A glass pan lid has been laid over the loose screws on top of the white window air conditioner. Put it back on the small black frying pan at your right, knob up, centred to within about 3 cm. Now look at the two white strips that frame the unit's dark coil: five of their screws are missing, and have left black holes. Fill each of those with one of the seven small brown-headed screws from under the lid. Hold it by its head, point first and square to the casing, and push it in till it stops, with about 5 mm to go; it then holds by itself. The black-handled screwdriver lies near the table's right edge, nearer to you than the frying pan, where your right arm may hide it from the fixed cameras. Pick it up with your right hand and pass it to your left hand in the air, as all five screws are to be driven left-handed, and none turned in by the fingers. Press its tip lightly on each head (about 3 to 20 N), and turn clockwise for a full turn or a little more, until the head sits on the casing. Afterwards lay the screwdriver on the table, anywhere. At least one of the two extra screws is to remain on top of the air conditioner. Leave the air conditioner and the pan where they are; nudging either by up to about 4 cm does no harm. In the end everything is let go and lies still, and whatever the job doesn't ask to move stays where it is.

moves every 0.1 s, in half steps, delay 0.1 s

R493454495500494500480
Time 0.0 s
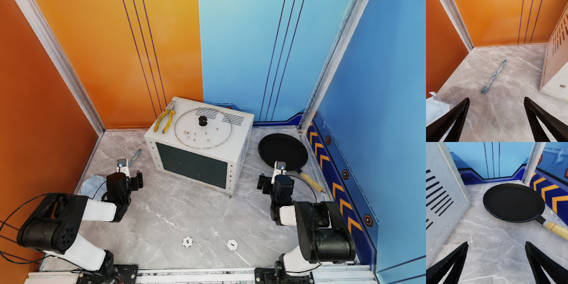C549 R566700373513544589599501485090 L404698378477538589597515519090

R488406492500490500480
R482360491502484499489
R478344492500482500500
R476372481489480499500
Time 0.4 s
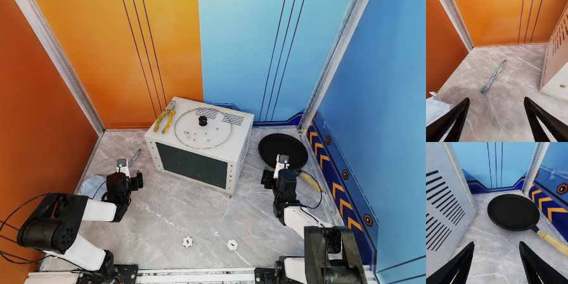C549 R565682373510538592599502489070 L404698378477538589597515519090

R474400472477480498500
R472410472476478499500
R469404471480478498500
R454408478483478498500
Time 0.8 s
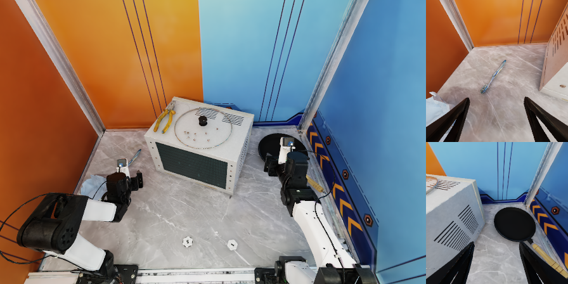C549 R561659372502539592600501498070 L404698378477538589597515519090

R441414484486478499500
R427438495486476499500
R417462506486474499500
R425484509486478499500
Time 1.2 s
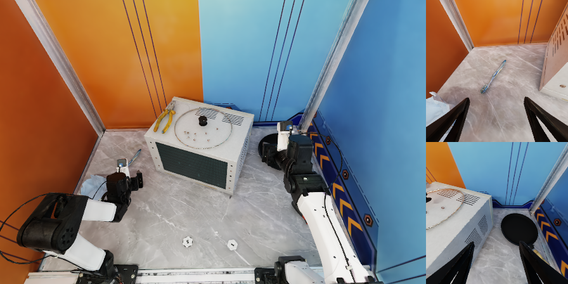C549 R555643371494541591600500507070 L404698378477538589597515519090

R423488513490480498500
R420482519496480498500
R415474523499480498500
R440478518500488500500
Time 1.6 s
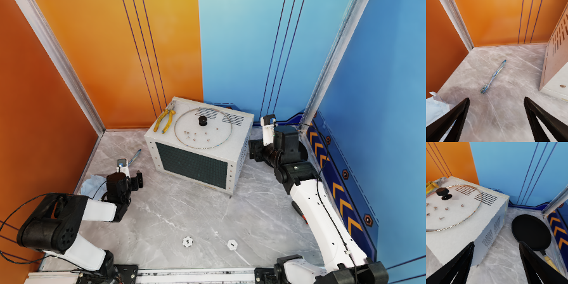C549 R540642374481547586598500521070 L404698378477538589597515519090

R441476520500490500500
R436476523500490500500
R420472529500486500500
R438478522501490502500
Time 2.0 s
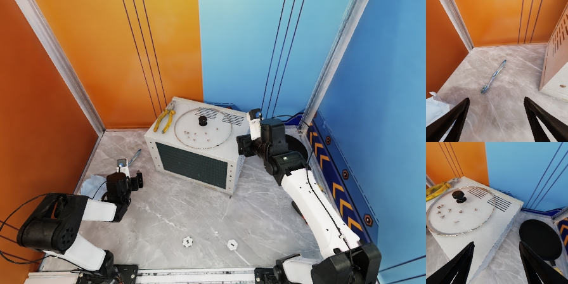C549 R529639377474548584596500530070 L404698378477538589597515519090

R441480520501490502500
R435478522501490502500
R422472528501486502500
R435478522501488502500
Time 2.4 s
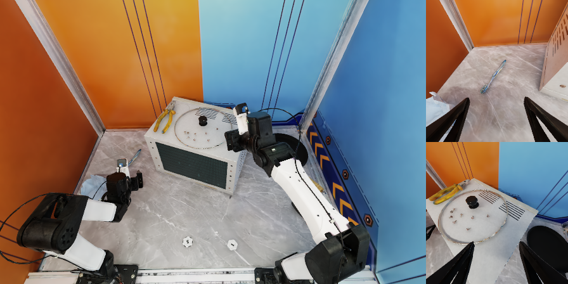C549 R520638380469548582593499536070 L404698378477538589597515519090

R447482517500490500500
R455484514500492500500
R453482512501492502500
R456486510500492500500
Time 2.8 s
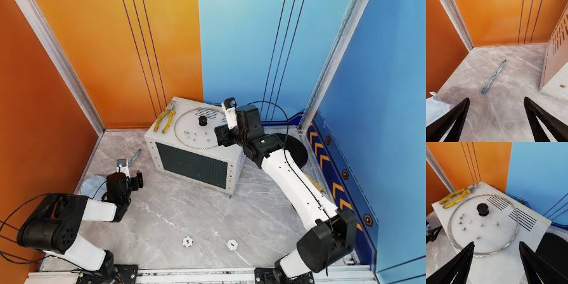C549 R509635384464548580591499542070 L404698378477538589597515519090

R465490508500494500500
R471488508500494500500
R474490506
R474490506501496502500
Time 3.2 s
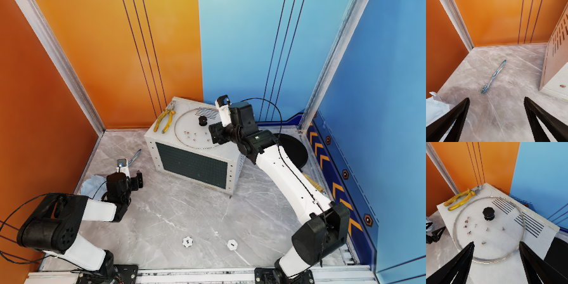C549 R505634386461549578590499545070 L404698378477538589597515519090

R474490506501494502500
R474490506
R479490506
R481490502
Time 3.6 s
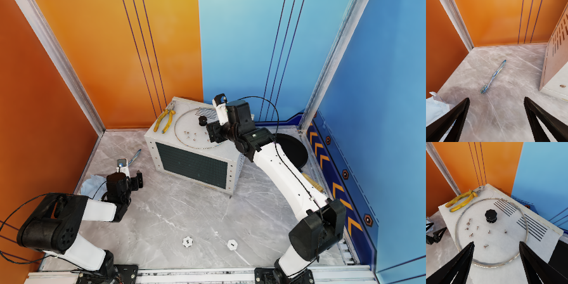C549 R503634387460549578589499546070 L404698378477538589597515519090

R486492499
R487492500
R489492499
R490492500
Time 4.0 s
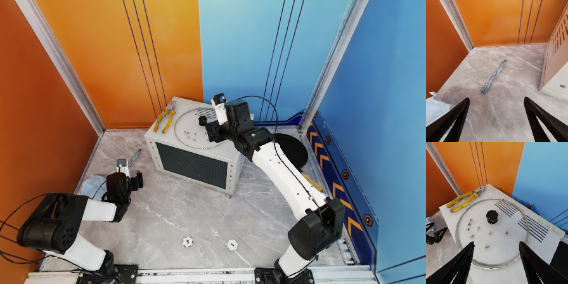C549 R502634387460549578589499546070 L404698378477538589597515519090

R490494500
R494496502
hold
hold
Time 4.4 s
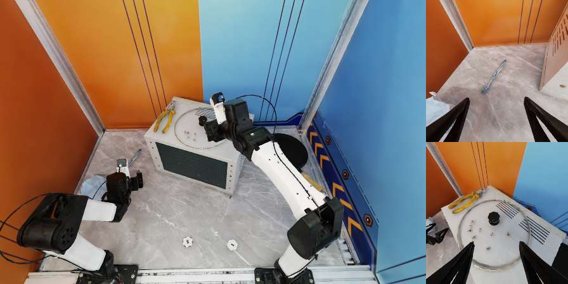C549 R501633387459548578588499547070 L404698378477538589597515519090

hold
hold
R485514520
R470530540
R457544558
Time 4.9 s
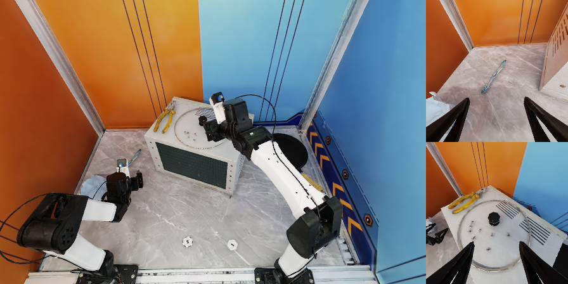C549 R500634388459549577588499547070 L404698378477538589597515519090

R454546563
R468522547
R474504541507502505500
R479492538509502505500
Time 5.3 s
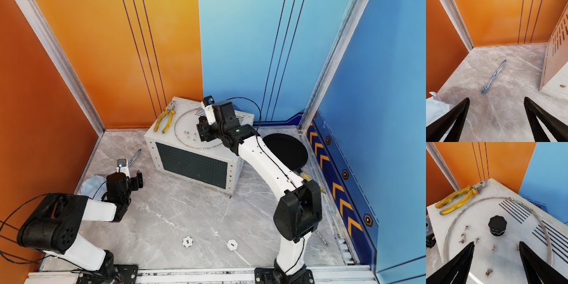C549 R493644396459553574587499548070 L404698378477538589597515519090

R478492539509502505500
R481506536505502503500
R484510531
R489506527504504502500
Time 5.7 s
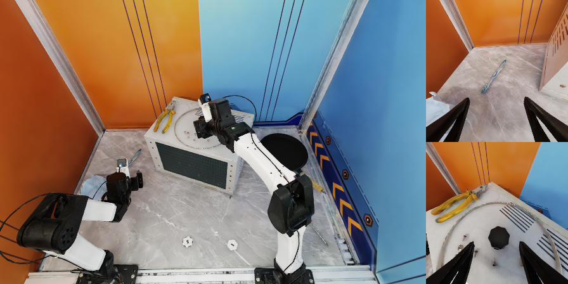C549 R490645401458551575587499549070 L404698378477538589597515519090

R494498518505504503500
R494494518505504503500
R494496518505504503500
R492500522505504503500
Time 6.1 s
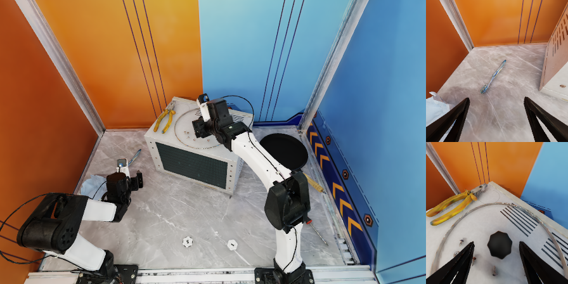C549 R488646403458551575587500549070 L404698378477538589597515519090

R492506522
R495502519
R497496515
R499492511
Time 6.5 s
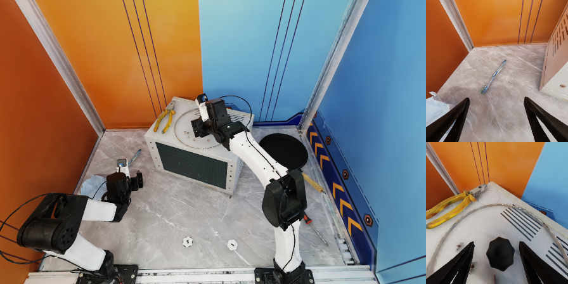C549 R487648405458550575587500549070 L404698378477538589597515519090

R500492510
R500494510
R500496510
R501498507
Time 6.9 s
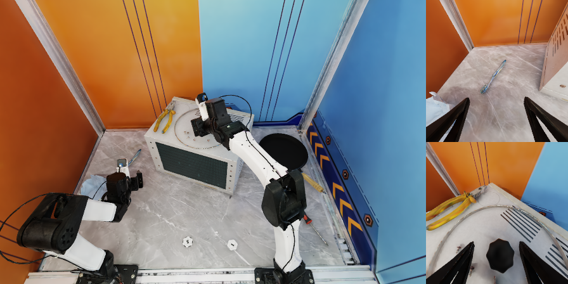C549 R487647406458550576587500549070 L404698378477538589597515519090

R501498504
hold
hold
hold
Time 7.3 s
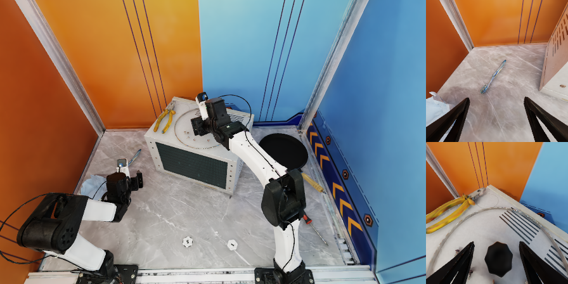C549 R487646407459548577588500547070 L404698378477538589597515519090

hold
R502504499
R500504497
R500504497
R500504497
hold
R502504499499498498460
R502504499499498498460
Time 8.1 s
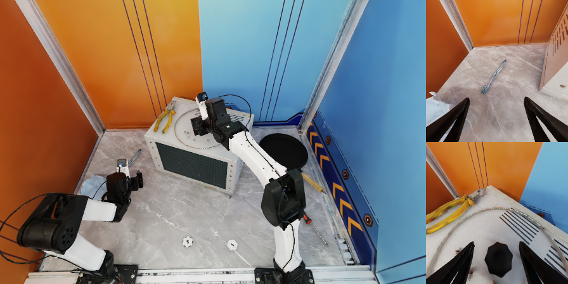C549 R487646407459548577588500547061 L404698378477538589597515519090

R502504499499498498460
R500504497497498500465
R500504497497498500466
R500504497497498500466
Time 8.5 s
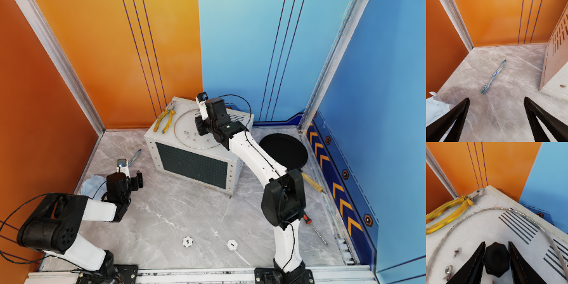C549 R487646407459548578588499547034 L404698378477538589597515519090

R500504497
R500504497
hold
R500504497
R500504497
R497504497
R497504497
R499504498
hold
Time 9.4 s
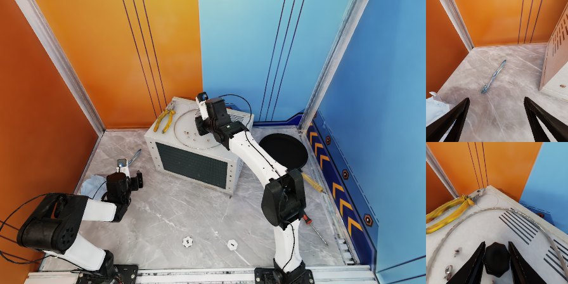C549 R487646407459548577588499547034 L404698378477538589597515519090

hold
hold
hold
R507470489
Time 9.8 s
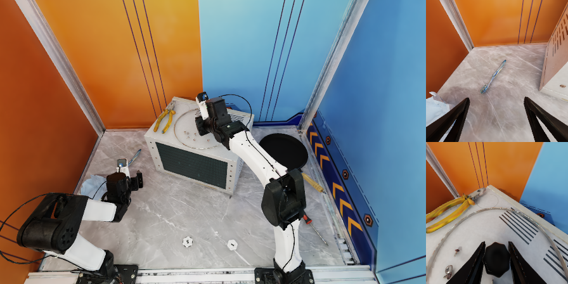C549 R487646407458548577588499548034 L404698378477538589597515519090

R512438477
R517406470
R522380470507504502490
R516390485515504506490
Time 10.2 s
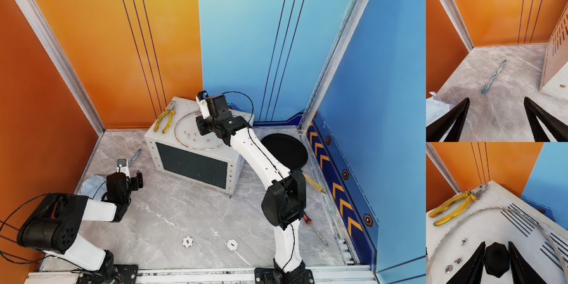C549 R489643402459555572587501549034 L404698378477538589597515519090

R510414497518504506490
R505444503517506505490
R505446506518506506490
R503436513522506508490
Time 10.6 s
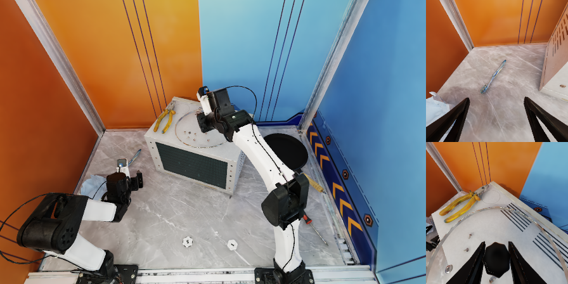C549 R490639399459558571587501549034 L404698378477538589597515519090

R500430516525506508490
R500430516524504511490
R499434514523504509490
R499444511520502509490
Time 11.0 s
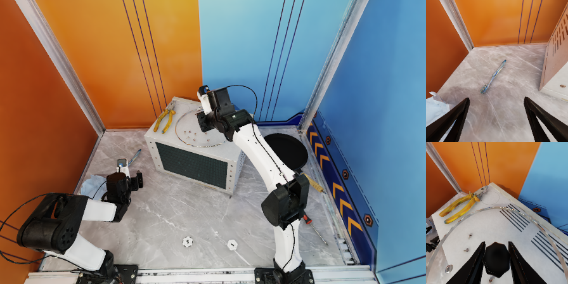C549 R490637400460556572588501548034 L404698378477538589597515519090

R499452506516502507490
R498460501512500506490
R500470497508500504490
R499480496505500503490
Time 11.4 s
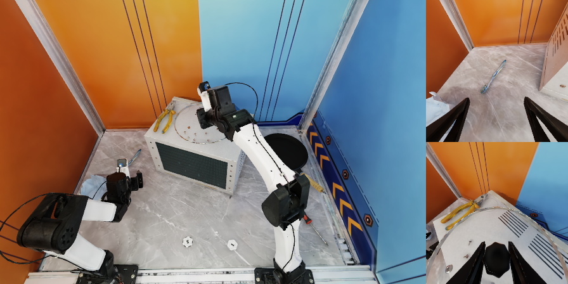C549 R490633402459551576588500547034 L404698378477538589597515519090

R500490497
hold
R500512500
R500516500
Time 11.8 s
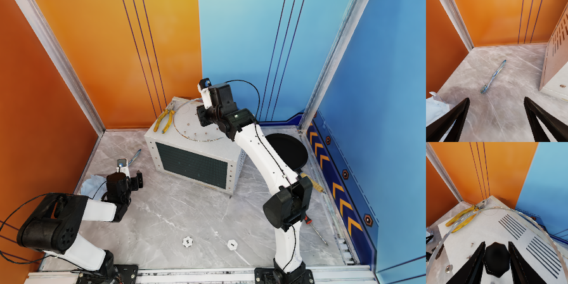C549 R490629401458547578588500547034 L404698378477538589597515519090

R500516500
R500516500
R500516500
R500516500
R500514500
R500510500
R500508500
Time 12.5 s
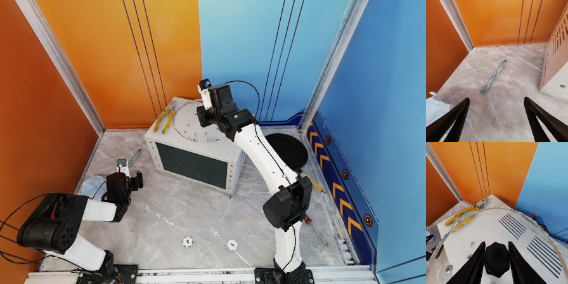C549 R490630401459548577588500547034 L404698378477538589597515519090

R500506500
R529508507496506498490
R559506512496510498490
R585506516496516498490
R578500514497514500490
R581486511500516500490
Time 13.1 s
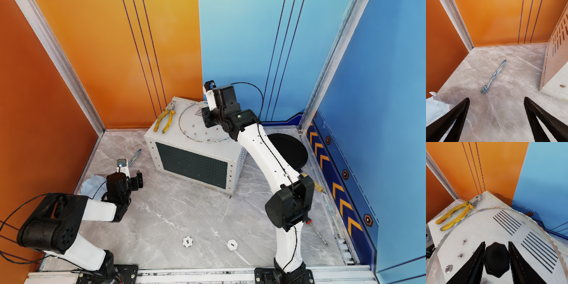C549 R497633403463551578590500543034 L404698378477538589597515519090

R579480508503516500490
R588482506501516502490
R569486506501512502490
R576486511501514502490
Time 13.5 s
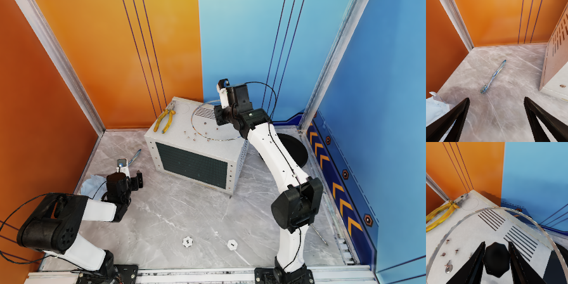C549 R509633405470551580594500535034 L404698378477538589597515519090

R578490511500514500490
R586492510500516500490
R569490506500512500490
R575490506500514500490
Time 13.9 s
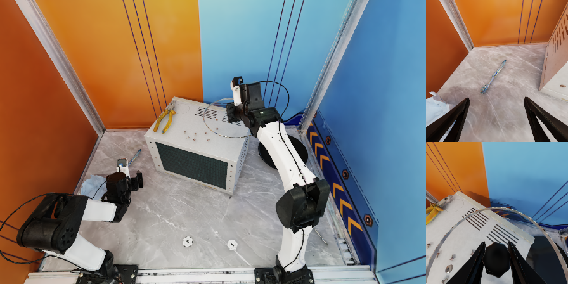C549 R521632408477552582596500527034 L404698378477538589597515519090

R575490506500514500490
R586492507497516500490
R568492504499512498490
R573490505499512498490
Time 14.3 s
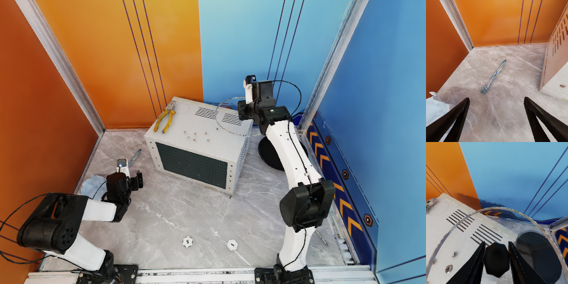C549 R533633410484553584598500518034 L404698378477538589597515519090

R575486506500512500490
R584486511500514500490
R567484510500512500490
R570484513502512499490
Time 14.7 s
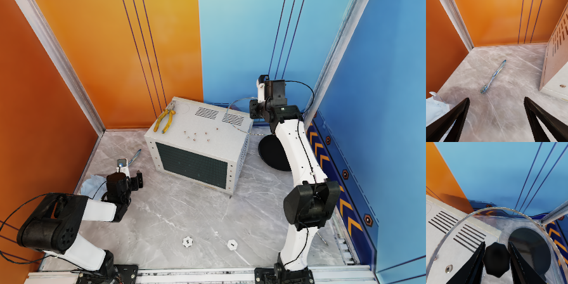C549 R545633411491554584600501510034 L404698378477538589597515519090

R572494516499512498490
R582506521496514498490
R567512523496512498490
R573518523493512498490
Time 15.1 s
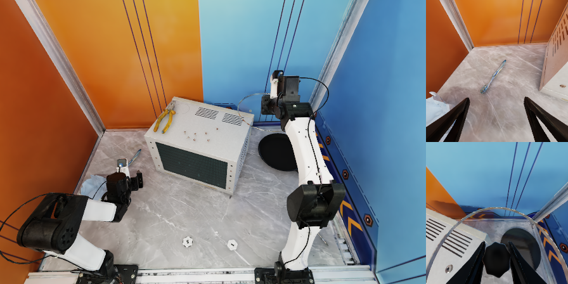C549 R556629412498552586600501502034 L404698378477538589597515519090

R574522525493512498490
R584518527493514498490
R569518521493510498490
R570532520493512498490
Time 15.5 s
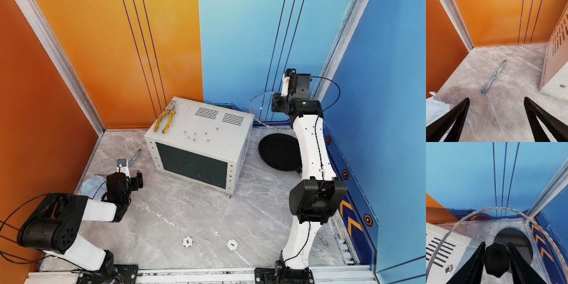C549 R568629415505553585600501494034 L404698378477538589597515519090

R568546520493512498490
R558550520493510498490
R546576522493506498490
R542598523493506498490
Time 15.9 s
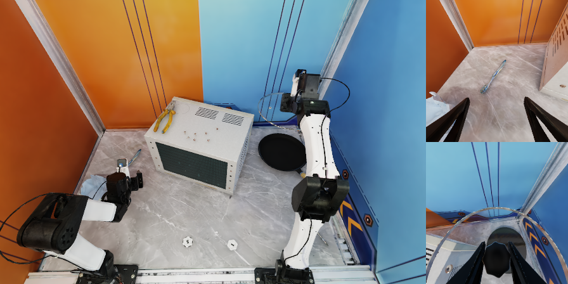C549 R577632416510554584599501487034 L404698378477538589597515519090

R529584520
R525564515
R525540518512502496490
R528544516513502494490
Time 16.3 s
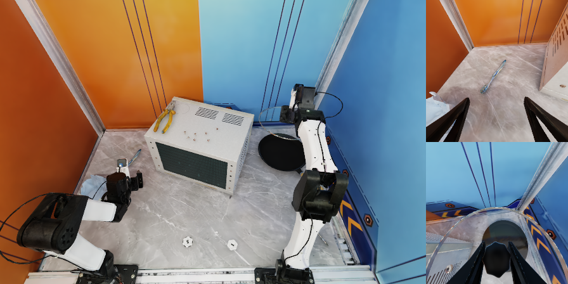C549 R580649417511561578599501485034 L404698378477538589597515519090

R530550512512504496490
R531542513513504494490
R533536515516504495490
R527512514518502493490
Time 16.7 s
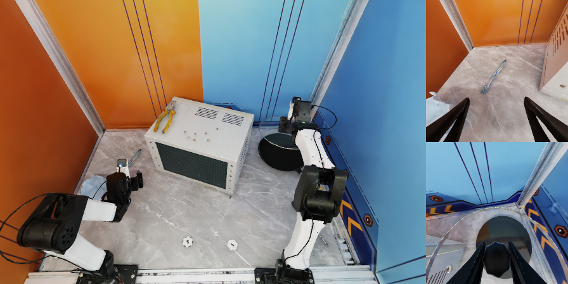C549 R583665417512562577599501483034 L404698378477538589597515519090

R525518515516502495490
R525530515513502494490
R525550515512504496490
R523570512509504495490
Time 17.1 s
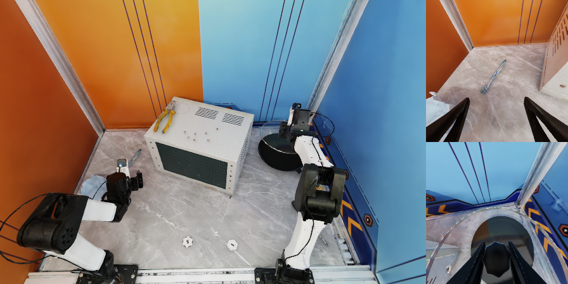C549 R585671418514560579598501482034 L404698378477538589597515519090

R520584512507502497490
R517586515505502496490
R517594515
R517588515
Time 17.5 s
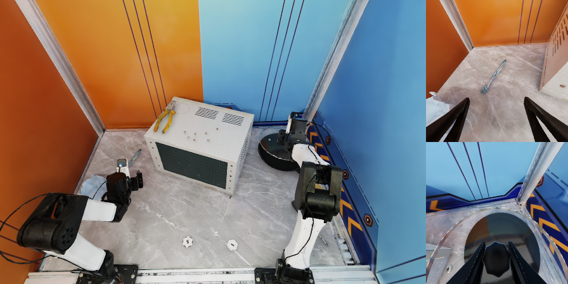C549 R586684417515558580598501481034 L404698378477538589597515519090

R516576513
R514566511
R514554511
R516544510
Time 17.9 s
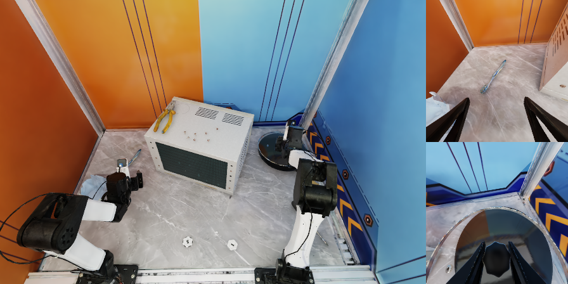C549 R586694418515558580598501481034 L404698378477538589597515519090

R515542509
R514544504
R513544503
R514542501
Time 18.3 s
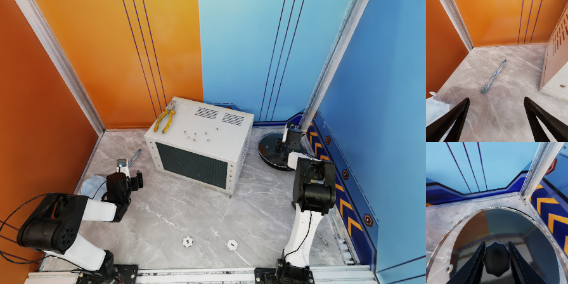C549 R586697419515556582598501481034 L404698378477538589597515519090

R514540501
R514540501
R513544500
R513548500
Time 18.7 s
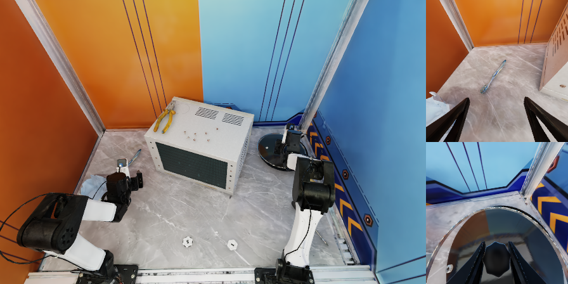C549 R586699419515555582598501481034 L404698378477538589597515519090

R512544498
R513538500
R513530500
R513528500
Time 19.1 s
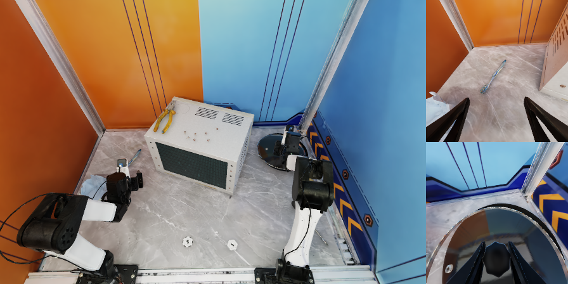C549 R586701419515555582598501481034 L404698378477538589597515519090

R513528500
R512530498
R512528498
R507518497
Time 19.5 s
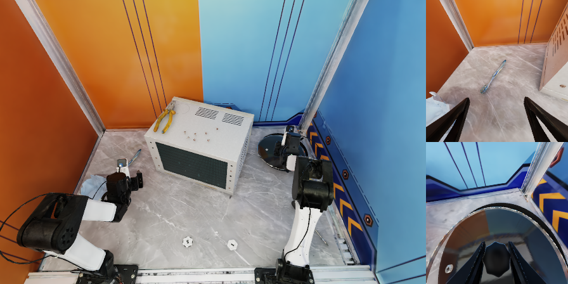C549 R587704419515556581598501481034 L404698378477538589597515519090

R503504500
hold
hold
R498500501500498500526
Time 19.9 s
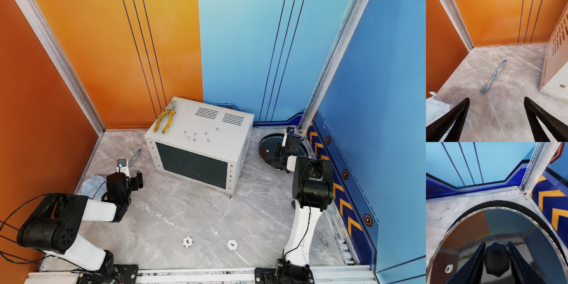C549 R588705419516556581598500480034 L404698378477538589597515519090

R500500500500500500526
R498500501500500500523
R496508495
R498512491494500502500
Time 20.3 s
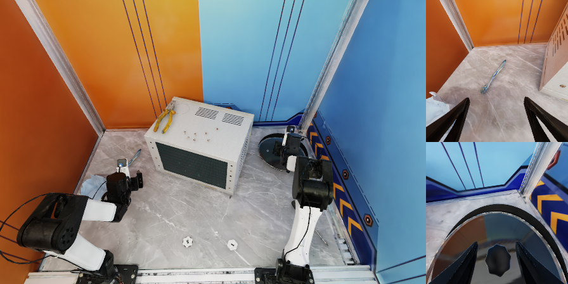C549 R589703420517554583598500480059 L404698378477538589597515519090

R501514492494500502500
R498512491494500502500
R497512493494500502500
R496484488494500502500
R497454484
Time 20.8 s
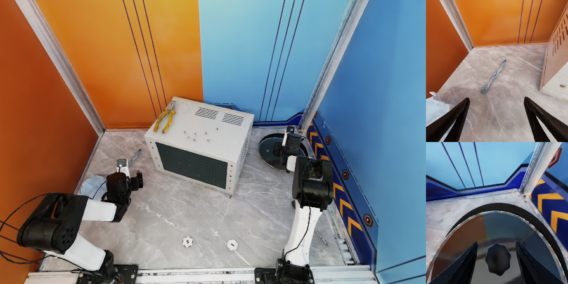C549 R588704419516555582598500481059 L404698378477538589597515519090

R496422483
R496388485
R497374487509500498500
R497376487507500499500
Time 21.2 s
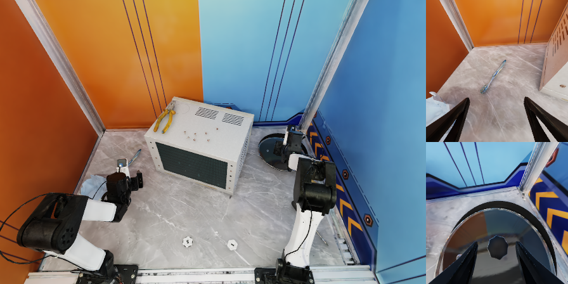C549 R588698416516558580598500481059 L404698378477538589597515519090

R498412491
R498446494
R499470496
R500480497
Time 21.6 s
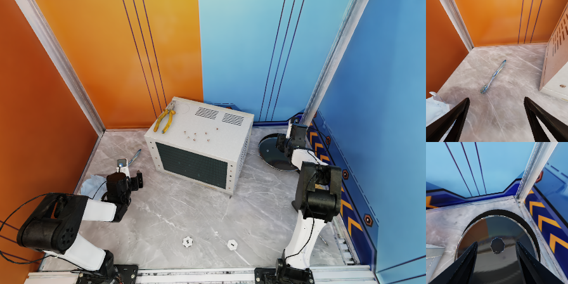C549 R588687415516557581598500481059 L404698378477538589597515519090

R500476500
R500472503
R500470503507500499500
R501472504507500499500
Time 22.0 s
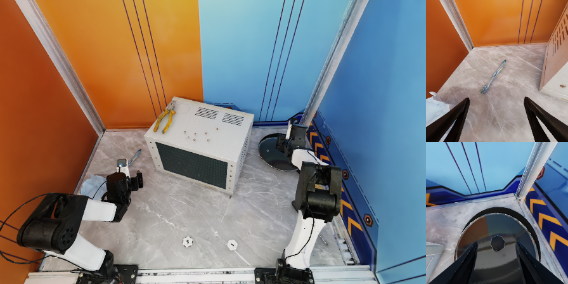C549 R587688415516559580598500481059 L404698378477538589597515519090

R501474504506500498500
R501484504
R500494503
hold
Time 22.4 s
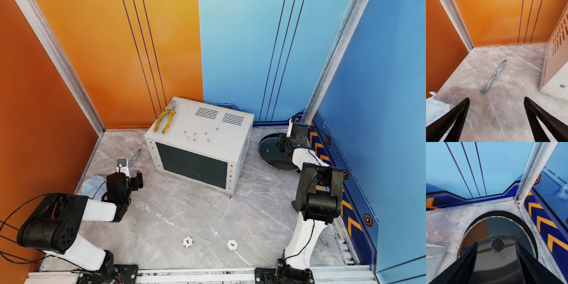C549 R588684415516556581598500481059 L404698378477538589597515519090

hold
hold
R492488478 L506470498500504500460
R482474455503502500500 L513442494499506498460
R474462433 L518414493499510498460
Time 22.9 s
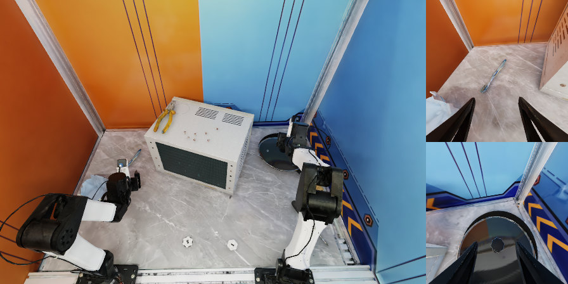C549 R587683414516556581598500480059 L404697377477539589597515519061

R476474448 L514430499499508498466
R471482449498502501500 L519444495492510499475
R470496442497502503500 L521458488486512501492
R464502424493502503500 L526438487486514501500
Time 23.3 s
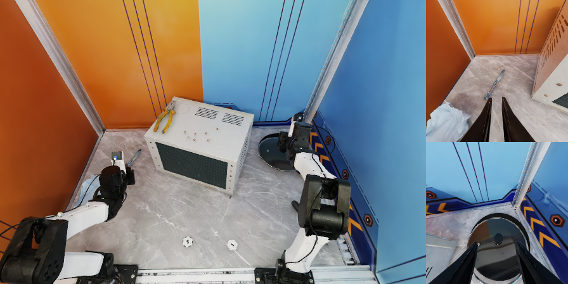C549 R584673406518551584598499480059 L405684377480536591598513517017

R473502445494502502500 L522444492493512501500
R474492446 L522444492491512502500
R473496442494504502500 L524450488488514502500
R467500424493504503500 L527430486488516502500
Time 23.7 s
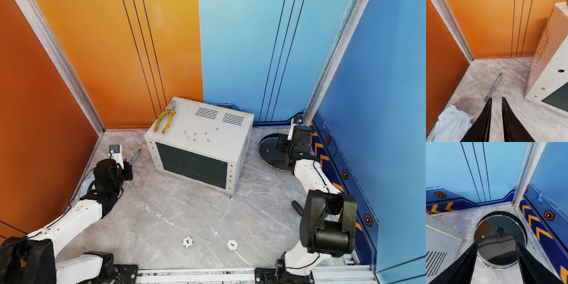C549 R581667398518549585598500479059 L408674377484538591598513512017

R475506443493504503500 L522436490494512499500
R477502444494504502500 L524436488493512501500
R478506441491504502500 L524442485490514500500
R469506424488504502500 L527426486490514500500
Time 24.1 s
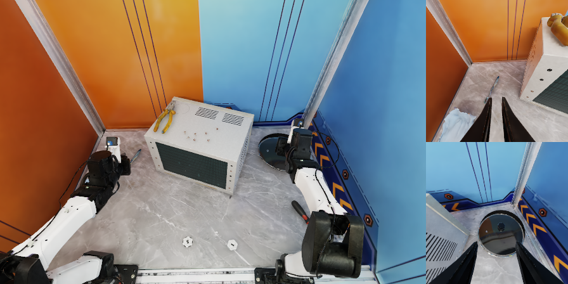C549 R577661389519547586598500478059 L410663376488540591599513507017

R476508445491504502500 L520436486496512501500
R473498432491504502500 L534430485496514501500
R469498417490506503500 L546430483491516502500
R461496405488506502500 L564432487492522499500
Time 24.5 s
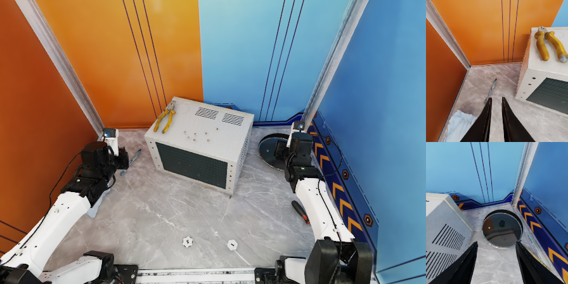C549 R573655381519544588598501478059 L412653376492541591599512503017

R467488408491506502500 L570446494493522498500
R476500419488508502500 L570482494489522499500
R473516426484508500500 L580506500487522500500
R469518430484506500500 L587506502490522498500
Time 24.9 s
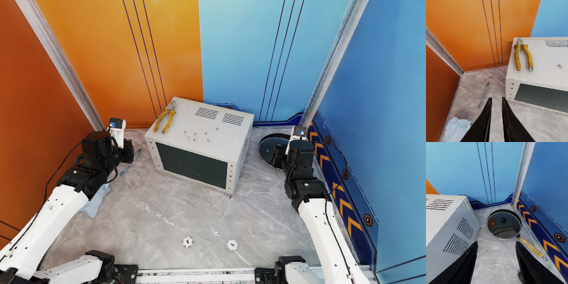C549 R566645366519541589598502478059 L424643375504542590599512490017

R464512431486506499500 L593500504493522495500
R463510435489506499500 L592496505496520495500
R457510437492504499500 L590492506498518494500
R455506441495502497500 L592492508499518493500
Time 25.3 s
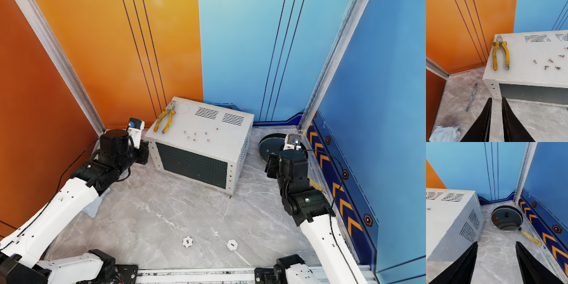C549 R557643355517542589598502481059 L440645375516547587597511476017

R476510461495506497500 L562488506501512494500
R477508462495506497500 L562486509502512493500
R468508461496506495500 L570482510504514492500
R448504449499500496500 L593480512504518492500
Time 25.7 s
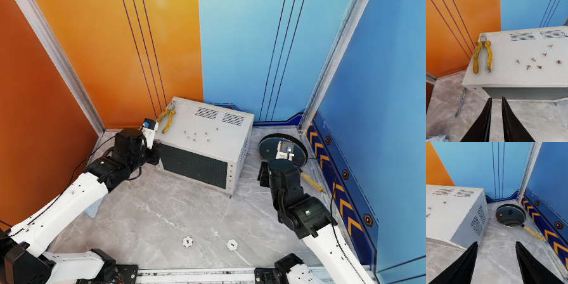C549 R549642348514541590599502484059 L450647376523550584594509468017

R470504463499504496500 L570480510504514492500
R500508482498512494500 L570480510504514492500
R522510498496516495500 L573478510504514492500
R516512500495512494500 L595478513502518490500
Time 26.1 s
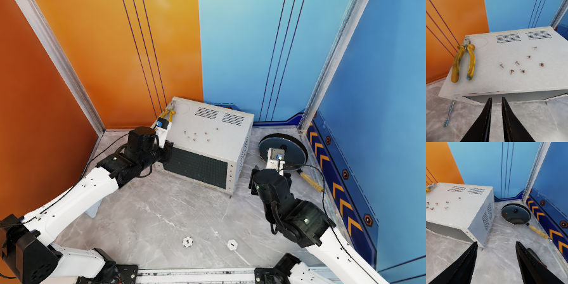C549 R542640342510540591599503488059 L461648377530550581592508461017

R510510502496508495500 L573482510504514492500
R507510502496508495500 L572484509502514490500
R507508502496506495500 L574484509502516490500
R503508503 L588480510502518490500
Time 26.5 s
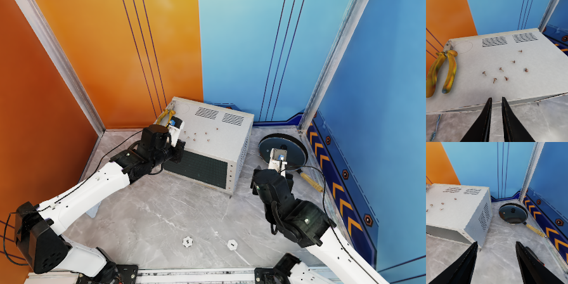C549 R544640341514540591599502484059 L473649378537551578588506454017

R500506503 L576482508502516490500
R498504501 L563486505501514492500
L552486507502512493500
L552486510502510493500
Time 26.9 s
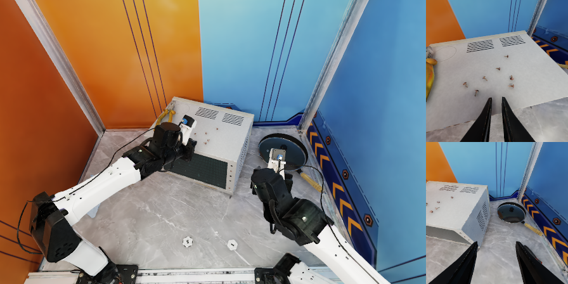C549 R544641342516541590598500483059 L483649380544551574585504447017

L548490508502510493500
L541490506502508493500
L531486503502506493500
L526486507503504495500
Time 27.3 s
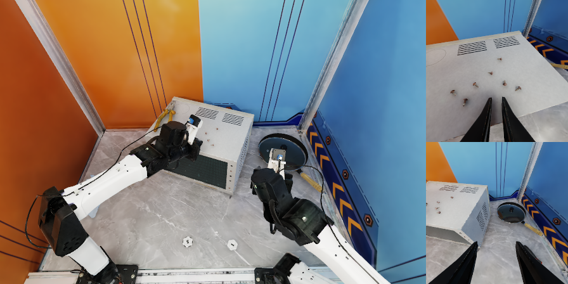C549 R544641342516541590598500483059 L487650380546552572583504444017

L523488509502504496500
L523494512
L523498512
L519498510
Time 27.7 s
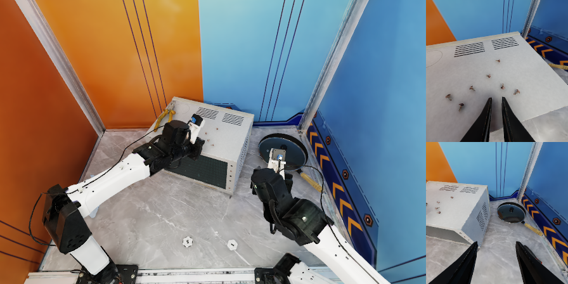C549 R544641342516541590598500483059 L490651382547552571582503443017

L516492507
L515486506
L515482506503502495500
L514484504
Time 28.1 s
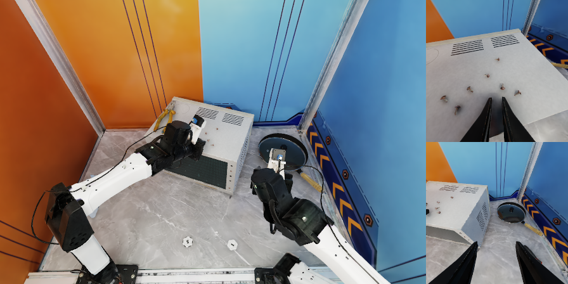C549 R544641342516541590598500483059 L490652382547553571582503443017

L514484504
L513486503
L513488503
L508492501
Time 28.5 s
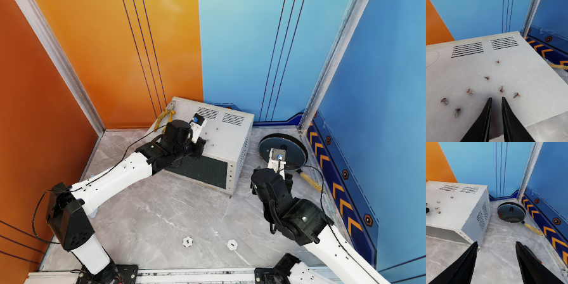C549 R544641342516541590598500483059 L491651383548552571582503443017

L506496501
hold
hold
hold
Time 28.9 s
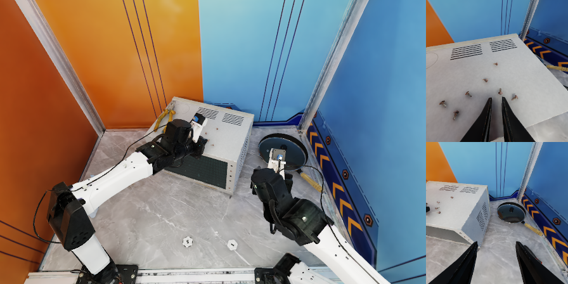C549 R544641342516541590598500483059 L492650383549551571582502443017

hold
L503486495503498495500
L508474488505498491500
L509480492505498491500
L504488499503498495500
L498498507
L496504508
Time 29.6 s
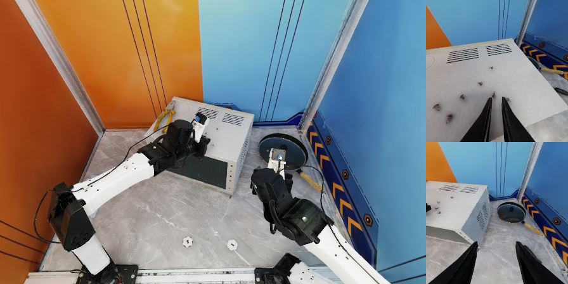C549 R544641342516541590598500483059 L495649382551548571581500442017

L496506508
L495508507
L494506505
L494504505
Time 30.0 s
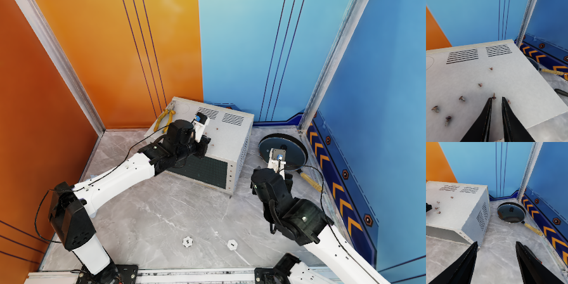C549 R544641342516541590598500483059 L495649382552547572581499442017

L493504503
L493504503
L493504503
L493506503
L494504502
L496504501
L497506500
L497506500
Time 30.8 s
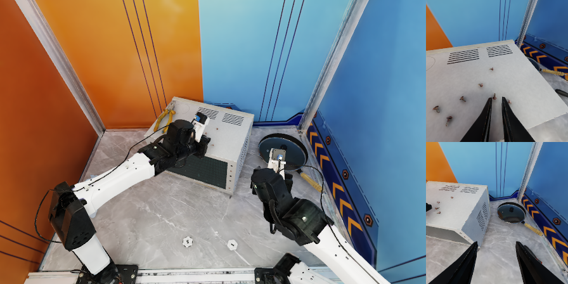C549 R544641342516541590598500483059 L495648383551547572582500442017

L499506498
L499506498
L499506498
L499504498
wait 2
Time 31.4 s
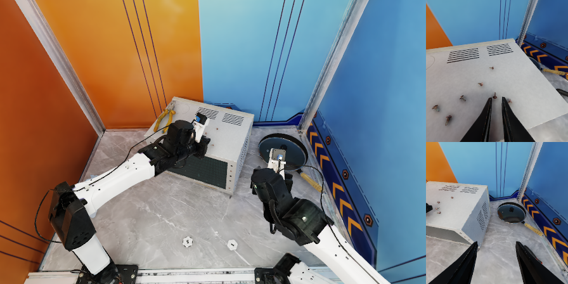C549 R544641342516541590599500483059 L495649383551547572582500443017

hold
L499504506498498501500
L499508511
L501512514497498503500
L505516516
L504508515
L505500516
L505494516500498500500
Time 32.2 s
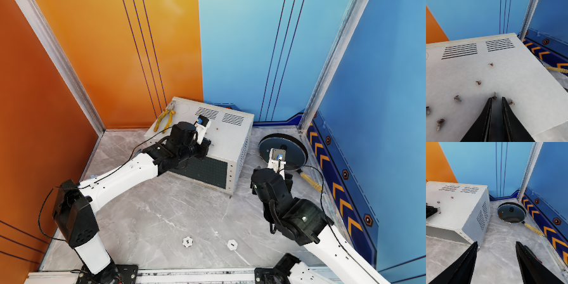C549 R544641342515541590599500483059 L496653383550550571582500443017

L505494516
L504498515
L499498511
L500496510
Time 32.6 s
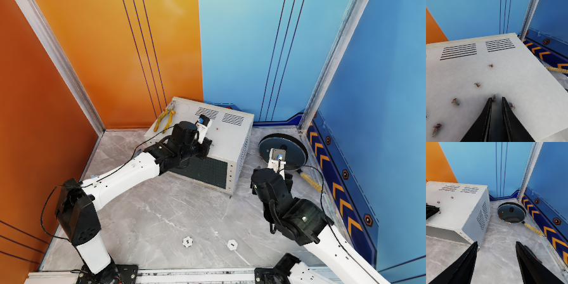C549 R544641342515541590599500483059 L496654384549550571582500443017

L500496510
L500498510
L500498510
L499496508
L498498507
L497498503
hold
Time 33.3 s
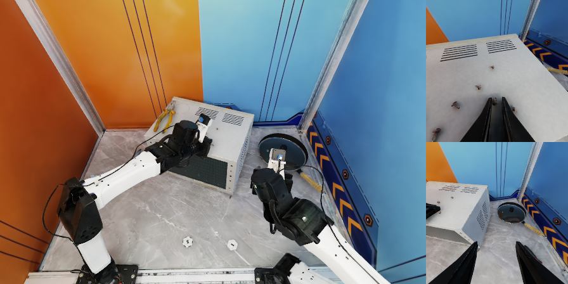C549 R544641342515541590599500483059 L497654386549550571582500443017

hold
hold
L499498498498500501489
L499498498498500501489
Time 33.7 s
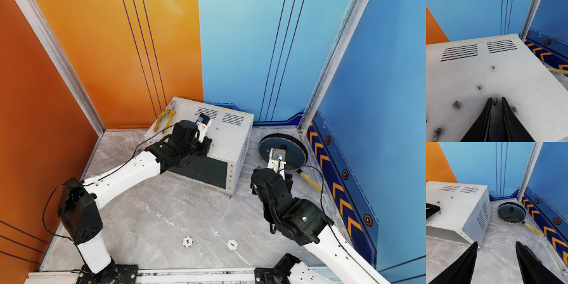C549 R544641342515541590599500483059 L496654386549550571582500443014

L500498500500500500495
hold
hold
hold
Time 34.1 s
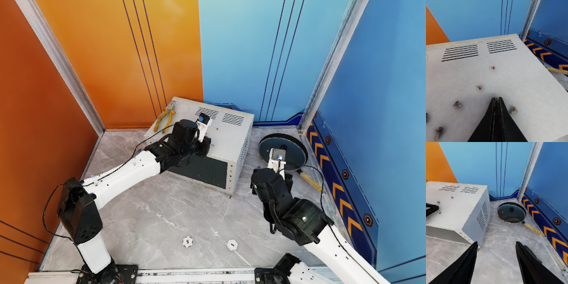C549 R544641342515541590599500483059 L496653386549550571582500443008

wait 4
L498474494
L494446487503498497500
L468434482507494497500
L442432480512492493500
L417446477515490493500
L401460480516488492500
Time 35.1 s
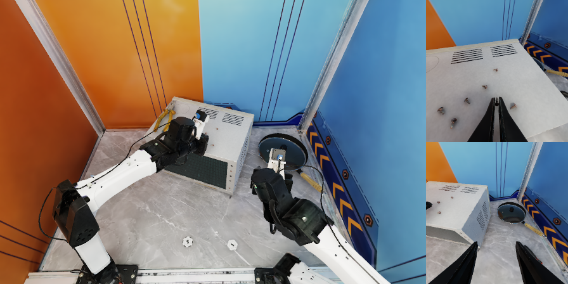C549 R544641342515541590599501483059 L492648385547549574584500446008

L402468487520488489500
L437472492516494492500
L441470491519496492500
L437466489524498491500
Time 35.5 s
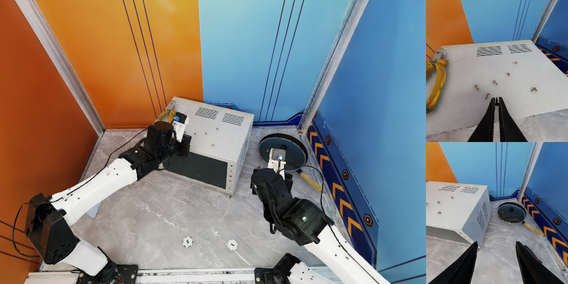C549 R544641342515541590599501483059 L477647383542544579588500453008

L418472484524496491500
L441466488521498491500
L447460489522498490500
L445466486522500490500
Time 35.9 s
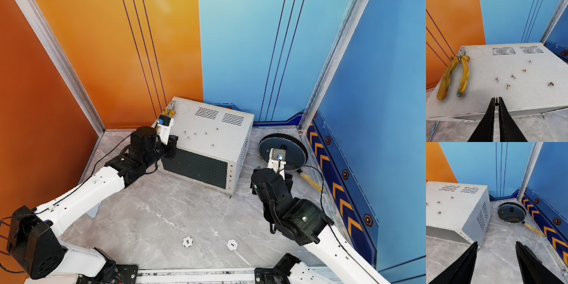C549 R544641342515541590599501483059 L465646383538537585591501459008

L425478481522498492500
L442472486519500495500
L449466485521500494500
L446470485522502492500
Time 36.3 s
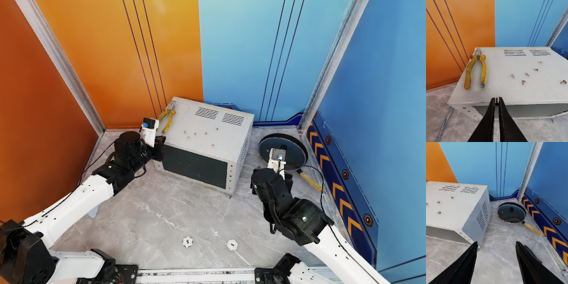C549 R544641342515541590599501483059 L454647383535532588593500463008

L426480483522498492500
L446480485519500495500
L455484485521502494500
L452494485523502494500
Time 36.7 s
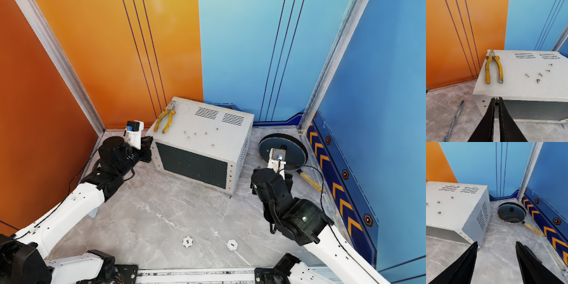C549 R544641342515541590599501483059 L442646382531525592595499469008

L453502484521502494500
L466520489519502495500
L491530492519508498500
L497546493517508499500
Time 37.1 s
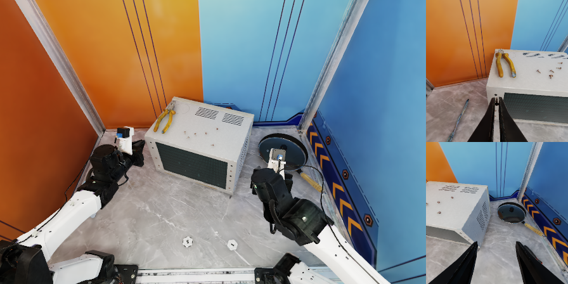C549 R544641342515541590599501483059 L433651381528519594596497472008

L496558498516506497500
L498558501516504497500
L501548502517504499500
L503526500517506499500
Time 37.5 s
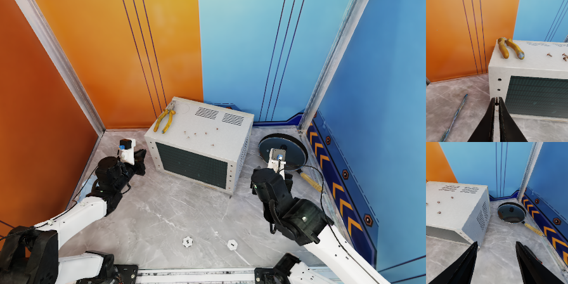C549 R544641342515541590599501483059 L431666381528519594596497472008

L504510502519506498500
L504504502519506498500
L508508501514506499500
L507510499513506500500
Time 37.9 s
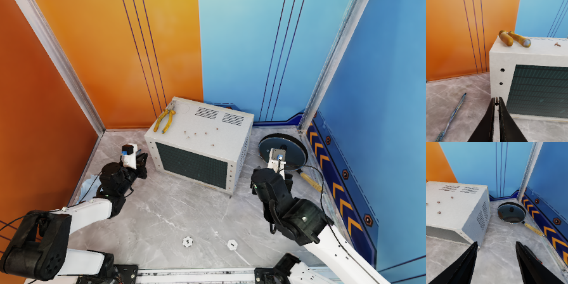C549 R544641342515541590599501483059 L430672383528515595596497472008

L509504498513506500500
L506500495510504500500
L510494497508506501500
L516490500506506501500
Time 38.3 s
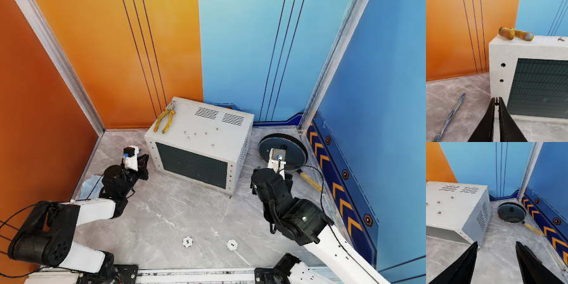C549 R544641342515541590599501483059 L430674383529513595596497471008

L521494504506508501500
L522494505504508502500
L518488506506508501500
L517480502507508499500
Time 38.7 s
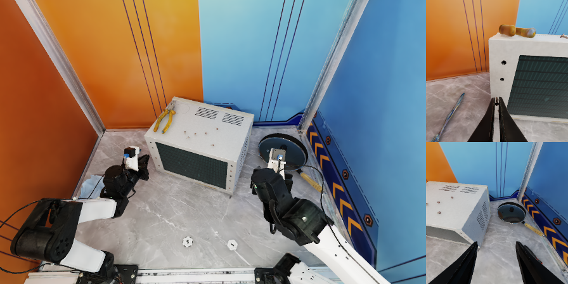C549 R544641342515541590599501483059 L430676384529513595596497471008

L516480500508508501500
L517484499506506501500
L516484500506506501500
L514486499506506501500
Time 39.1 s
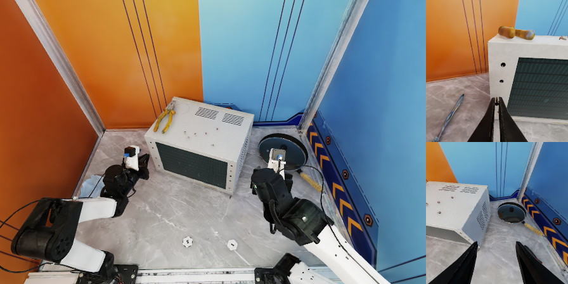C549 R544641342515541590599501483059 L431675384530512595596497471008

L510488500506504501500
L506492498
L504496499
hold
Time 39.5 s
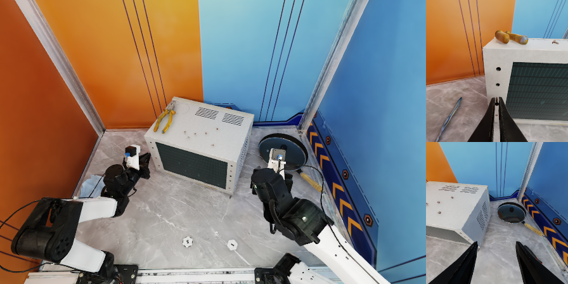C549 R544641342515541590599501483059 L433674384531510594595498469008

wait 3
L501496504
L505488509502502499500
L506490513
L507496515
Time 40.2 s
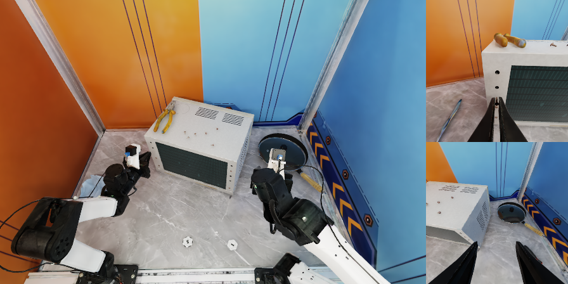C549 R544641342515541590599501483059 L433672385532508594595498468008

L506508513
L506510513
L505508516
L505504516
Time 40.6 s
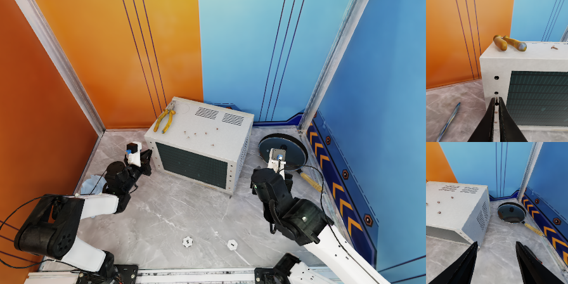C549 R544641342515541590599501483059 L434671387533508594595499467008

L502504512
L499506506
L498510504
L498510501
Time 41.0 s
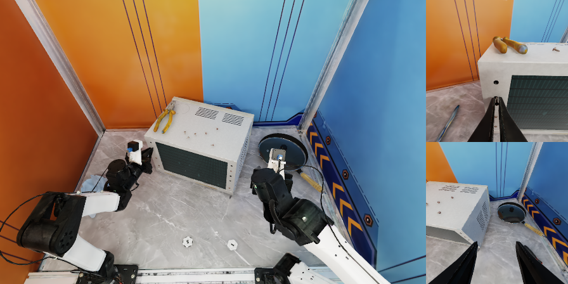C549 R544641342515541590599501483059 L435671389533507594594499467008

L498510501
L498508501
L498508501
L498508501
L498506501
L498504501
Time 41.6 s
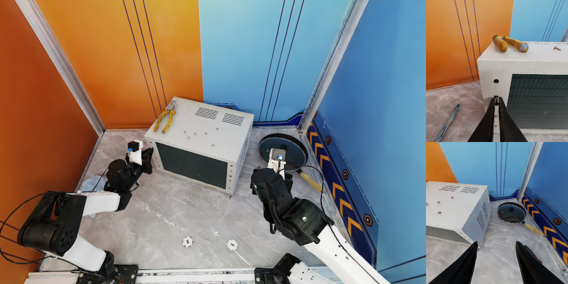C549 R544641342515541590599501483059 L435671389533508594594499467008

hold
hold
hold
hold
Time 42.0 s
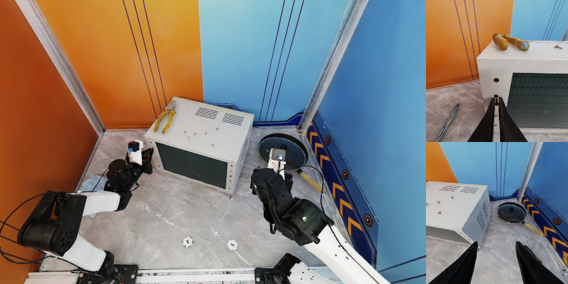C549 R544641342515541590599501483059 L435672389533509594594498467008

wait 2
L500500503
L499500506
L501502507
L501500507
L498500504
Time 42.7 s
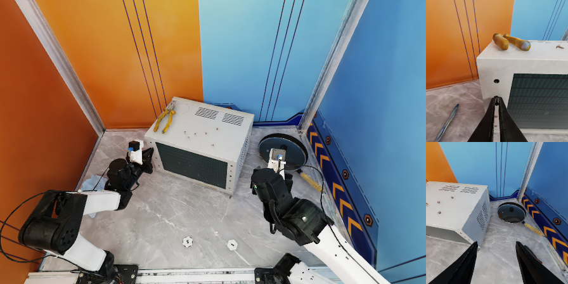C549 R544641342515541590599501483059 L435672390533509594594498467008

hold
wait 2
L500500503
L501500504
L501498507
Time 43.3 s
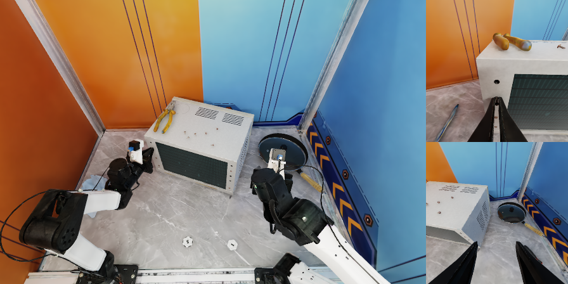C549 R544641342515541590599501483059 L435672390533509594594498467008

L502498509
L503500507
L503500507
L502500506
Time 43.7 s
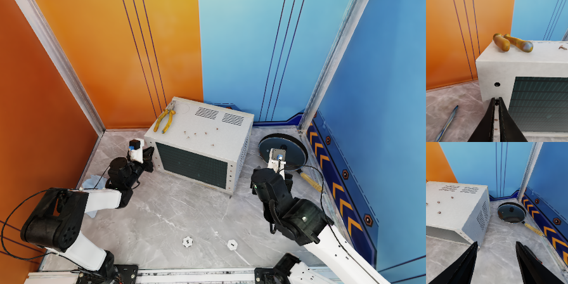C549 R544641342515541590599501483059 L435672391533509594594498467008

L502500506
L502500506
L502500506
L502500506
L502500506
L504500505
L502500506
L502500506
L502500506
L502500506
L502500506
L502500506
R486500511502484499460 L503500503501500502510
R472502526500470497460 L503500503501500502510
R458506537499456496476 L503500503501502502507
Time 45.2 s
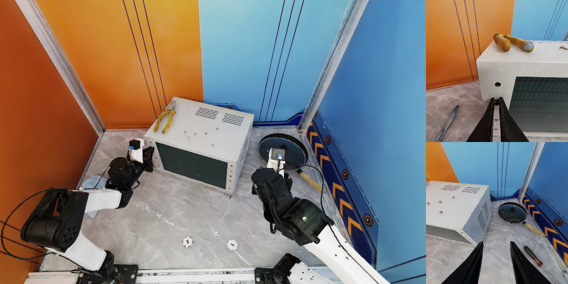C549 R544641343513541590599500485030 L435672391532509594595498468013

R446508541499446496500 L507500499
R434508543501440494500 L503500487498504501500
R429506542501436494500 L498500476494504502500
R426508542501434494500 L490492449484504505500
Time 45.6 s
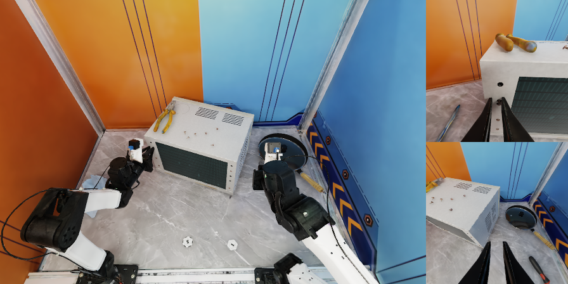C549 R540641348496542591600500504017 L434672391531509594595498469016

R425508541501434494500 L481482426476504509500
R425504538503432495500 L484488436479504509500
R425498535505432496500 L490516459481504508500
R428486535507432497500 L495552481478502508500
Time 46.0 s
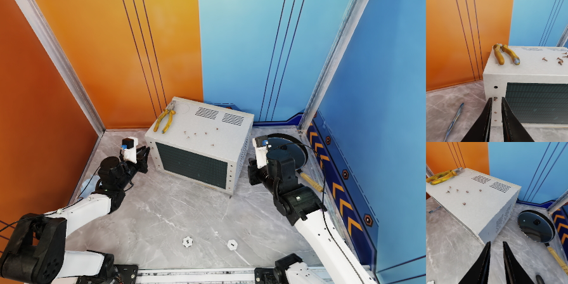C549 R533646356475547585595497530017 L433663384533511594594499467016

R427478534510434500500 L496554488481502505500
R428476532510434500500 L497538490488502504500
R432480530508434501500 L495528491493502503500
R434482530507436499500 L497522493495502504500
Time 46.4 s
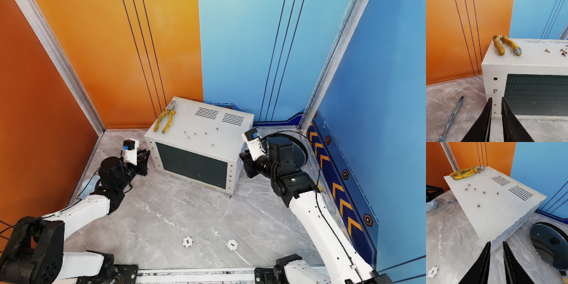C549 R525646363453548574584496555017 L433667383533519593594498467016

R436486526507436499500 L496512495
R436490523507436499500 L500504497
R441496520503436497500
R443500518500436497500
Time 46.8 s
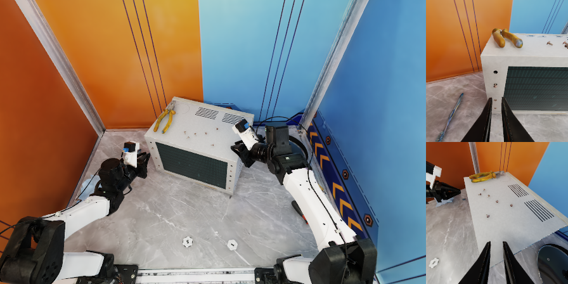C549 R517645370435547560566494575017 L433670382533521592594498466016

R446504516499436498500
R446510510496436498500 L500496500
R451512506496440498500 L500496500
R462512495494454499500 L500496500
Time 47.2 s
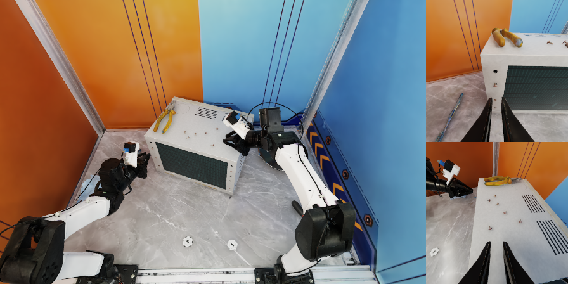C549 R510644378423548542543490590017 L433670381533521592594499466016

R467516485493462501500 L501494502
R472518481488466502500 L501494502
R473516489490470503500 L500494503
R477520488488476502500 L501496502
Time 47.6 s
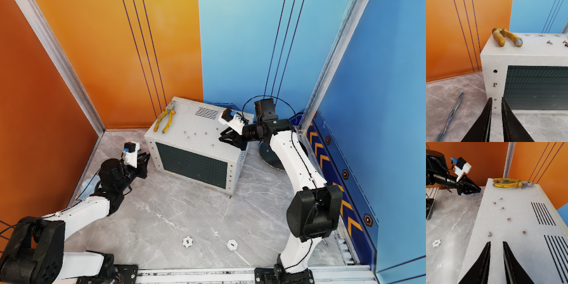C549 R506644380418549529528489595017 L433670381533521592594499466016

R478524479487482503500 L500496500
R477520478487484503500
R474518480488486504500
R472520484488488504500
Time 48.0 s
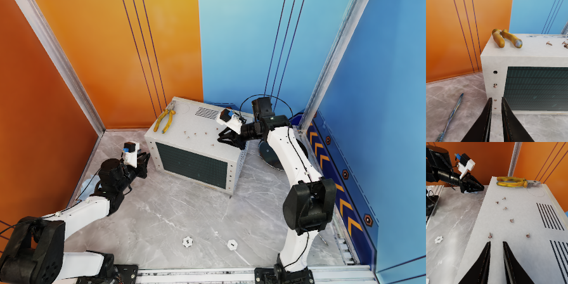C549 R505646380417551524522490597017 L433670382533521592594499466016

R476520486488488504500
R480516488488490504500
R484514487489492506500
R486510486489492506500
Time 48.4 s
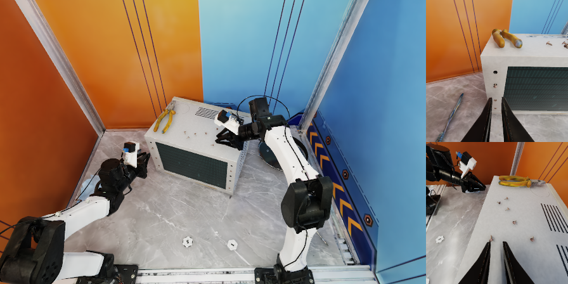C549 R503648380417551522520491598017 L433670382533521592594499466016

R487508484491492505500
R487508484491492505500
R487510487491494505500
R491508492493496503500
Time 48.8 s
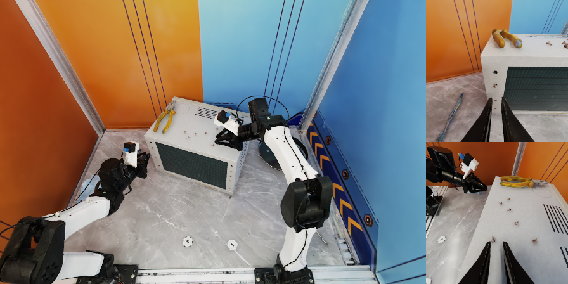C549 R502648380416550519519493598017 L433670382533521592594499466016

R496506495
R500504497
hold
hold
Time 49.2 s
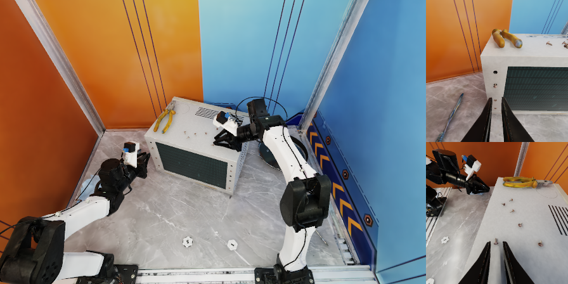C549 R501648379415549517517496598017 L433670382533521592594499466016

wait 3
R500510500499500498500
R498516501496500498500
R496520501
R491522502495498497500
R490516500
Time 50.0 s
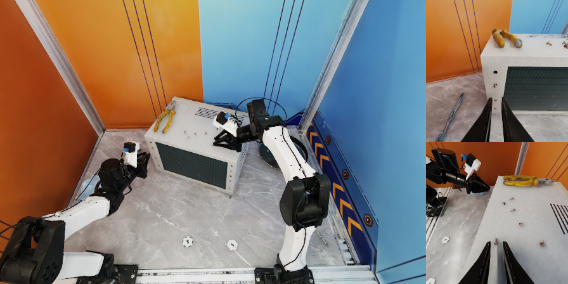C549 R501649379415550516517497599017 L433670382533521592594499466016

R488514502
R488508502499498498500
R493506503
R494508505
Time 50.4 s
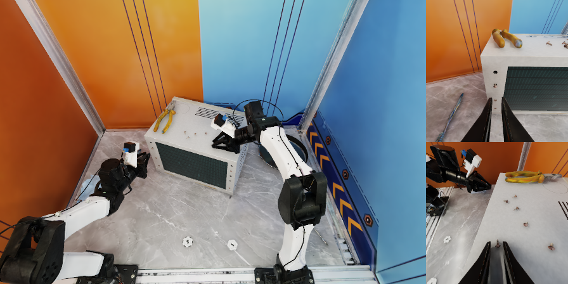C549 R500653378415551513515500599017 L433670382533521592594499466016

R495504504
R497500503
R497500503
R498500504
R498500504
hold
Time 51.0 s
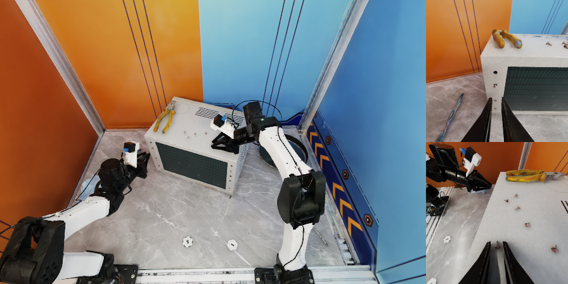C549 R499653378415551513515500599017 L433670382533520592594499466016

hold
hold
hold
hold
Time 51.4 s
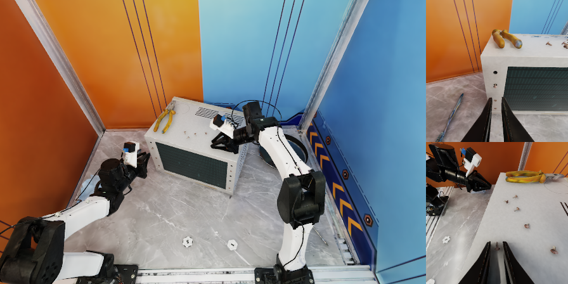C549 R499653379415551513515499599017 L433670382533520592594499466016

R501502502499500498488
R501500502499500498488
hold
hold
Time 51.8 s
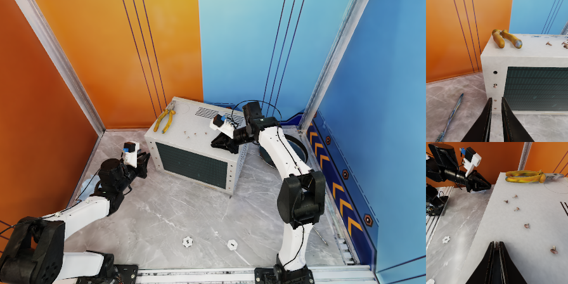C549 R499653379415551513515499599007 L433670382533520592594499466016

hold
hold
hold
hold
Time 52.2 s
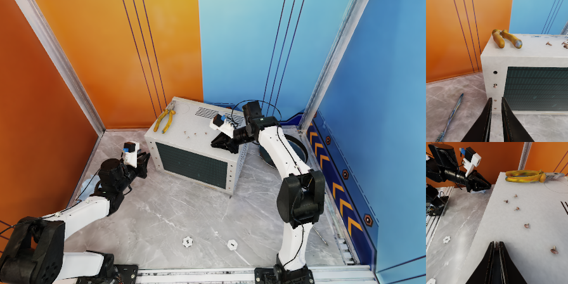C549 R499653379415551513515500599007 L433670382533520592594499466016

hold
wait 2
R501472494503506500500
R498444488504512502500
R499432480507524505500
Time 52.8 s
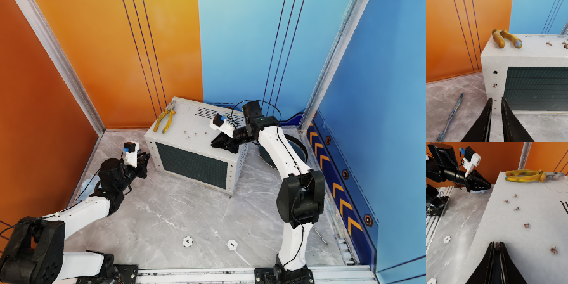C549 R499653379415552513516501599007 L433670382533521592594499466016

R501422473513534507500
R506430467519544510500
R509442472521550514500
R510456481523554515500
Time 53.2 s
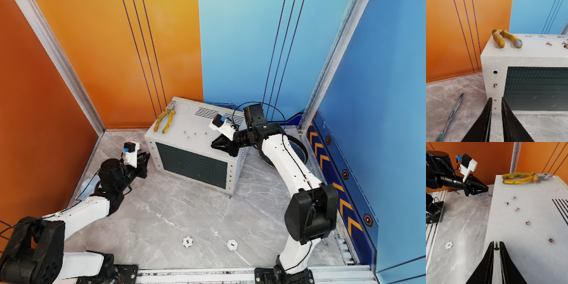C549 R499648373419552526530500595007 L433670382533521592594499466016

R512460490524558517500
R515456496527560517500
R517450496528560519500
R521446494528562519500
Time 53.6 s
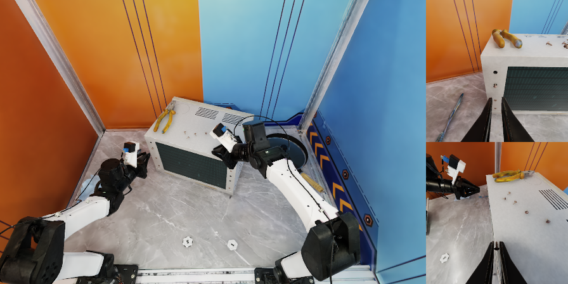C549 R500650367427549547552495585007 L433670382533521592594499466016

R523448494528562519500
R526450491528564519500
R529452492528564519500
R534454491528566521500
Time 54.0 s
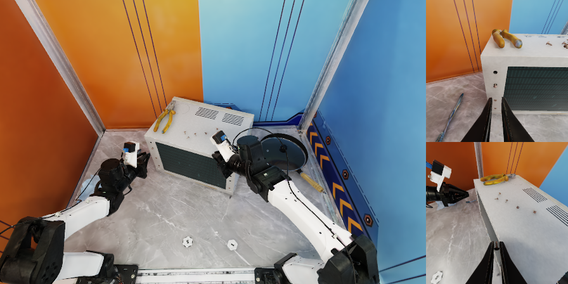C549 R501649362441543568572490569007 L433670382533521592594499466016

R538452490528566521500
R542454489529568523500
R545452486529570523500
R546454483529570523500
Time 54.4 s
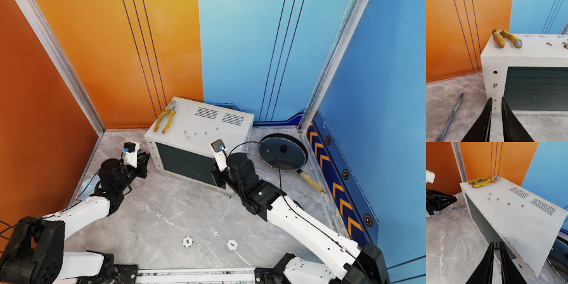C549 R501648358459536584586486548007 L433670382533521592594499466016

R550454482529570526500
R553456480529570526500
R555460479527570527500
R552490481525566524500
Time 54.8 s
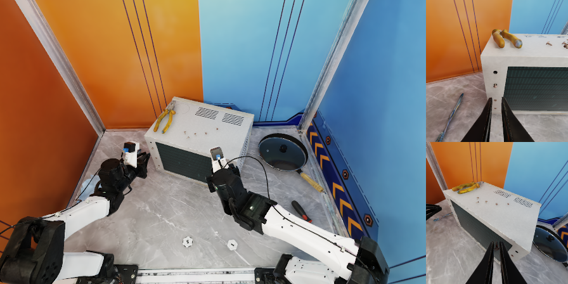C549 R503646353482526595596486523007 L433670382533521592594499466016

R547522485522560524500
R543552493518548519500
R536562497516536520500
R530562499516526520500
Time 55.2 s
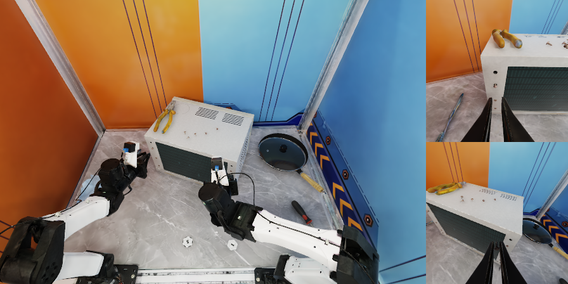C549 R507653351504520598599486499007 L433670382533521592594499466016

R520534499516518523500
R514534499516516523500
R510538500515514524500
R512560498515516521500
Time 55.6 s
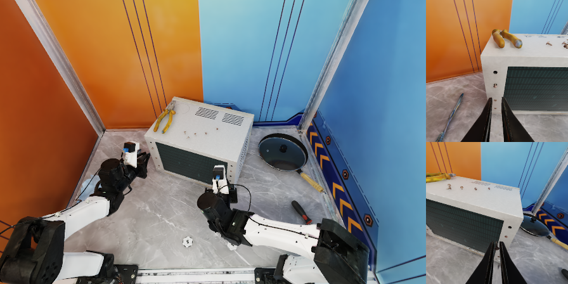C549 R509664351511517598599487491007 L433670382533521592594499466016

R512544498512512518500
R512542498515512521500
R512538498515514524500
R512552498513514523500
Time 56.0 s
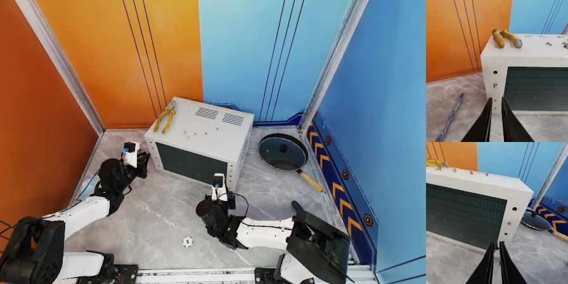C549 R509675351514516598598487488007 L433670382533521592594499466016

R510544497514512520500
R514530499514512520500
R514516499515512521500
R516512500514512520500
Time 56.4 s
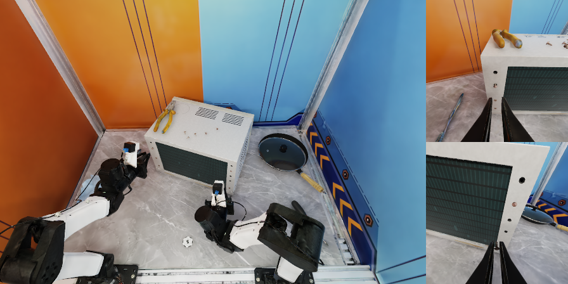C549 R509687351518515597598488484007 L433670382533521592594499466016

R517512499512512518500
R517510499511510517500
R517502499510510515500
R523496502509510514500
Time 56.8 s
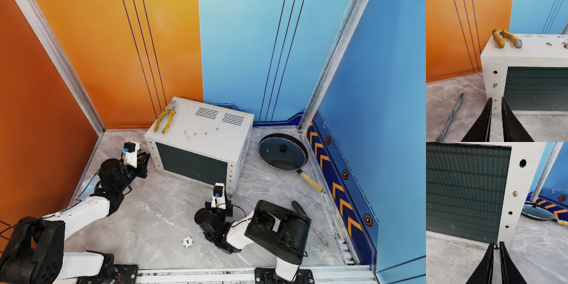C549 R510691352520514597598491481007 L433670382533521592594499466016

R525492505509512514500
R530492509507514512500
R532492510506514511500
R526490507508512509500
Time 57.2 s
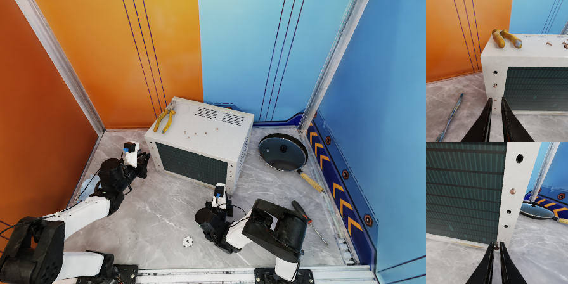C549 R511691352522513597598493479007 L433670382533521592594499466016

R520490502506508508500
R516490500506508508500
R516490500506506508500
R516490500506506508500
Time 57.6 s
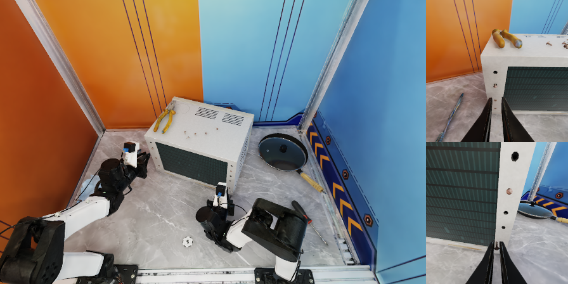C549 R512692353523513596597494477007 L433670382533521592594499466016

R516490500506506508500
R514492499505506506500
R512494498504504505500
R506496498
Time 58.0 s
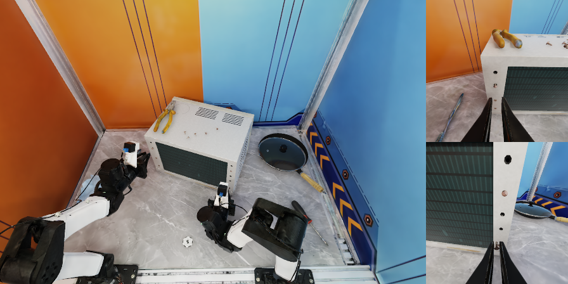C549 R513691353525512596597496475007 L433670382533521592594499466016

R504496499
hold
hold
hold
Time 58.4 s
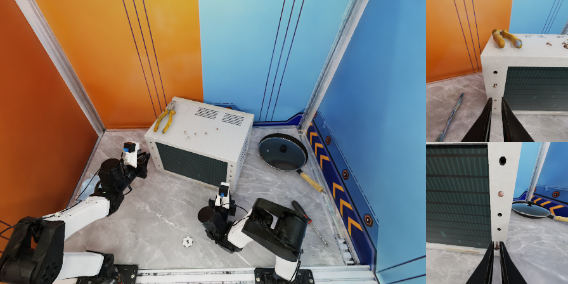C549 R514691353526511596597498474007 L433670382533521592594499466016

hold
R504496505500502500500
R508494509501504502500
R509494514501506502500
R505494516501506502500
R501494517501506502500
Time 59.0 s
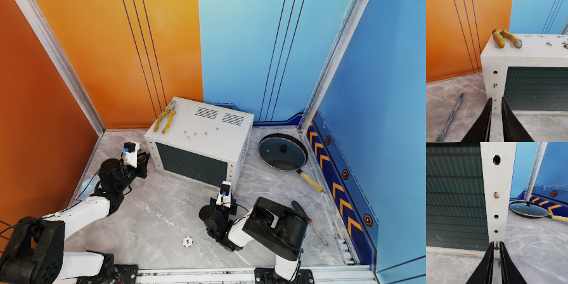C549 R516690354528511595596498472007 L433670382533521592594499466016

R498494520501506502500
R496498521501506502500
R499502521500506500500
R497506515
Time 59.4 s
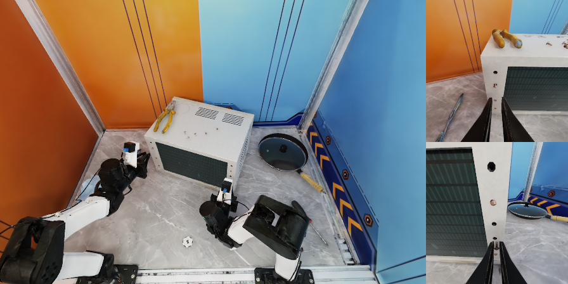C549 R517689357531510594595501469007 L433670382533521592594499466016

R495508509
R492508506
R493510503
R493510503
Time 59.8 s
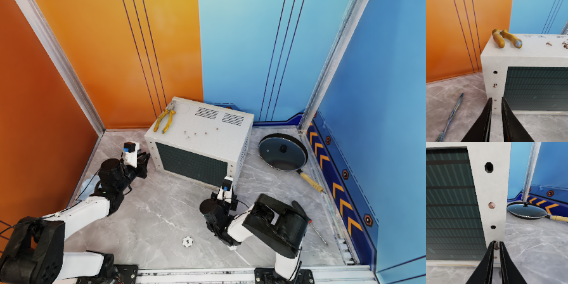C549 R517689358532510594594502467007 L433670382533521592594499466016

R494508502
R497504503
hold
hold
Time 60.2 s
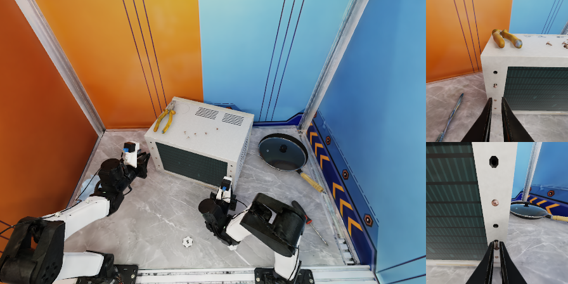C549 R516689358533510594594501467007 L433670382533521592594499466016

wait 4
R500500503
R499500506
R501500507500502500500
R501500507
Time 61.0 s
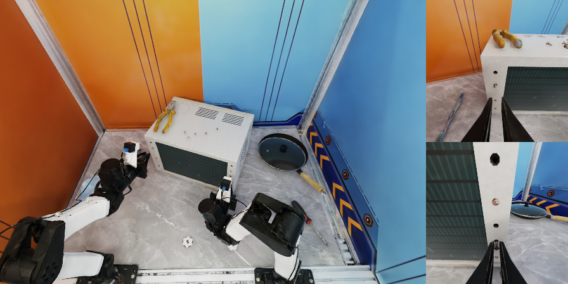C549 R516690359533511594594500467007 L433670382533521592594499466016

R499500506
hold
hold
hold
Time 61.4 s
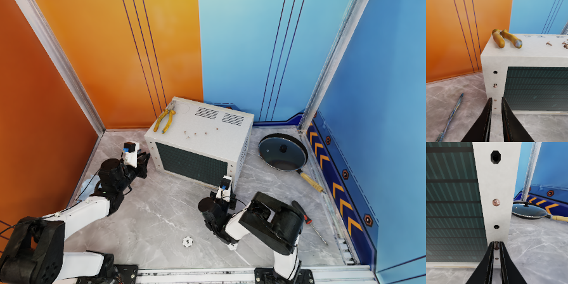C549 R517690359534511594594500466007 L433670382533521592594499466016

hold
R500498503
R501498504501502502500
R501498507
R501498507
R502498509
R502500509501502502500
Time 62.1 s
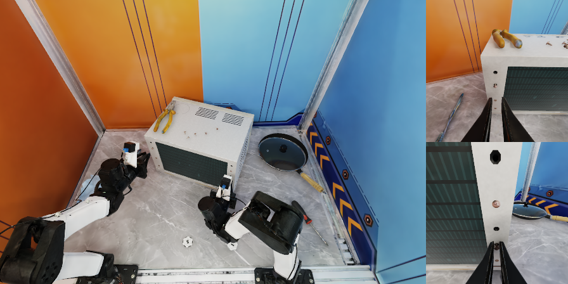C549 R517690360535510593594500465007 L433670382533521592594499466016

R501500507
R501500507
R501500507
R502500506
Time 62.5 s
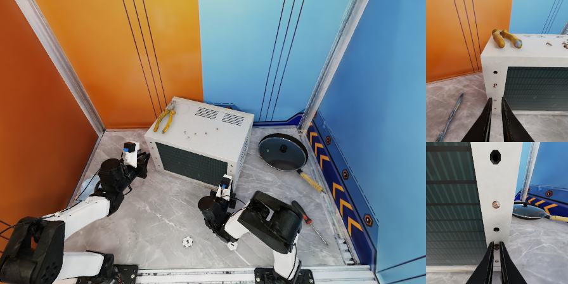C549 R517690360535510593593500464007 L433670382533521592594499466016

R501500507
R501500507
R502500506
R502500506
R501500507
R501500507
R501500507
R501500507
R501500507
R501500504500500503510
R501500504500500503510
R500500503500500503507
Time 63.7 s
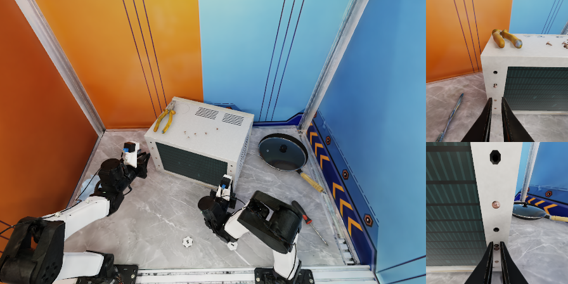C549 R517690360536510593593500464012 L433670382533521592594499466016

R494500502
R490498490497498505500
R485500479492498506500
R478484454484496508500
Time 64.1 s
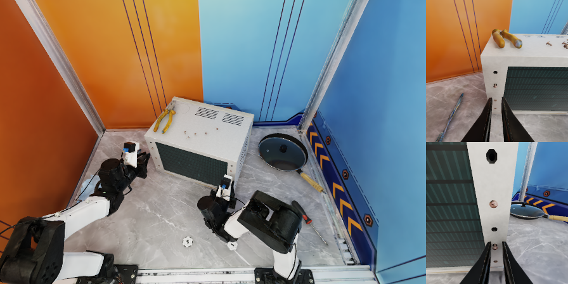C549 R517690360537510592593500462015 L433670382533521592594499466016

R473468432476494512500
R476426439477488506500
R492404452476482499500
R506386467477478491500
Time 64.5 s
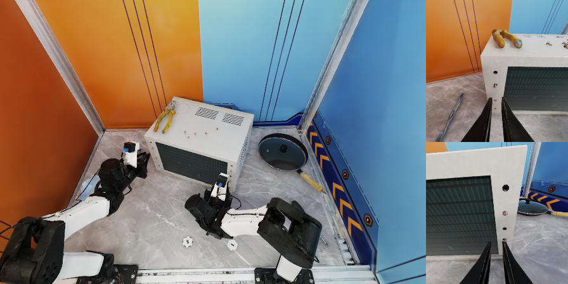C549 R511683356533518593594506466015 L433670382533521592594499466016

R502378477480474488500
R493378485482470484500
R488378489483468483500
R489392499483466483500
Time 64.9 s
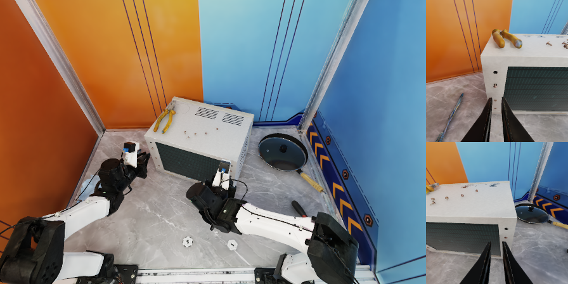C549 R510659353521525595597506477015 L433670382533521592594499466016

R486406509483466483500
R480440529482458484500
R470466545483448485500
R463492559484442487500
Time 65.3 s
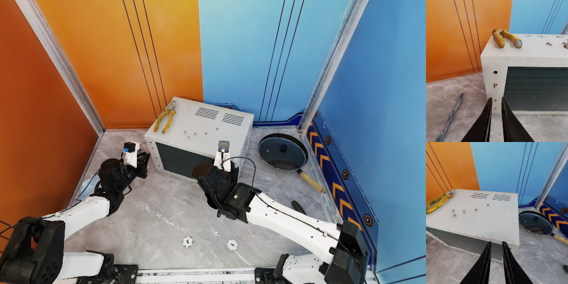C549 R509644358509530595600501490015 L433670382533521592594499466016

R451498566487438493500
R445492547493448498500
R437492549493446501500
R436490552494444502500
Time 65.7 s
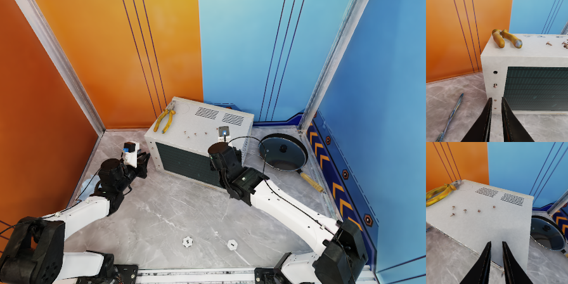C549 R508646369494539592600496508016 L433670382533521592594499466016

R446484544498452504500
R450486549498452504500
R446486544498452504500
R444482543498452504500
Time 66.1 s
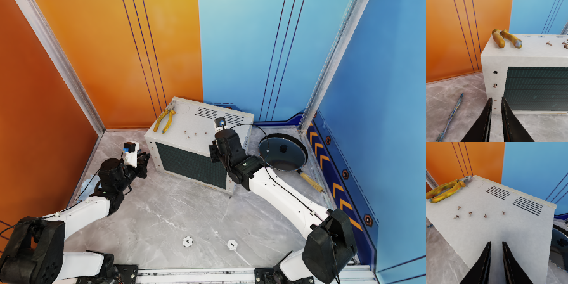C549 R503648380475545586596496529016 L433670382533521592594499466016

R452488534498460504500
R455490521497464503500
R457494514497468503500
R464496509498474501500
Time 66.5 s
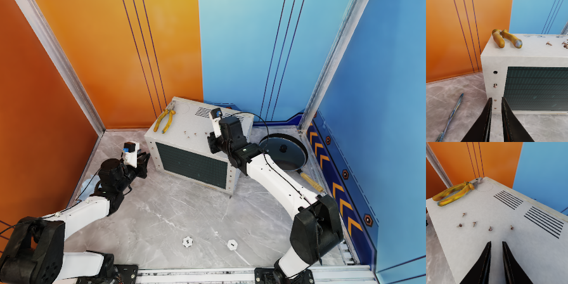C549 R499647388462546580590498544016 L433670382533521592594499466016

R474498503498480501500
R476500499498484501500
R476498499498488501500
R477500501498490501500
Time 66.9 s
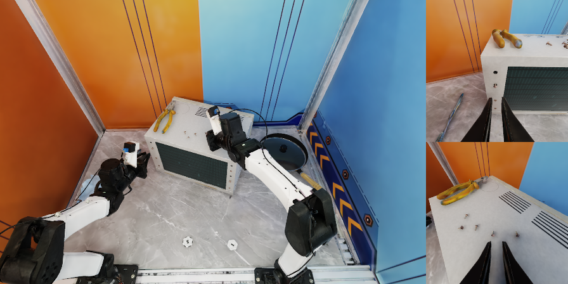C549 R497649391456548576587499550016 L433670382533521592594499466016

R478502502498492501500
R482502500500494500500
R485498497
R485492494
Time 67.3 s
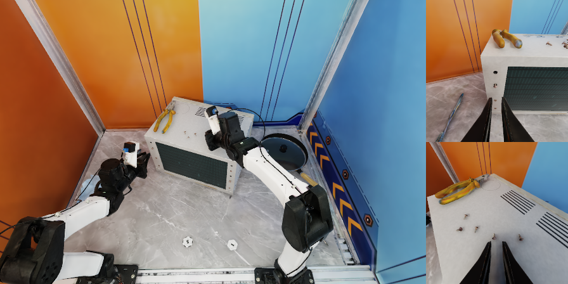C549 R496651392455549575586499551016 L433670382533521592594499466016

R487490493
R487488493
R487490493
R487490493
R489490493
R491490495
R491490495
R492492496
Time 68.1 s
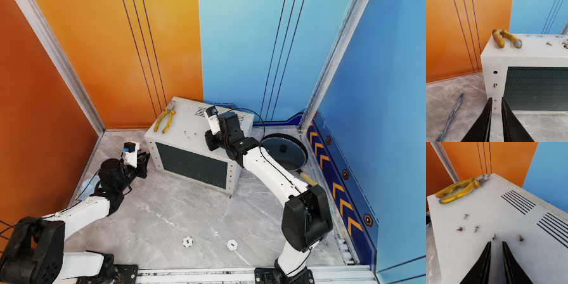C549 R495650392455549575585499552016 L433670382533521592594499466016

R495494497
R497496497
R499496498
R500496500
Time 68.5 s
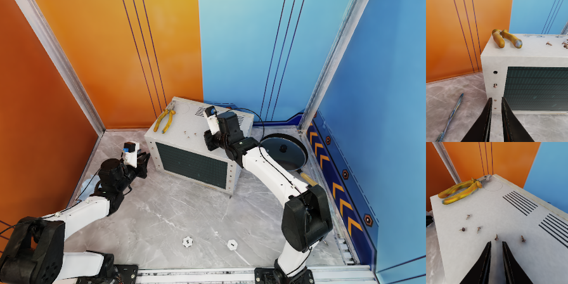C549 R494650392454549574585499553016 L433670382533521592594499466016

R500496500
R500496500
R500496500
R500496500
R500496500
R501496502
R503496500
R498500507500492500500
R494502512499484498500
R496504514499486498500
R497520515495490497500
R499540514491496495500
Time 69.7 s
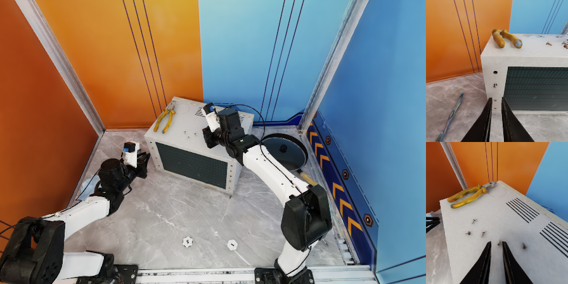C549 R492646392449545573582499558016 L433670382533521592594499466016

R499544511491498495500
R500542513491500495500
R500538513491500495500
R500538513491500495500
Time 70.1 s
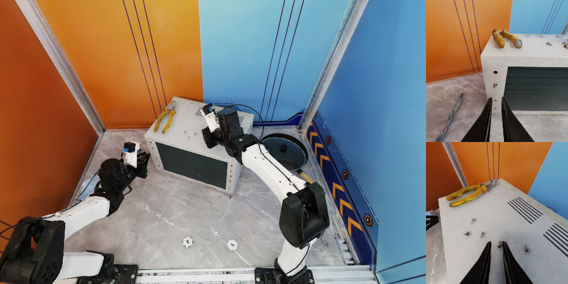C549 R492648393448547572581499559016 L433670382533521592594499466016

R500540513491500495500
R502536509491500495500
R503532507492500496500
R505530506492500496500
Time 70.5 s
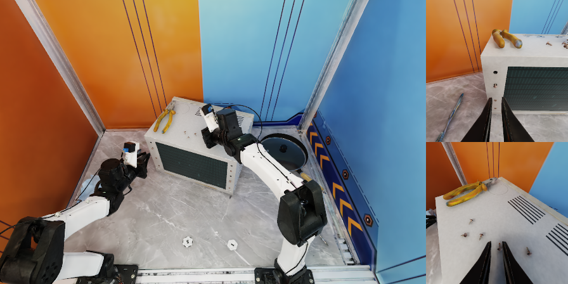C549 R491650394449548571581499559016 L433670382533521592594499466016

R507528505492500496500
R507528505492500496500
R505528506492500496500
R505526503492500496500
R505520503495502497500
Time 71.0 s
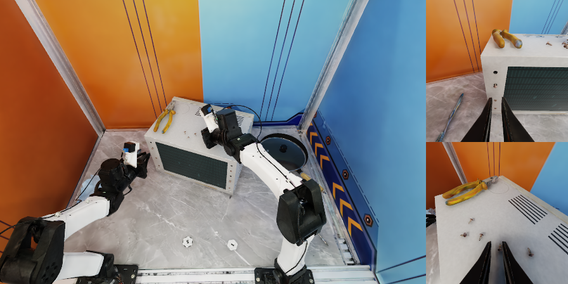C549 R491651395448549570580499560016 L433670382533521592594499466016

R506510501
R502508499
R503506500
R501504502
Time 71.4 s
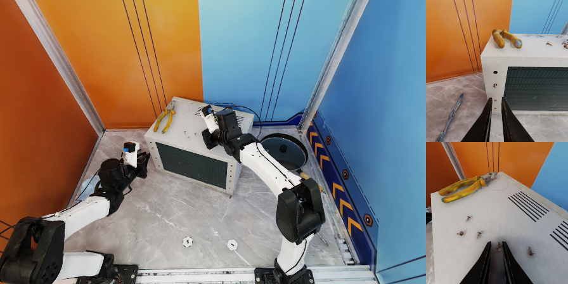C549 R491653395449551570580499559016 L433670382533521592594499466016

R501504502
R501504502
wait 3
R507494497
R513488494501502502500
R513488494
R512486493
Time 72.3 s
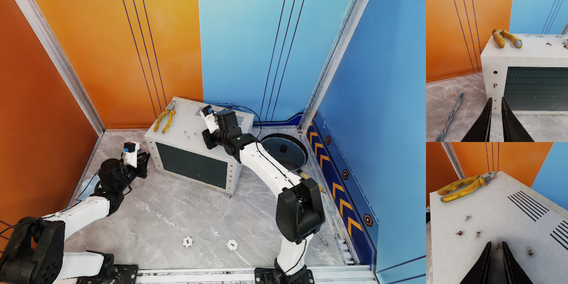C549 R492653395449551570581499559016 L433670382533521592594499466016

R505490493
R500494497
R500498497
R499500498500500500500
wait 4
R500500500501500502490
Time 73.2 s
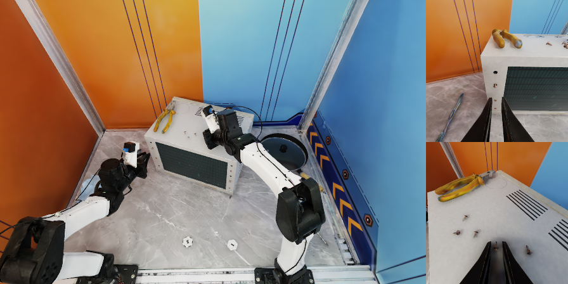C549 R492653395450551570581500559016 L433670382533521592594499466016

R500500500501500502490
R500500500500500500495
hold
hold
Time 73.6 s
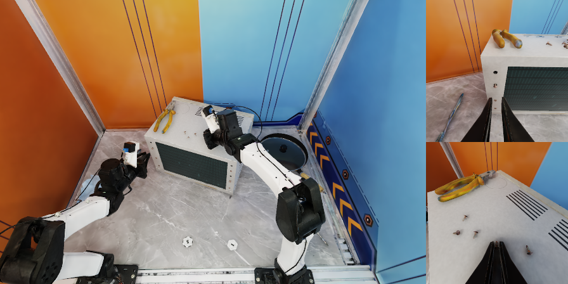C549 R492653395450551570581499559007 L433670382533521592594499466016

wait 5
R498472494501502502500
R497442487504506502500
R504430471508516504500
R508420452514524504500
R520432427518532506500
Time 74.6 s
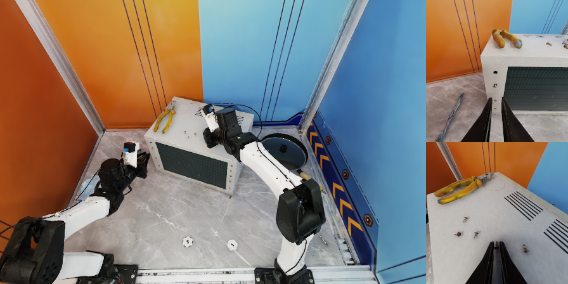C549 R493651394453551572583498556007 L433670382533521592594499466016

R534448415522540508500
R534462441519536508500
R538464448523540509500
R541462449527546511500
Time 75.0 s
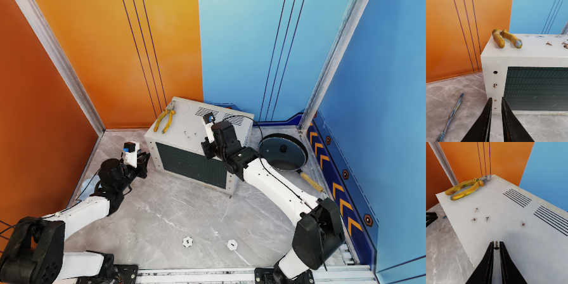C549 R495647382462547580589495546007 L433670382533521592594499466016

R535466451524538511500
R537454447527540514500
R544448443530546514500
R541458452526538513500
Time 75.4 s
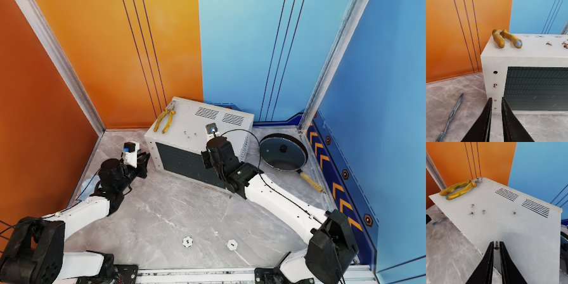C549 R498647372477539589596492528007 L433670382533521592594499466016

R541460443526542513500
R549462440527546514500
R545470448523540512500
R547472441524544514500
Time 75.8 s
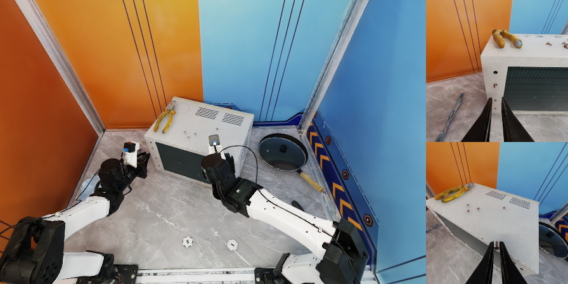C549 R501646363491529595599491512007 L433670382533521592594499466016

R555474437527550514500
R550508441523546512500
R546536455520538512500
R545538476516530510500
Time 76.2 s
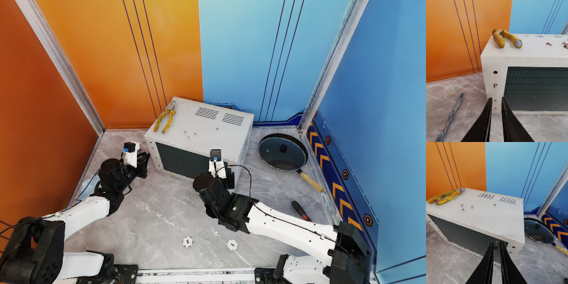C549 R505648353507520598600492495007 L433670382533521592594499466016

R533544486514522511500
R516548492513516513500
R512564496512512511500
R506550498509510508500
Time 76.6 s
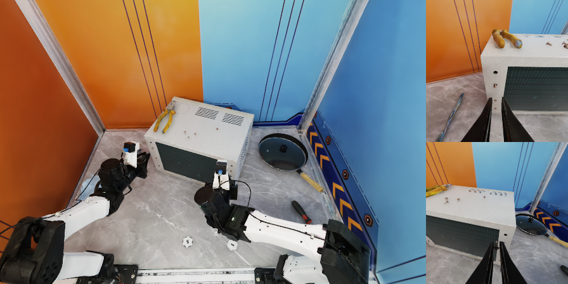C549 R510658351516516597599494485007 L433670382533521592594499466016

R506548498510508510500
R503546497510508512500
R505558496509508511500
R502550496506508508500
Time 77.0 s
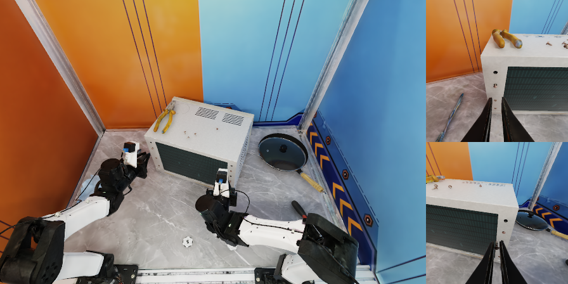C549 R511670351519514597598494482007 L433670382533521592594499466016

R504536499509508511500
R506526501509508511500
R508526501509508508500
R508522501508508506500
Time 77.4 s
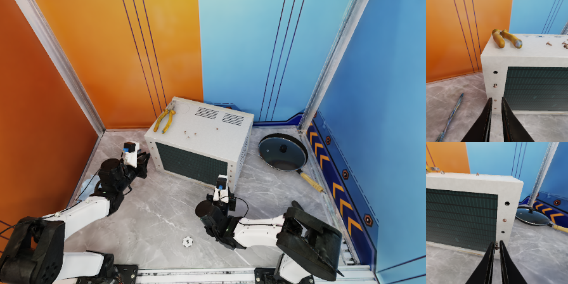C549 R511678352521513597598495480007 L433670382533521592594499466016

R508516501508508506500
R508508501505506506500
R514502504504508505500
R518500506503510503500
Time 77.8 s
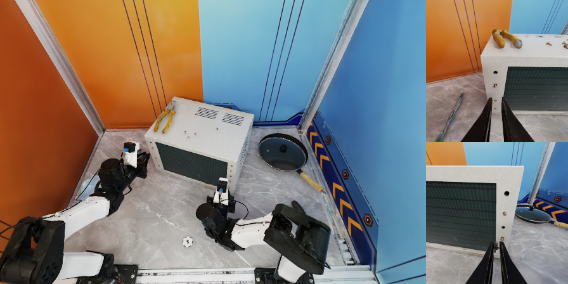C549 R511681352522512597598498478007 L433670382533521592594499466016

R520500509503510500500
R522502511502512499500
R516500507502508499500
R513500503502506499500
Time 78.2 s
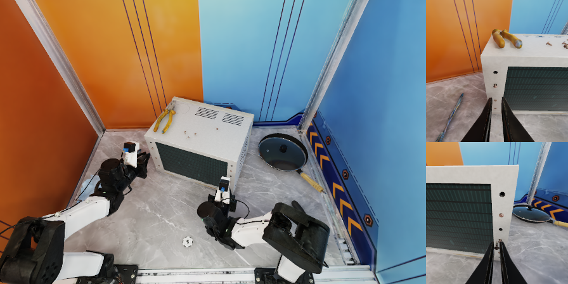C549 R513681353525512596597500475007 L433670382533521592594499466016

R507498499
R507500499
R507502499
R509502498
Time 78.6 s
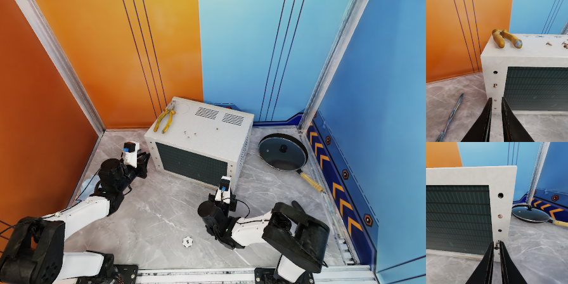C549 R513681353525511596597501475007 L433670382533521592594499466016

R507502499
R507502499
R504502499
hold
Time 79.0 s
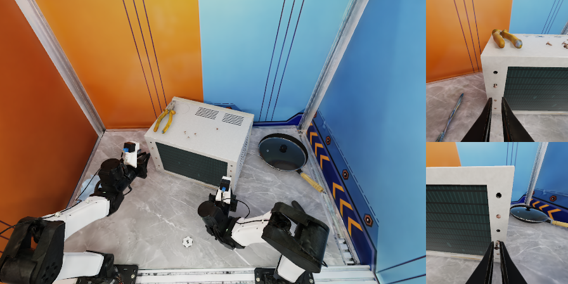C549 R514681353526511596596500474007 L433670382533521592594499466016

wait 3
R499500506500502500500
R502500512500504500500
R503498516
R501494517500506503500
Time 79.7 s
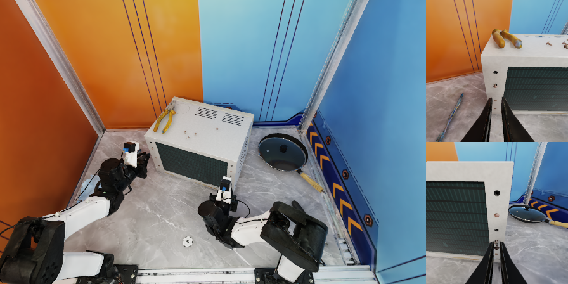C549 R515682354528511595596498472007 L433670382533521592594499466016

R497488518501506504500
R494488521502504506500
R498492520501506504500
R500494518503506503500
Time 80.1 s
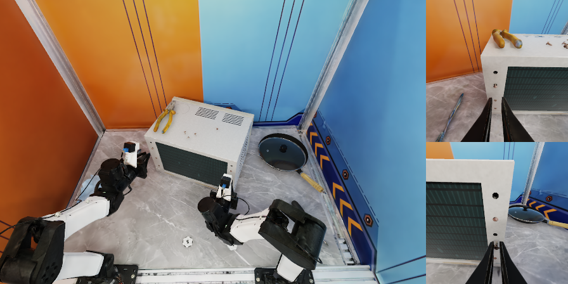C549 R516682356531511594595497469007 L433670382533521592594499466016

R494490515502504506500
R492490509502502506500
R492488506502500506500
R494490505
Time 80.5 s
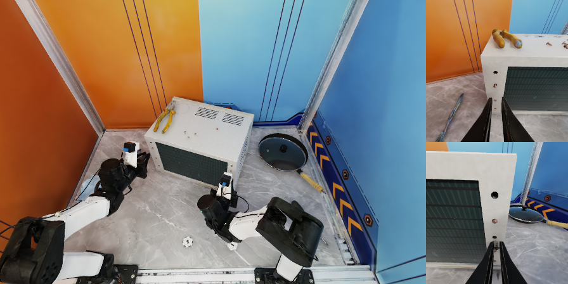C549 R517682358533511594594497467007 L433670382533521592594499466016

R494490505
R494490505
R494490505
R494492502
R497496500
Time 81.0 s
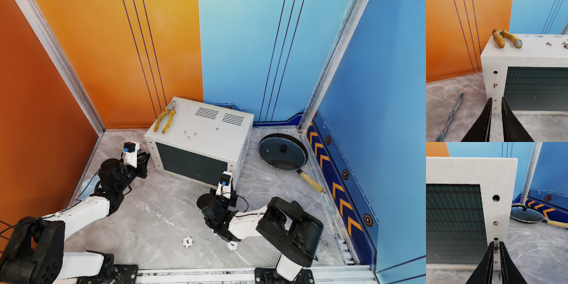C549 R516682358533511594594499467007 L433670382533521592594499466016

R497498500
hold
R500498503
R501496504501500502500
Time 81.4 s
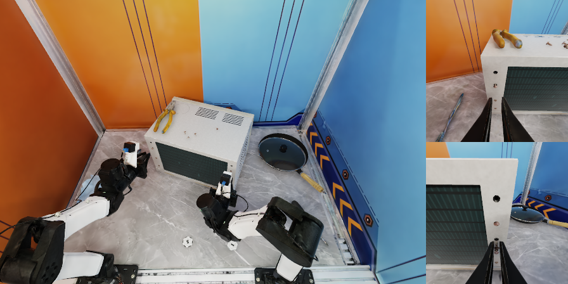C549 R516682358534511594594499466007 L433670382533521592594499466016

R501496507
R501496507501502502500
R498496507
R498498504
hold
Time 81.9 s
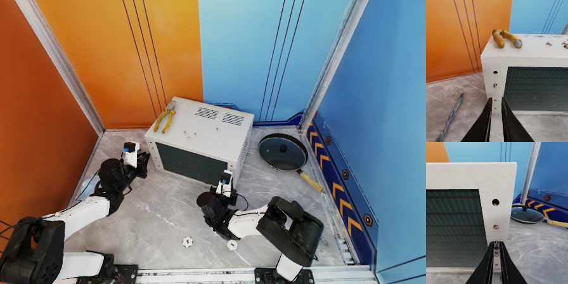C549 R517681359534511593594500466007 L433670382533521592594499466016

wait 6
R501502504
R499500506
R501500507500502500500
R502500509
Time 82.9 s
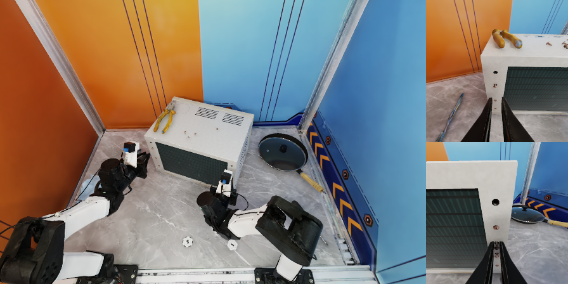C549 R517681360535511593594501465007 L433670382533521592594499466016

R502500509
R502500506500502500500
R502500506
R502500506
R502500506
R502500506
R502500506
R502500506
R502500506
R502500506
R502500506
R502500506
R502500506
R502500506
R502500506
R502500506500502500510
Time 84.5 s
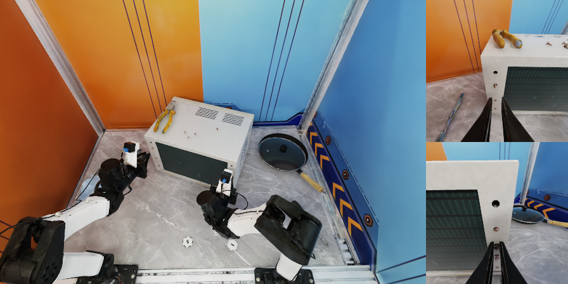C549 R517681360535511593593501464007 L433670382533521592594499466016

R501500504500502500509
R501500504500502500507
R495500504
R491500492496498501500
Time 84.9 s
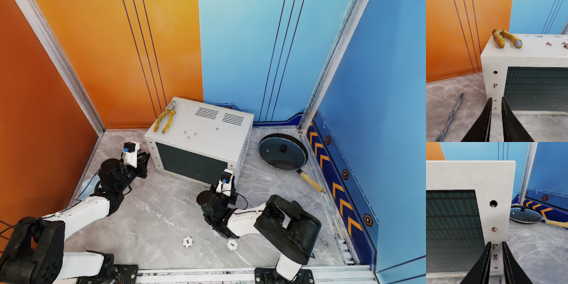C549 R518681360537510592593500463015 L433670382533521592594499466016

R486500480493498503500
R477490456482496507500
R475478435475496510500
R481438438475486505500
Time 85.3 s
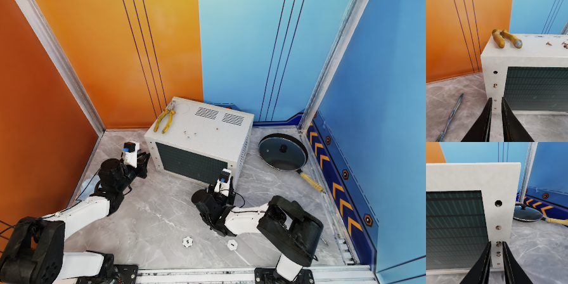C549 R514679359536514592593503463016 L433670382533521592594499466016

R500414449475478495500
R511394463477470488500
R504380476480466485500
R494386492480460482500
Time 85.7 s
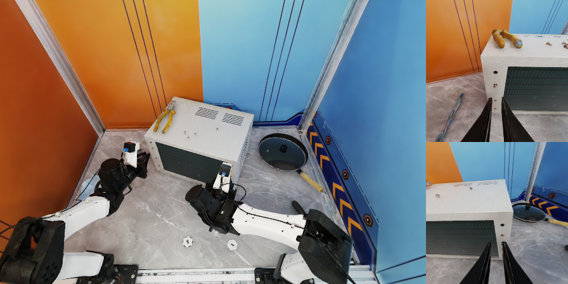C549 R512663353526523594596507472016 L433670382533521592594499466016

R488396502480458478500
R492428522480454478500
R488450536480448478500
R486484555481444480500
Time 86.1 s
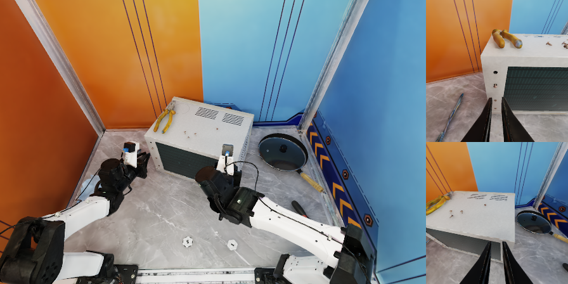C549 R511645355512527596599504486016 L433670382533521592594499466016

R479498566483438483500
R471502547490448488500
R459502551492444494500
R454500558493442495500
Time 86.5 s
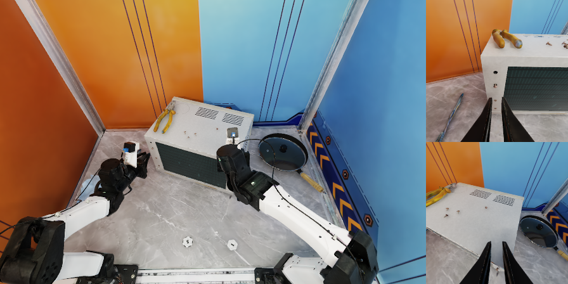C549 R514644367495537593600496507016 L433670382533521592594499466016

R462494552496452498500
R466492556497450500500
R459490557497444500500
R462490549498452501500
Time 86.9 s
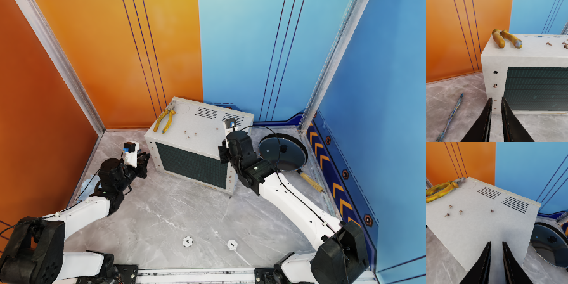C549 R512646378478542588596495527016 L433670382533521592594499466016

R468492552498452501500
R464494545497452500500
R464492545497452500500
R472502536496458498500
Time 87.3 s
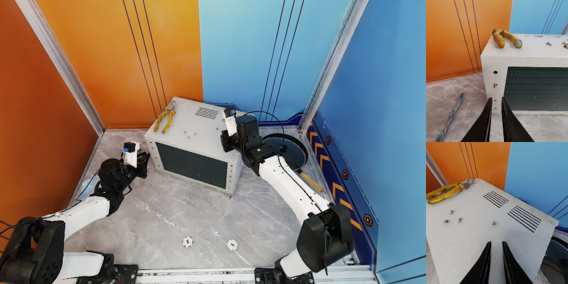C549 R511645390463544582590496543016 L433670382533521592594499466016

R471510521493462498500
R469512512493468498500
R472510507494472499500
R477508501494478499500
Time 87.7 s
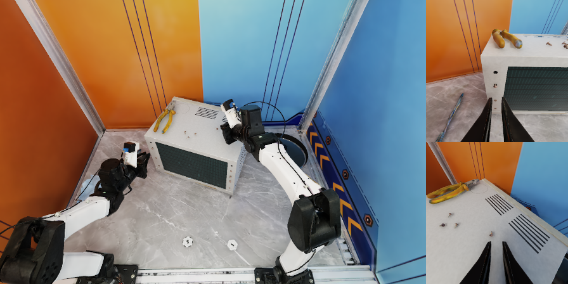C549 R510646397452546575583497555016 L433670382533521592594499466016

R480510498496484498500
R479512496496488498500
R477516498496490498500
R477518501494492499500
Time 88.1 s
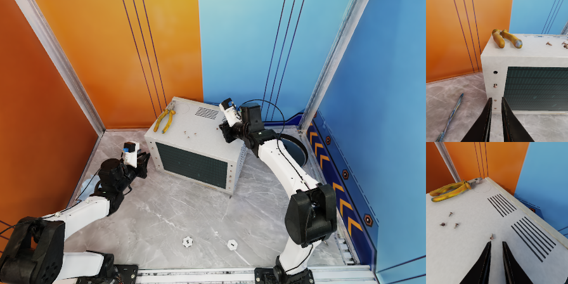C549 R509647398449547572581497559016 L433670382533521592594499466016

R480514501496492501500
R483508495497492500500
R485504491498492501500
R485500491498494501500
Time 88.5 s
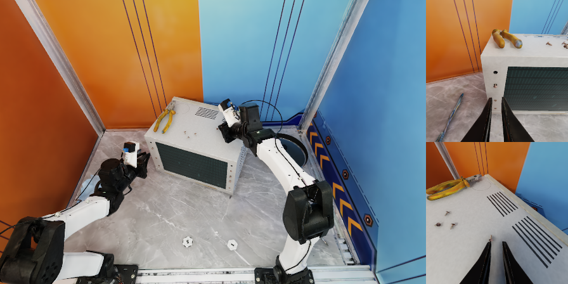C549 R508649400449549571580498560016 L433670382533521592594499466016

R485500491498494501500
R487500493500494500500
R488500492
R489500493
R491500495
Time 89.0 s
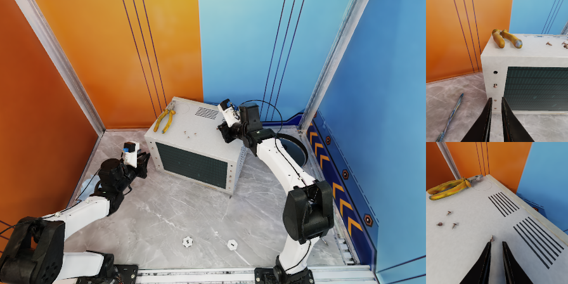C549 R507649399448549570579498561016 L433670382533521592594499466016

R493500495
hold
hold
hold
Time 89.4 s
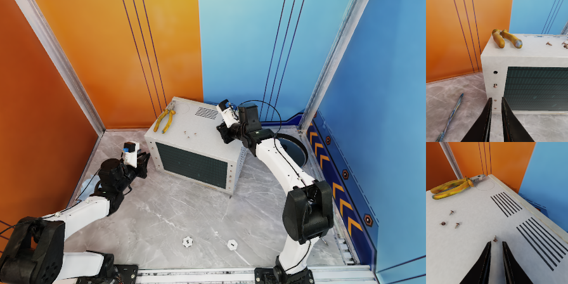C549 R506649399447549569578498562016 L433670382533521592594499466016

hold
R494504502
R489508506498498501500
R486512509
R490516513497498500500
R493512511
R493508511
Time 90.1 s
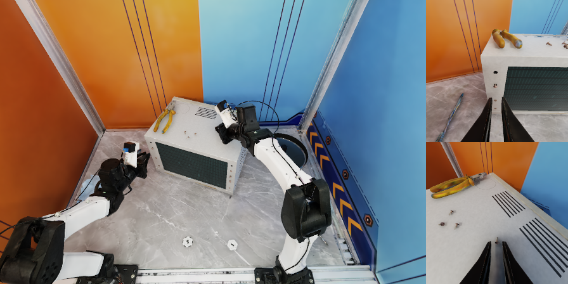C549 R505651399446550568578499563016 L433670382533521592594499466016

R493510511
R493512511497500500500
R495514509
R496510508
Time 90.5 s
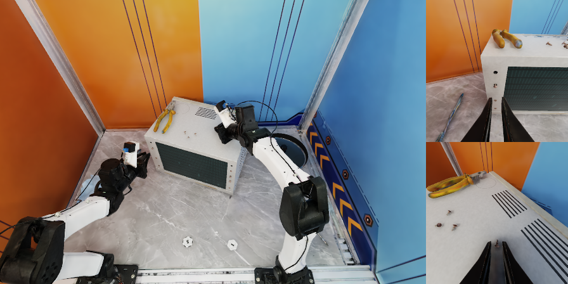C549 R504652401446550567578499563016 L433670382533521592594499466016

R498506504
R498504504
R500504503
R500504503
R500504503
R500504503
hold
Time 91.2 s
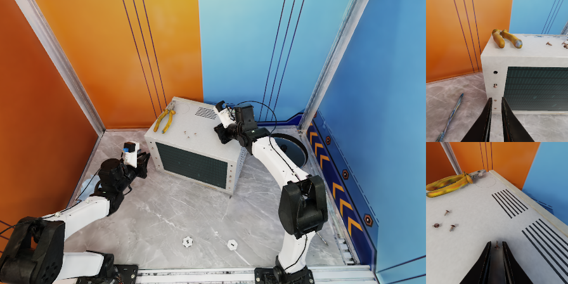C549 R504653401446551567578499563016 L433670382533521592594499466016

hold
hold
hold
R498498501500500500490
R498498501500500500490
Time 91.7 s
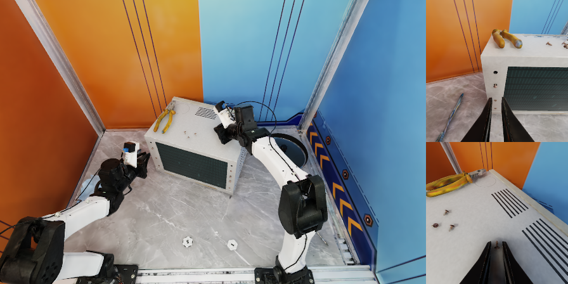C549 R504654401446551567578499563016 L433670382533521592594499466016

R500498500500500500495
hold
hold
hold
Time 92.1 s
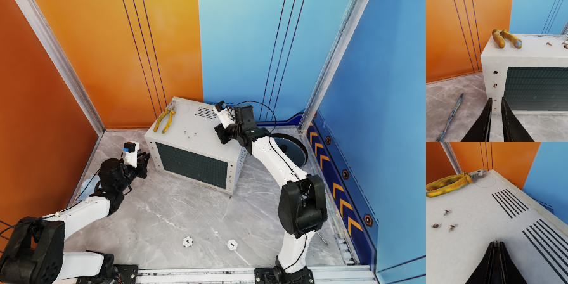C549 R503653401446551567577499563007 L433670382533521592594499466016

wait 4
R501470494503504500500
R498444488504508502500
R502432470507516502500
R505432452511524504500
R516450425514536504500
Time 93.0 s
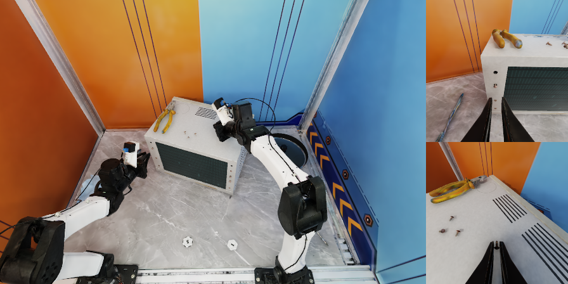C549 R502648400448549569579498561007 L433670382533521592594499466016

R525468413518544506500
R526480440518538506500
R531480449521542506500
R536478450525548508500
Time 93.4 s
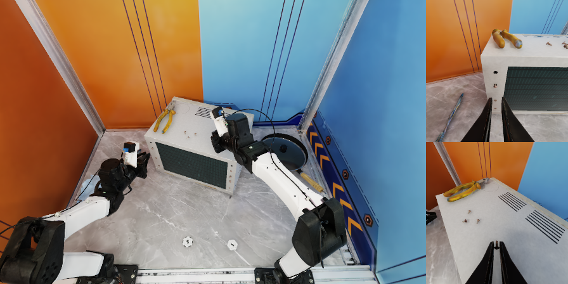C549 R501645386455546577585497552007 L433670382533521592594499466016

R535484454519542508500
R533474445523542509500
R540468444527548511500
R539480453520542509500
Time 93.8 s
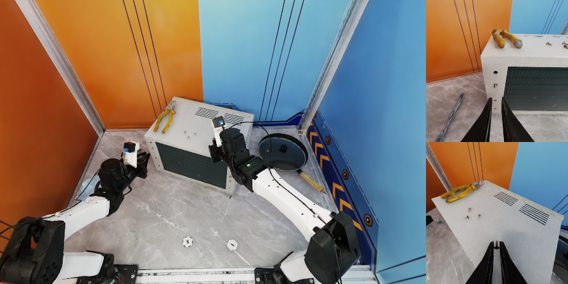C549 R502645377469538587593494535007 L433670382533521592594499466016

R536478443522544511500
R544478441524552511500
R542486447520544509500
R544486441520546509500
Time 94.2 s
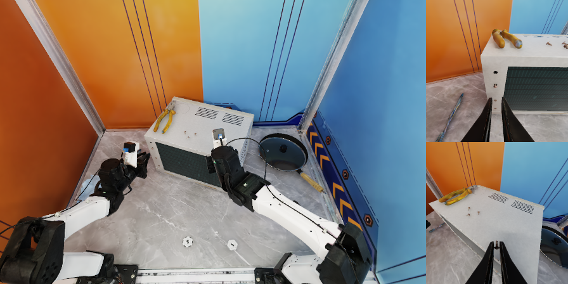C549 R503644366482530594598494520007 L433670382533521592594499466016

R552484437523552509500
R548488445520546509500
R547508446520546509500
R555524453520550509500
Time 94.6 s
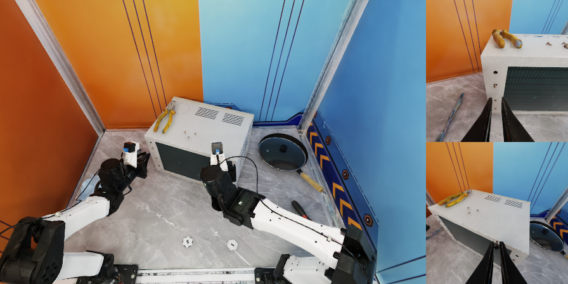C549 R503643357496522598600495505007 L433670382533521592594499466016

R552554463516544507500
R544568475515536506500
R542572492512530506500
R532558495509524505500
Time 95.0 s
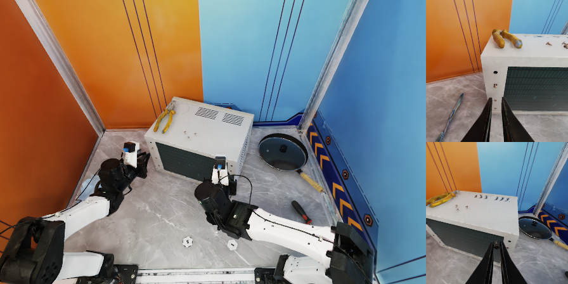C549 R508651352512515598599497489007 L433670382533521592594499466016

R526544497509518508500
R524534498509516508500
R524536498508516504500
R524536498507514502500
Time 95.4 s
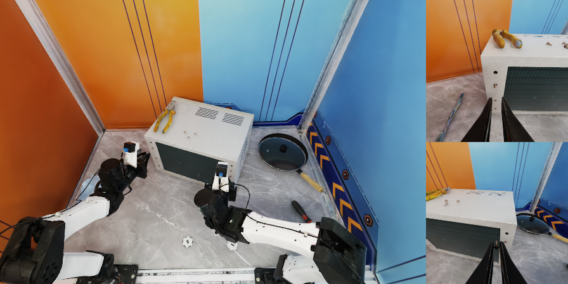C549 R509658352517513598598499483007 L433670382533521592594499466016

R524530498506514501500
R523522497504512502500
R527514501503512500500
R531512503502514499500
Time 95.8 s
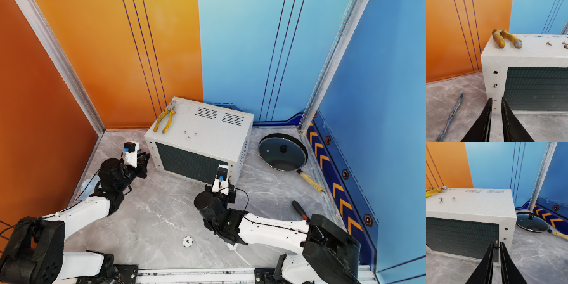C549 R510662352520512597598501480007 L433670382533521592594499466016

R535514508500514497500
R535514508500514497500
R532514505501512494500
R526512500501510494500
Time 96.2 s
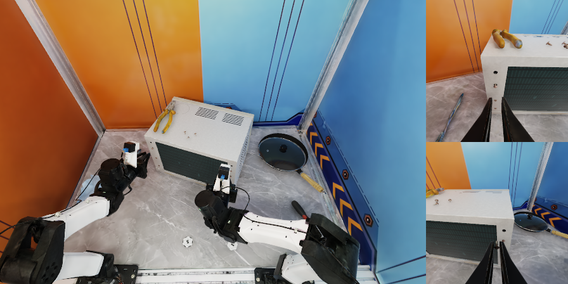C549 R511662353522511597597502477007 L433670382533521592594499466016

R523514499501508494500
R523514499499508493500
R524516498499508493500
R523516497499508493500
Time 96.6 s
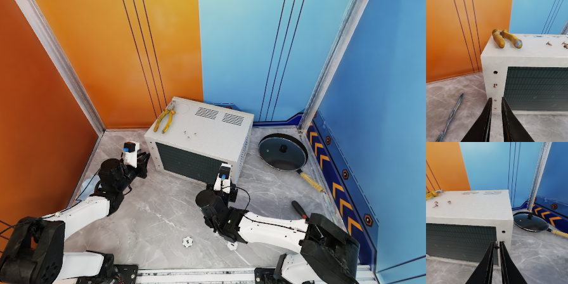C549 R512662353523510597597504477007 L433670382533521592594499466016

R519514498498508494500
R512506498499506496500
R507502499
hold
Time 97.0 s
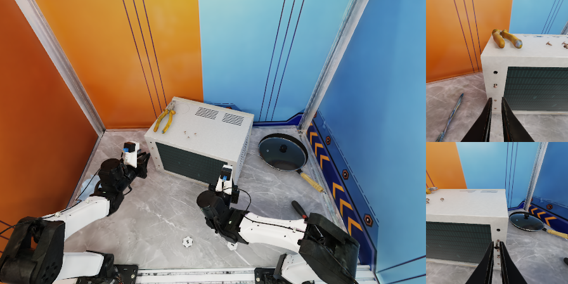C549 R514663353526510596596501474007 L433670382533521592594499466016

hold
hold
hold
hold
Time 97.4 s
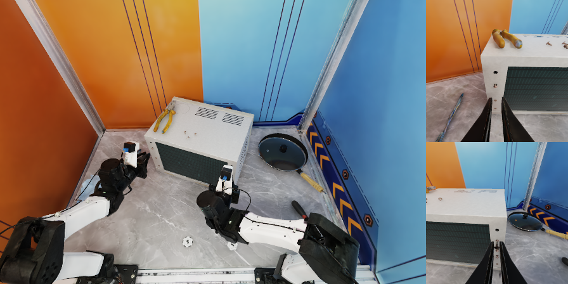C549 R515663353527510596596500473007 L433670382533521592594499466016

hold
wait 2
R499498506
R502498512501502502500
R503498516500504500500
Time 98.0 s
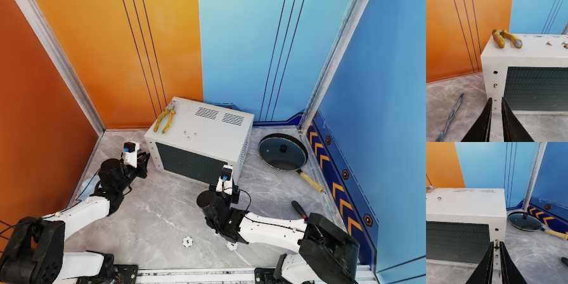C549 R515664353528510596596500472007 L433670382533521592594499466016

R500496516501504502500
R497490518501504504500
R497486518501504504500
R498486520501504504500
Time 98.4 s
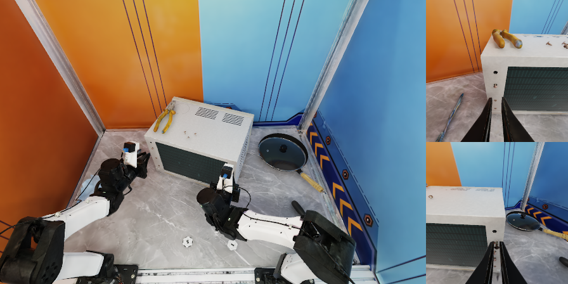C549 R516665355530511595595498470007 L433670382533521592594499466016

R498490517501504502500
R497494513
R494494508
R494490505
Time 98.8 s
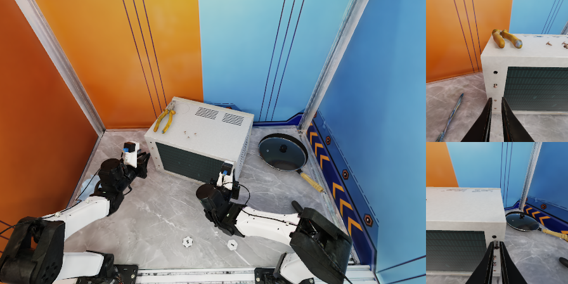C549 R517665358533511594594498467007 L433670382533521592594499466016

R493488503
R493488503
R493488503
R494490502
R496492501
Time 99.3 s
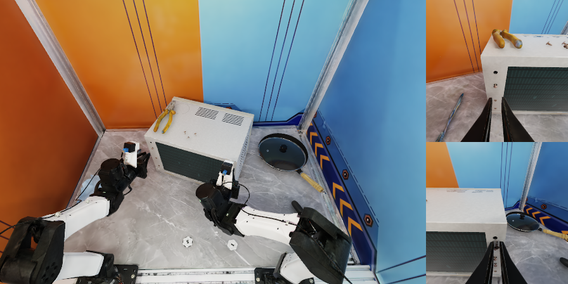C549 R517664358533511594594499467007 L433670382533521592594499466016

R498496501
hold
hold
hold
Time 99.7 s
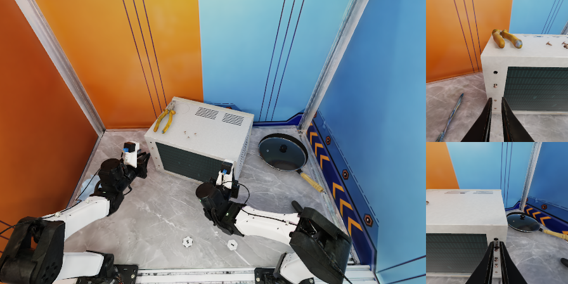C549 R516663358533510594594499467007 L433670382533521592594499466016

hold
R498500501
R498500504
R499500506501502502500
R499500508
R501502507
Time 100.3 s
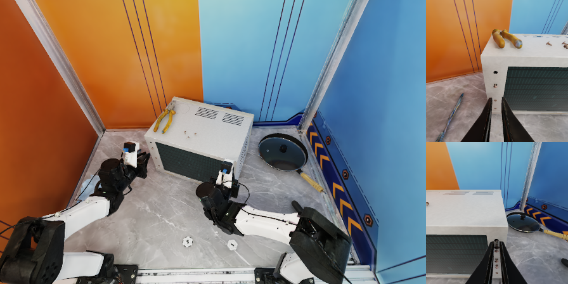C549 R516663358533510594594500466007 L433670382533521592594499466016

R501502504
hold
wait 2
R501502504
R502502506
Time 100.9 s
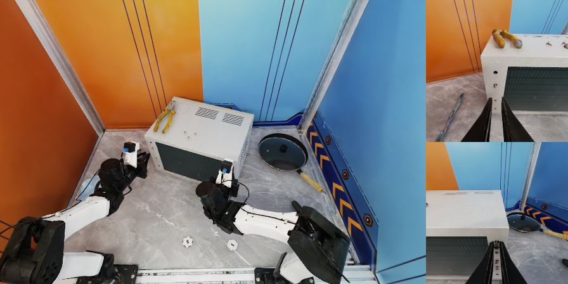C549 R516663359534510594594500466007 L433670382533521592594499466016

R503502507498502501500
R501500507
R501500507500504500500
R502500506
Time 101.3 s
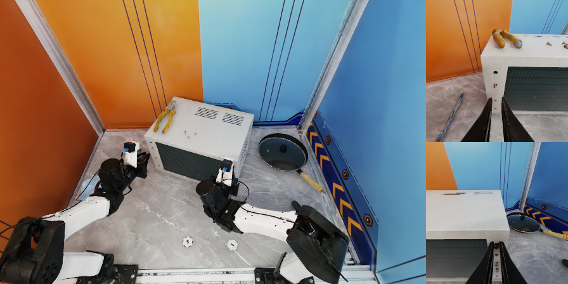C549 R517663360535510593594500465007 L433670382533521592594499466016

R502500506
R502500506
R502500506
R501500504
R501500504
R502500506
R502500506
R501500504
R501500504
R501500504
R502500506
R502500506
R501500504
R501500504498500501509
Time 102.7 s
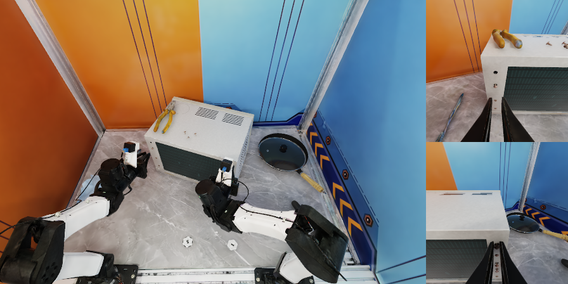C549 R517663360535510593593500464007 L433670382533521592594499466016

R501500504498500501509
R500502503498500501507
R497502500
R493502488497500503500
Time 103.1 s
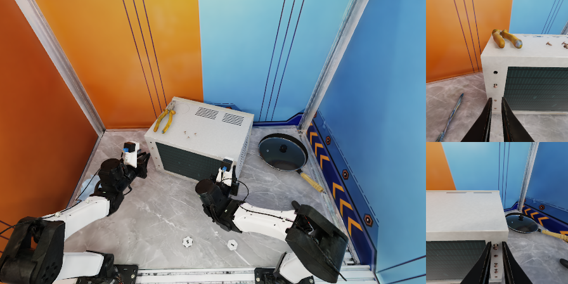C549 R517663360537510593593499463015 L433670382533521592594499466016

R488502476493498503500
R478490454484498508500
R476482432475498510500
R476450439467486504500
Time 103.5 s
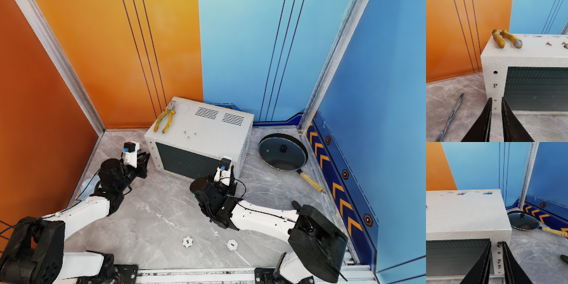C549 R514661359535514592593503464015 L433670382533521592594499466016

R488436453462476495500
R490428475459468487500
R480426491459462487500
R467456517459456484500
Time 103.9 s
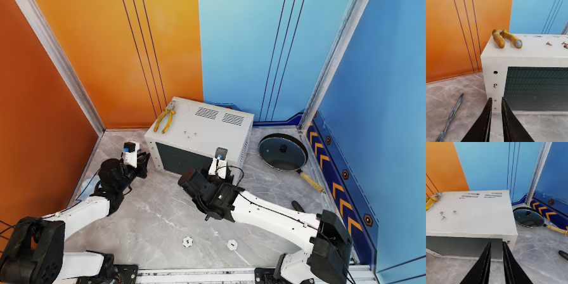C549 R508649355526526593596505472015 L433670382533521592594499466016

R461486537459454482500
R466518531466462481500
R452534536468460482500
R446536541469460484500
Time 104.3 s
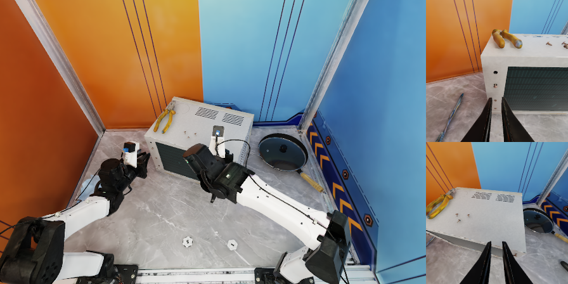C549 R504640363510541591599501489015 L433670382533521592594499466016

R448524540474462490500
R448518547474462493500
R445520547474460493500
R447516543475462495500
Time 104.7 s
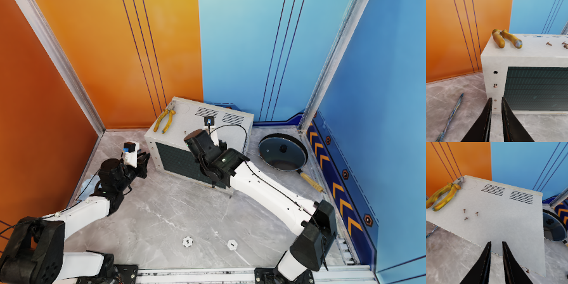C549 R497642372497552586600498505015 L433670382533521592594499466016

R446524541474460493500
R447526536472460494500
R448524534475462495500
R456528528477468493500
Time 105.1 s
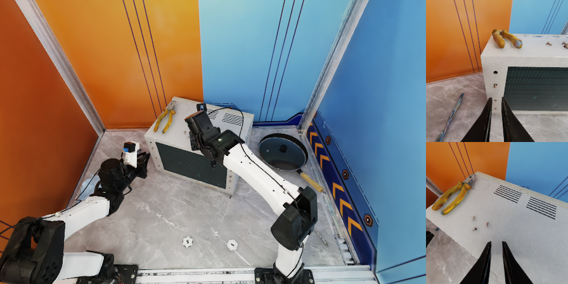C549 R490642383484559579598499520015 L433670382533521592594499466016

R463532515478472492500
R469530507479476494500
R476528502482480494500
R482524497485484494500
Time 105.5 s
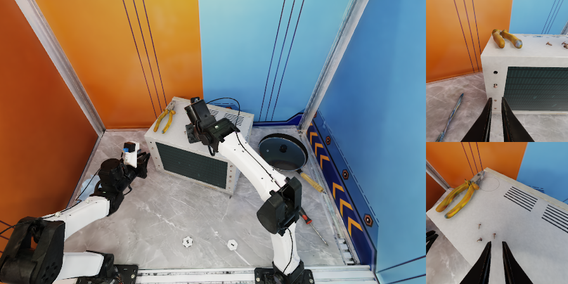C549 R484644390476565572595501531015 L433670382533521592594499466016

R485526494488490494500
R488528494489492493500
R489530496491494495500
R492530499492496494500
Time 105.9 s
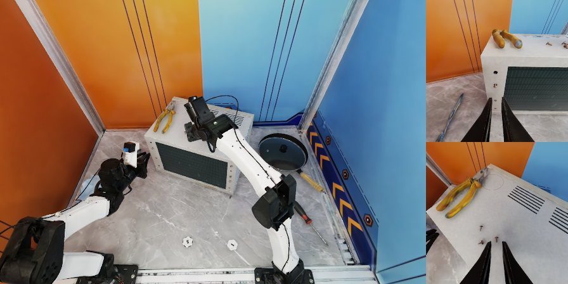C549 R483645391474567569594501534015 L433670382533521592594499466016

R493526498493498495500
R492520496495498497500
R494514492495498497500
R495510491
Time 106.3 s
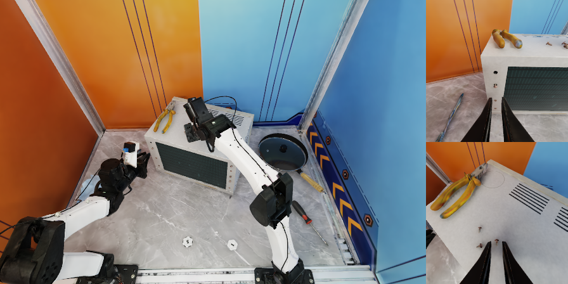C549 R482648393474569568594501535015 L433670382533521592594499466016

R495510491
R495514491495498497500
R497516490495498497500
R495514491
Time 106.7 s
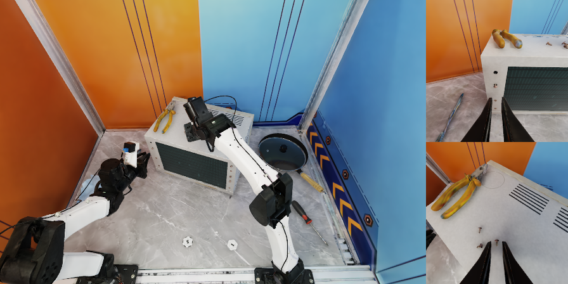C549 R482648393474569568594501535015 L433670382533521592594499466016

R497510493
R498508494
R497506497
R497506497
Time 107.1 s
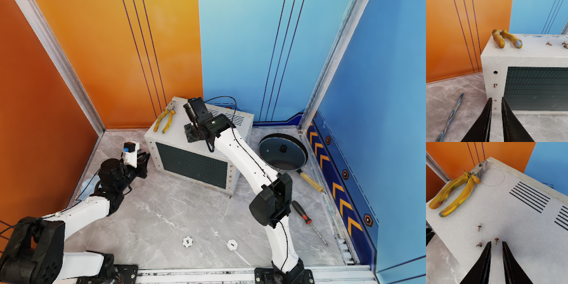C549 R482648392475570567594501535015 L433670382533521592594499466016

R497504497
R497504497
R497504497
R499504498
R499504498
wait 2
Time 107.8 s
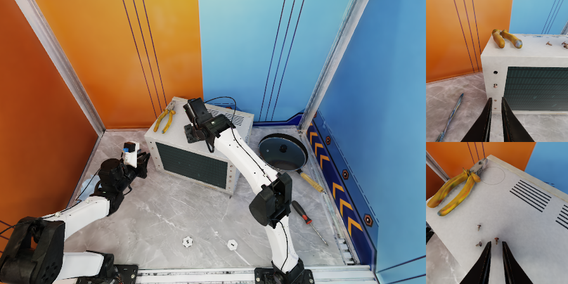C549 R483649392475571566594500535015 L433670382533521592594499466016

R497496500
R498494501
R498494501
R500494503
R500494503
R498500507
R496506514
R496506514
R495506517
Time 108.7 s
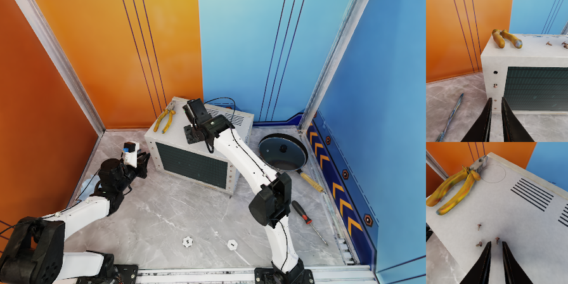C549 R482651392475571566594500535015 L433670382533521592594499466016

R495502519
R497496518
R498496520504502502500
R498498520
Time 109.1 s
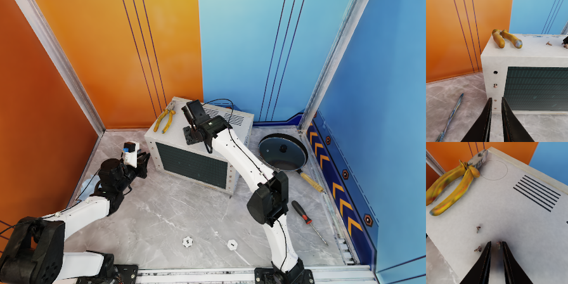C549 R481653393475572565594500535015 L433670382533521592594499466016

R500500518
R503504516502502499500
R504502512
R504500512
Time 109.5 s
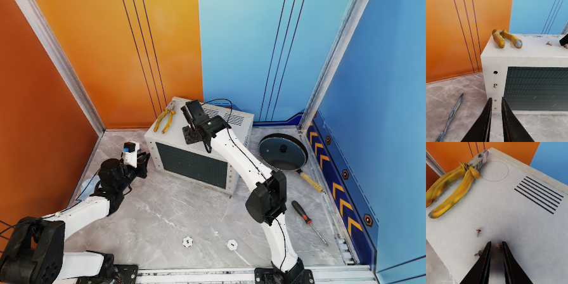C549 R480654394475572565594500535015 L433670382533521592594499466016

R506498508
R508498509
R508498509
R508498509
R507498505
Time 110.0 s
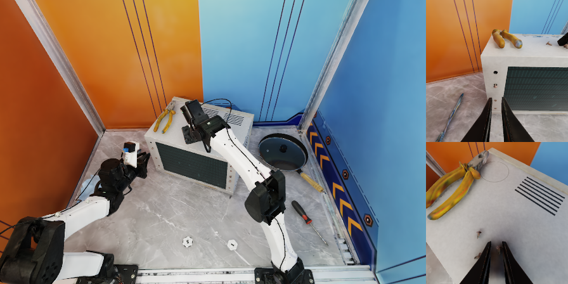C549 R480654395475572565594500535015 L433670382533521592594499466016

R507498502
R507498502
R507498502
R507498502
R504498502
hold
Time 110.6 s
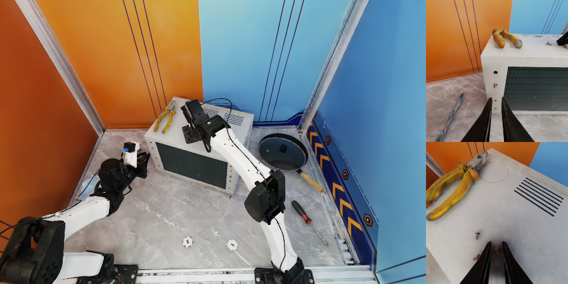C549 R480654395476572566594500535015 L433670382533521592594499466016

hold
hold
hold
hold
R499500498500500500490
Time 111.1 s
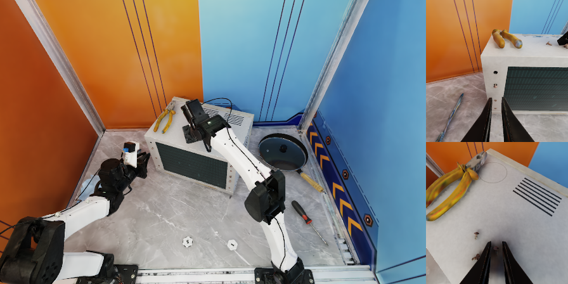C549 R481654395476572566594499535015 L433670382533521592594499466016

R499500498500500500490
hold
hold
hold
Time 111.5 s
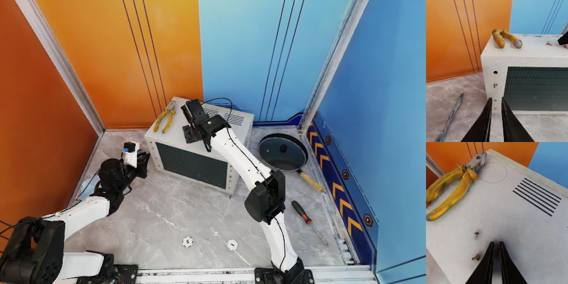C549 R481654395476571566594499535007 L433670382533521592594499466016

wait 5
R500484500501496502500
R500466500503490500500
R499452498504486502500
R499452496503482500500
R502474490503472497500
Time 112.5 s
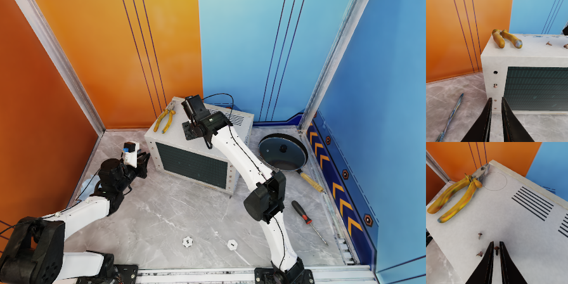C549 R481647396473569568593499538007 L433670382533521592594499466016

R501492486503462495500
R502506480506452495500
R501478476516446500500
R498448476525442508500
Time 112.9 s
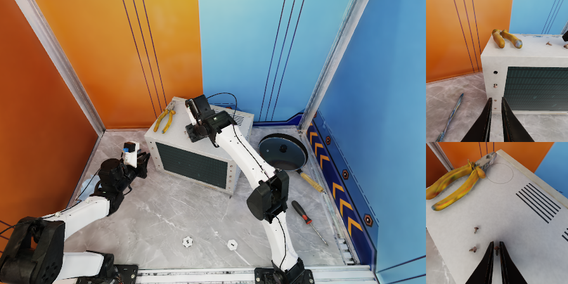C549 R483653395469573560586495551007 L433670382533521592594499466016

R492432478531440513500
R490440478530438512500
R488450476527436511500
R487458474526436510500
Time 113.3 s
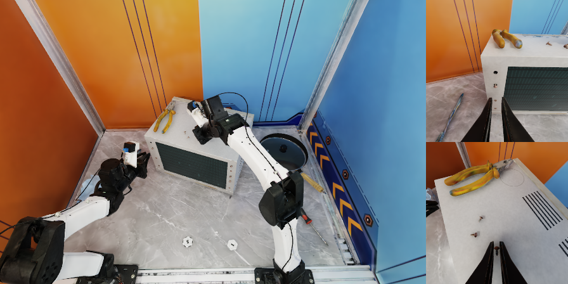C549 R485650393453568556571492570007 L433670382533521592594499466016

R488460469525436508500
R489458465525436508500
R490456462525436508500
R493458459525436508500
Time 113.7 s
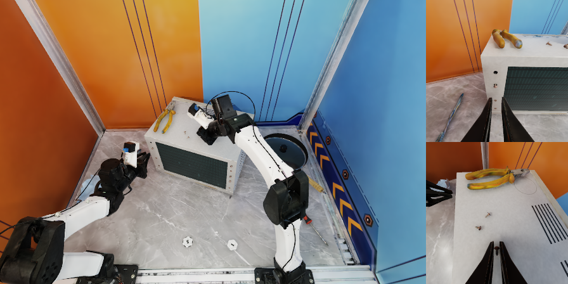C549 R486650392439564547551487585007 L433670382533521592594499466016

R496464457523436507500
R496468454521434506500
R496470454521434506500
R496478457518434506500
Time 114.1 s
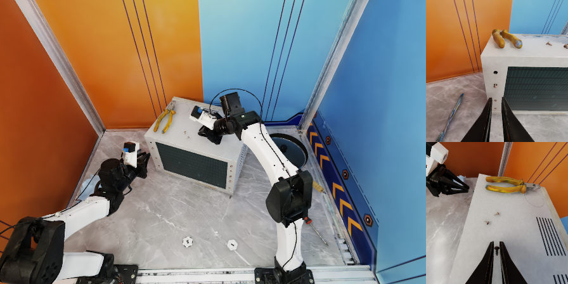C549 R487646389428560536527477593007 L433670382533521592594499466016

R497498458513436503500
R497514458508438501500
R497518458507440502500
R497522458503452503500
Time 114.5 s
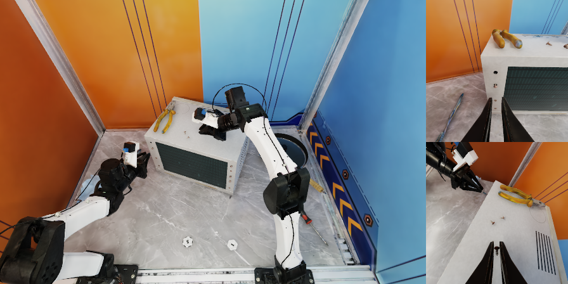C549 R487645387421557521502467594007 L433670382533521592594499466016

R497522458499462506500
R498524463497472505500
R494522471495478507500
R497526477492482506500
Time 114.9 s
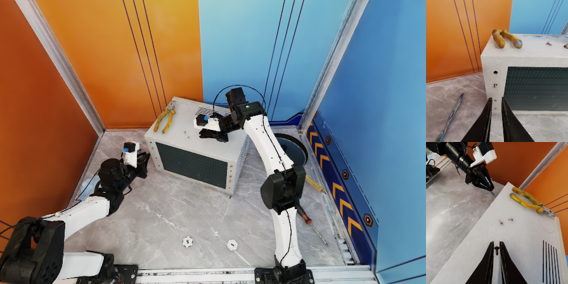C549 R488647385419558511487463592007 L433670382533521592594499466016

R495528481492486506500
R496530483489486506500
R496528485491488508500
R496518485494488508500
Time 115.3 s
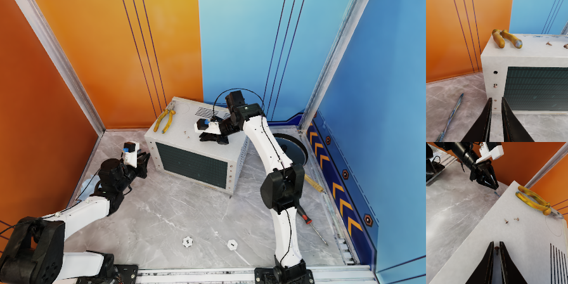C549 R488651384419558508482463591007 L433670382533521592594499466016

R496512485492490506500
R494506487494492508500
R494504487492494509500
R496502485491494508500
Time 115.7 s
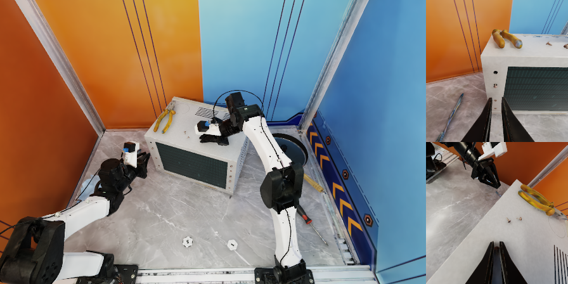C549 R488653384419558507480462591007 L433670382533521592594499466016

R496502485491494508500
R496500485491494508500
R497500487492496506500
R498502491493496503500
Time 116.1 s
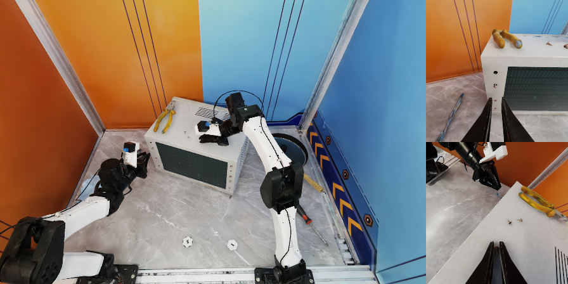C549 R487653383418557505480463591007 L433670382533521592594499466016

R499506493494498502500
R499502496
hold
R500500500500500500509
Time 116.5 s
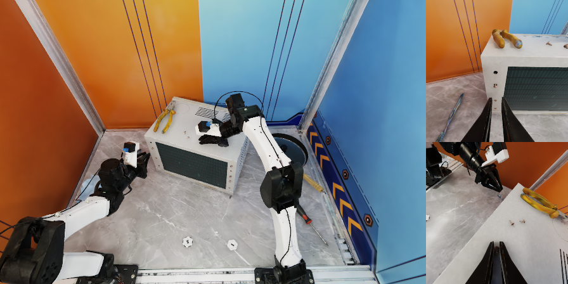C549 R487653382417555502479465591007 L433670382533521592594499466016

R500500500500500500509
R500500500500500500507
hold
hold
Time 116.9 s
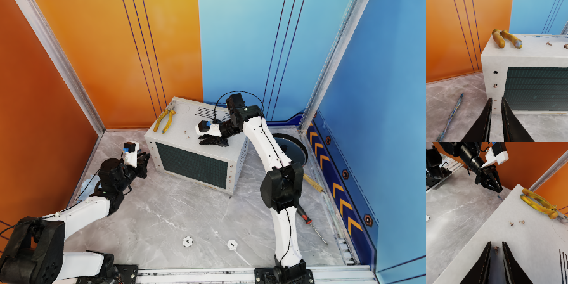C549 R487653382416555502479465591015 L433670382533521592594499466016

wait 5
R502480499 L512458496495510504500
R502458496 L522416490492520506500
R505450493500506500500 L530388486494526508500
R511454488498510501500 L533390481493530511500
R516468485494514502500 L531438478483528511500
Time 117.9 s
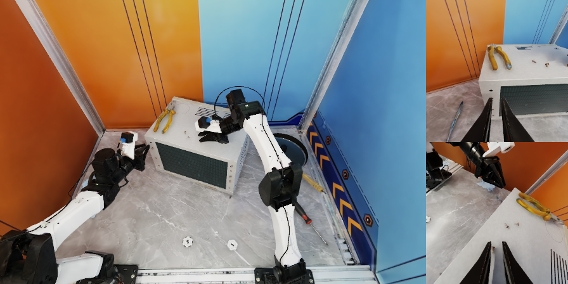C549 R487649382416555502480465592015 L436654382540518590591501459016

R519462482498520504500 L546474481476530515500
R523450484503524507500 L560480482476534515500
R516442492509522508500 L553488485482530512500
R516442500513522510500 L569504490483532514500
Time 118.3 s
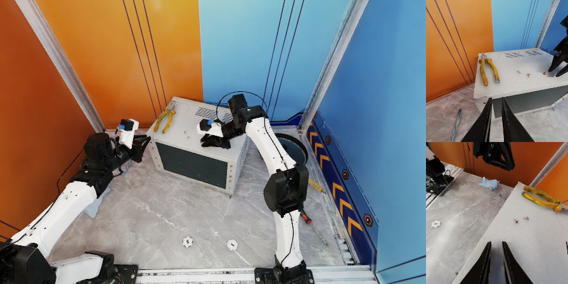C549 R490650378417556503486475596015 L441642381550524583586503448016

R515452503513524510500 L582522493481534515500
R517464502509524508500 L587520496483534514500
R520456502510526510500 L590516496487534513500
R520448502512528511500 L590512496490534513500
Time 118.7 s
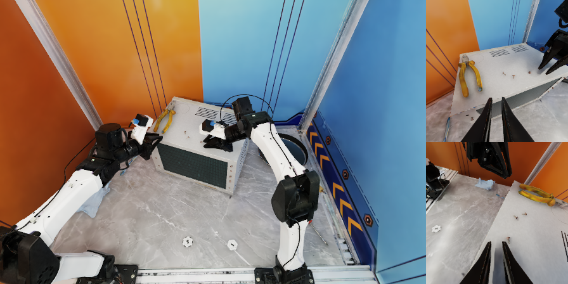C549 R492649376417555510496476597015 L453643381560533573576503436016

R522450498510530512500 L591512498492534512500
R526448497510534512500 L592514500492536512500
R526448497510538512500 L591514498492536512500
R527448499510538512500 L590514496492536512500
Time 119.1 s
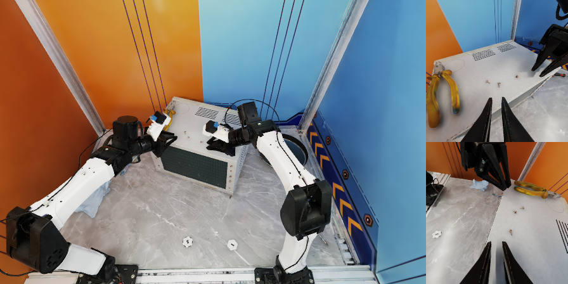C549 R495649373418554519509479597015 L466644382569539561565504424016

R532446498509544514500 L590516496492534512500
R537446495507548515500 L588522498490534513500
R542446492505554516500 L570530500490526510500
R543444493504556517500 L551538500489520509500
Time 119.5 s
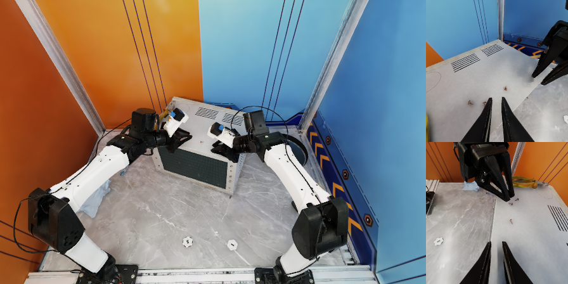C549 R500648369422553533528483594015 L480645383575544549552505415016

R543444493505558519500 L526534494489512506500
R545446495505558519500 L516518495493508503500
R545448492504558517500 L512506493496506501500
R542448492504558517500 L512500493500506500500
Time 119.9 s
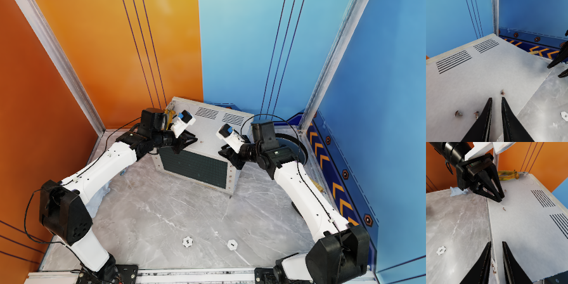C549 R507646365430551550553489584015 L483649384576548544549503413016

R541450490504556517500 L512502493500506500500
R538454492505552516500 L511502494498506501500
R533456496507544515500 L509502495498506501500
R525458503509532514500 L506502498
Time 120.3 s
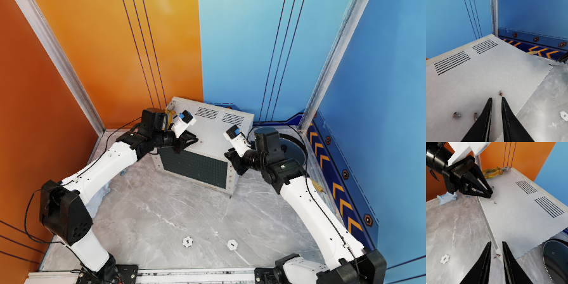C549 R513644361442551563571495570015 L484649383576548543548503412016

R523462502509528511500 L503504497
R518464500509526511500 L502504499
R519464495509524511500
R519462492509524511500
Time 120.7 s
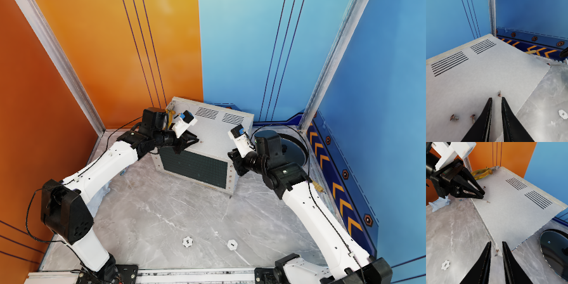C549 R515643360449551569579498561015 L485649383577549542546502411016

R522462492509524511500
R516464495510522510500
R512468498509516508500
R508468501511512507500
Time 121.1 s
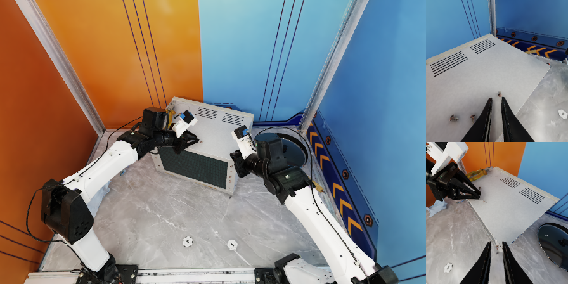C549 R517643359454551572584500554016 L485649383577549541546502411016

R508468504512508506500
R505466503512506506500
R503466503513504507500
R501466502512504506500
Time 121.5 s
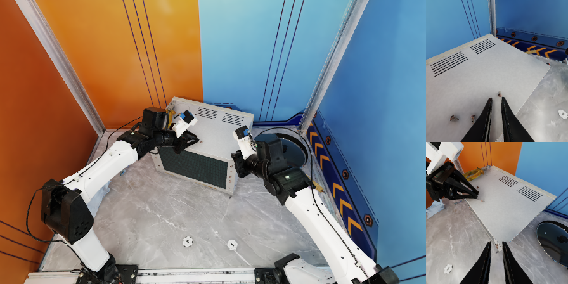C549 R518642358456551573586501551016 L485649383577549541546502411016

R500472503512502506500
R498482504508502504500
R499490506
R498498504
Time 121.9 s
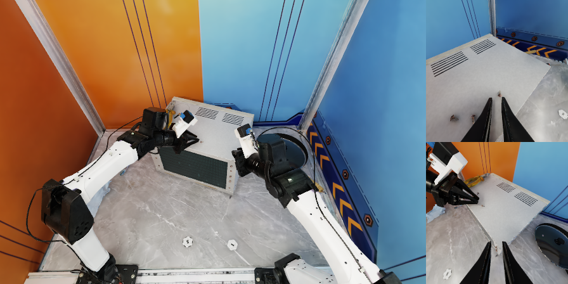C549 R519639359456546577587500550016 L485649383577549541546502411016

hold
R498504501
R498504501
R499506498
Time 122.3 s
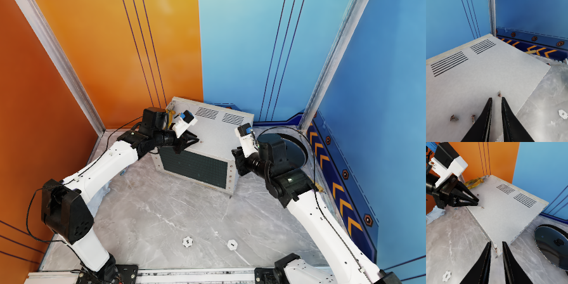C549 R518638359456545577587500550016 L485649383577549541546502411016

R500506500
R500504500
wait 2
L509506498500502500500
L516508497
L517508499500504500500
L517508502
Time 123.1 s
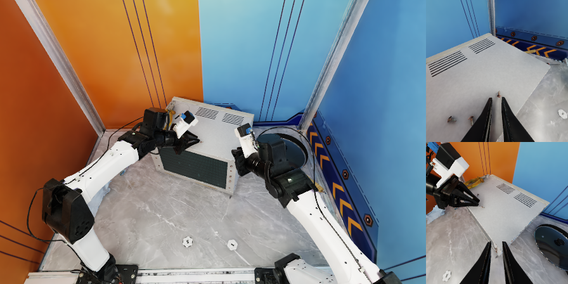C549 R518638359456546577587500550016 L486650383577549540545502411016

L515508506500502500500
L511502504
L512502506
L511504504500502500500
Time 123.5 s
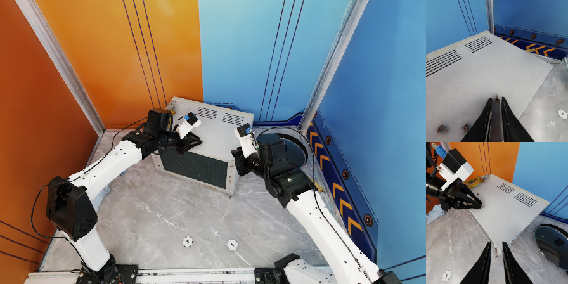C549 R518639359456546577587500550016 L488652383577550539544501410016

L509506505
L508508504
L506506501
L504502499
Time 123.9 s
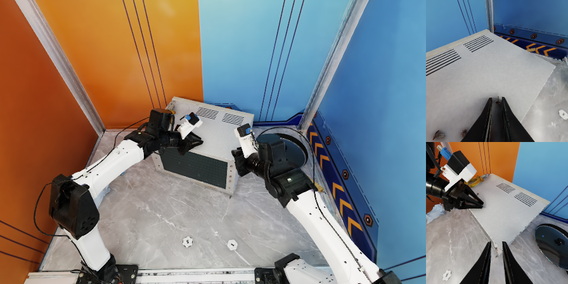C549 R518639359456546577587500550016 L489653384577551538544501410016

L504500499
L504500499
L504500499
L504500499
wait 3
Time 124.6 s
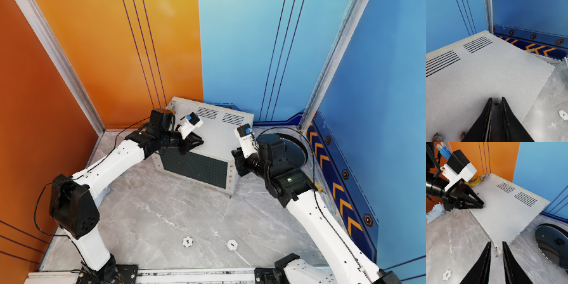C549 R518639359456546577587500550016 L489653384578550538544501410016

L500504500
L499506498
L499506498
L499506498
L499506498
L493500495
L489492493500498500500
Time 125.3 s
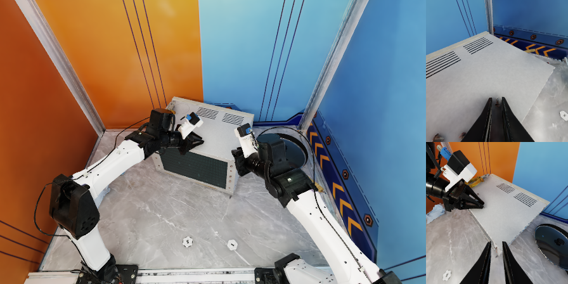C549 R518639359456546577587500550016 L490653384578550539544502410016

L489490493
L489486493
L493486495
L497492497
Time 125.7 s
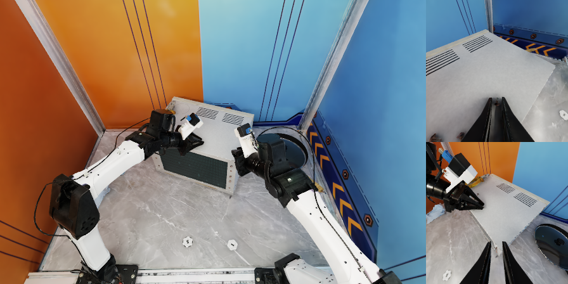C549 R518639359456546577587500550016 L489654384578550538544501410016

L499496498500500500500
L499500498
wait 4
L499498498497500500489
L499498498497500500489
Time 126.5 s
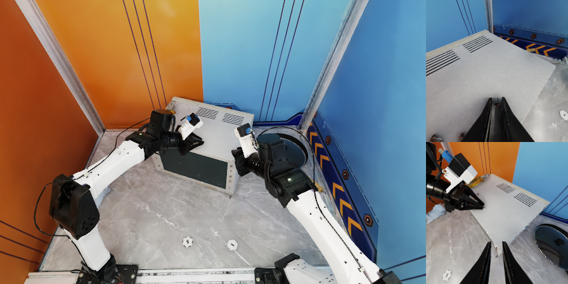C549 R518638359456546577587500550016 L489654384578550538544501410013

hold
hold
hold
hold
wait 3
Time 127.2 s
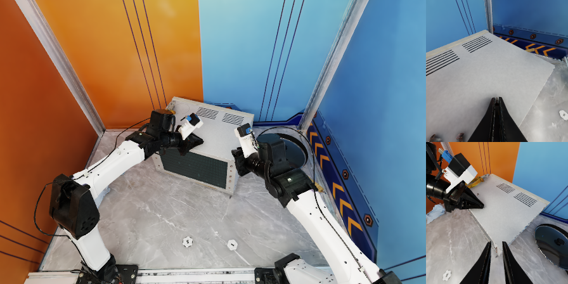C549 R518638359456546577587500550016 L490654384578550538543501410007

hold
hold
hold
hold
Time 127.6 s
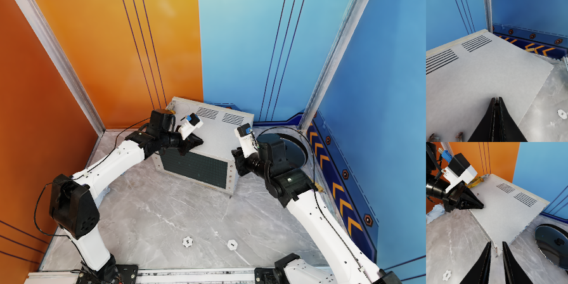C549 R518638359456546577587500550016 L489654383578551537543500410007

L497472497504496499500
L495446491504494499500
L478430489509486495500
L463420489514480491500
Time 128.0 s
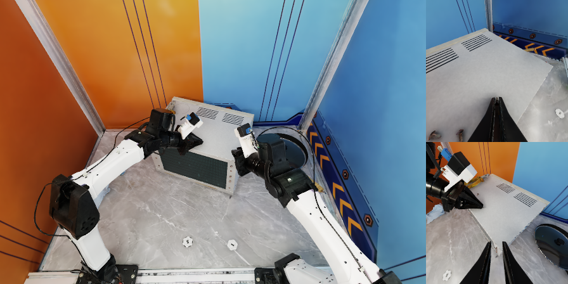C549 R518638359456546577587500550016 L489652383577552537544499410007

L436432488518472488500
L414452493520466486500
L422472502518468488500
L416474514521464485500
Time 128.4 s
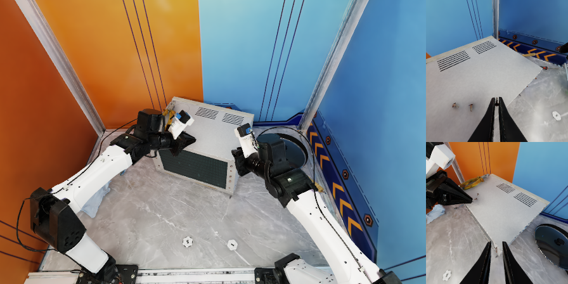C549 R518638359456546577587500550016 L481646379575547547553500415007

L416472517526464484500
L420470513524466485500
L416458514529464484500
L412454512530464483500
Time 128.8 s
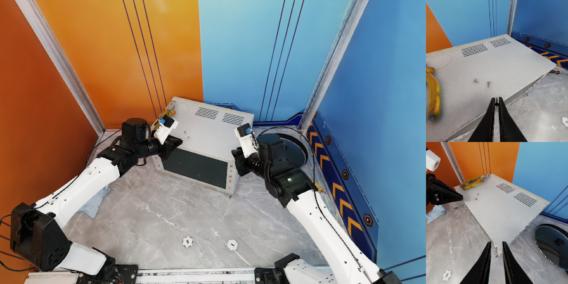C549 R518638359456546577587500550016 L470648379569543558564500424007

L418462510527466486500
L412462509529464484500
L411462508529464484500
L417468506527466486500
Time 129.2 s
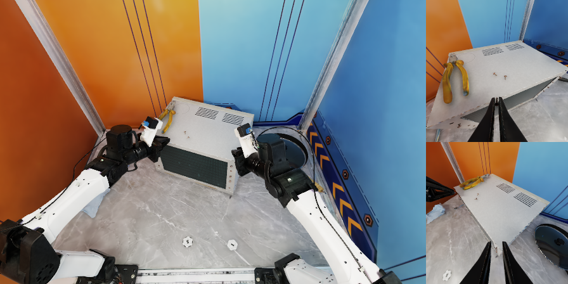C549 R518638359456546577587500550016 L457646379560534573577502436007

L413464507527464486500
L410464506529464484500
L417468506527466486500
L421490505526468487500
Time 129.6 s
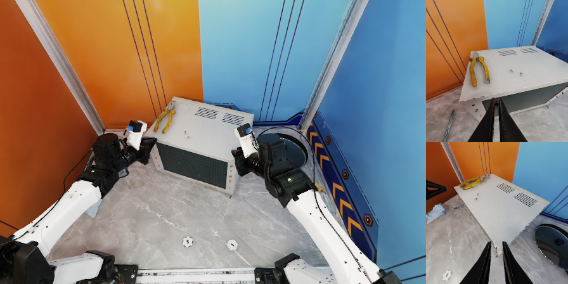C549 R518638359456546577587500550016 L444645379549526583586501449007

L428508507527470489500
L444510504524476491500
L457518507522480492500
L471516508523484494500
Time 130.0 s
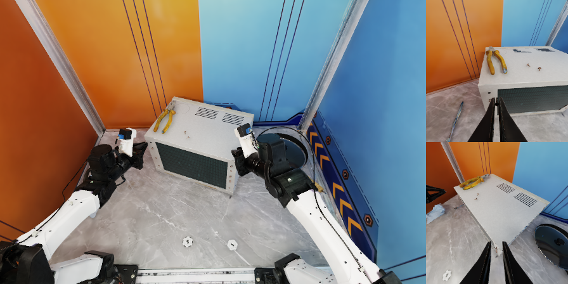C549 R518638359456546577587500550016 L435652380539521590592500460007

L472528510522484495500
L475530510519486495500
L478518510519486495500
L480504511520488496500
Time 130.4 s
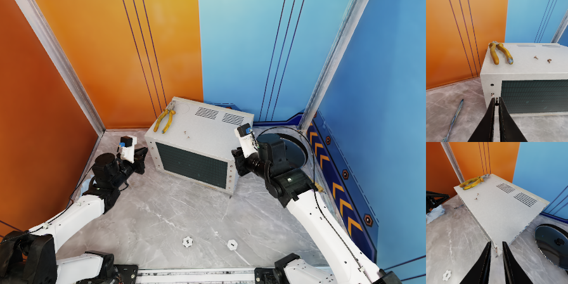C549 R518638359456546577587500550016 L434661380536518591593499463007

L483498511519490498500
L486498509516490497500
L487500506515492496500
L491496505513494497500
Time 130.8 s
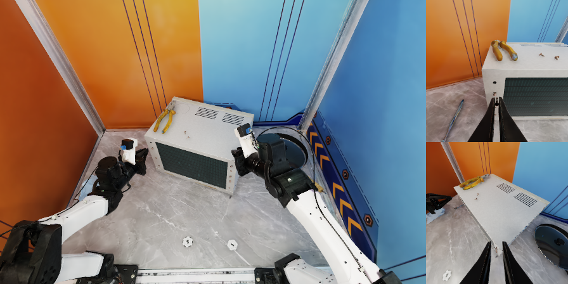C549 R518638359456546577587500550016 L433664382535515593594499465007

L498492507512496498500
L502486509510496500500
L502484509510496500500
L499480508510496500500
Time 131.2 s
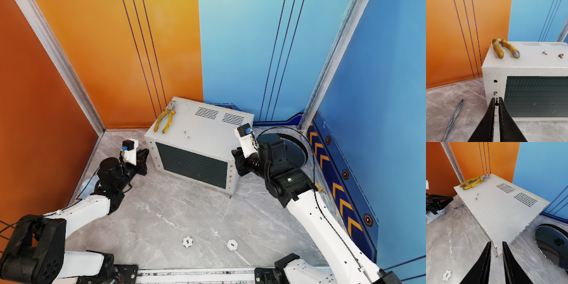C549 R518638359456546577587500550016 L433666383534515593594499466007

L498476507512496498500
L498470507514496499500
L498470504514496499500
L498470504513496500500
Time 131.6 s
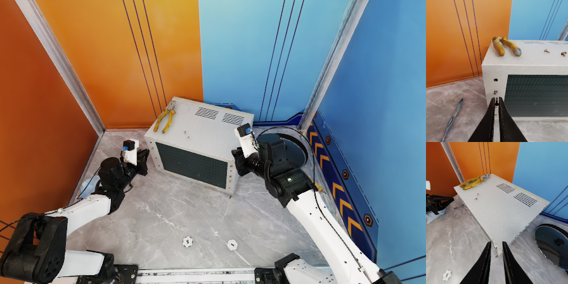C549 R518638359456546577587500550016 L433667384534515593594499466007

L498472504512496498500
L498474504512496498500
L497480503509498498500
L498486501
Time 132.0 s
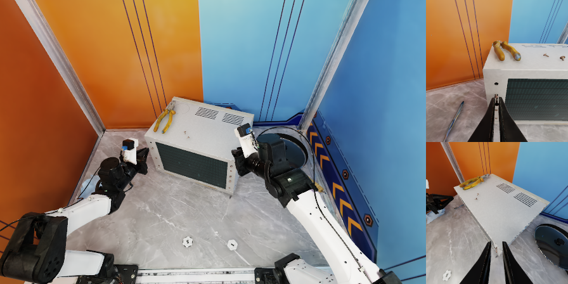C549 R518638359456546577587500550016 L433664384533511594594500467007

L500494500
hold
hold
hold
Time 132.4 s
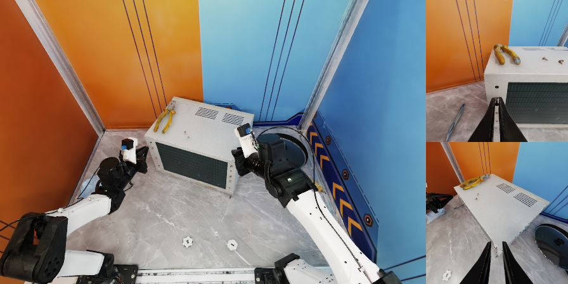C549 R518638359456546577587500550016 L433663384533509594594500467007

hold
L503502503
L506502508
L507502512
L508506516
L507508518
L507508518497502503500
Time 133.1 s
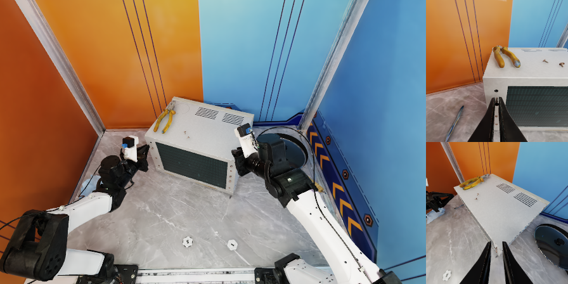C549 R518638359456546577587500550016 L434662386533509594594500467007

L507506518
L508506516
L506510511
L504514505
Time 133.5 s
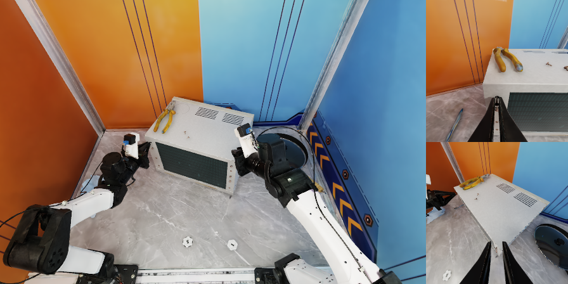C549 R518638359456546577587500550016 L434661389533509594594500467007

L503514500
L503514500
L503514500
L503514500
L501514502
L501512502
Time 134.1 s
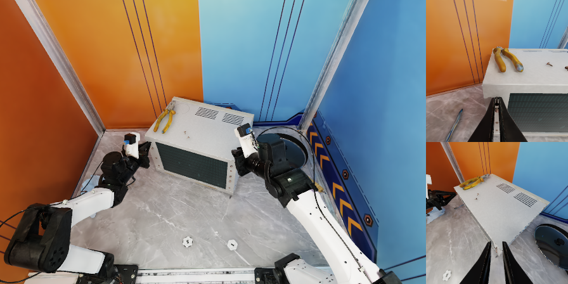C549 R518638359456546577587500550016 L434662389533509594594500467007

L500508500
L502504499
hold
hold
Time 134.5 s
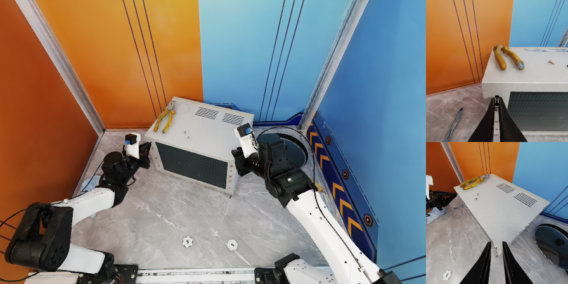C549 R518638359456546577587500550016 L435663389533510594594500467007

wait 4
L501500502
L501500504
L502498506
L502498509
L502498509
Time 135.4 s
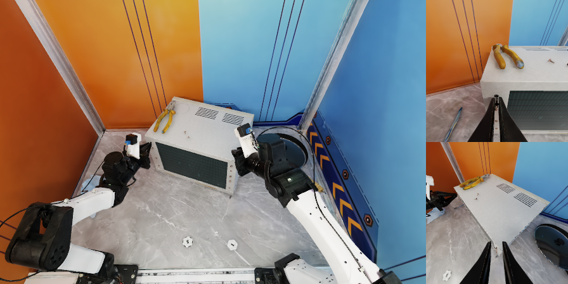C549 R518638359456546577587500550016 L435663389533511594594500466007

L501498507
hold
hold
hold
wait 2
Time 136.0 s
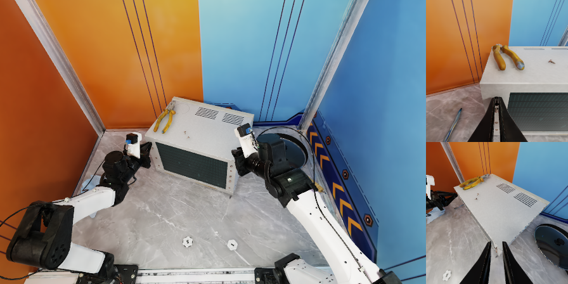C549 R518638359456546577587500550016 L435663390533511594594500466007

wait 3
L501498502
L501498504
L502498506
L502500506
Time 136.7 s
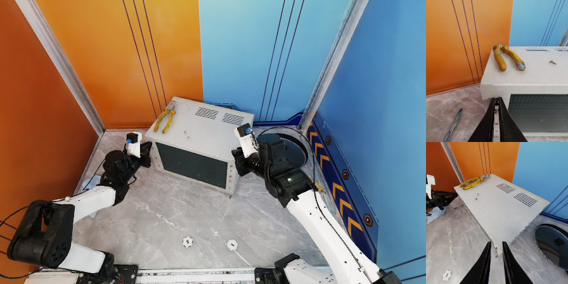C549 R518638359456546577587500550016 L435663391533511594594500466007

L502500506
L503500507
L502500506
L502500506
L502500506
L502500506
L502500506
L502500506
L502500506
L502500506
L502500506
L502500506
L502500506
L502500506
L502500506
L502500506500502500510
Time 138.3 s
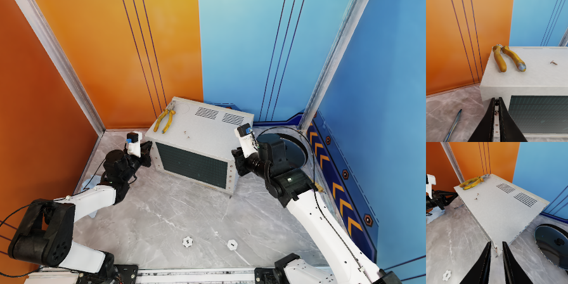C549 R518638359456546577587500550016 L435663391533511594594500467007

L502500506500502500510
L503500503500502500508
L508500501
L506500495
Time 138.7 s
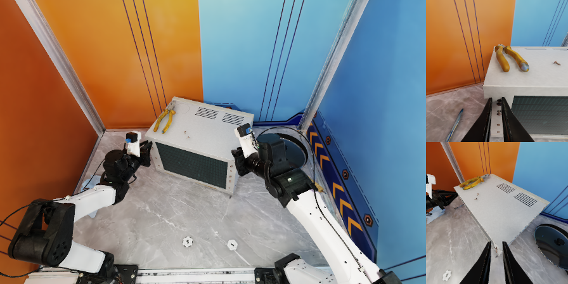C549 R518638359456546577587500550016 L434663392532511594595500468017

L504500489497504500500
L502500483496504501500
L501500479493504501500
L499498473493504501500
L496498470494504502500
L494504471494504502500
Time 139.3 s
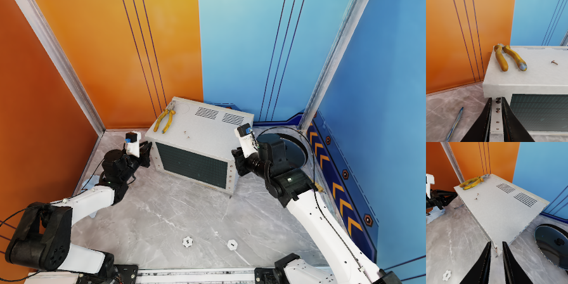C549 R518638359456546577587500550016 L434662390532512594595500467017

L494512474491502502500
L495520478491502502500
L496522483491502502500
L495520484493502501500
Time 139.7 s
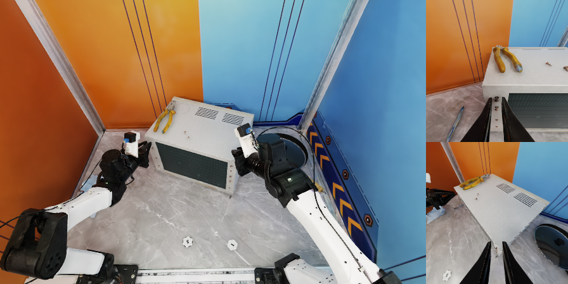C549 R518638359456546577587500550016 L434660388533513594594500467017

L496518485494502502500
L496516485
L497510487
L498504491
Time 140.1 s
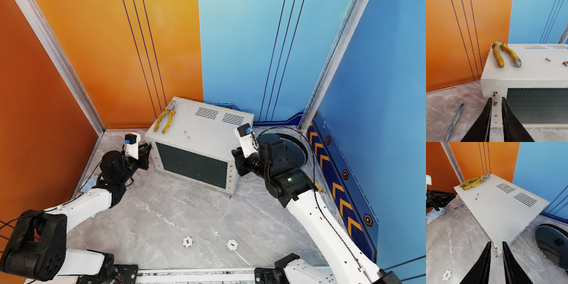C549 R518638359456546577587500550016 L435663387534515593594500466017

L497502497
hold
hold
hold
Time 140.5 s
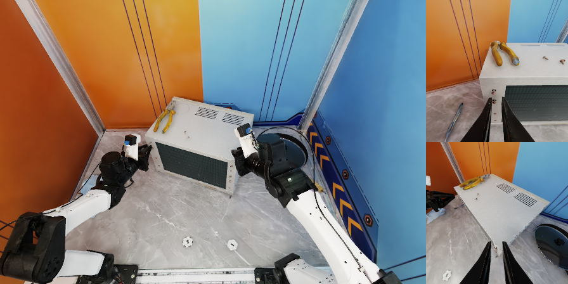C549 R518638359456546577587500550016 L435663386535516592594500465017

hold
hold
hold
R508504494494512499529 L502496470493504488533
R516506485489524499529 L503492441485508479533
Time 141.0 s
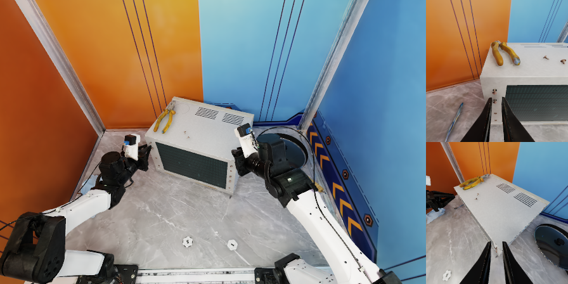C549 R518638359456546577587500550022 L434663386535516592594500465024

R518506480486526499515 L505488434484508477518
R524506475483532501500 L507484427482510471500
R534508475480538501500 L511498424475512469500
R533508473483536501500 L510512430472512472500
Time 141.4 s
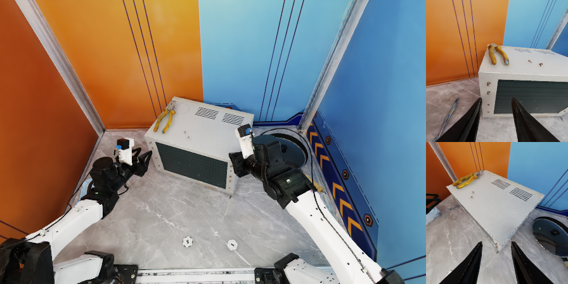C549 R520639357465551579592502540044 L434659376540516591592489462050

R536510471482538500500 L511510424470512470500
R538512471482540500500 L512510420468514467500
R535510474482536500500 L510514427470512470500
R537514473480540498500 L511510424469512468500
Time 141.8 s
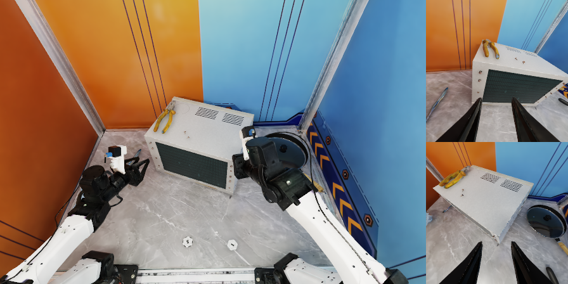C549 R523639354477556579597505525044 L435657364547517587587473459050

R537520473477542498500 L512512420466514468500
R533522473479538496500 L510514427469512471500
R538522471479540496500 L511512422468514470500
R542520469479542496500 L513516417463514468500
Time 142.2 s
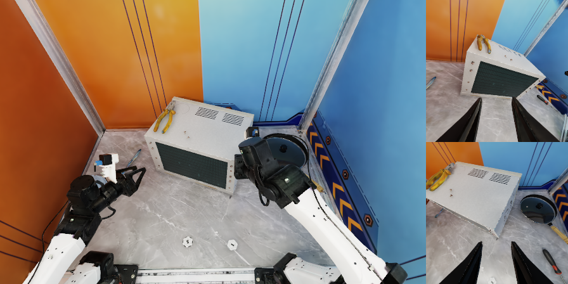C549 R526640351489563577599507508044 L436654352554517583580458457050

R538516471482538497500 L512516426466514471500
R540518470481540495500 L514512422466514471500
R542520466478542495500 L514512416463516468500
R539518468479536494500 L513512427466514471500
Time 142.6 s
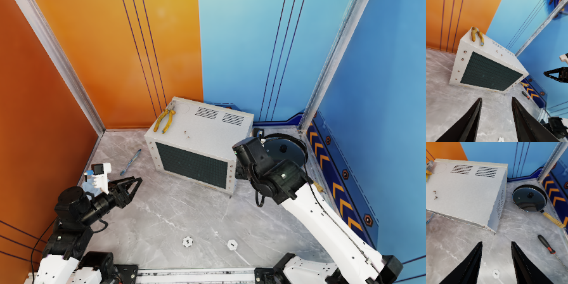C549 R529641348501569573599508490044 L436653340560517578571444457050

R542518466479538494500 L514502419468516470500
R545520463478540492500 L515498413468516467500
R541518464481536492500 L514492419472516472500
R543520465478538492500 L517484414473518467500
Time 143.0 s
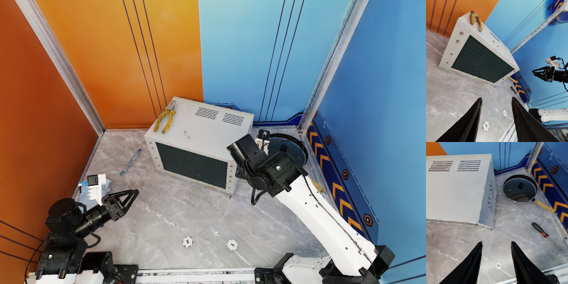C549 R532642345512575565596508473044 L437654329566517573560430463050

R547522462478540492500 L521482405471520467500
R545516466481536492500 L520484411475520469500
R551520464482540494500 L526486430481520477500
R558522460482546497500 L532494451487524484500
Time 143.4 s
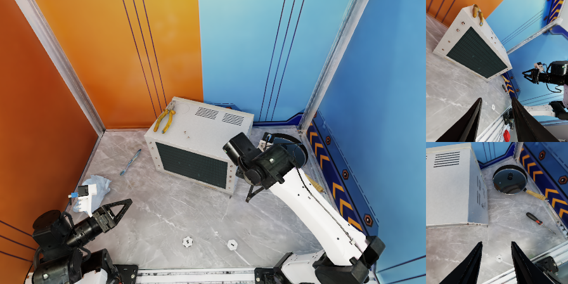C549 R535644342521580556590506458044 L435651320567516573551419470050

R564526461486552501500 L531498465491524489500
R565530463488554504500 L521494478495516494500
R565534463491554508500 L513490484499510496500
R564540461490554510500 L511488488500508497500
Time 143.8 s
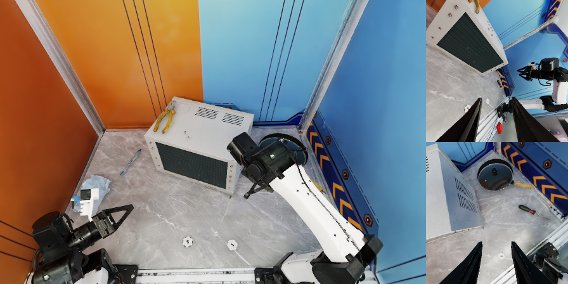C549 R542647340530583547578507438044 L438652316573515567544415471050

R560536459492550512500 L508490491500506497500
R554530461494544512500 L505494496
R545528463493536511500
R532522469494524505500
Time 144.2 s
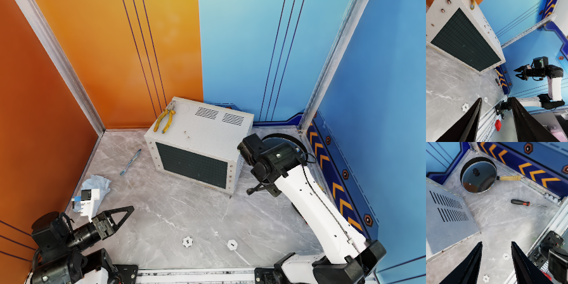C549 R550651337534586538559512420044 L439651314575514564543415469050

R524520473493520503500
R523518474493518503500
R525518474493518503500
R528518474493518501500
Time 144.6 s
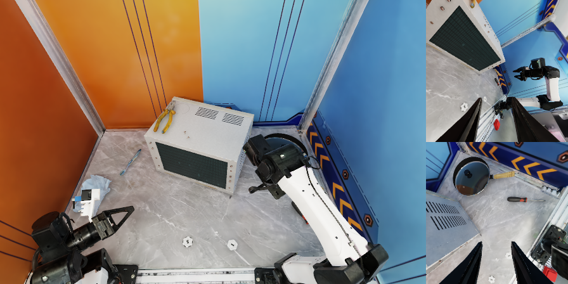C549 R552653336534588535550515415044 L439651314576514564542414470050

R527518473493518501500
R527518473491518502500
R523516474493514501500
R515512475492508499500
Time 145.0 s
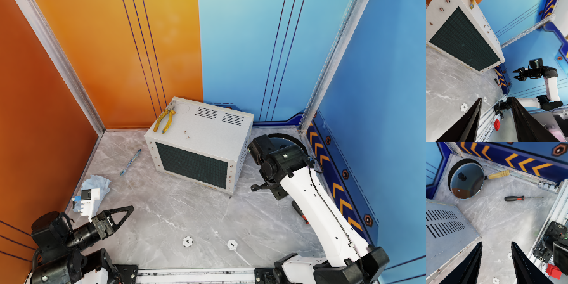C549 R555655335534588532542516411044 L439651314576514564542415469050

R511510476493504498500
R509508477492502496500
R511508478492502496500
R512508477492502496500
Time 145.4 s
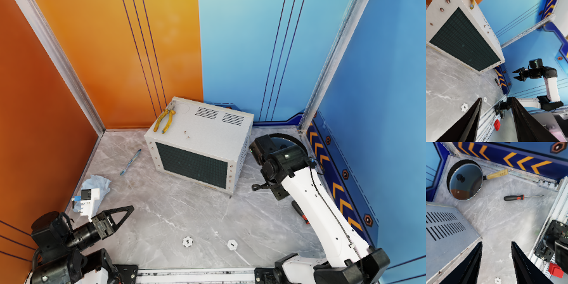C549 R555655335534589532540517410044 L439651314575514564542415469050

R511508478492502496500
R509504482493500498500
R506502488
R503502495
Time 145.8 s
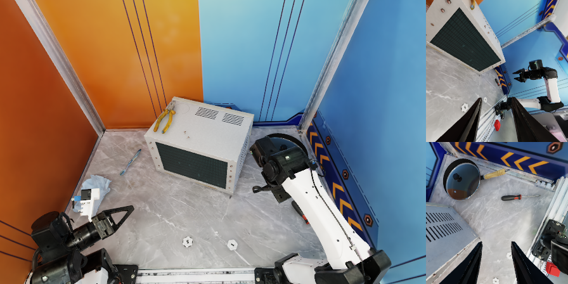C549 R556656333534589530540515410044 L439651314575514565542415469050

hold
hold
R515512496501514504500
R531522490500530510500
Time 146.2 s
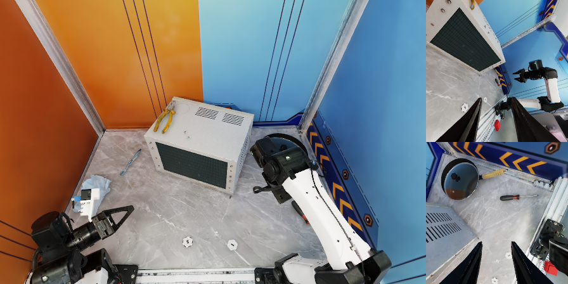C549 R557656332535589528539513409044 L439651314575514565542415469050

R542528489501542514500
R541528493504546517500
R536530494505546519500
R535530495506546521500
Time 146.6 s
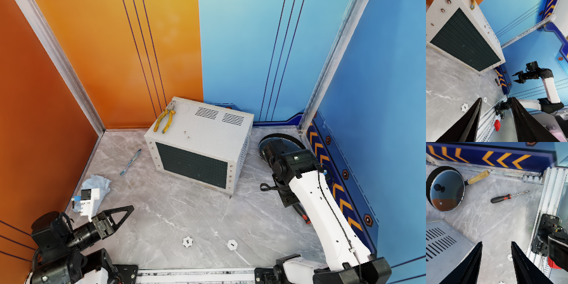C549 R565661329535592518519512402044 L439651314575514565542415469050

R536530497509548521500
R537528498509548521500
R537530498508546519500
R536530499508546519500
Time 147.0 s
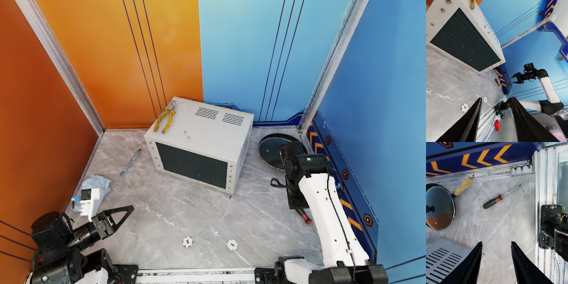C549 R572666327531595510491514401044 L439651314575514565542415469050

R536530499508546519500
R537530501508546519500
R537530501508546519500
R537534501505546519500
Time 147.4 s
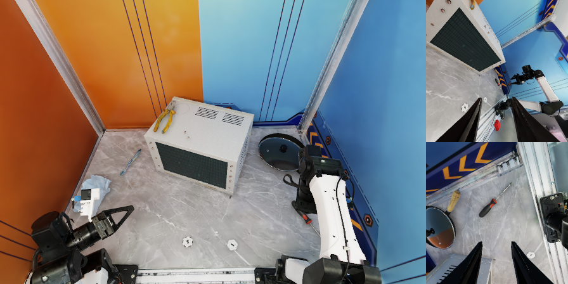C549 R580671324524597505464513408044 L439651314575514565542415469050

R538536502505544519500
R539538504504544520500
R539536504505546519500
R539536504505546519500
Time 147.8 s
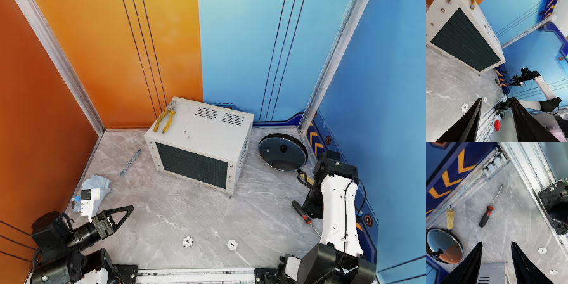C549 R587676322515599500440510420044 L439651314575514565542415469050

R541536503505546519500
R542536502505546519500
R538542502504546517500
R532548505504544517500
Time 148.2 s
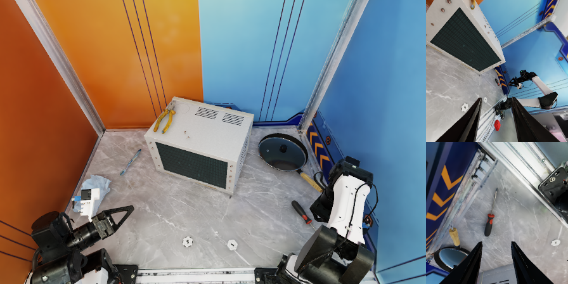C549 R594681320506600499421504439044 L439651314575514565542415469050

R521558506503536513500
R513560510503526507500
R509554511503518503500
R510546515506514501500
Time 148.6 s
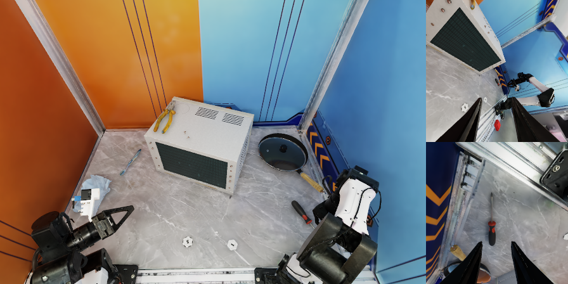C549 R597689318499600497411498454044 L439651314575514565542415469050

R510538515504510499500
R507534512504508499500
R507528512503508500500
R506526511503506500500
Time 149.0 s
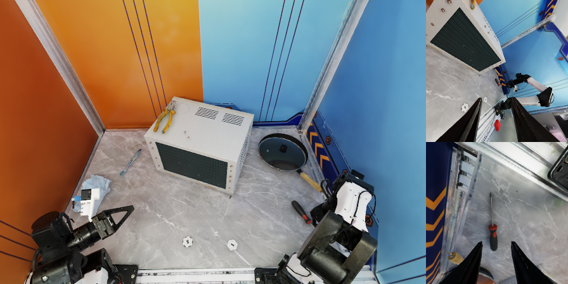C549 R597695319500600499409499458044 L439651314575514565542415469050

R505526509501506502500
R503526507501506502500
R502526506500506503500
R502518506
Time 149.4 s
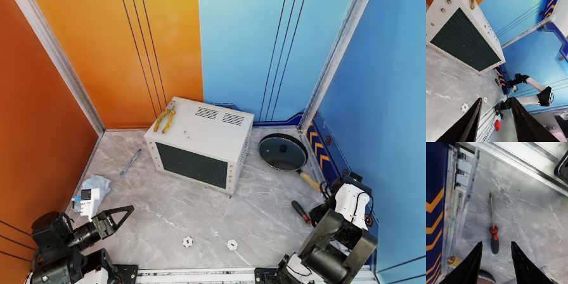C549 R598698320500600500409500460044 L439651314575514565542415469050

R502514506
R502508506
R501508504
R500508503
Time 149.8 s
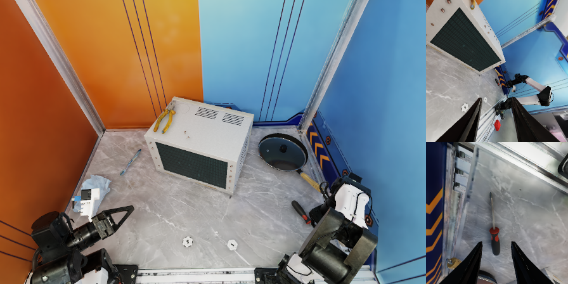C549 R598699320500600500408500461044 L439651314575514565542415469050

R500508503
R500506503
R500504503
hold
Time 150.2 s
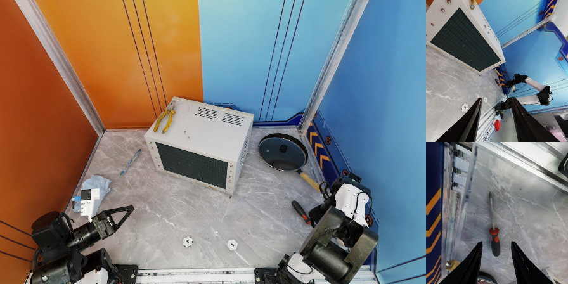C549 R598700320499600499408499461044 L439651314575514565542415469050

hold
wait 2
R504520505500496500500
R508540506500490500500
R510554510500488500500
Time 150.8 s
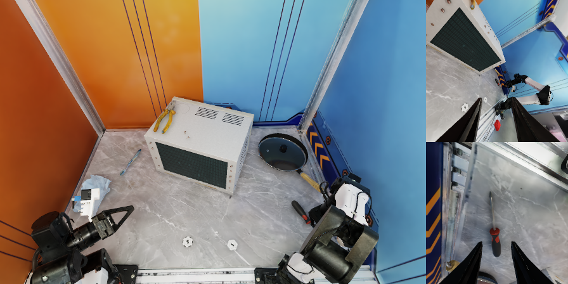C549 R598701321498600499408498461044 L439651314575514565542415469050

R512554511500486497500
R514534514503488495500
R513526513505490493500
R512524508503494495500
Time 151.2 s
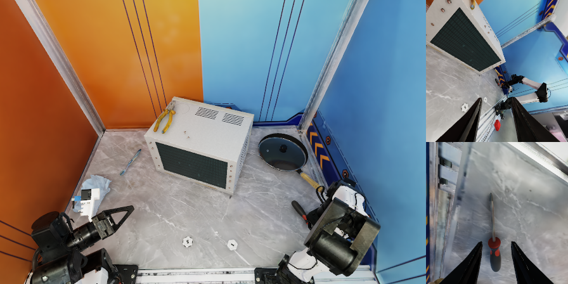C549 R599709321497600498409497458044 L439651314575514565542415469050

R508518504502494496500
R506520501
R504518502
R504520502
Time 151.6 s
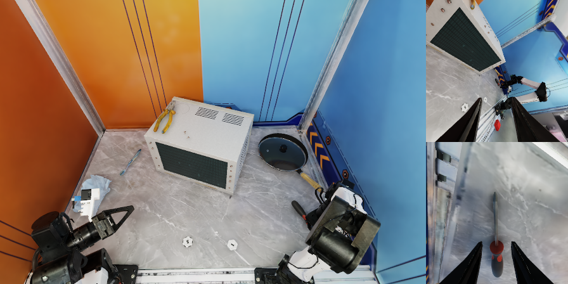C549 R599712322499600499410498457044 L439651314575514565542415469050

R503514500
R506514501
R506514501
R504518499
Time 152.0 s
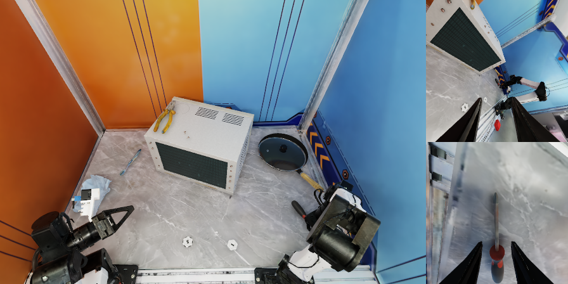C549 R599714322499600500410499457044 L439651314575514565542415469050

R502516499
R502510499
R503506500
R503502500
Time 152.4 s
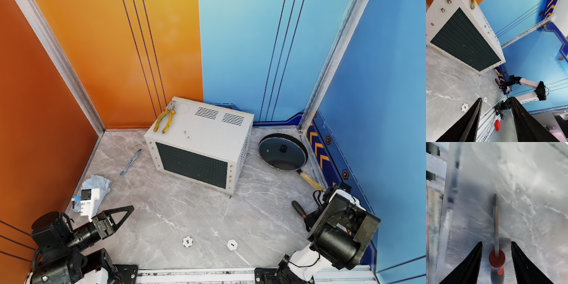C549 R599717322499600500410499457044 L439651314575514565542415469050

hold
hold
hold
R502502496
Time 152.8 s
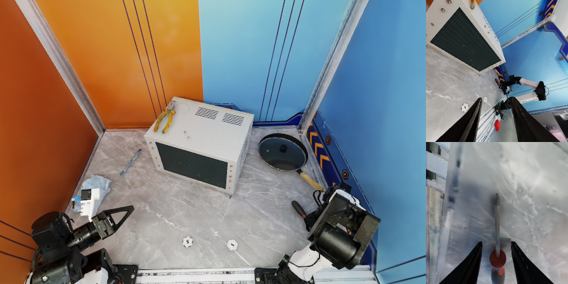C549 R600717322499600500410499456044 L439651314575514565542415469050

R502502496
hold
hold
R502500499500500500460
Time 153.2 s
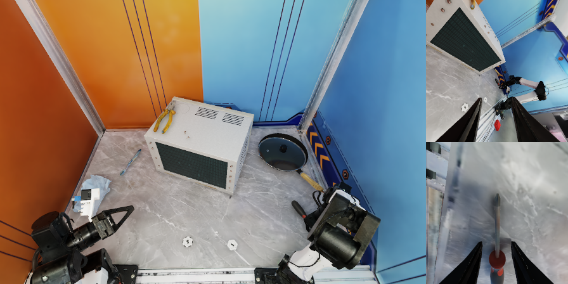C549 R600717322499600500411499455044 L439651314575514565542415469050

R502500499500500500460
R500500500500500500476
R500500500500502500495
R500500500500502500495
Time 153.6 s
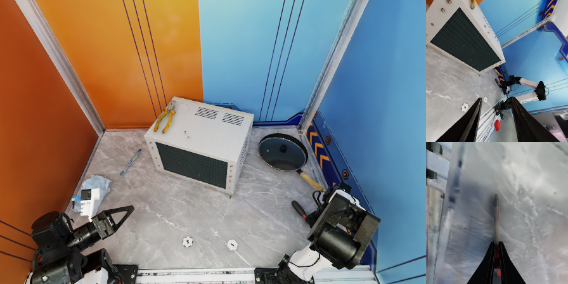C549 R600717322499600500411499455005 L439651314575514565542415469050

R500500500500502500495
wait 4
R500470500
R500440500
R500424500
R499402506503498497495
R490398503504496499495
R485414497
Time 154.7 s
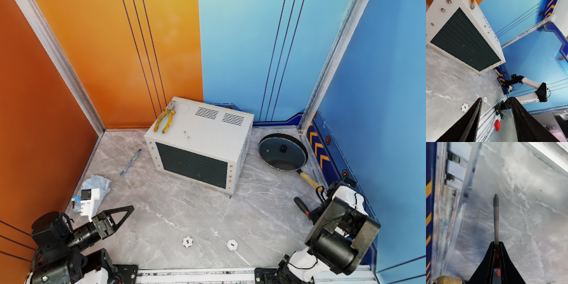C549 R600708323500600500411500455005 L439651314575514565542415469050

R467418498505482503495
R452418501508468504495
R454432504511468504495
R451426509515462503495
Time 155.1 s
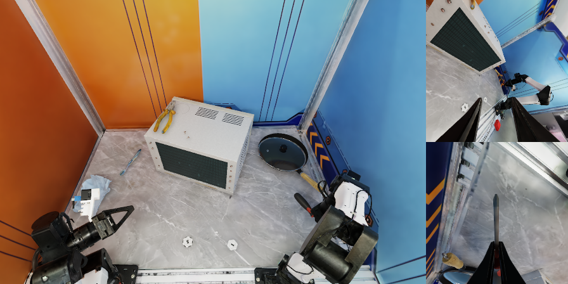C549 R597697322500600501414501449005 L439651314575514564542415469050

R445424511517458505495
R452434514515464503495
R447426515518460503495
R443424513519458505495
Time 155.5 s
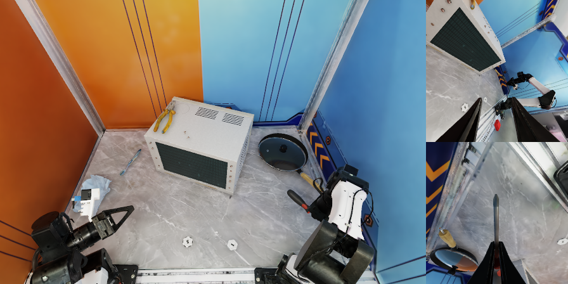C549 R591689323499600506423504436005 L439651314575514564542415469050

R450434512517464505495
R448426512518460503495
R442424511518458503495
R449434510518462503495
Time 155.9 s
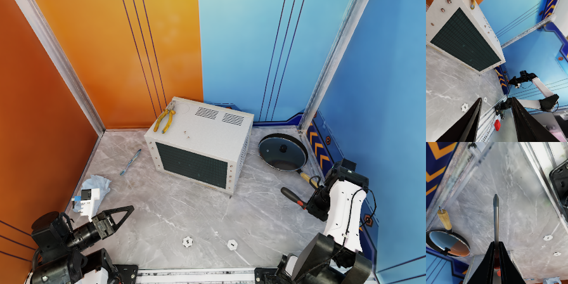C549 R585681324497599511435507424005 L439651314575514564542415469050

R445428511521460504495
R439424508519458505495
R448434509518464503495
R441430510521460504495
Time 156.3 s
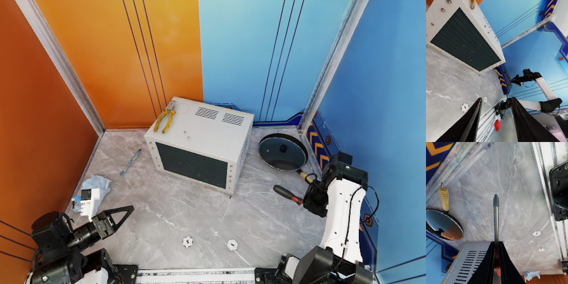C549 R580673325495599516448511416005 L439651314575514564542415469050

R434432507519458505495
R442438508519464505495
R431444510519464505495
R421452508519464505495
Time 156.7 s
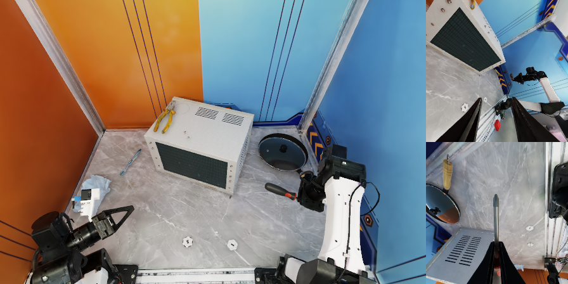C549 R571665327490597521465516408005 L439651314575514564542415469050

R424456511519466505495
R420460513519472505495
R416466514519478505495
R407468516519476505495
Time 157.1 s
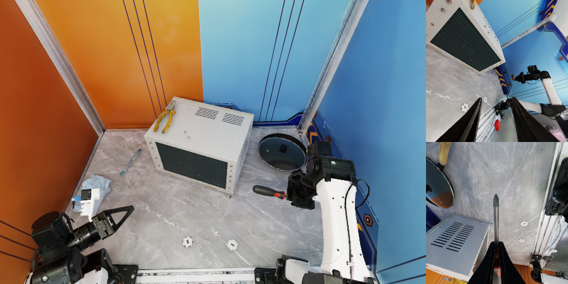C549 R560662327486597522482519403005 L439651314575514564542415469050

R407470522522480505495
R409472525522482505495
R409474528523484507495
R438476525521492506495
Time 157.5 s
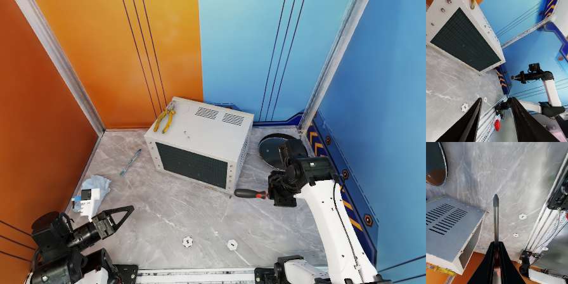C549 R545661328481596523498523403005 L439651314575514564542415469050

R436478526521492506495
R427482528519488505495
R406482527519480505495
R429482527516488507495
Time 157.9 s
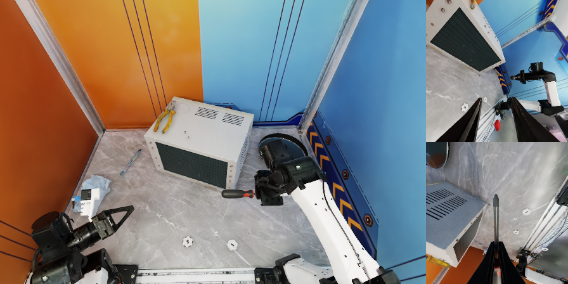C549 R534660330479594526506527404005 L439651314575514564542415469050

R432478530518488509495
R424472531520486509495
R403472530522480508495
R422470528520484509495
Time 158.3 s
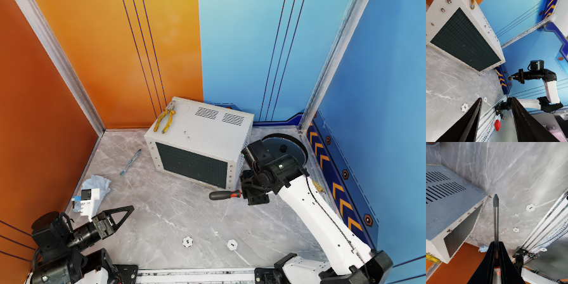C549 R524662331477594526515529406005 L439651314575514564542415469050

R423470529519486510495
R419468530520484512495
R400468530522478511495
R419470524519484510495
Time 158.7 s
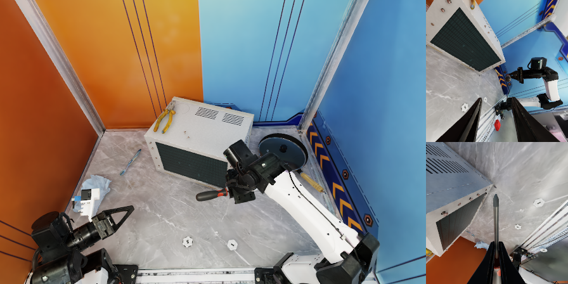C549 R513662334475593527524533409005 L439651314575514564542415469050

R419468524520484512495 L503500503
R415466525520482512495 L507502505
R398466526520476512495 L507500512
R416468524517482512495 L498494520501492502500
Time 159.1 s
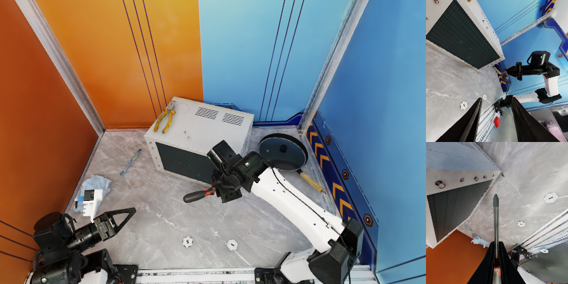C549 R502662335472592528532536412005 L441652313578515560541415468050

R416468524517482512495 L491490528503484500500
R412466522519478513495 L491490530503482500500
R400464522520474512495 L496494527503486500500
R414468518519478513495 L493492526504486499500
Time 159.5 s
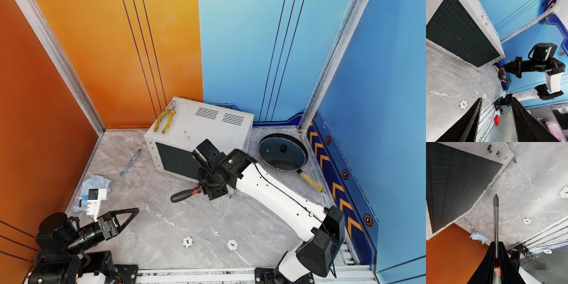C549 R490662338469591528539539417005 L443653313579516559541415468050

R426468517517480512495 L488490530504484499500
R436466516516482513495 L490490526506486498500
R436464516516482513495 L495490522506488498500
R439466514514484511495 L497492518503492497500
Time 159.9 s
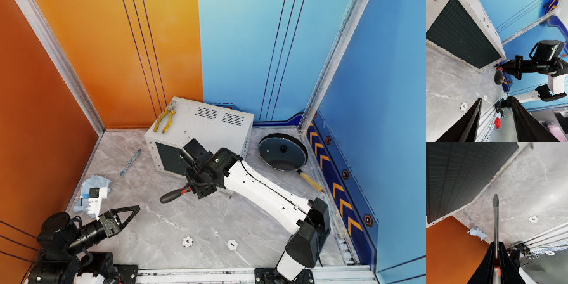C549 R482662339466590528545542421005 L443653315577516561542415469050

R445468509513484510495 L495490517503490497500
R451468509513486510495 L494488518506490498500
R455468508512488511495 L494488518504490499500
R458468508512488511495 L495490517504492499500
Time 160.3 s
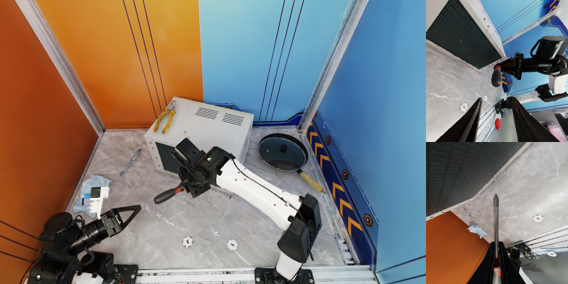C549 R476662340465589528549543424005 L443653316577516562543415470050

R458468508512488511495 L496488514503492497500
R457468507512488511495 L496490514503494497500
R463470505512490511495 L496490514503494497500
R468470505510492512495 L496490514503494497500
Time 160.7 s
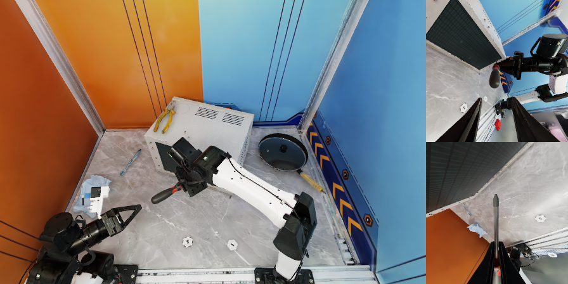C549 R474662341464589528550544426005 L444653316577516562543415469050

R474470506510492512495 L497492513
R475470505509494511495 L498496510
R475470505509494511495 L498498504
R477470506509494511495
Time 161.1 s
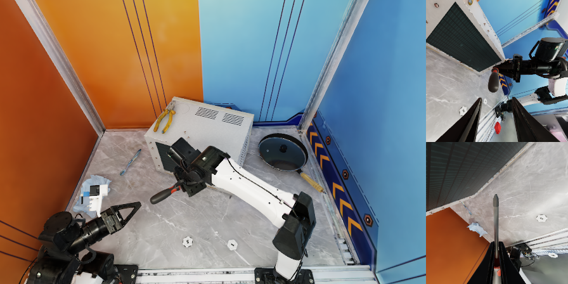C549 R473662341463589529551545426005 L443652318575515564543415469050

R478474505509494511495
R484480503506496508495
R492488499504496505495
R496492498
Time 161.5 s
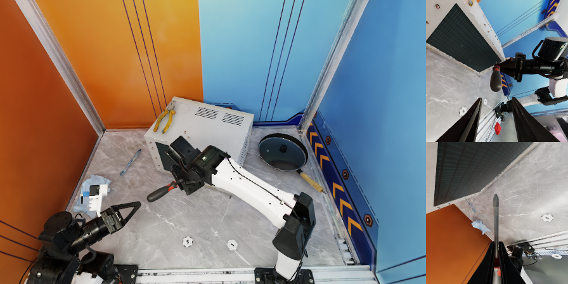C549 R470659342460586531551549429005 L443652318575515564543415470050

R499494498
R500496497
R500496497
R500496497
R500496497
R502496499
R502496499
R502496499
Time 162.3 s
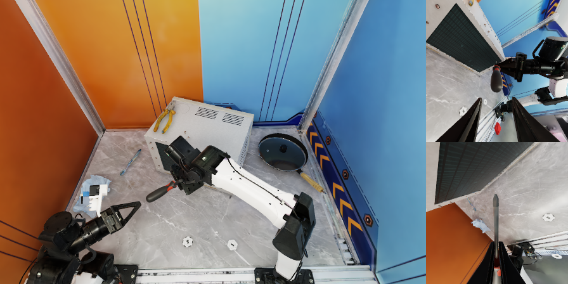C549 R470659342459586531551550430005 L443652318575515564543415470050

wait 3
L516504513
L533508528
L543510540
L531506554502488499500
L510494551506482498500
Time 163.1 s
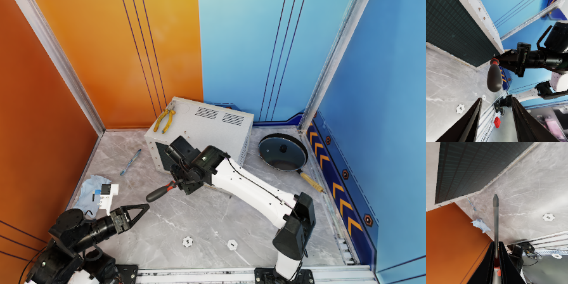C549 R470659342458586531551550430005 L450655318580518557542415468050

L508484545509482495500
L512482537508488494500
L518490532505494496500
L510496525503494497500
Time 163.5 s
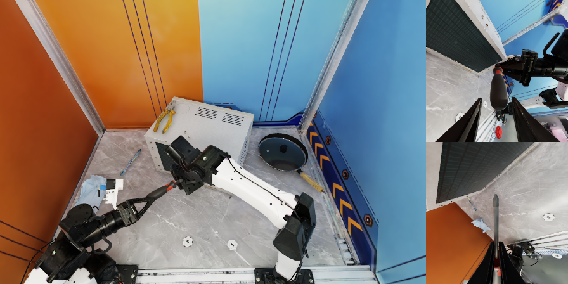C549 R470658342458585531551550430005 L452655324576517562544415469050

L511494520505494496500
L513492516505496496500
L515496519
L515498521
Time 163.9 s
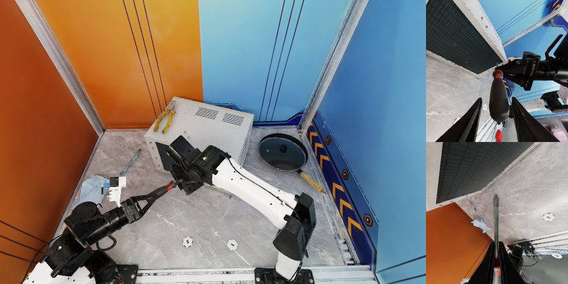C549 R470658342458585531551550430005 L454655326576516563544416469050

L514498520
L510496512
L505496509
L502496506
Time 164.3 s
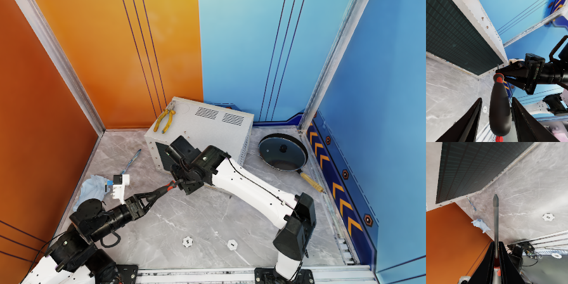C549 R470658342458585531551550430005 L455655328575516564544416470050

L504498505
L504498505
L504500505
L503500503
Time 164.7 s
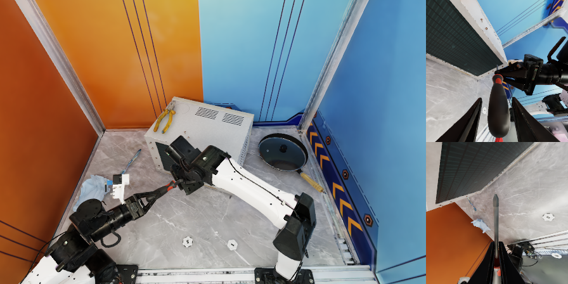C549 R470658342458585531551550430005 L455654328575515564544416469050

hold
hold
hold
hold
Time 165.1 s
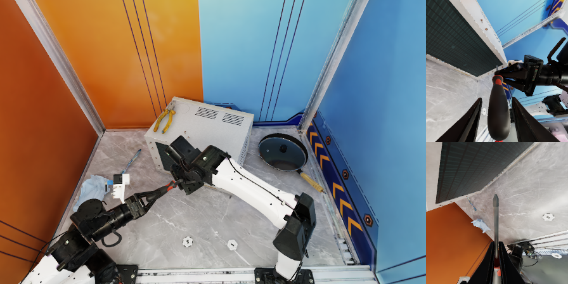C549 R470658342458585531551550430005 L456654329575515565543415469050

hold
L500502500500500500460
L500502500500500500460
L500502500500500500468
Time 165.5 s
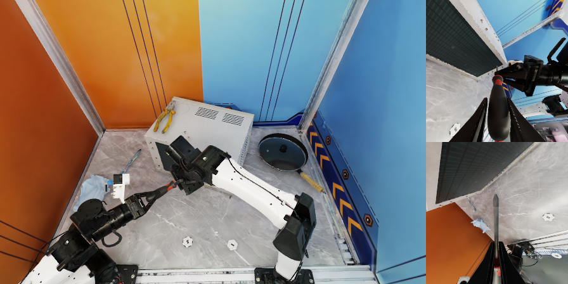C549 R470658342458585531551550430005 L456654329575515565543415469030

L498504501498500501473
L498504501498500501473
L498504501498500501473
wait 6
R500502500500500500520
R500500500500500500520
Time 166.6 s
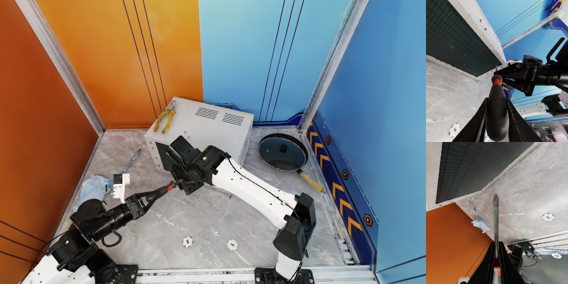C549 R470658342458586531551550430005 L456654329575514564543415469028

R500500500500500500516
L500492497
L500486497
L500486497
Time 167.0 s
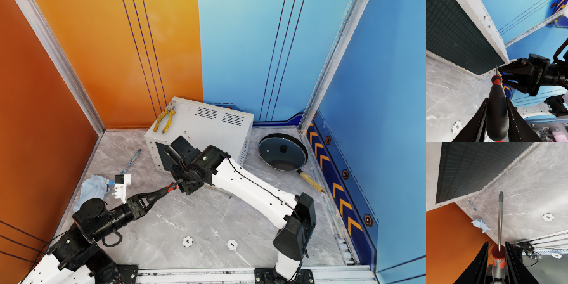C549 R470658342458586531551550430024 L456656329575518564545415471028

L500486497
L502486499
L502488499
L500490500
L500490500
L500490500
L502492499
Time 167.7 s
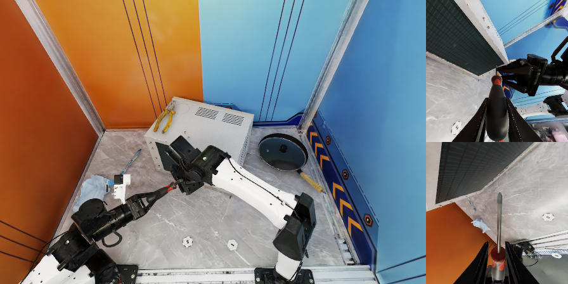C549 R470658342458586531551550430024 L456656329575516564544415470028

L500494500
L500496500
hold
hold
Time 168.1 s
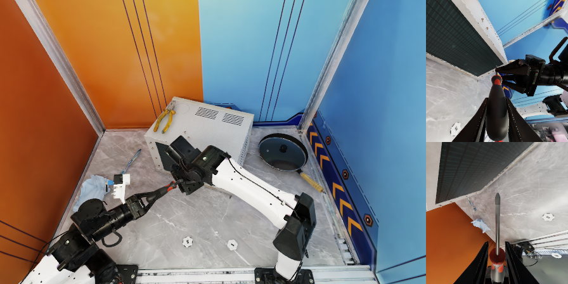C549 R470658342458586531551550430024 L456655329575515564544415470028

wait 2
R512478493
R525456483
R554452477501498492500
R578462472503496485500
R599494476504494473500 L516490510497494493490
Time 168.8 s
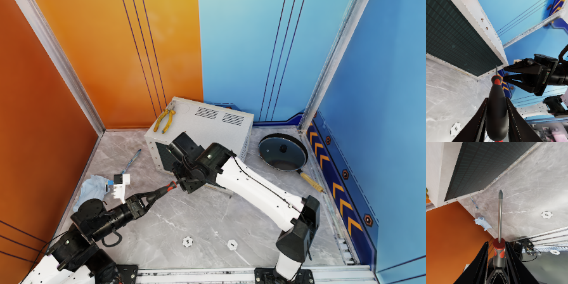C549 R473652339457584532551552431024 L456655329575515564544415470028

R607522483505492465500 L532482518492488484490
R610544490504492458500 L544476526488482476490
R607552493505492455500 L540474521487476472490
R607548493507490455500 L533464512488470466490
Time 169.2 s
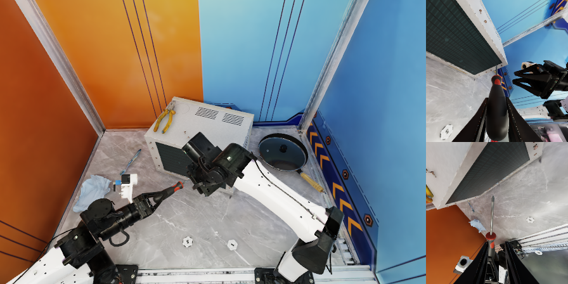C549 R487650336465587534558549435024 L462656329575516564541412474028

R607544493509490457500 L528460503490468462490
R610538493508490460500 L524464501490466462490
R609538494508490460500 L522470505487464462490
R609538494507490458500 L522476505485464463490
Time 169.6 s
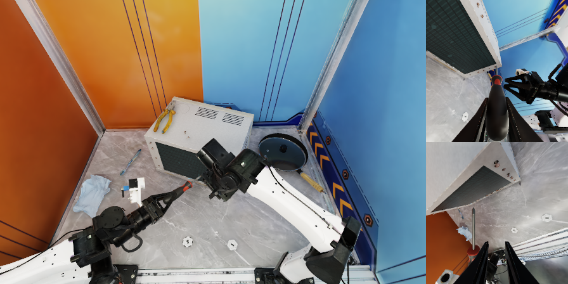C549 R501654334477590537567542439024 L470653326572510569530407481028

R607540493507488455500 L523482502485464463490
R607540493507488455500 L524482501486466460490
R607538493506488457500 L524484498486468460490
R609536494506488457500 L524486498484470459490
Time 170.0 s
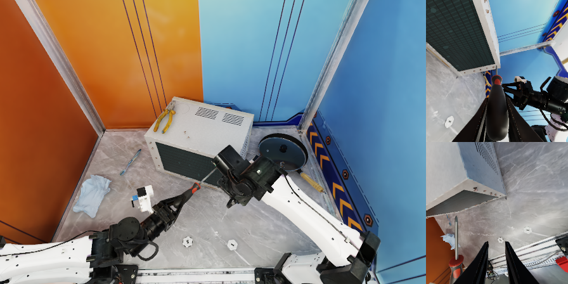C549 R516657333489590541576535444024 L478654324565507576521403491028

R607536493506488457500 L527488496485472456490
R606536491506488457500 L531498493483476457490
R606536491506488457500 L532504492484476459490
R606534494506488457500 L532508489484478459490
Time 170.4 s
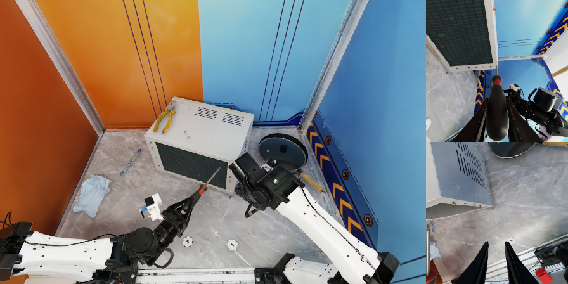C549 R529660331499589545582527449024 L484655322558502581508400497028

R603532496506488457500 L534508488484478459490
R600530496506488457500 L534512488483480460490
R594528498506486459500 L532514489483482460490
R587526499505488462500 L530514489484484464490
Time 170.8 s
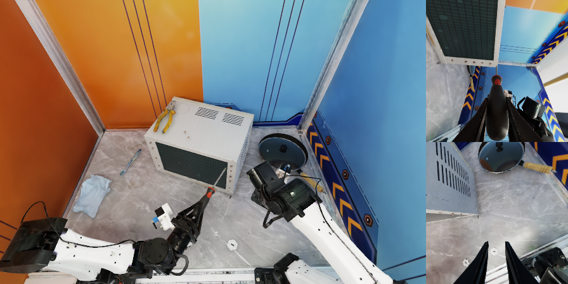C549 R546664329513586550587514453024 L492657320550498586488401504028

R568522501503488466500 L522516490487486472490
R541518506500490474500 L522520495488488476490
R519514508498492481500 L521526501488488479490
R512512508497496487500 L523530502489490483490
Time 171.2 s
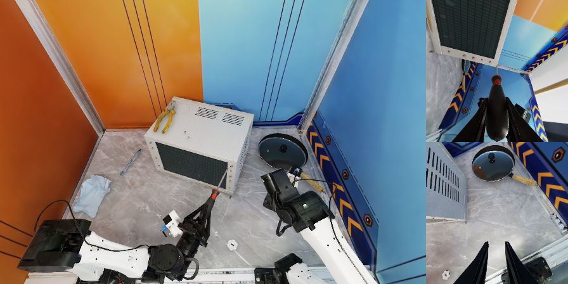C549 R556665328520582554590507457024 L496659318544496590473404509028

R509514505497498490500 L521530501491492486490
R509516505495500491500 L518528500492494491490
R508518504492500491500 L516528500494496492490
R507512502495502494500 L514526499493496495490
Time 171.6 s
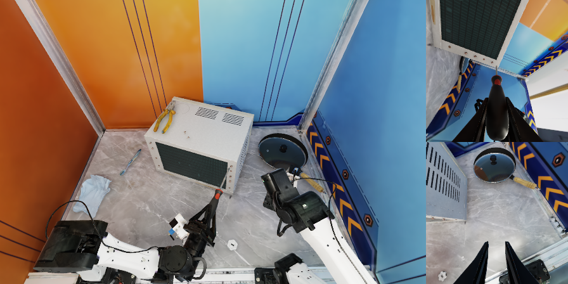C549 R556666329521581555591504459024 L499661319539495592464408511028

R507508502 L512524498493498495490
R506506501 L507522497493498495490
L508520501495498497490
L512522506
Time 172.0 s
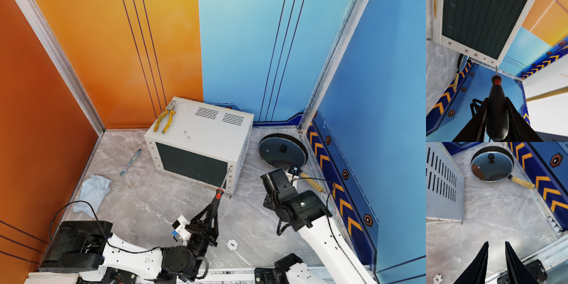C549 R557667329523581553591502458024 L500661319538495592457410513028

L512522506
L511522504498498507490
L508522501499500508490
L508522501499500508490
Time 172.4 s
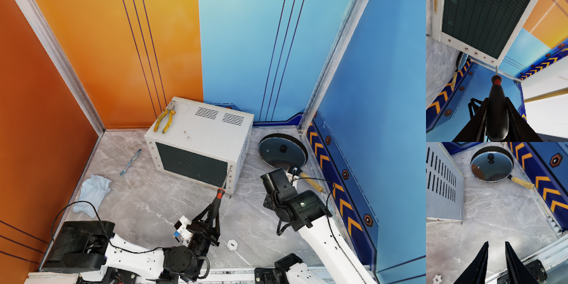C549 R557667329523581553591502458024 L501661319537495593455412513028

L506524501500500510490
L506526501499500511490
L504522502499500508490
L501514502499500506490
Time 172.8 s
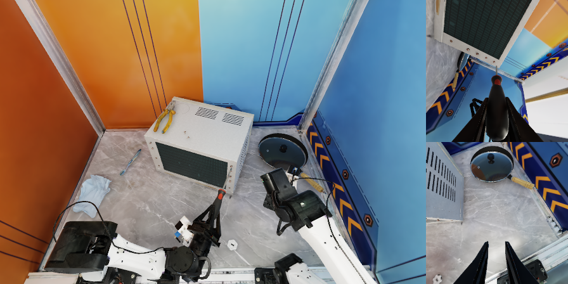C549 R557667329523581553591502458024 L502663319538496593456411514028

L501510502
L500506500
hold
hold
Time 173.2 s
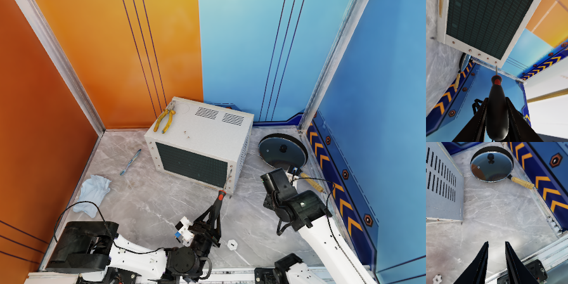C549 R557667329523581553591502458024 L502664319538496593457411514028

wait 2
L498504504500498503490
L498508510
L500506513500496503490
L503504513
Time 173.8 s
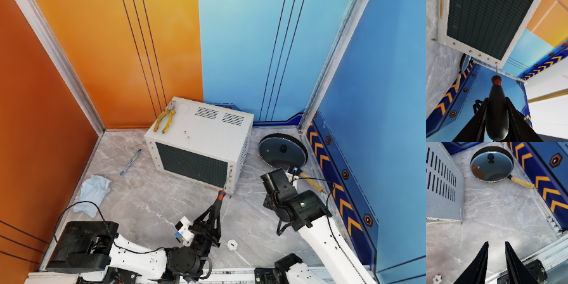C549 R557667329523581553591502458024 L502664320537497593458410514028

L503504507
L505498503
L504496502
L506496501
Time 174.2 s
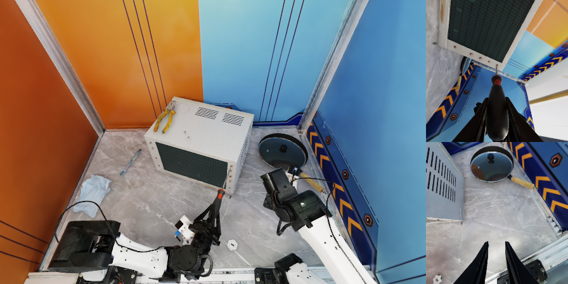C549 R557667329523581553591502458024 L502665321536497593460409513028

L504496502
L504496502
L503496500
L503496500
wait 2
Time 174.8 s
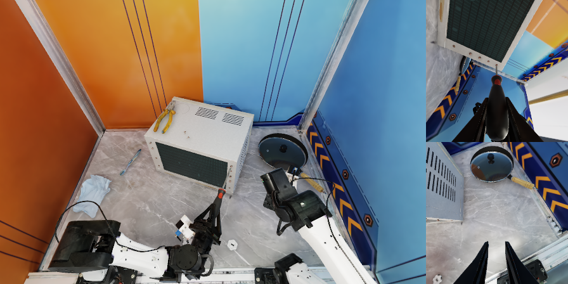C549 R557667329523581553591502458024 L502665322536497593459410513028

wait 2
L504500505500498500490
L506500508
L506500508
L503502503
hold
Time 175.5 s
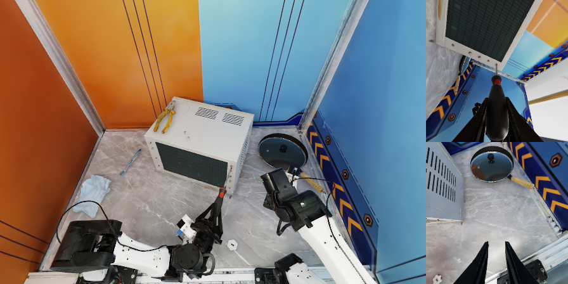C549 R557667329523581553591502458024 L503665322535497593458410513028

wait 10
L498502507500498500490
L498500510
L494500515500494500490
L494500521500494500490
L492498519500494500490
L492498519500494500490
L492498519500494500490
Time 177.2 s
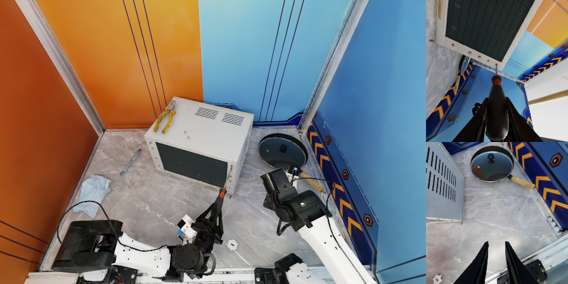C549 R557667329523582553591502458024 L504665322535497594458410513028

L492500519500494500490
L492500519500494500490
L492498519500494500490
L492498519500494500490
L492498519500494500490
L492498519500494500490
L492500519500494500490
L492498519500494500490
L492498519500494500490
L492498519500494500490
L492500519516492541490
L492500519530490584490
L492500519542488618490
L495500519549488636490
L495500519552488646490
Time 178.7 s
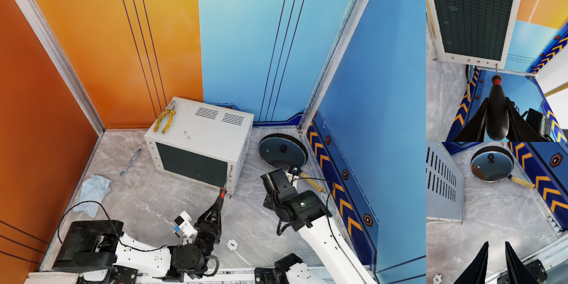C549 R557667329523582553591502458024 L504665322535497594491400500028

L492500519554488652490
L492500519554488655490
L492500519555488656490
L492500519555488656490
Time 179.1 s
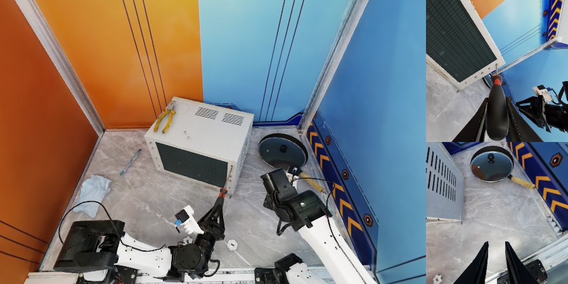C549 R557667329523582553591502458024 L504665322535497594556421477028

L492500519555488656490
L492500519555488656490
L491500520555488656490
L491500520555488656490
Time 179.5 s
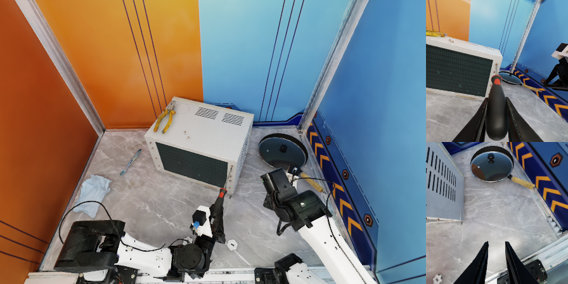C549 R557667329523582553591502458024 L504666322534497594593486466028

L491500520555488656490
L491500520555488656490
L491500520555488656490
L489498522555488656490
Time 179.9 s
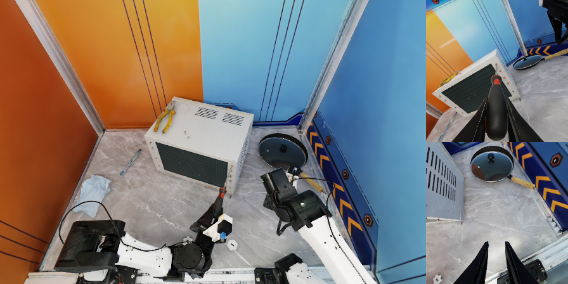C549 R557667329523582553591502458024 L504666323534497594576559474028

L488498520554488655490
L488498520555488654490
L488498520555490654490
L488498520540490612490
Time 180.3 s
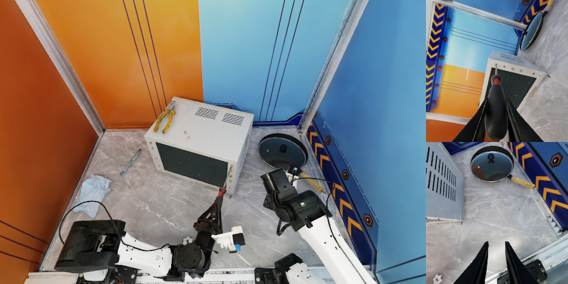C549 R557667329523582553591502458024 L504666323534497594515599498028

L490498519524492568490
L490498519512494534490
L490498519507496518490
L490498519503496507490
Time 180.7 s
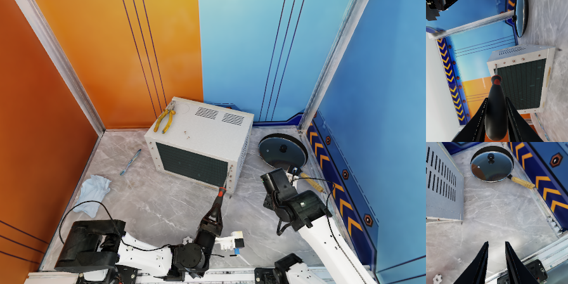C549 R557667329523582553591502458024 L504666323534497594479597511028

L490498519503496503490
L490498519
L490498519
L490498519
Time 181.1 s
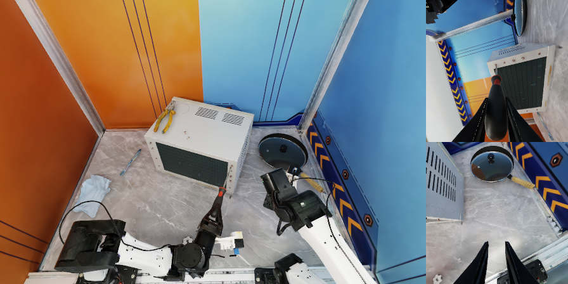C549 R557667329523582553591502458024 L504666323534497594476596512028

L490498519
L490498519
L490498519
L490498519
L492498509500498500490
L496500501500502500490
L494500499
L492498496
L488498492500504500490
L484496487
L483494485500506500490
L486490486485508456490
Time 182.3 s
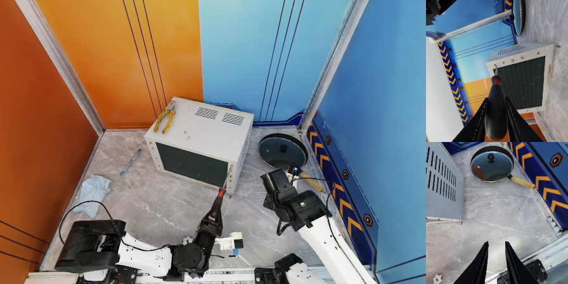C549 R557667329523582553591502458024 L503667323534498594474596512028

L487484490469508412490
L488482492455508375490
L488482492448508357490
L487482490445508346490
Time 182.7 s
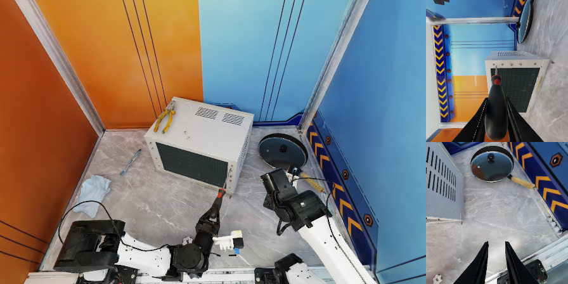C549 R557667329523582553591502458024 L503668323535498594507600499028

L487482490442508343490
L487482490441508339490
L487482493440508337490
L487482493440508337490
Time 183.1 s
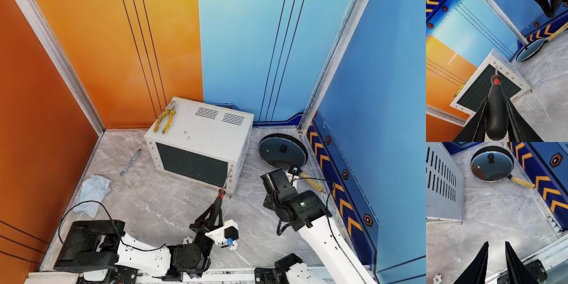C549 R557667329523582553591502458024 L503668323535498594568569476028

L485482491440508337490
L487482490441508339490
L487482490441508339490
L485482491441508339490
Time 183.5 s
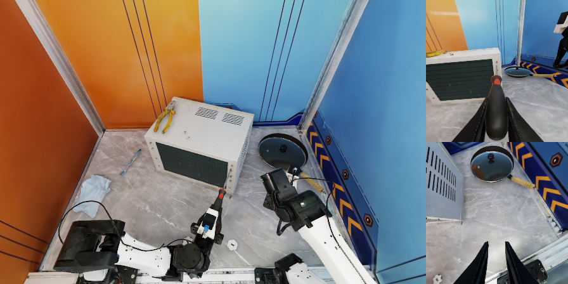C549 R557667329523582553591502458024 L503668323535498594594499465028

L485482491441508339490
L487484493440508340490
L487484493440508340490
L487484493441508342490
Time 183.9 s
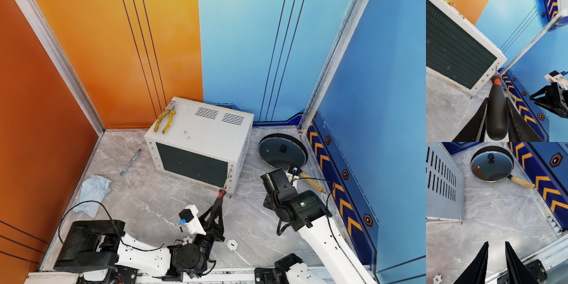C549 R557667329523582553591502458024 L503667323535498594564428474028

L487486490442508343490
L488486492442508343490
L488486492442508343490
L489488496458506385490
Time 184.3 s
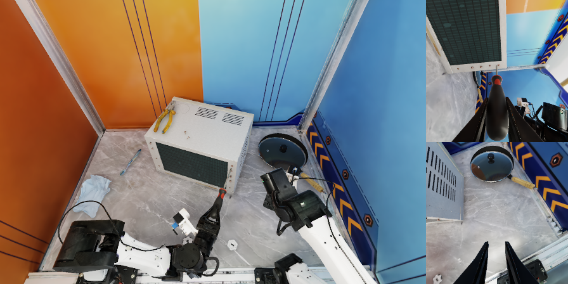C549 R557667329523582553591502458024 L503667323536498593498400498028

L493488498473502426490
L493488498487502459490
L495488494494502477490
L495488494496502485490
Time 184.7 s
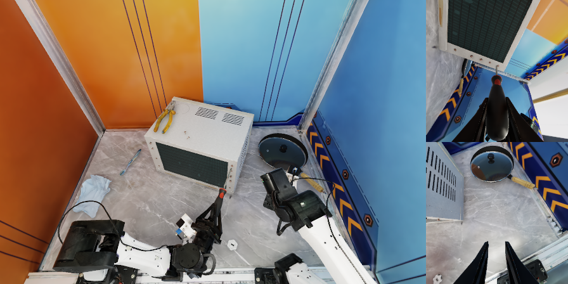C549 R557667329523582553591502458024 L503667323536497593463408511028

L495488494497502490490
L495488494498500491490
L495488494499500493490
L493488495
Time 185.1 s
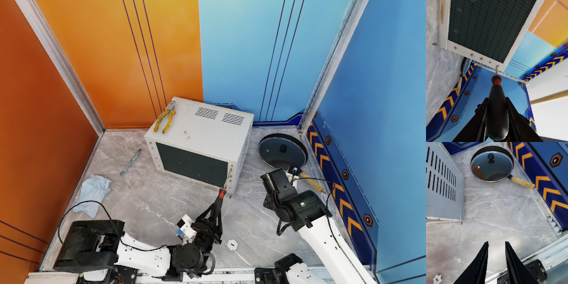C549 R557667329523582553591502458024 L503667323536498593460409513028

L493488498
L493490498
L493492498
L494498499
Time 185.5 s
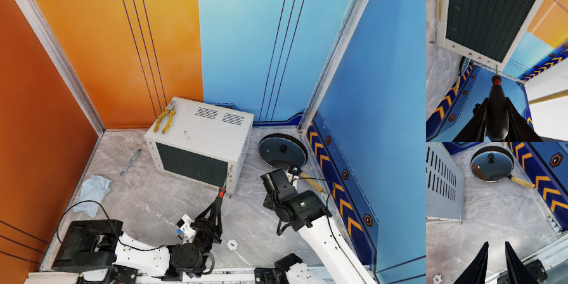C549 R557667329523582553591502458024 L503665323535497593458410513028

L496502498
L499504498
L499506498
L499504498
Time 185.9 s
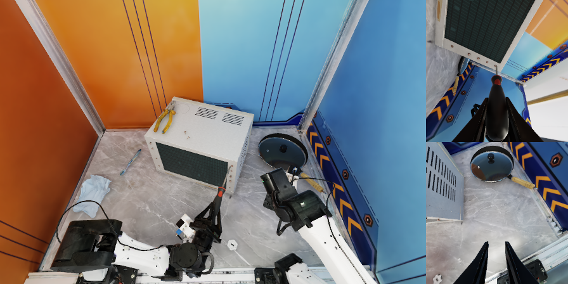C549 R557667329523582553591502458024 L502665323535496594457411512028

L500504497
hold
hold
hold
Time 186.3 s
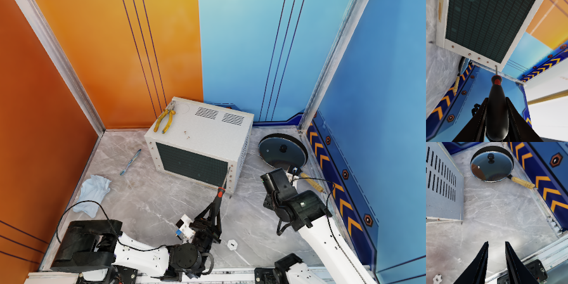C549 R557667329523582553591502458024 L502665322535497594457410513028

L503500503
L505502506
L506502508
L508502509501498502490
L509500508
L511502507
L509502505
L509502505
L509502505
L509502505
L509502505
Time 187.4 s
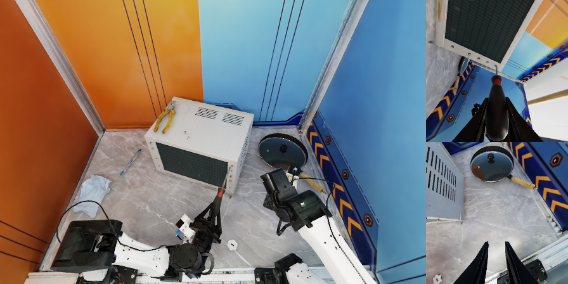C549 R557667329523582553591502458024 L502665322535496594458410512028

L507502505
L504502505
hold
hold
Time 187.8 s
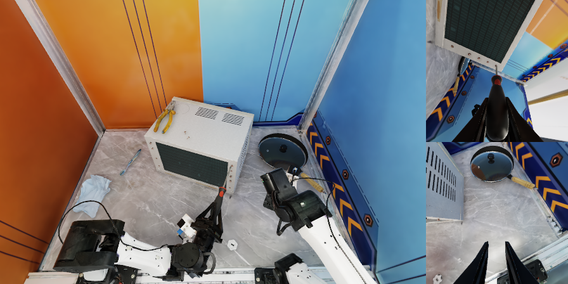C549 R557667329523582553591502458024 L503665323534496594458410512028

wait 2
L497500497
L493498495
L492500491500504500490
L492500484
L492500484
L494500492
L495500497
L496500495
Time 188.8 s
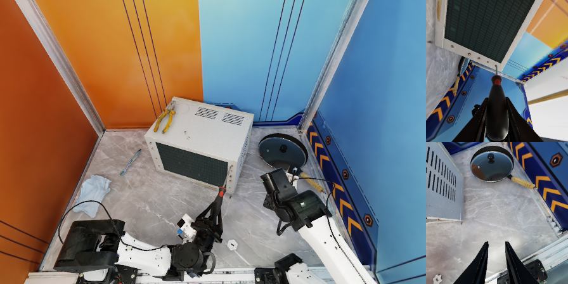C549 R557667329523582553591502458024 L503665323535496594458410512028

L496500495
L495500494
L495500494
L495500494
L493500495
L493500498
L495498497
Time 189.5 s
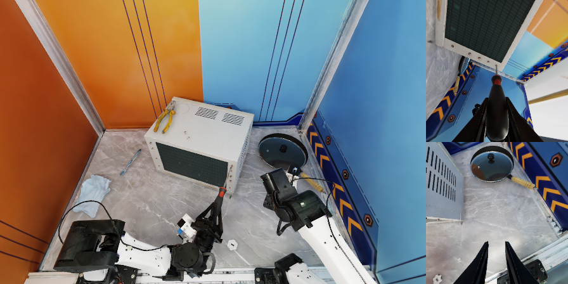C549 R557667329523582553591502458024 L503665323535496594458410512028

L496496498
L497494497
hold
hold
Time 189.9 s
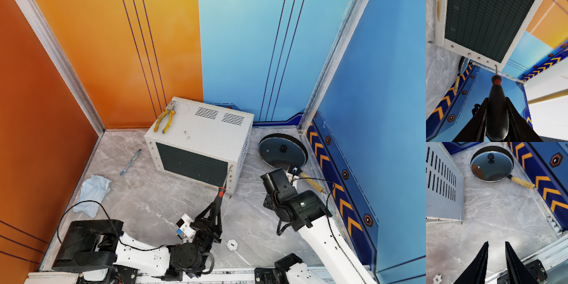C549 R557667329523582553591502458024 L503665323535496593458410512028

hold
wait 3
L501500504
L502500506500498500490
L505500509
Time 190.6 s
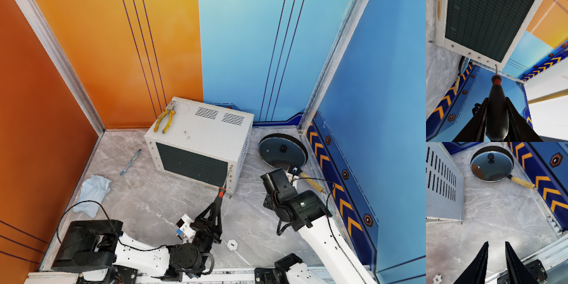C549 R557667329523582553591502458024 L503665322536496593458410512028

L508500509499496498490
L508500509
L508498506
L508498506
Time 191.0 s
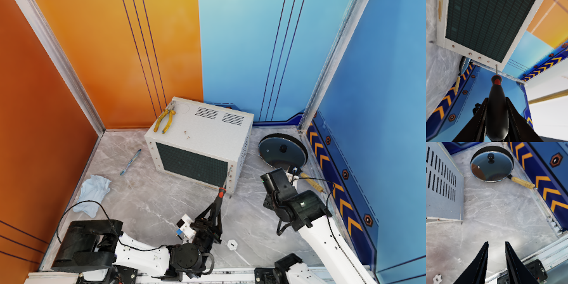C549 R557667329523582553591502458024 L503665322536497593458410513028

L508498506
L508496506
L507500505
L504506505
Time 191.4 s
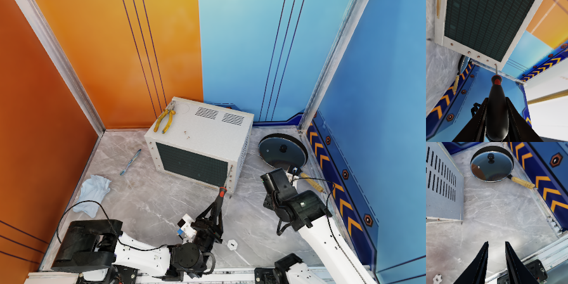C549 R557667329523582553591502458024 L503664322535496593457411513028

L501508504
L498506504
hold
hold
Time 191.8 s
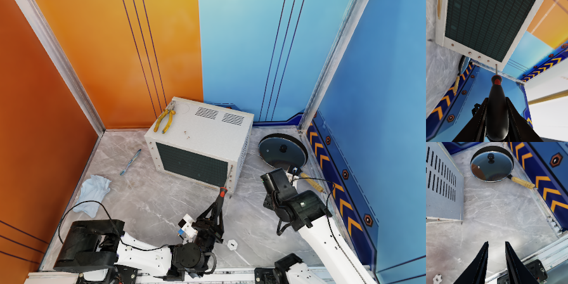C549 R557667329523582553591502458024 L504665323535497594458410513028

hold
L497500505
L495498509500498500490
L494498515500496500490
L492498519500494500490
L492498519500494500490
L492498519
L492498519
L492498519
L492498519
L492498519
L492498519
L492498519
L494498518
L492498519
L492498519
L492498519
L492498519
L492498519
L494498518516492541490
L494498518530490584490
L495498519543488620490
L495498519548488639490
L495498519553488648490
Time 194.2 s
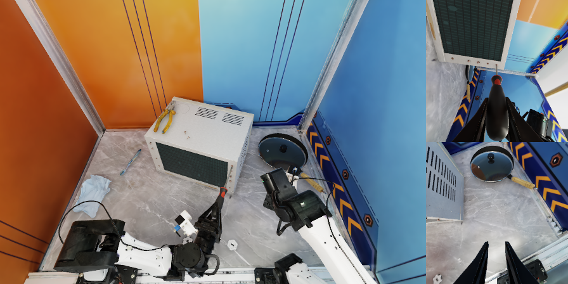C549 R557667329523582553591502458024 L504665323535497594491400500028

L495498519555488654490
L495498519555488656490
L495500519555488656490
L495500519556488658490
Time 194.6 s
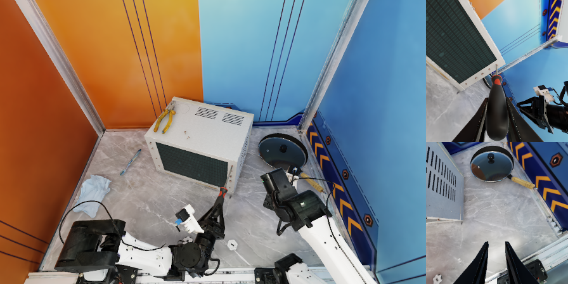C549 R557667329523582553591502458024 L504665323535497594557422476028

L495500519556486658490
L495500519555486659490
L494500518555488659490
L494500518555488659490
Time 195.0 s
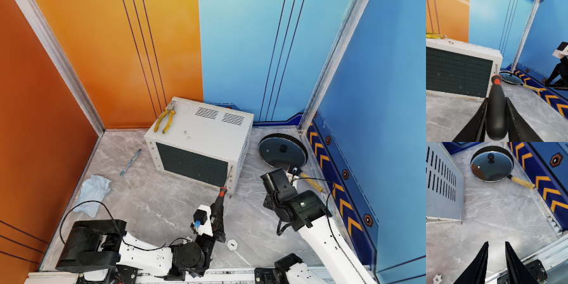C549 R557667329523582553591502458024 L504666323534497594593488465028

L492500519556488661490
L492500519556488661490
L492500519556488661490
L491500518541490616490
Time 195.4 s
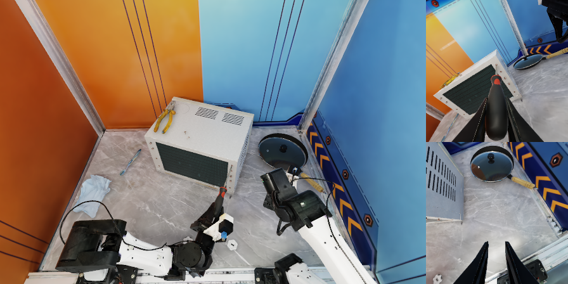C549 R557667329523582553591502458024 L504666323534497594575562475028

L491500518527492574490
L493500516513494538490
L493500516508494519490
L493500516503494510490
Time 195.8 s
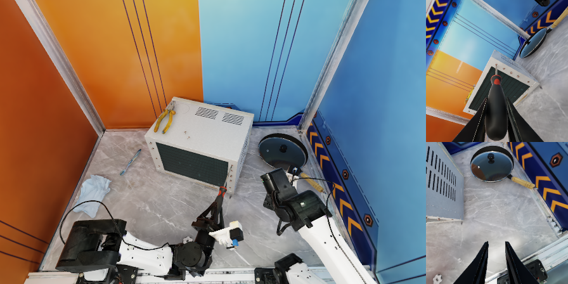C549 R557667329523582553591502458024 L504666324534497594546588487028

L493500516502496506490
L493500516
L493500516
L493500516
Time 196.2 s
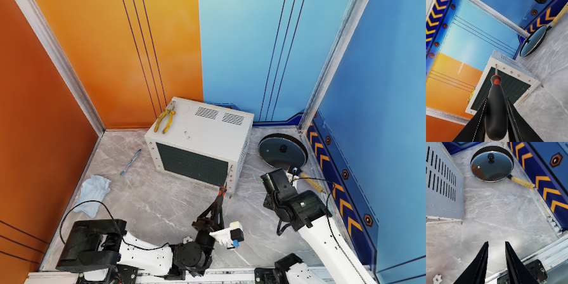C549 R557667329523582553591502458024 L504666324534497594544589488028

L493500516
L493500516
L493500516
L493500516
L495500507
L497500500501500502490
L498500501
L496498495501502502490
L492498491
L489496486500504500490
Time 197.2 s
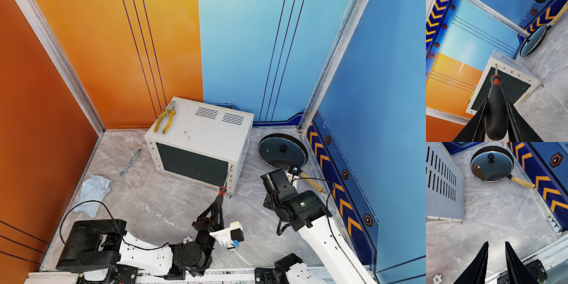C549 R557667329523582553591502458024 L504666324534497594543590488028

L488496482
L488494482485508456490
L490490482468510413490
L492486484456512376490
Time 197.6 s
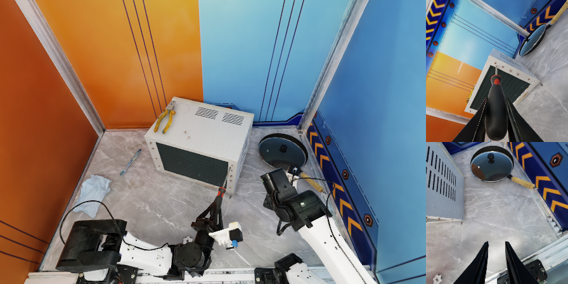C549 R557667329523582553591502458024 L503667324534497594548587485028

L495484484448512357490
L495486484446512348490
L495486484444512342490
L495486484442512341490
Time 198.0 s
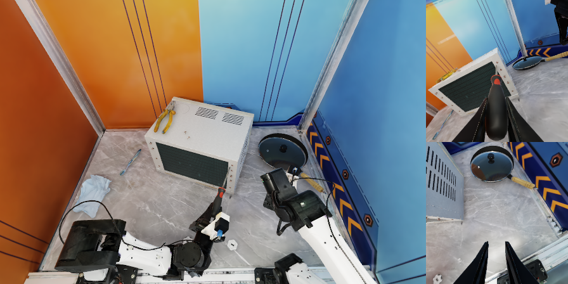C549 R557667329523582553591502458024 L503667324534498594587538470028

L495486484441512339490
L495486484441512339490
L495486484441512339490
L496486485442512341490
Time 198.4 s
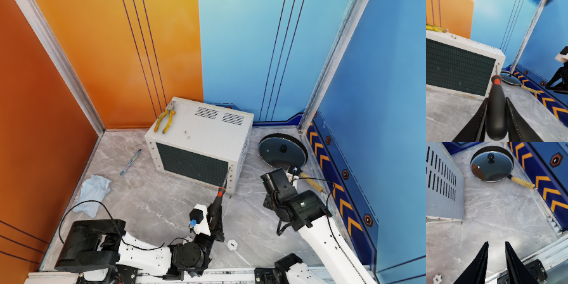C549 R557667329523582553591502458024 L503667324534498594586461468028

L496488485442512341490
L496488485442512341490
L496488483442514341490
L496488483442514341490
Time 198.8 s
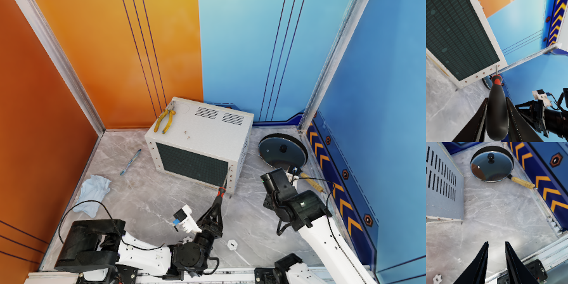C549 R557667329523582553591502458024 L503667324534497594534407485028

L496488483442514341490
L500490487459510384490
L502490490473508426490
L502490490486506460490
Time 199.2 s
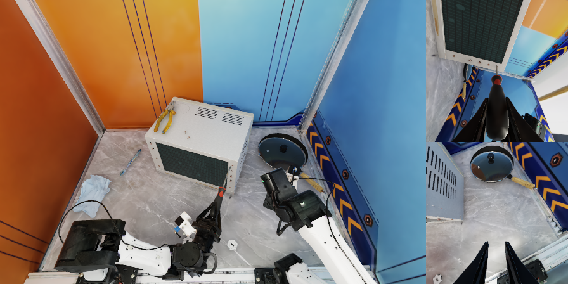C549 R557667329523582553591502458024 L503666324534497594470405508028

L503492487492506478490
L503490487497506487490
L503490487499504493490
L503490487501504494490
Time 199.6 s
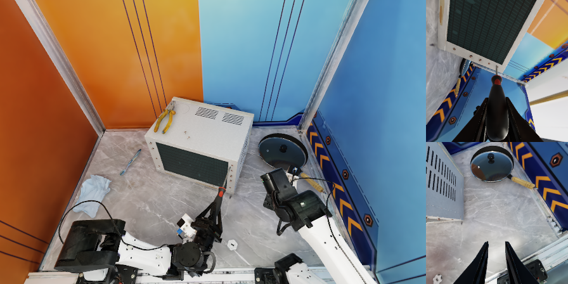C549 R557667329523582553591502458024 L503666324534497594459409512028

L501490489501504494490
L501490492
L501492494
L501494494
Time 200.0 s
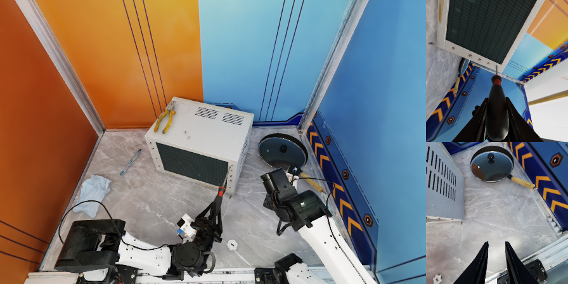C549 R557667329523582553591502458024 L503666324534497594458410512028

L501494494
L499496496
hold
hold
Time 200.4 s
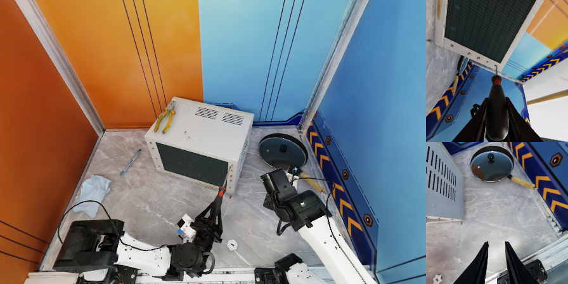C549 R557667329523582553591502458024 L503665323535496594456411512028

L500504500
L500504500
L500504500
L500504500
L500504500
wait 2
L503502503
L505502506
L506502508
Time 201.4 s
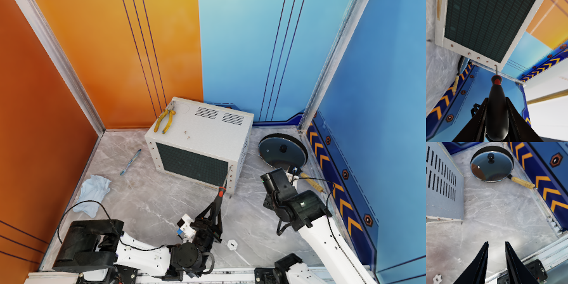C549 R557667329523582553591502458024 L503665323535496594457411512028

L508502509500496500490
L506502508
L508502506
L508502506
L508502506
L508502506
L508504506
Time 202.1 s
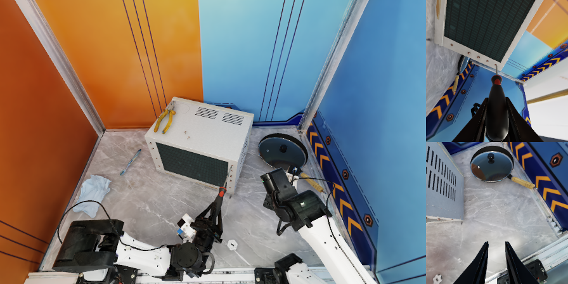C549 R557667329523582553591502458024 L503665323536496593457411512028

L505504506
L499506506
L497504505
L498502504
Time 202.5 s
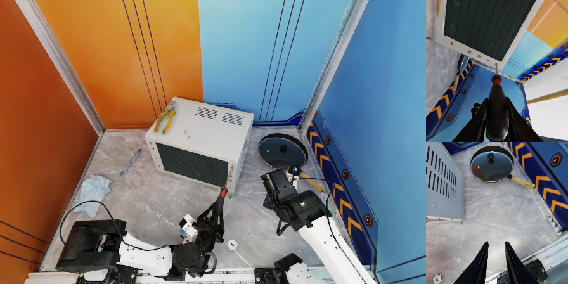C549 R557667329523582553591502458024 L504665323535496593457411512028

hold
hold
hold
hold
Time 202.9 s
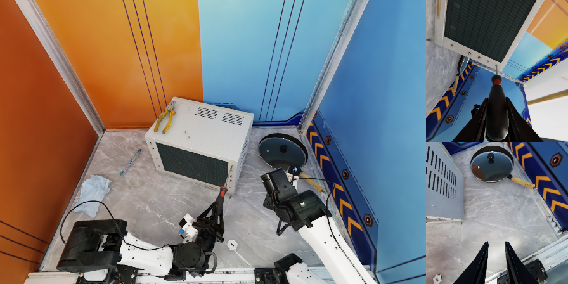C549 R557667329523582553591502458024 L504665324534496594457411512028

L498498504
L499498508
L497496513500498500490
L495496517500496500490
L495496517
L495496517
L495496517
L495496517
L497496515
L497496515
L495496517
L495496517
L497496515
L495496517
L497496515
L497496515
L495496517
L495496517
L497496515511494530490
L497496515521494560490
L497498515529492587490
L497498515534492599490
L499498514537490606490
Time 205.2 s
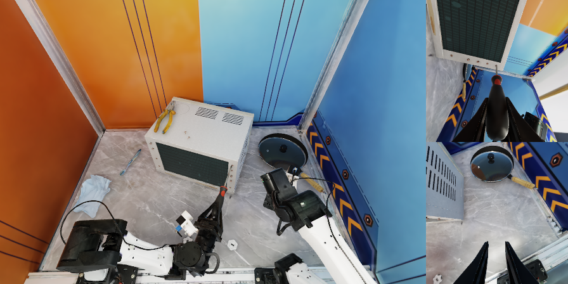C549 R557667329523582553591502458024 L504665324534496594481402503028

L497498513538490611490
L497498513529492583490
L497498513519494552490
L497500513509496526490
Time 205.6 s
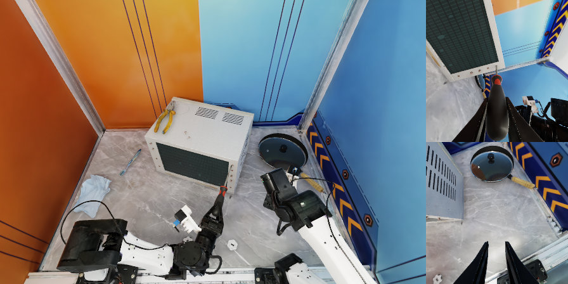C549 R557667329523582553591502458024 L504665324534496594525404487028

L497500513504496515490
L497500513503496507490
L497500513502496506490
L497500513
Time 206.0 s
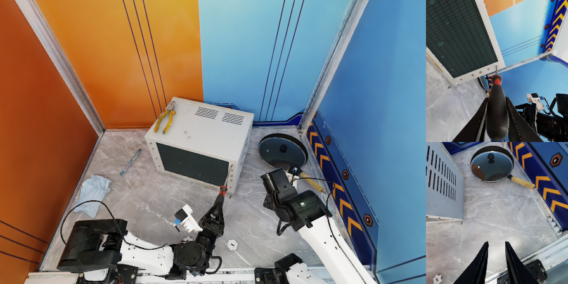C549 R557667329523582553591502458024 L504665324534496594533407484028

L497500513
L496500511
L496500511
L496500511
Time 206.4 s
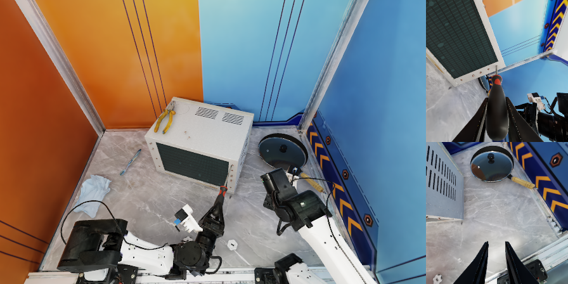C549 R557667329523582553591502458024 L504665324534496594534407484028

L496500511
L496500511
L495498504499500498490
L496500495500502500490
L493500488500504500490
L491500479500508500490
L487500474498508501490
L483500470498510501490
L488510469500510503490
L493528472499508506490
L499544473499506508490
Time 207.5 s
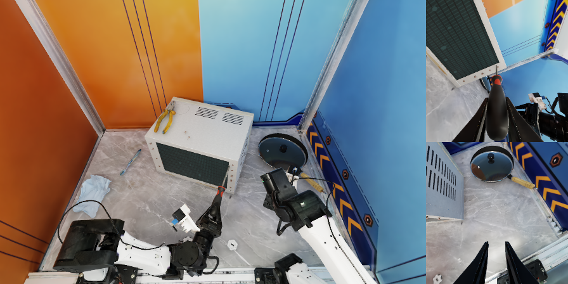C549 R557667329523582553591502458024 L502666324534497594536408484028

L503556472500506510490
L504564471499504511490
L502558470499504511490
L500540472498506507490
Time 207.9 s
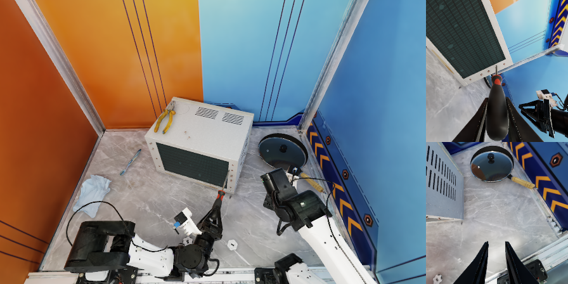C549 R557667329523582553591502458024 L503673324533499594541410484028

L499532473498506504490
L499532473498506504490
L499536473499506506490
L499536473498506504490
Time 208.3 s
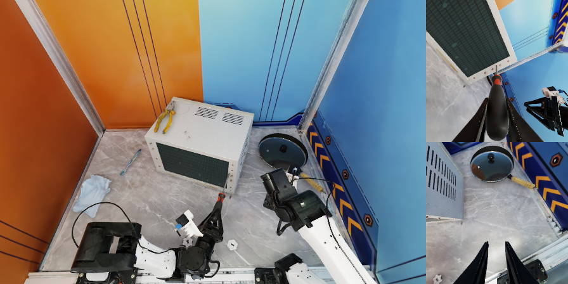C549 R557667329523582553591502458024 L503677323533500594544412484028

L499530473500506503490
L499522473487506472490
L499516473476506439490
L497512474468506413490
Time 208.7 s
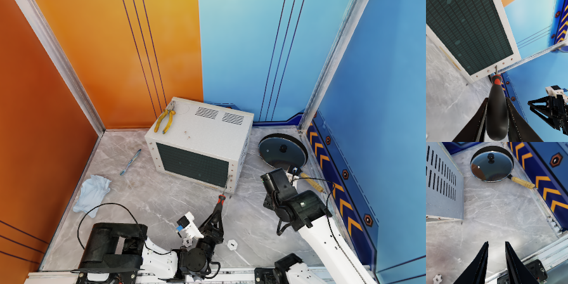C549 R557667329523582553591502458024 L503680323533500594540410486028

L497512474463506401490
L499512473461508395490
L499512473460508391490
L502512477470506419490
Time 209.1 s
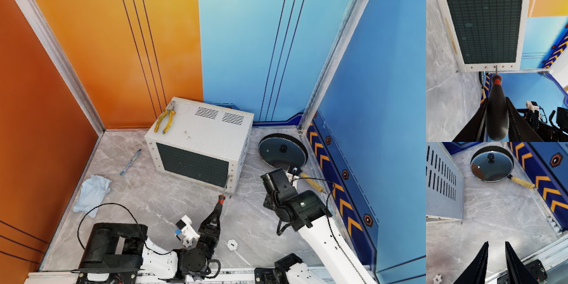C549 R557667329523582553591502458024 L503680323532500595497400501028

L506514482480504447490
L506512482489504470490
L506508482495504484490
L505504481497506490490
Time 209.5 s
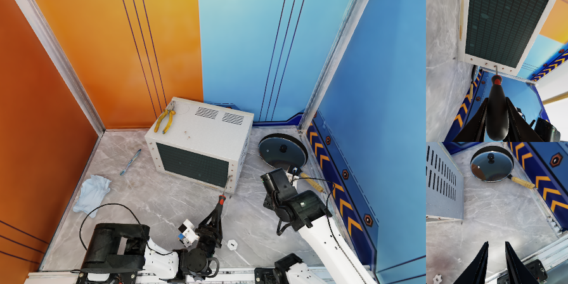C549 R557667329523582553591502458024 L504681323532500595471405510028

L504504479497506493490
L504504479497506493490
L504504479498506494490
L502504483
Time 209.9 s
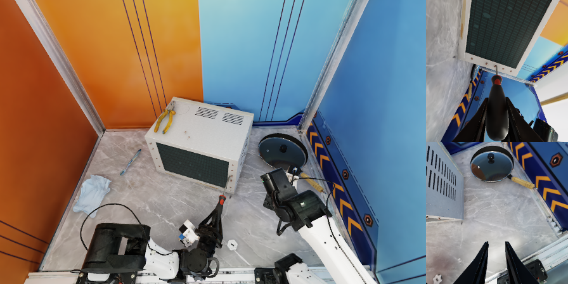C549 R557667329523582553591502458024 L504681323533500595468406511028

L500502484
L500504490
L496504495
L496504501
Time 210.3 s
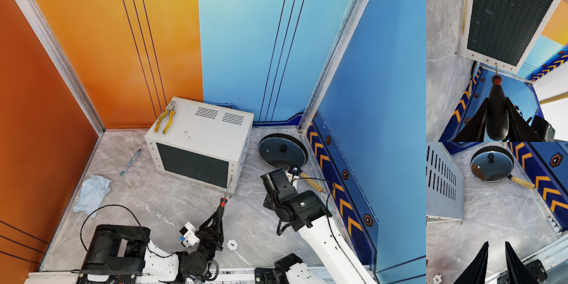C549 R557667329523582553591502458024 L505681321535500594467406512028

L496502501
hold
hold
hold
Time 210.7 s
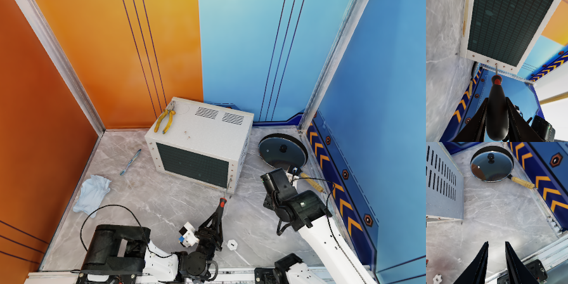C549 R557667329523582553591502458024 L504681321534500594468406512028

L501500504
L503502507500498500490
L506502511
L509502511500496500490
L509500508
L509498508
L506496508
L506496508
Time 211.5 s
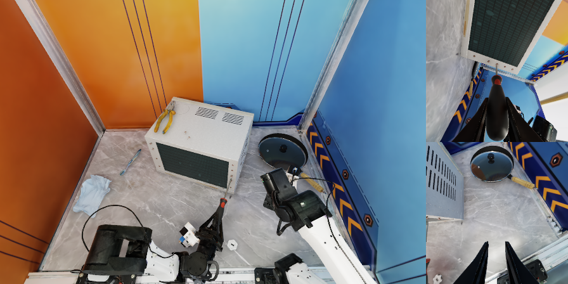C549 R557667329523582553591502458024 L504682321534500594468406512028

L506498508
L506496508
L505498506
L502500506
hold
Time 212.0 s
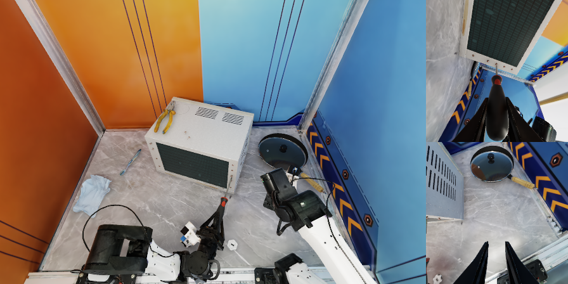C549 R557667329523582553591502458024 L505681322534500594467406512028

hold
hold
hold
hold
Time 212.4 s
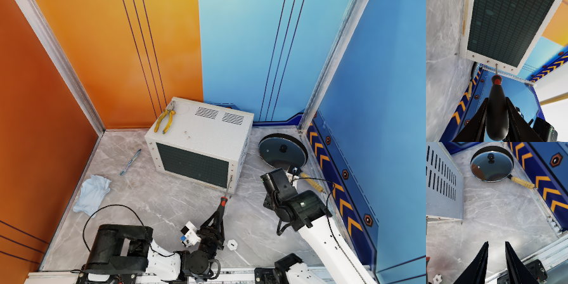C549 R557667329523582553591502458024 L505682322533500594467406512028

L498500504
L496498508500498500490
L494498515500496500490
L494496518499494498490
L494498518499494498490
L493496516
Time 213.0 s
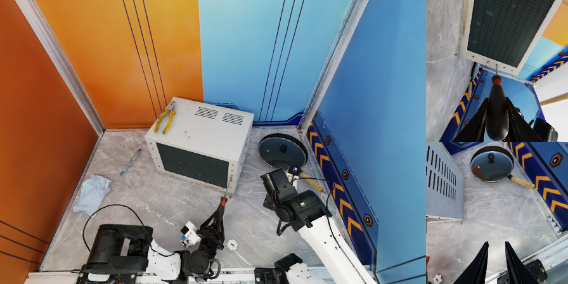C549 R557667329523582553591502458024 L505682322533500594467406512028

L493496516
L493496516
L493496516
L493496516
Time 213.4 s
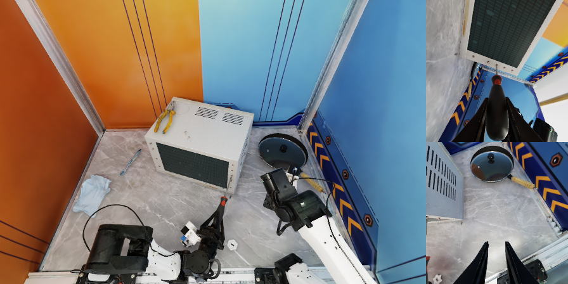C549 R557667329523582553591502458024 L505682323533500594466407512028

L493496516
L493496516
L493496516
L493496516
L493496516
L493496516
L493496516
L493496516
L495498517514496543490
L495498517528494585490
L495498517539494621490
L495498517546494638490
L495500517549494649490
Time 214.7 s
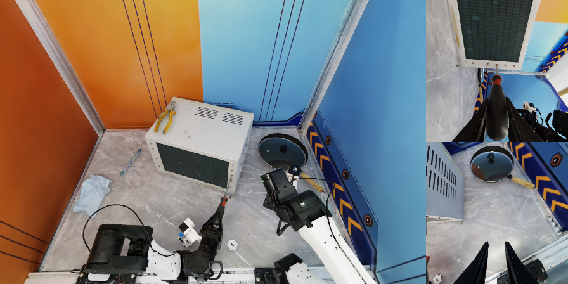C549 R557667329523582553591502458024 L505682323533501595501400500028

L495500517550494653490
L495502517551494654490
L495502517551496654490
L494502518549496656490
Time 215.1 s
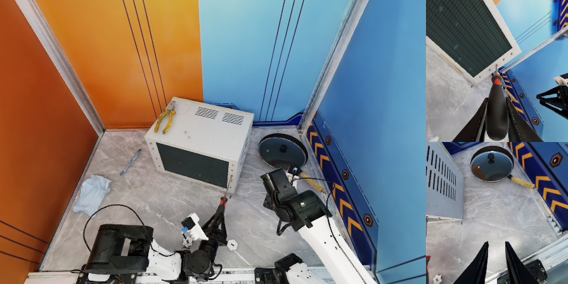C549 R557667329523582553591502458024 L505682323532500595565427478028

L494504518551494657490
L491504518551494657490
L491504518552494659490
L491504518552494659490
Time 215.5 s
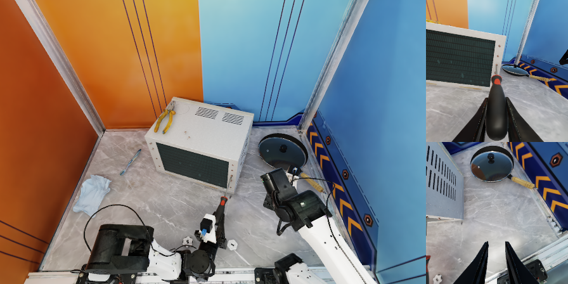C549 R557667329523582553591502458024 L505682323532500595595495468028

L490504519552494659490
L490504519551494657490
L490504519549494656490
L488504520549494656490
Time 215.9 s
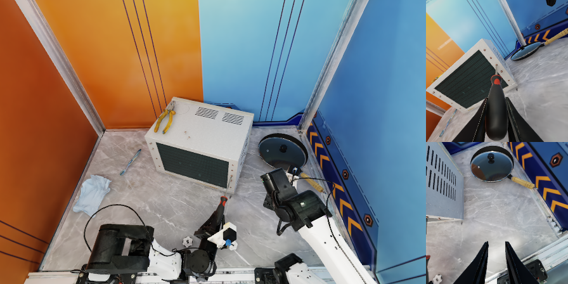C549 R557667329523582553591502458024 L505682323532500595570567476028

L488502520549494656490
L487502519551494657490
L487502519551494657490
L487502519537494615490
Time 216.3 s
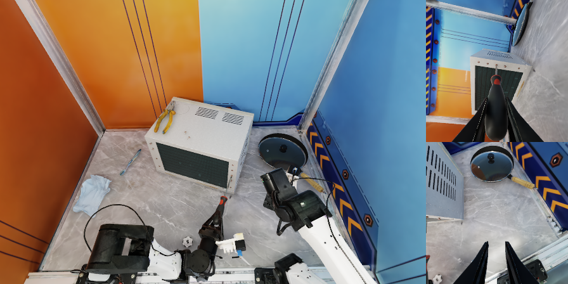C549 R557667329523582553591502458024 L505682323532500595506600498028

L487502519522494572490
L487502519512494537490
L487502519506496521490
L487502519504496512490
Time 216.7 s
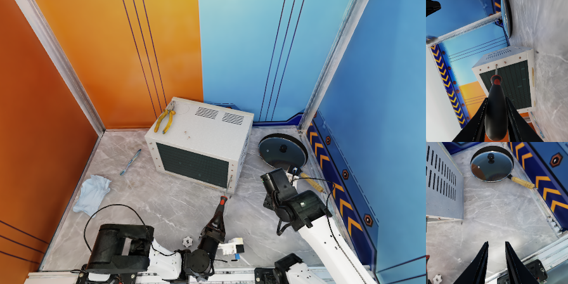C549 R557667329523582553591502458024 L505682323532500595470595510028

L487502519502496506490
L487502519501494504490
L487502519
L487502519
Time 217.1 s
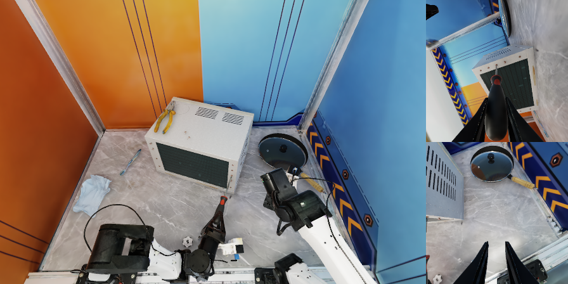C549 R557667329523582553591502458024 L505682323532500595467594511028

L487502519
L487502519
L487502519
L487502519
L489500509501498502490
L493500501501500502490
L495500497500502500490
L491500492500504500490
L487498487
L486498486500506500490
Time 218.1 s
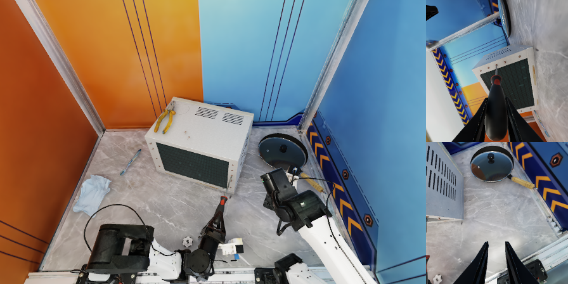C549 R557667329523582553591502458024 L505682323532500595466593512028

L489496486484506459490
L494488487471506413490
L497482487457504375490
L497480487451504354490
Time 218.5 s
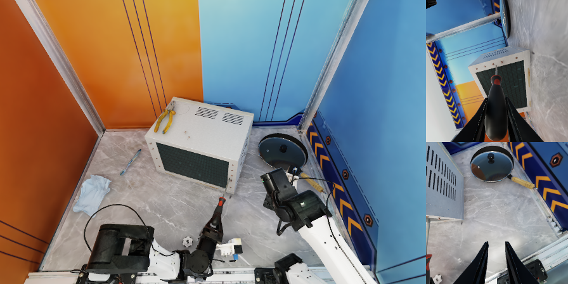C549 R557667329523582553591502458024 L504684323532502595481598505028

L497480487448504344490
L497478487447504340490
L497478487447504337490
L497478487446504335490
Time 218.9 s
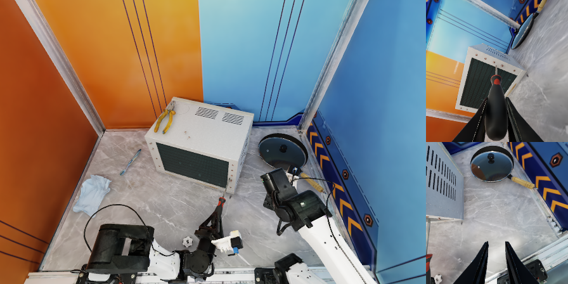C549 R557667329523582553591502458024 L504685323532502595546587483028

L496478488445504334490
L497478490445504334490
L497480487445504334490
L497480487445504334490
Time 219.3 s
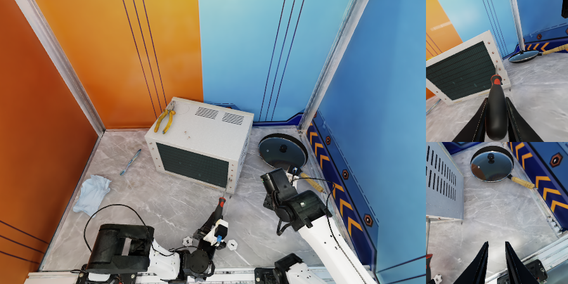C549 R557667329523582553591502458024 L504684323532502595591528469028

L497480487446504335490
L497478490446504335490
L498480488446504335490
L497480487446504335490
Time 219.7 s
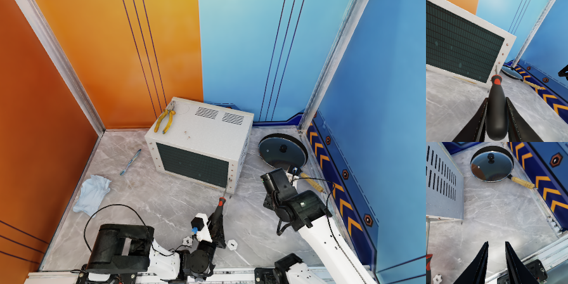C549 R557667329523582553591502458024 L504684323532502595583452472028

L497480487446504338490
L497482487446504338490
L498482488447504340490
L498482488447504340490
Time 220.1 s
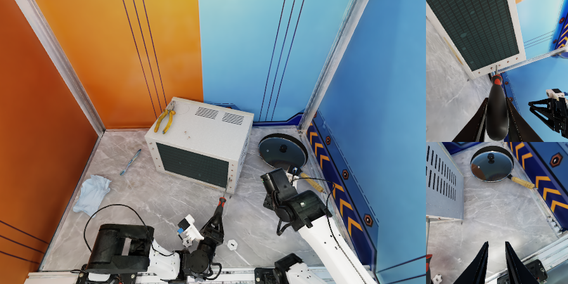C549 R557667329523582553591502458024 L504684323533502595527404492028

L499482493462504381490
L503482495477502421490
L502482493487504456490
L504484492493504472490
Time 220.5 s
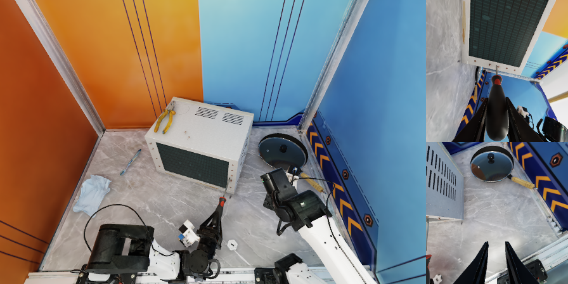C549 R557667329523582553591502458024 L504684323533501595476403509028

L504486492496504483490
L502486493498502488490
L501486492498502491490
L501486492499502493490
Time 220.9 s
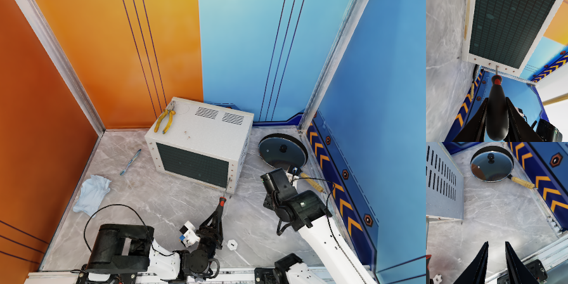C549 R557667329523582553591502458024 L504683323533501595470405511028

L502486493499502493490
L501486494
L502488496
L500492497
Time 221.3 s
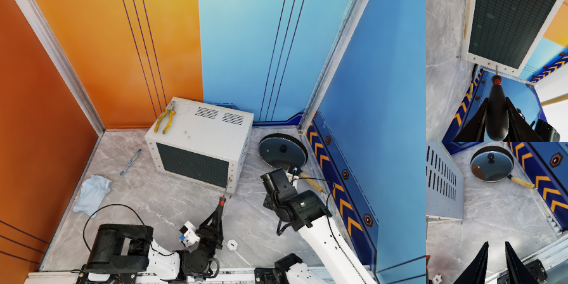C549 R557667329523582553591502458024 L504683323533501595468406512028

L500496497
hold
hold
L503498500
L504500502
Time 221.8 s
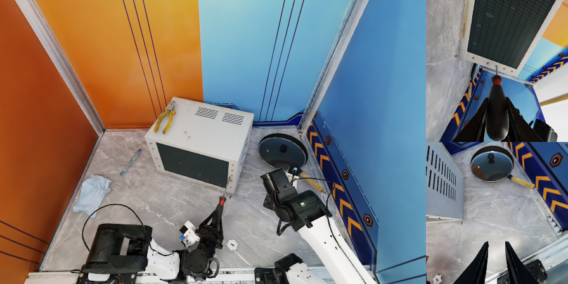C549 R557667329523582553591502458024 L504682323533500595467406512028

L507500505
L506500508502498499490
L506502508
L504504505
L503512503
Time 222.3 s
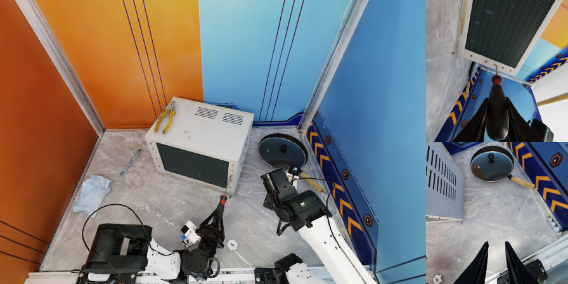C549 R557667329523582553591502458024 L505680323533499595464408512028

L503516503501500507490
L501516504501498507490
L503516503501500507490
L501514502501500507490
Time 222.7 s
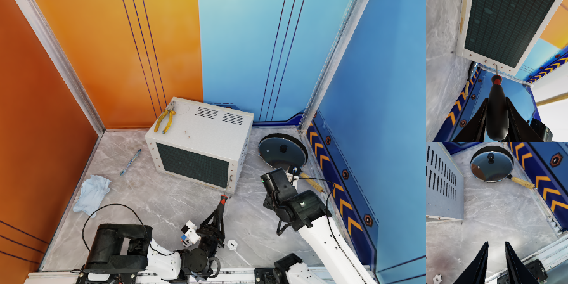C549 R557667329523582553591502458024 L505680323533499595464408512028

L500510503
L500506503
L500504503
L500504503
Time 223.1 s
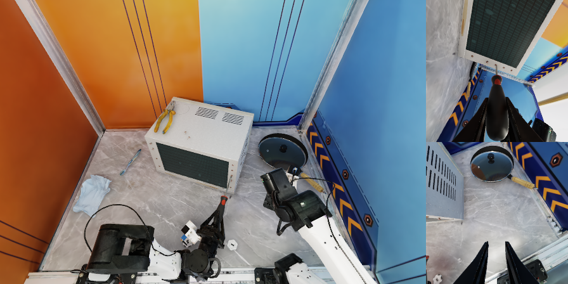C549 R557667329523582553591502458024 L505681323533499595465407511028

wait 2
L499500506
L499500508500498500490
L497498513500496500490
L495498519
L495498519500494500490
L497498518
L497498518
L497498518
L497498518
L497498518
L497498518
L497498518
L497498518
L495498519
L495498517
L495498517
L495498517
L495498517
L497498518512494537490
L497500518525494575490
L497500518535494606490
L497500518539494623490
L497502518542494631490
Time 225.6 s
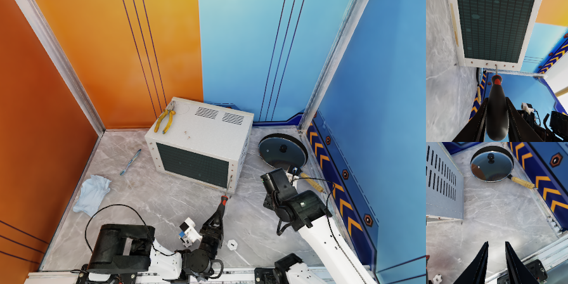C549 R557667329523582553591502458024 L506681323533499595497400501028

L497502518544492637490
L494502518545492641490
L494504518545492641490
L492504519545492641490
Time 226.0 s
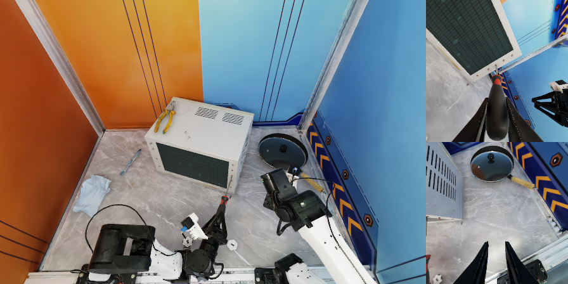C549 R557667329523582553591502458024 L506682323533500595556419480028

L492504519545492641490
L491502518545492641490
L490502519545492641490
L490502519545492641490
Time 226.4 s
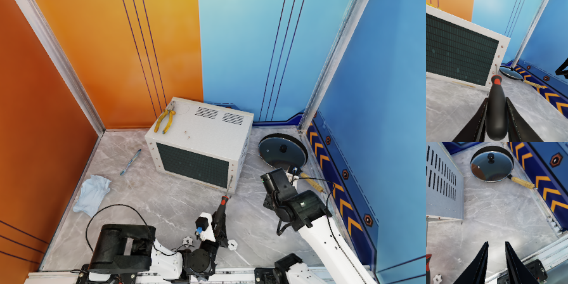C549 R557667329523582553591502458024 L506682323533500594592477468028

L488502520547492640490
L488502520547492640490
L488500520546492638490
L487500519546492638490
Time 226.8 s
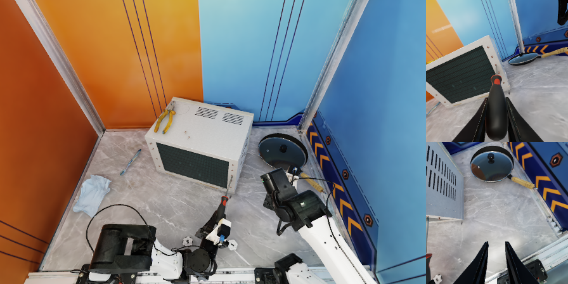C549 R557667329523582553591502458024 L506683324533500595584546471028

L485498520544492637490
L485498520532492600490
L487498519521494560490
L487498519511494530490
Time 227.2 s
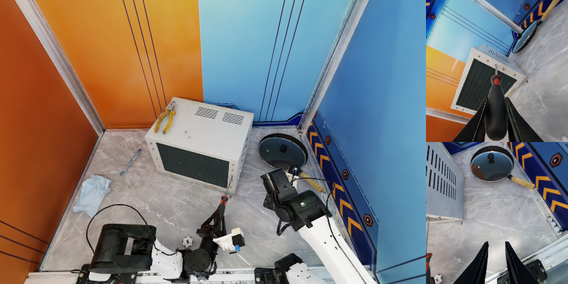C549 R557667329523582553591502458024 L506683324533500595543589485028

L485496517504494512490
L485496517503494503490
L485496517500494500490
L485496517500494497490
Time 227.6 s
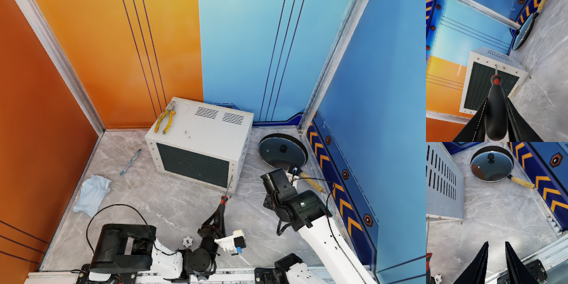C549 R557667329523582553591502458024 L506683324533500595533594489028

L485496517499494496490
L485496517499494496490
L485496517499494496490
L485496517499494496490
L485496517499494496490
L485496517499494496490
L492498506499496496490
L500500497499500496490
L493496488499502496490
L486490480499504496490
L483490475500506497490
L480488472500508497490
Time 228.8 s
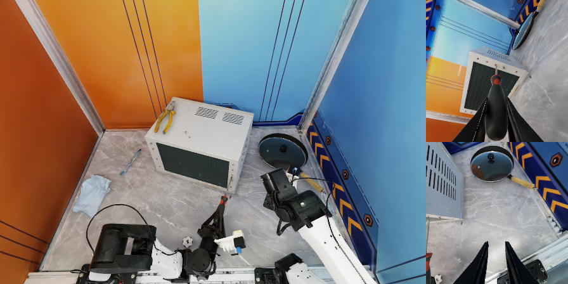C549 R557667329523582553591502458024 L505684324533500595532594489028

L487496477499504496490
L495502475498504491490
L499504477500504490490
L499512477498502491490
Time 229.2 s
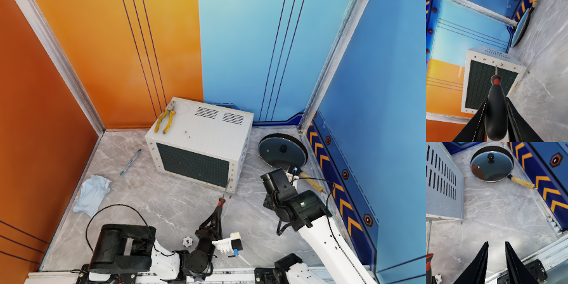C549 R557667329523582553591502458024 L504685323533501594528595489028

L501516479498502491490
L501514479498502491490
L500510482498500488490
L500508482498500488490
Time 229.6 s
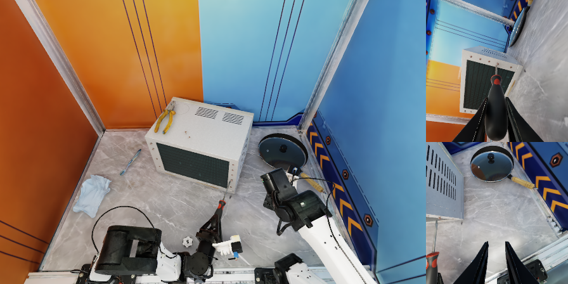C549 R557667329523582553591502458024 L504690323533502594525596489028

L500498482483500444490
L502490480469500402490
L503486482454500365490
L503486482449500346490
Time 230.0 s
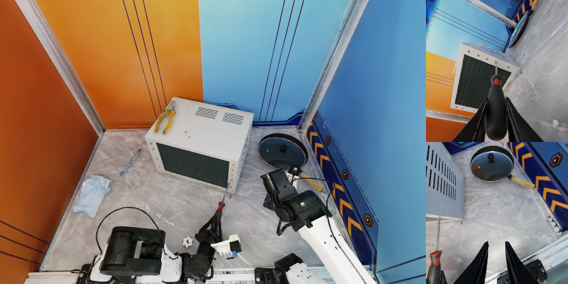C549 R557667329523582553591502458024 L503692322533502594544588483028

L502488483446502338490
L502488483444502336490
L502490483445502334490
L502492483442502333490
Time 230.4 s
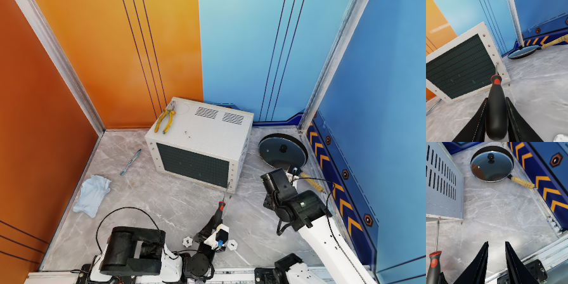C549 R557667329523582553591502458024 L504691322533502594589533469028

L502492483442502333490
L502492483442502333490
L502492483443502335490
L502492483444502336490
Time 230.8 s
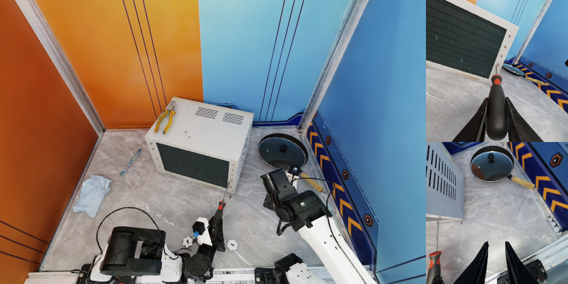C549 R557667329523582553591502458024 L504691322533502594585456471028

L502492483444502336490
L502494483443502338490
L502494483443502338490
L502496483443502338490
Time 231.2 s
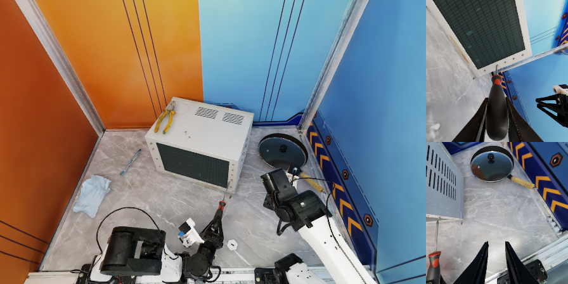C549 R557667329523582553591502458024 L504690322533501594530405491028

L506496488460500381490
L509496492475500422490
L509496492486500457490
L505498491493500475490
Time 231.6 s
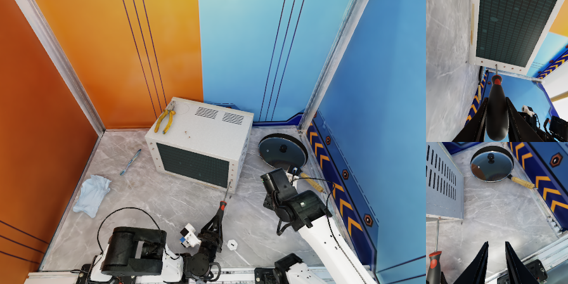C549 R557667329523582553591502458024 L505690322533501594477403509028

L501498486496502485490
L500498487497502490490
L500498487497502493490
L500498487498502494490
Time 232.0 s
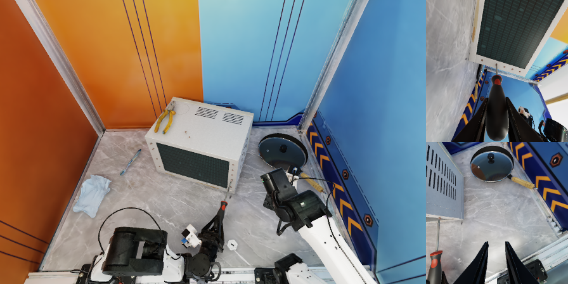C549 R557667329523582553591502458025 L505690322533501594471405511028

L498498491
L497498493
L499498493
L498498494
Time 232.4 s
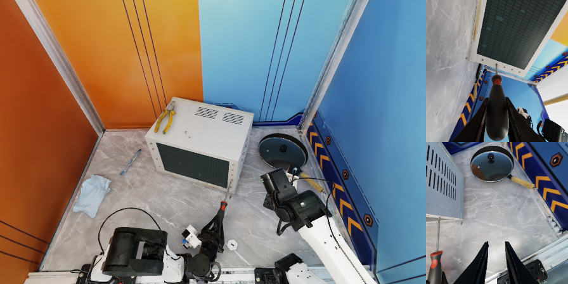C549 R557667329523582553591502458025 L505690322533501594469406512028

L497498497
L497498500
L497496500
L498496501
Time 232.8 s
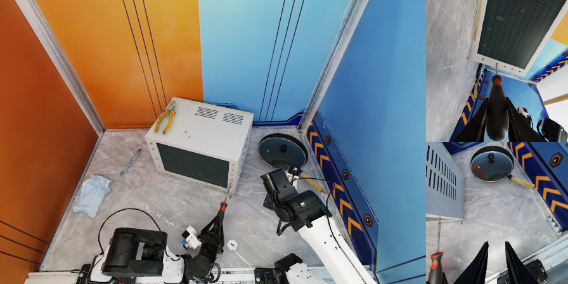C549 R557667329523582553591502458025 L505691321533501594470405512028

L500496500
L500494500
L500494500
L500494500
L500496500
hold
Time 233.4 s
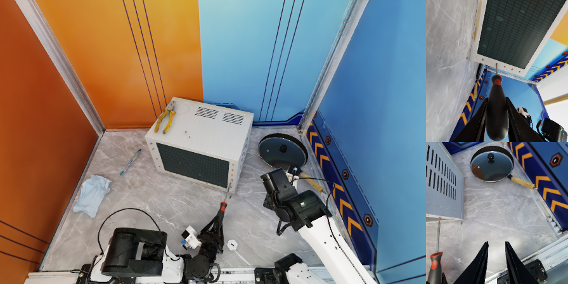C549 R557667329523582553591502458025 L505690321533501594469406512028

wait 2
L501500504500498500490
L503502507
L506502511500496497490
L507502512
L509502508
L508504506
L506506508
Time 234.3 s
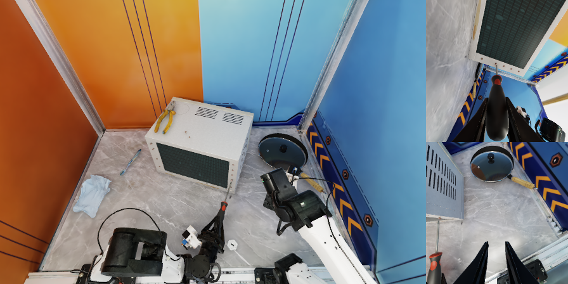C549 R557667329523582553591502458025 L506689321533501594468406512028

L506506508
L506506508
L503508507
L499512506
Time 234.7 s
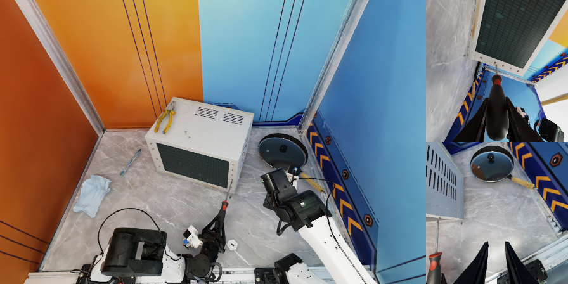C549 R557667329523582553591502458025 L506689322533500594467406512028

L498512504
L498506501
hold
hold
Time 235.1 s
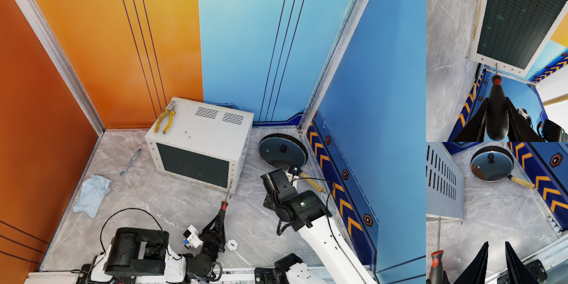C549 R557667329523582553591502458025 L506690322532500595468406511028

hold
L498500504
L498500510500496500490
L494498515
L494498518500494500490
L494498518
L494498518
L494498518
L494498518
L495498517
L495498517
L495498517
L495498517
L495498517
L495498517
L494498515
L494498515
L495498517
L495498517
L495498517513494538490
L495500517523494576490
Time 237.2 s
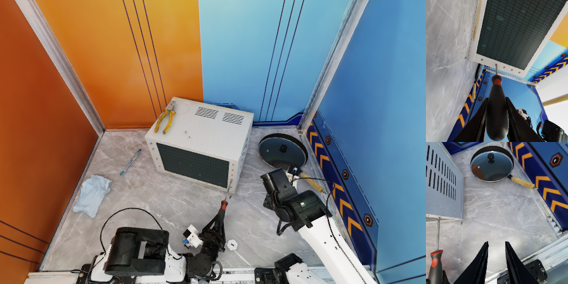C549 R557667329523582553591502458025 L506690323532500595468406511028

L497500515533494607490
L495500517539494623490
L495502517542494634490
L495502517543494638490
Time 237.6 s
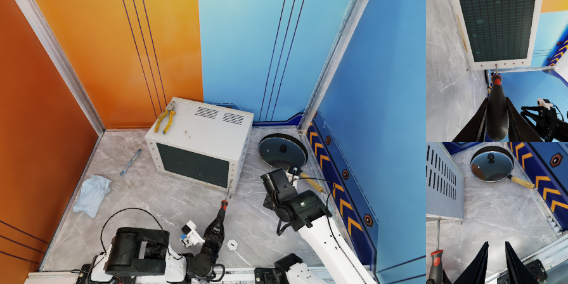C549 R557667329523582553591502458025 L506690323532500595515401495028

L495502517543494638490
L495502517542494641490
L494504518542494641490
L494504518544494642490
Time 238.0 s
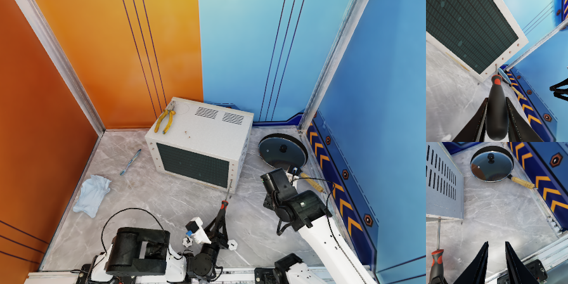C549 R557667329523582553591502458025 L506691323532500595571433477028

L491504518544494642490
L491504518544494642490
L491504518544494642490
L490502519544494642490
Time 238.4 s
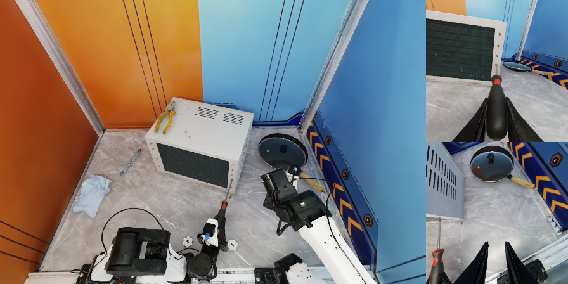C549 R557667329523582553591502458025 L506691323532500595594489469028

L490502519544494642490
L490502519544494642490
L490502519544494642490
L487500519544494640490
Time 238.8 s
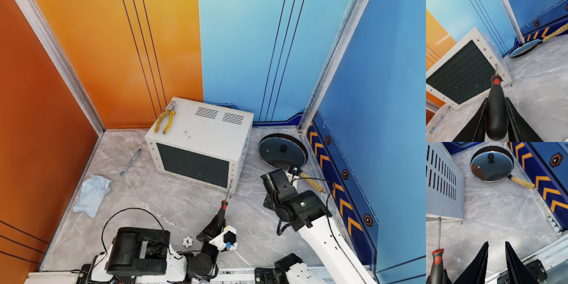C549 R557667329523582553591502458025 L506691323532501595573563475028

L487500519544494640490
L487498519544494640490
L487498519543494638490
L487498519543494638490
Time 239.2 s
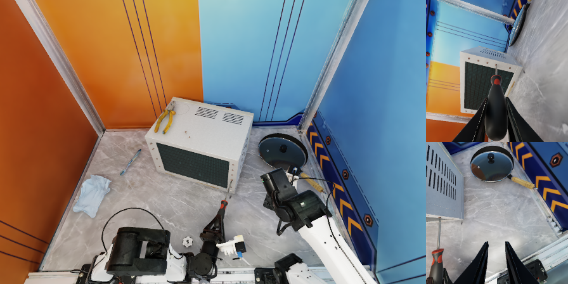C549 R557667329523582553591502458025 L506691323531500595515599494028

L487498519531494598490
L488498517518496560490
L488496517510496528490
L488498517504496512490
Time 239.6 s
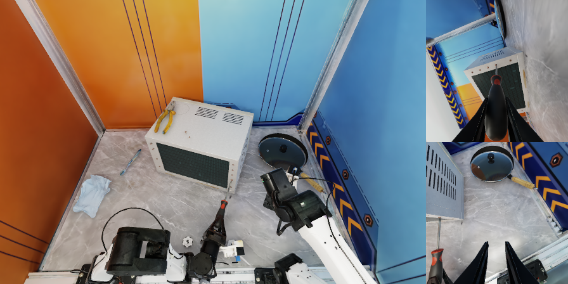C549 R557667329523582553591502458025 L506691323531500595469594510028

L488498517501496504490
L488498517
L488498517
L488498517
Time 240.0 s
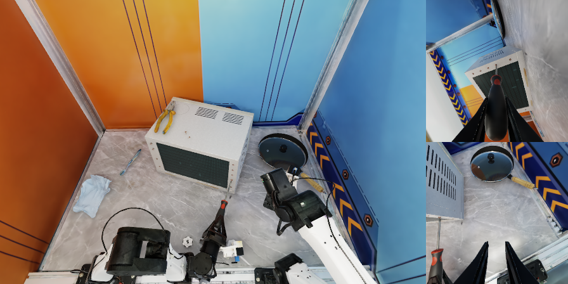C549 R557667329523582553591502458025 L506691323531500595465593511028

L488498517
L488498517
L488498517
L488498517
L488498517
L491498508499498498490
L493498501499500498490
L495500497500502500490
L494498492
L490496488500504500490
L489494483499506498490
L489494483485506456490
L496488483471506410490
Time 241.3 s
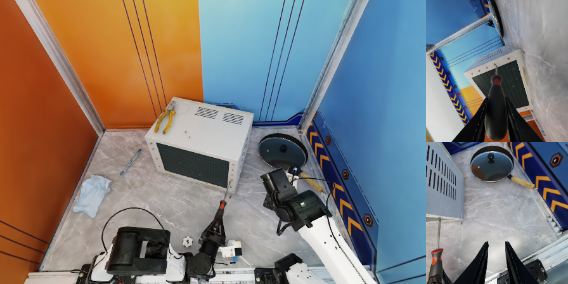C549 R557667329523582553591502458025 L505692324531501595463592511028

L500484484459506374490
L502482483453506353490
L502482483449506343490
L502482483447506340490
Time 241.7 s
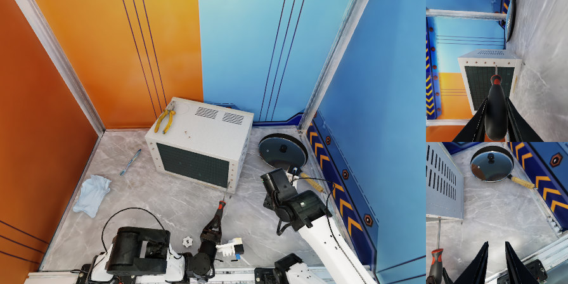C549 R557667329523582553591502458025 L504693324531501595511599495028

L502482483447506337490
L502482483446506335490
L502482483446506335490
L502482483446506335490
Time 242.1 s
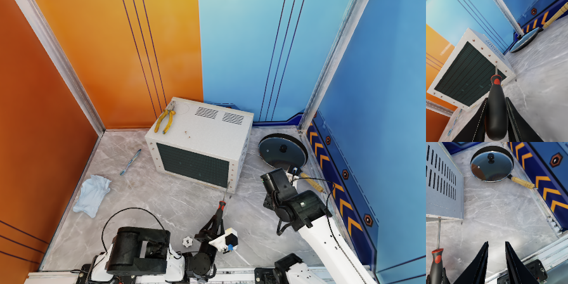C549 R557667329523582553591502458025 L504693324531501595573563475028

L502482483446506335490
L502482483446506335490
L500482484446506335490
L500482484446506335490
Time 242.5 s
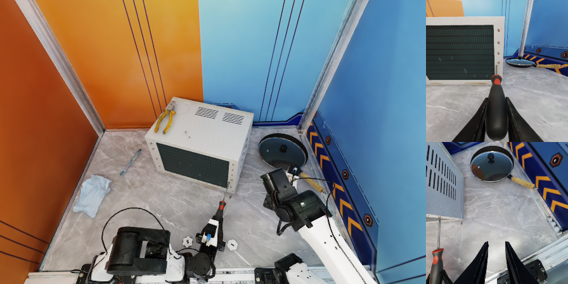C549 R557667329523582553591502458025 L504693324531502595595491469028

L500482484446504335490
L500482484447504337490
L500484484447504337490
L502482483448506338490
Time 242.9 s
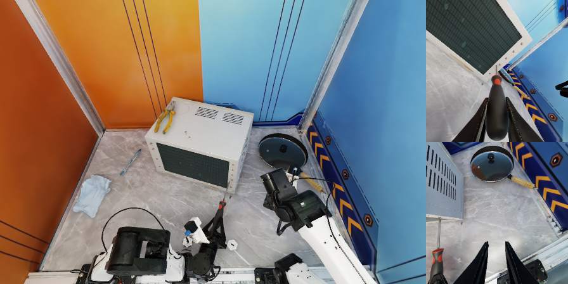C549 R557667329523582553591502458025 L505693324531502595561423481028

L502484483448506338490
L502484483447506340490
L504488486461506379490
L507488489475504422490
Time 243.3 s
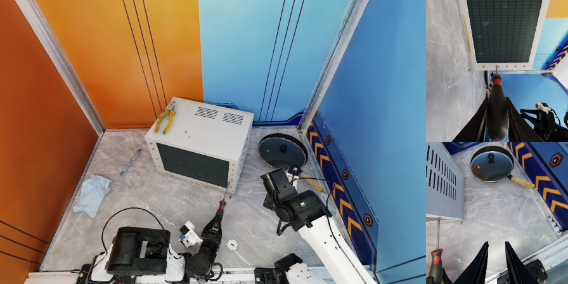C549 R557667329523582553591502458025 L505692324531501595494400503028

L507488489486504457490
L507488489493504475490
L507490487496504485490
L507490487497506490490
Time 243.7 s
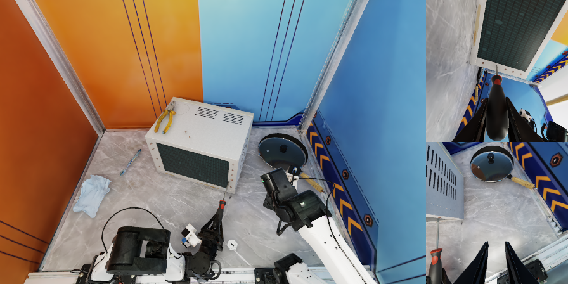C549 R557667329523582553591502458025 L505692324531501595472405510028

L507490487498506491490
L507490487498504494490
L506490488499504496490
L504490489
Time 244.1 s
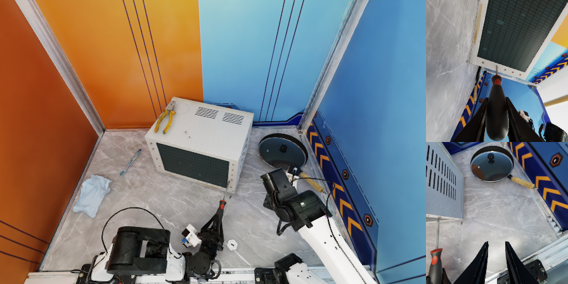C549 R557667329523582553591502458025 L505692324531501595469405511028

L504490492
L502494493
L501498494
hold
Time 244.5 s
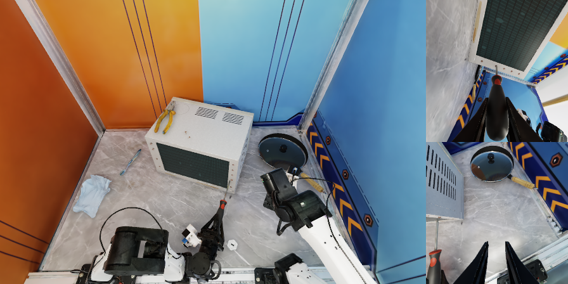C549 R557667329523582553591502458025 L505690323532500595468406511028

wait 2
L501502502
L504502505
L503502507500498500490
L505502509
L506502508
L506502508
L505504506
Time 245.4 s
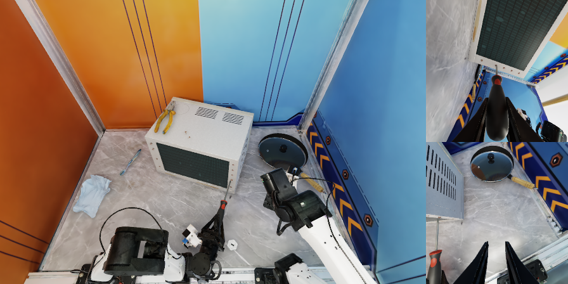C549 R557667329523582553591502458025 L505690323532500595467406511028

L502504506
L504504505
L504504505
L504504505
L503506503
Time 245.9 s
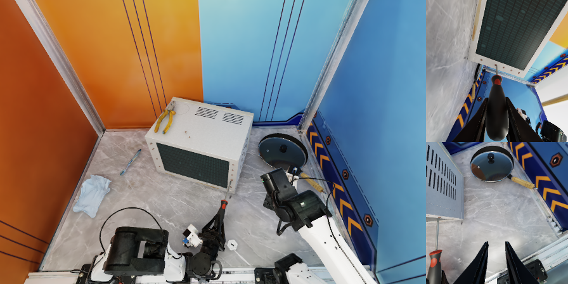C549 R557667329523582553591502458025 L506690323532500595467406511028

L500508503
L500508503
L500508503
L500508503
L500506503
L501504502
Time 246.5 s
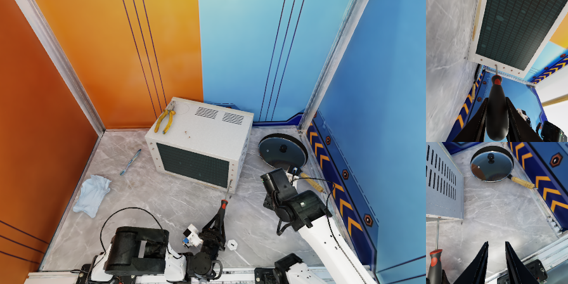C549 R557667329523582553591502458025 L506690323531500595467406511028

hold
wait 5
L499498506500498497490
L499498508
L497496513500496497490
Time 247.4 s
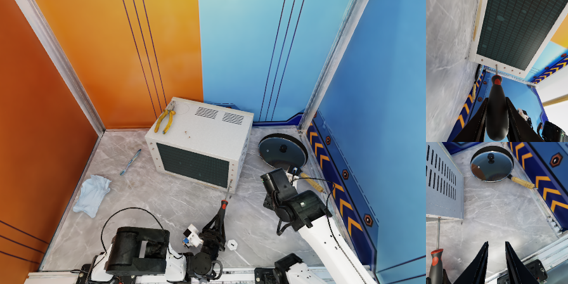C549 R557667329523582553591502458025 L506691323532500595467406511028

L495494519500494497490
L495494519500494497490
L495494519500494497490
L495494519500494497490
L495494519500494497490
L495494519500494497490
L495494519500494497490
L495494519500494497490
L495494519500494497490
L495494519500494497490
L495494519500494497490
L495494519500494497490
L495494519500494497490
L495496519500494497490
L495494519500494497490
L495496519511494532490
L495496519522494568490
L495496519531494596490
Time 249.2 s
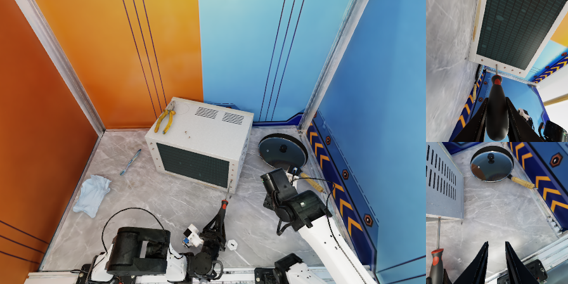C549 R557667329523582553591502458025 L506691323531500595473404509028

L495498519535494613490
L495498519539494621490
L495498519540494625490
L495500519541494626490
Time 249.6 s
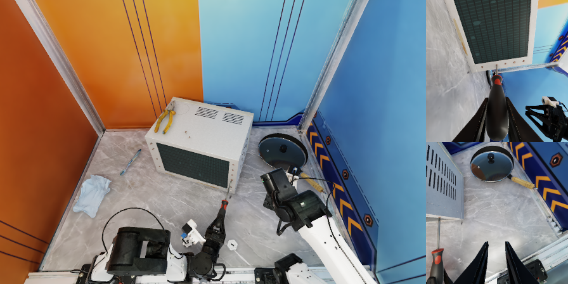C549 R557667329523582553591502458025 L507691323531500595522403493028

L495500519540494628490
L495500519540494628490
L494500521541494629490
L492502519541494629490
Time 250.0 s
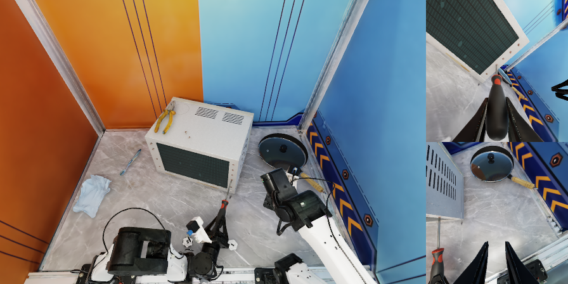C549 R557667329523582553591502458025 L507691324531500595571433477028

L492502519541494629490
L492502519541494629490
L491502520541494629490
L491502520541494629490
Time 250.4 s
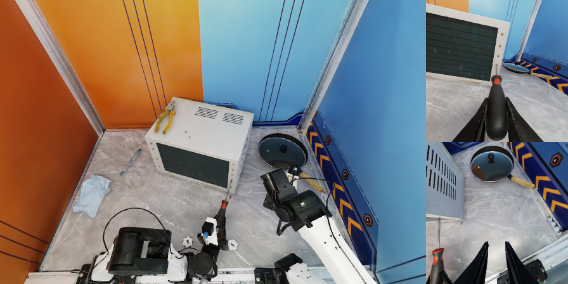C549 R557667329523582553591502458025 L507691324531500595595490469028

L491502520541494629490
L488502520541494629490
L488502520541494629490
L488500520541494629490
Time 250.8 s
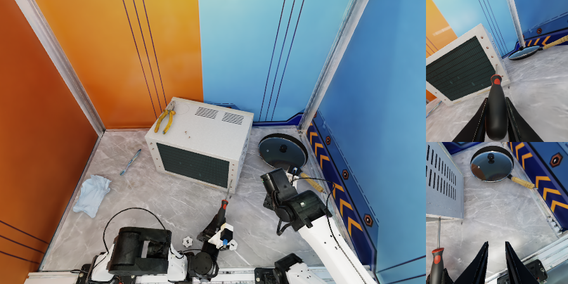C549 R557667329523582553591502458025 L507691324531500595582551473028

L486500521540492628490
L486500521530494594490
L487500519518494560490
L487500519510494531490
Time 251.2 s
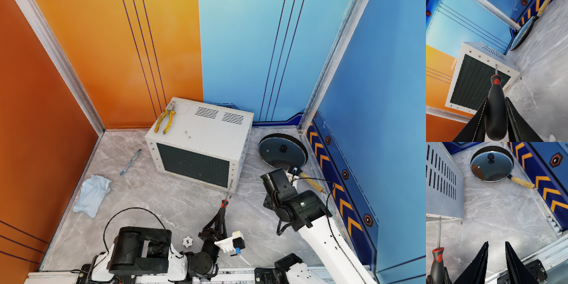C549 R557667329523582553591502458025 L507691324531500595546587485028

L485500520505494516490
L485500520503492510490
L485500520502494506490
L485500520501494504490
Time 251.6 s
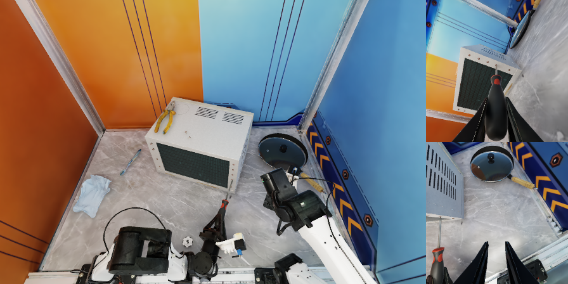C549 R557667329523582553591502458025 L507691324532500595535593488028

L485500520501494502490
L485500520501492502490
L485500520500494500490
L485500520500494500490
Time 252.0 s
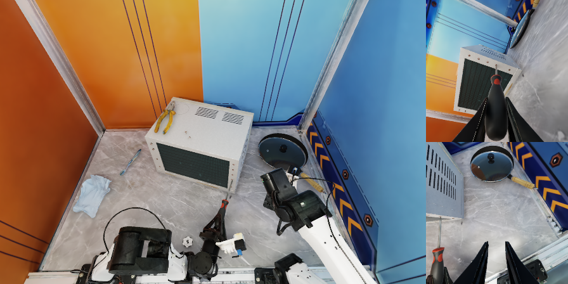C549 R557667329523582553591502458025 L507691324532500595534593489028

L485500520500494500490
L487500519500494500490
L492500506500496500490
L499500496500500500490
L491496489500502500490
L485494481501504502490
L481494477500506503490
L480490475
L454450473497504490490
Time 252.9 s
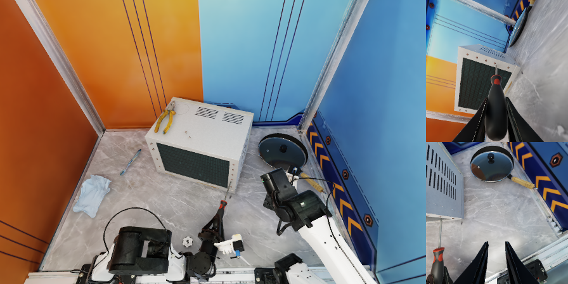C549 R557667329523582553591502458025 L505693324532501595530595489028

L428412468494502477490
L411400480492500468490
L412412494491500464490
L416440504492498471490
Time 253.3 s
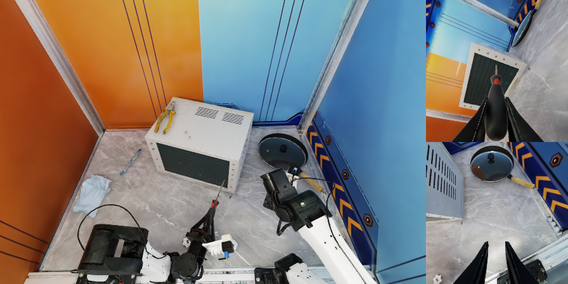C549 R557667329523582553591502458025 L496683321534501594536592486028

L415458513492498478490
L416456517491498476490
L414454521490498475490
L442468511492500481490
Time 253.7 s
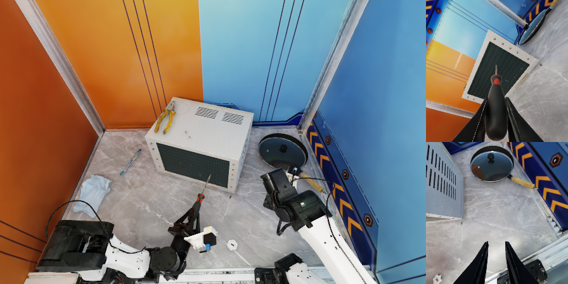C549 R557667329523582553591502458025 L482675324533501595546587484028

L444474510492502484490
L440480512493502488490
L421472518493502485490
L442478511493502485490
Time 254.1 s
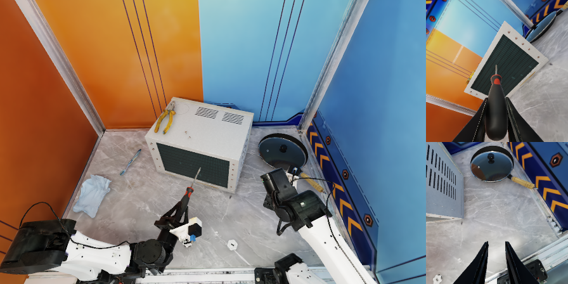C549 R557667329523582553591502458025 L473669327532501595554582481028

L446484510493502488490
L443492513492504491490
L424484518493502488490
L417484519490502482490
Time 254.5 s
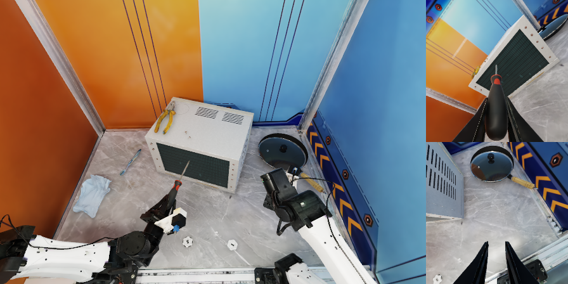C549 R557667329523582553591502458025 L464664330531501595560577480028

L421494518489504483490
L431512517487506487490
L433526516485508484490
L437532515482510481490
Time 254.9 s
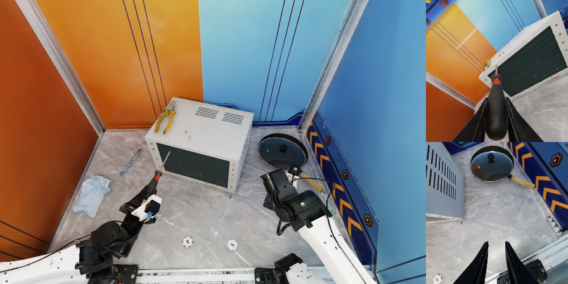C549 R557667329523582553591502458025 L447656335526498596573565481028

L442536514482512478490
L446538513480514475490
L453538512480518472490
L464534509482520471490
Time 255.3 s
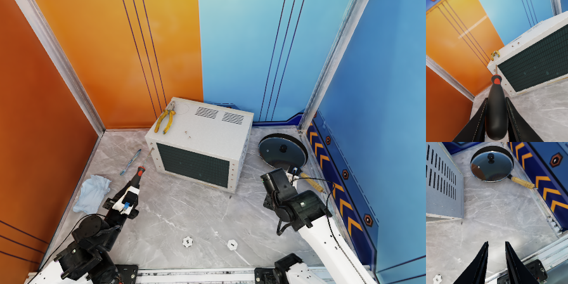C549 R557667329523582553591502458025 L433657339522499598581556482028

L491526502487524474490
L511522501491528474490
L517516505495528475490
L506512511498520476490
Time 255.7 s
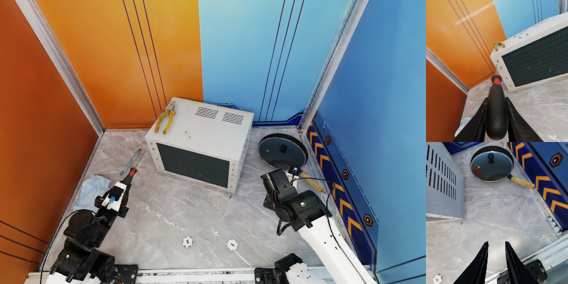C549 R557667329523582553591502458025 L423662342522507597587543477028

L503502510501514479490
L509492508506514479490
L508482506510512484490
L503480507511508486490
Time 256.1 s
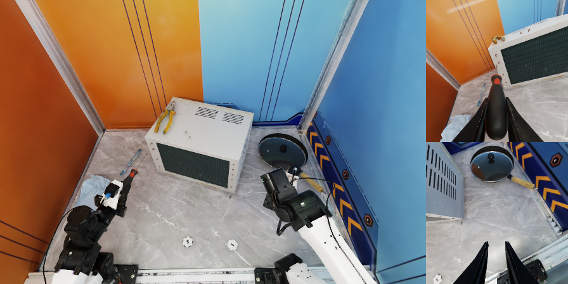C549 R557667329523582553591502458025 L421666345526511596590532472028

L505480503501504450490
L510478500491502412490
L509478498480498380490
L506478498473494365490
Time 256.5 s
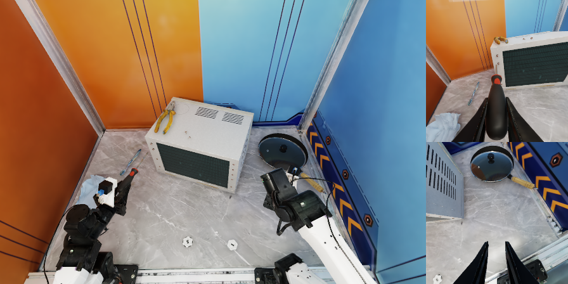C549 R557667329523582553591502458025 L421667346529511595595507471028

L504480499469492358490
L503482497467492354490
L503482497467492352490
L503482497467492352490
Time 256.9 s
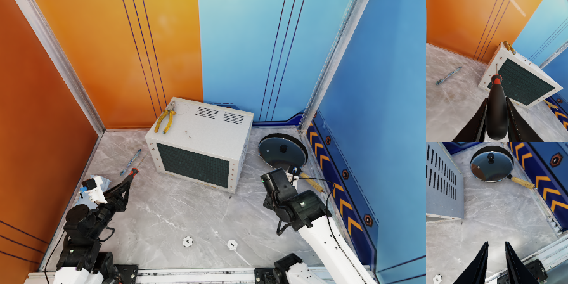C549 R557667329523582553591502458025 L421666345529510595579442482028

L502482499466492350490
L502480499467492352490
L502480499467490352490
L504480499467492352490
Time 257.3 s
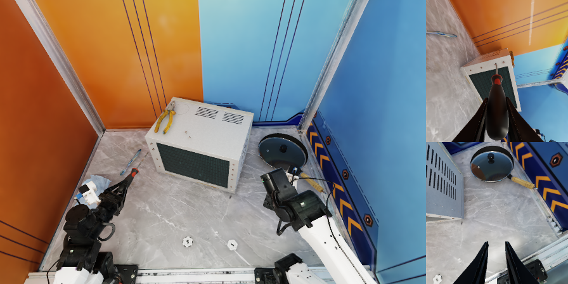C549 R557667329523582553591502458025 L421666345530510595522402504028

L504480502478494391490
L503478503488496432490
L504476505499498464490
L504472505505500481490
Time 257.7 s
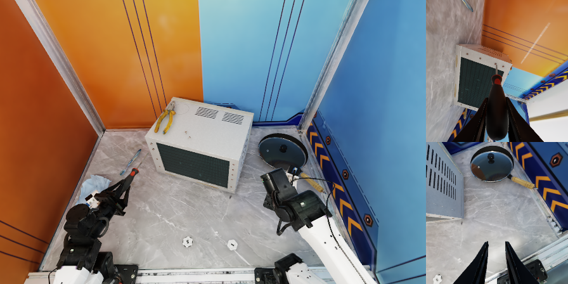C549 R557667329523582553591502458025 L421667346530511595472406520028

L504464505510500490490
L504458505512500496490
L505452503516502497490
L504450502518500500490
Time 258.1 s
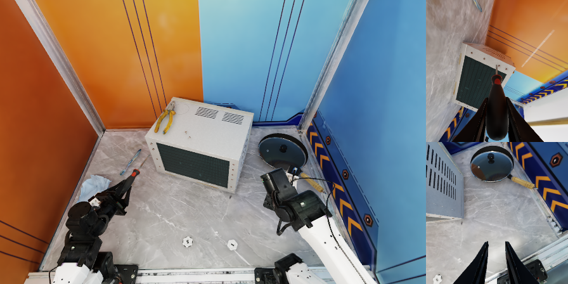C549 R557667329523582553591502458025 L421669347530515594466409525028

L504454499518500500490
L504454499518500500490
L502454499518500500490
L502458499518500500490
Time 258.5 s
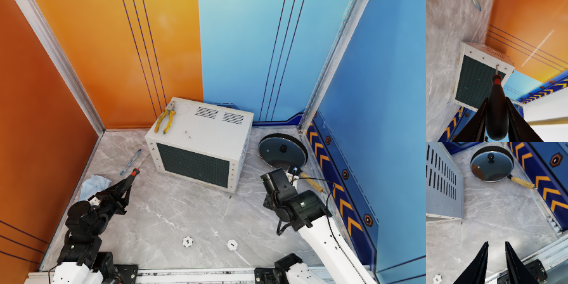C549 R557667329523582553591502458025 L422667347530514594466409524028

L502468499513500500490
L502482499507500499490
L500494500
hold
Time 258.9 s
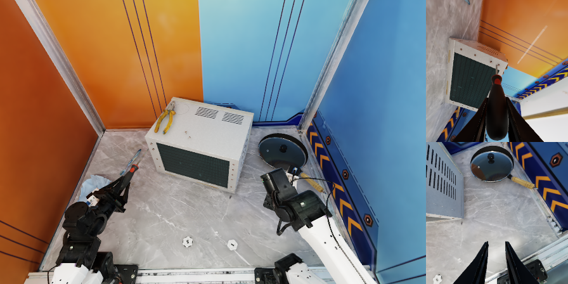C549 R557667329523582553591502458025 L422663347531507595466408518028

L500504500
L500506500
L500506500
L500506500
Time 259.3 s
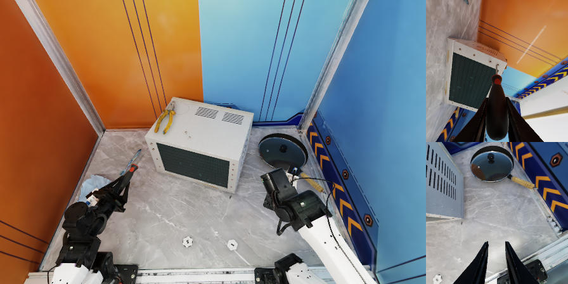C549 R557667329523582553591502458025 L422662347530507595466408517028

L500506500
L500504500
L500506500
L500506500
L501502502
L501500502
L503498503
L504496505
L504492505498502501490
L502488506
L502484506
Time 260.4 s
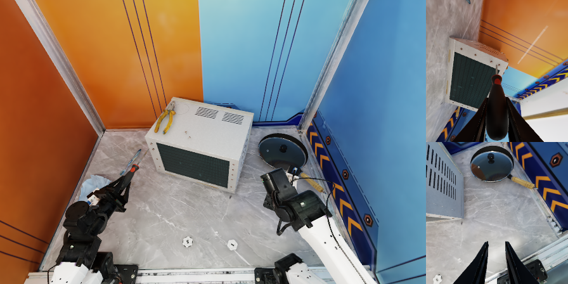C549 R557667329523582553591502458025 L422663347531508595466408519028

L502484506
L502484506
L504482505
L504484505501502502490
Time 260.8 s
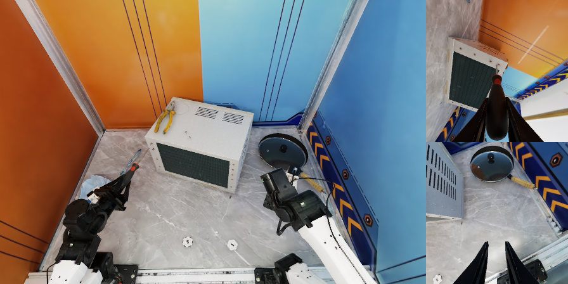C549 R557667329523582553591502458025 L423662348531509595466408520028

L501486504
L501488504
L499490506500500500490
L501490507
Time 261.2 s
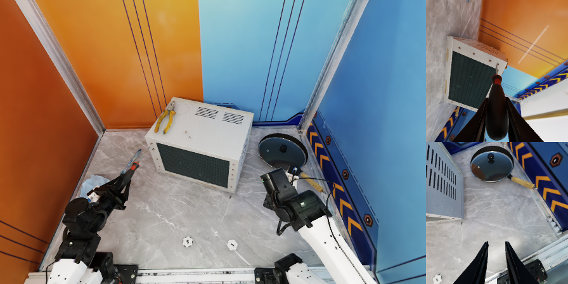C549 R557667329523582553591502458025 L423661348531509595466408520028

L501488507
L501486507500500500490
L499486506
L501486504
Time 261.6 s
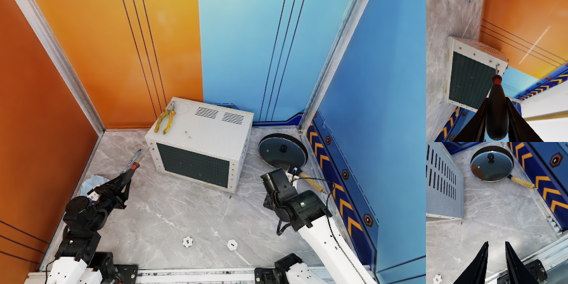C549 R557667329523582553591502458025 L423661349531510594466408521028

L500490503
L500492503
L500490503
L500492503
L500494500
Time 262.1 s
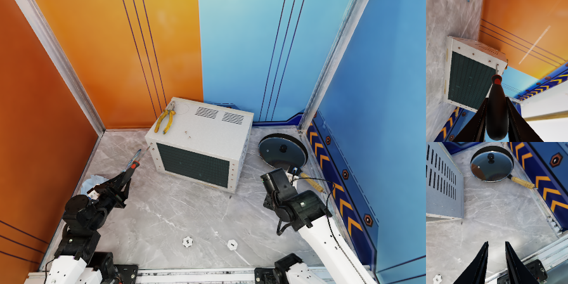C549 R557667329523582553591502458025 L423660350531510594466408521028

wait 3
L501496502
L503496503500502500490
L504494505
L503496507
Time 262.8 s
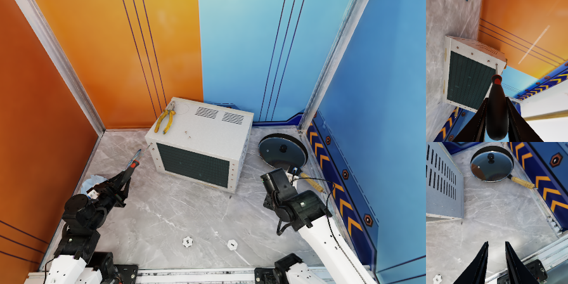C549 R557667329523582553591502458025 L423659350531510594466408521028

L505496506498502501490
L504496505
L503496503
L504500502
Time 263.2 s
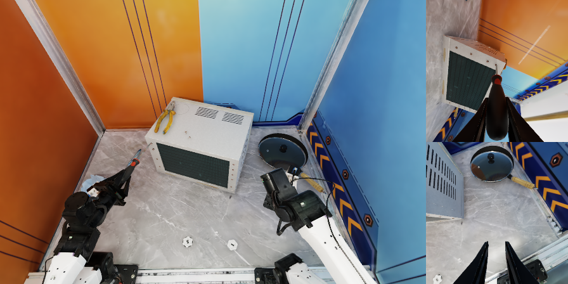C549 R557667329523582553591502458025 L423658351531510594466408521028

L504502502
L503504500
L503504500
L504504499
L504504499
L503504500
L503504500
L503504500
L503504500
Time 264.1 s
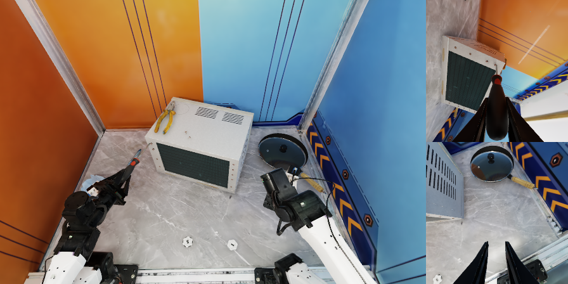C549 R557667329523582553591502458025 L423658351531510594466408521028

L503504497
L503504497
L502504499
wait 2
L499502496
L497500493502500499490
L497504487
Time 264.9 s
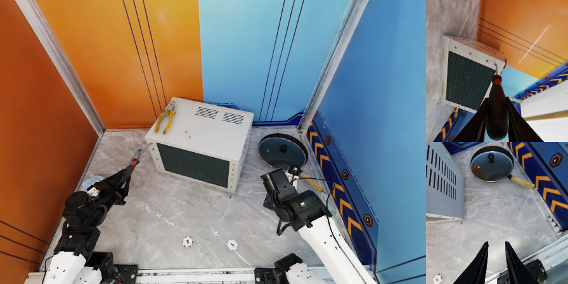C549 R557667329523582553591502458025 L423658351532510594467408521028

L499510486
L499520486500500500490
L493530488500496500490
L491534486500496500490
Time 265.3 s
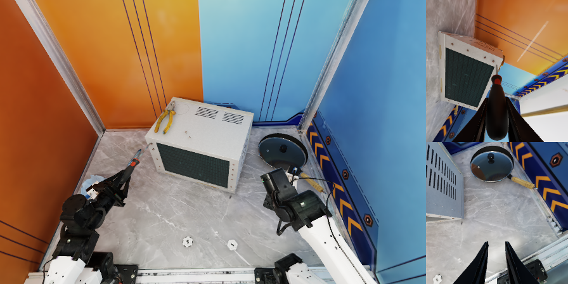C549 R557667329523582553591502458025 L424656349534506594467407518028

L490532490
L491522495
L490518500497494500490
L491520502497494500490
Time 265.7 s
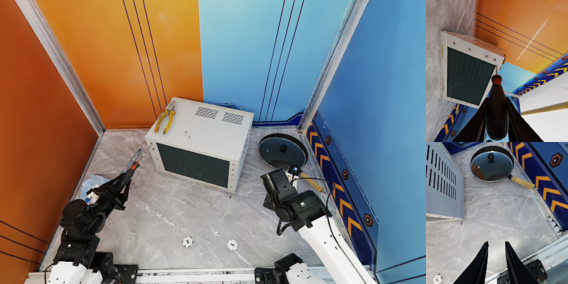C549 R557667329523582553591502458025 L424658347534505594467407517028

L490520503497494500490
L487520503497492500490
L490512503497494500490
L491504502
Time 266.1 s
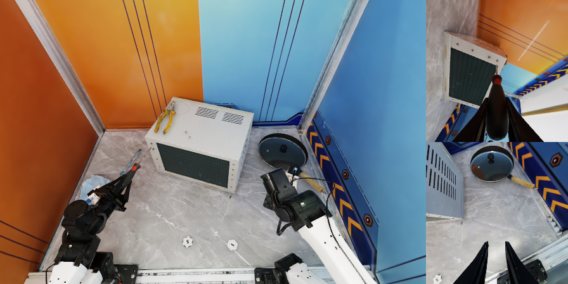C549 R557667329523582553591502458025 L424660347534507594467407519028

L494502502
L496502501
L496502501
hold
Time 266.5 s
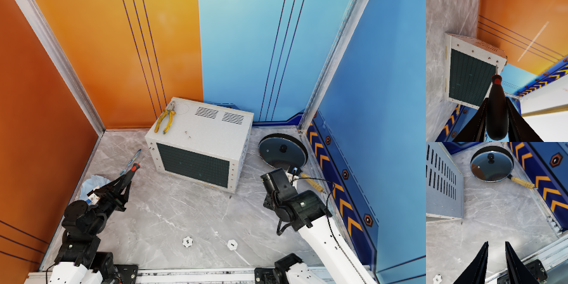C549 R557667329523582553591502458025 L424660347533507594467407518028

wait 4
L501498502
L501498504
L502496506
L502494506497500500490
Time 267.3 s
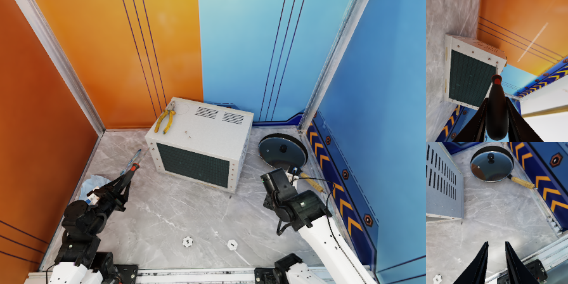C549 R557667329523582553591502458025 L423661347533507594467408519028

L502490506
L502484506
L502480506
L503476507502502499490
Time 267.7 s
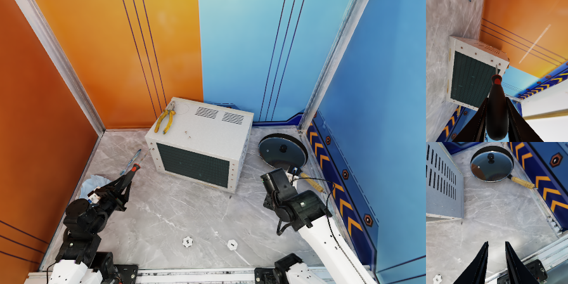C549 R557667329523582553591502458025 L423663348532510594467408521028

L503472507
L503468507
L505466506
L505464506507502499490
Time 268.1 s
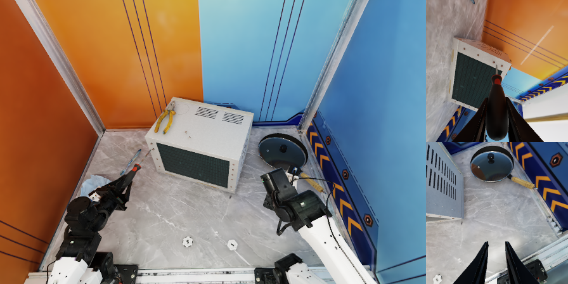C549 R557667329523582553591502458025 L423664349532513594467409524028

L504460505507502499490
L504460505507502499490
L504462502507502499490
L504470502507502499490
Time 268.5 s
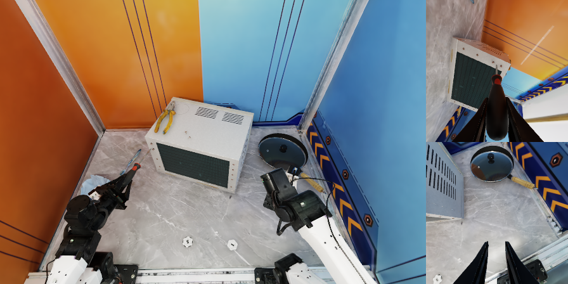C549 R557667329523582553591502458025 L423663349532513594467409524028

L506472501507502499490
L506474501507502499490
L504474502507502499490
L501480502
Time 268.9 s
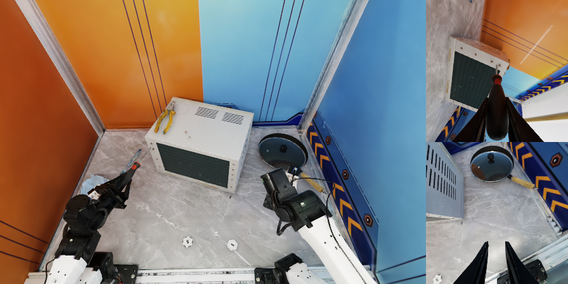C549 R557667329523582553591502458025 L423661349532512594467408523028

L501488502
L502494499
hold
hold
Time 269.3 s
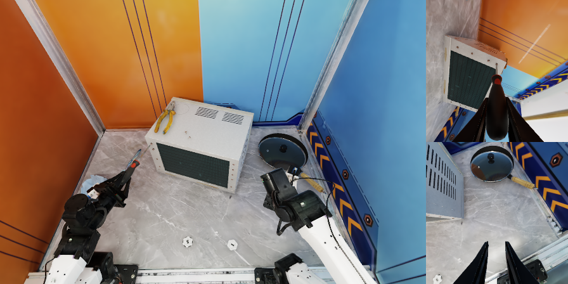C549 R557667329523582553591502458025 L423659350532510594467408521028

hold
L503498500
L503498503497500500490
L502498506
L502498506
L502504506
L502504506
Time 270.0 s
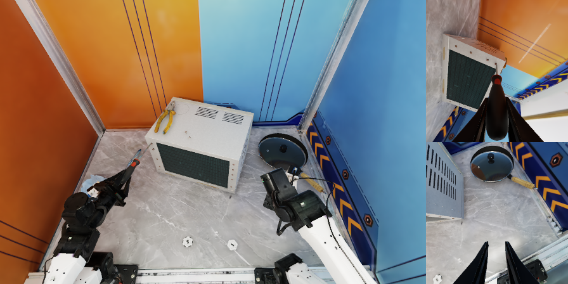C549 R557667329523582553591502458025 L424658350533510594466408521028

L499502506
hold
hold
hold
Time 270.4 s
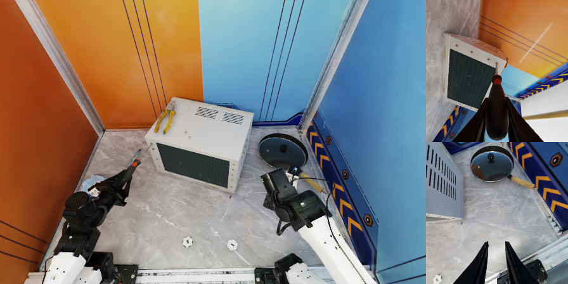C549 R557667329523582553591502458025 L424658350533511594467408522028

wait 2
L499500498
L501502492503500500490
L498504488
L495510484504498499490
L494518487
L494530487500498500490
L496538488
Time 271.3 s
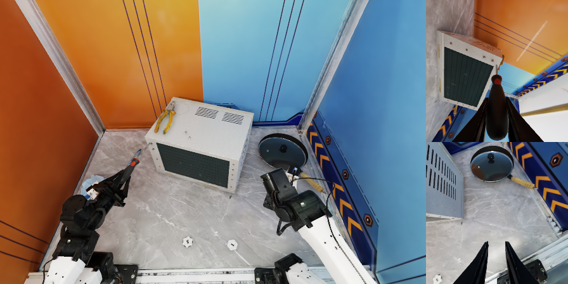C549 R557667329523582553591502458025 L424655348534505594466407517028

L495544491496498501490
L495538494494498502490
L496534495493498501490
L496532498493498501490
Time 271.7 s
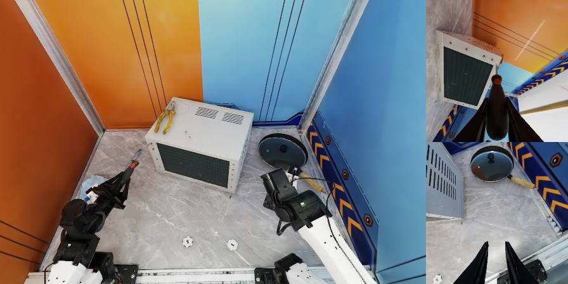C549 R557667329523582553591502458025 L424656347534503594466407515028

L496534498493498501490
L497536500491498502490
L497536500491498502490
L497530500493498501490
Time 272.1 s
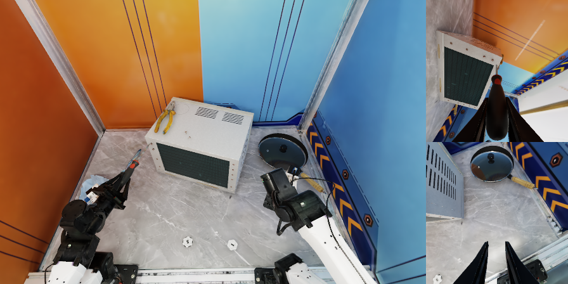C549 R557667329523582553591502458025 L424657347533504594466407515028

L497520500
L500510500
L500506500
hold
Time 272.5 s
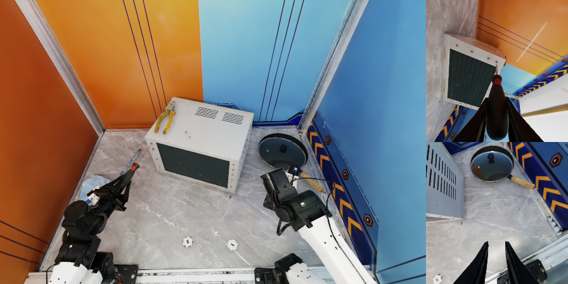C549 R557667329523582553591502458025 L424660347532506594466408517028

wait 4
L501498502
L501496504498502501490
L499496506
L502494506
L502486506500502500490
L504482505
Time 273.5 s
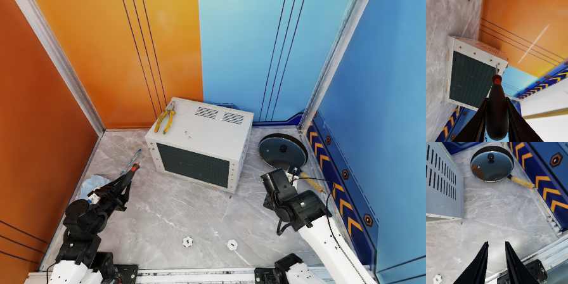C549 R557667329523582553591502458025 L423662348532509594466408520028

L505478506501502502490
L505472506
L502468506
L502468506504502499490
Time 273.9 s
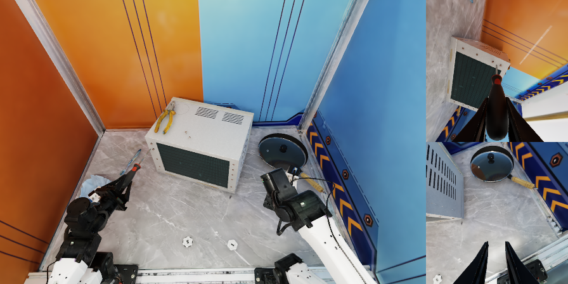C549 R557667329523582553591502458025 L423663348532511594466409522028

L502470506
L505468506
L505468503
L504466502507502499490
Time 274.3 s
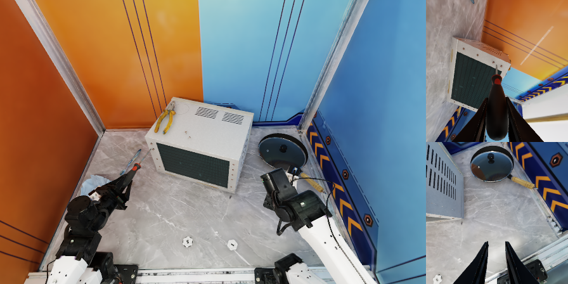C549 R557667329523582553591502458025 L423663349532513594466409524028

L503464503507502499490
L503464503507502499490
L501472502
L504488499
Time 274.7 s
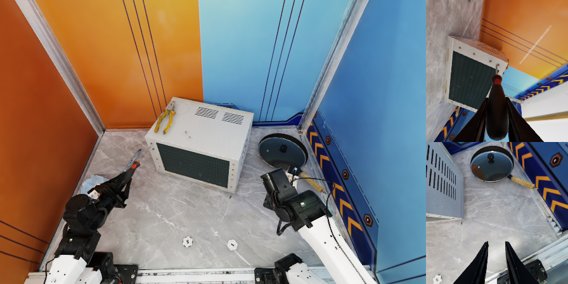C549 R557667329523582553591502458025 L423660350532511594466408522028

L504496499
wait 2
L500498503
L501498504
L501496504498500501490
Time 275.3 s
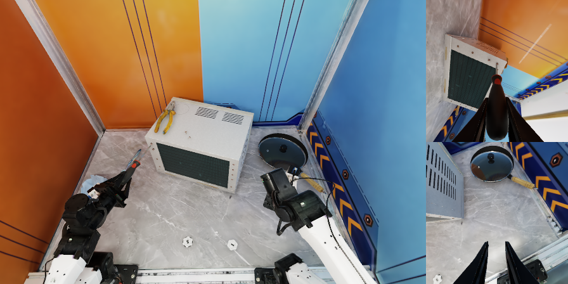C549 R557667329523582553591502458025 L424659350533510594466408522028

L501494504
L499494506
L499500506
L501504504
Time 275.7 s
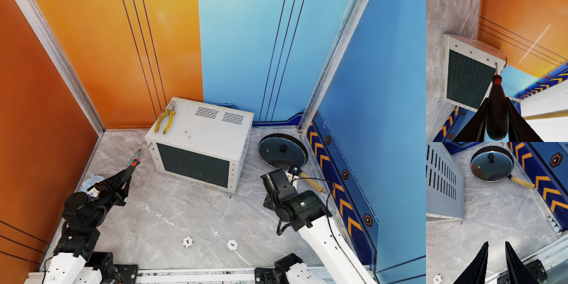C549 R557667329523582553591502458025 L424658350533511594466408522028

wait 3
L500502503497500500490
L501504504
L501508504496500501490
L501512504
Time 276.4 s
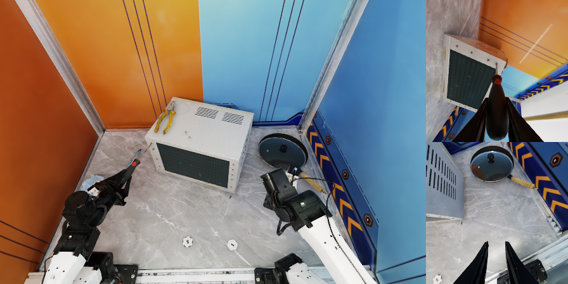C549 R557667329523582553591502458025 L424658351533511594466409523028

L503512503
L503512503
L503512503
L503512503
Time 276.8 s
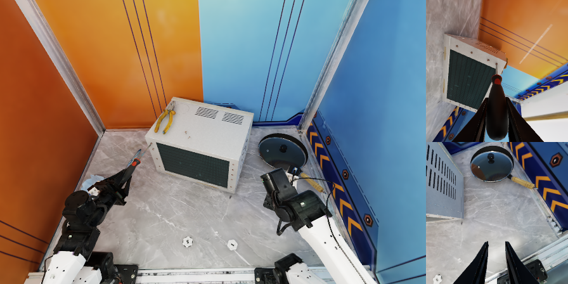C549 R557667329523582553591502458025 L424658351533511594466409523028

L503512503
L503512503
L503512503
L503512503
L503512503
L503512503
L503512503
L503512503
L503512503
L503514503502504519490
L503514503508506538490
L504514502513508554490
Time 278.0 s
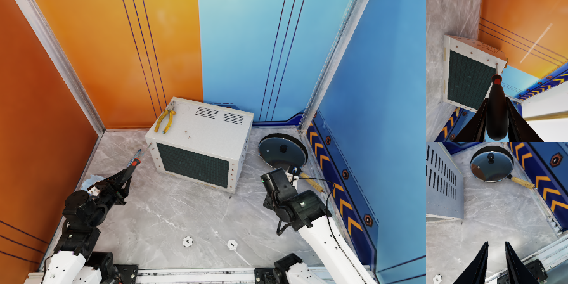C549 R557667329523582553591502458025 L424658351532511594470407522028

L504516502518508563490
L503516500519508567490
L503516500520510569490
L503516500520510569490
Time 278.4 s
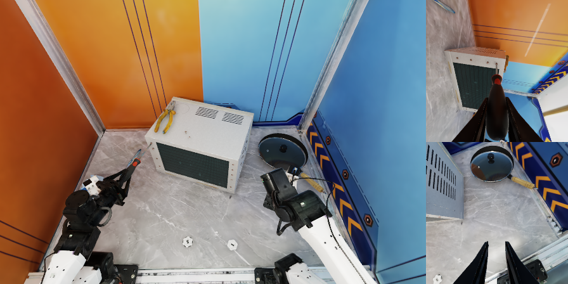C549 R557667329523582553591502458025 L424658351532512594497401513028

L503518500521510570490
L503518500521510570490
L503518500521510570490
L503518500521510570490
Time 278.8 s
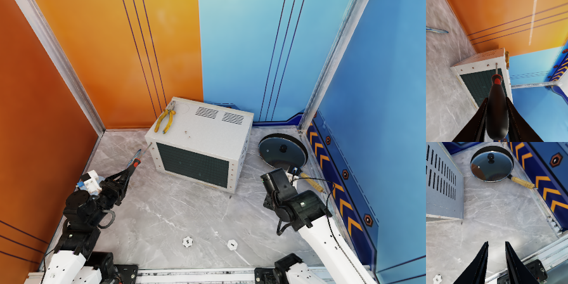C549 R557667329523582553591502458025 L424659351532512594530405502028

L503518500521510570490
L503520500522510572490
L503520500522510572490
L503520500522510572490
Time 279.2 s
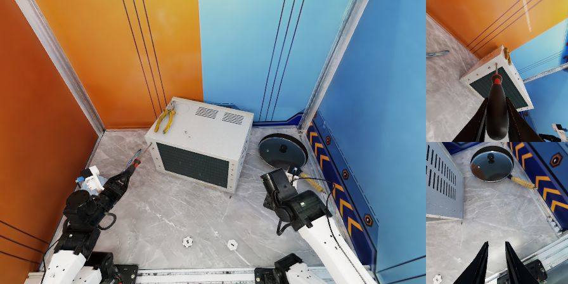C549 R557667329523582553591502458025 L424659351532513594559420490028

L501520502521510570490
L501520502521510570490
L501520502523510569490
L501520502524510571490
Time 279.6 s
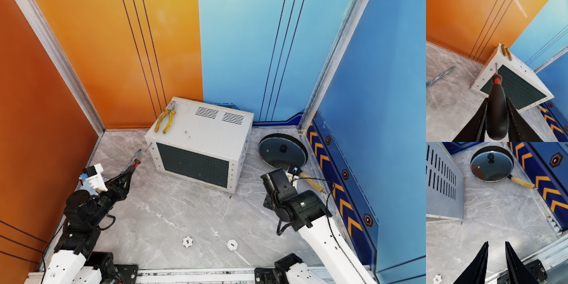C549 R557667329523582553591502458025 L424659351532513594579441481028

L501520502524510571490
L500520500522510572490
L500520500522510572490
L500520500523512569490
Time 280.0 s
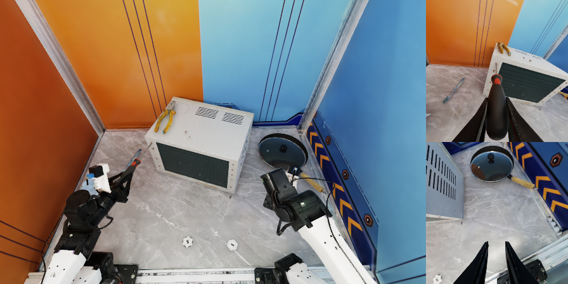C549 R557667329523582553591502458025 L424659352532513594593477472028

L498520501523512569490
L501520502523512569490
L503520500523512569490
L503520500523512569490
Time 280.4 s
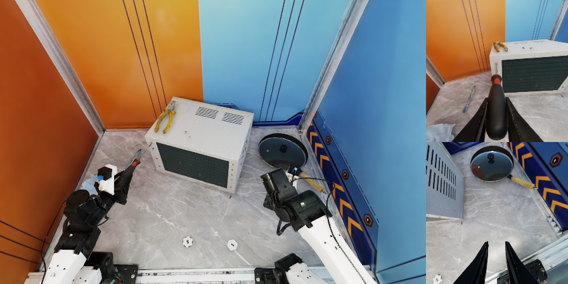C549 R557667329523582553591502458025 L423660352532513594594512467028

L501520502523512569490
L501520502523512569490
L503520500523512569490
L503518500523512569490
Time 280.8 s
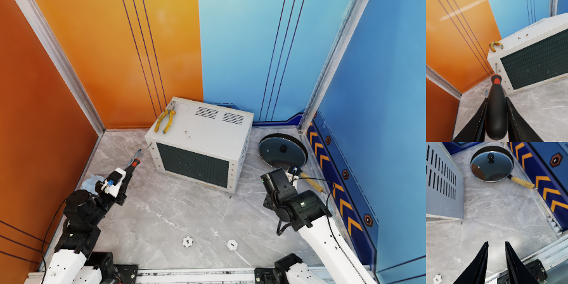C549 R557667329523582553591502458025 L423660352531513594583545466028

L503518500523512569490
L503518500520512569490
L501518502520512569490
L501518502522512568490
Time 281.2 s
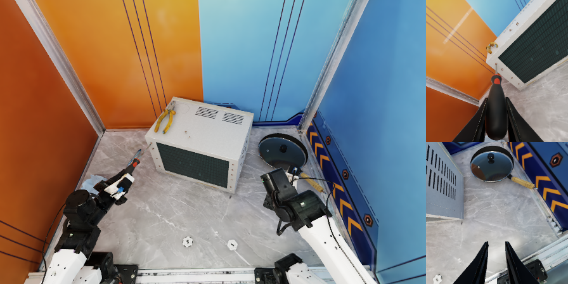C549 R557667329523582553591502458025 L423659352531512594561573470028

L501518502520512569490
L503516500520512569490
L503516500520512569490
L503516500522512568490
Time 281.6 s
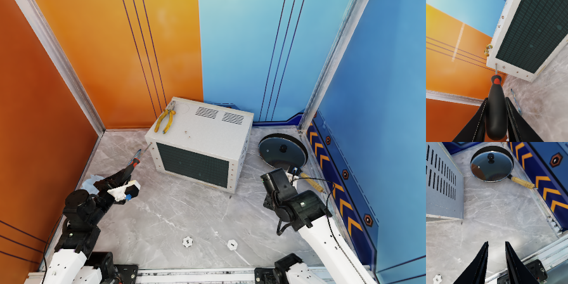C549 R557667329523582553591502458025 L422659352531512594532592478028

L503516500519512567490
L503516500519512567490
L503514500519512567490
L503514500519512567490
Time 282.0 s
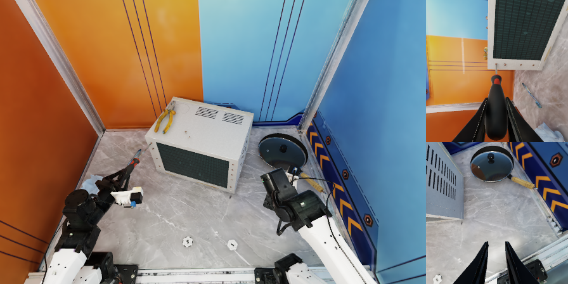C549 R557667329523582553591502458025 L422659352531512594503599487028

L504514502519512567490
L504514502514510548490
L503514500506508529490
L503516500500506513490
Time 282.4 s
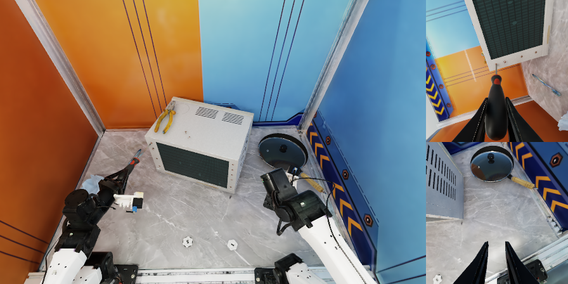C549 R557667329523582553591502458025 L422659353531511594470595499028

L504516499497504505490
L504516499497504503490
L504514499
L503516500
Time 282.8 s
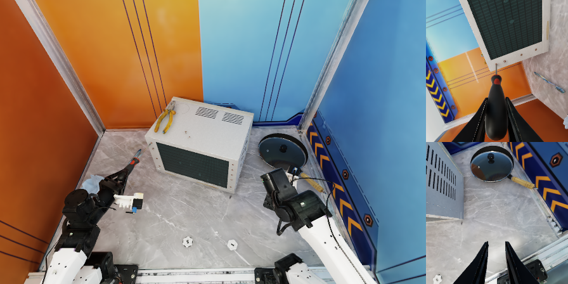C549 R557667329523582553591502458025 L422659353532511594466594500028

L504516499494504499490
L503514500494502499490
L503514500495502497490
L504514499495504497490
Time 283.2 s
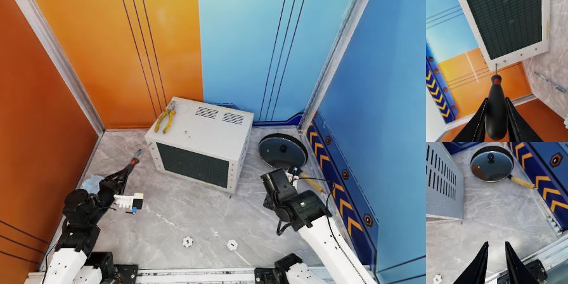C549 R557667329523582553591502458025 L422659353532511594465594501028

L503514500495502497490
L504514499495504497490
L502508496497502497490
L497502493500500497490
L502504483503502497490
L508506475506504498490
L508514478504504499490
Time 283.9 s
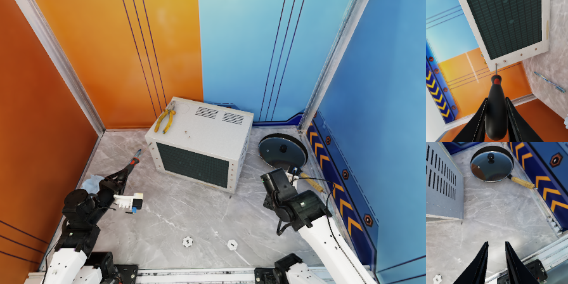C549 R557667329523582553591502458025 L422658352532510594465594502028

L505524481502502499490
L502532483499500498490
L500534487
L500528490482498455490
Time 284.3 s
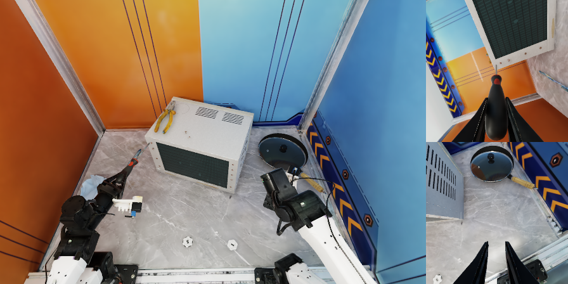C549 R557667329523582553591502458025 L422657349532504594465593508028

L501526494466496414490
L500528497453496379490
L500524497446494361490
L500522497443494351490
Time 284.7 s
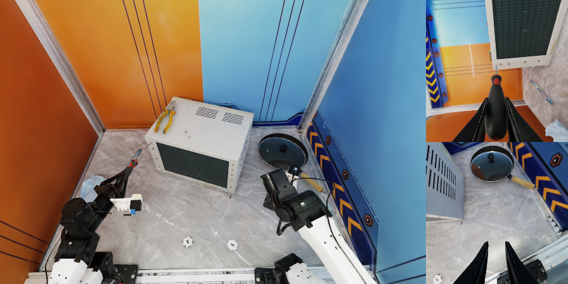C549 R557667329523582553591502458025 L422658349532504595499600496028

L500522497442494346490
L500522497439494343490
L500522497439494343490
L500522497439494343490
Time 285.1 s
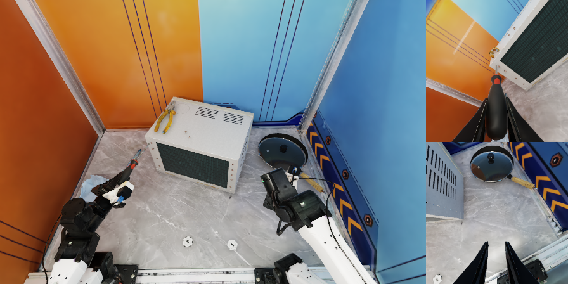C549 R557667329523582553591502458025 L422658348532504595564573475028

L500522497439494343490
L500522497439494343490
L499522498439494343490
L499522498439494343490
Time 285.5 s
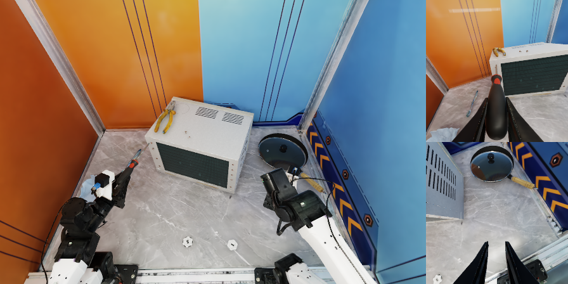C549 R557667329523582553591502458025 L423658348533504594594504467028

L499522498439494343490
L500522497439494343490
L500522497439492343490
L499522498439492343490
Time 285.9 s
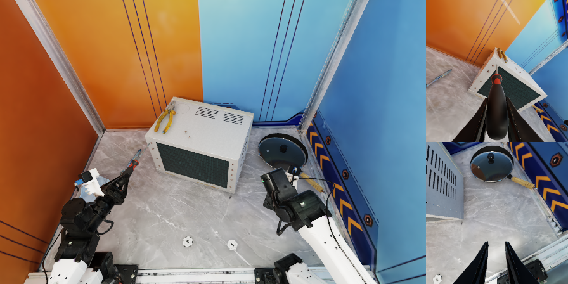C549 R557667329523582553591502458025 L423658348534504594571433478028

L497522500439492343490
L496522498441492345490
L496522498439492346490
L496522501455494387490
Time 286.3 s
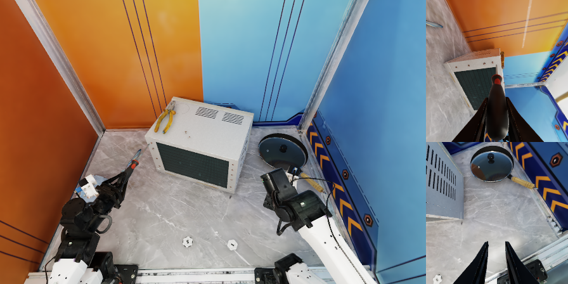C549 R557667329523582553591502458025 L423658348534504594506400502028

L498520501468496428490
L500518503480498462490
L501516504486498480490
L498512504491498489490
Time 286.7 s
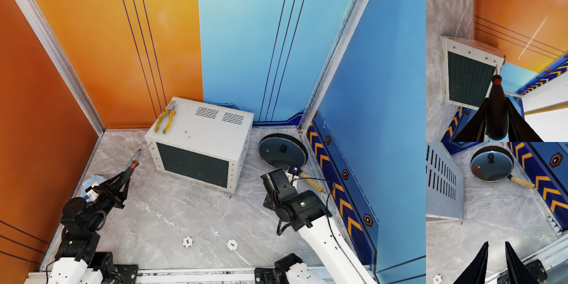C549 R557667329523582553591502458025 L423659349534506594471406517028

L498506504494498492490
L498500504496498495490
L498496504
L498492504
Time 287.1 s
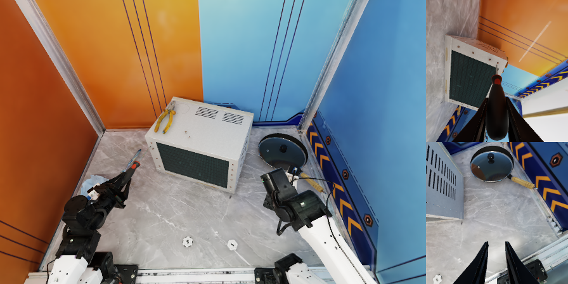C549 R557667329523582553591502458025 L423661350534509594468407520028

L498490504500498497490
L500488503
L500486503500498497490
L500488503
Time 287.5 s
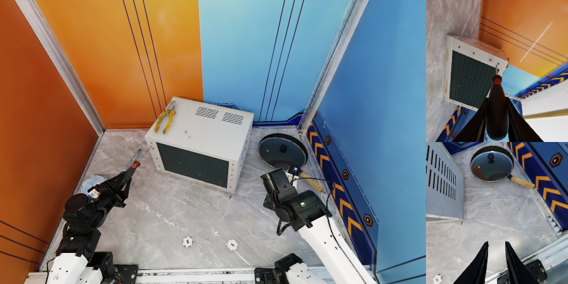C549 R557667329523582553591502458025 L423661350534510593468408522028

L498490501
L497494500
L499494498
L499492498
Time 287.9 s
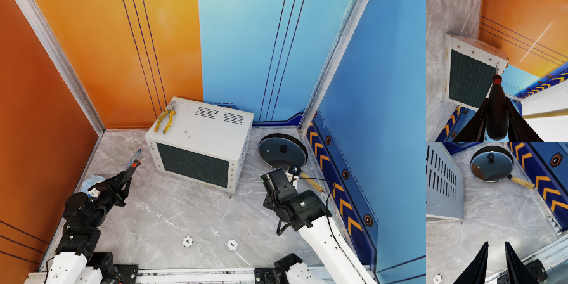C549 R557667329523582553591502458025 L424660351534510593468408522028

L499494498
L499494498
hold
hold
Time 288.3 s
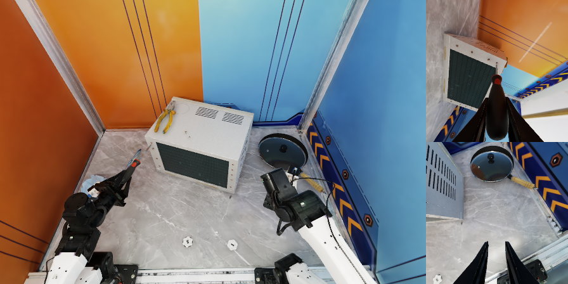C549 R557667329523582553591502458025 L423659351534509594467408521028

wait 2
L498500501
L498498504
L498498507497500500490
L498498507
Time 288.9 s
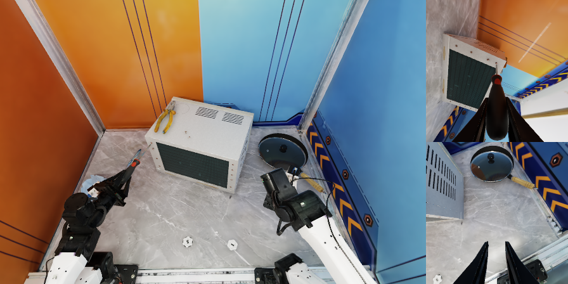C549 R557667329523582553591502458025 L423659351534509594466408521028

L498500507
L498504504
L497506503
L497506503
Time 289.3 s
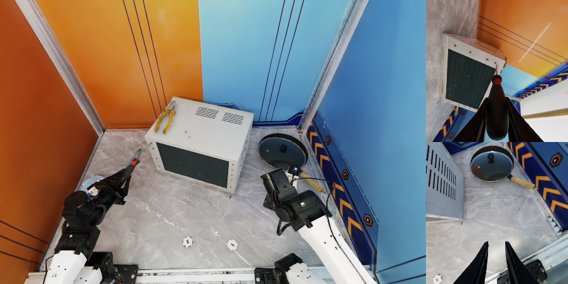C549 R557667329523582553591502458025 L423658351534509594466408521028

L497504503
L498504501
hold
hold
hold
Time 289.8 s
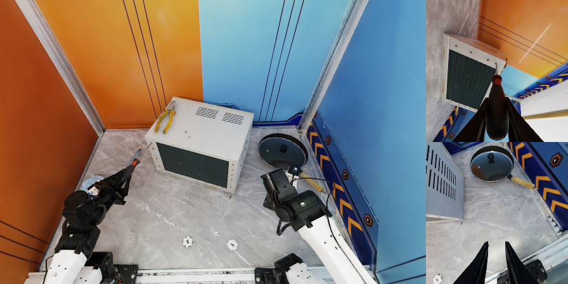C549 R557667329523582553591502458025 L423658352534510594466408522028

L498500501
L498500504498500501490
L499500506
L499498506
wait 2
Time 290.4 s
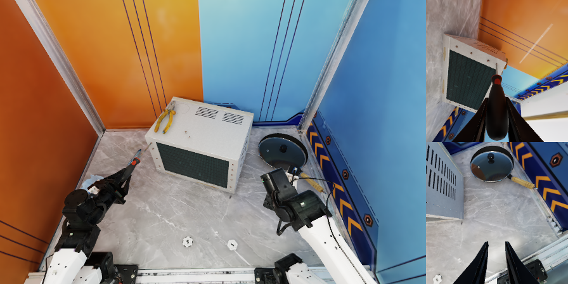C549 R557667329523582553591502458025 L423659352533511594466409523028

hold
hold
hold
hold
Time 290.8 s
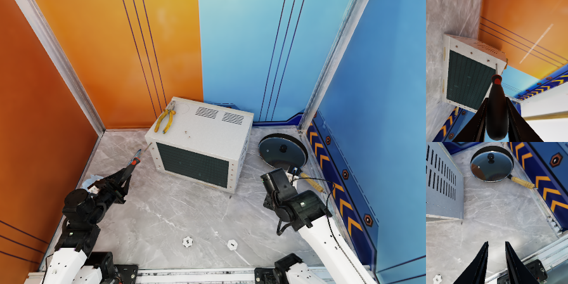C549 R557667329523582553591502458025 L423659352534511594466409523028

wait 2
L501500502498500501490
L501502502
L503506503497502500490
L504508502
L503508500
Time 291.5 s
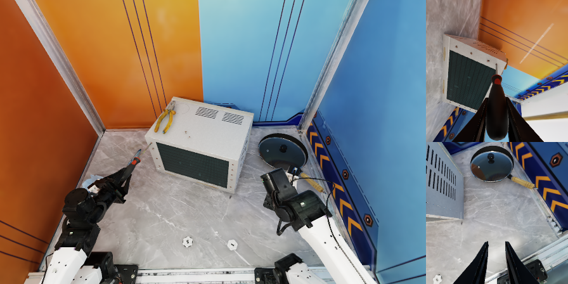C549 R557667329523582553591502458025 L423659353534511593467409523028

L503508500
L503508500
L503508500
L503508500
L503508500
L503508500
L503508500
L503508500
L503508500
L503508500
L501508502
L500508500
L501508502504502520490
L503510500510506538490
L503510500517506556490
L501510502519506564490
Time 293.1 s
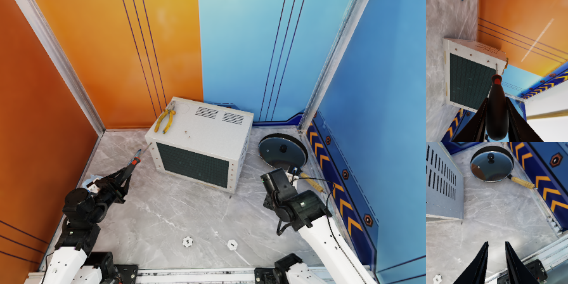C549 R557667329523582553591502458025 L423659353534512593476405520028

L501510502521508570490
L500512500522508572490
L500512500524508574490
L500512500524508574490
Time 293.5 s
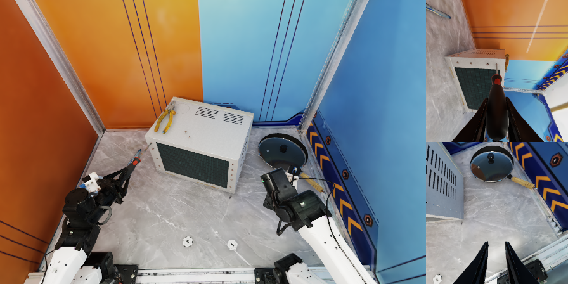C549 R557667329523582553591502458025 L423659353534512593507401510028

L500512500524508574490
L500514500524508574490
L500514500524508574490
L500514500524508574490
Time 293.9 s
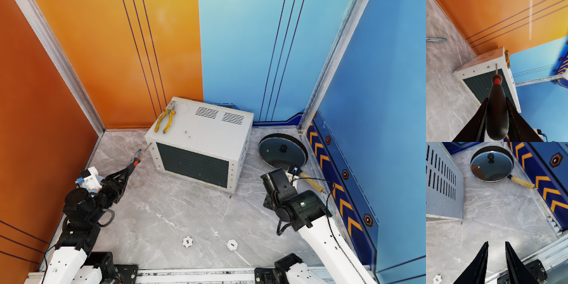C549 R557667329523582553591502458025 L423659353534512593541409497028

L500514500524508574490
L500514500524508574490
L500516500525508575490
L500516500525508575490
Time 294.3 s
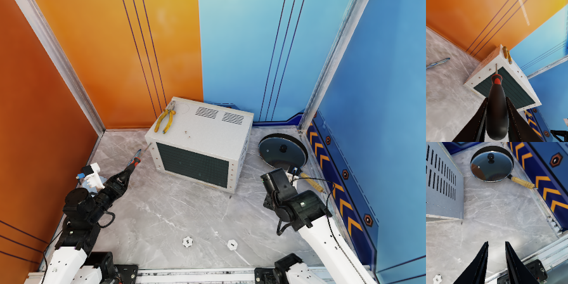C549 R557667329523582553591502458025 L423659353534512593568429485028

L500516500525508575490
L498516501524508574490
L498516501524508574490
L497516500524508574490
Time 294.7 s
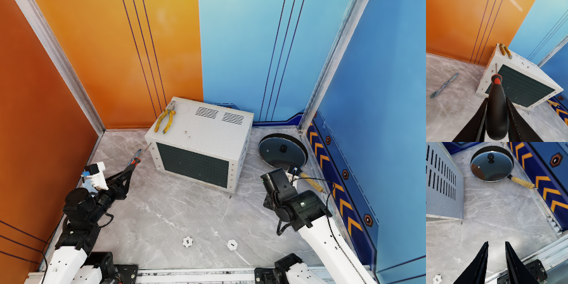C549 R557667329523582553591502458025 L423659353534512593587459474028

L498516501525508572490
L498516501525508572490
L500516500524510574490
L500516500524510574490
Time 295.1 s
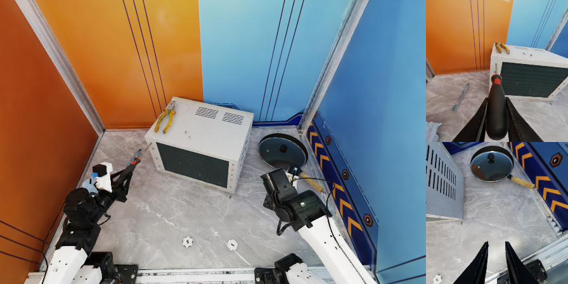C549 R557667329523582553591502458025 L423660353533512593594494467028

L500516500524510574490
L500514500524510574490
L500514500524510574490
L500514500522510572490
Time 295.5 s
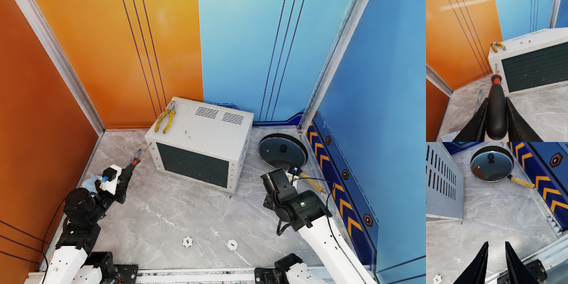C549 R557667329523582553591502458025 L423660353533512594588531465028

L500514500522510572490
L500514500522510572490
L498514501522510572490
L498514501522510572490
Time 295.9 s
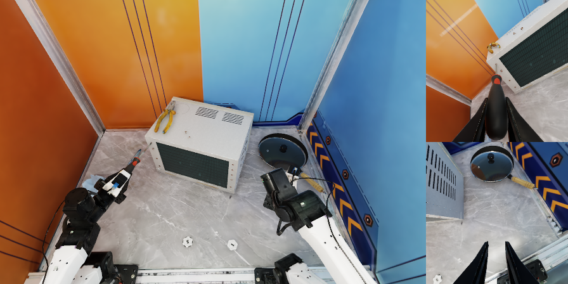C549 R557667329523582553591502458025 L422660353533512594570563467028

L498514501522510572490
L500514500522508572490
L500514500516506551490
L500514500508504532490
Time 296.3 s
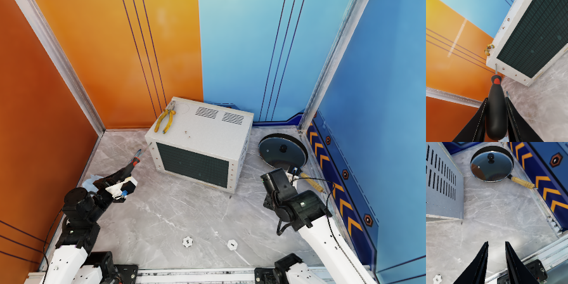C549 R557667329523582553591502458025 L422660354534512593544586474028

L498514501503500516490
L500514500499500508490
L500514500
L498514501
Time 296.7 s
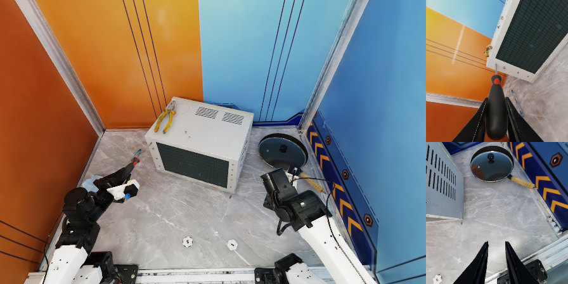C549 R557667329523582553591502458025 L422659354534512593534591477028

L498514501
L497514500
L497514500
L497514500
L498514501
L497512500
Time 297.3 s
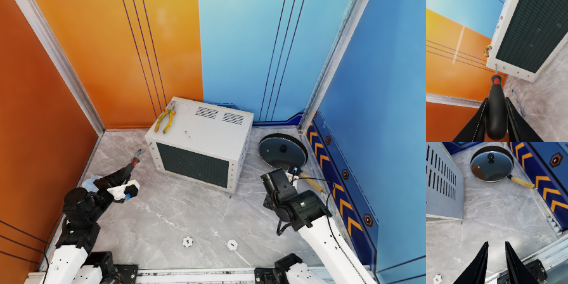C549 R557667329523582553591502458025 L422659354534511593533592477028

L497512500
L497508497499498498490
L498504491502498499490
L499502483506500498490
L503502475509500498490
L502510470507500499490
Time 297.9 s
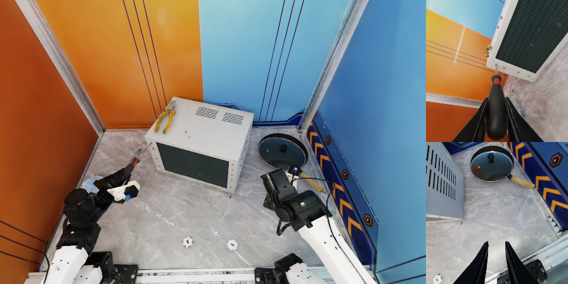C549 R557667329523582553591502458025 L422660353534510594533592478028

L501508473506500498490
L495520484497502497490
L491534492491506495490
L492536496488506494490
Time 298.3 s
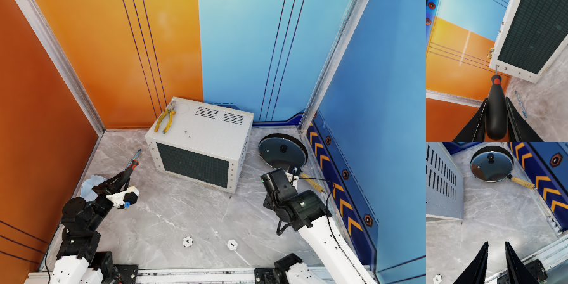C549 R557667329523582553591502458025 L422660349534505594533593484028

L496534495488508494490
L502524493491512495490
L499522496491510495490
L501520494492508494490
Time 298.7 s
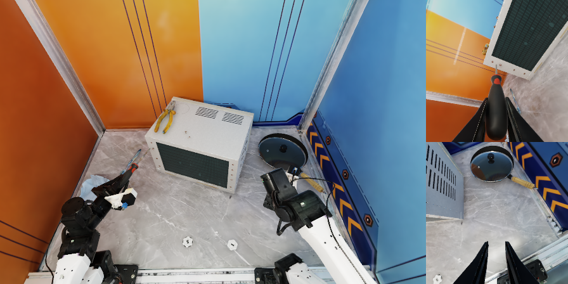C549 R557667329523582553591502458025 L419665350535509593534591478028

L506512495478504454490
L508504494463498414490
L505500496451490380490
L502498496443486363490
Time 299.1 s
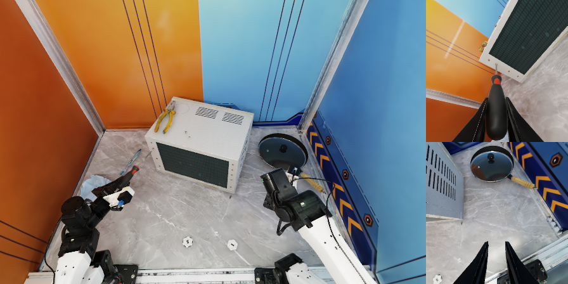C549 R557667329523582553591502458025 L420667350538512592552579468028

L502498496440484353490
L502498496436484348490
L502498496436484346490
L502498496436484346490
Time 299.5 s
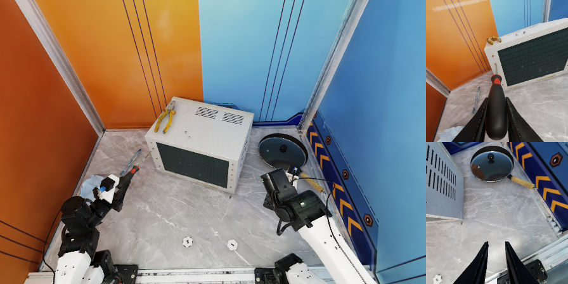C549 R557667329523582553591502458025 L420667350539512591589519460028

L500498497436484346490
L500498497436484346490
L500498497436484346490
L499498496435482347490
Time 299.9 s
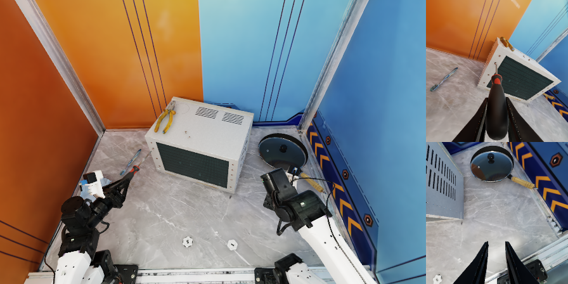C549 R557667329523582553591502458025 L420667349539512591579444474028

L499498496435482347490
L499498496435482347490
L499498496435482347490
L499498496435482347490
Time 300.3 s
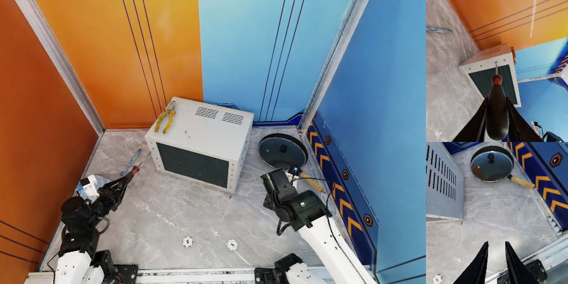C549 R557667329523582553591502458025 L420667349539512591522403503028

L500496497452488387490
L500496500469492427490
L500496500483496460490
L500494503491498479490
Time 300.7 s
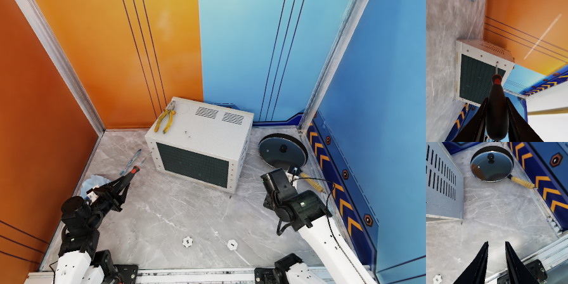C549 R557667329523582553591502458025 L420667349540512591473407524028

L500488503496500488490
L501484504499500493490
L501478504
L501474504503500497490
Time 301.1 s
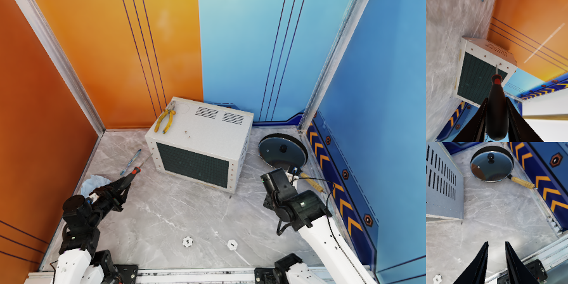C549 R557667329523582553591502458025 L420670350540515590465411530028

L501470504
L499468506
L499468506504500499490
L499468506
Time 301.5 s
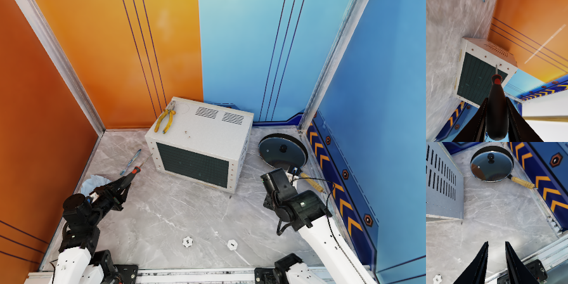C549 R557667329523582553591502458025 L420670351540516590465412531028

L501468504
L500470503
L500474500
L500474500
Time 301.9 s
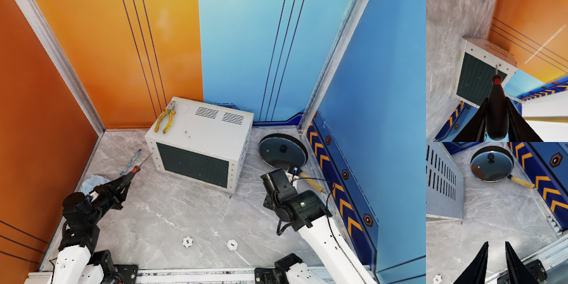C549 R557667329523582553591502458025 L420669351540516590465412532028

L500472500
L500478500
L500488500
hold
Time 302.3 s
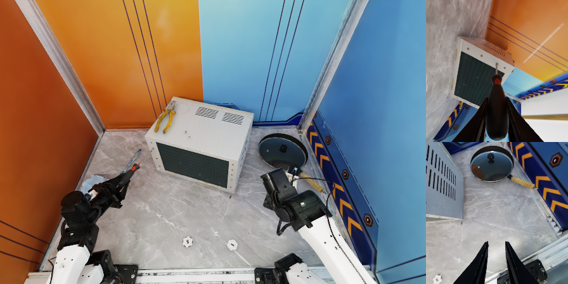C549 R557667329523582553591502458025 L420666352540515591465411530028

hold
hold
hold
hold
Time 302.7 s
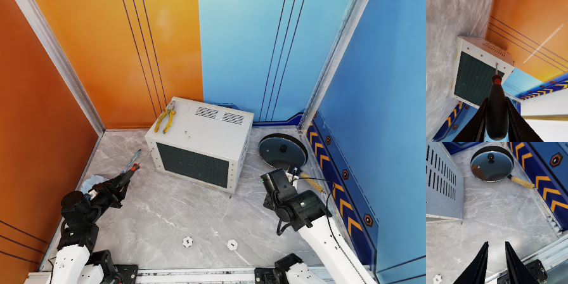C549 R557667329523582553591502458025 L420666352540515590464412530028

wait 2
L501498502
L500496503
L501496504499500498490
L501496504
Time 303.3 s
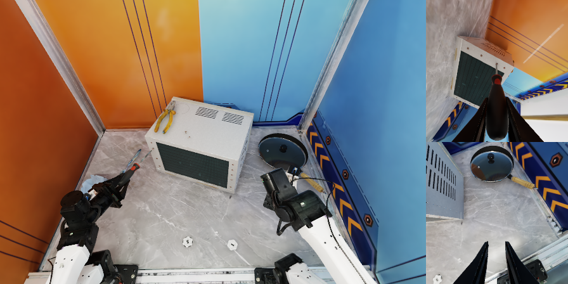C549 R557667329523582553591502458025 L420666352540515591464412530028

L502496506
L502500506
L501500504
hold
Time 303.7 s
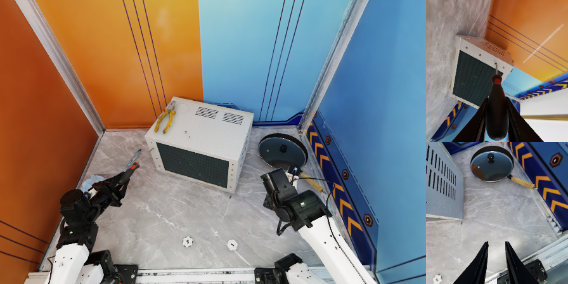C549 R557667329523582553591502458025 L420665352540515590464412531028

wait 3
L499498498
L499496493504500502490
L498502488
L497510487504498502490
L499518486
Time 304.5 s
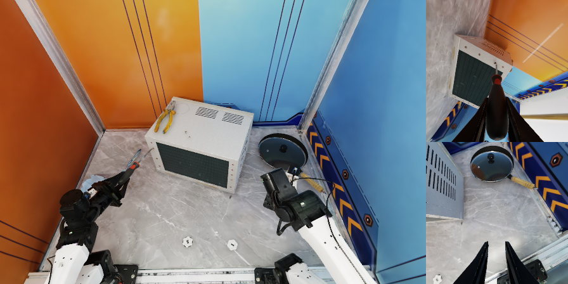C549 R557667329523582553591502458025 L420664352540513591464411529028

L499530483500498500490
L499538483498498501490
L499536486
L495530491
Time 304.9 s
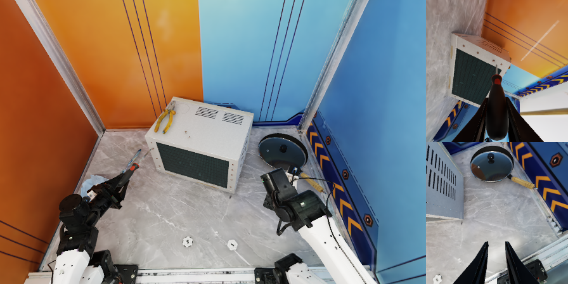C549 R557667329523582553591502458025 L420664350540510591465410525028

L495528497
L496532498493498498490
L496532498493498498490
L496532498493498498490
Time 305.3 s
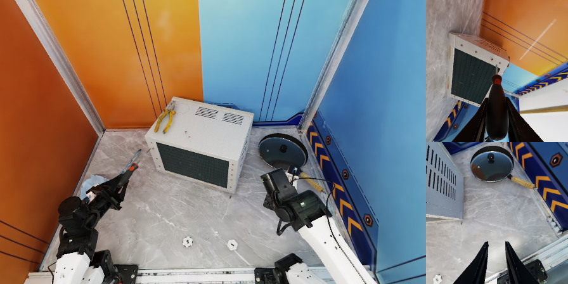C549 R557667329523582553591502458025 L420663349540508591465409524028

L496522498
L497508500
hold
hold
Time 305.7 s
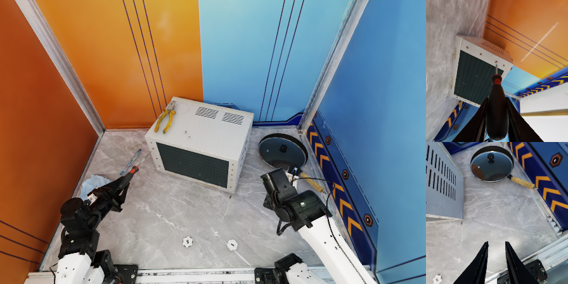C549 R557667329523582553591502458025 L420667349539511591464410526028

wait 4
L501498502
L501496504498500501490
L499496506
L501494507
L501490507498502501490
L502486509
L502480509
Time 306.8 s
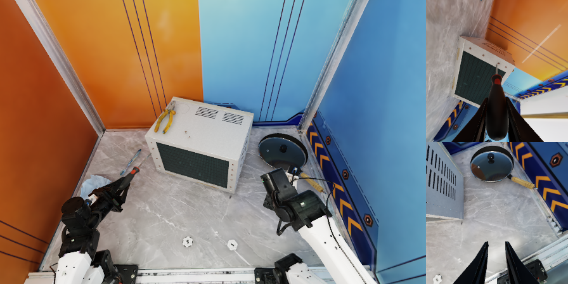C549 R557667329523582553591502458025 L420669349539513591463412529028

L502474509
L502470509504502502490
L503468510504502502490
L505470509504504502490
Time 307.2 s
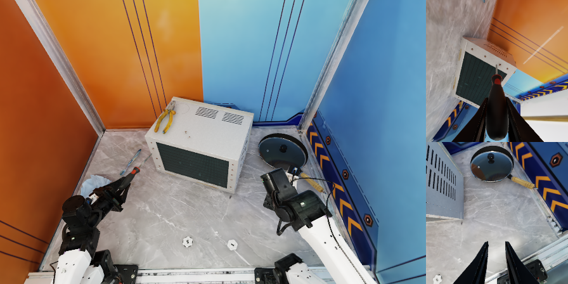C549 R557667329523582553591502458025 L420669350539515591463412531028

L503472510
L503474507
L505472506507504502490
L505470503507504502490
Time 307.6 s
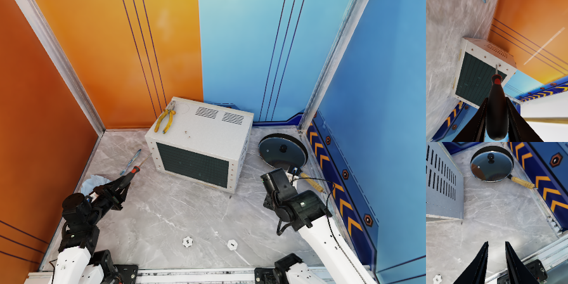C549 R557667329523582553591502458025 L419669351539516591463413532028

L505470503507502502490
L507472502507504502490
L505474503507504502490
L503478503505502503490
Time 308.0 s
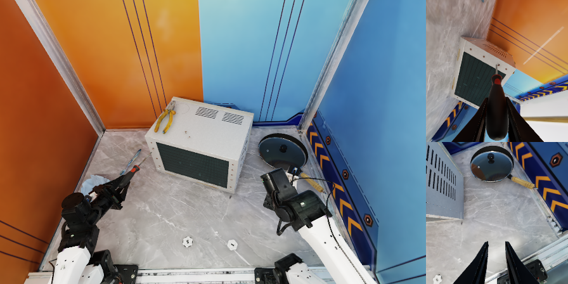C549 R557667329523582553591502458025 L419668351539515591463412531028

L503488500
L503494500
hold
hold
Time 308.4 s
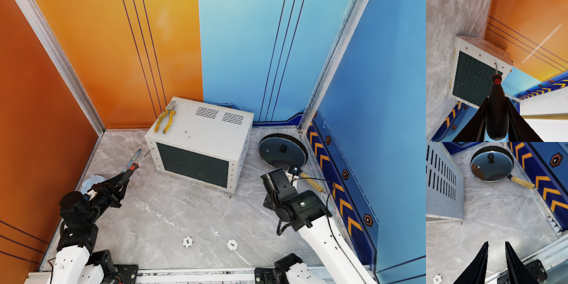C549 R557667329523582553591502458025 L419665352539514591464412529028

hold
hold
hold
hold
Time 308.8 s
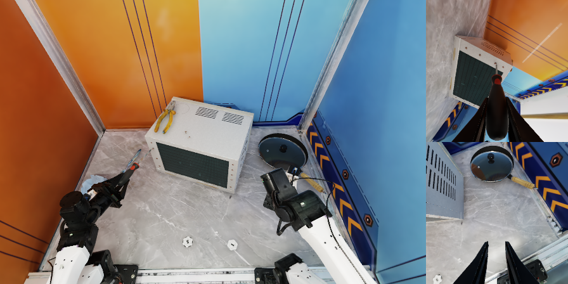C549 R557667329523582553591502458025 L420665352540514591464411529028

hold
L501504502
L501504504496500498490
L501504504
L498502504
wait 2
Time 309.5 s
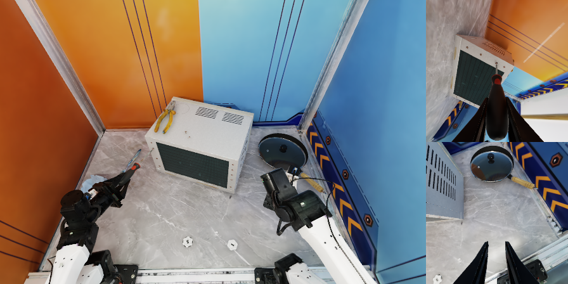C549 R557667329523582553591502458025 L420665352541515590464412530028

hold
hold
hold
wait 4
L498502501
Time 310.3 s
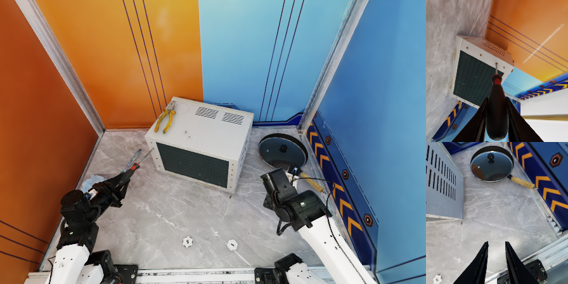C549 R557667329523582553591502458025 L420666352540515590464412530028

L500502503497502500490
L499502506
L499498506
hold
L503496500
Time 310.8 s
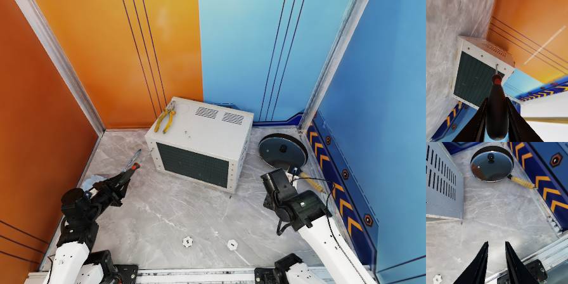C549 R557667329523582553591502458025 L420666353540517590463413532028

L502496499
L502496499
L502496499
L502496499
L502496499
L504496499
L504496499
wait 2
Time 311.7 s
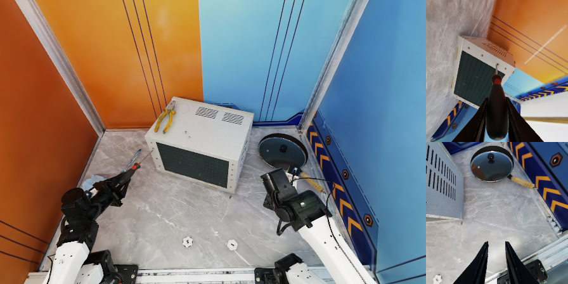C549 R557667329523582553591502458025 L420666353541517590464413533028

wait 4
L499502496
L501506492
L499508486504498499490
L500510482506498501490
L497518484
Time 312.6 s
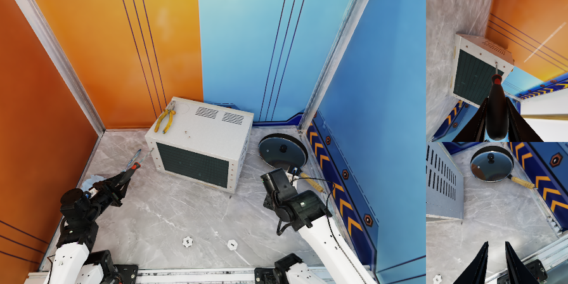C549 R557667329523582553591502458025 L421664352542514590465411530028

L494530487497496500490
L493534485497494500490
L493538488496494498490
L492538494493494498490
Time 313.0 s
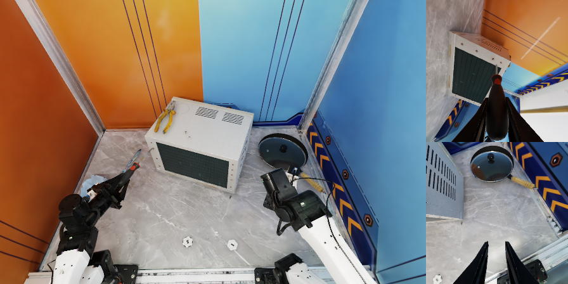C549 R557667329523582553591502458025 L421663350542509590466410525028

L492532499490494498490
L490530500490494498490
L490530500490494498490
L490530500490494498490
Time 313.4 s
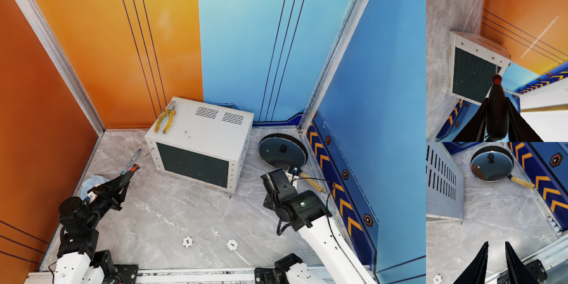C549 R557667329523582553591502458025 L421663349542508591466409524028

L493528501490496498490
L494524499493496498490
L496514501496496498490
L497508500
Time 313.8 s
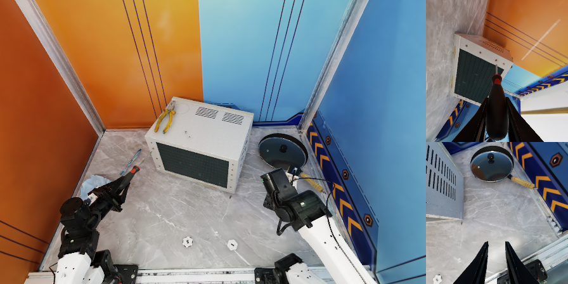C549 R557667329523582553591502458025 L421666349541510591465410526028

hold
hold
hold
hold
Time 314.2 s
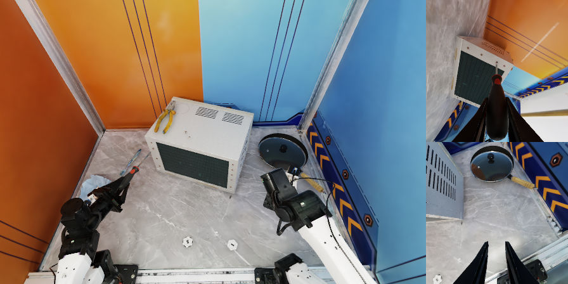C549 R557667329523582553591502458025 L420667349539511591464410526028

hold
L501498502
L501498504497502500490
L501498507
L501494507
L503486507
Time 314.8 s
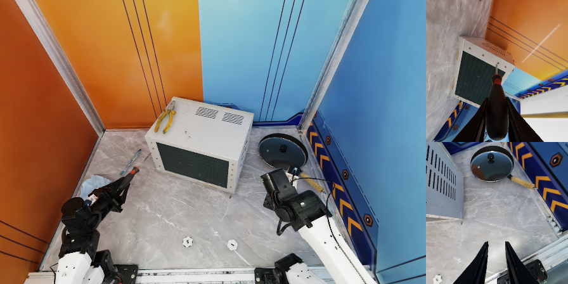C549 R557667329523582553591502458025 L420669349539513591464411528028

L501480507503502500490
L502476509
L502472509504502502490
L502468509
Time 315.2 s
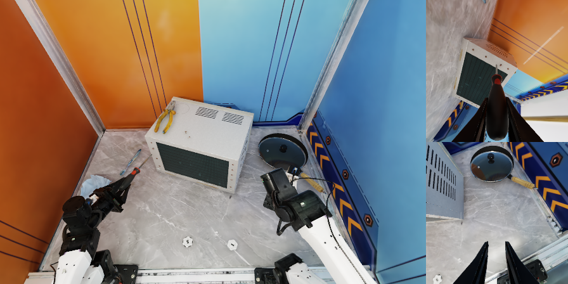C549 R557667329523582553591502458025 L420670350539515591463412531028

L502468509504502502490
L503472510
L503472510
L503474507
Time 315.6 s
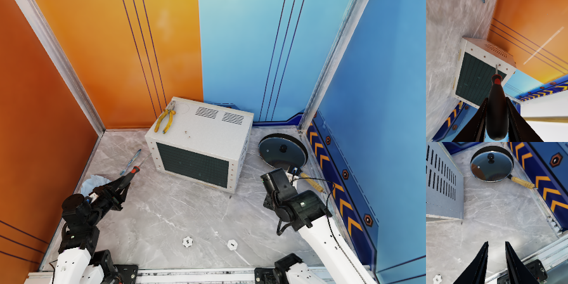C549 R557667329523582553591502458025 L419669351539516591463413531028

L504474505506502501490
L504474505507502502490
L504474505507502502490
L504474505507502502490
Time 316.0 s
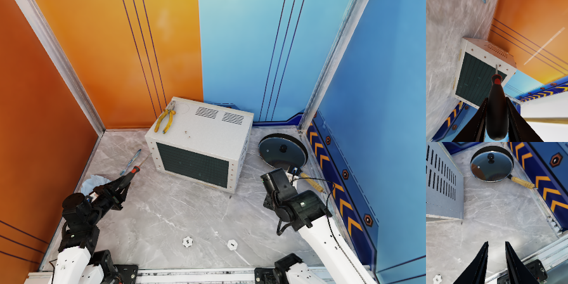C549 R557667329523582553591502458025 L420669351539516591463413532028

L503476503507502502490
L501484502
L501494502
hold
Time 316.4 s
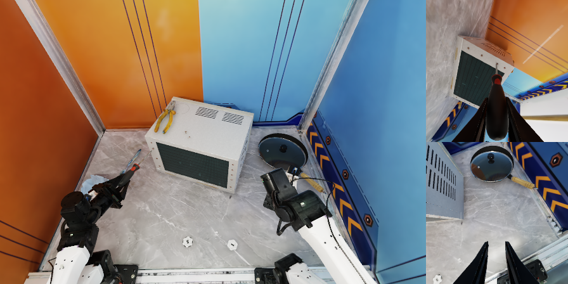C549 R557667329523582553591502458025 L420666351540515591463412530028

hold
hold
hold
hold
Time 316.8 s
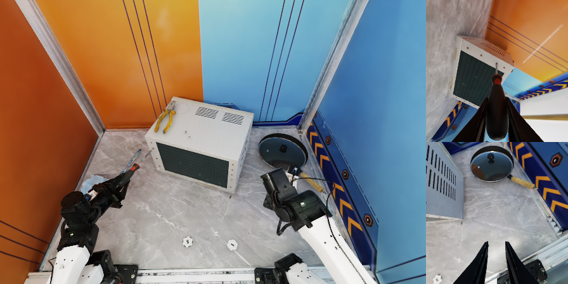C549 R557667329523582553591502458025 L420666352540514591463412530028

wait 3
L500500500
L500500503497502500490
L501500504
L502498506
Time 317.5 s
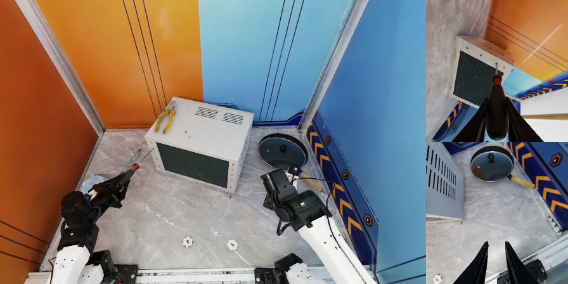C549 R557667329523582553591502458025 L420666352540514591464412530028

L499496506
L501492504499502498490
L501492504
L501492502
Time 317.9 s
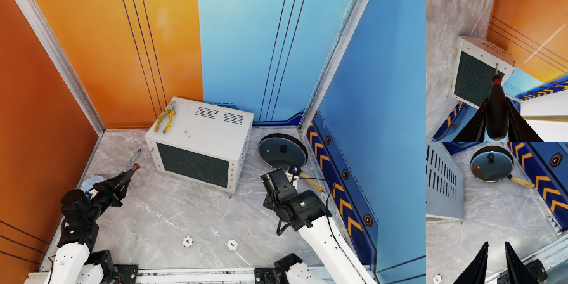C549 R557667329523582553591502458025 L420666353540516590464412531028

L500496500
hold
hold
hold
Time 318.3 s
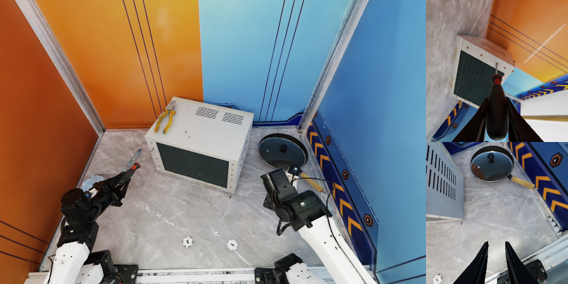C549 R557667329523582553591502458025 L420666353541515590464412532028

hold
hold
hold
hold
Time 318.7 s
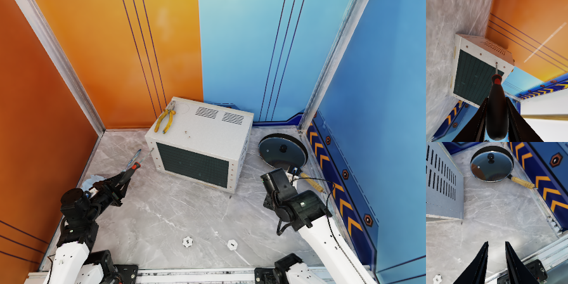C549 R557667329523582553591502458025 L420665353542515590464412531028

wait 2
L502502496500500500490
L504502489503500500490
L501506486503498500490
L496516485503496500490
L494528487
L494540487494494499490
L495536484497496500490
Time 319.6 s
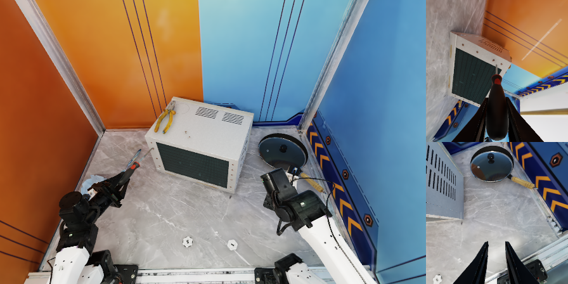C549 R557667329523582553591502458025 L421663351542511590465410527028

L494534487497494500490
L494534492494496499490
L495532497492496499490
L493534501490496498490
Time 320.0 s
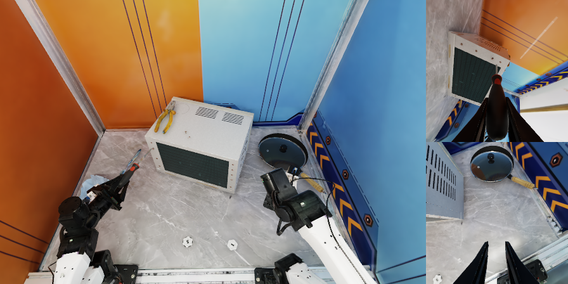C549 R557667329523582553591502458025 L421663349541508591466409523028

L494534499490496498490
L494532499492496499490
L494528499493496498490
L494516499
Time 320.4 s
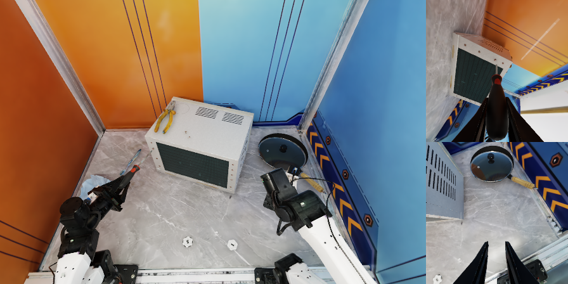C549 R557667329523582553591502458025 L421666349541510591465410526028

L496506501
hold
hold
hold
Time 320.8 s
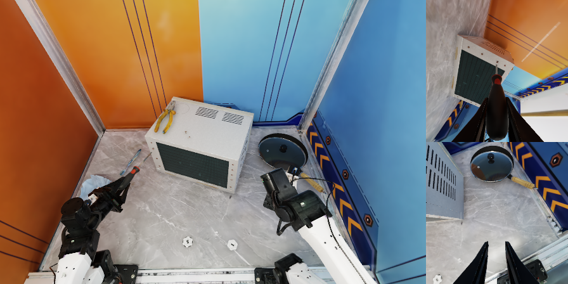C549 R557667329523582553591502458025 L420667349540511591464411527028

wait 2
L501498502
L501496504498502501490
L502496506
L501494507
L502486506500502500490
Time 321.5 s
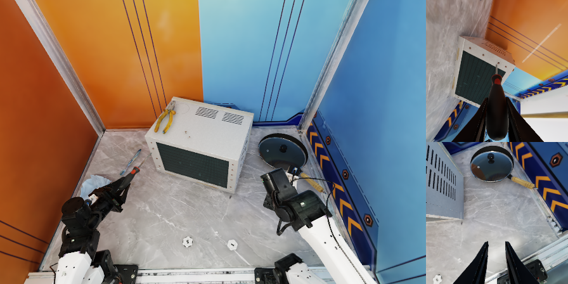C549 R557667329523582553591502458025 L420669349539513591464411528028

L502482506
L503478507
L502474509
L503470510504502502490
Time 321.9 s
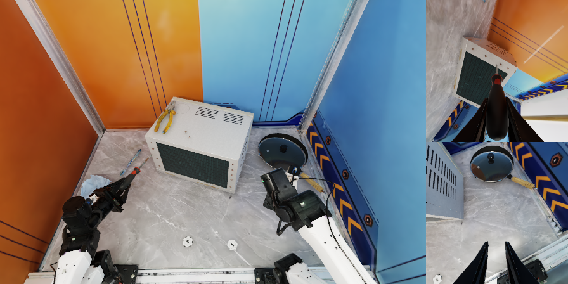C549 R557667329523582553591502458025 L420670350539515591463412531028

L503466510
L503468510504502502490
L502472509
L503474507
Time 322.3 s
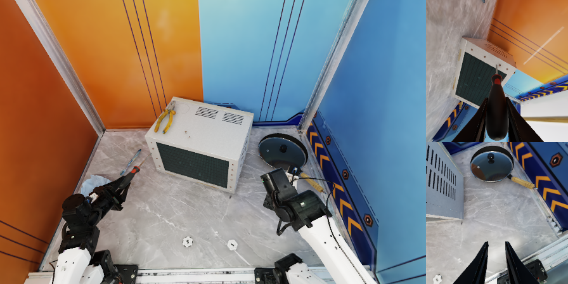C549 R557667329523582553591502458025 L420669351539516591463412531028

L504476505
L504476505504504502490
L505478503504504502490
L505478503506504501490
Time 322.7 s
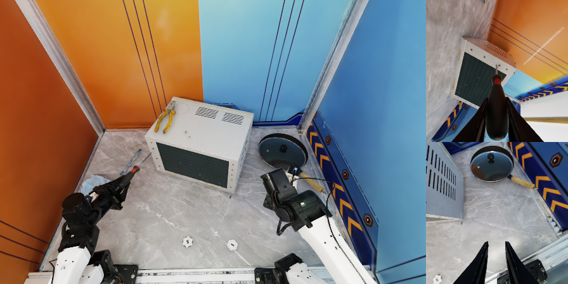C549 R557667329523582553591502458025 L419669351539516591463413531028

L506482501504504502490
L506490501
L504492499
L504498499
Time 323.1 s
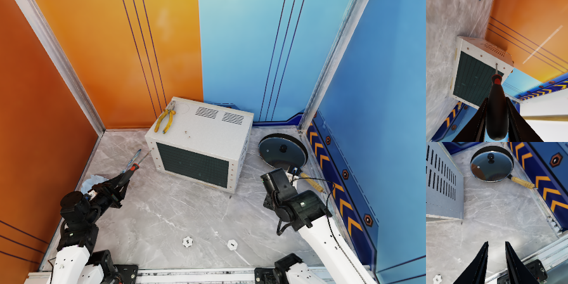C549 R557667329523582553591502458025 L419666352539515591463412530028

L504502499
hold
hold
hold
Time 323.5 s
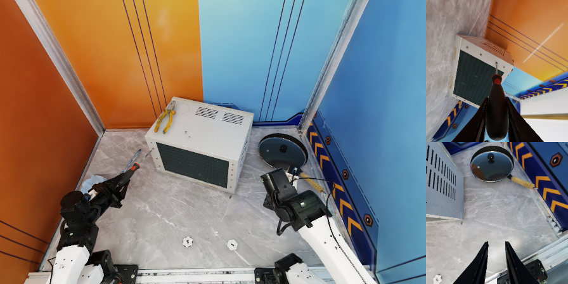C549 R557667329523582553591502458025 L420666352540514590464412530028

hold
L498502501
L498500504
L499500506
L499496506
L499492506500500500490
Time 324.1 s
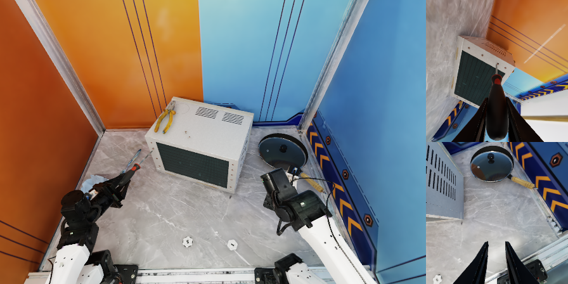C549 R557667329523582553591502458025 L420667352541516590464412532028

L498488507
L499490506
L500494503
hold
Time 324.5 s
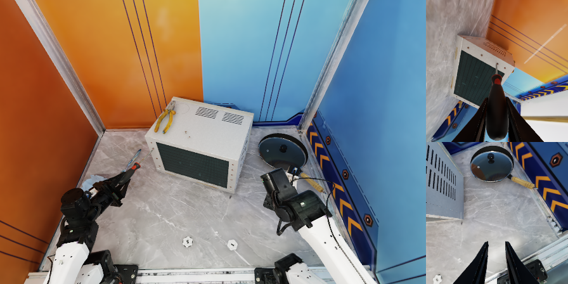C549 R557667329523582553591502458025 L420666353541516590464412532028

L498496501
L498496501
L498496501
L498496501
L497496503
L497496503
L498496501
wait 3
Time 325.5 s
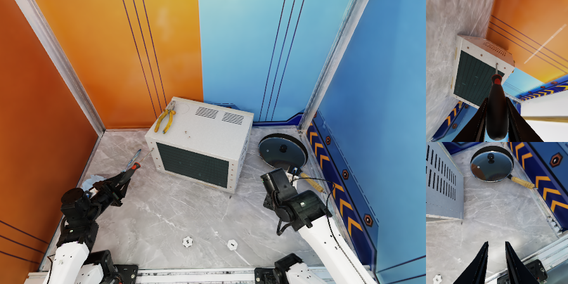C549 R557667329523582553591502458025 L420666353541516590464412532028

hold
L500500500
L501500502499502498490
L504502502
L504504502
L504504502
L504504502
L504504502
L504504502
L504504502
L504504502
L504504502
L504504502
L504504502
L504504502
L504504502
L504504502
L504504502
L504504502505504516490
L506506501514508533490
L506506501519510546490
L506506501523512554490
L506506501527512558490
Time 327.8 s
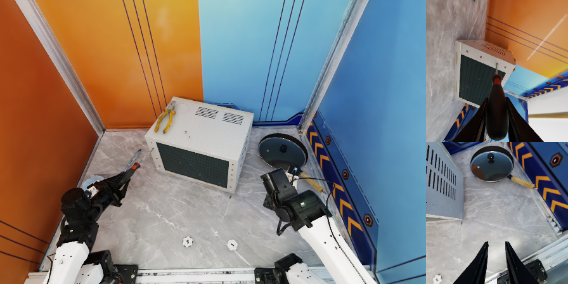C549 R557667329523582553591502458025 L420666353541516590477407527028

L506508501526512561490
L507508499528514563490
L507508499528514563490
L507510499528514563490
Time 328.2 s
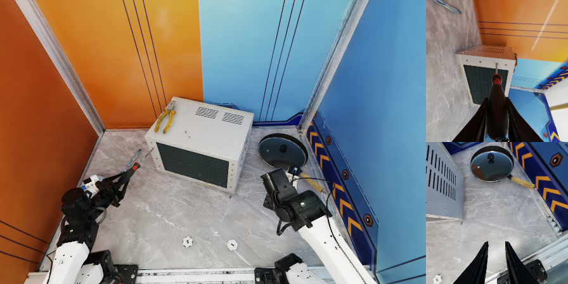C549 R557667329523582553591502458025 L420666353540517590505401516028

L507510499528514563490
L507510499528514563490
L507510499528514563490
L507510499528514563490
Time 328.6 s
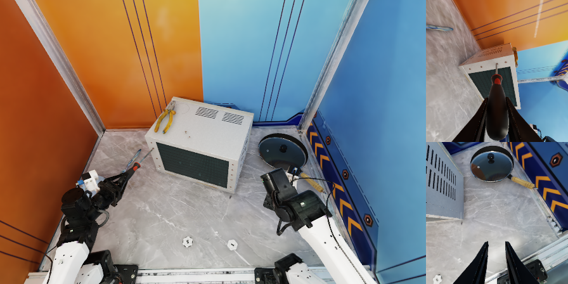C549 R557667329523582553591502458025 L420666353540517590533406503028

L507512499528514563490
L507512499528514563490
L507512499529514564490
L506514501529514564490
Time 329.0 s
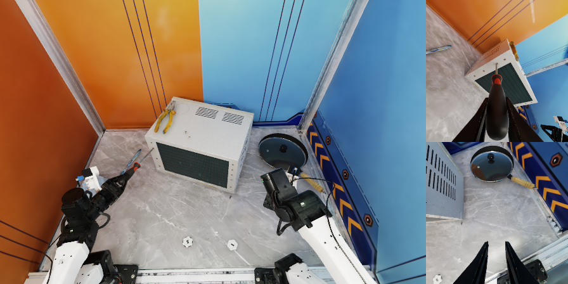C549 R557667329523582553591502458025 L420666353540517590558419489028

L506514501529514564490
L506514501528514563490
L506514501529514561490
L504514499529514561490
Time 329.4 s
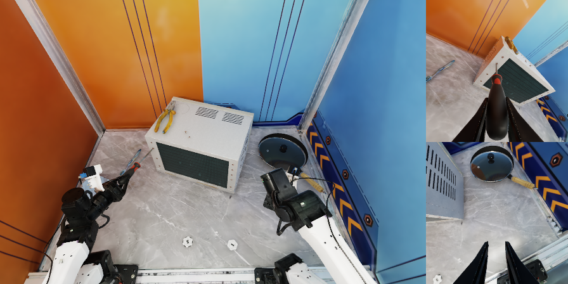C549 R557667329523582553591502458025 L420666353540517590576439478028

L504514499529514561490
L504514499529514564490
L504514499529514564490
L504514499528514563490
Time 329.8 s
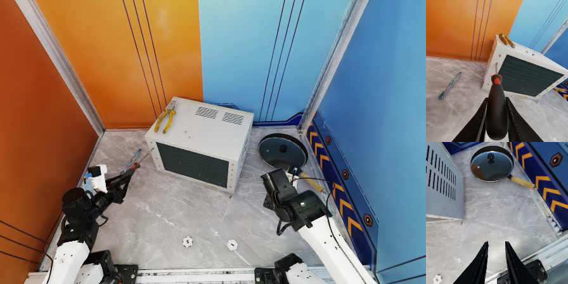C549 R557667329523582553591502458025 L420667353540517590589470466028

L504516499528514563490
L503516500528516563490
L503516500528516563490
L503516500529516561490
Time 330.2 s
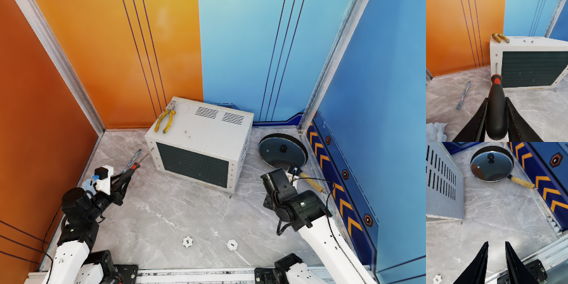C549 R557667329523582553591502458025 L420667354540517590591502459028

L504514499528514560490
L503514497526514561490
L503514497526514561490
L503514497526514561490
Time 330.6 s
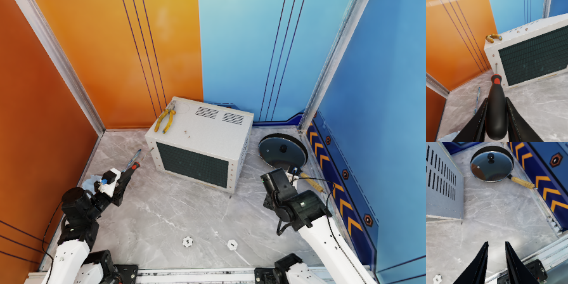C549 R557667329523582553591502458025 L419667354540516590584534457028

L503514497526514561490
L502514499526514561490
L503514497525514559490
L502516496525514559490
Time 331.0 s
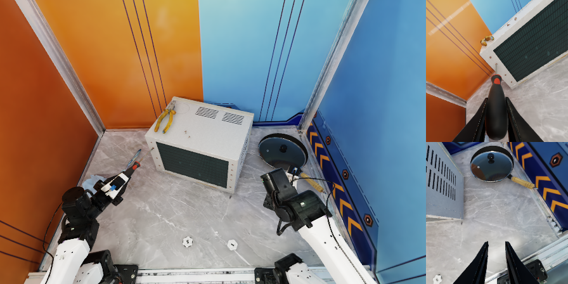C549 R557667329523582553591502458025 L419667355540516590570559459028

L503514495525514559490
L505514496525514559490
L505514496524514558490
L503514497524514558490
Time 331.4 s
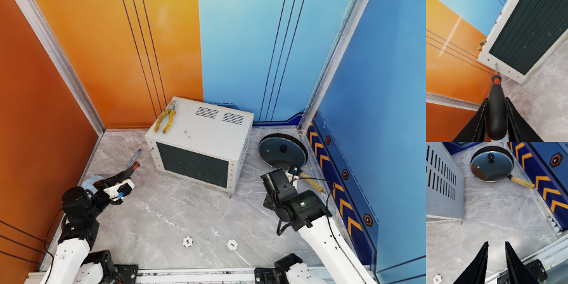C549 R557667329523582553591502458025 L419667355540516590547581465028

L502510496525514559490
L503510495525514559490
L505510496525514559490
L503510497524514558490
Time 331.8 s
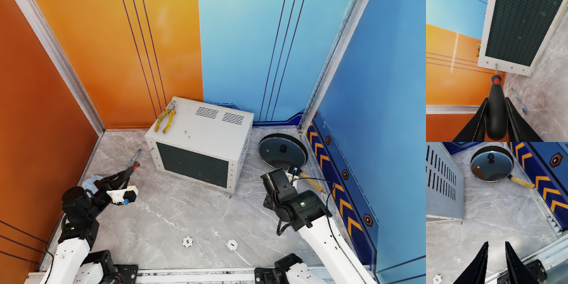C549 R557667329523582553591502458025 L419667355540516590516596477028

L503510497524514558490
L505508496524514558490
L505508496524514558490
L503508495516512541490
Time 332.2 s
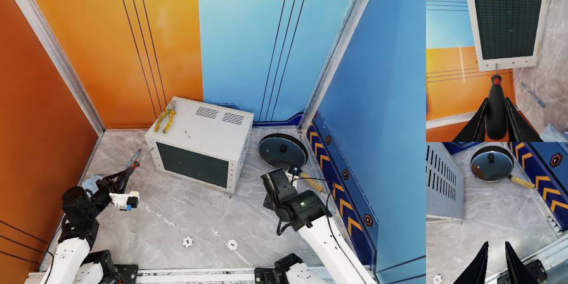C549 R557667329523582553591502458025 L419666355540515590486598489028

L503508495509510526490
L505508496502506512490
L505510496498506504490
L505510496
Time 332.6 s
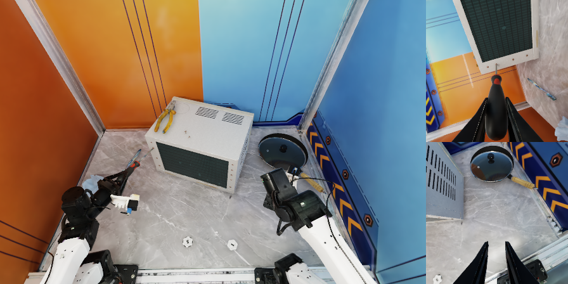C549 R557667329523582553591502458025 L419666355540515590472596497028

L503508497
L505510496496504498490
L505508496496504498490
L505508496
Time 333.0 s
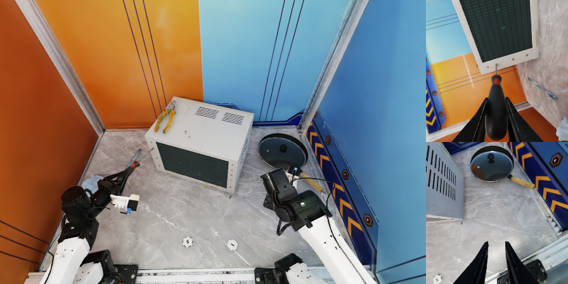C549 R557667329523582553591502458025 L419666355540515590471596497028

L505508496
L505508496
L505508496
L505508496
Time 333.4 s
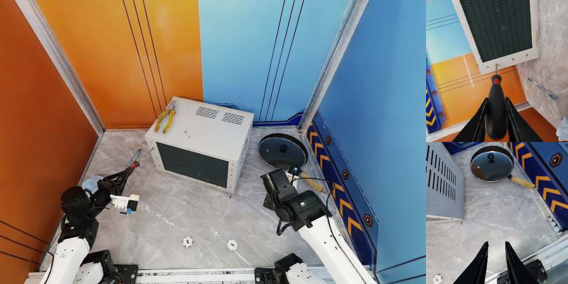C549 R557667329523582553591502458025 L419666355541515590471596497028

L502504493499500498490
L497502490502498499490
L500506482503498500490
L505510475506500501490
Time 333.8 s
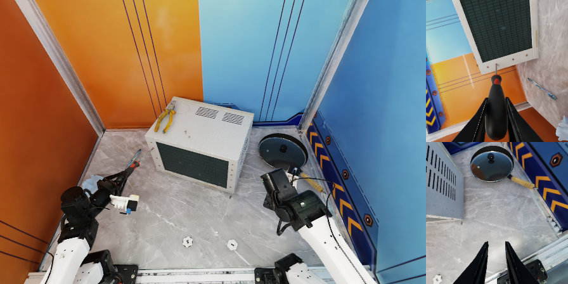C549 R557667329523582553591502458025 L419666354541515590471596497028

L503512482
L494516487503494500490
L490516490504490502490
L487518493501490502490
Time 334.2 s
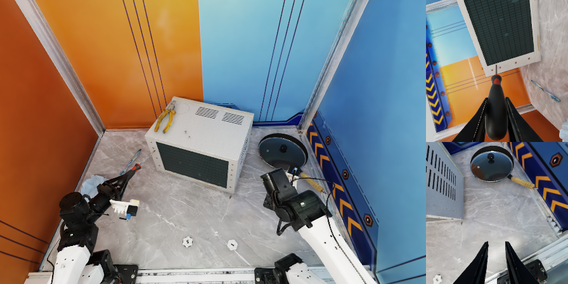C549 R557667329523582553591502458025 L421665351544511589471596503028

L486518499481486461490
L485510504462480422490
L484510505446476386490
L484512505438474370490
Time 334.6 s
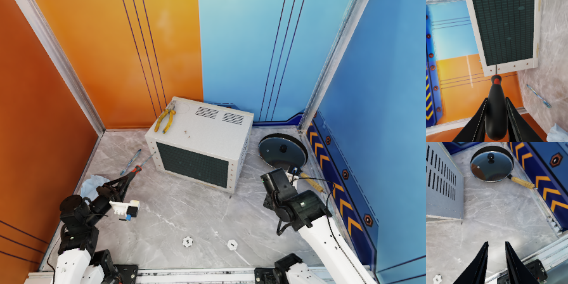C549 R557667329523582553591502458025 L422666349545511589489599494028

L482512507433474361490
L482510507432472357490
L482508507431472355490
L482508507430472353490
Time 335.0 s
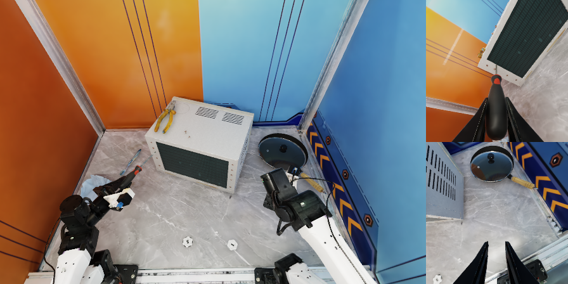C549 R557667329523582553591502458025 L422666349545511589550579465028

L482508507430472353490
L482508507430472353490
L482508507430472353490
L482506507431472352490
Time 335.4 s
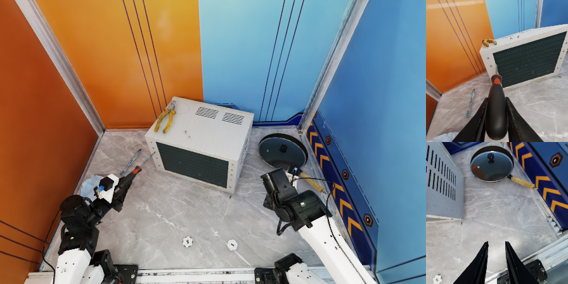C549 R557667329523582553591502458025 L422667349545512589587515454028

L482506507431472352490
L482506507433472354490
L482506507431472355490
L482506507432472357490
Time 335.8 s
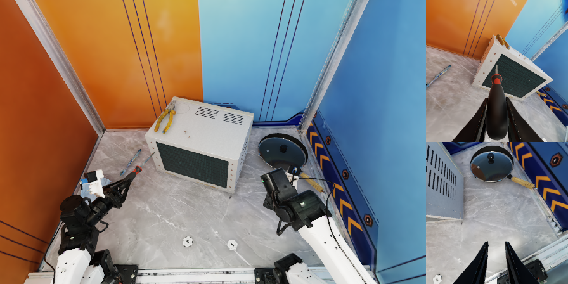C549 R557667329523582553591502458025 L422667349545512588579449466028

L482506507432472357490
L482504507434472355490
L482504507434472355490
L482504507434472355490
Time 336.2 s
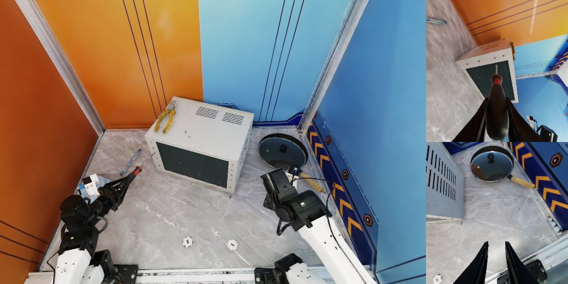C549 R557667329523582553591502458025 L422667349545512588527404499028

L484502508452476397490
L483502511471482436490
L483500514486484467490
L483498514493488485490
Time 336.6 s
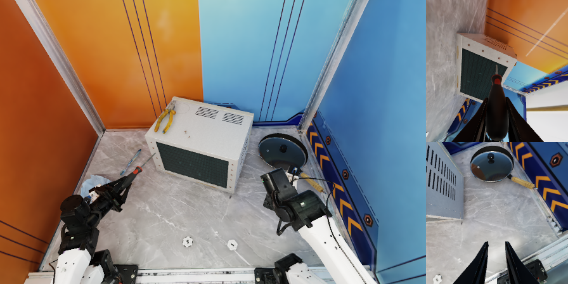C549 R557667329523582553591502458025 L422668349546513588471409529028

L483490514499488493490
L483486514504488499490
L484480515506490501490
L484478515507490502490
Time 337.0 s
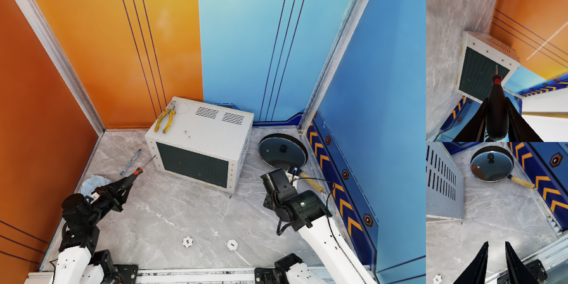C549 R557667329523582553591502458025 L422670350546515588465413534028

L483474517507490502490
L484472515508490504490
L485474517508490504490
L485476517508490504490
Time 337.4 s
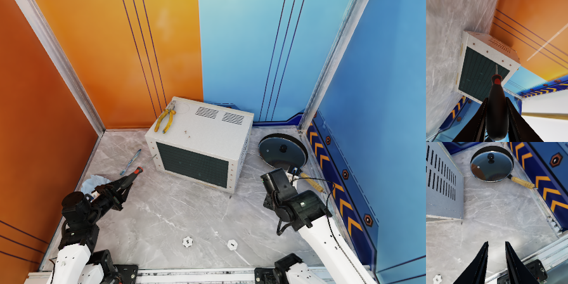C549 R557667329523582553591502458025 L422669351546516587465413535028

L484480515508490504490
L483478514510488502490
L483476511511488504490
L483474511511488504490
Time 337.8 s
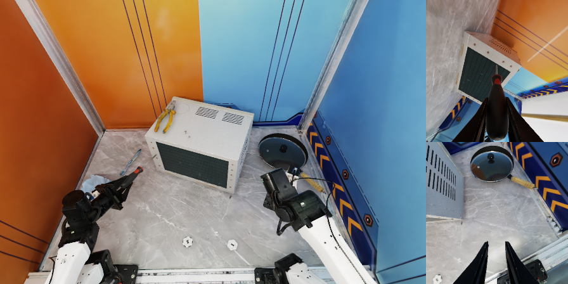C549 R557667329523582553591502458025 L422670351546517587464414536028

L483476511511488504490
L486478511511490504490
L489482509508492504490
L494488505505496503490
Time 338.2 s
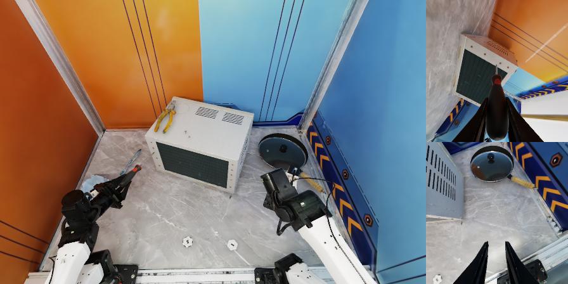C549 R557667329523582553591502458025 L420668352543516589464413533028

L497494503
hold
hold
hold
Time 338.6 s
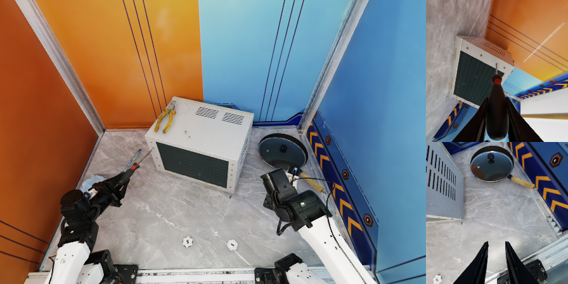C549 R557667329523582553591502458025 L419666353541514590464412530028

hold
L501500502
L501498502
L501496504
L502496506499502498490
L502498506
L502498506
L503496503
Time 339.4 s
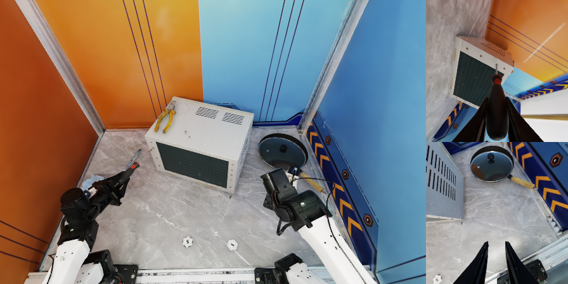C549 R557667329523582553591502458025 L419666354541515590464412531028

L504496502
L504494499
L504494499
L503496500
L503496500
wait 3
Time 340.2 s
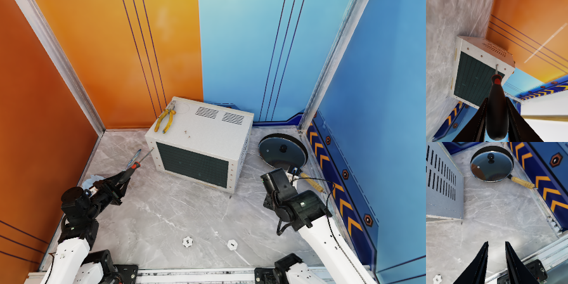C549 R557667329523582553591502458025 L419667354542516589464412532028

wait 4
L499502496500500500490
L499508493
L500506487501498502490
L500506482504498502490
L499510483
L496530483497496500490
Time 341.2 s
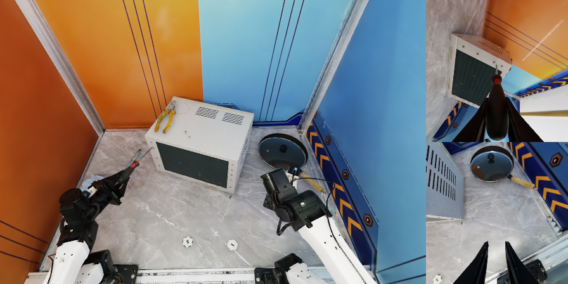C549 R557667329523582553591502458025 L420663353542511590465410527028

L495544484494496499490
L493550485492496499490
L494542489492496499490
L495536494492498499490
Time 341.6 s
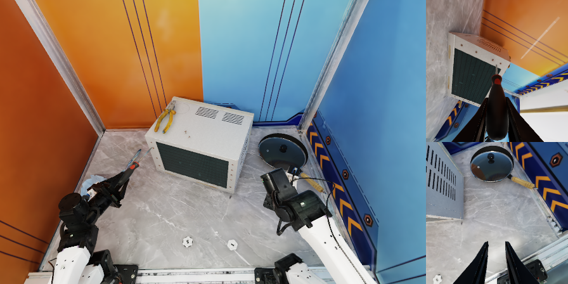C549 R557667329523582553591502458025 L420663351542508590465409524028

L495538497489498499490
L495540497489496499490
L495540497489496499490
L495536497490496498490
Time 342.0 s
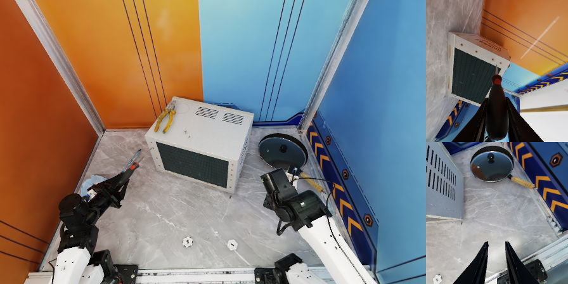C549 R557667329523582553591502458025 L420664351542509590465410525028

L494524499492498499490
L493512501
L494504502
hold
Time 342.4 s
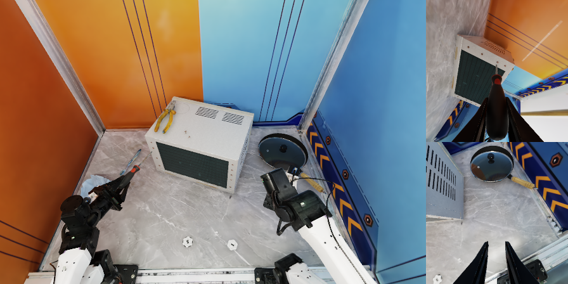C549 R557667329523582553591502458025 L420668350541512590464411528028

hold
L502496499
L502496499
L502496499
hold
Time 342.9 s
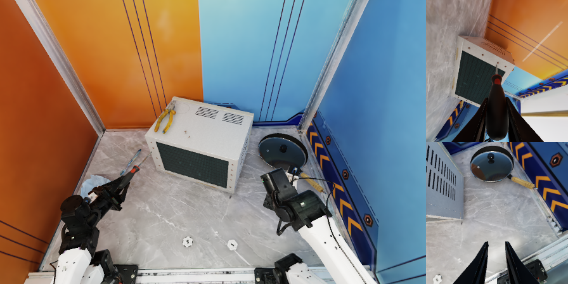C549 R557667329523582553591502458025 L420668350541512590465411528028

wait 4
L500496503
L499496506
L501494507
L501490507500500500490
L500486510
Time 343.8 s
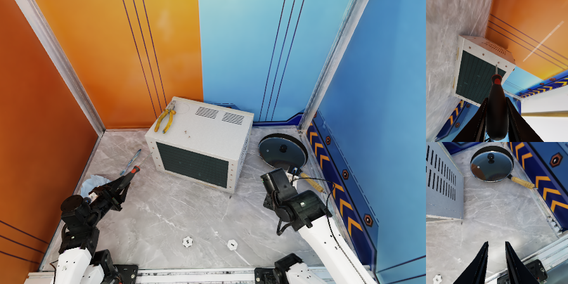C549 R557667329523582553591502458025 L420668350541513590465411529028

L500484510
L500486510500500500490
L499488508
L499484508
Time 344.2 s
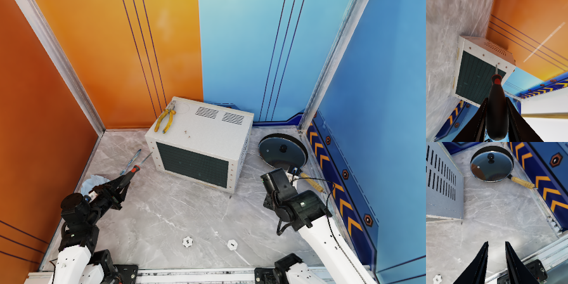C549 R557667329523582553591502458025 L420668351542514590464412530028

L501488507
L502490509
L500490510500500500490
L502488509
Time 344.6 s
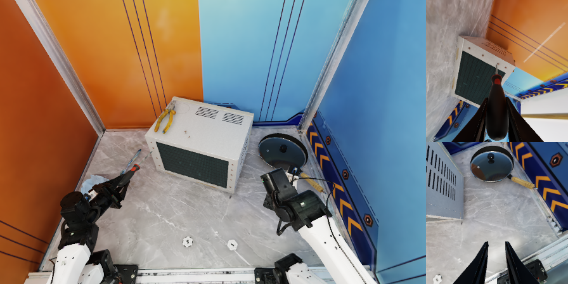C549 R557667329523582553591502458025 L419668352542514590464412531028

L502486506
L503488503
L503490503
L503492503
L501492504
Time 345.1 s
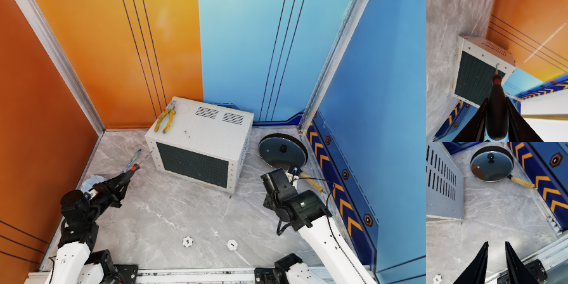C549 R557667329523582553591502458025 L419667353542515590464412531028

L500494503
L498494501
L498496501
hold
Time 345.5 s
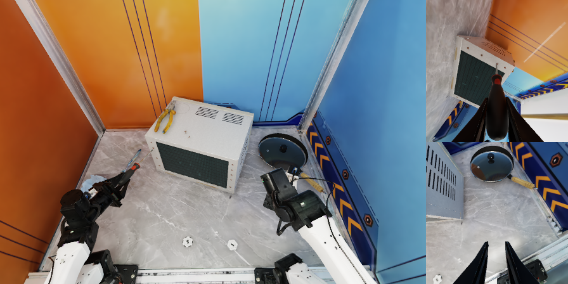C549 R557667329523582553591502458025 L420667353542515590464412531028

L500496503
L501494504
L499494506
L499494506
L499496506499502498490
L502496506
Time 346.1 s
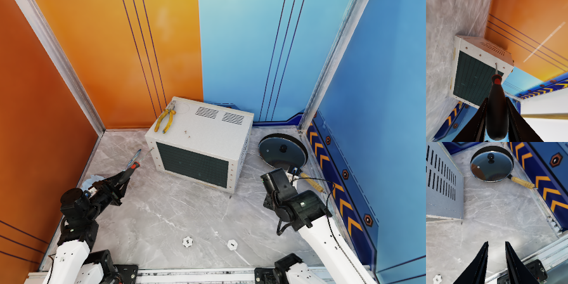C549 R557667329523582553591502458025 L420666354542514590465412530028

L503498503
hold
hold
hold
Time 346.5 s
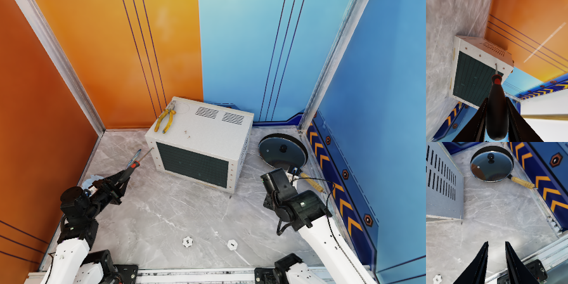C549 R557667329523582553591502458025 L419665354542515590464412531028

hold
L506502501
L506502501499504498490
L508504501
L508504501
L508502501
L508502501
L508502501
L507502499
L508504501
L508502501
L507504499
L506504501
L508504501
L508502501
L507504499
L506504501
L508504501505506516490
L508504501514508533490
L508504501521512548490
L508506501525512557490
L510506500526512561490
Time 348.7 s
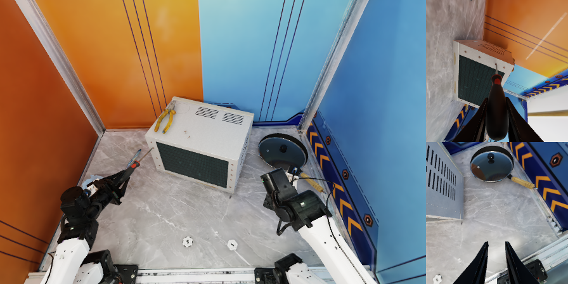C549 R557667329523582553591502458025 L420665354542515590477406526028

L509506498528514563490
L507508499529514564490
L507508499529514564490
L507508499529514564490
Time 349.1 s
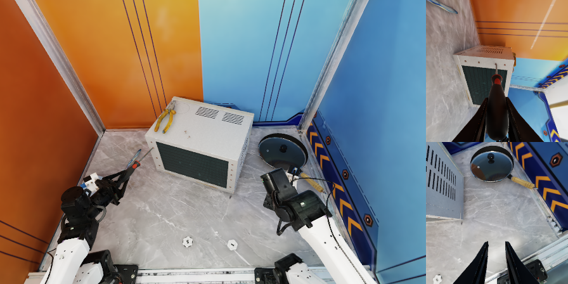C549 R557667329523582553591502458025 L420666355542515590502401516028

L507510499529514564490
L507510499529512564490
L506510498529512564490
L506510498530512566490
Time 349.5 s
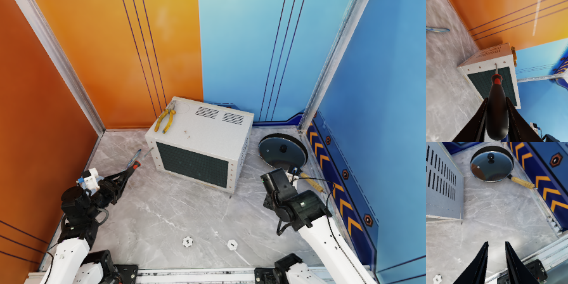C549 R557667329523582553591502458025 L420666355542515589534406500028

L506512498530512566490
L504512499530512566490
L504512499530512566490
L503512500530512566490
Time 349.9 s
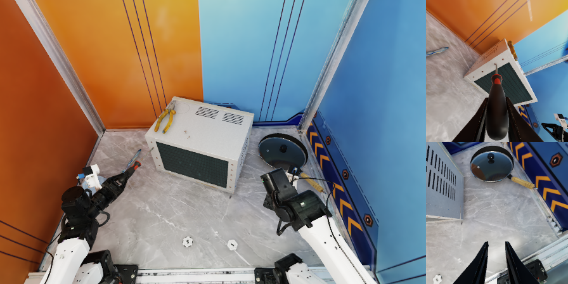C549 R557667329523582553591502458025 L420666354542515589559421486028

L502512499530512566490
L502512499530512566490
L502512499532512564490
L502512499532512564490
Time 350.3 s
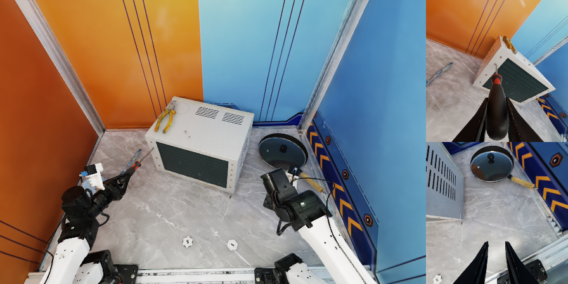C549 R557667329523582553591502458025 L420666355542516589577441474028

L500512500532512564490
L500512500532512564490
L499514498532510564490
L497518497529510564490
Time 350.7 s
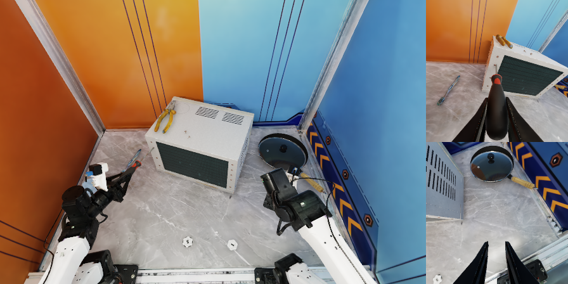C549 R557667329523582553591502458025 L420666355543515589589474462028

L497518497529510564490
L496518498529510564490
L499516498529510564490
L499516498529512564490
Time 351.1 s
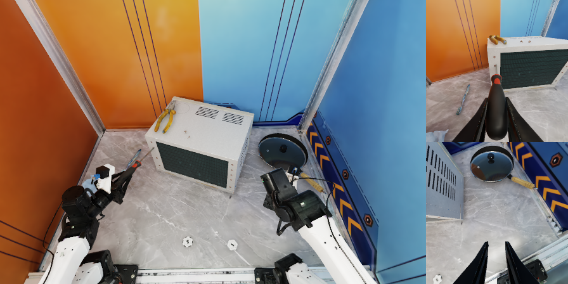C549 R557667329523582553591502458025 L420666355543515589590507456028

L499516498529512564490
L496516498529510564490
L499514498529510564490
L496514498531510563490
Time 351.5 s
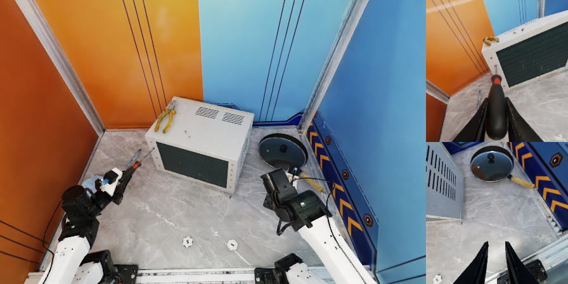C549 R557667329523582553591502458025 L420666355543515589580539455028

L494514499531510563490
L494514499531510563490
L497512500529510564490
L497512500531510563490
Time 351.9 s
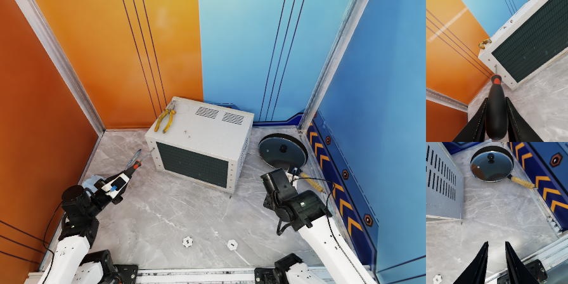C549 R557667329523582553591502458025 L420667355543515589563566458028

L496512501531510563490
L494510499521506545490
L497510500513504528490
L496510498507500515490
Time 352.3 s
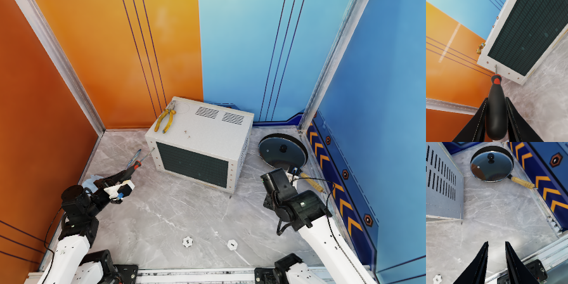C549 R557667329523582553591502458025 L420667355544515589541584465028

L496512498502500509490
L494510499
L494512499
L499512498
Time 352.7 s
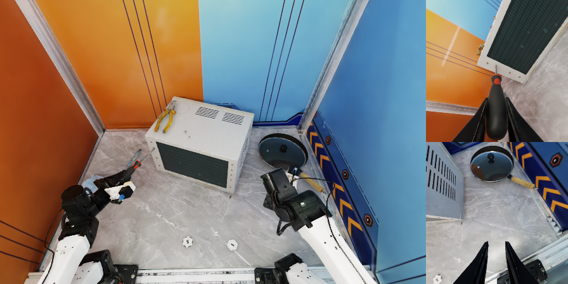C549 R557667329523582553591502458025 L420667355544515589536587467028

L499510498
L499510498
L499510498
L499510498
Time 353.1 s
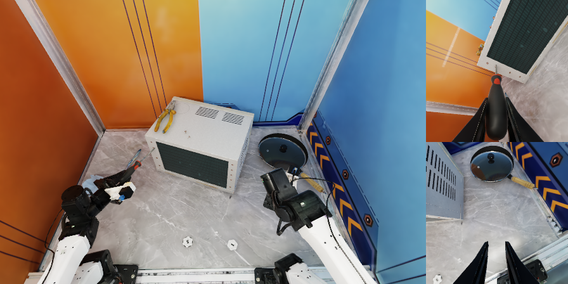C549 R557667329523582553591502458025 L420667355544515589535588468028

L499508498
L499508498
L499508498
L499508498
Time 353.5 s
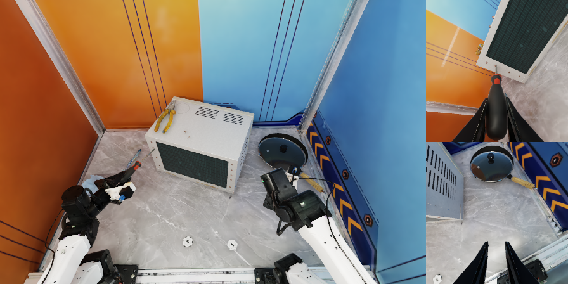C549 R557667329523582553591502458025 L420667356544515589536588467028

L500506500
hold
hold
hold
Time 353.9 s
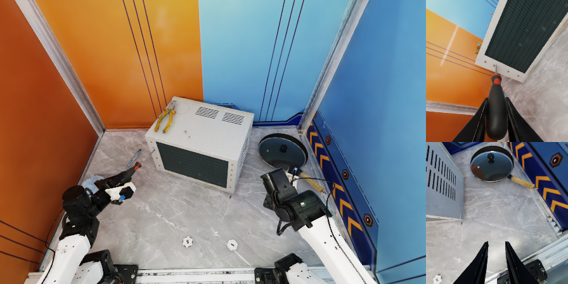C549 R557667329523582553591502458025 L419668356544516589536587466028

hold
hold
hold
hold
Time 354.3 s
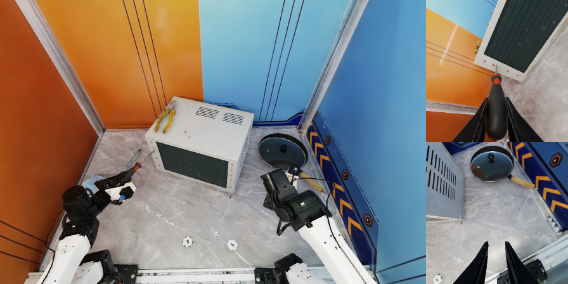C549 R557667329523582553591502458025 L419669356543517589536587466028

hold
L499500496
L498504491503498500490
L499498483508498501490
L501492476513498503490
L499492477513498503490
L496496480510496502490
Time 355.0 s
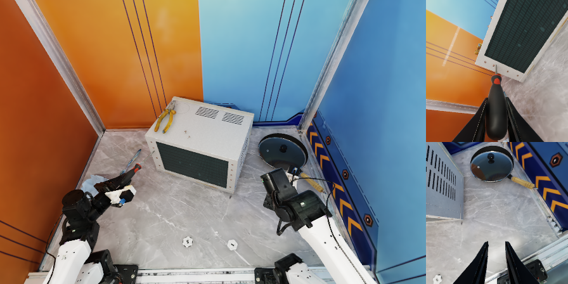C549 R557667329523582553591502458025 L420668353543513589536588470028

L496506488
L497510493482494458490
L496508498462490418490
L497506500448488385490
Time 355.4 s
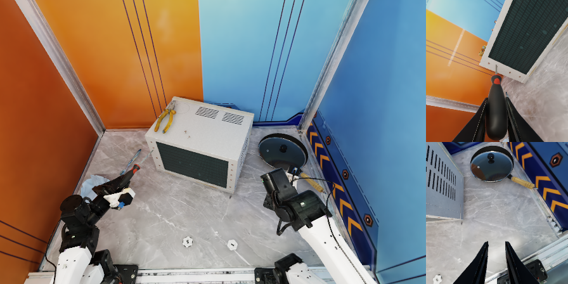C549 R557667329523582553591502458025 L420667351542510590542586471028

L497502500440486369490
L497502500435486360490
L497500500434484355490
L497500500433484354490
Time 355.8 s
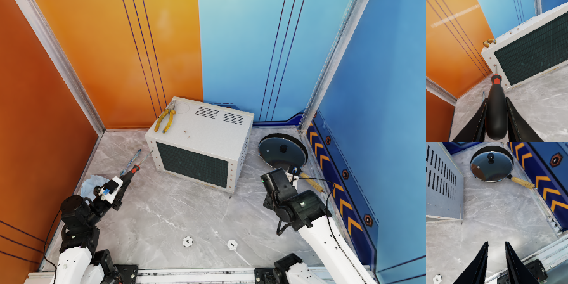C549 R557667329523582553591502458025 L420668351542510590583536457028

L497500500433484351490
L498500501433484351490
L498498501434484353490
L500498500434484353490
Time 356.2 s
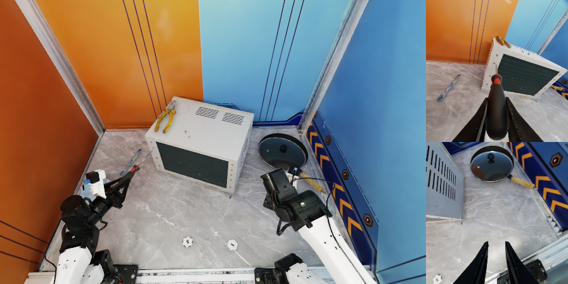C549 R557667329523582553591502458025 L420668351542511590585459466028

L500498500434486353490
L497498500434486353490
L499498498435486354490
L500498500435486354490
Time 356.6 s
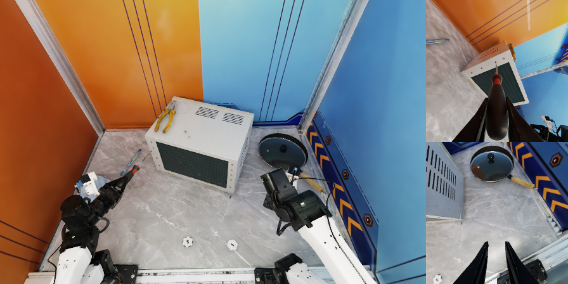C549 R557667329523582553591502458025 L419668351541511590536407495028

L502498499435486354490
L501498502453490394490
L503496503471494436490
L501496504486498467490
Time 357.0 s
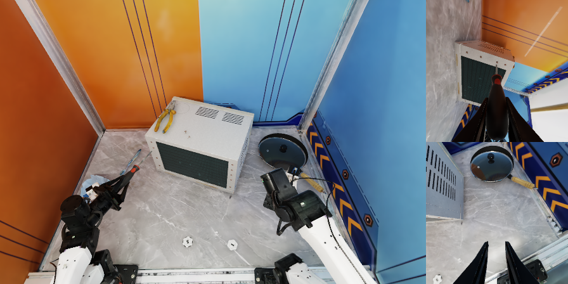C549 R557667329523582553591502458025 L419668351542511590475406523028

L499492506495500484490
L499488506499500493490
L502484506
L503478507506502501490
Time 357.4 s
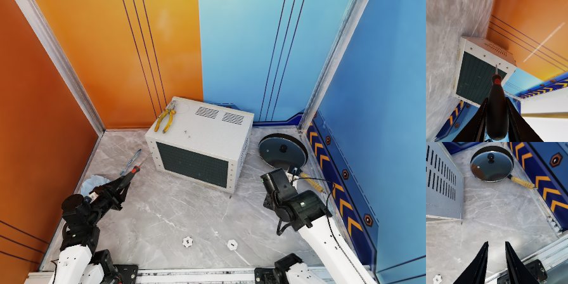C549 R557667329523582553591502458025 L419670351542513590464412530028

L502476509507502502490
L500472510507502502490
L500466510508502504490
L503464510511502504490
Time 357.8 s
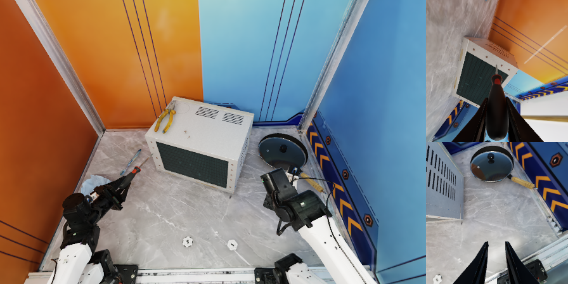C549 R557667329523582553591502458025 L419671352542515590462413532028

L503466510509504505490
L503472507508504504490
L502470506511502504490
L503470503511502504490
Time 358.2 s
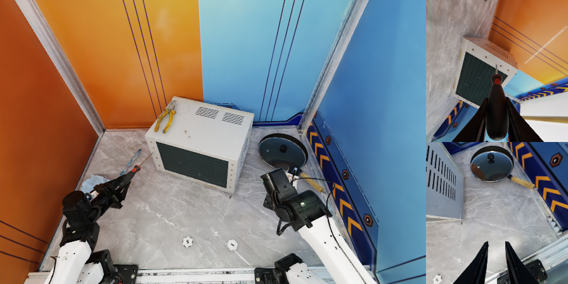C549 R557667329523582553591502458025 L419671353542516589462414534028

L503470503511502504490
L504470502511502504490
L504472502511502504490
L504478502508502504490
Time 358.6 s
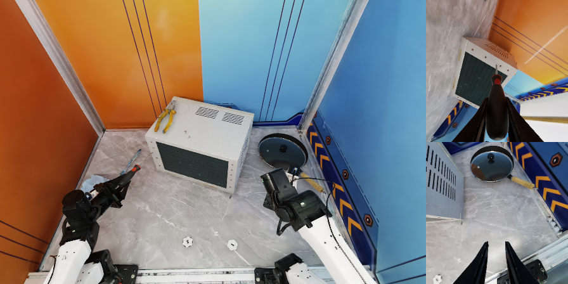C549 R557667329523582553591502458025 L419670353542516589462413533028

L501486502505502503490
L501494502
hold
hold
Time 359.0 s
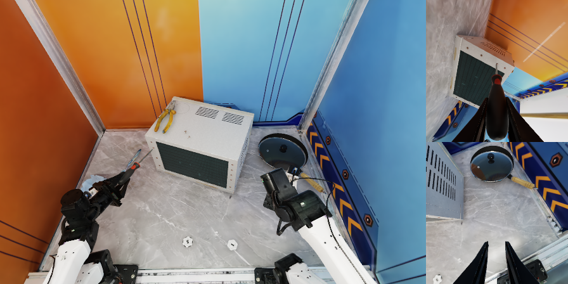C549 R557667329523582553591502458025 L419667354542513590464412530028

hold
hold
hold
hold
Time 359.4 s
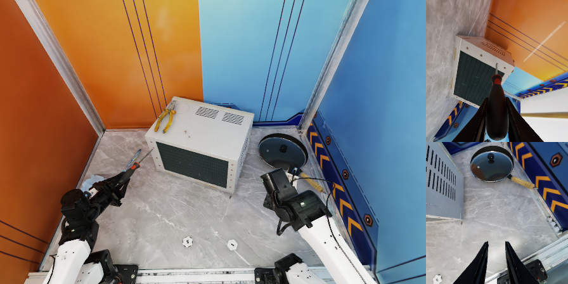C549 R557667329523582553591502458025 L419667354542513590464412530028

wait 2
L500500500
L500498503
L499496506
L499494506
L501492507
L501492507500500500490
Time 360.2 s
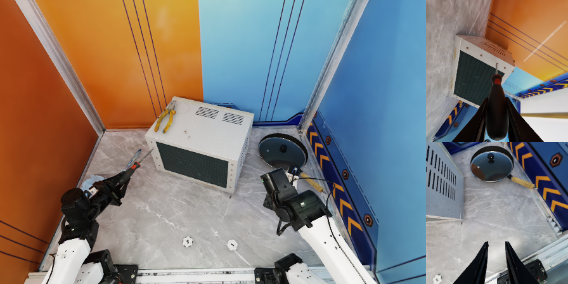C549 R557667329523582553591502458025 L419667354543514589464412531028

L499496506
L498494504
L498496501
L498496501
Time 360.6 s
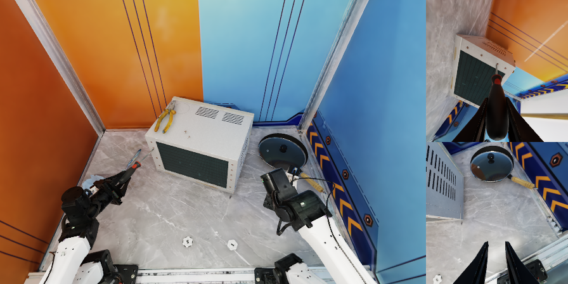C549 R557667329523582553591502458025 L420667355543515589464412532028

L498496501
L498496501
L498496501
L498496501
L498496501
L498496501
L498496501
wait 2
L499502496
L501506492
L499506486503500500490
L496510483503498500490
L496520485
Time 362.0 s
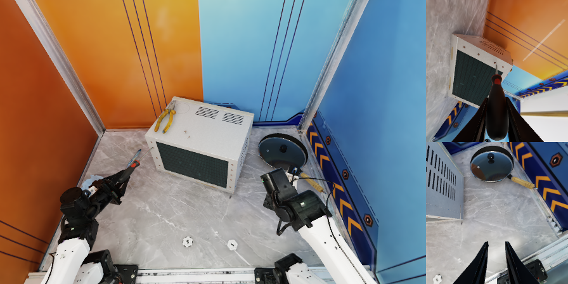C549 R557667329523582553591502458025 L420664354543512590465411528028

L497532484497498500490
L496546483494498499490
L497546484493498498490
L496540488493498498490
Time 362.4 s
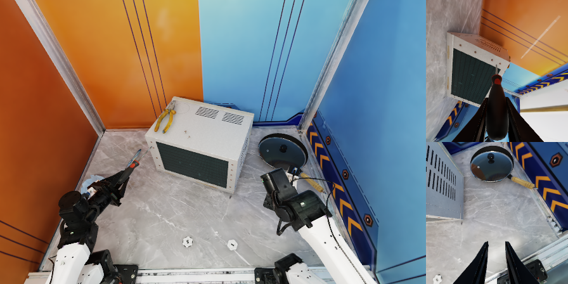C549 R557667329523582553591502458025 L420663352543508590466409524028

L495538494492498496490
L495538497490498498490
L495538497490498498490
L495536497490498498490
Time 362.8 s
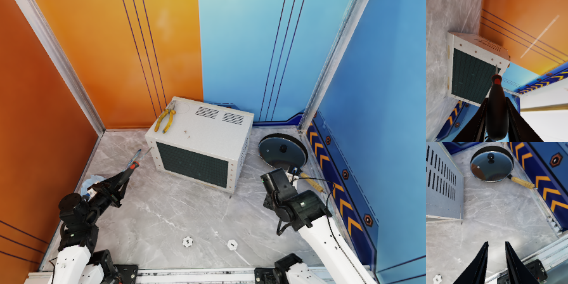C549 R557667329523582553591502458025 L420664351542508590466409524028

L496532498490498498490
L499520498
L499510498
L499508498
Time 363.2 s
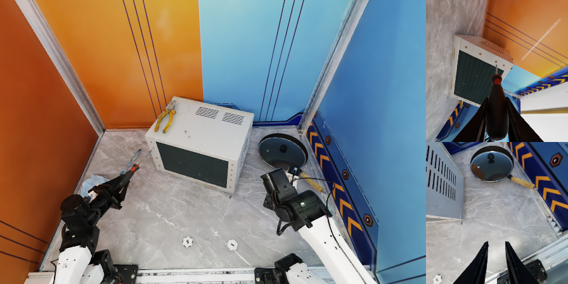C549 R557667329523582553591502458025 L420667351542510590465410526028

L500508500
L502506499
hold
hold
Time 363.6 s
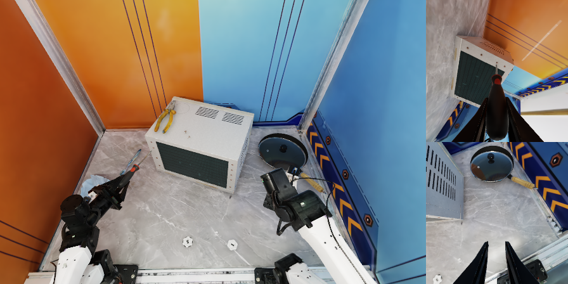C549 R557667329523582553591502458025 L419668351541511590465410527028

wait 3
L501498502
L501496504
L502496506500502500490
L502492506
L501488507
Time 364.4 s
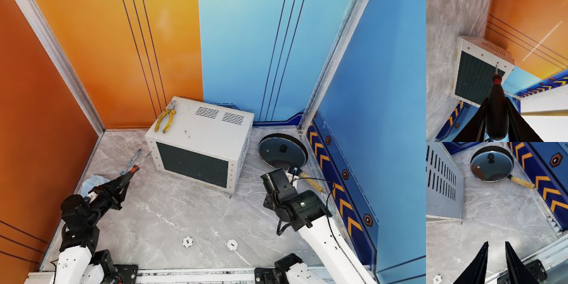C549 R557667329523582553591502458025 L419668351541512590465411528028

L502484509503502500490
L502480509
L500476510
L500470510507502502490
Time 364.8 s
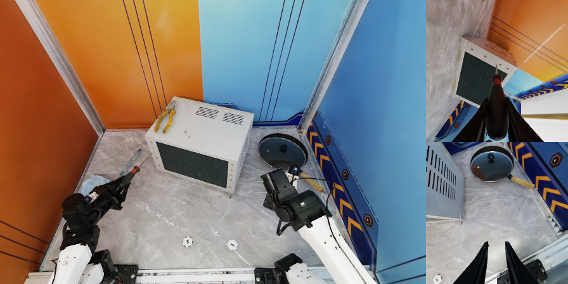C549 R557667329523582553591502458025 L419670352541514590464412531028

L502466512508502501490
L502462512508504501490
L502464512508504501490
L502464509510502502490
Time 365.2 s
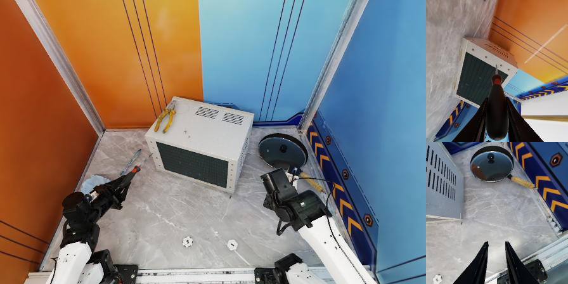C549 R557667329523582553591502458025 L419671352542516589464413532028

L503464507510502502490
L502466506510502502490
L501466507510500502490
L499472506508500501490
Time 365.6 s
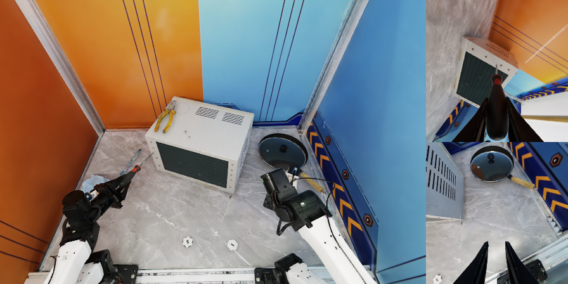C549 R557667329523582553591502458025 L419670353543516589464413533028

L501484504
L501492502
hold
hold
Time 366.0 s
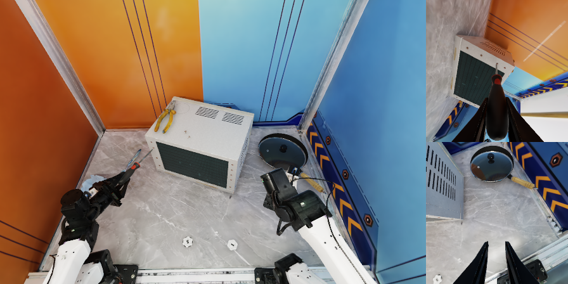C549 R557667329523582553591502458025 L419667354543513589464412530028

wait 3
L500498503
L499496506
L501494507498500501490
L499496508
L499500506
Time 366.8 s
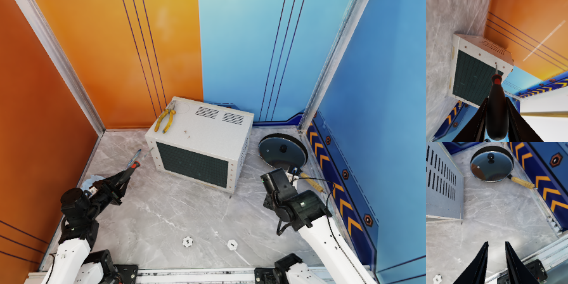C549 R557667329523582553591502458025 L420666355543513589464412530028

L500506503
L500506500
L500506500
L498506501
L498506501
L500506500
L500506500
L499504498
L500506500
L500506500
L500506500
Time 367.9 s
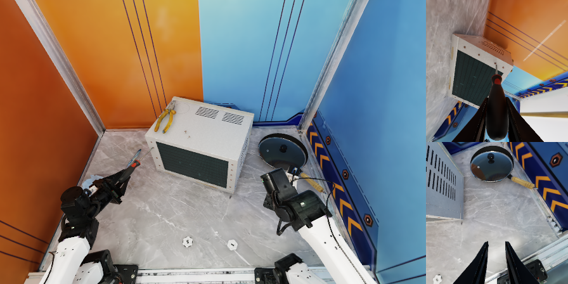C549 R557667329523582553591502458025 L420665355543513589464411530028

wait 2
L499502496500500500490
L500500490503500500490
L498506488
L497512484
L497522484
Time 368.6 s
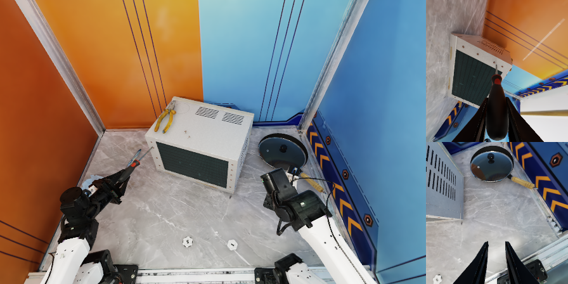C549 R557667329523582553591502458025 L420664354543512590465411528028

L498526481500498500490
L498524478
L499518483
L497516490
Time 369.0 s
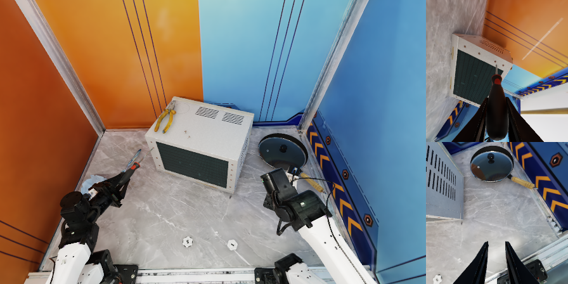C549 R557667329523582553591502458025 L420665352543510590466410527028

L496518495
L496518495
L498518494
L498518494
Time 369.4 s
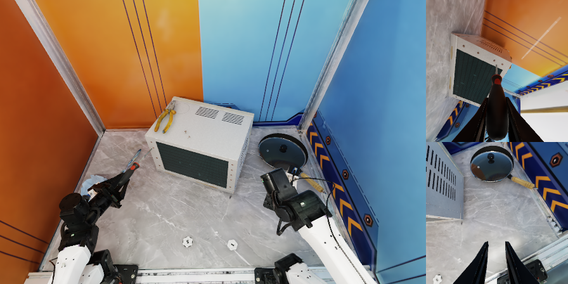C549 R557667329523582553591502458025 L420665351542510590466410526028

L499516496
L500508497
hold
hold
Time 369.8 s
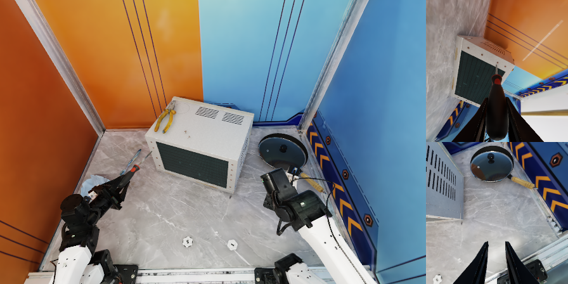C549 R557667329523582553591502458025 L419668351542512590465411528028

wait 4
L500500503
L499498506
L501498507
L501492507
L501490507502500499490
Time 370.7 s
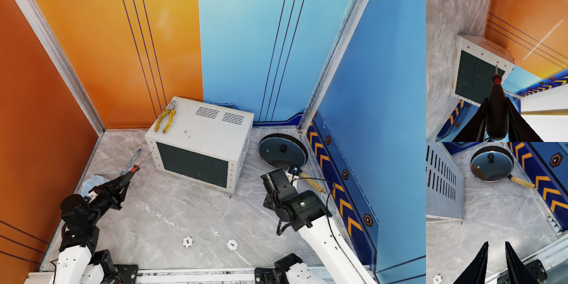C549 R557667329523582553591502458025 L420668351542512590465411528028

L499486508
L500482510
L500480510503502500490
L499476511
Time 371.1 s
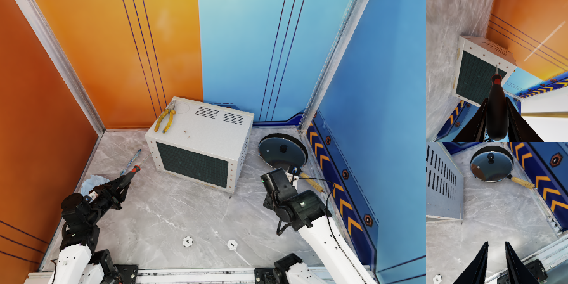C549 R557667329523582553591502458025 L419669352542513590464412530028

L500472513
L503466513508502501490
L503464513508502501490
L502464512508500501490
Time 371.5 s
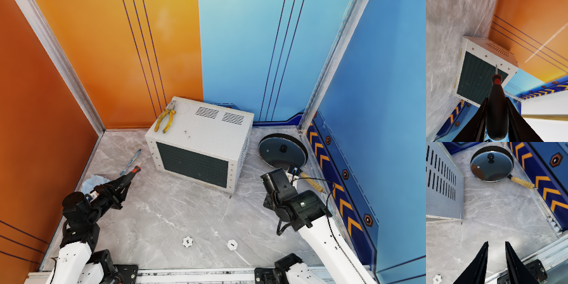C549 R557667329523582553591502458025 L419671352543515589464413533028

L502462509510500502490
L501464507510500502490
L501468507508500501490
L501468507508500501490
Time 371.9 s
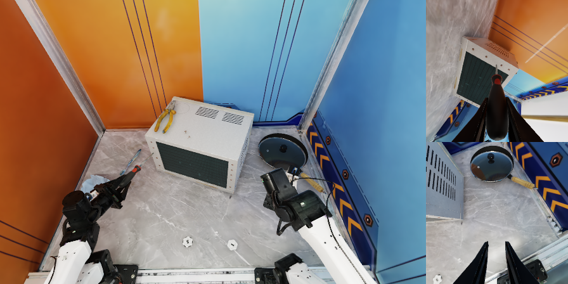C549 R557667329523582553591502458025 L419670353543516589464413533028

L502474506507500502490
L501484504
L500494503
hold
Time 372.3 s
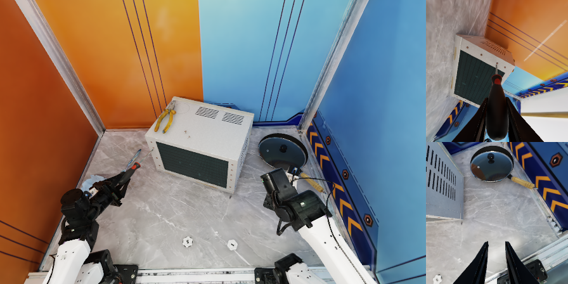C549 R557667329523582553591502458025 L420667354543513589465411530028

hold
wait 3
L500498503
L499498506
L501496507499500498490
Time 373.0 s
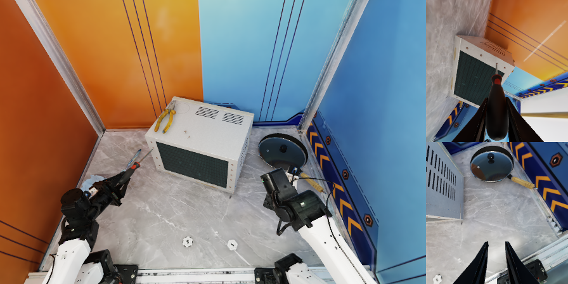C549 R557667329523582553591502458025 L419667354543513589465411530028

L501496507
L501496504
hold
hold
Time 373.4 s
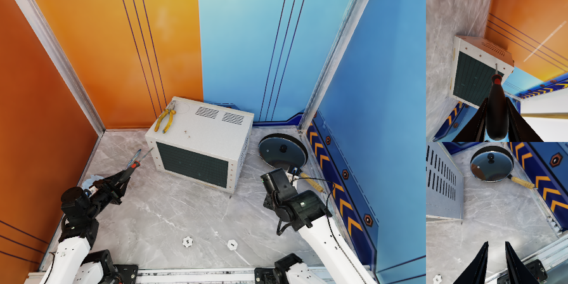C549 R557667329523582553591502458025 L419666355543514589465412530028

hold
L504500502499502498490
L504500502
L507500502499504498490
L507498502
L508496501
L508496501
L508496501
L507496499
L507496499
L508496501
L508496501
L507496499
L507496499
L507496499
L507496499
L508496501
L508496501
L507496499508506516490
L508496501517508533490
L508498501524510548490
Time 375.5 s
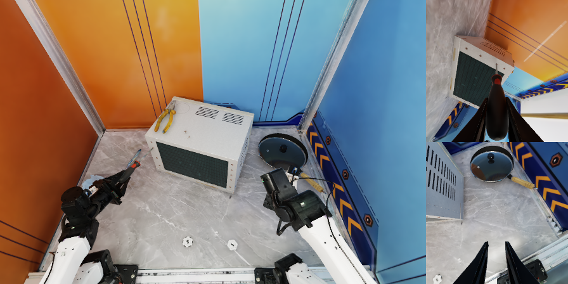C549 R557667329523582553591502458025 L419666355543514589466411530028

L510498500528512557490
L507498499532512562490
L509498498532512564490
L509500498532512564490
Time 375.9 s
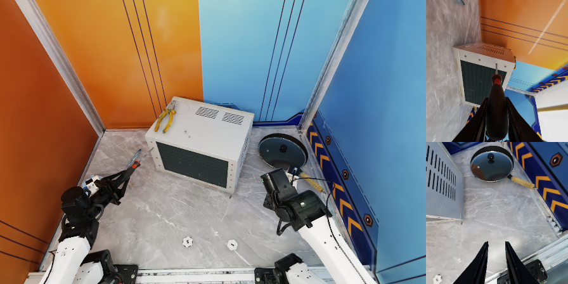C549 R557667329523582553591502458025 L419667355543514589490403520028

L509500498532512564490
L507504499532512564490
L507504499532512564490
L507504499533512566490
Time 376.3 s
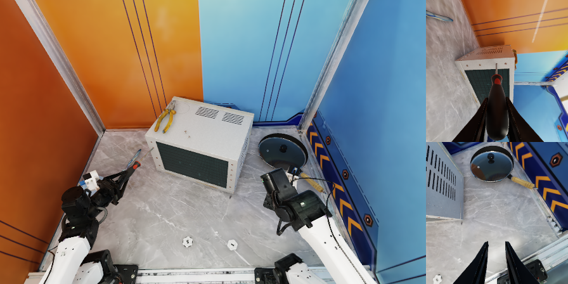C549 R557667329523582553591502458025 L420667355543515589516402509028

L507502499533512566490
L507502499533512566490
L507502499533514566490
L507504499533514566490
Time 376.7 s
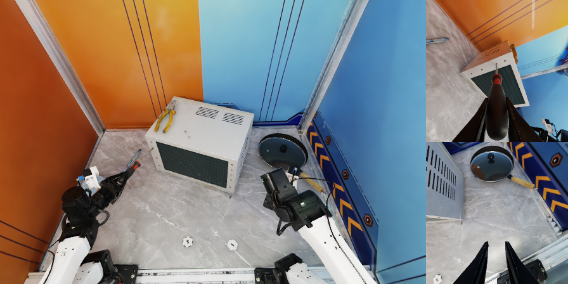C549 R557667329523582553591502458025 L420667355543515589547412492028

L507504499535512565490
L506504498535512565490
L504504499535512565490
L504506499536512566490
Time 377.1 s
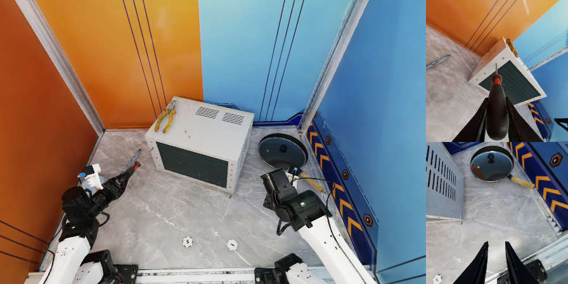C549 R557667329523582553591502458025 L420667355543515589567428480028

L504506499536514566490
L504506499536514566490
L506506498536514566490
L506506498526512548490
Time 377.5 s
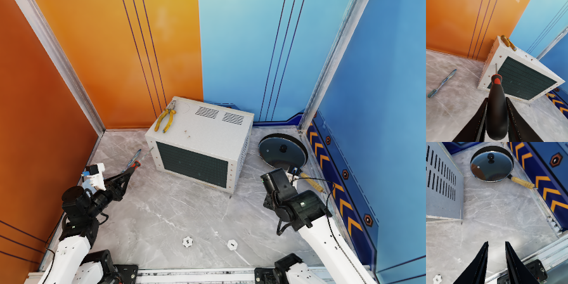C549 R557667329523582553591502458025 L419667356542515589583454468028

L506506495517508533490
L505510493508506516490
L505510493503504510490
L505510493502504506490
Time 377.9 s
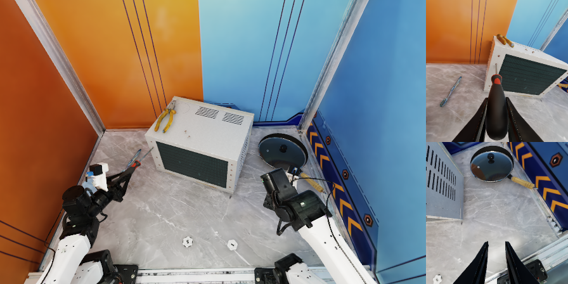C549 R557667329523582553591502458025 L419668356543515589589474462028

L505510493501504504490
L506510495
L506510495
L506510495
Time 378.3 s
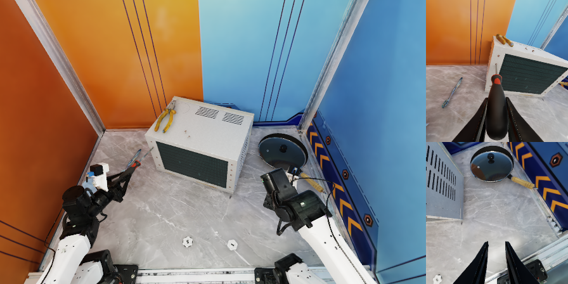C549 R557667329523582553591502458025 L419668356542515589589476461028

L506510495
L506508495
L505508496
L505508496
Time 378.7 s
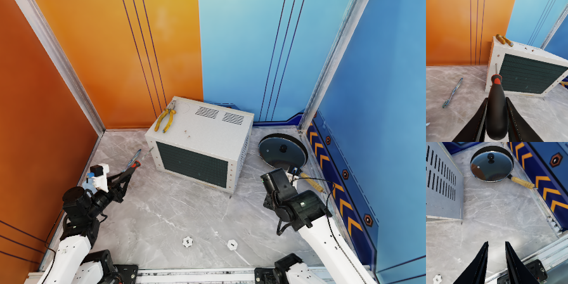C549 R557667329523582553591502458025 L419668356542514590589477461028

L505506496
L505506496
L505506496
L506506498
L506506498
L506506498
L505506496
L503506497
L504506499
L502504496499502498490
L498502494500500500490
L497500484506498501490
L498498476510498502490
L485492481514490504490
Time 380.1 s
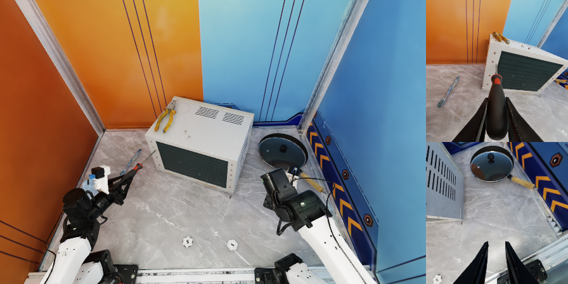C549 R557667329523582553591502458025 L421669353547514587587476457028

L476486489517484505490
L465504477512488508490
L457520460509492511490
L464544472508504516490
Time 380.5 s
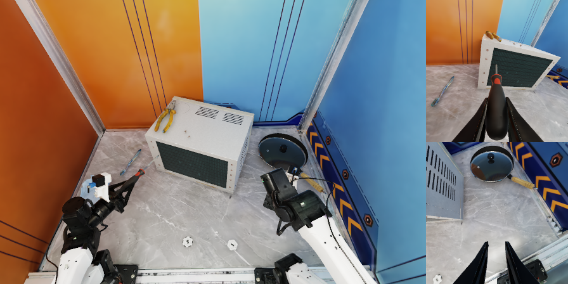C549 R557667329523582553591502458025 L422671347550511586586478453028

L487566487506518523490
L497564503504520520490
L498556507511522527490
L493542511525522534490
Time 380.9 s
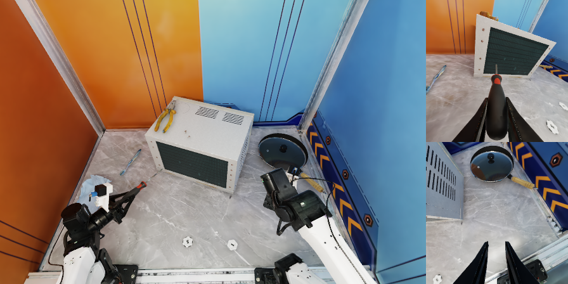C549 R557667329523582553591502458025 L422684342560517578579475445028

L490528516531516534490
L490542516529520536490
L488550517530522540490
L484538521530518537490
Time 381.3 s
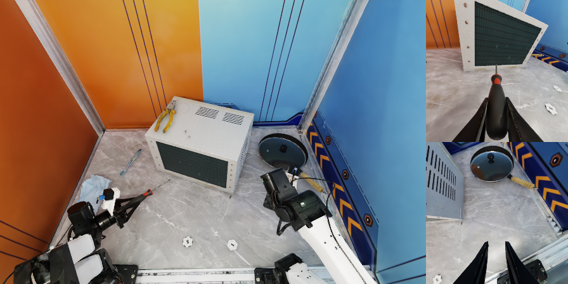C549 R557667329523582553591502458025 L425694341571520567570479432028

L479532528531512534490
L480534526528506531490
L479540525520500525490
L476538525518496522490
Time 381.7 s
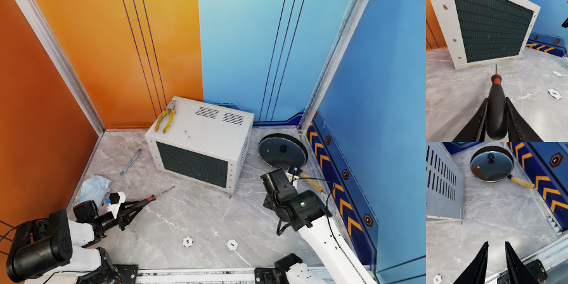C549 R557667329523582553591502458025 L426702340577522560563487423028

L474530529519492520490
L474530529518492519490
L475518526517492517490
L476518525515490516490
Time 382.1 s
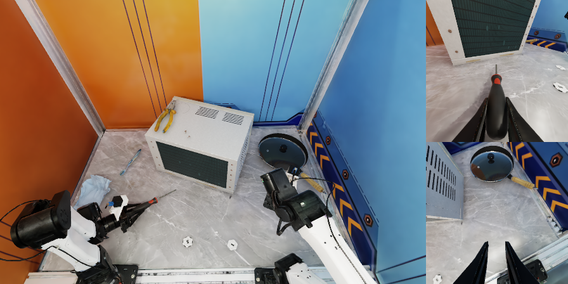C549 R557667329523582553591502458025 L426707341578522559562490422028

L476516525515490516490
L478524520509490514490
L478516520509490514490
L478516520509490514490
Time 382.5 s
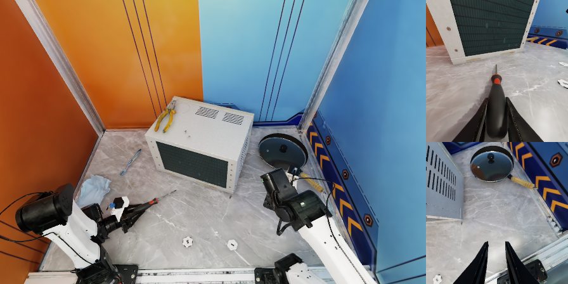C549 R557667329523582553591502458025 L426710341578522559562493422028

L477520519507490512490
L478524518506490511490
L478524520507490512490
L476520522506488513490
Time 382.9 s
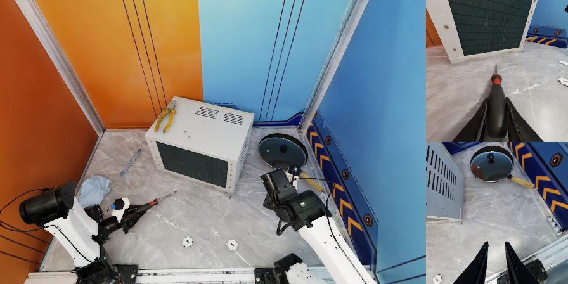C549 R557667329523582553591502458025 L427711341579520558561494421028

L473516524504486515490
L472516523503484516490
L474516521501484514490
L474516521501484514490
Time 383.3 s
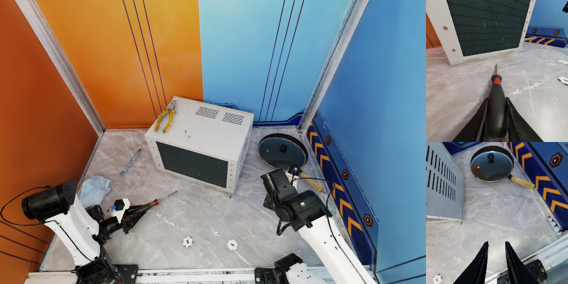C549 R557667329523582553591502458025 L427712341579519558560495420028

L474516521501484514490
L477516519499486511490
L480516516498488510490
L484516513496490508490
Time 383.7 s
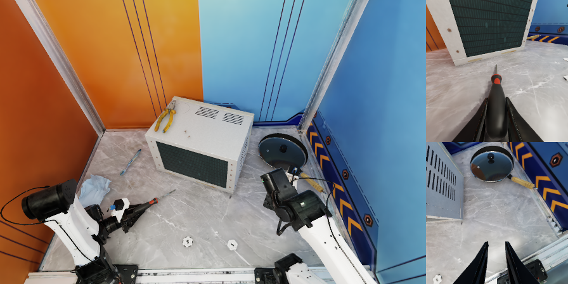C549 R557667329523582553591502458025 L425712342577520560562499421028

L488514507495492507490
L491514505494492505490
L494512502494494502490
L496510501494496502490
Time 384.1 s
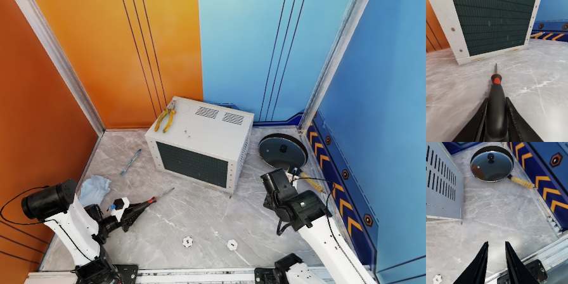C549 R557667329523582553591502458025 L424712344575521562564501423028

L499506498
hold
hold
hold
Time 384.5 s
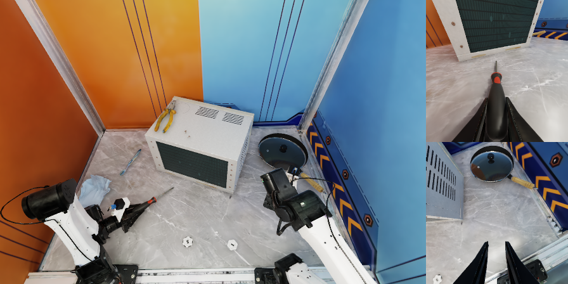C549 R557667329523582553591502458025 L424714343574524563565499424028

L501496502
L503496500
L503496500
L502496499
L502496499
L502496499
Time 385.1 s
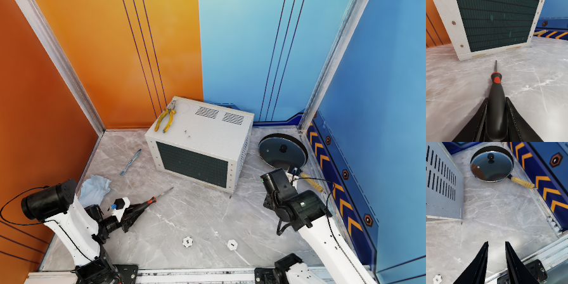C549 R557667329523582553591502458025 L423714344574524563565499424028

L502496499
L502498499502502499527
L502498499502502499527
L503498497502502499524
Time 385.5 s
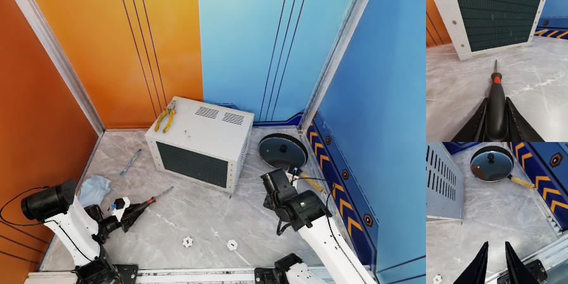C549 R557667329523582553591502458025 L423714344573525564566500425042

L504494499
L506494498
L506494498
L503494497
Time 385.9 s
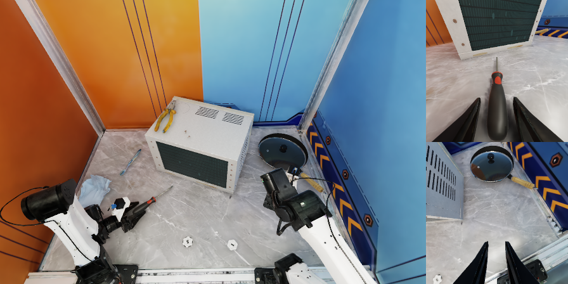C549 R557667329523582553591502458025 L423714344573525564566500425054

L505496496
L505496496
L503498497
hold
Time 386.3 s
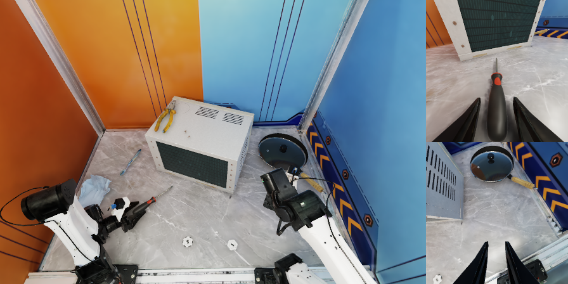C549 R557667329523582553591502458025 L423714344573524564566500425054

hold
hold
L500482500
L500462500
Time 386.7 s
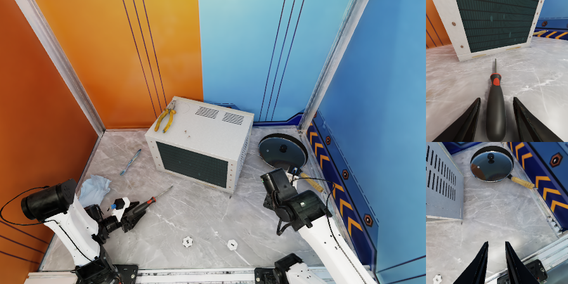C549 R557667329523582553591502458025 L423714344574524563565500424054

L500442500
L503438495
L507438489487500493500
L507434487481500490500
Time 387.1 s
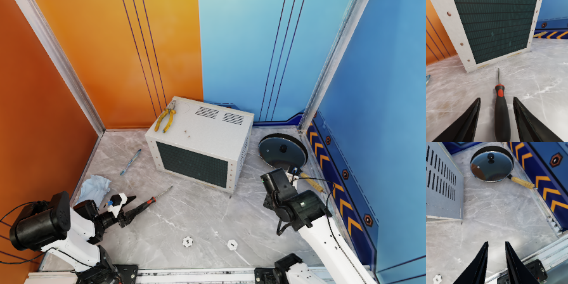C549 R557667329523582553591502458025 L423703345573521565565509424054

L507418489481500490500
L507408489478498489500
L507444487476498489500
L507482487474498487500
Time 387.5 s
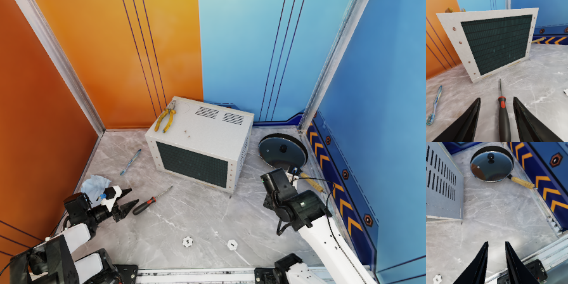C549 R557667329523582553591502458025 L423687345573520566565512425054

L506514488474498487500
L502512493481498492500
L500502497490498498500
hold
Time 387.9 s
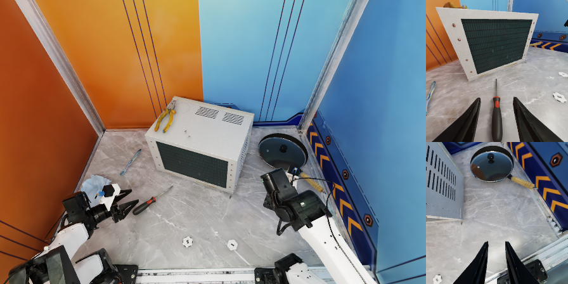C549 R557667329523582553591502458025 L424687343574523563565501424054

L498492504
L495492507
L495494507
L497498505
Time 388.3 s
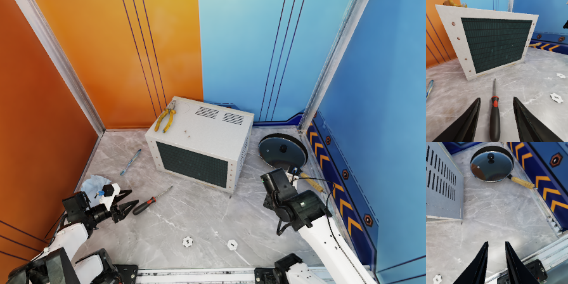C549 R557667329523582553591502458025 L424686343574523563565499424054

hold
hold
hold
hold
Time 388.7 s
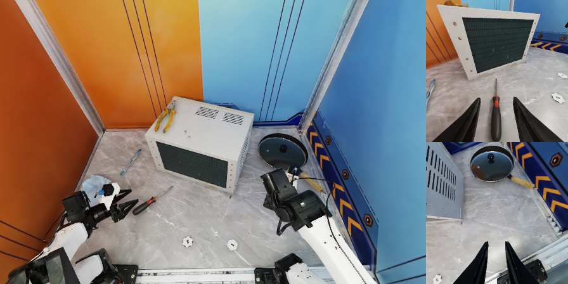C549 R557667329523582553591502458025 L423686344573524564566500425054

hold
hold
hold
hold
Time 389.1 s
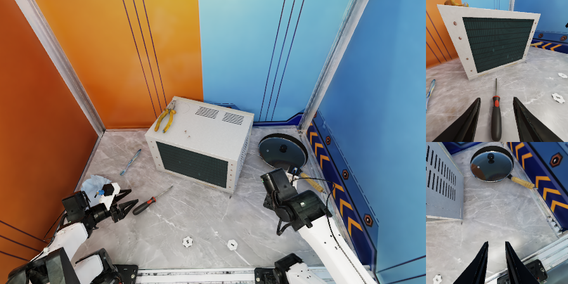C549 R557667329523582553591502458025 L423687344573524564566500425054

hold
hold
hold
hold
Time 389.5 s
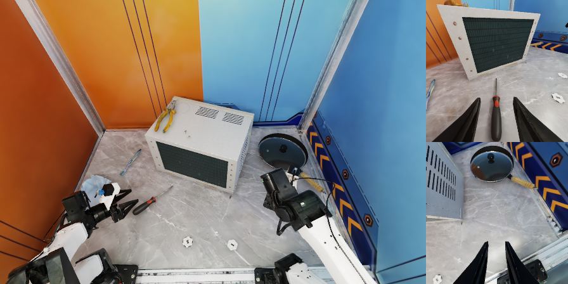C549 R557667329523582553591502458025 L423687344573524564566500425054

hold
hold
hold
hold
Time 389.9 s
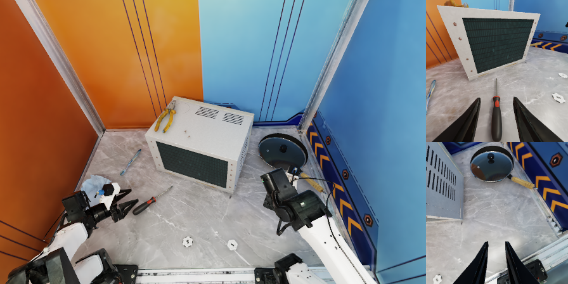C549 R557667329523582553591502458025 L423686344573524564566500425054

done
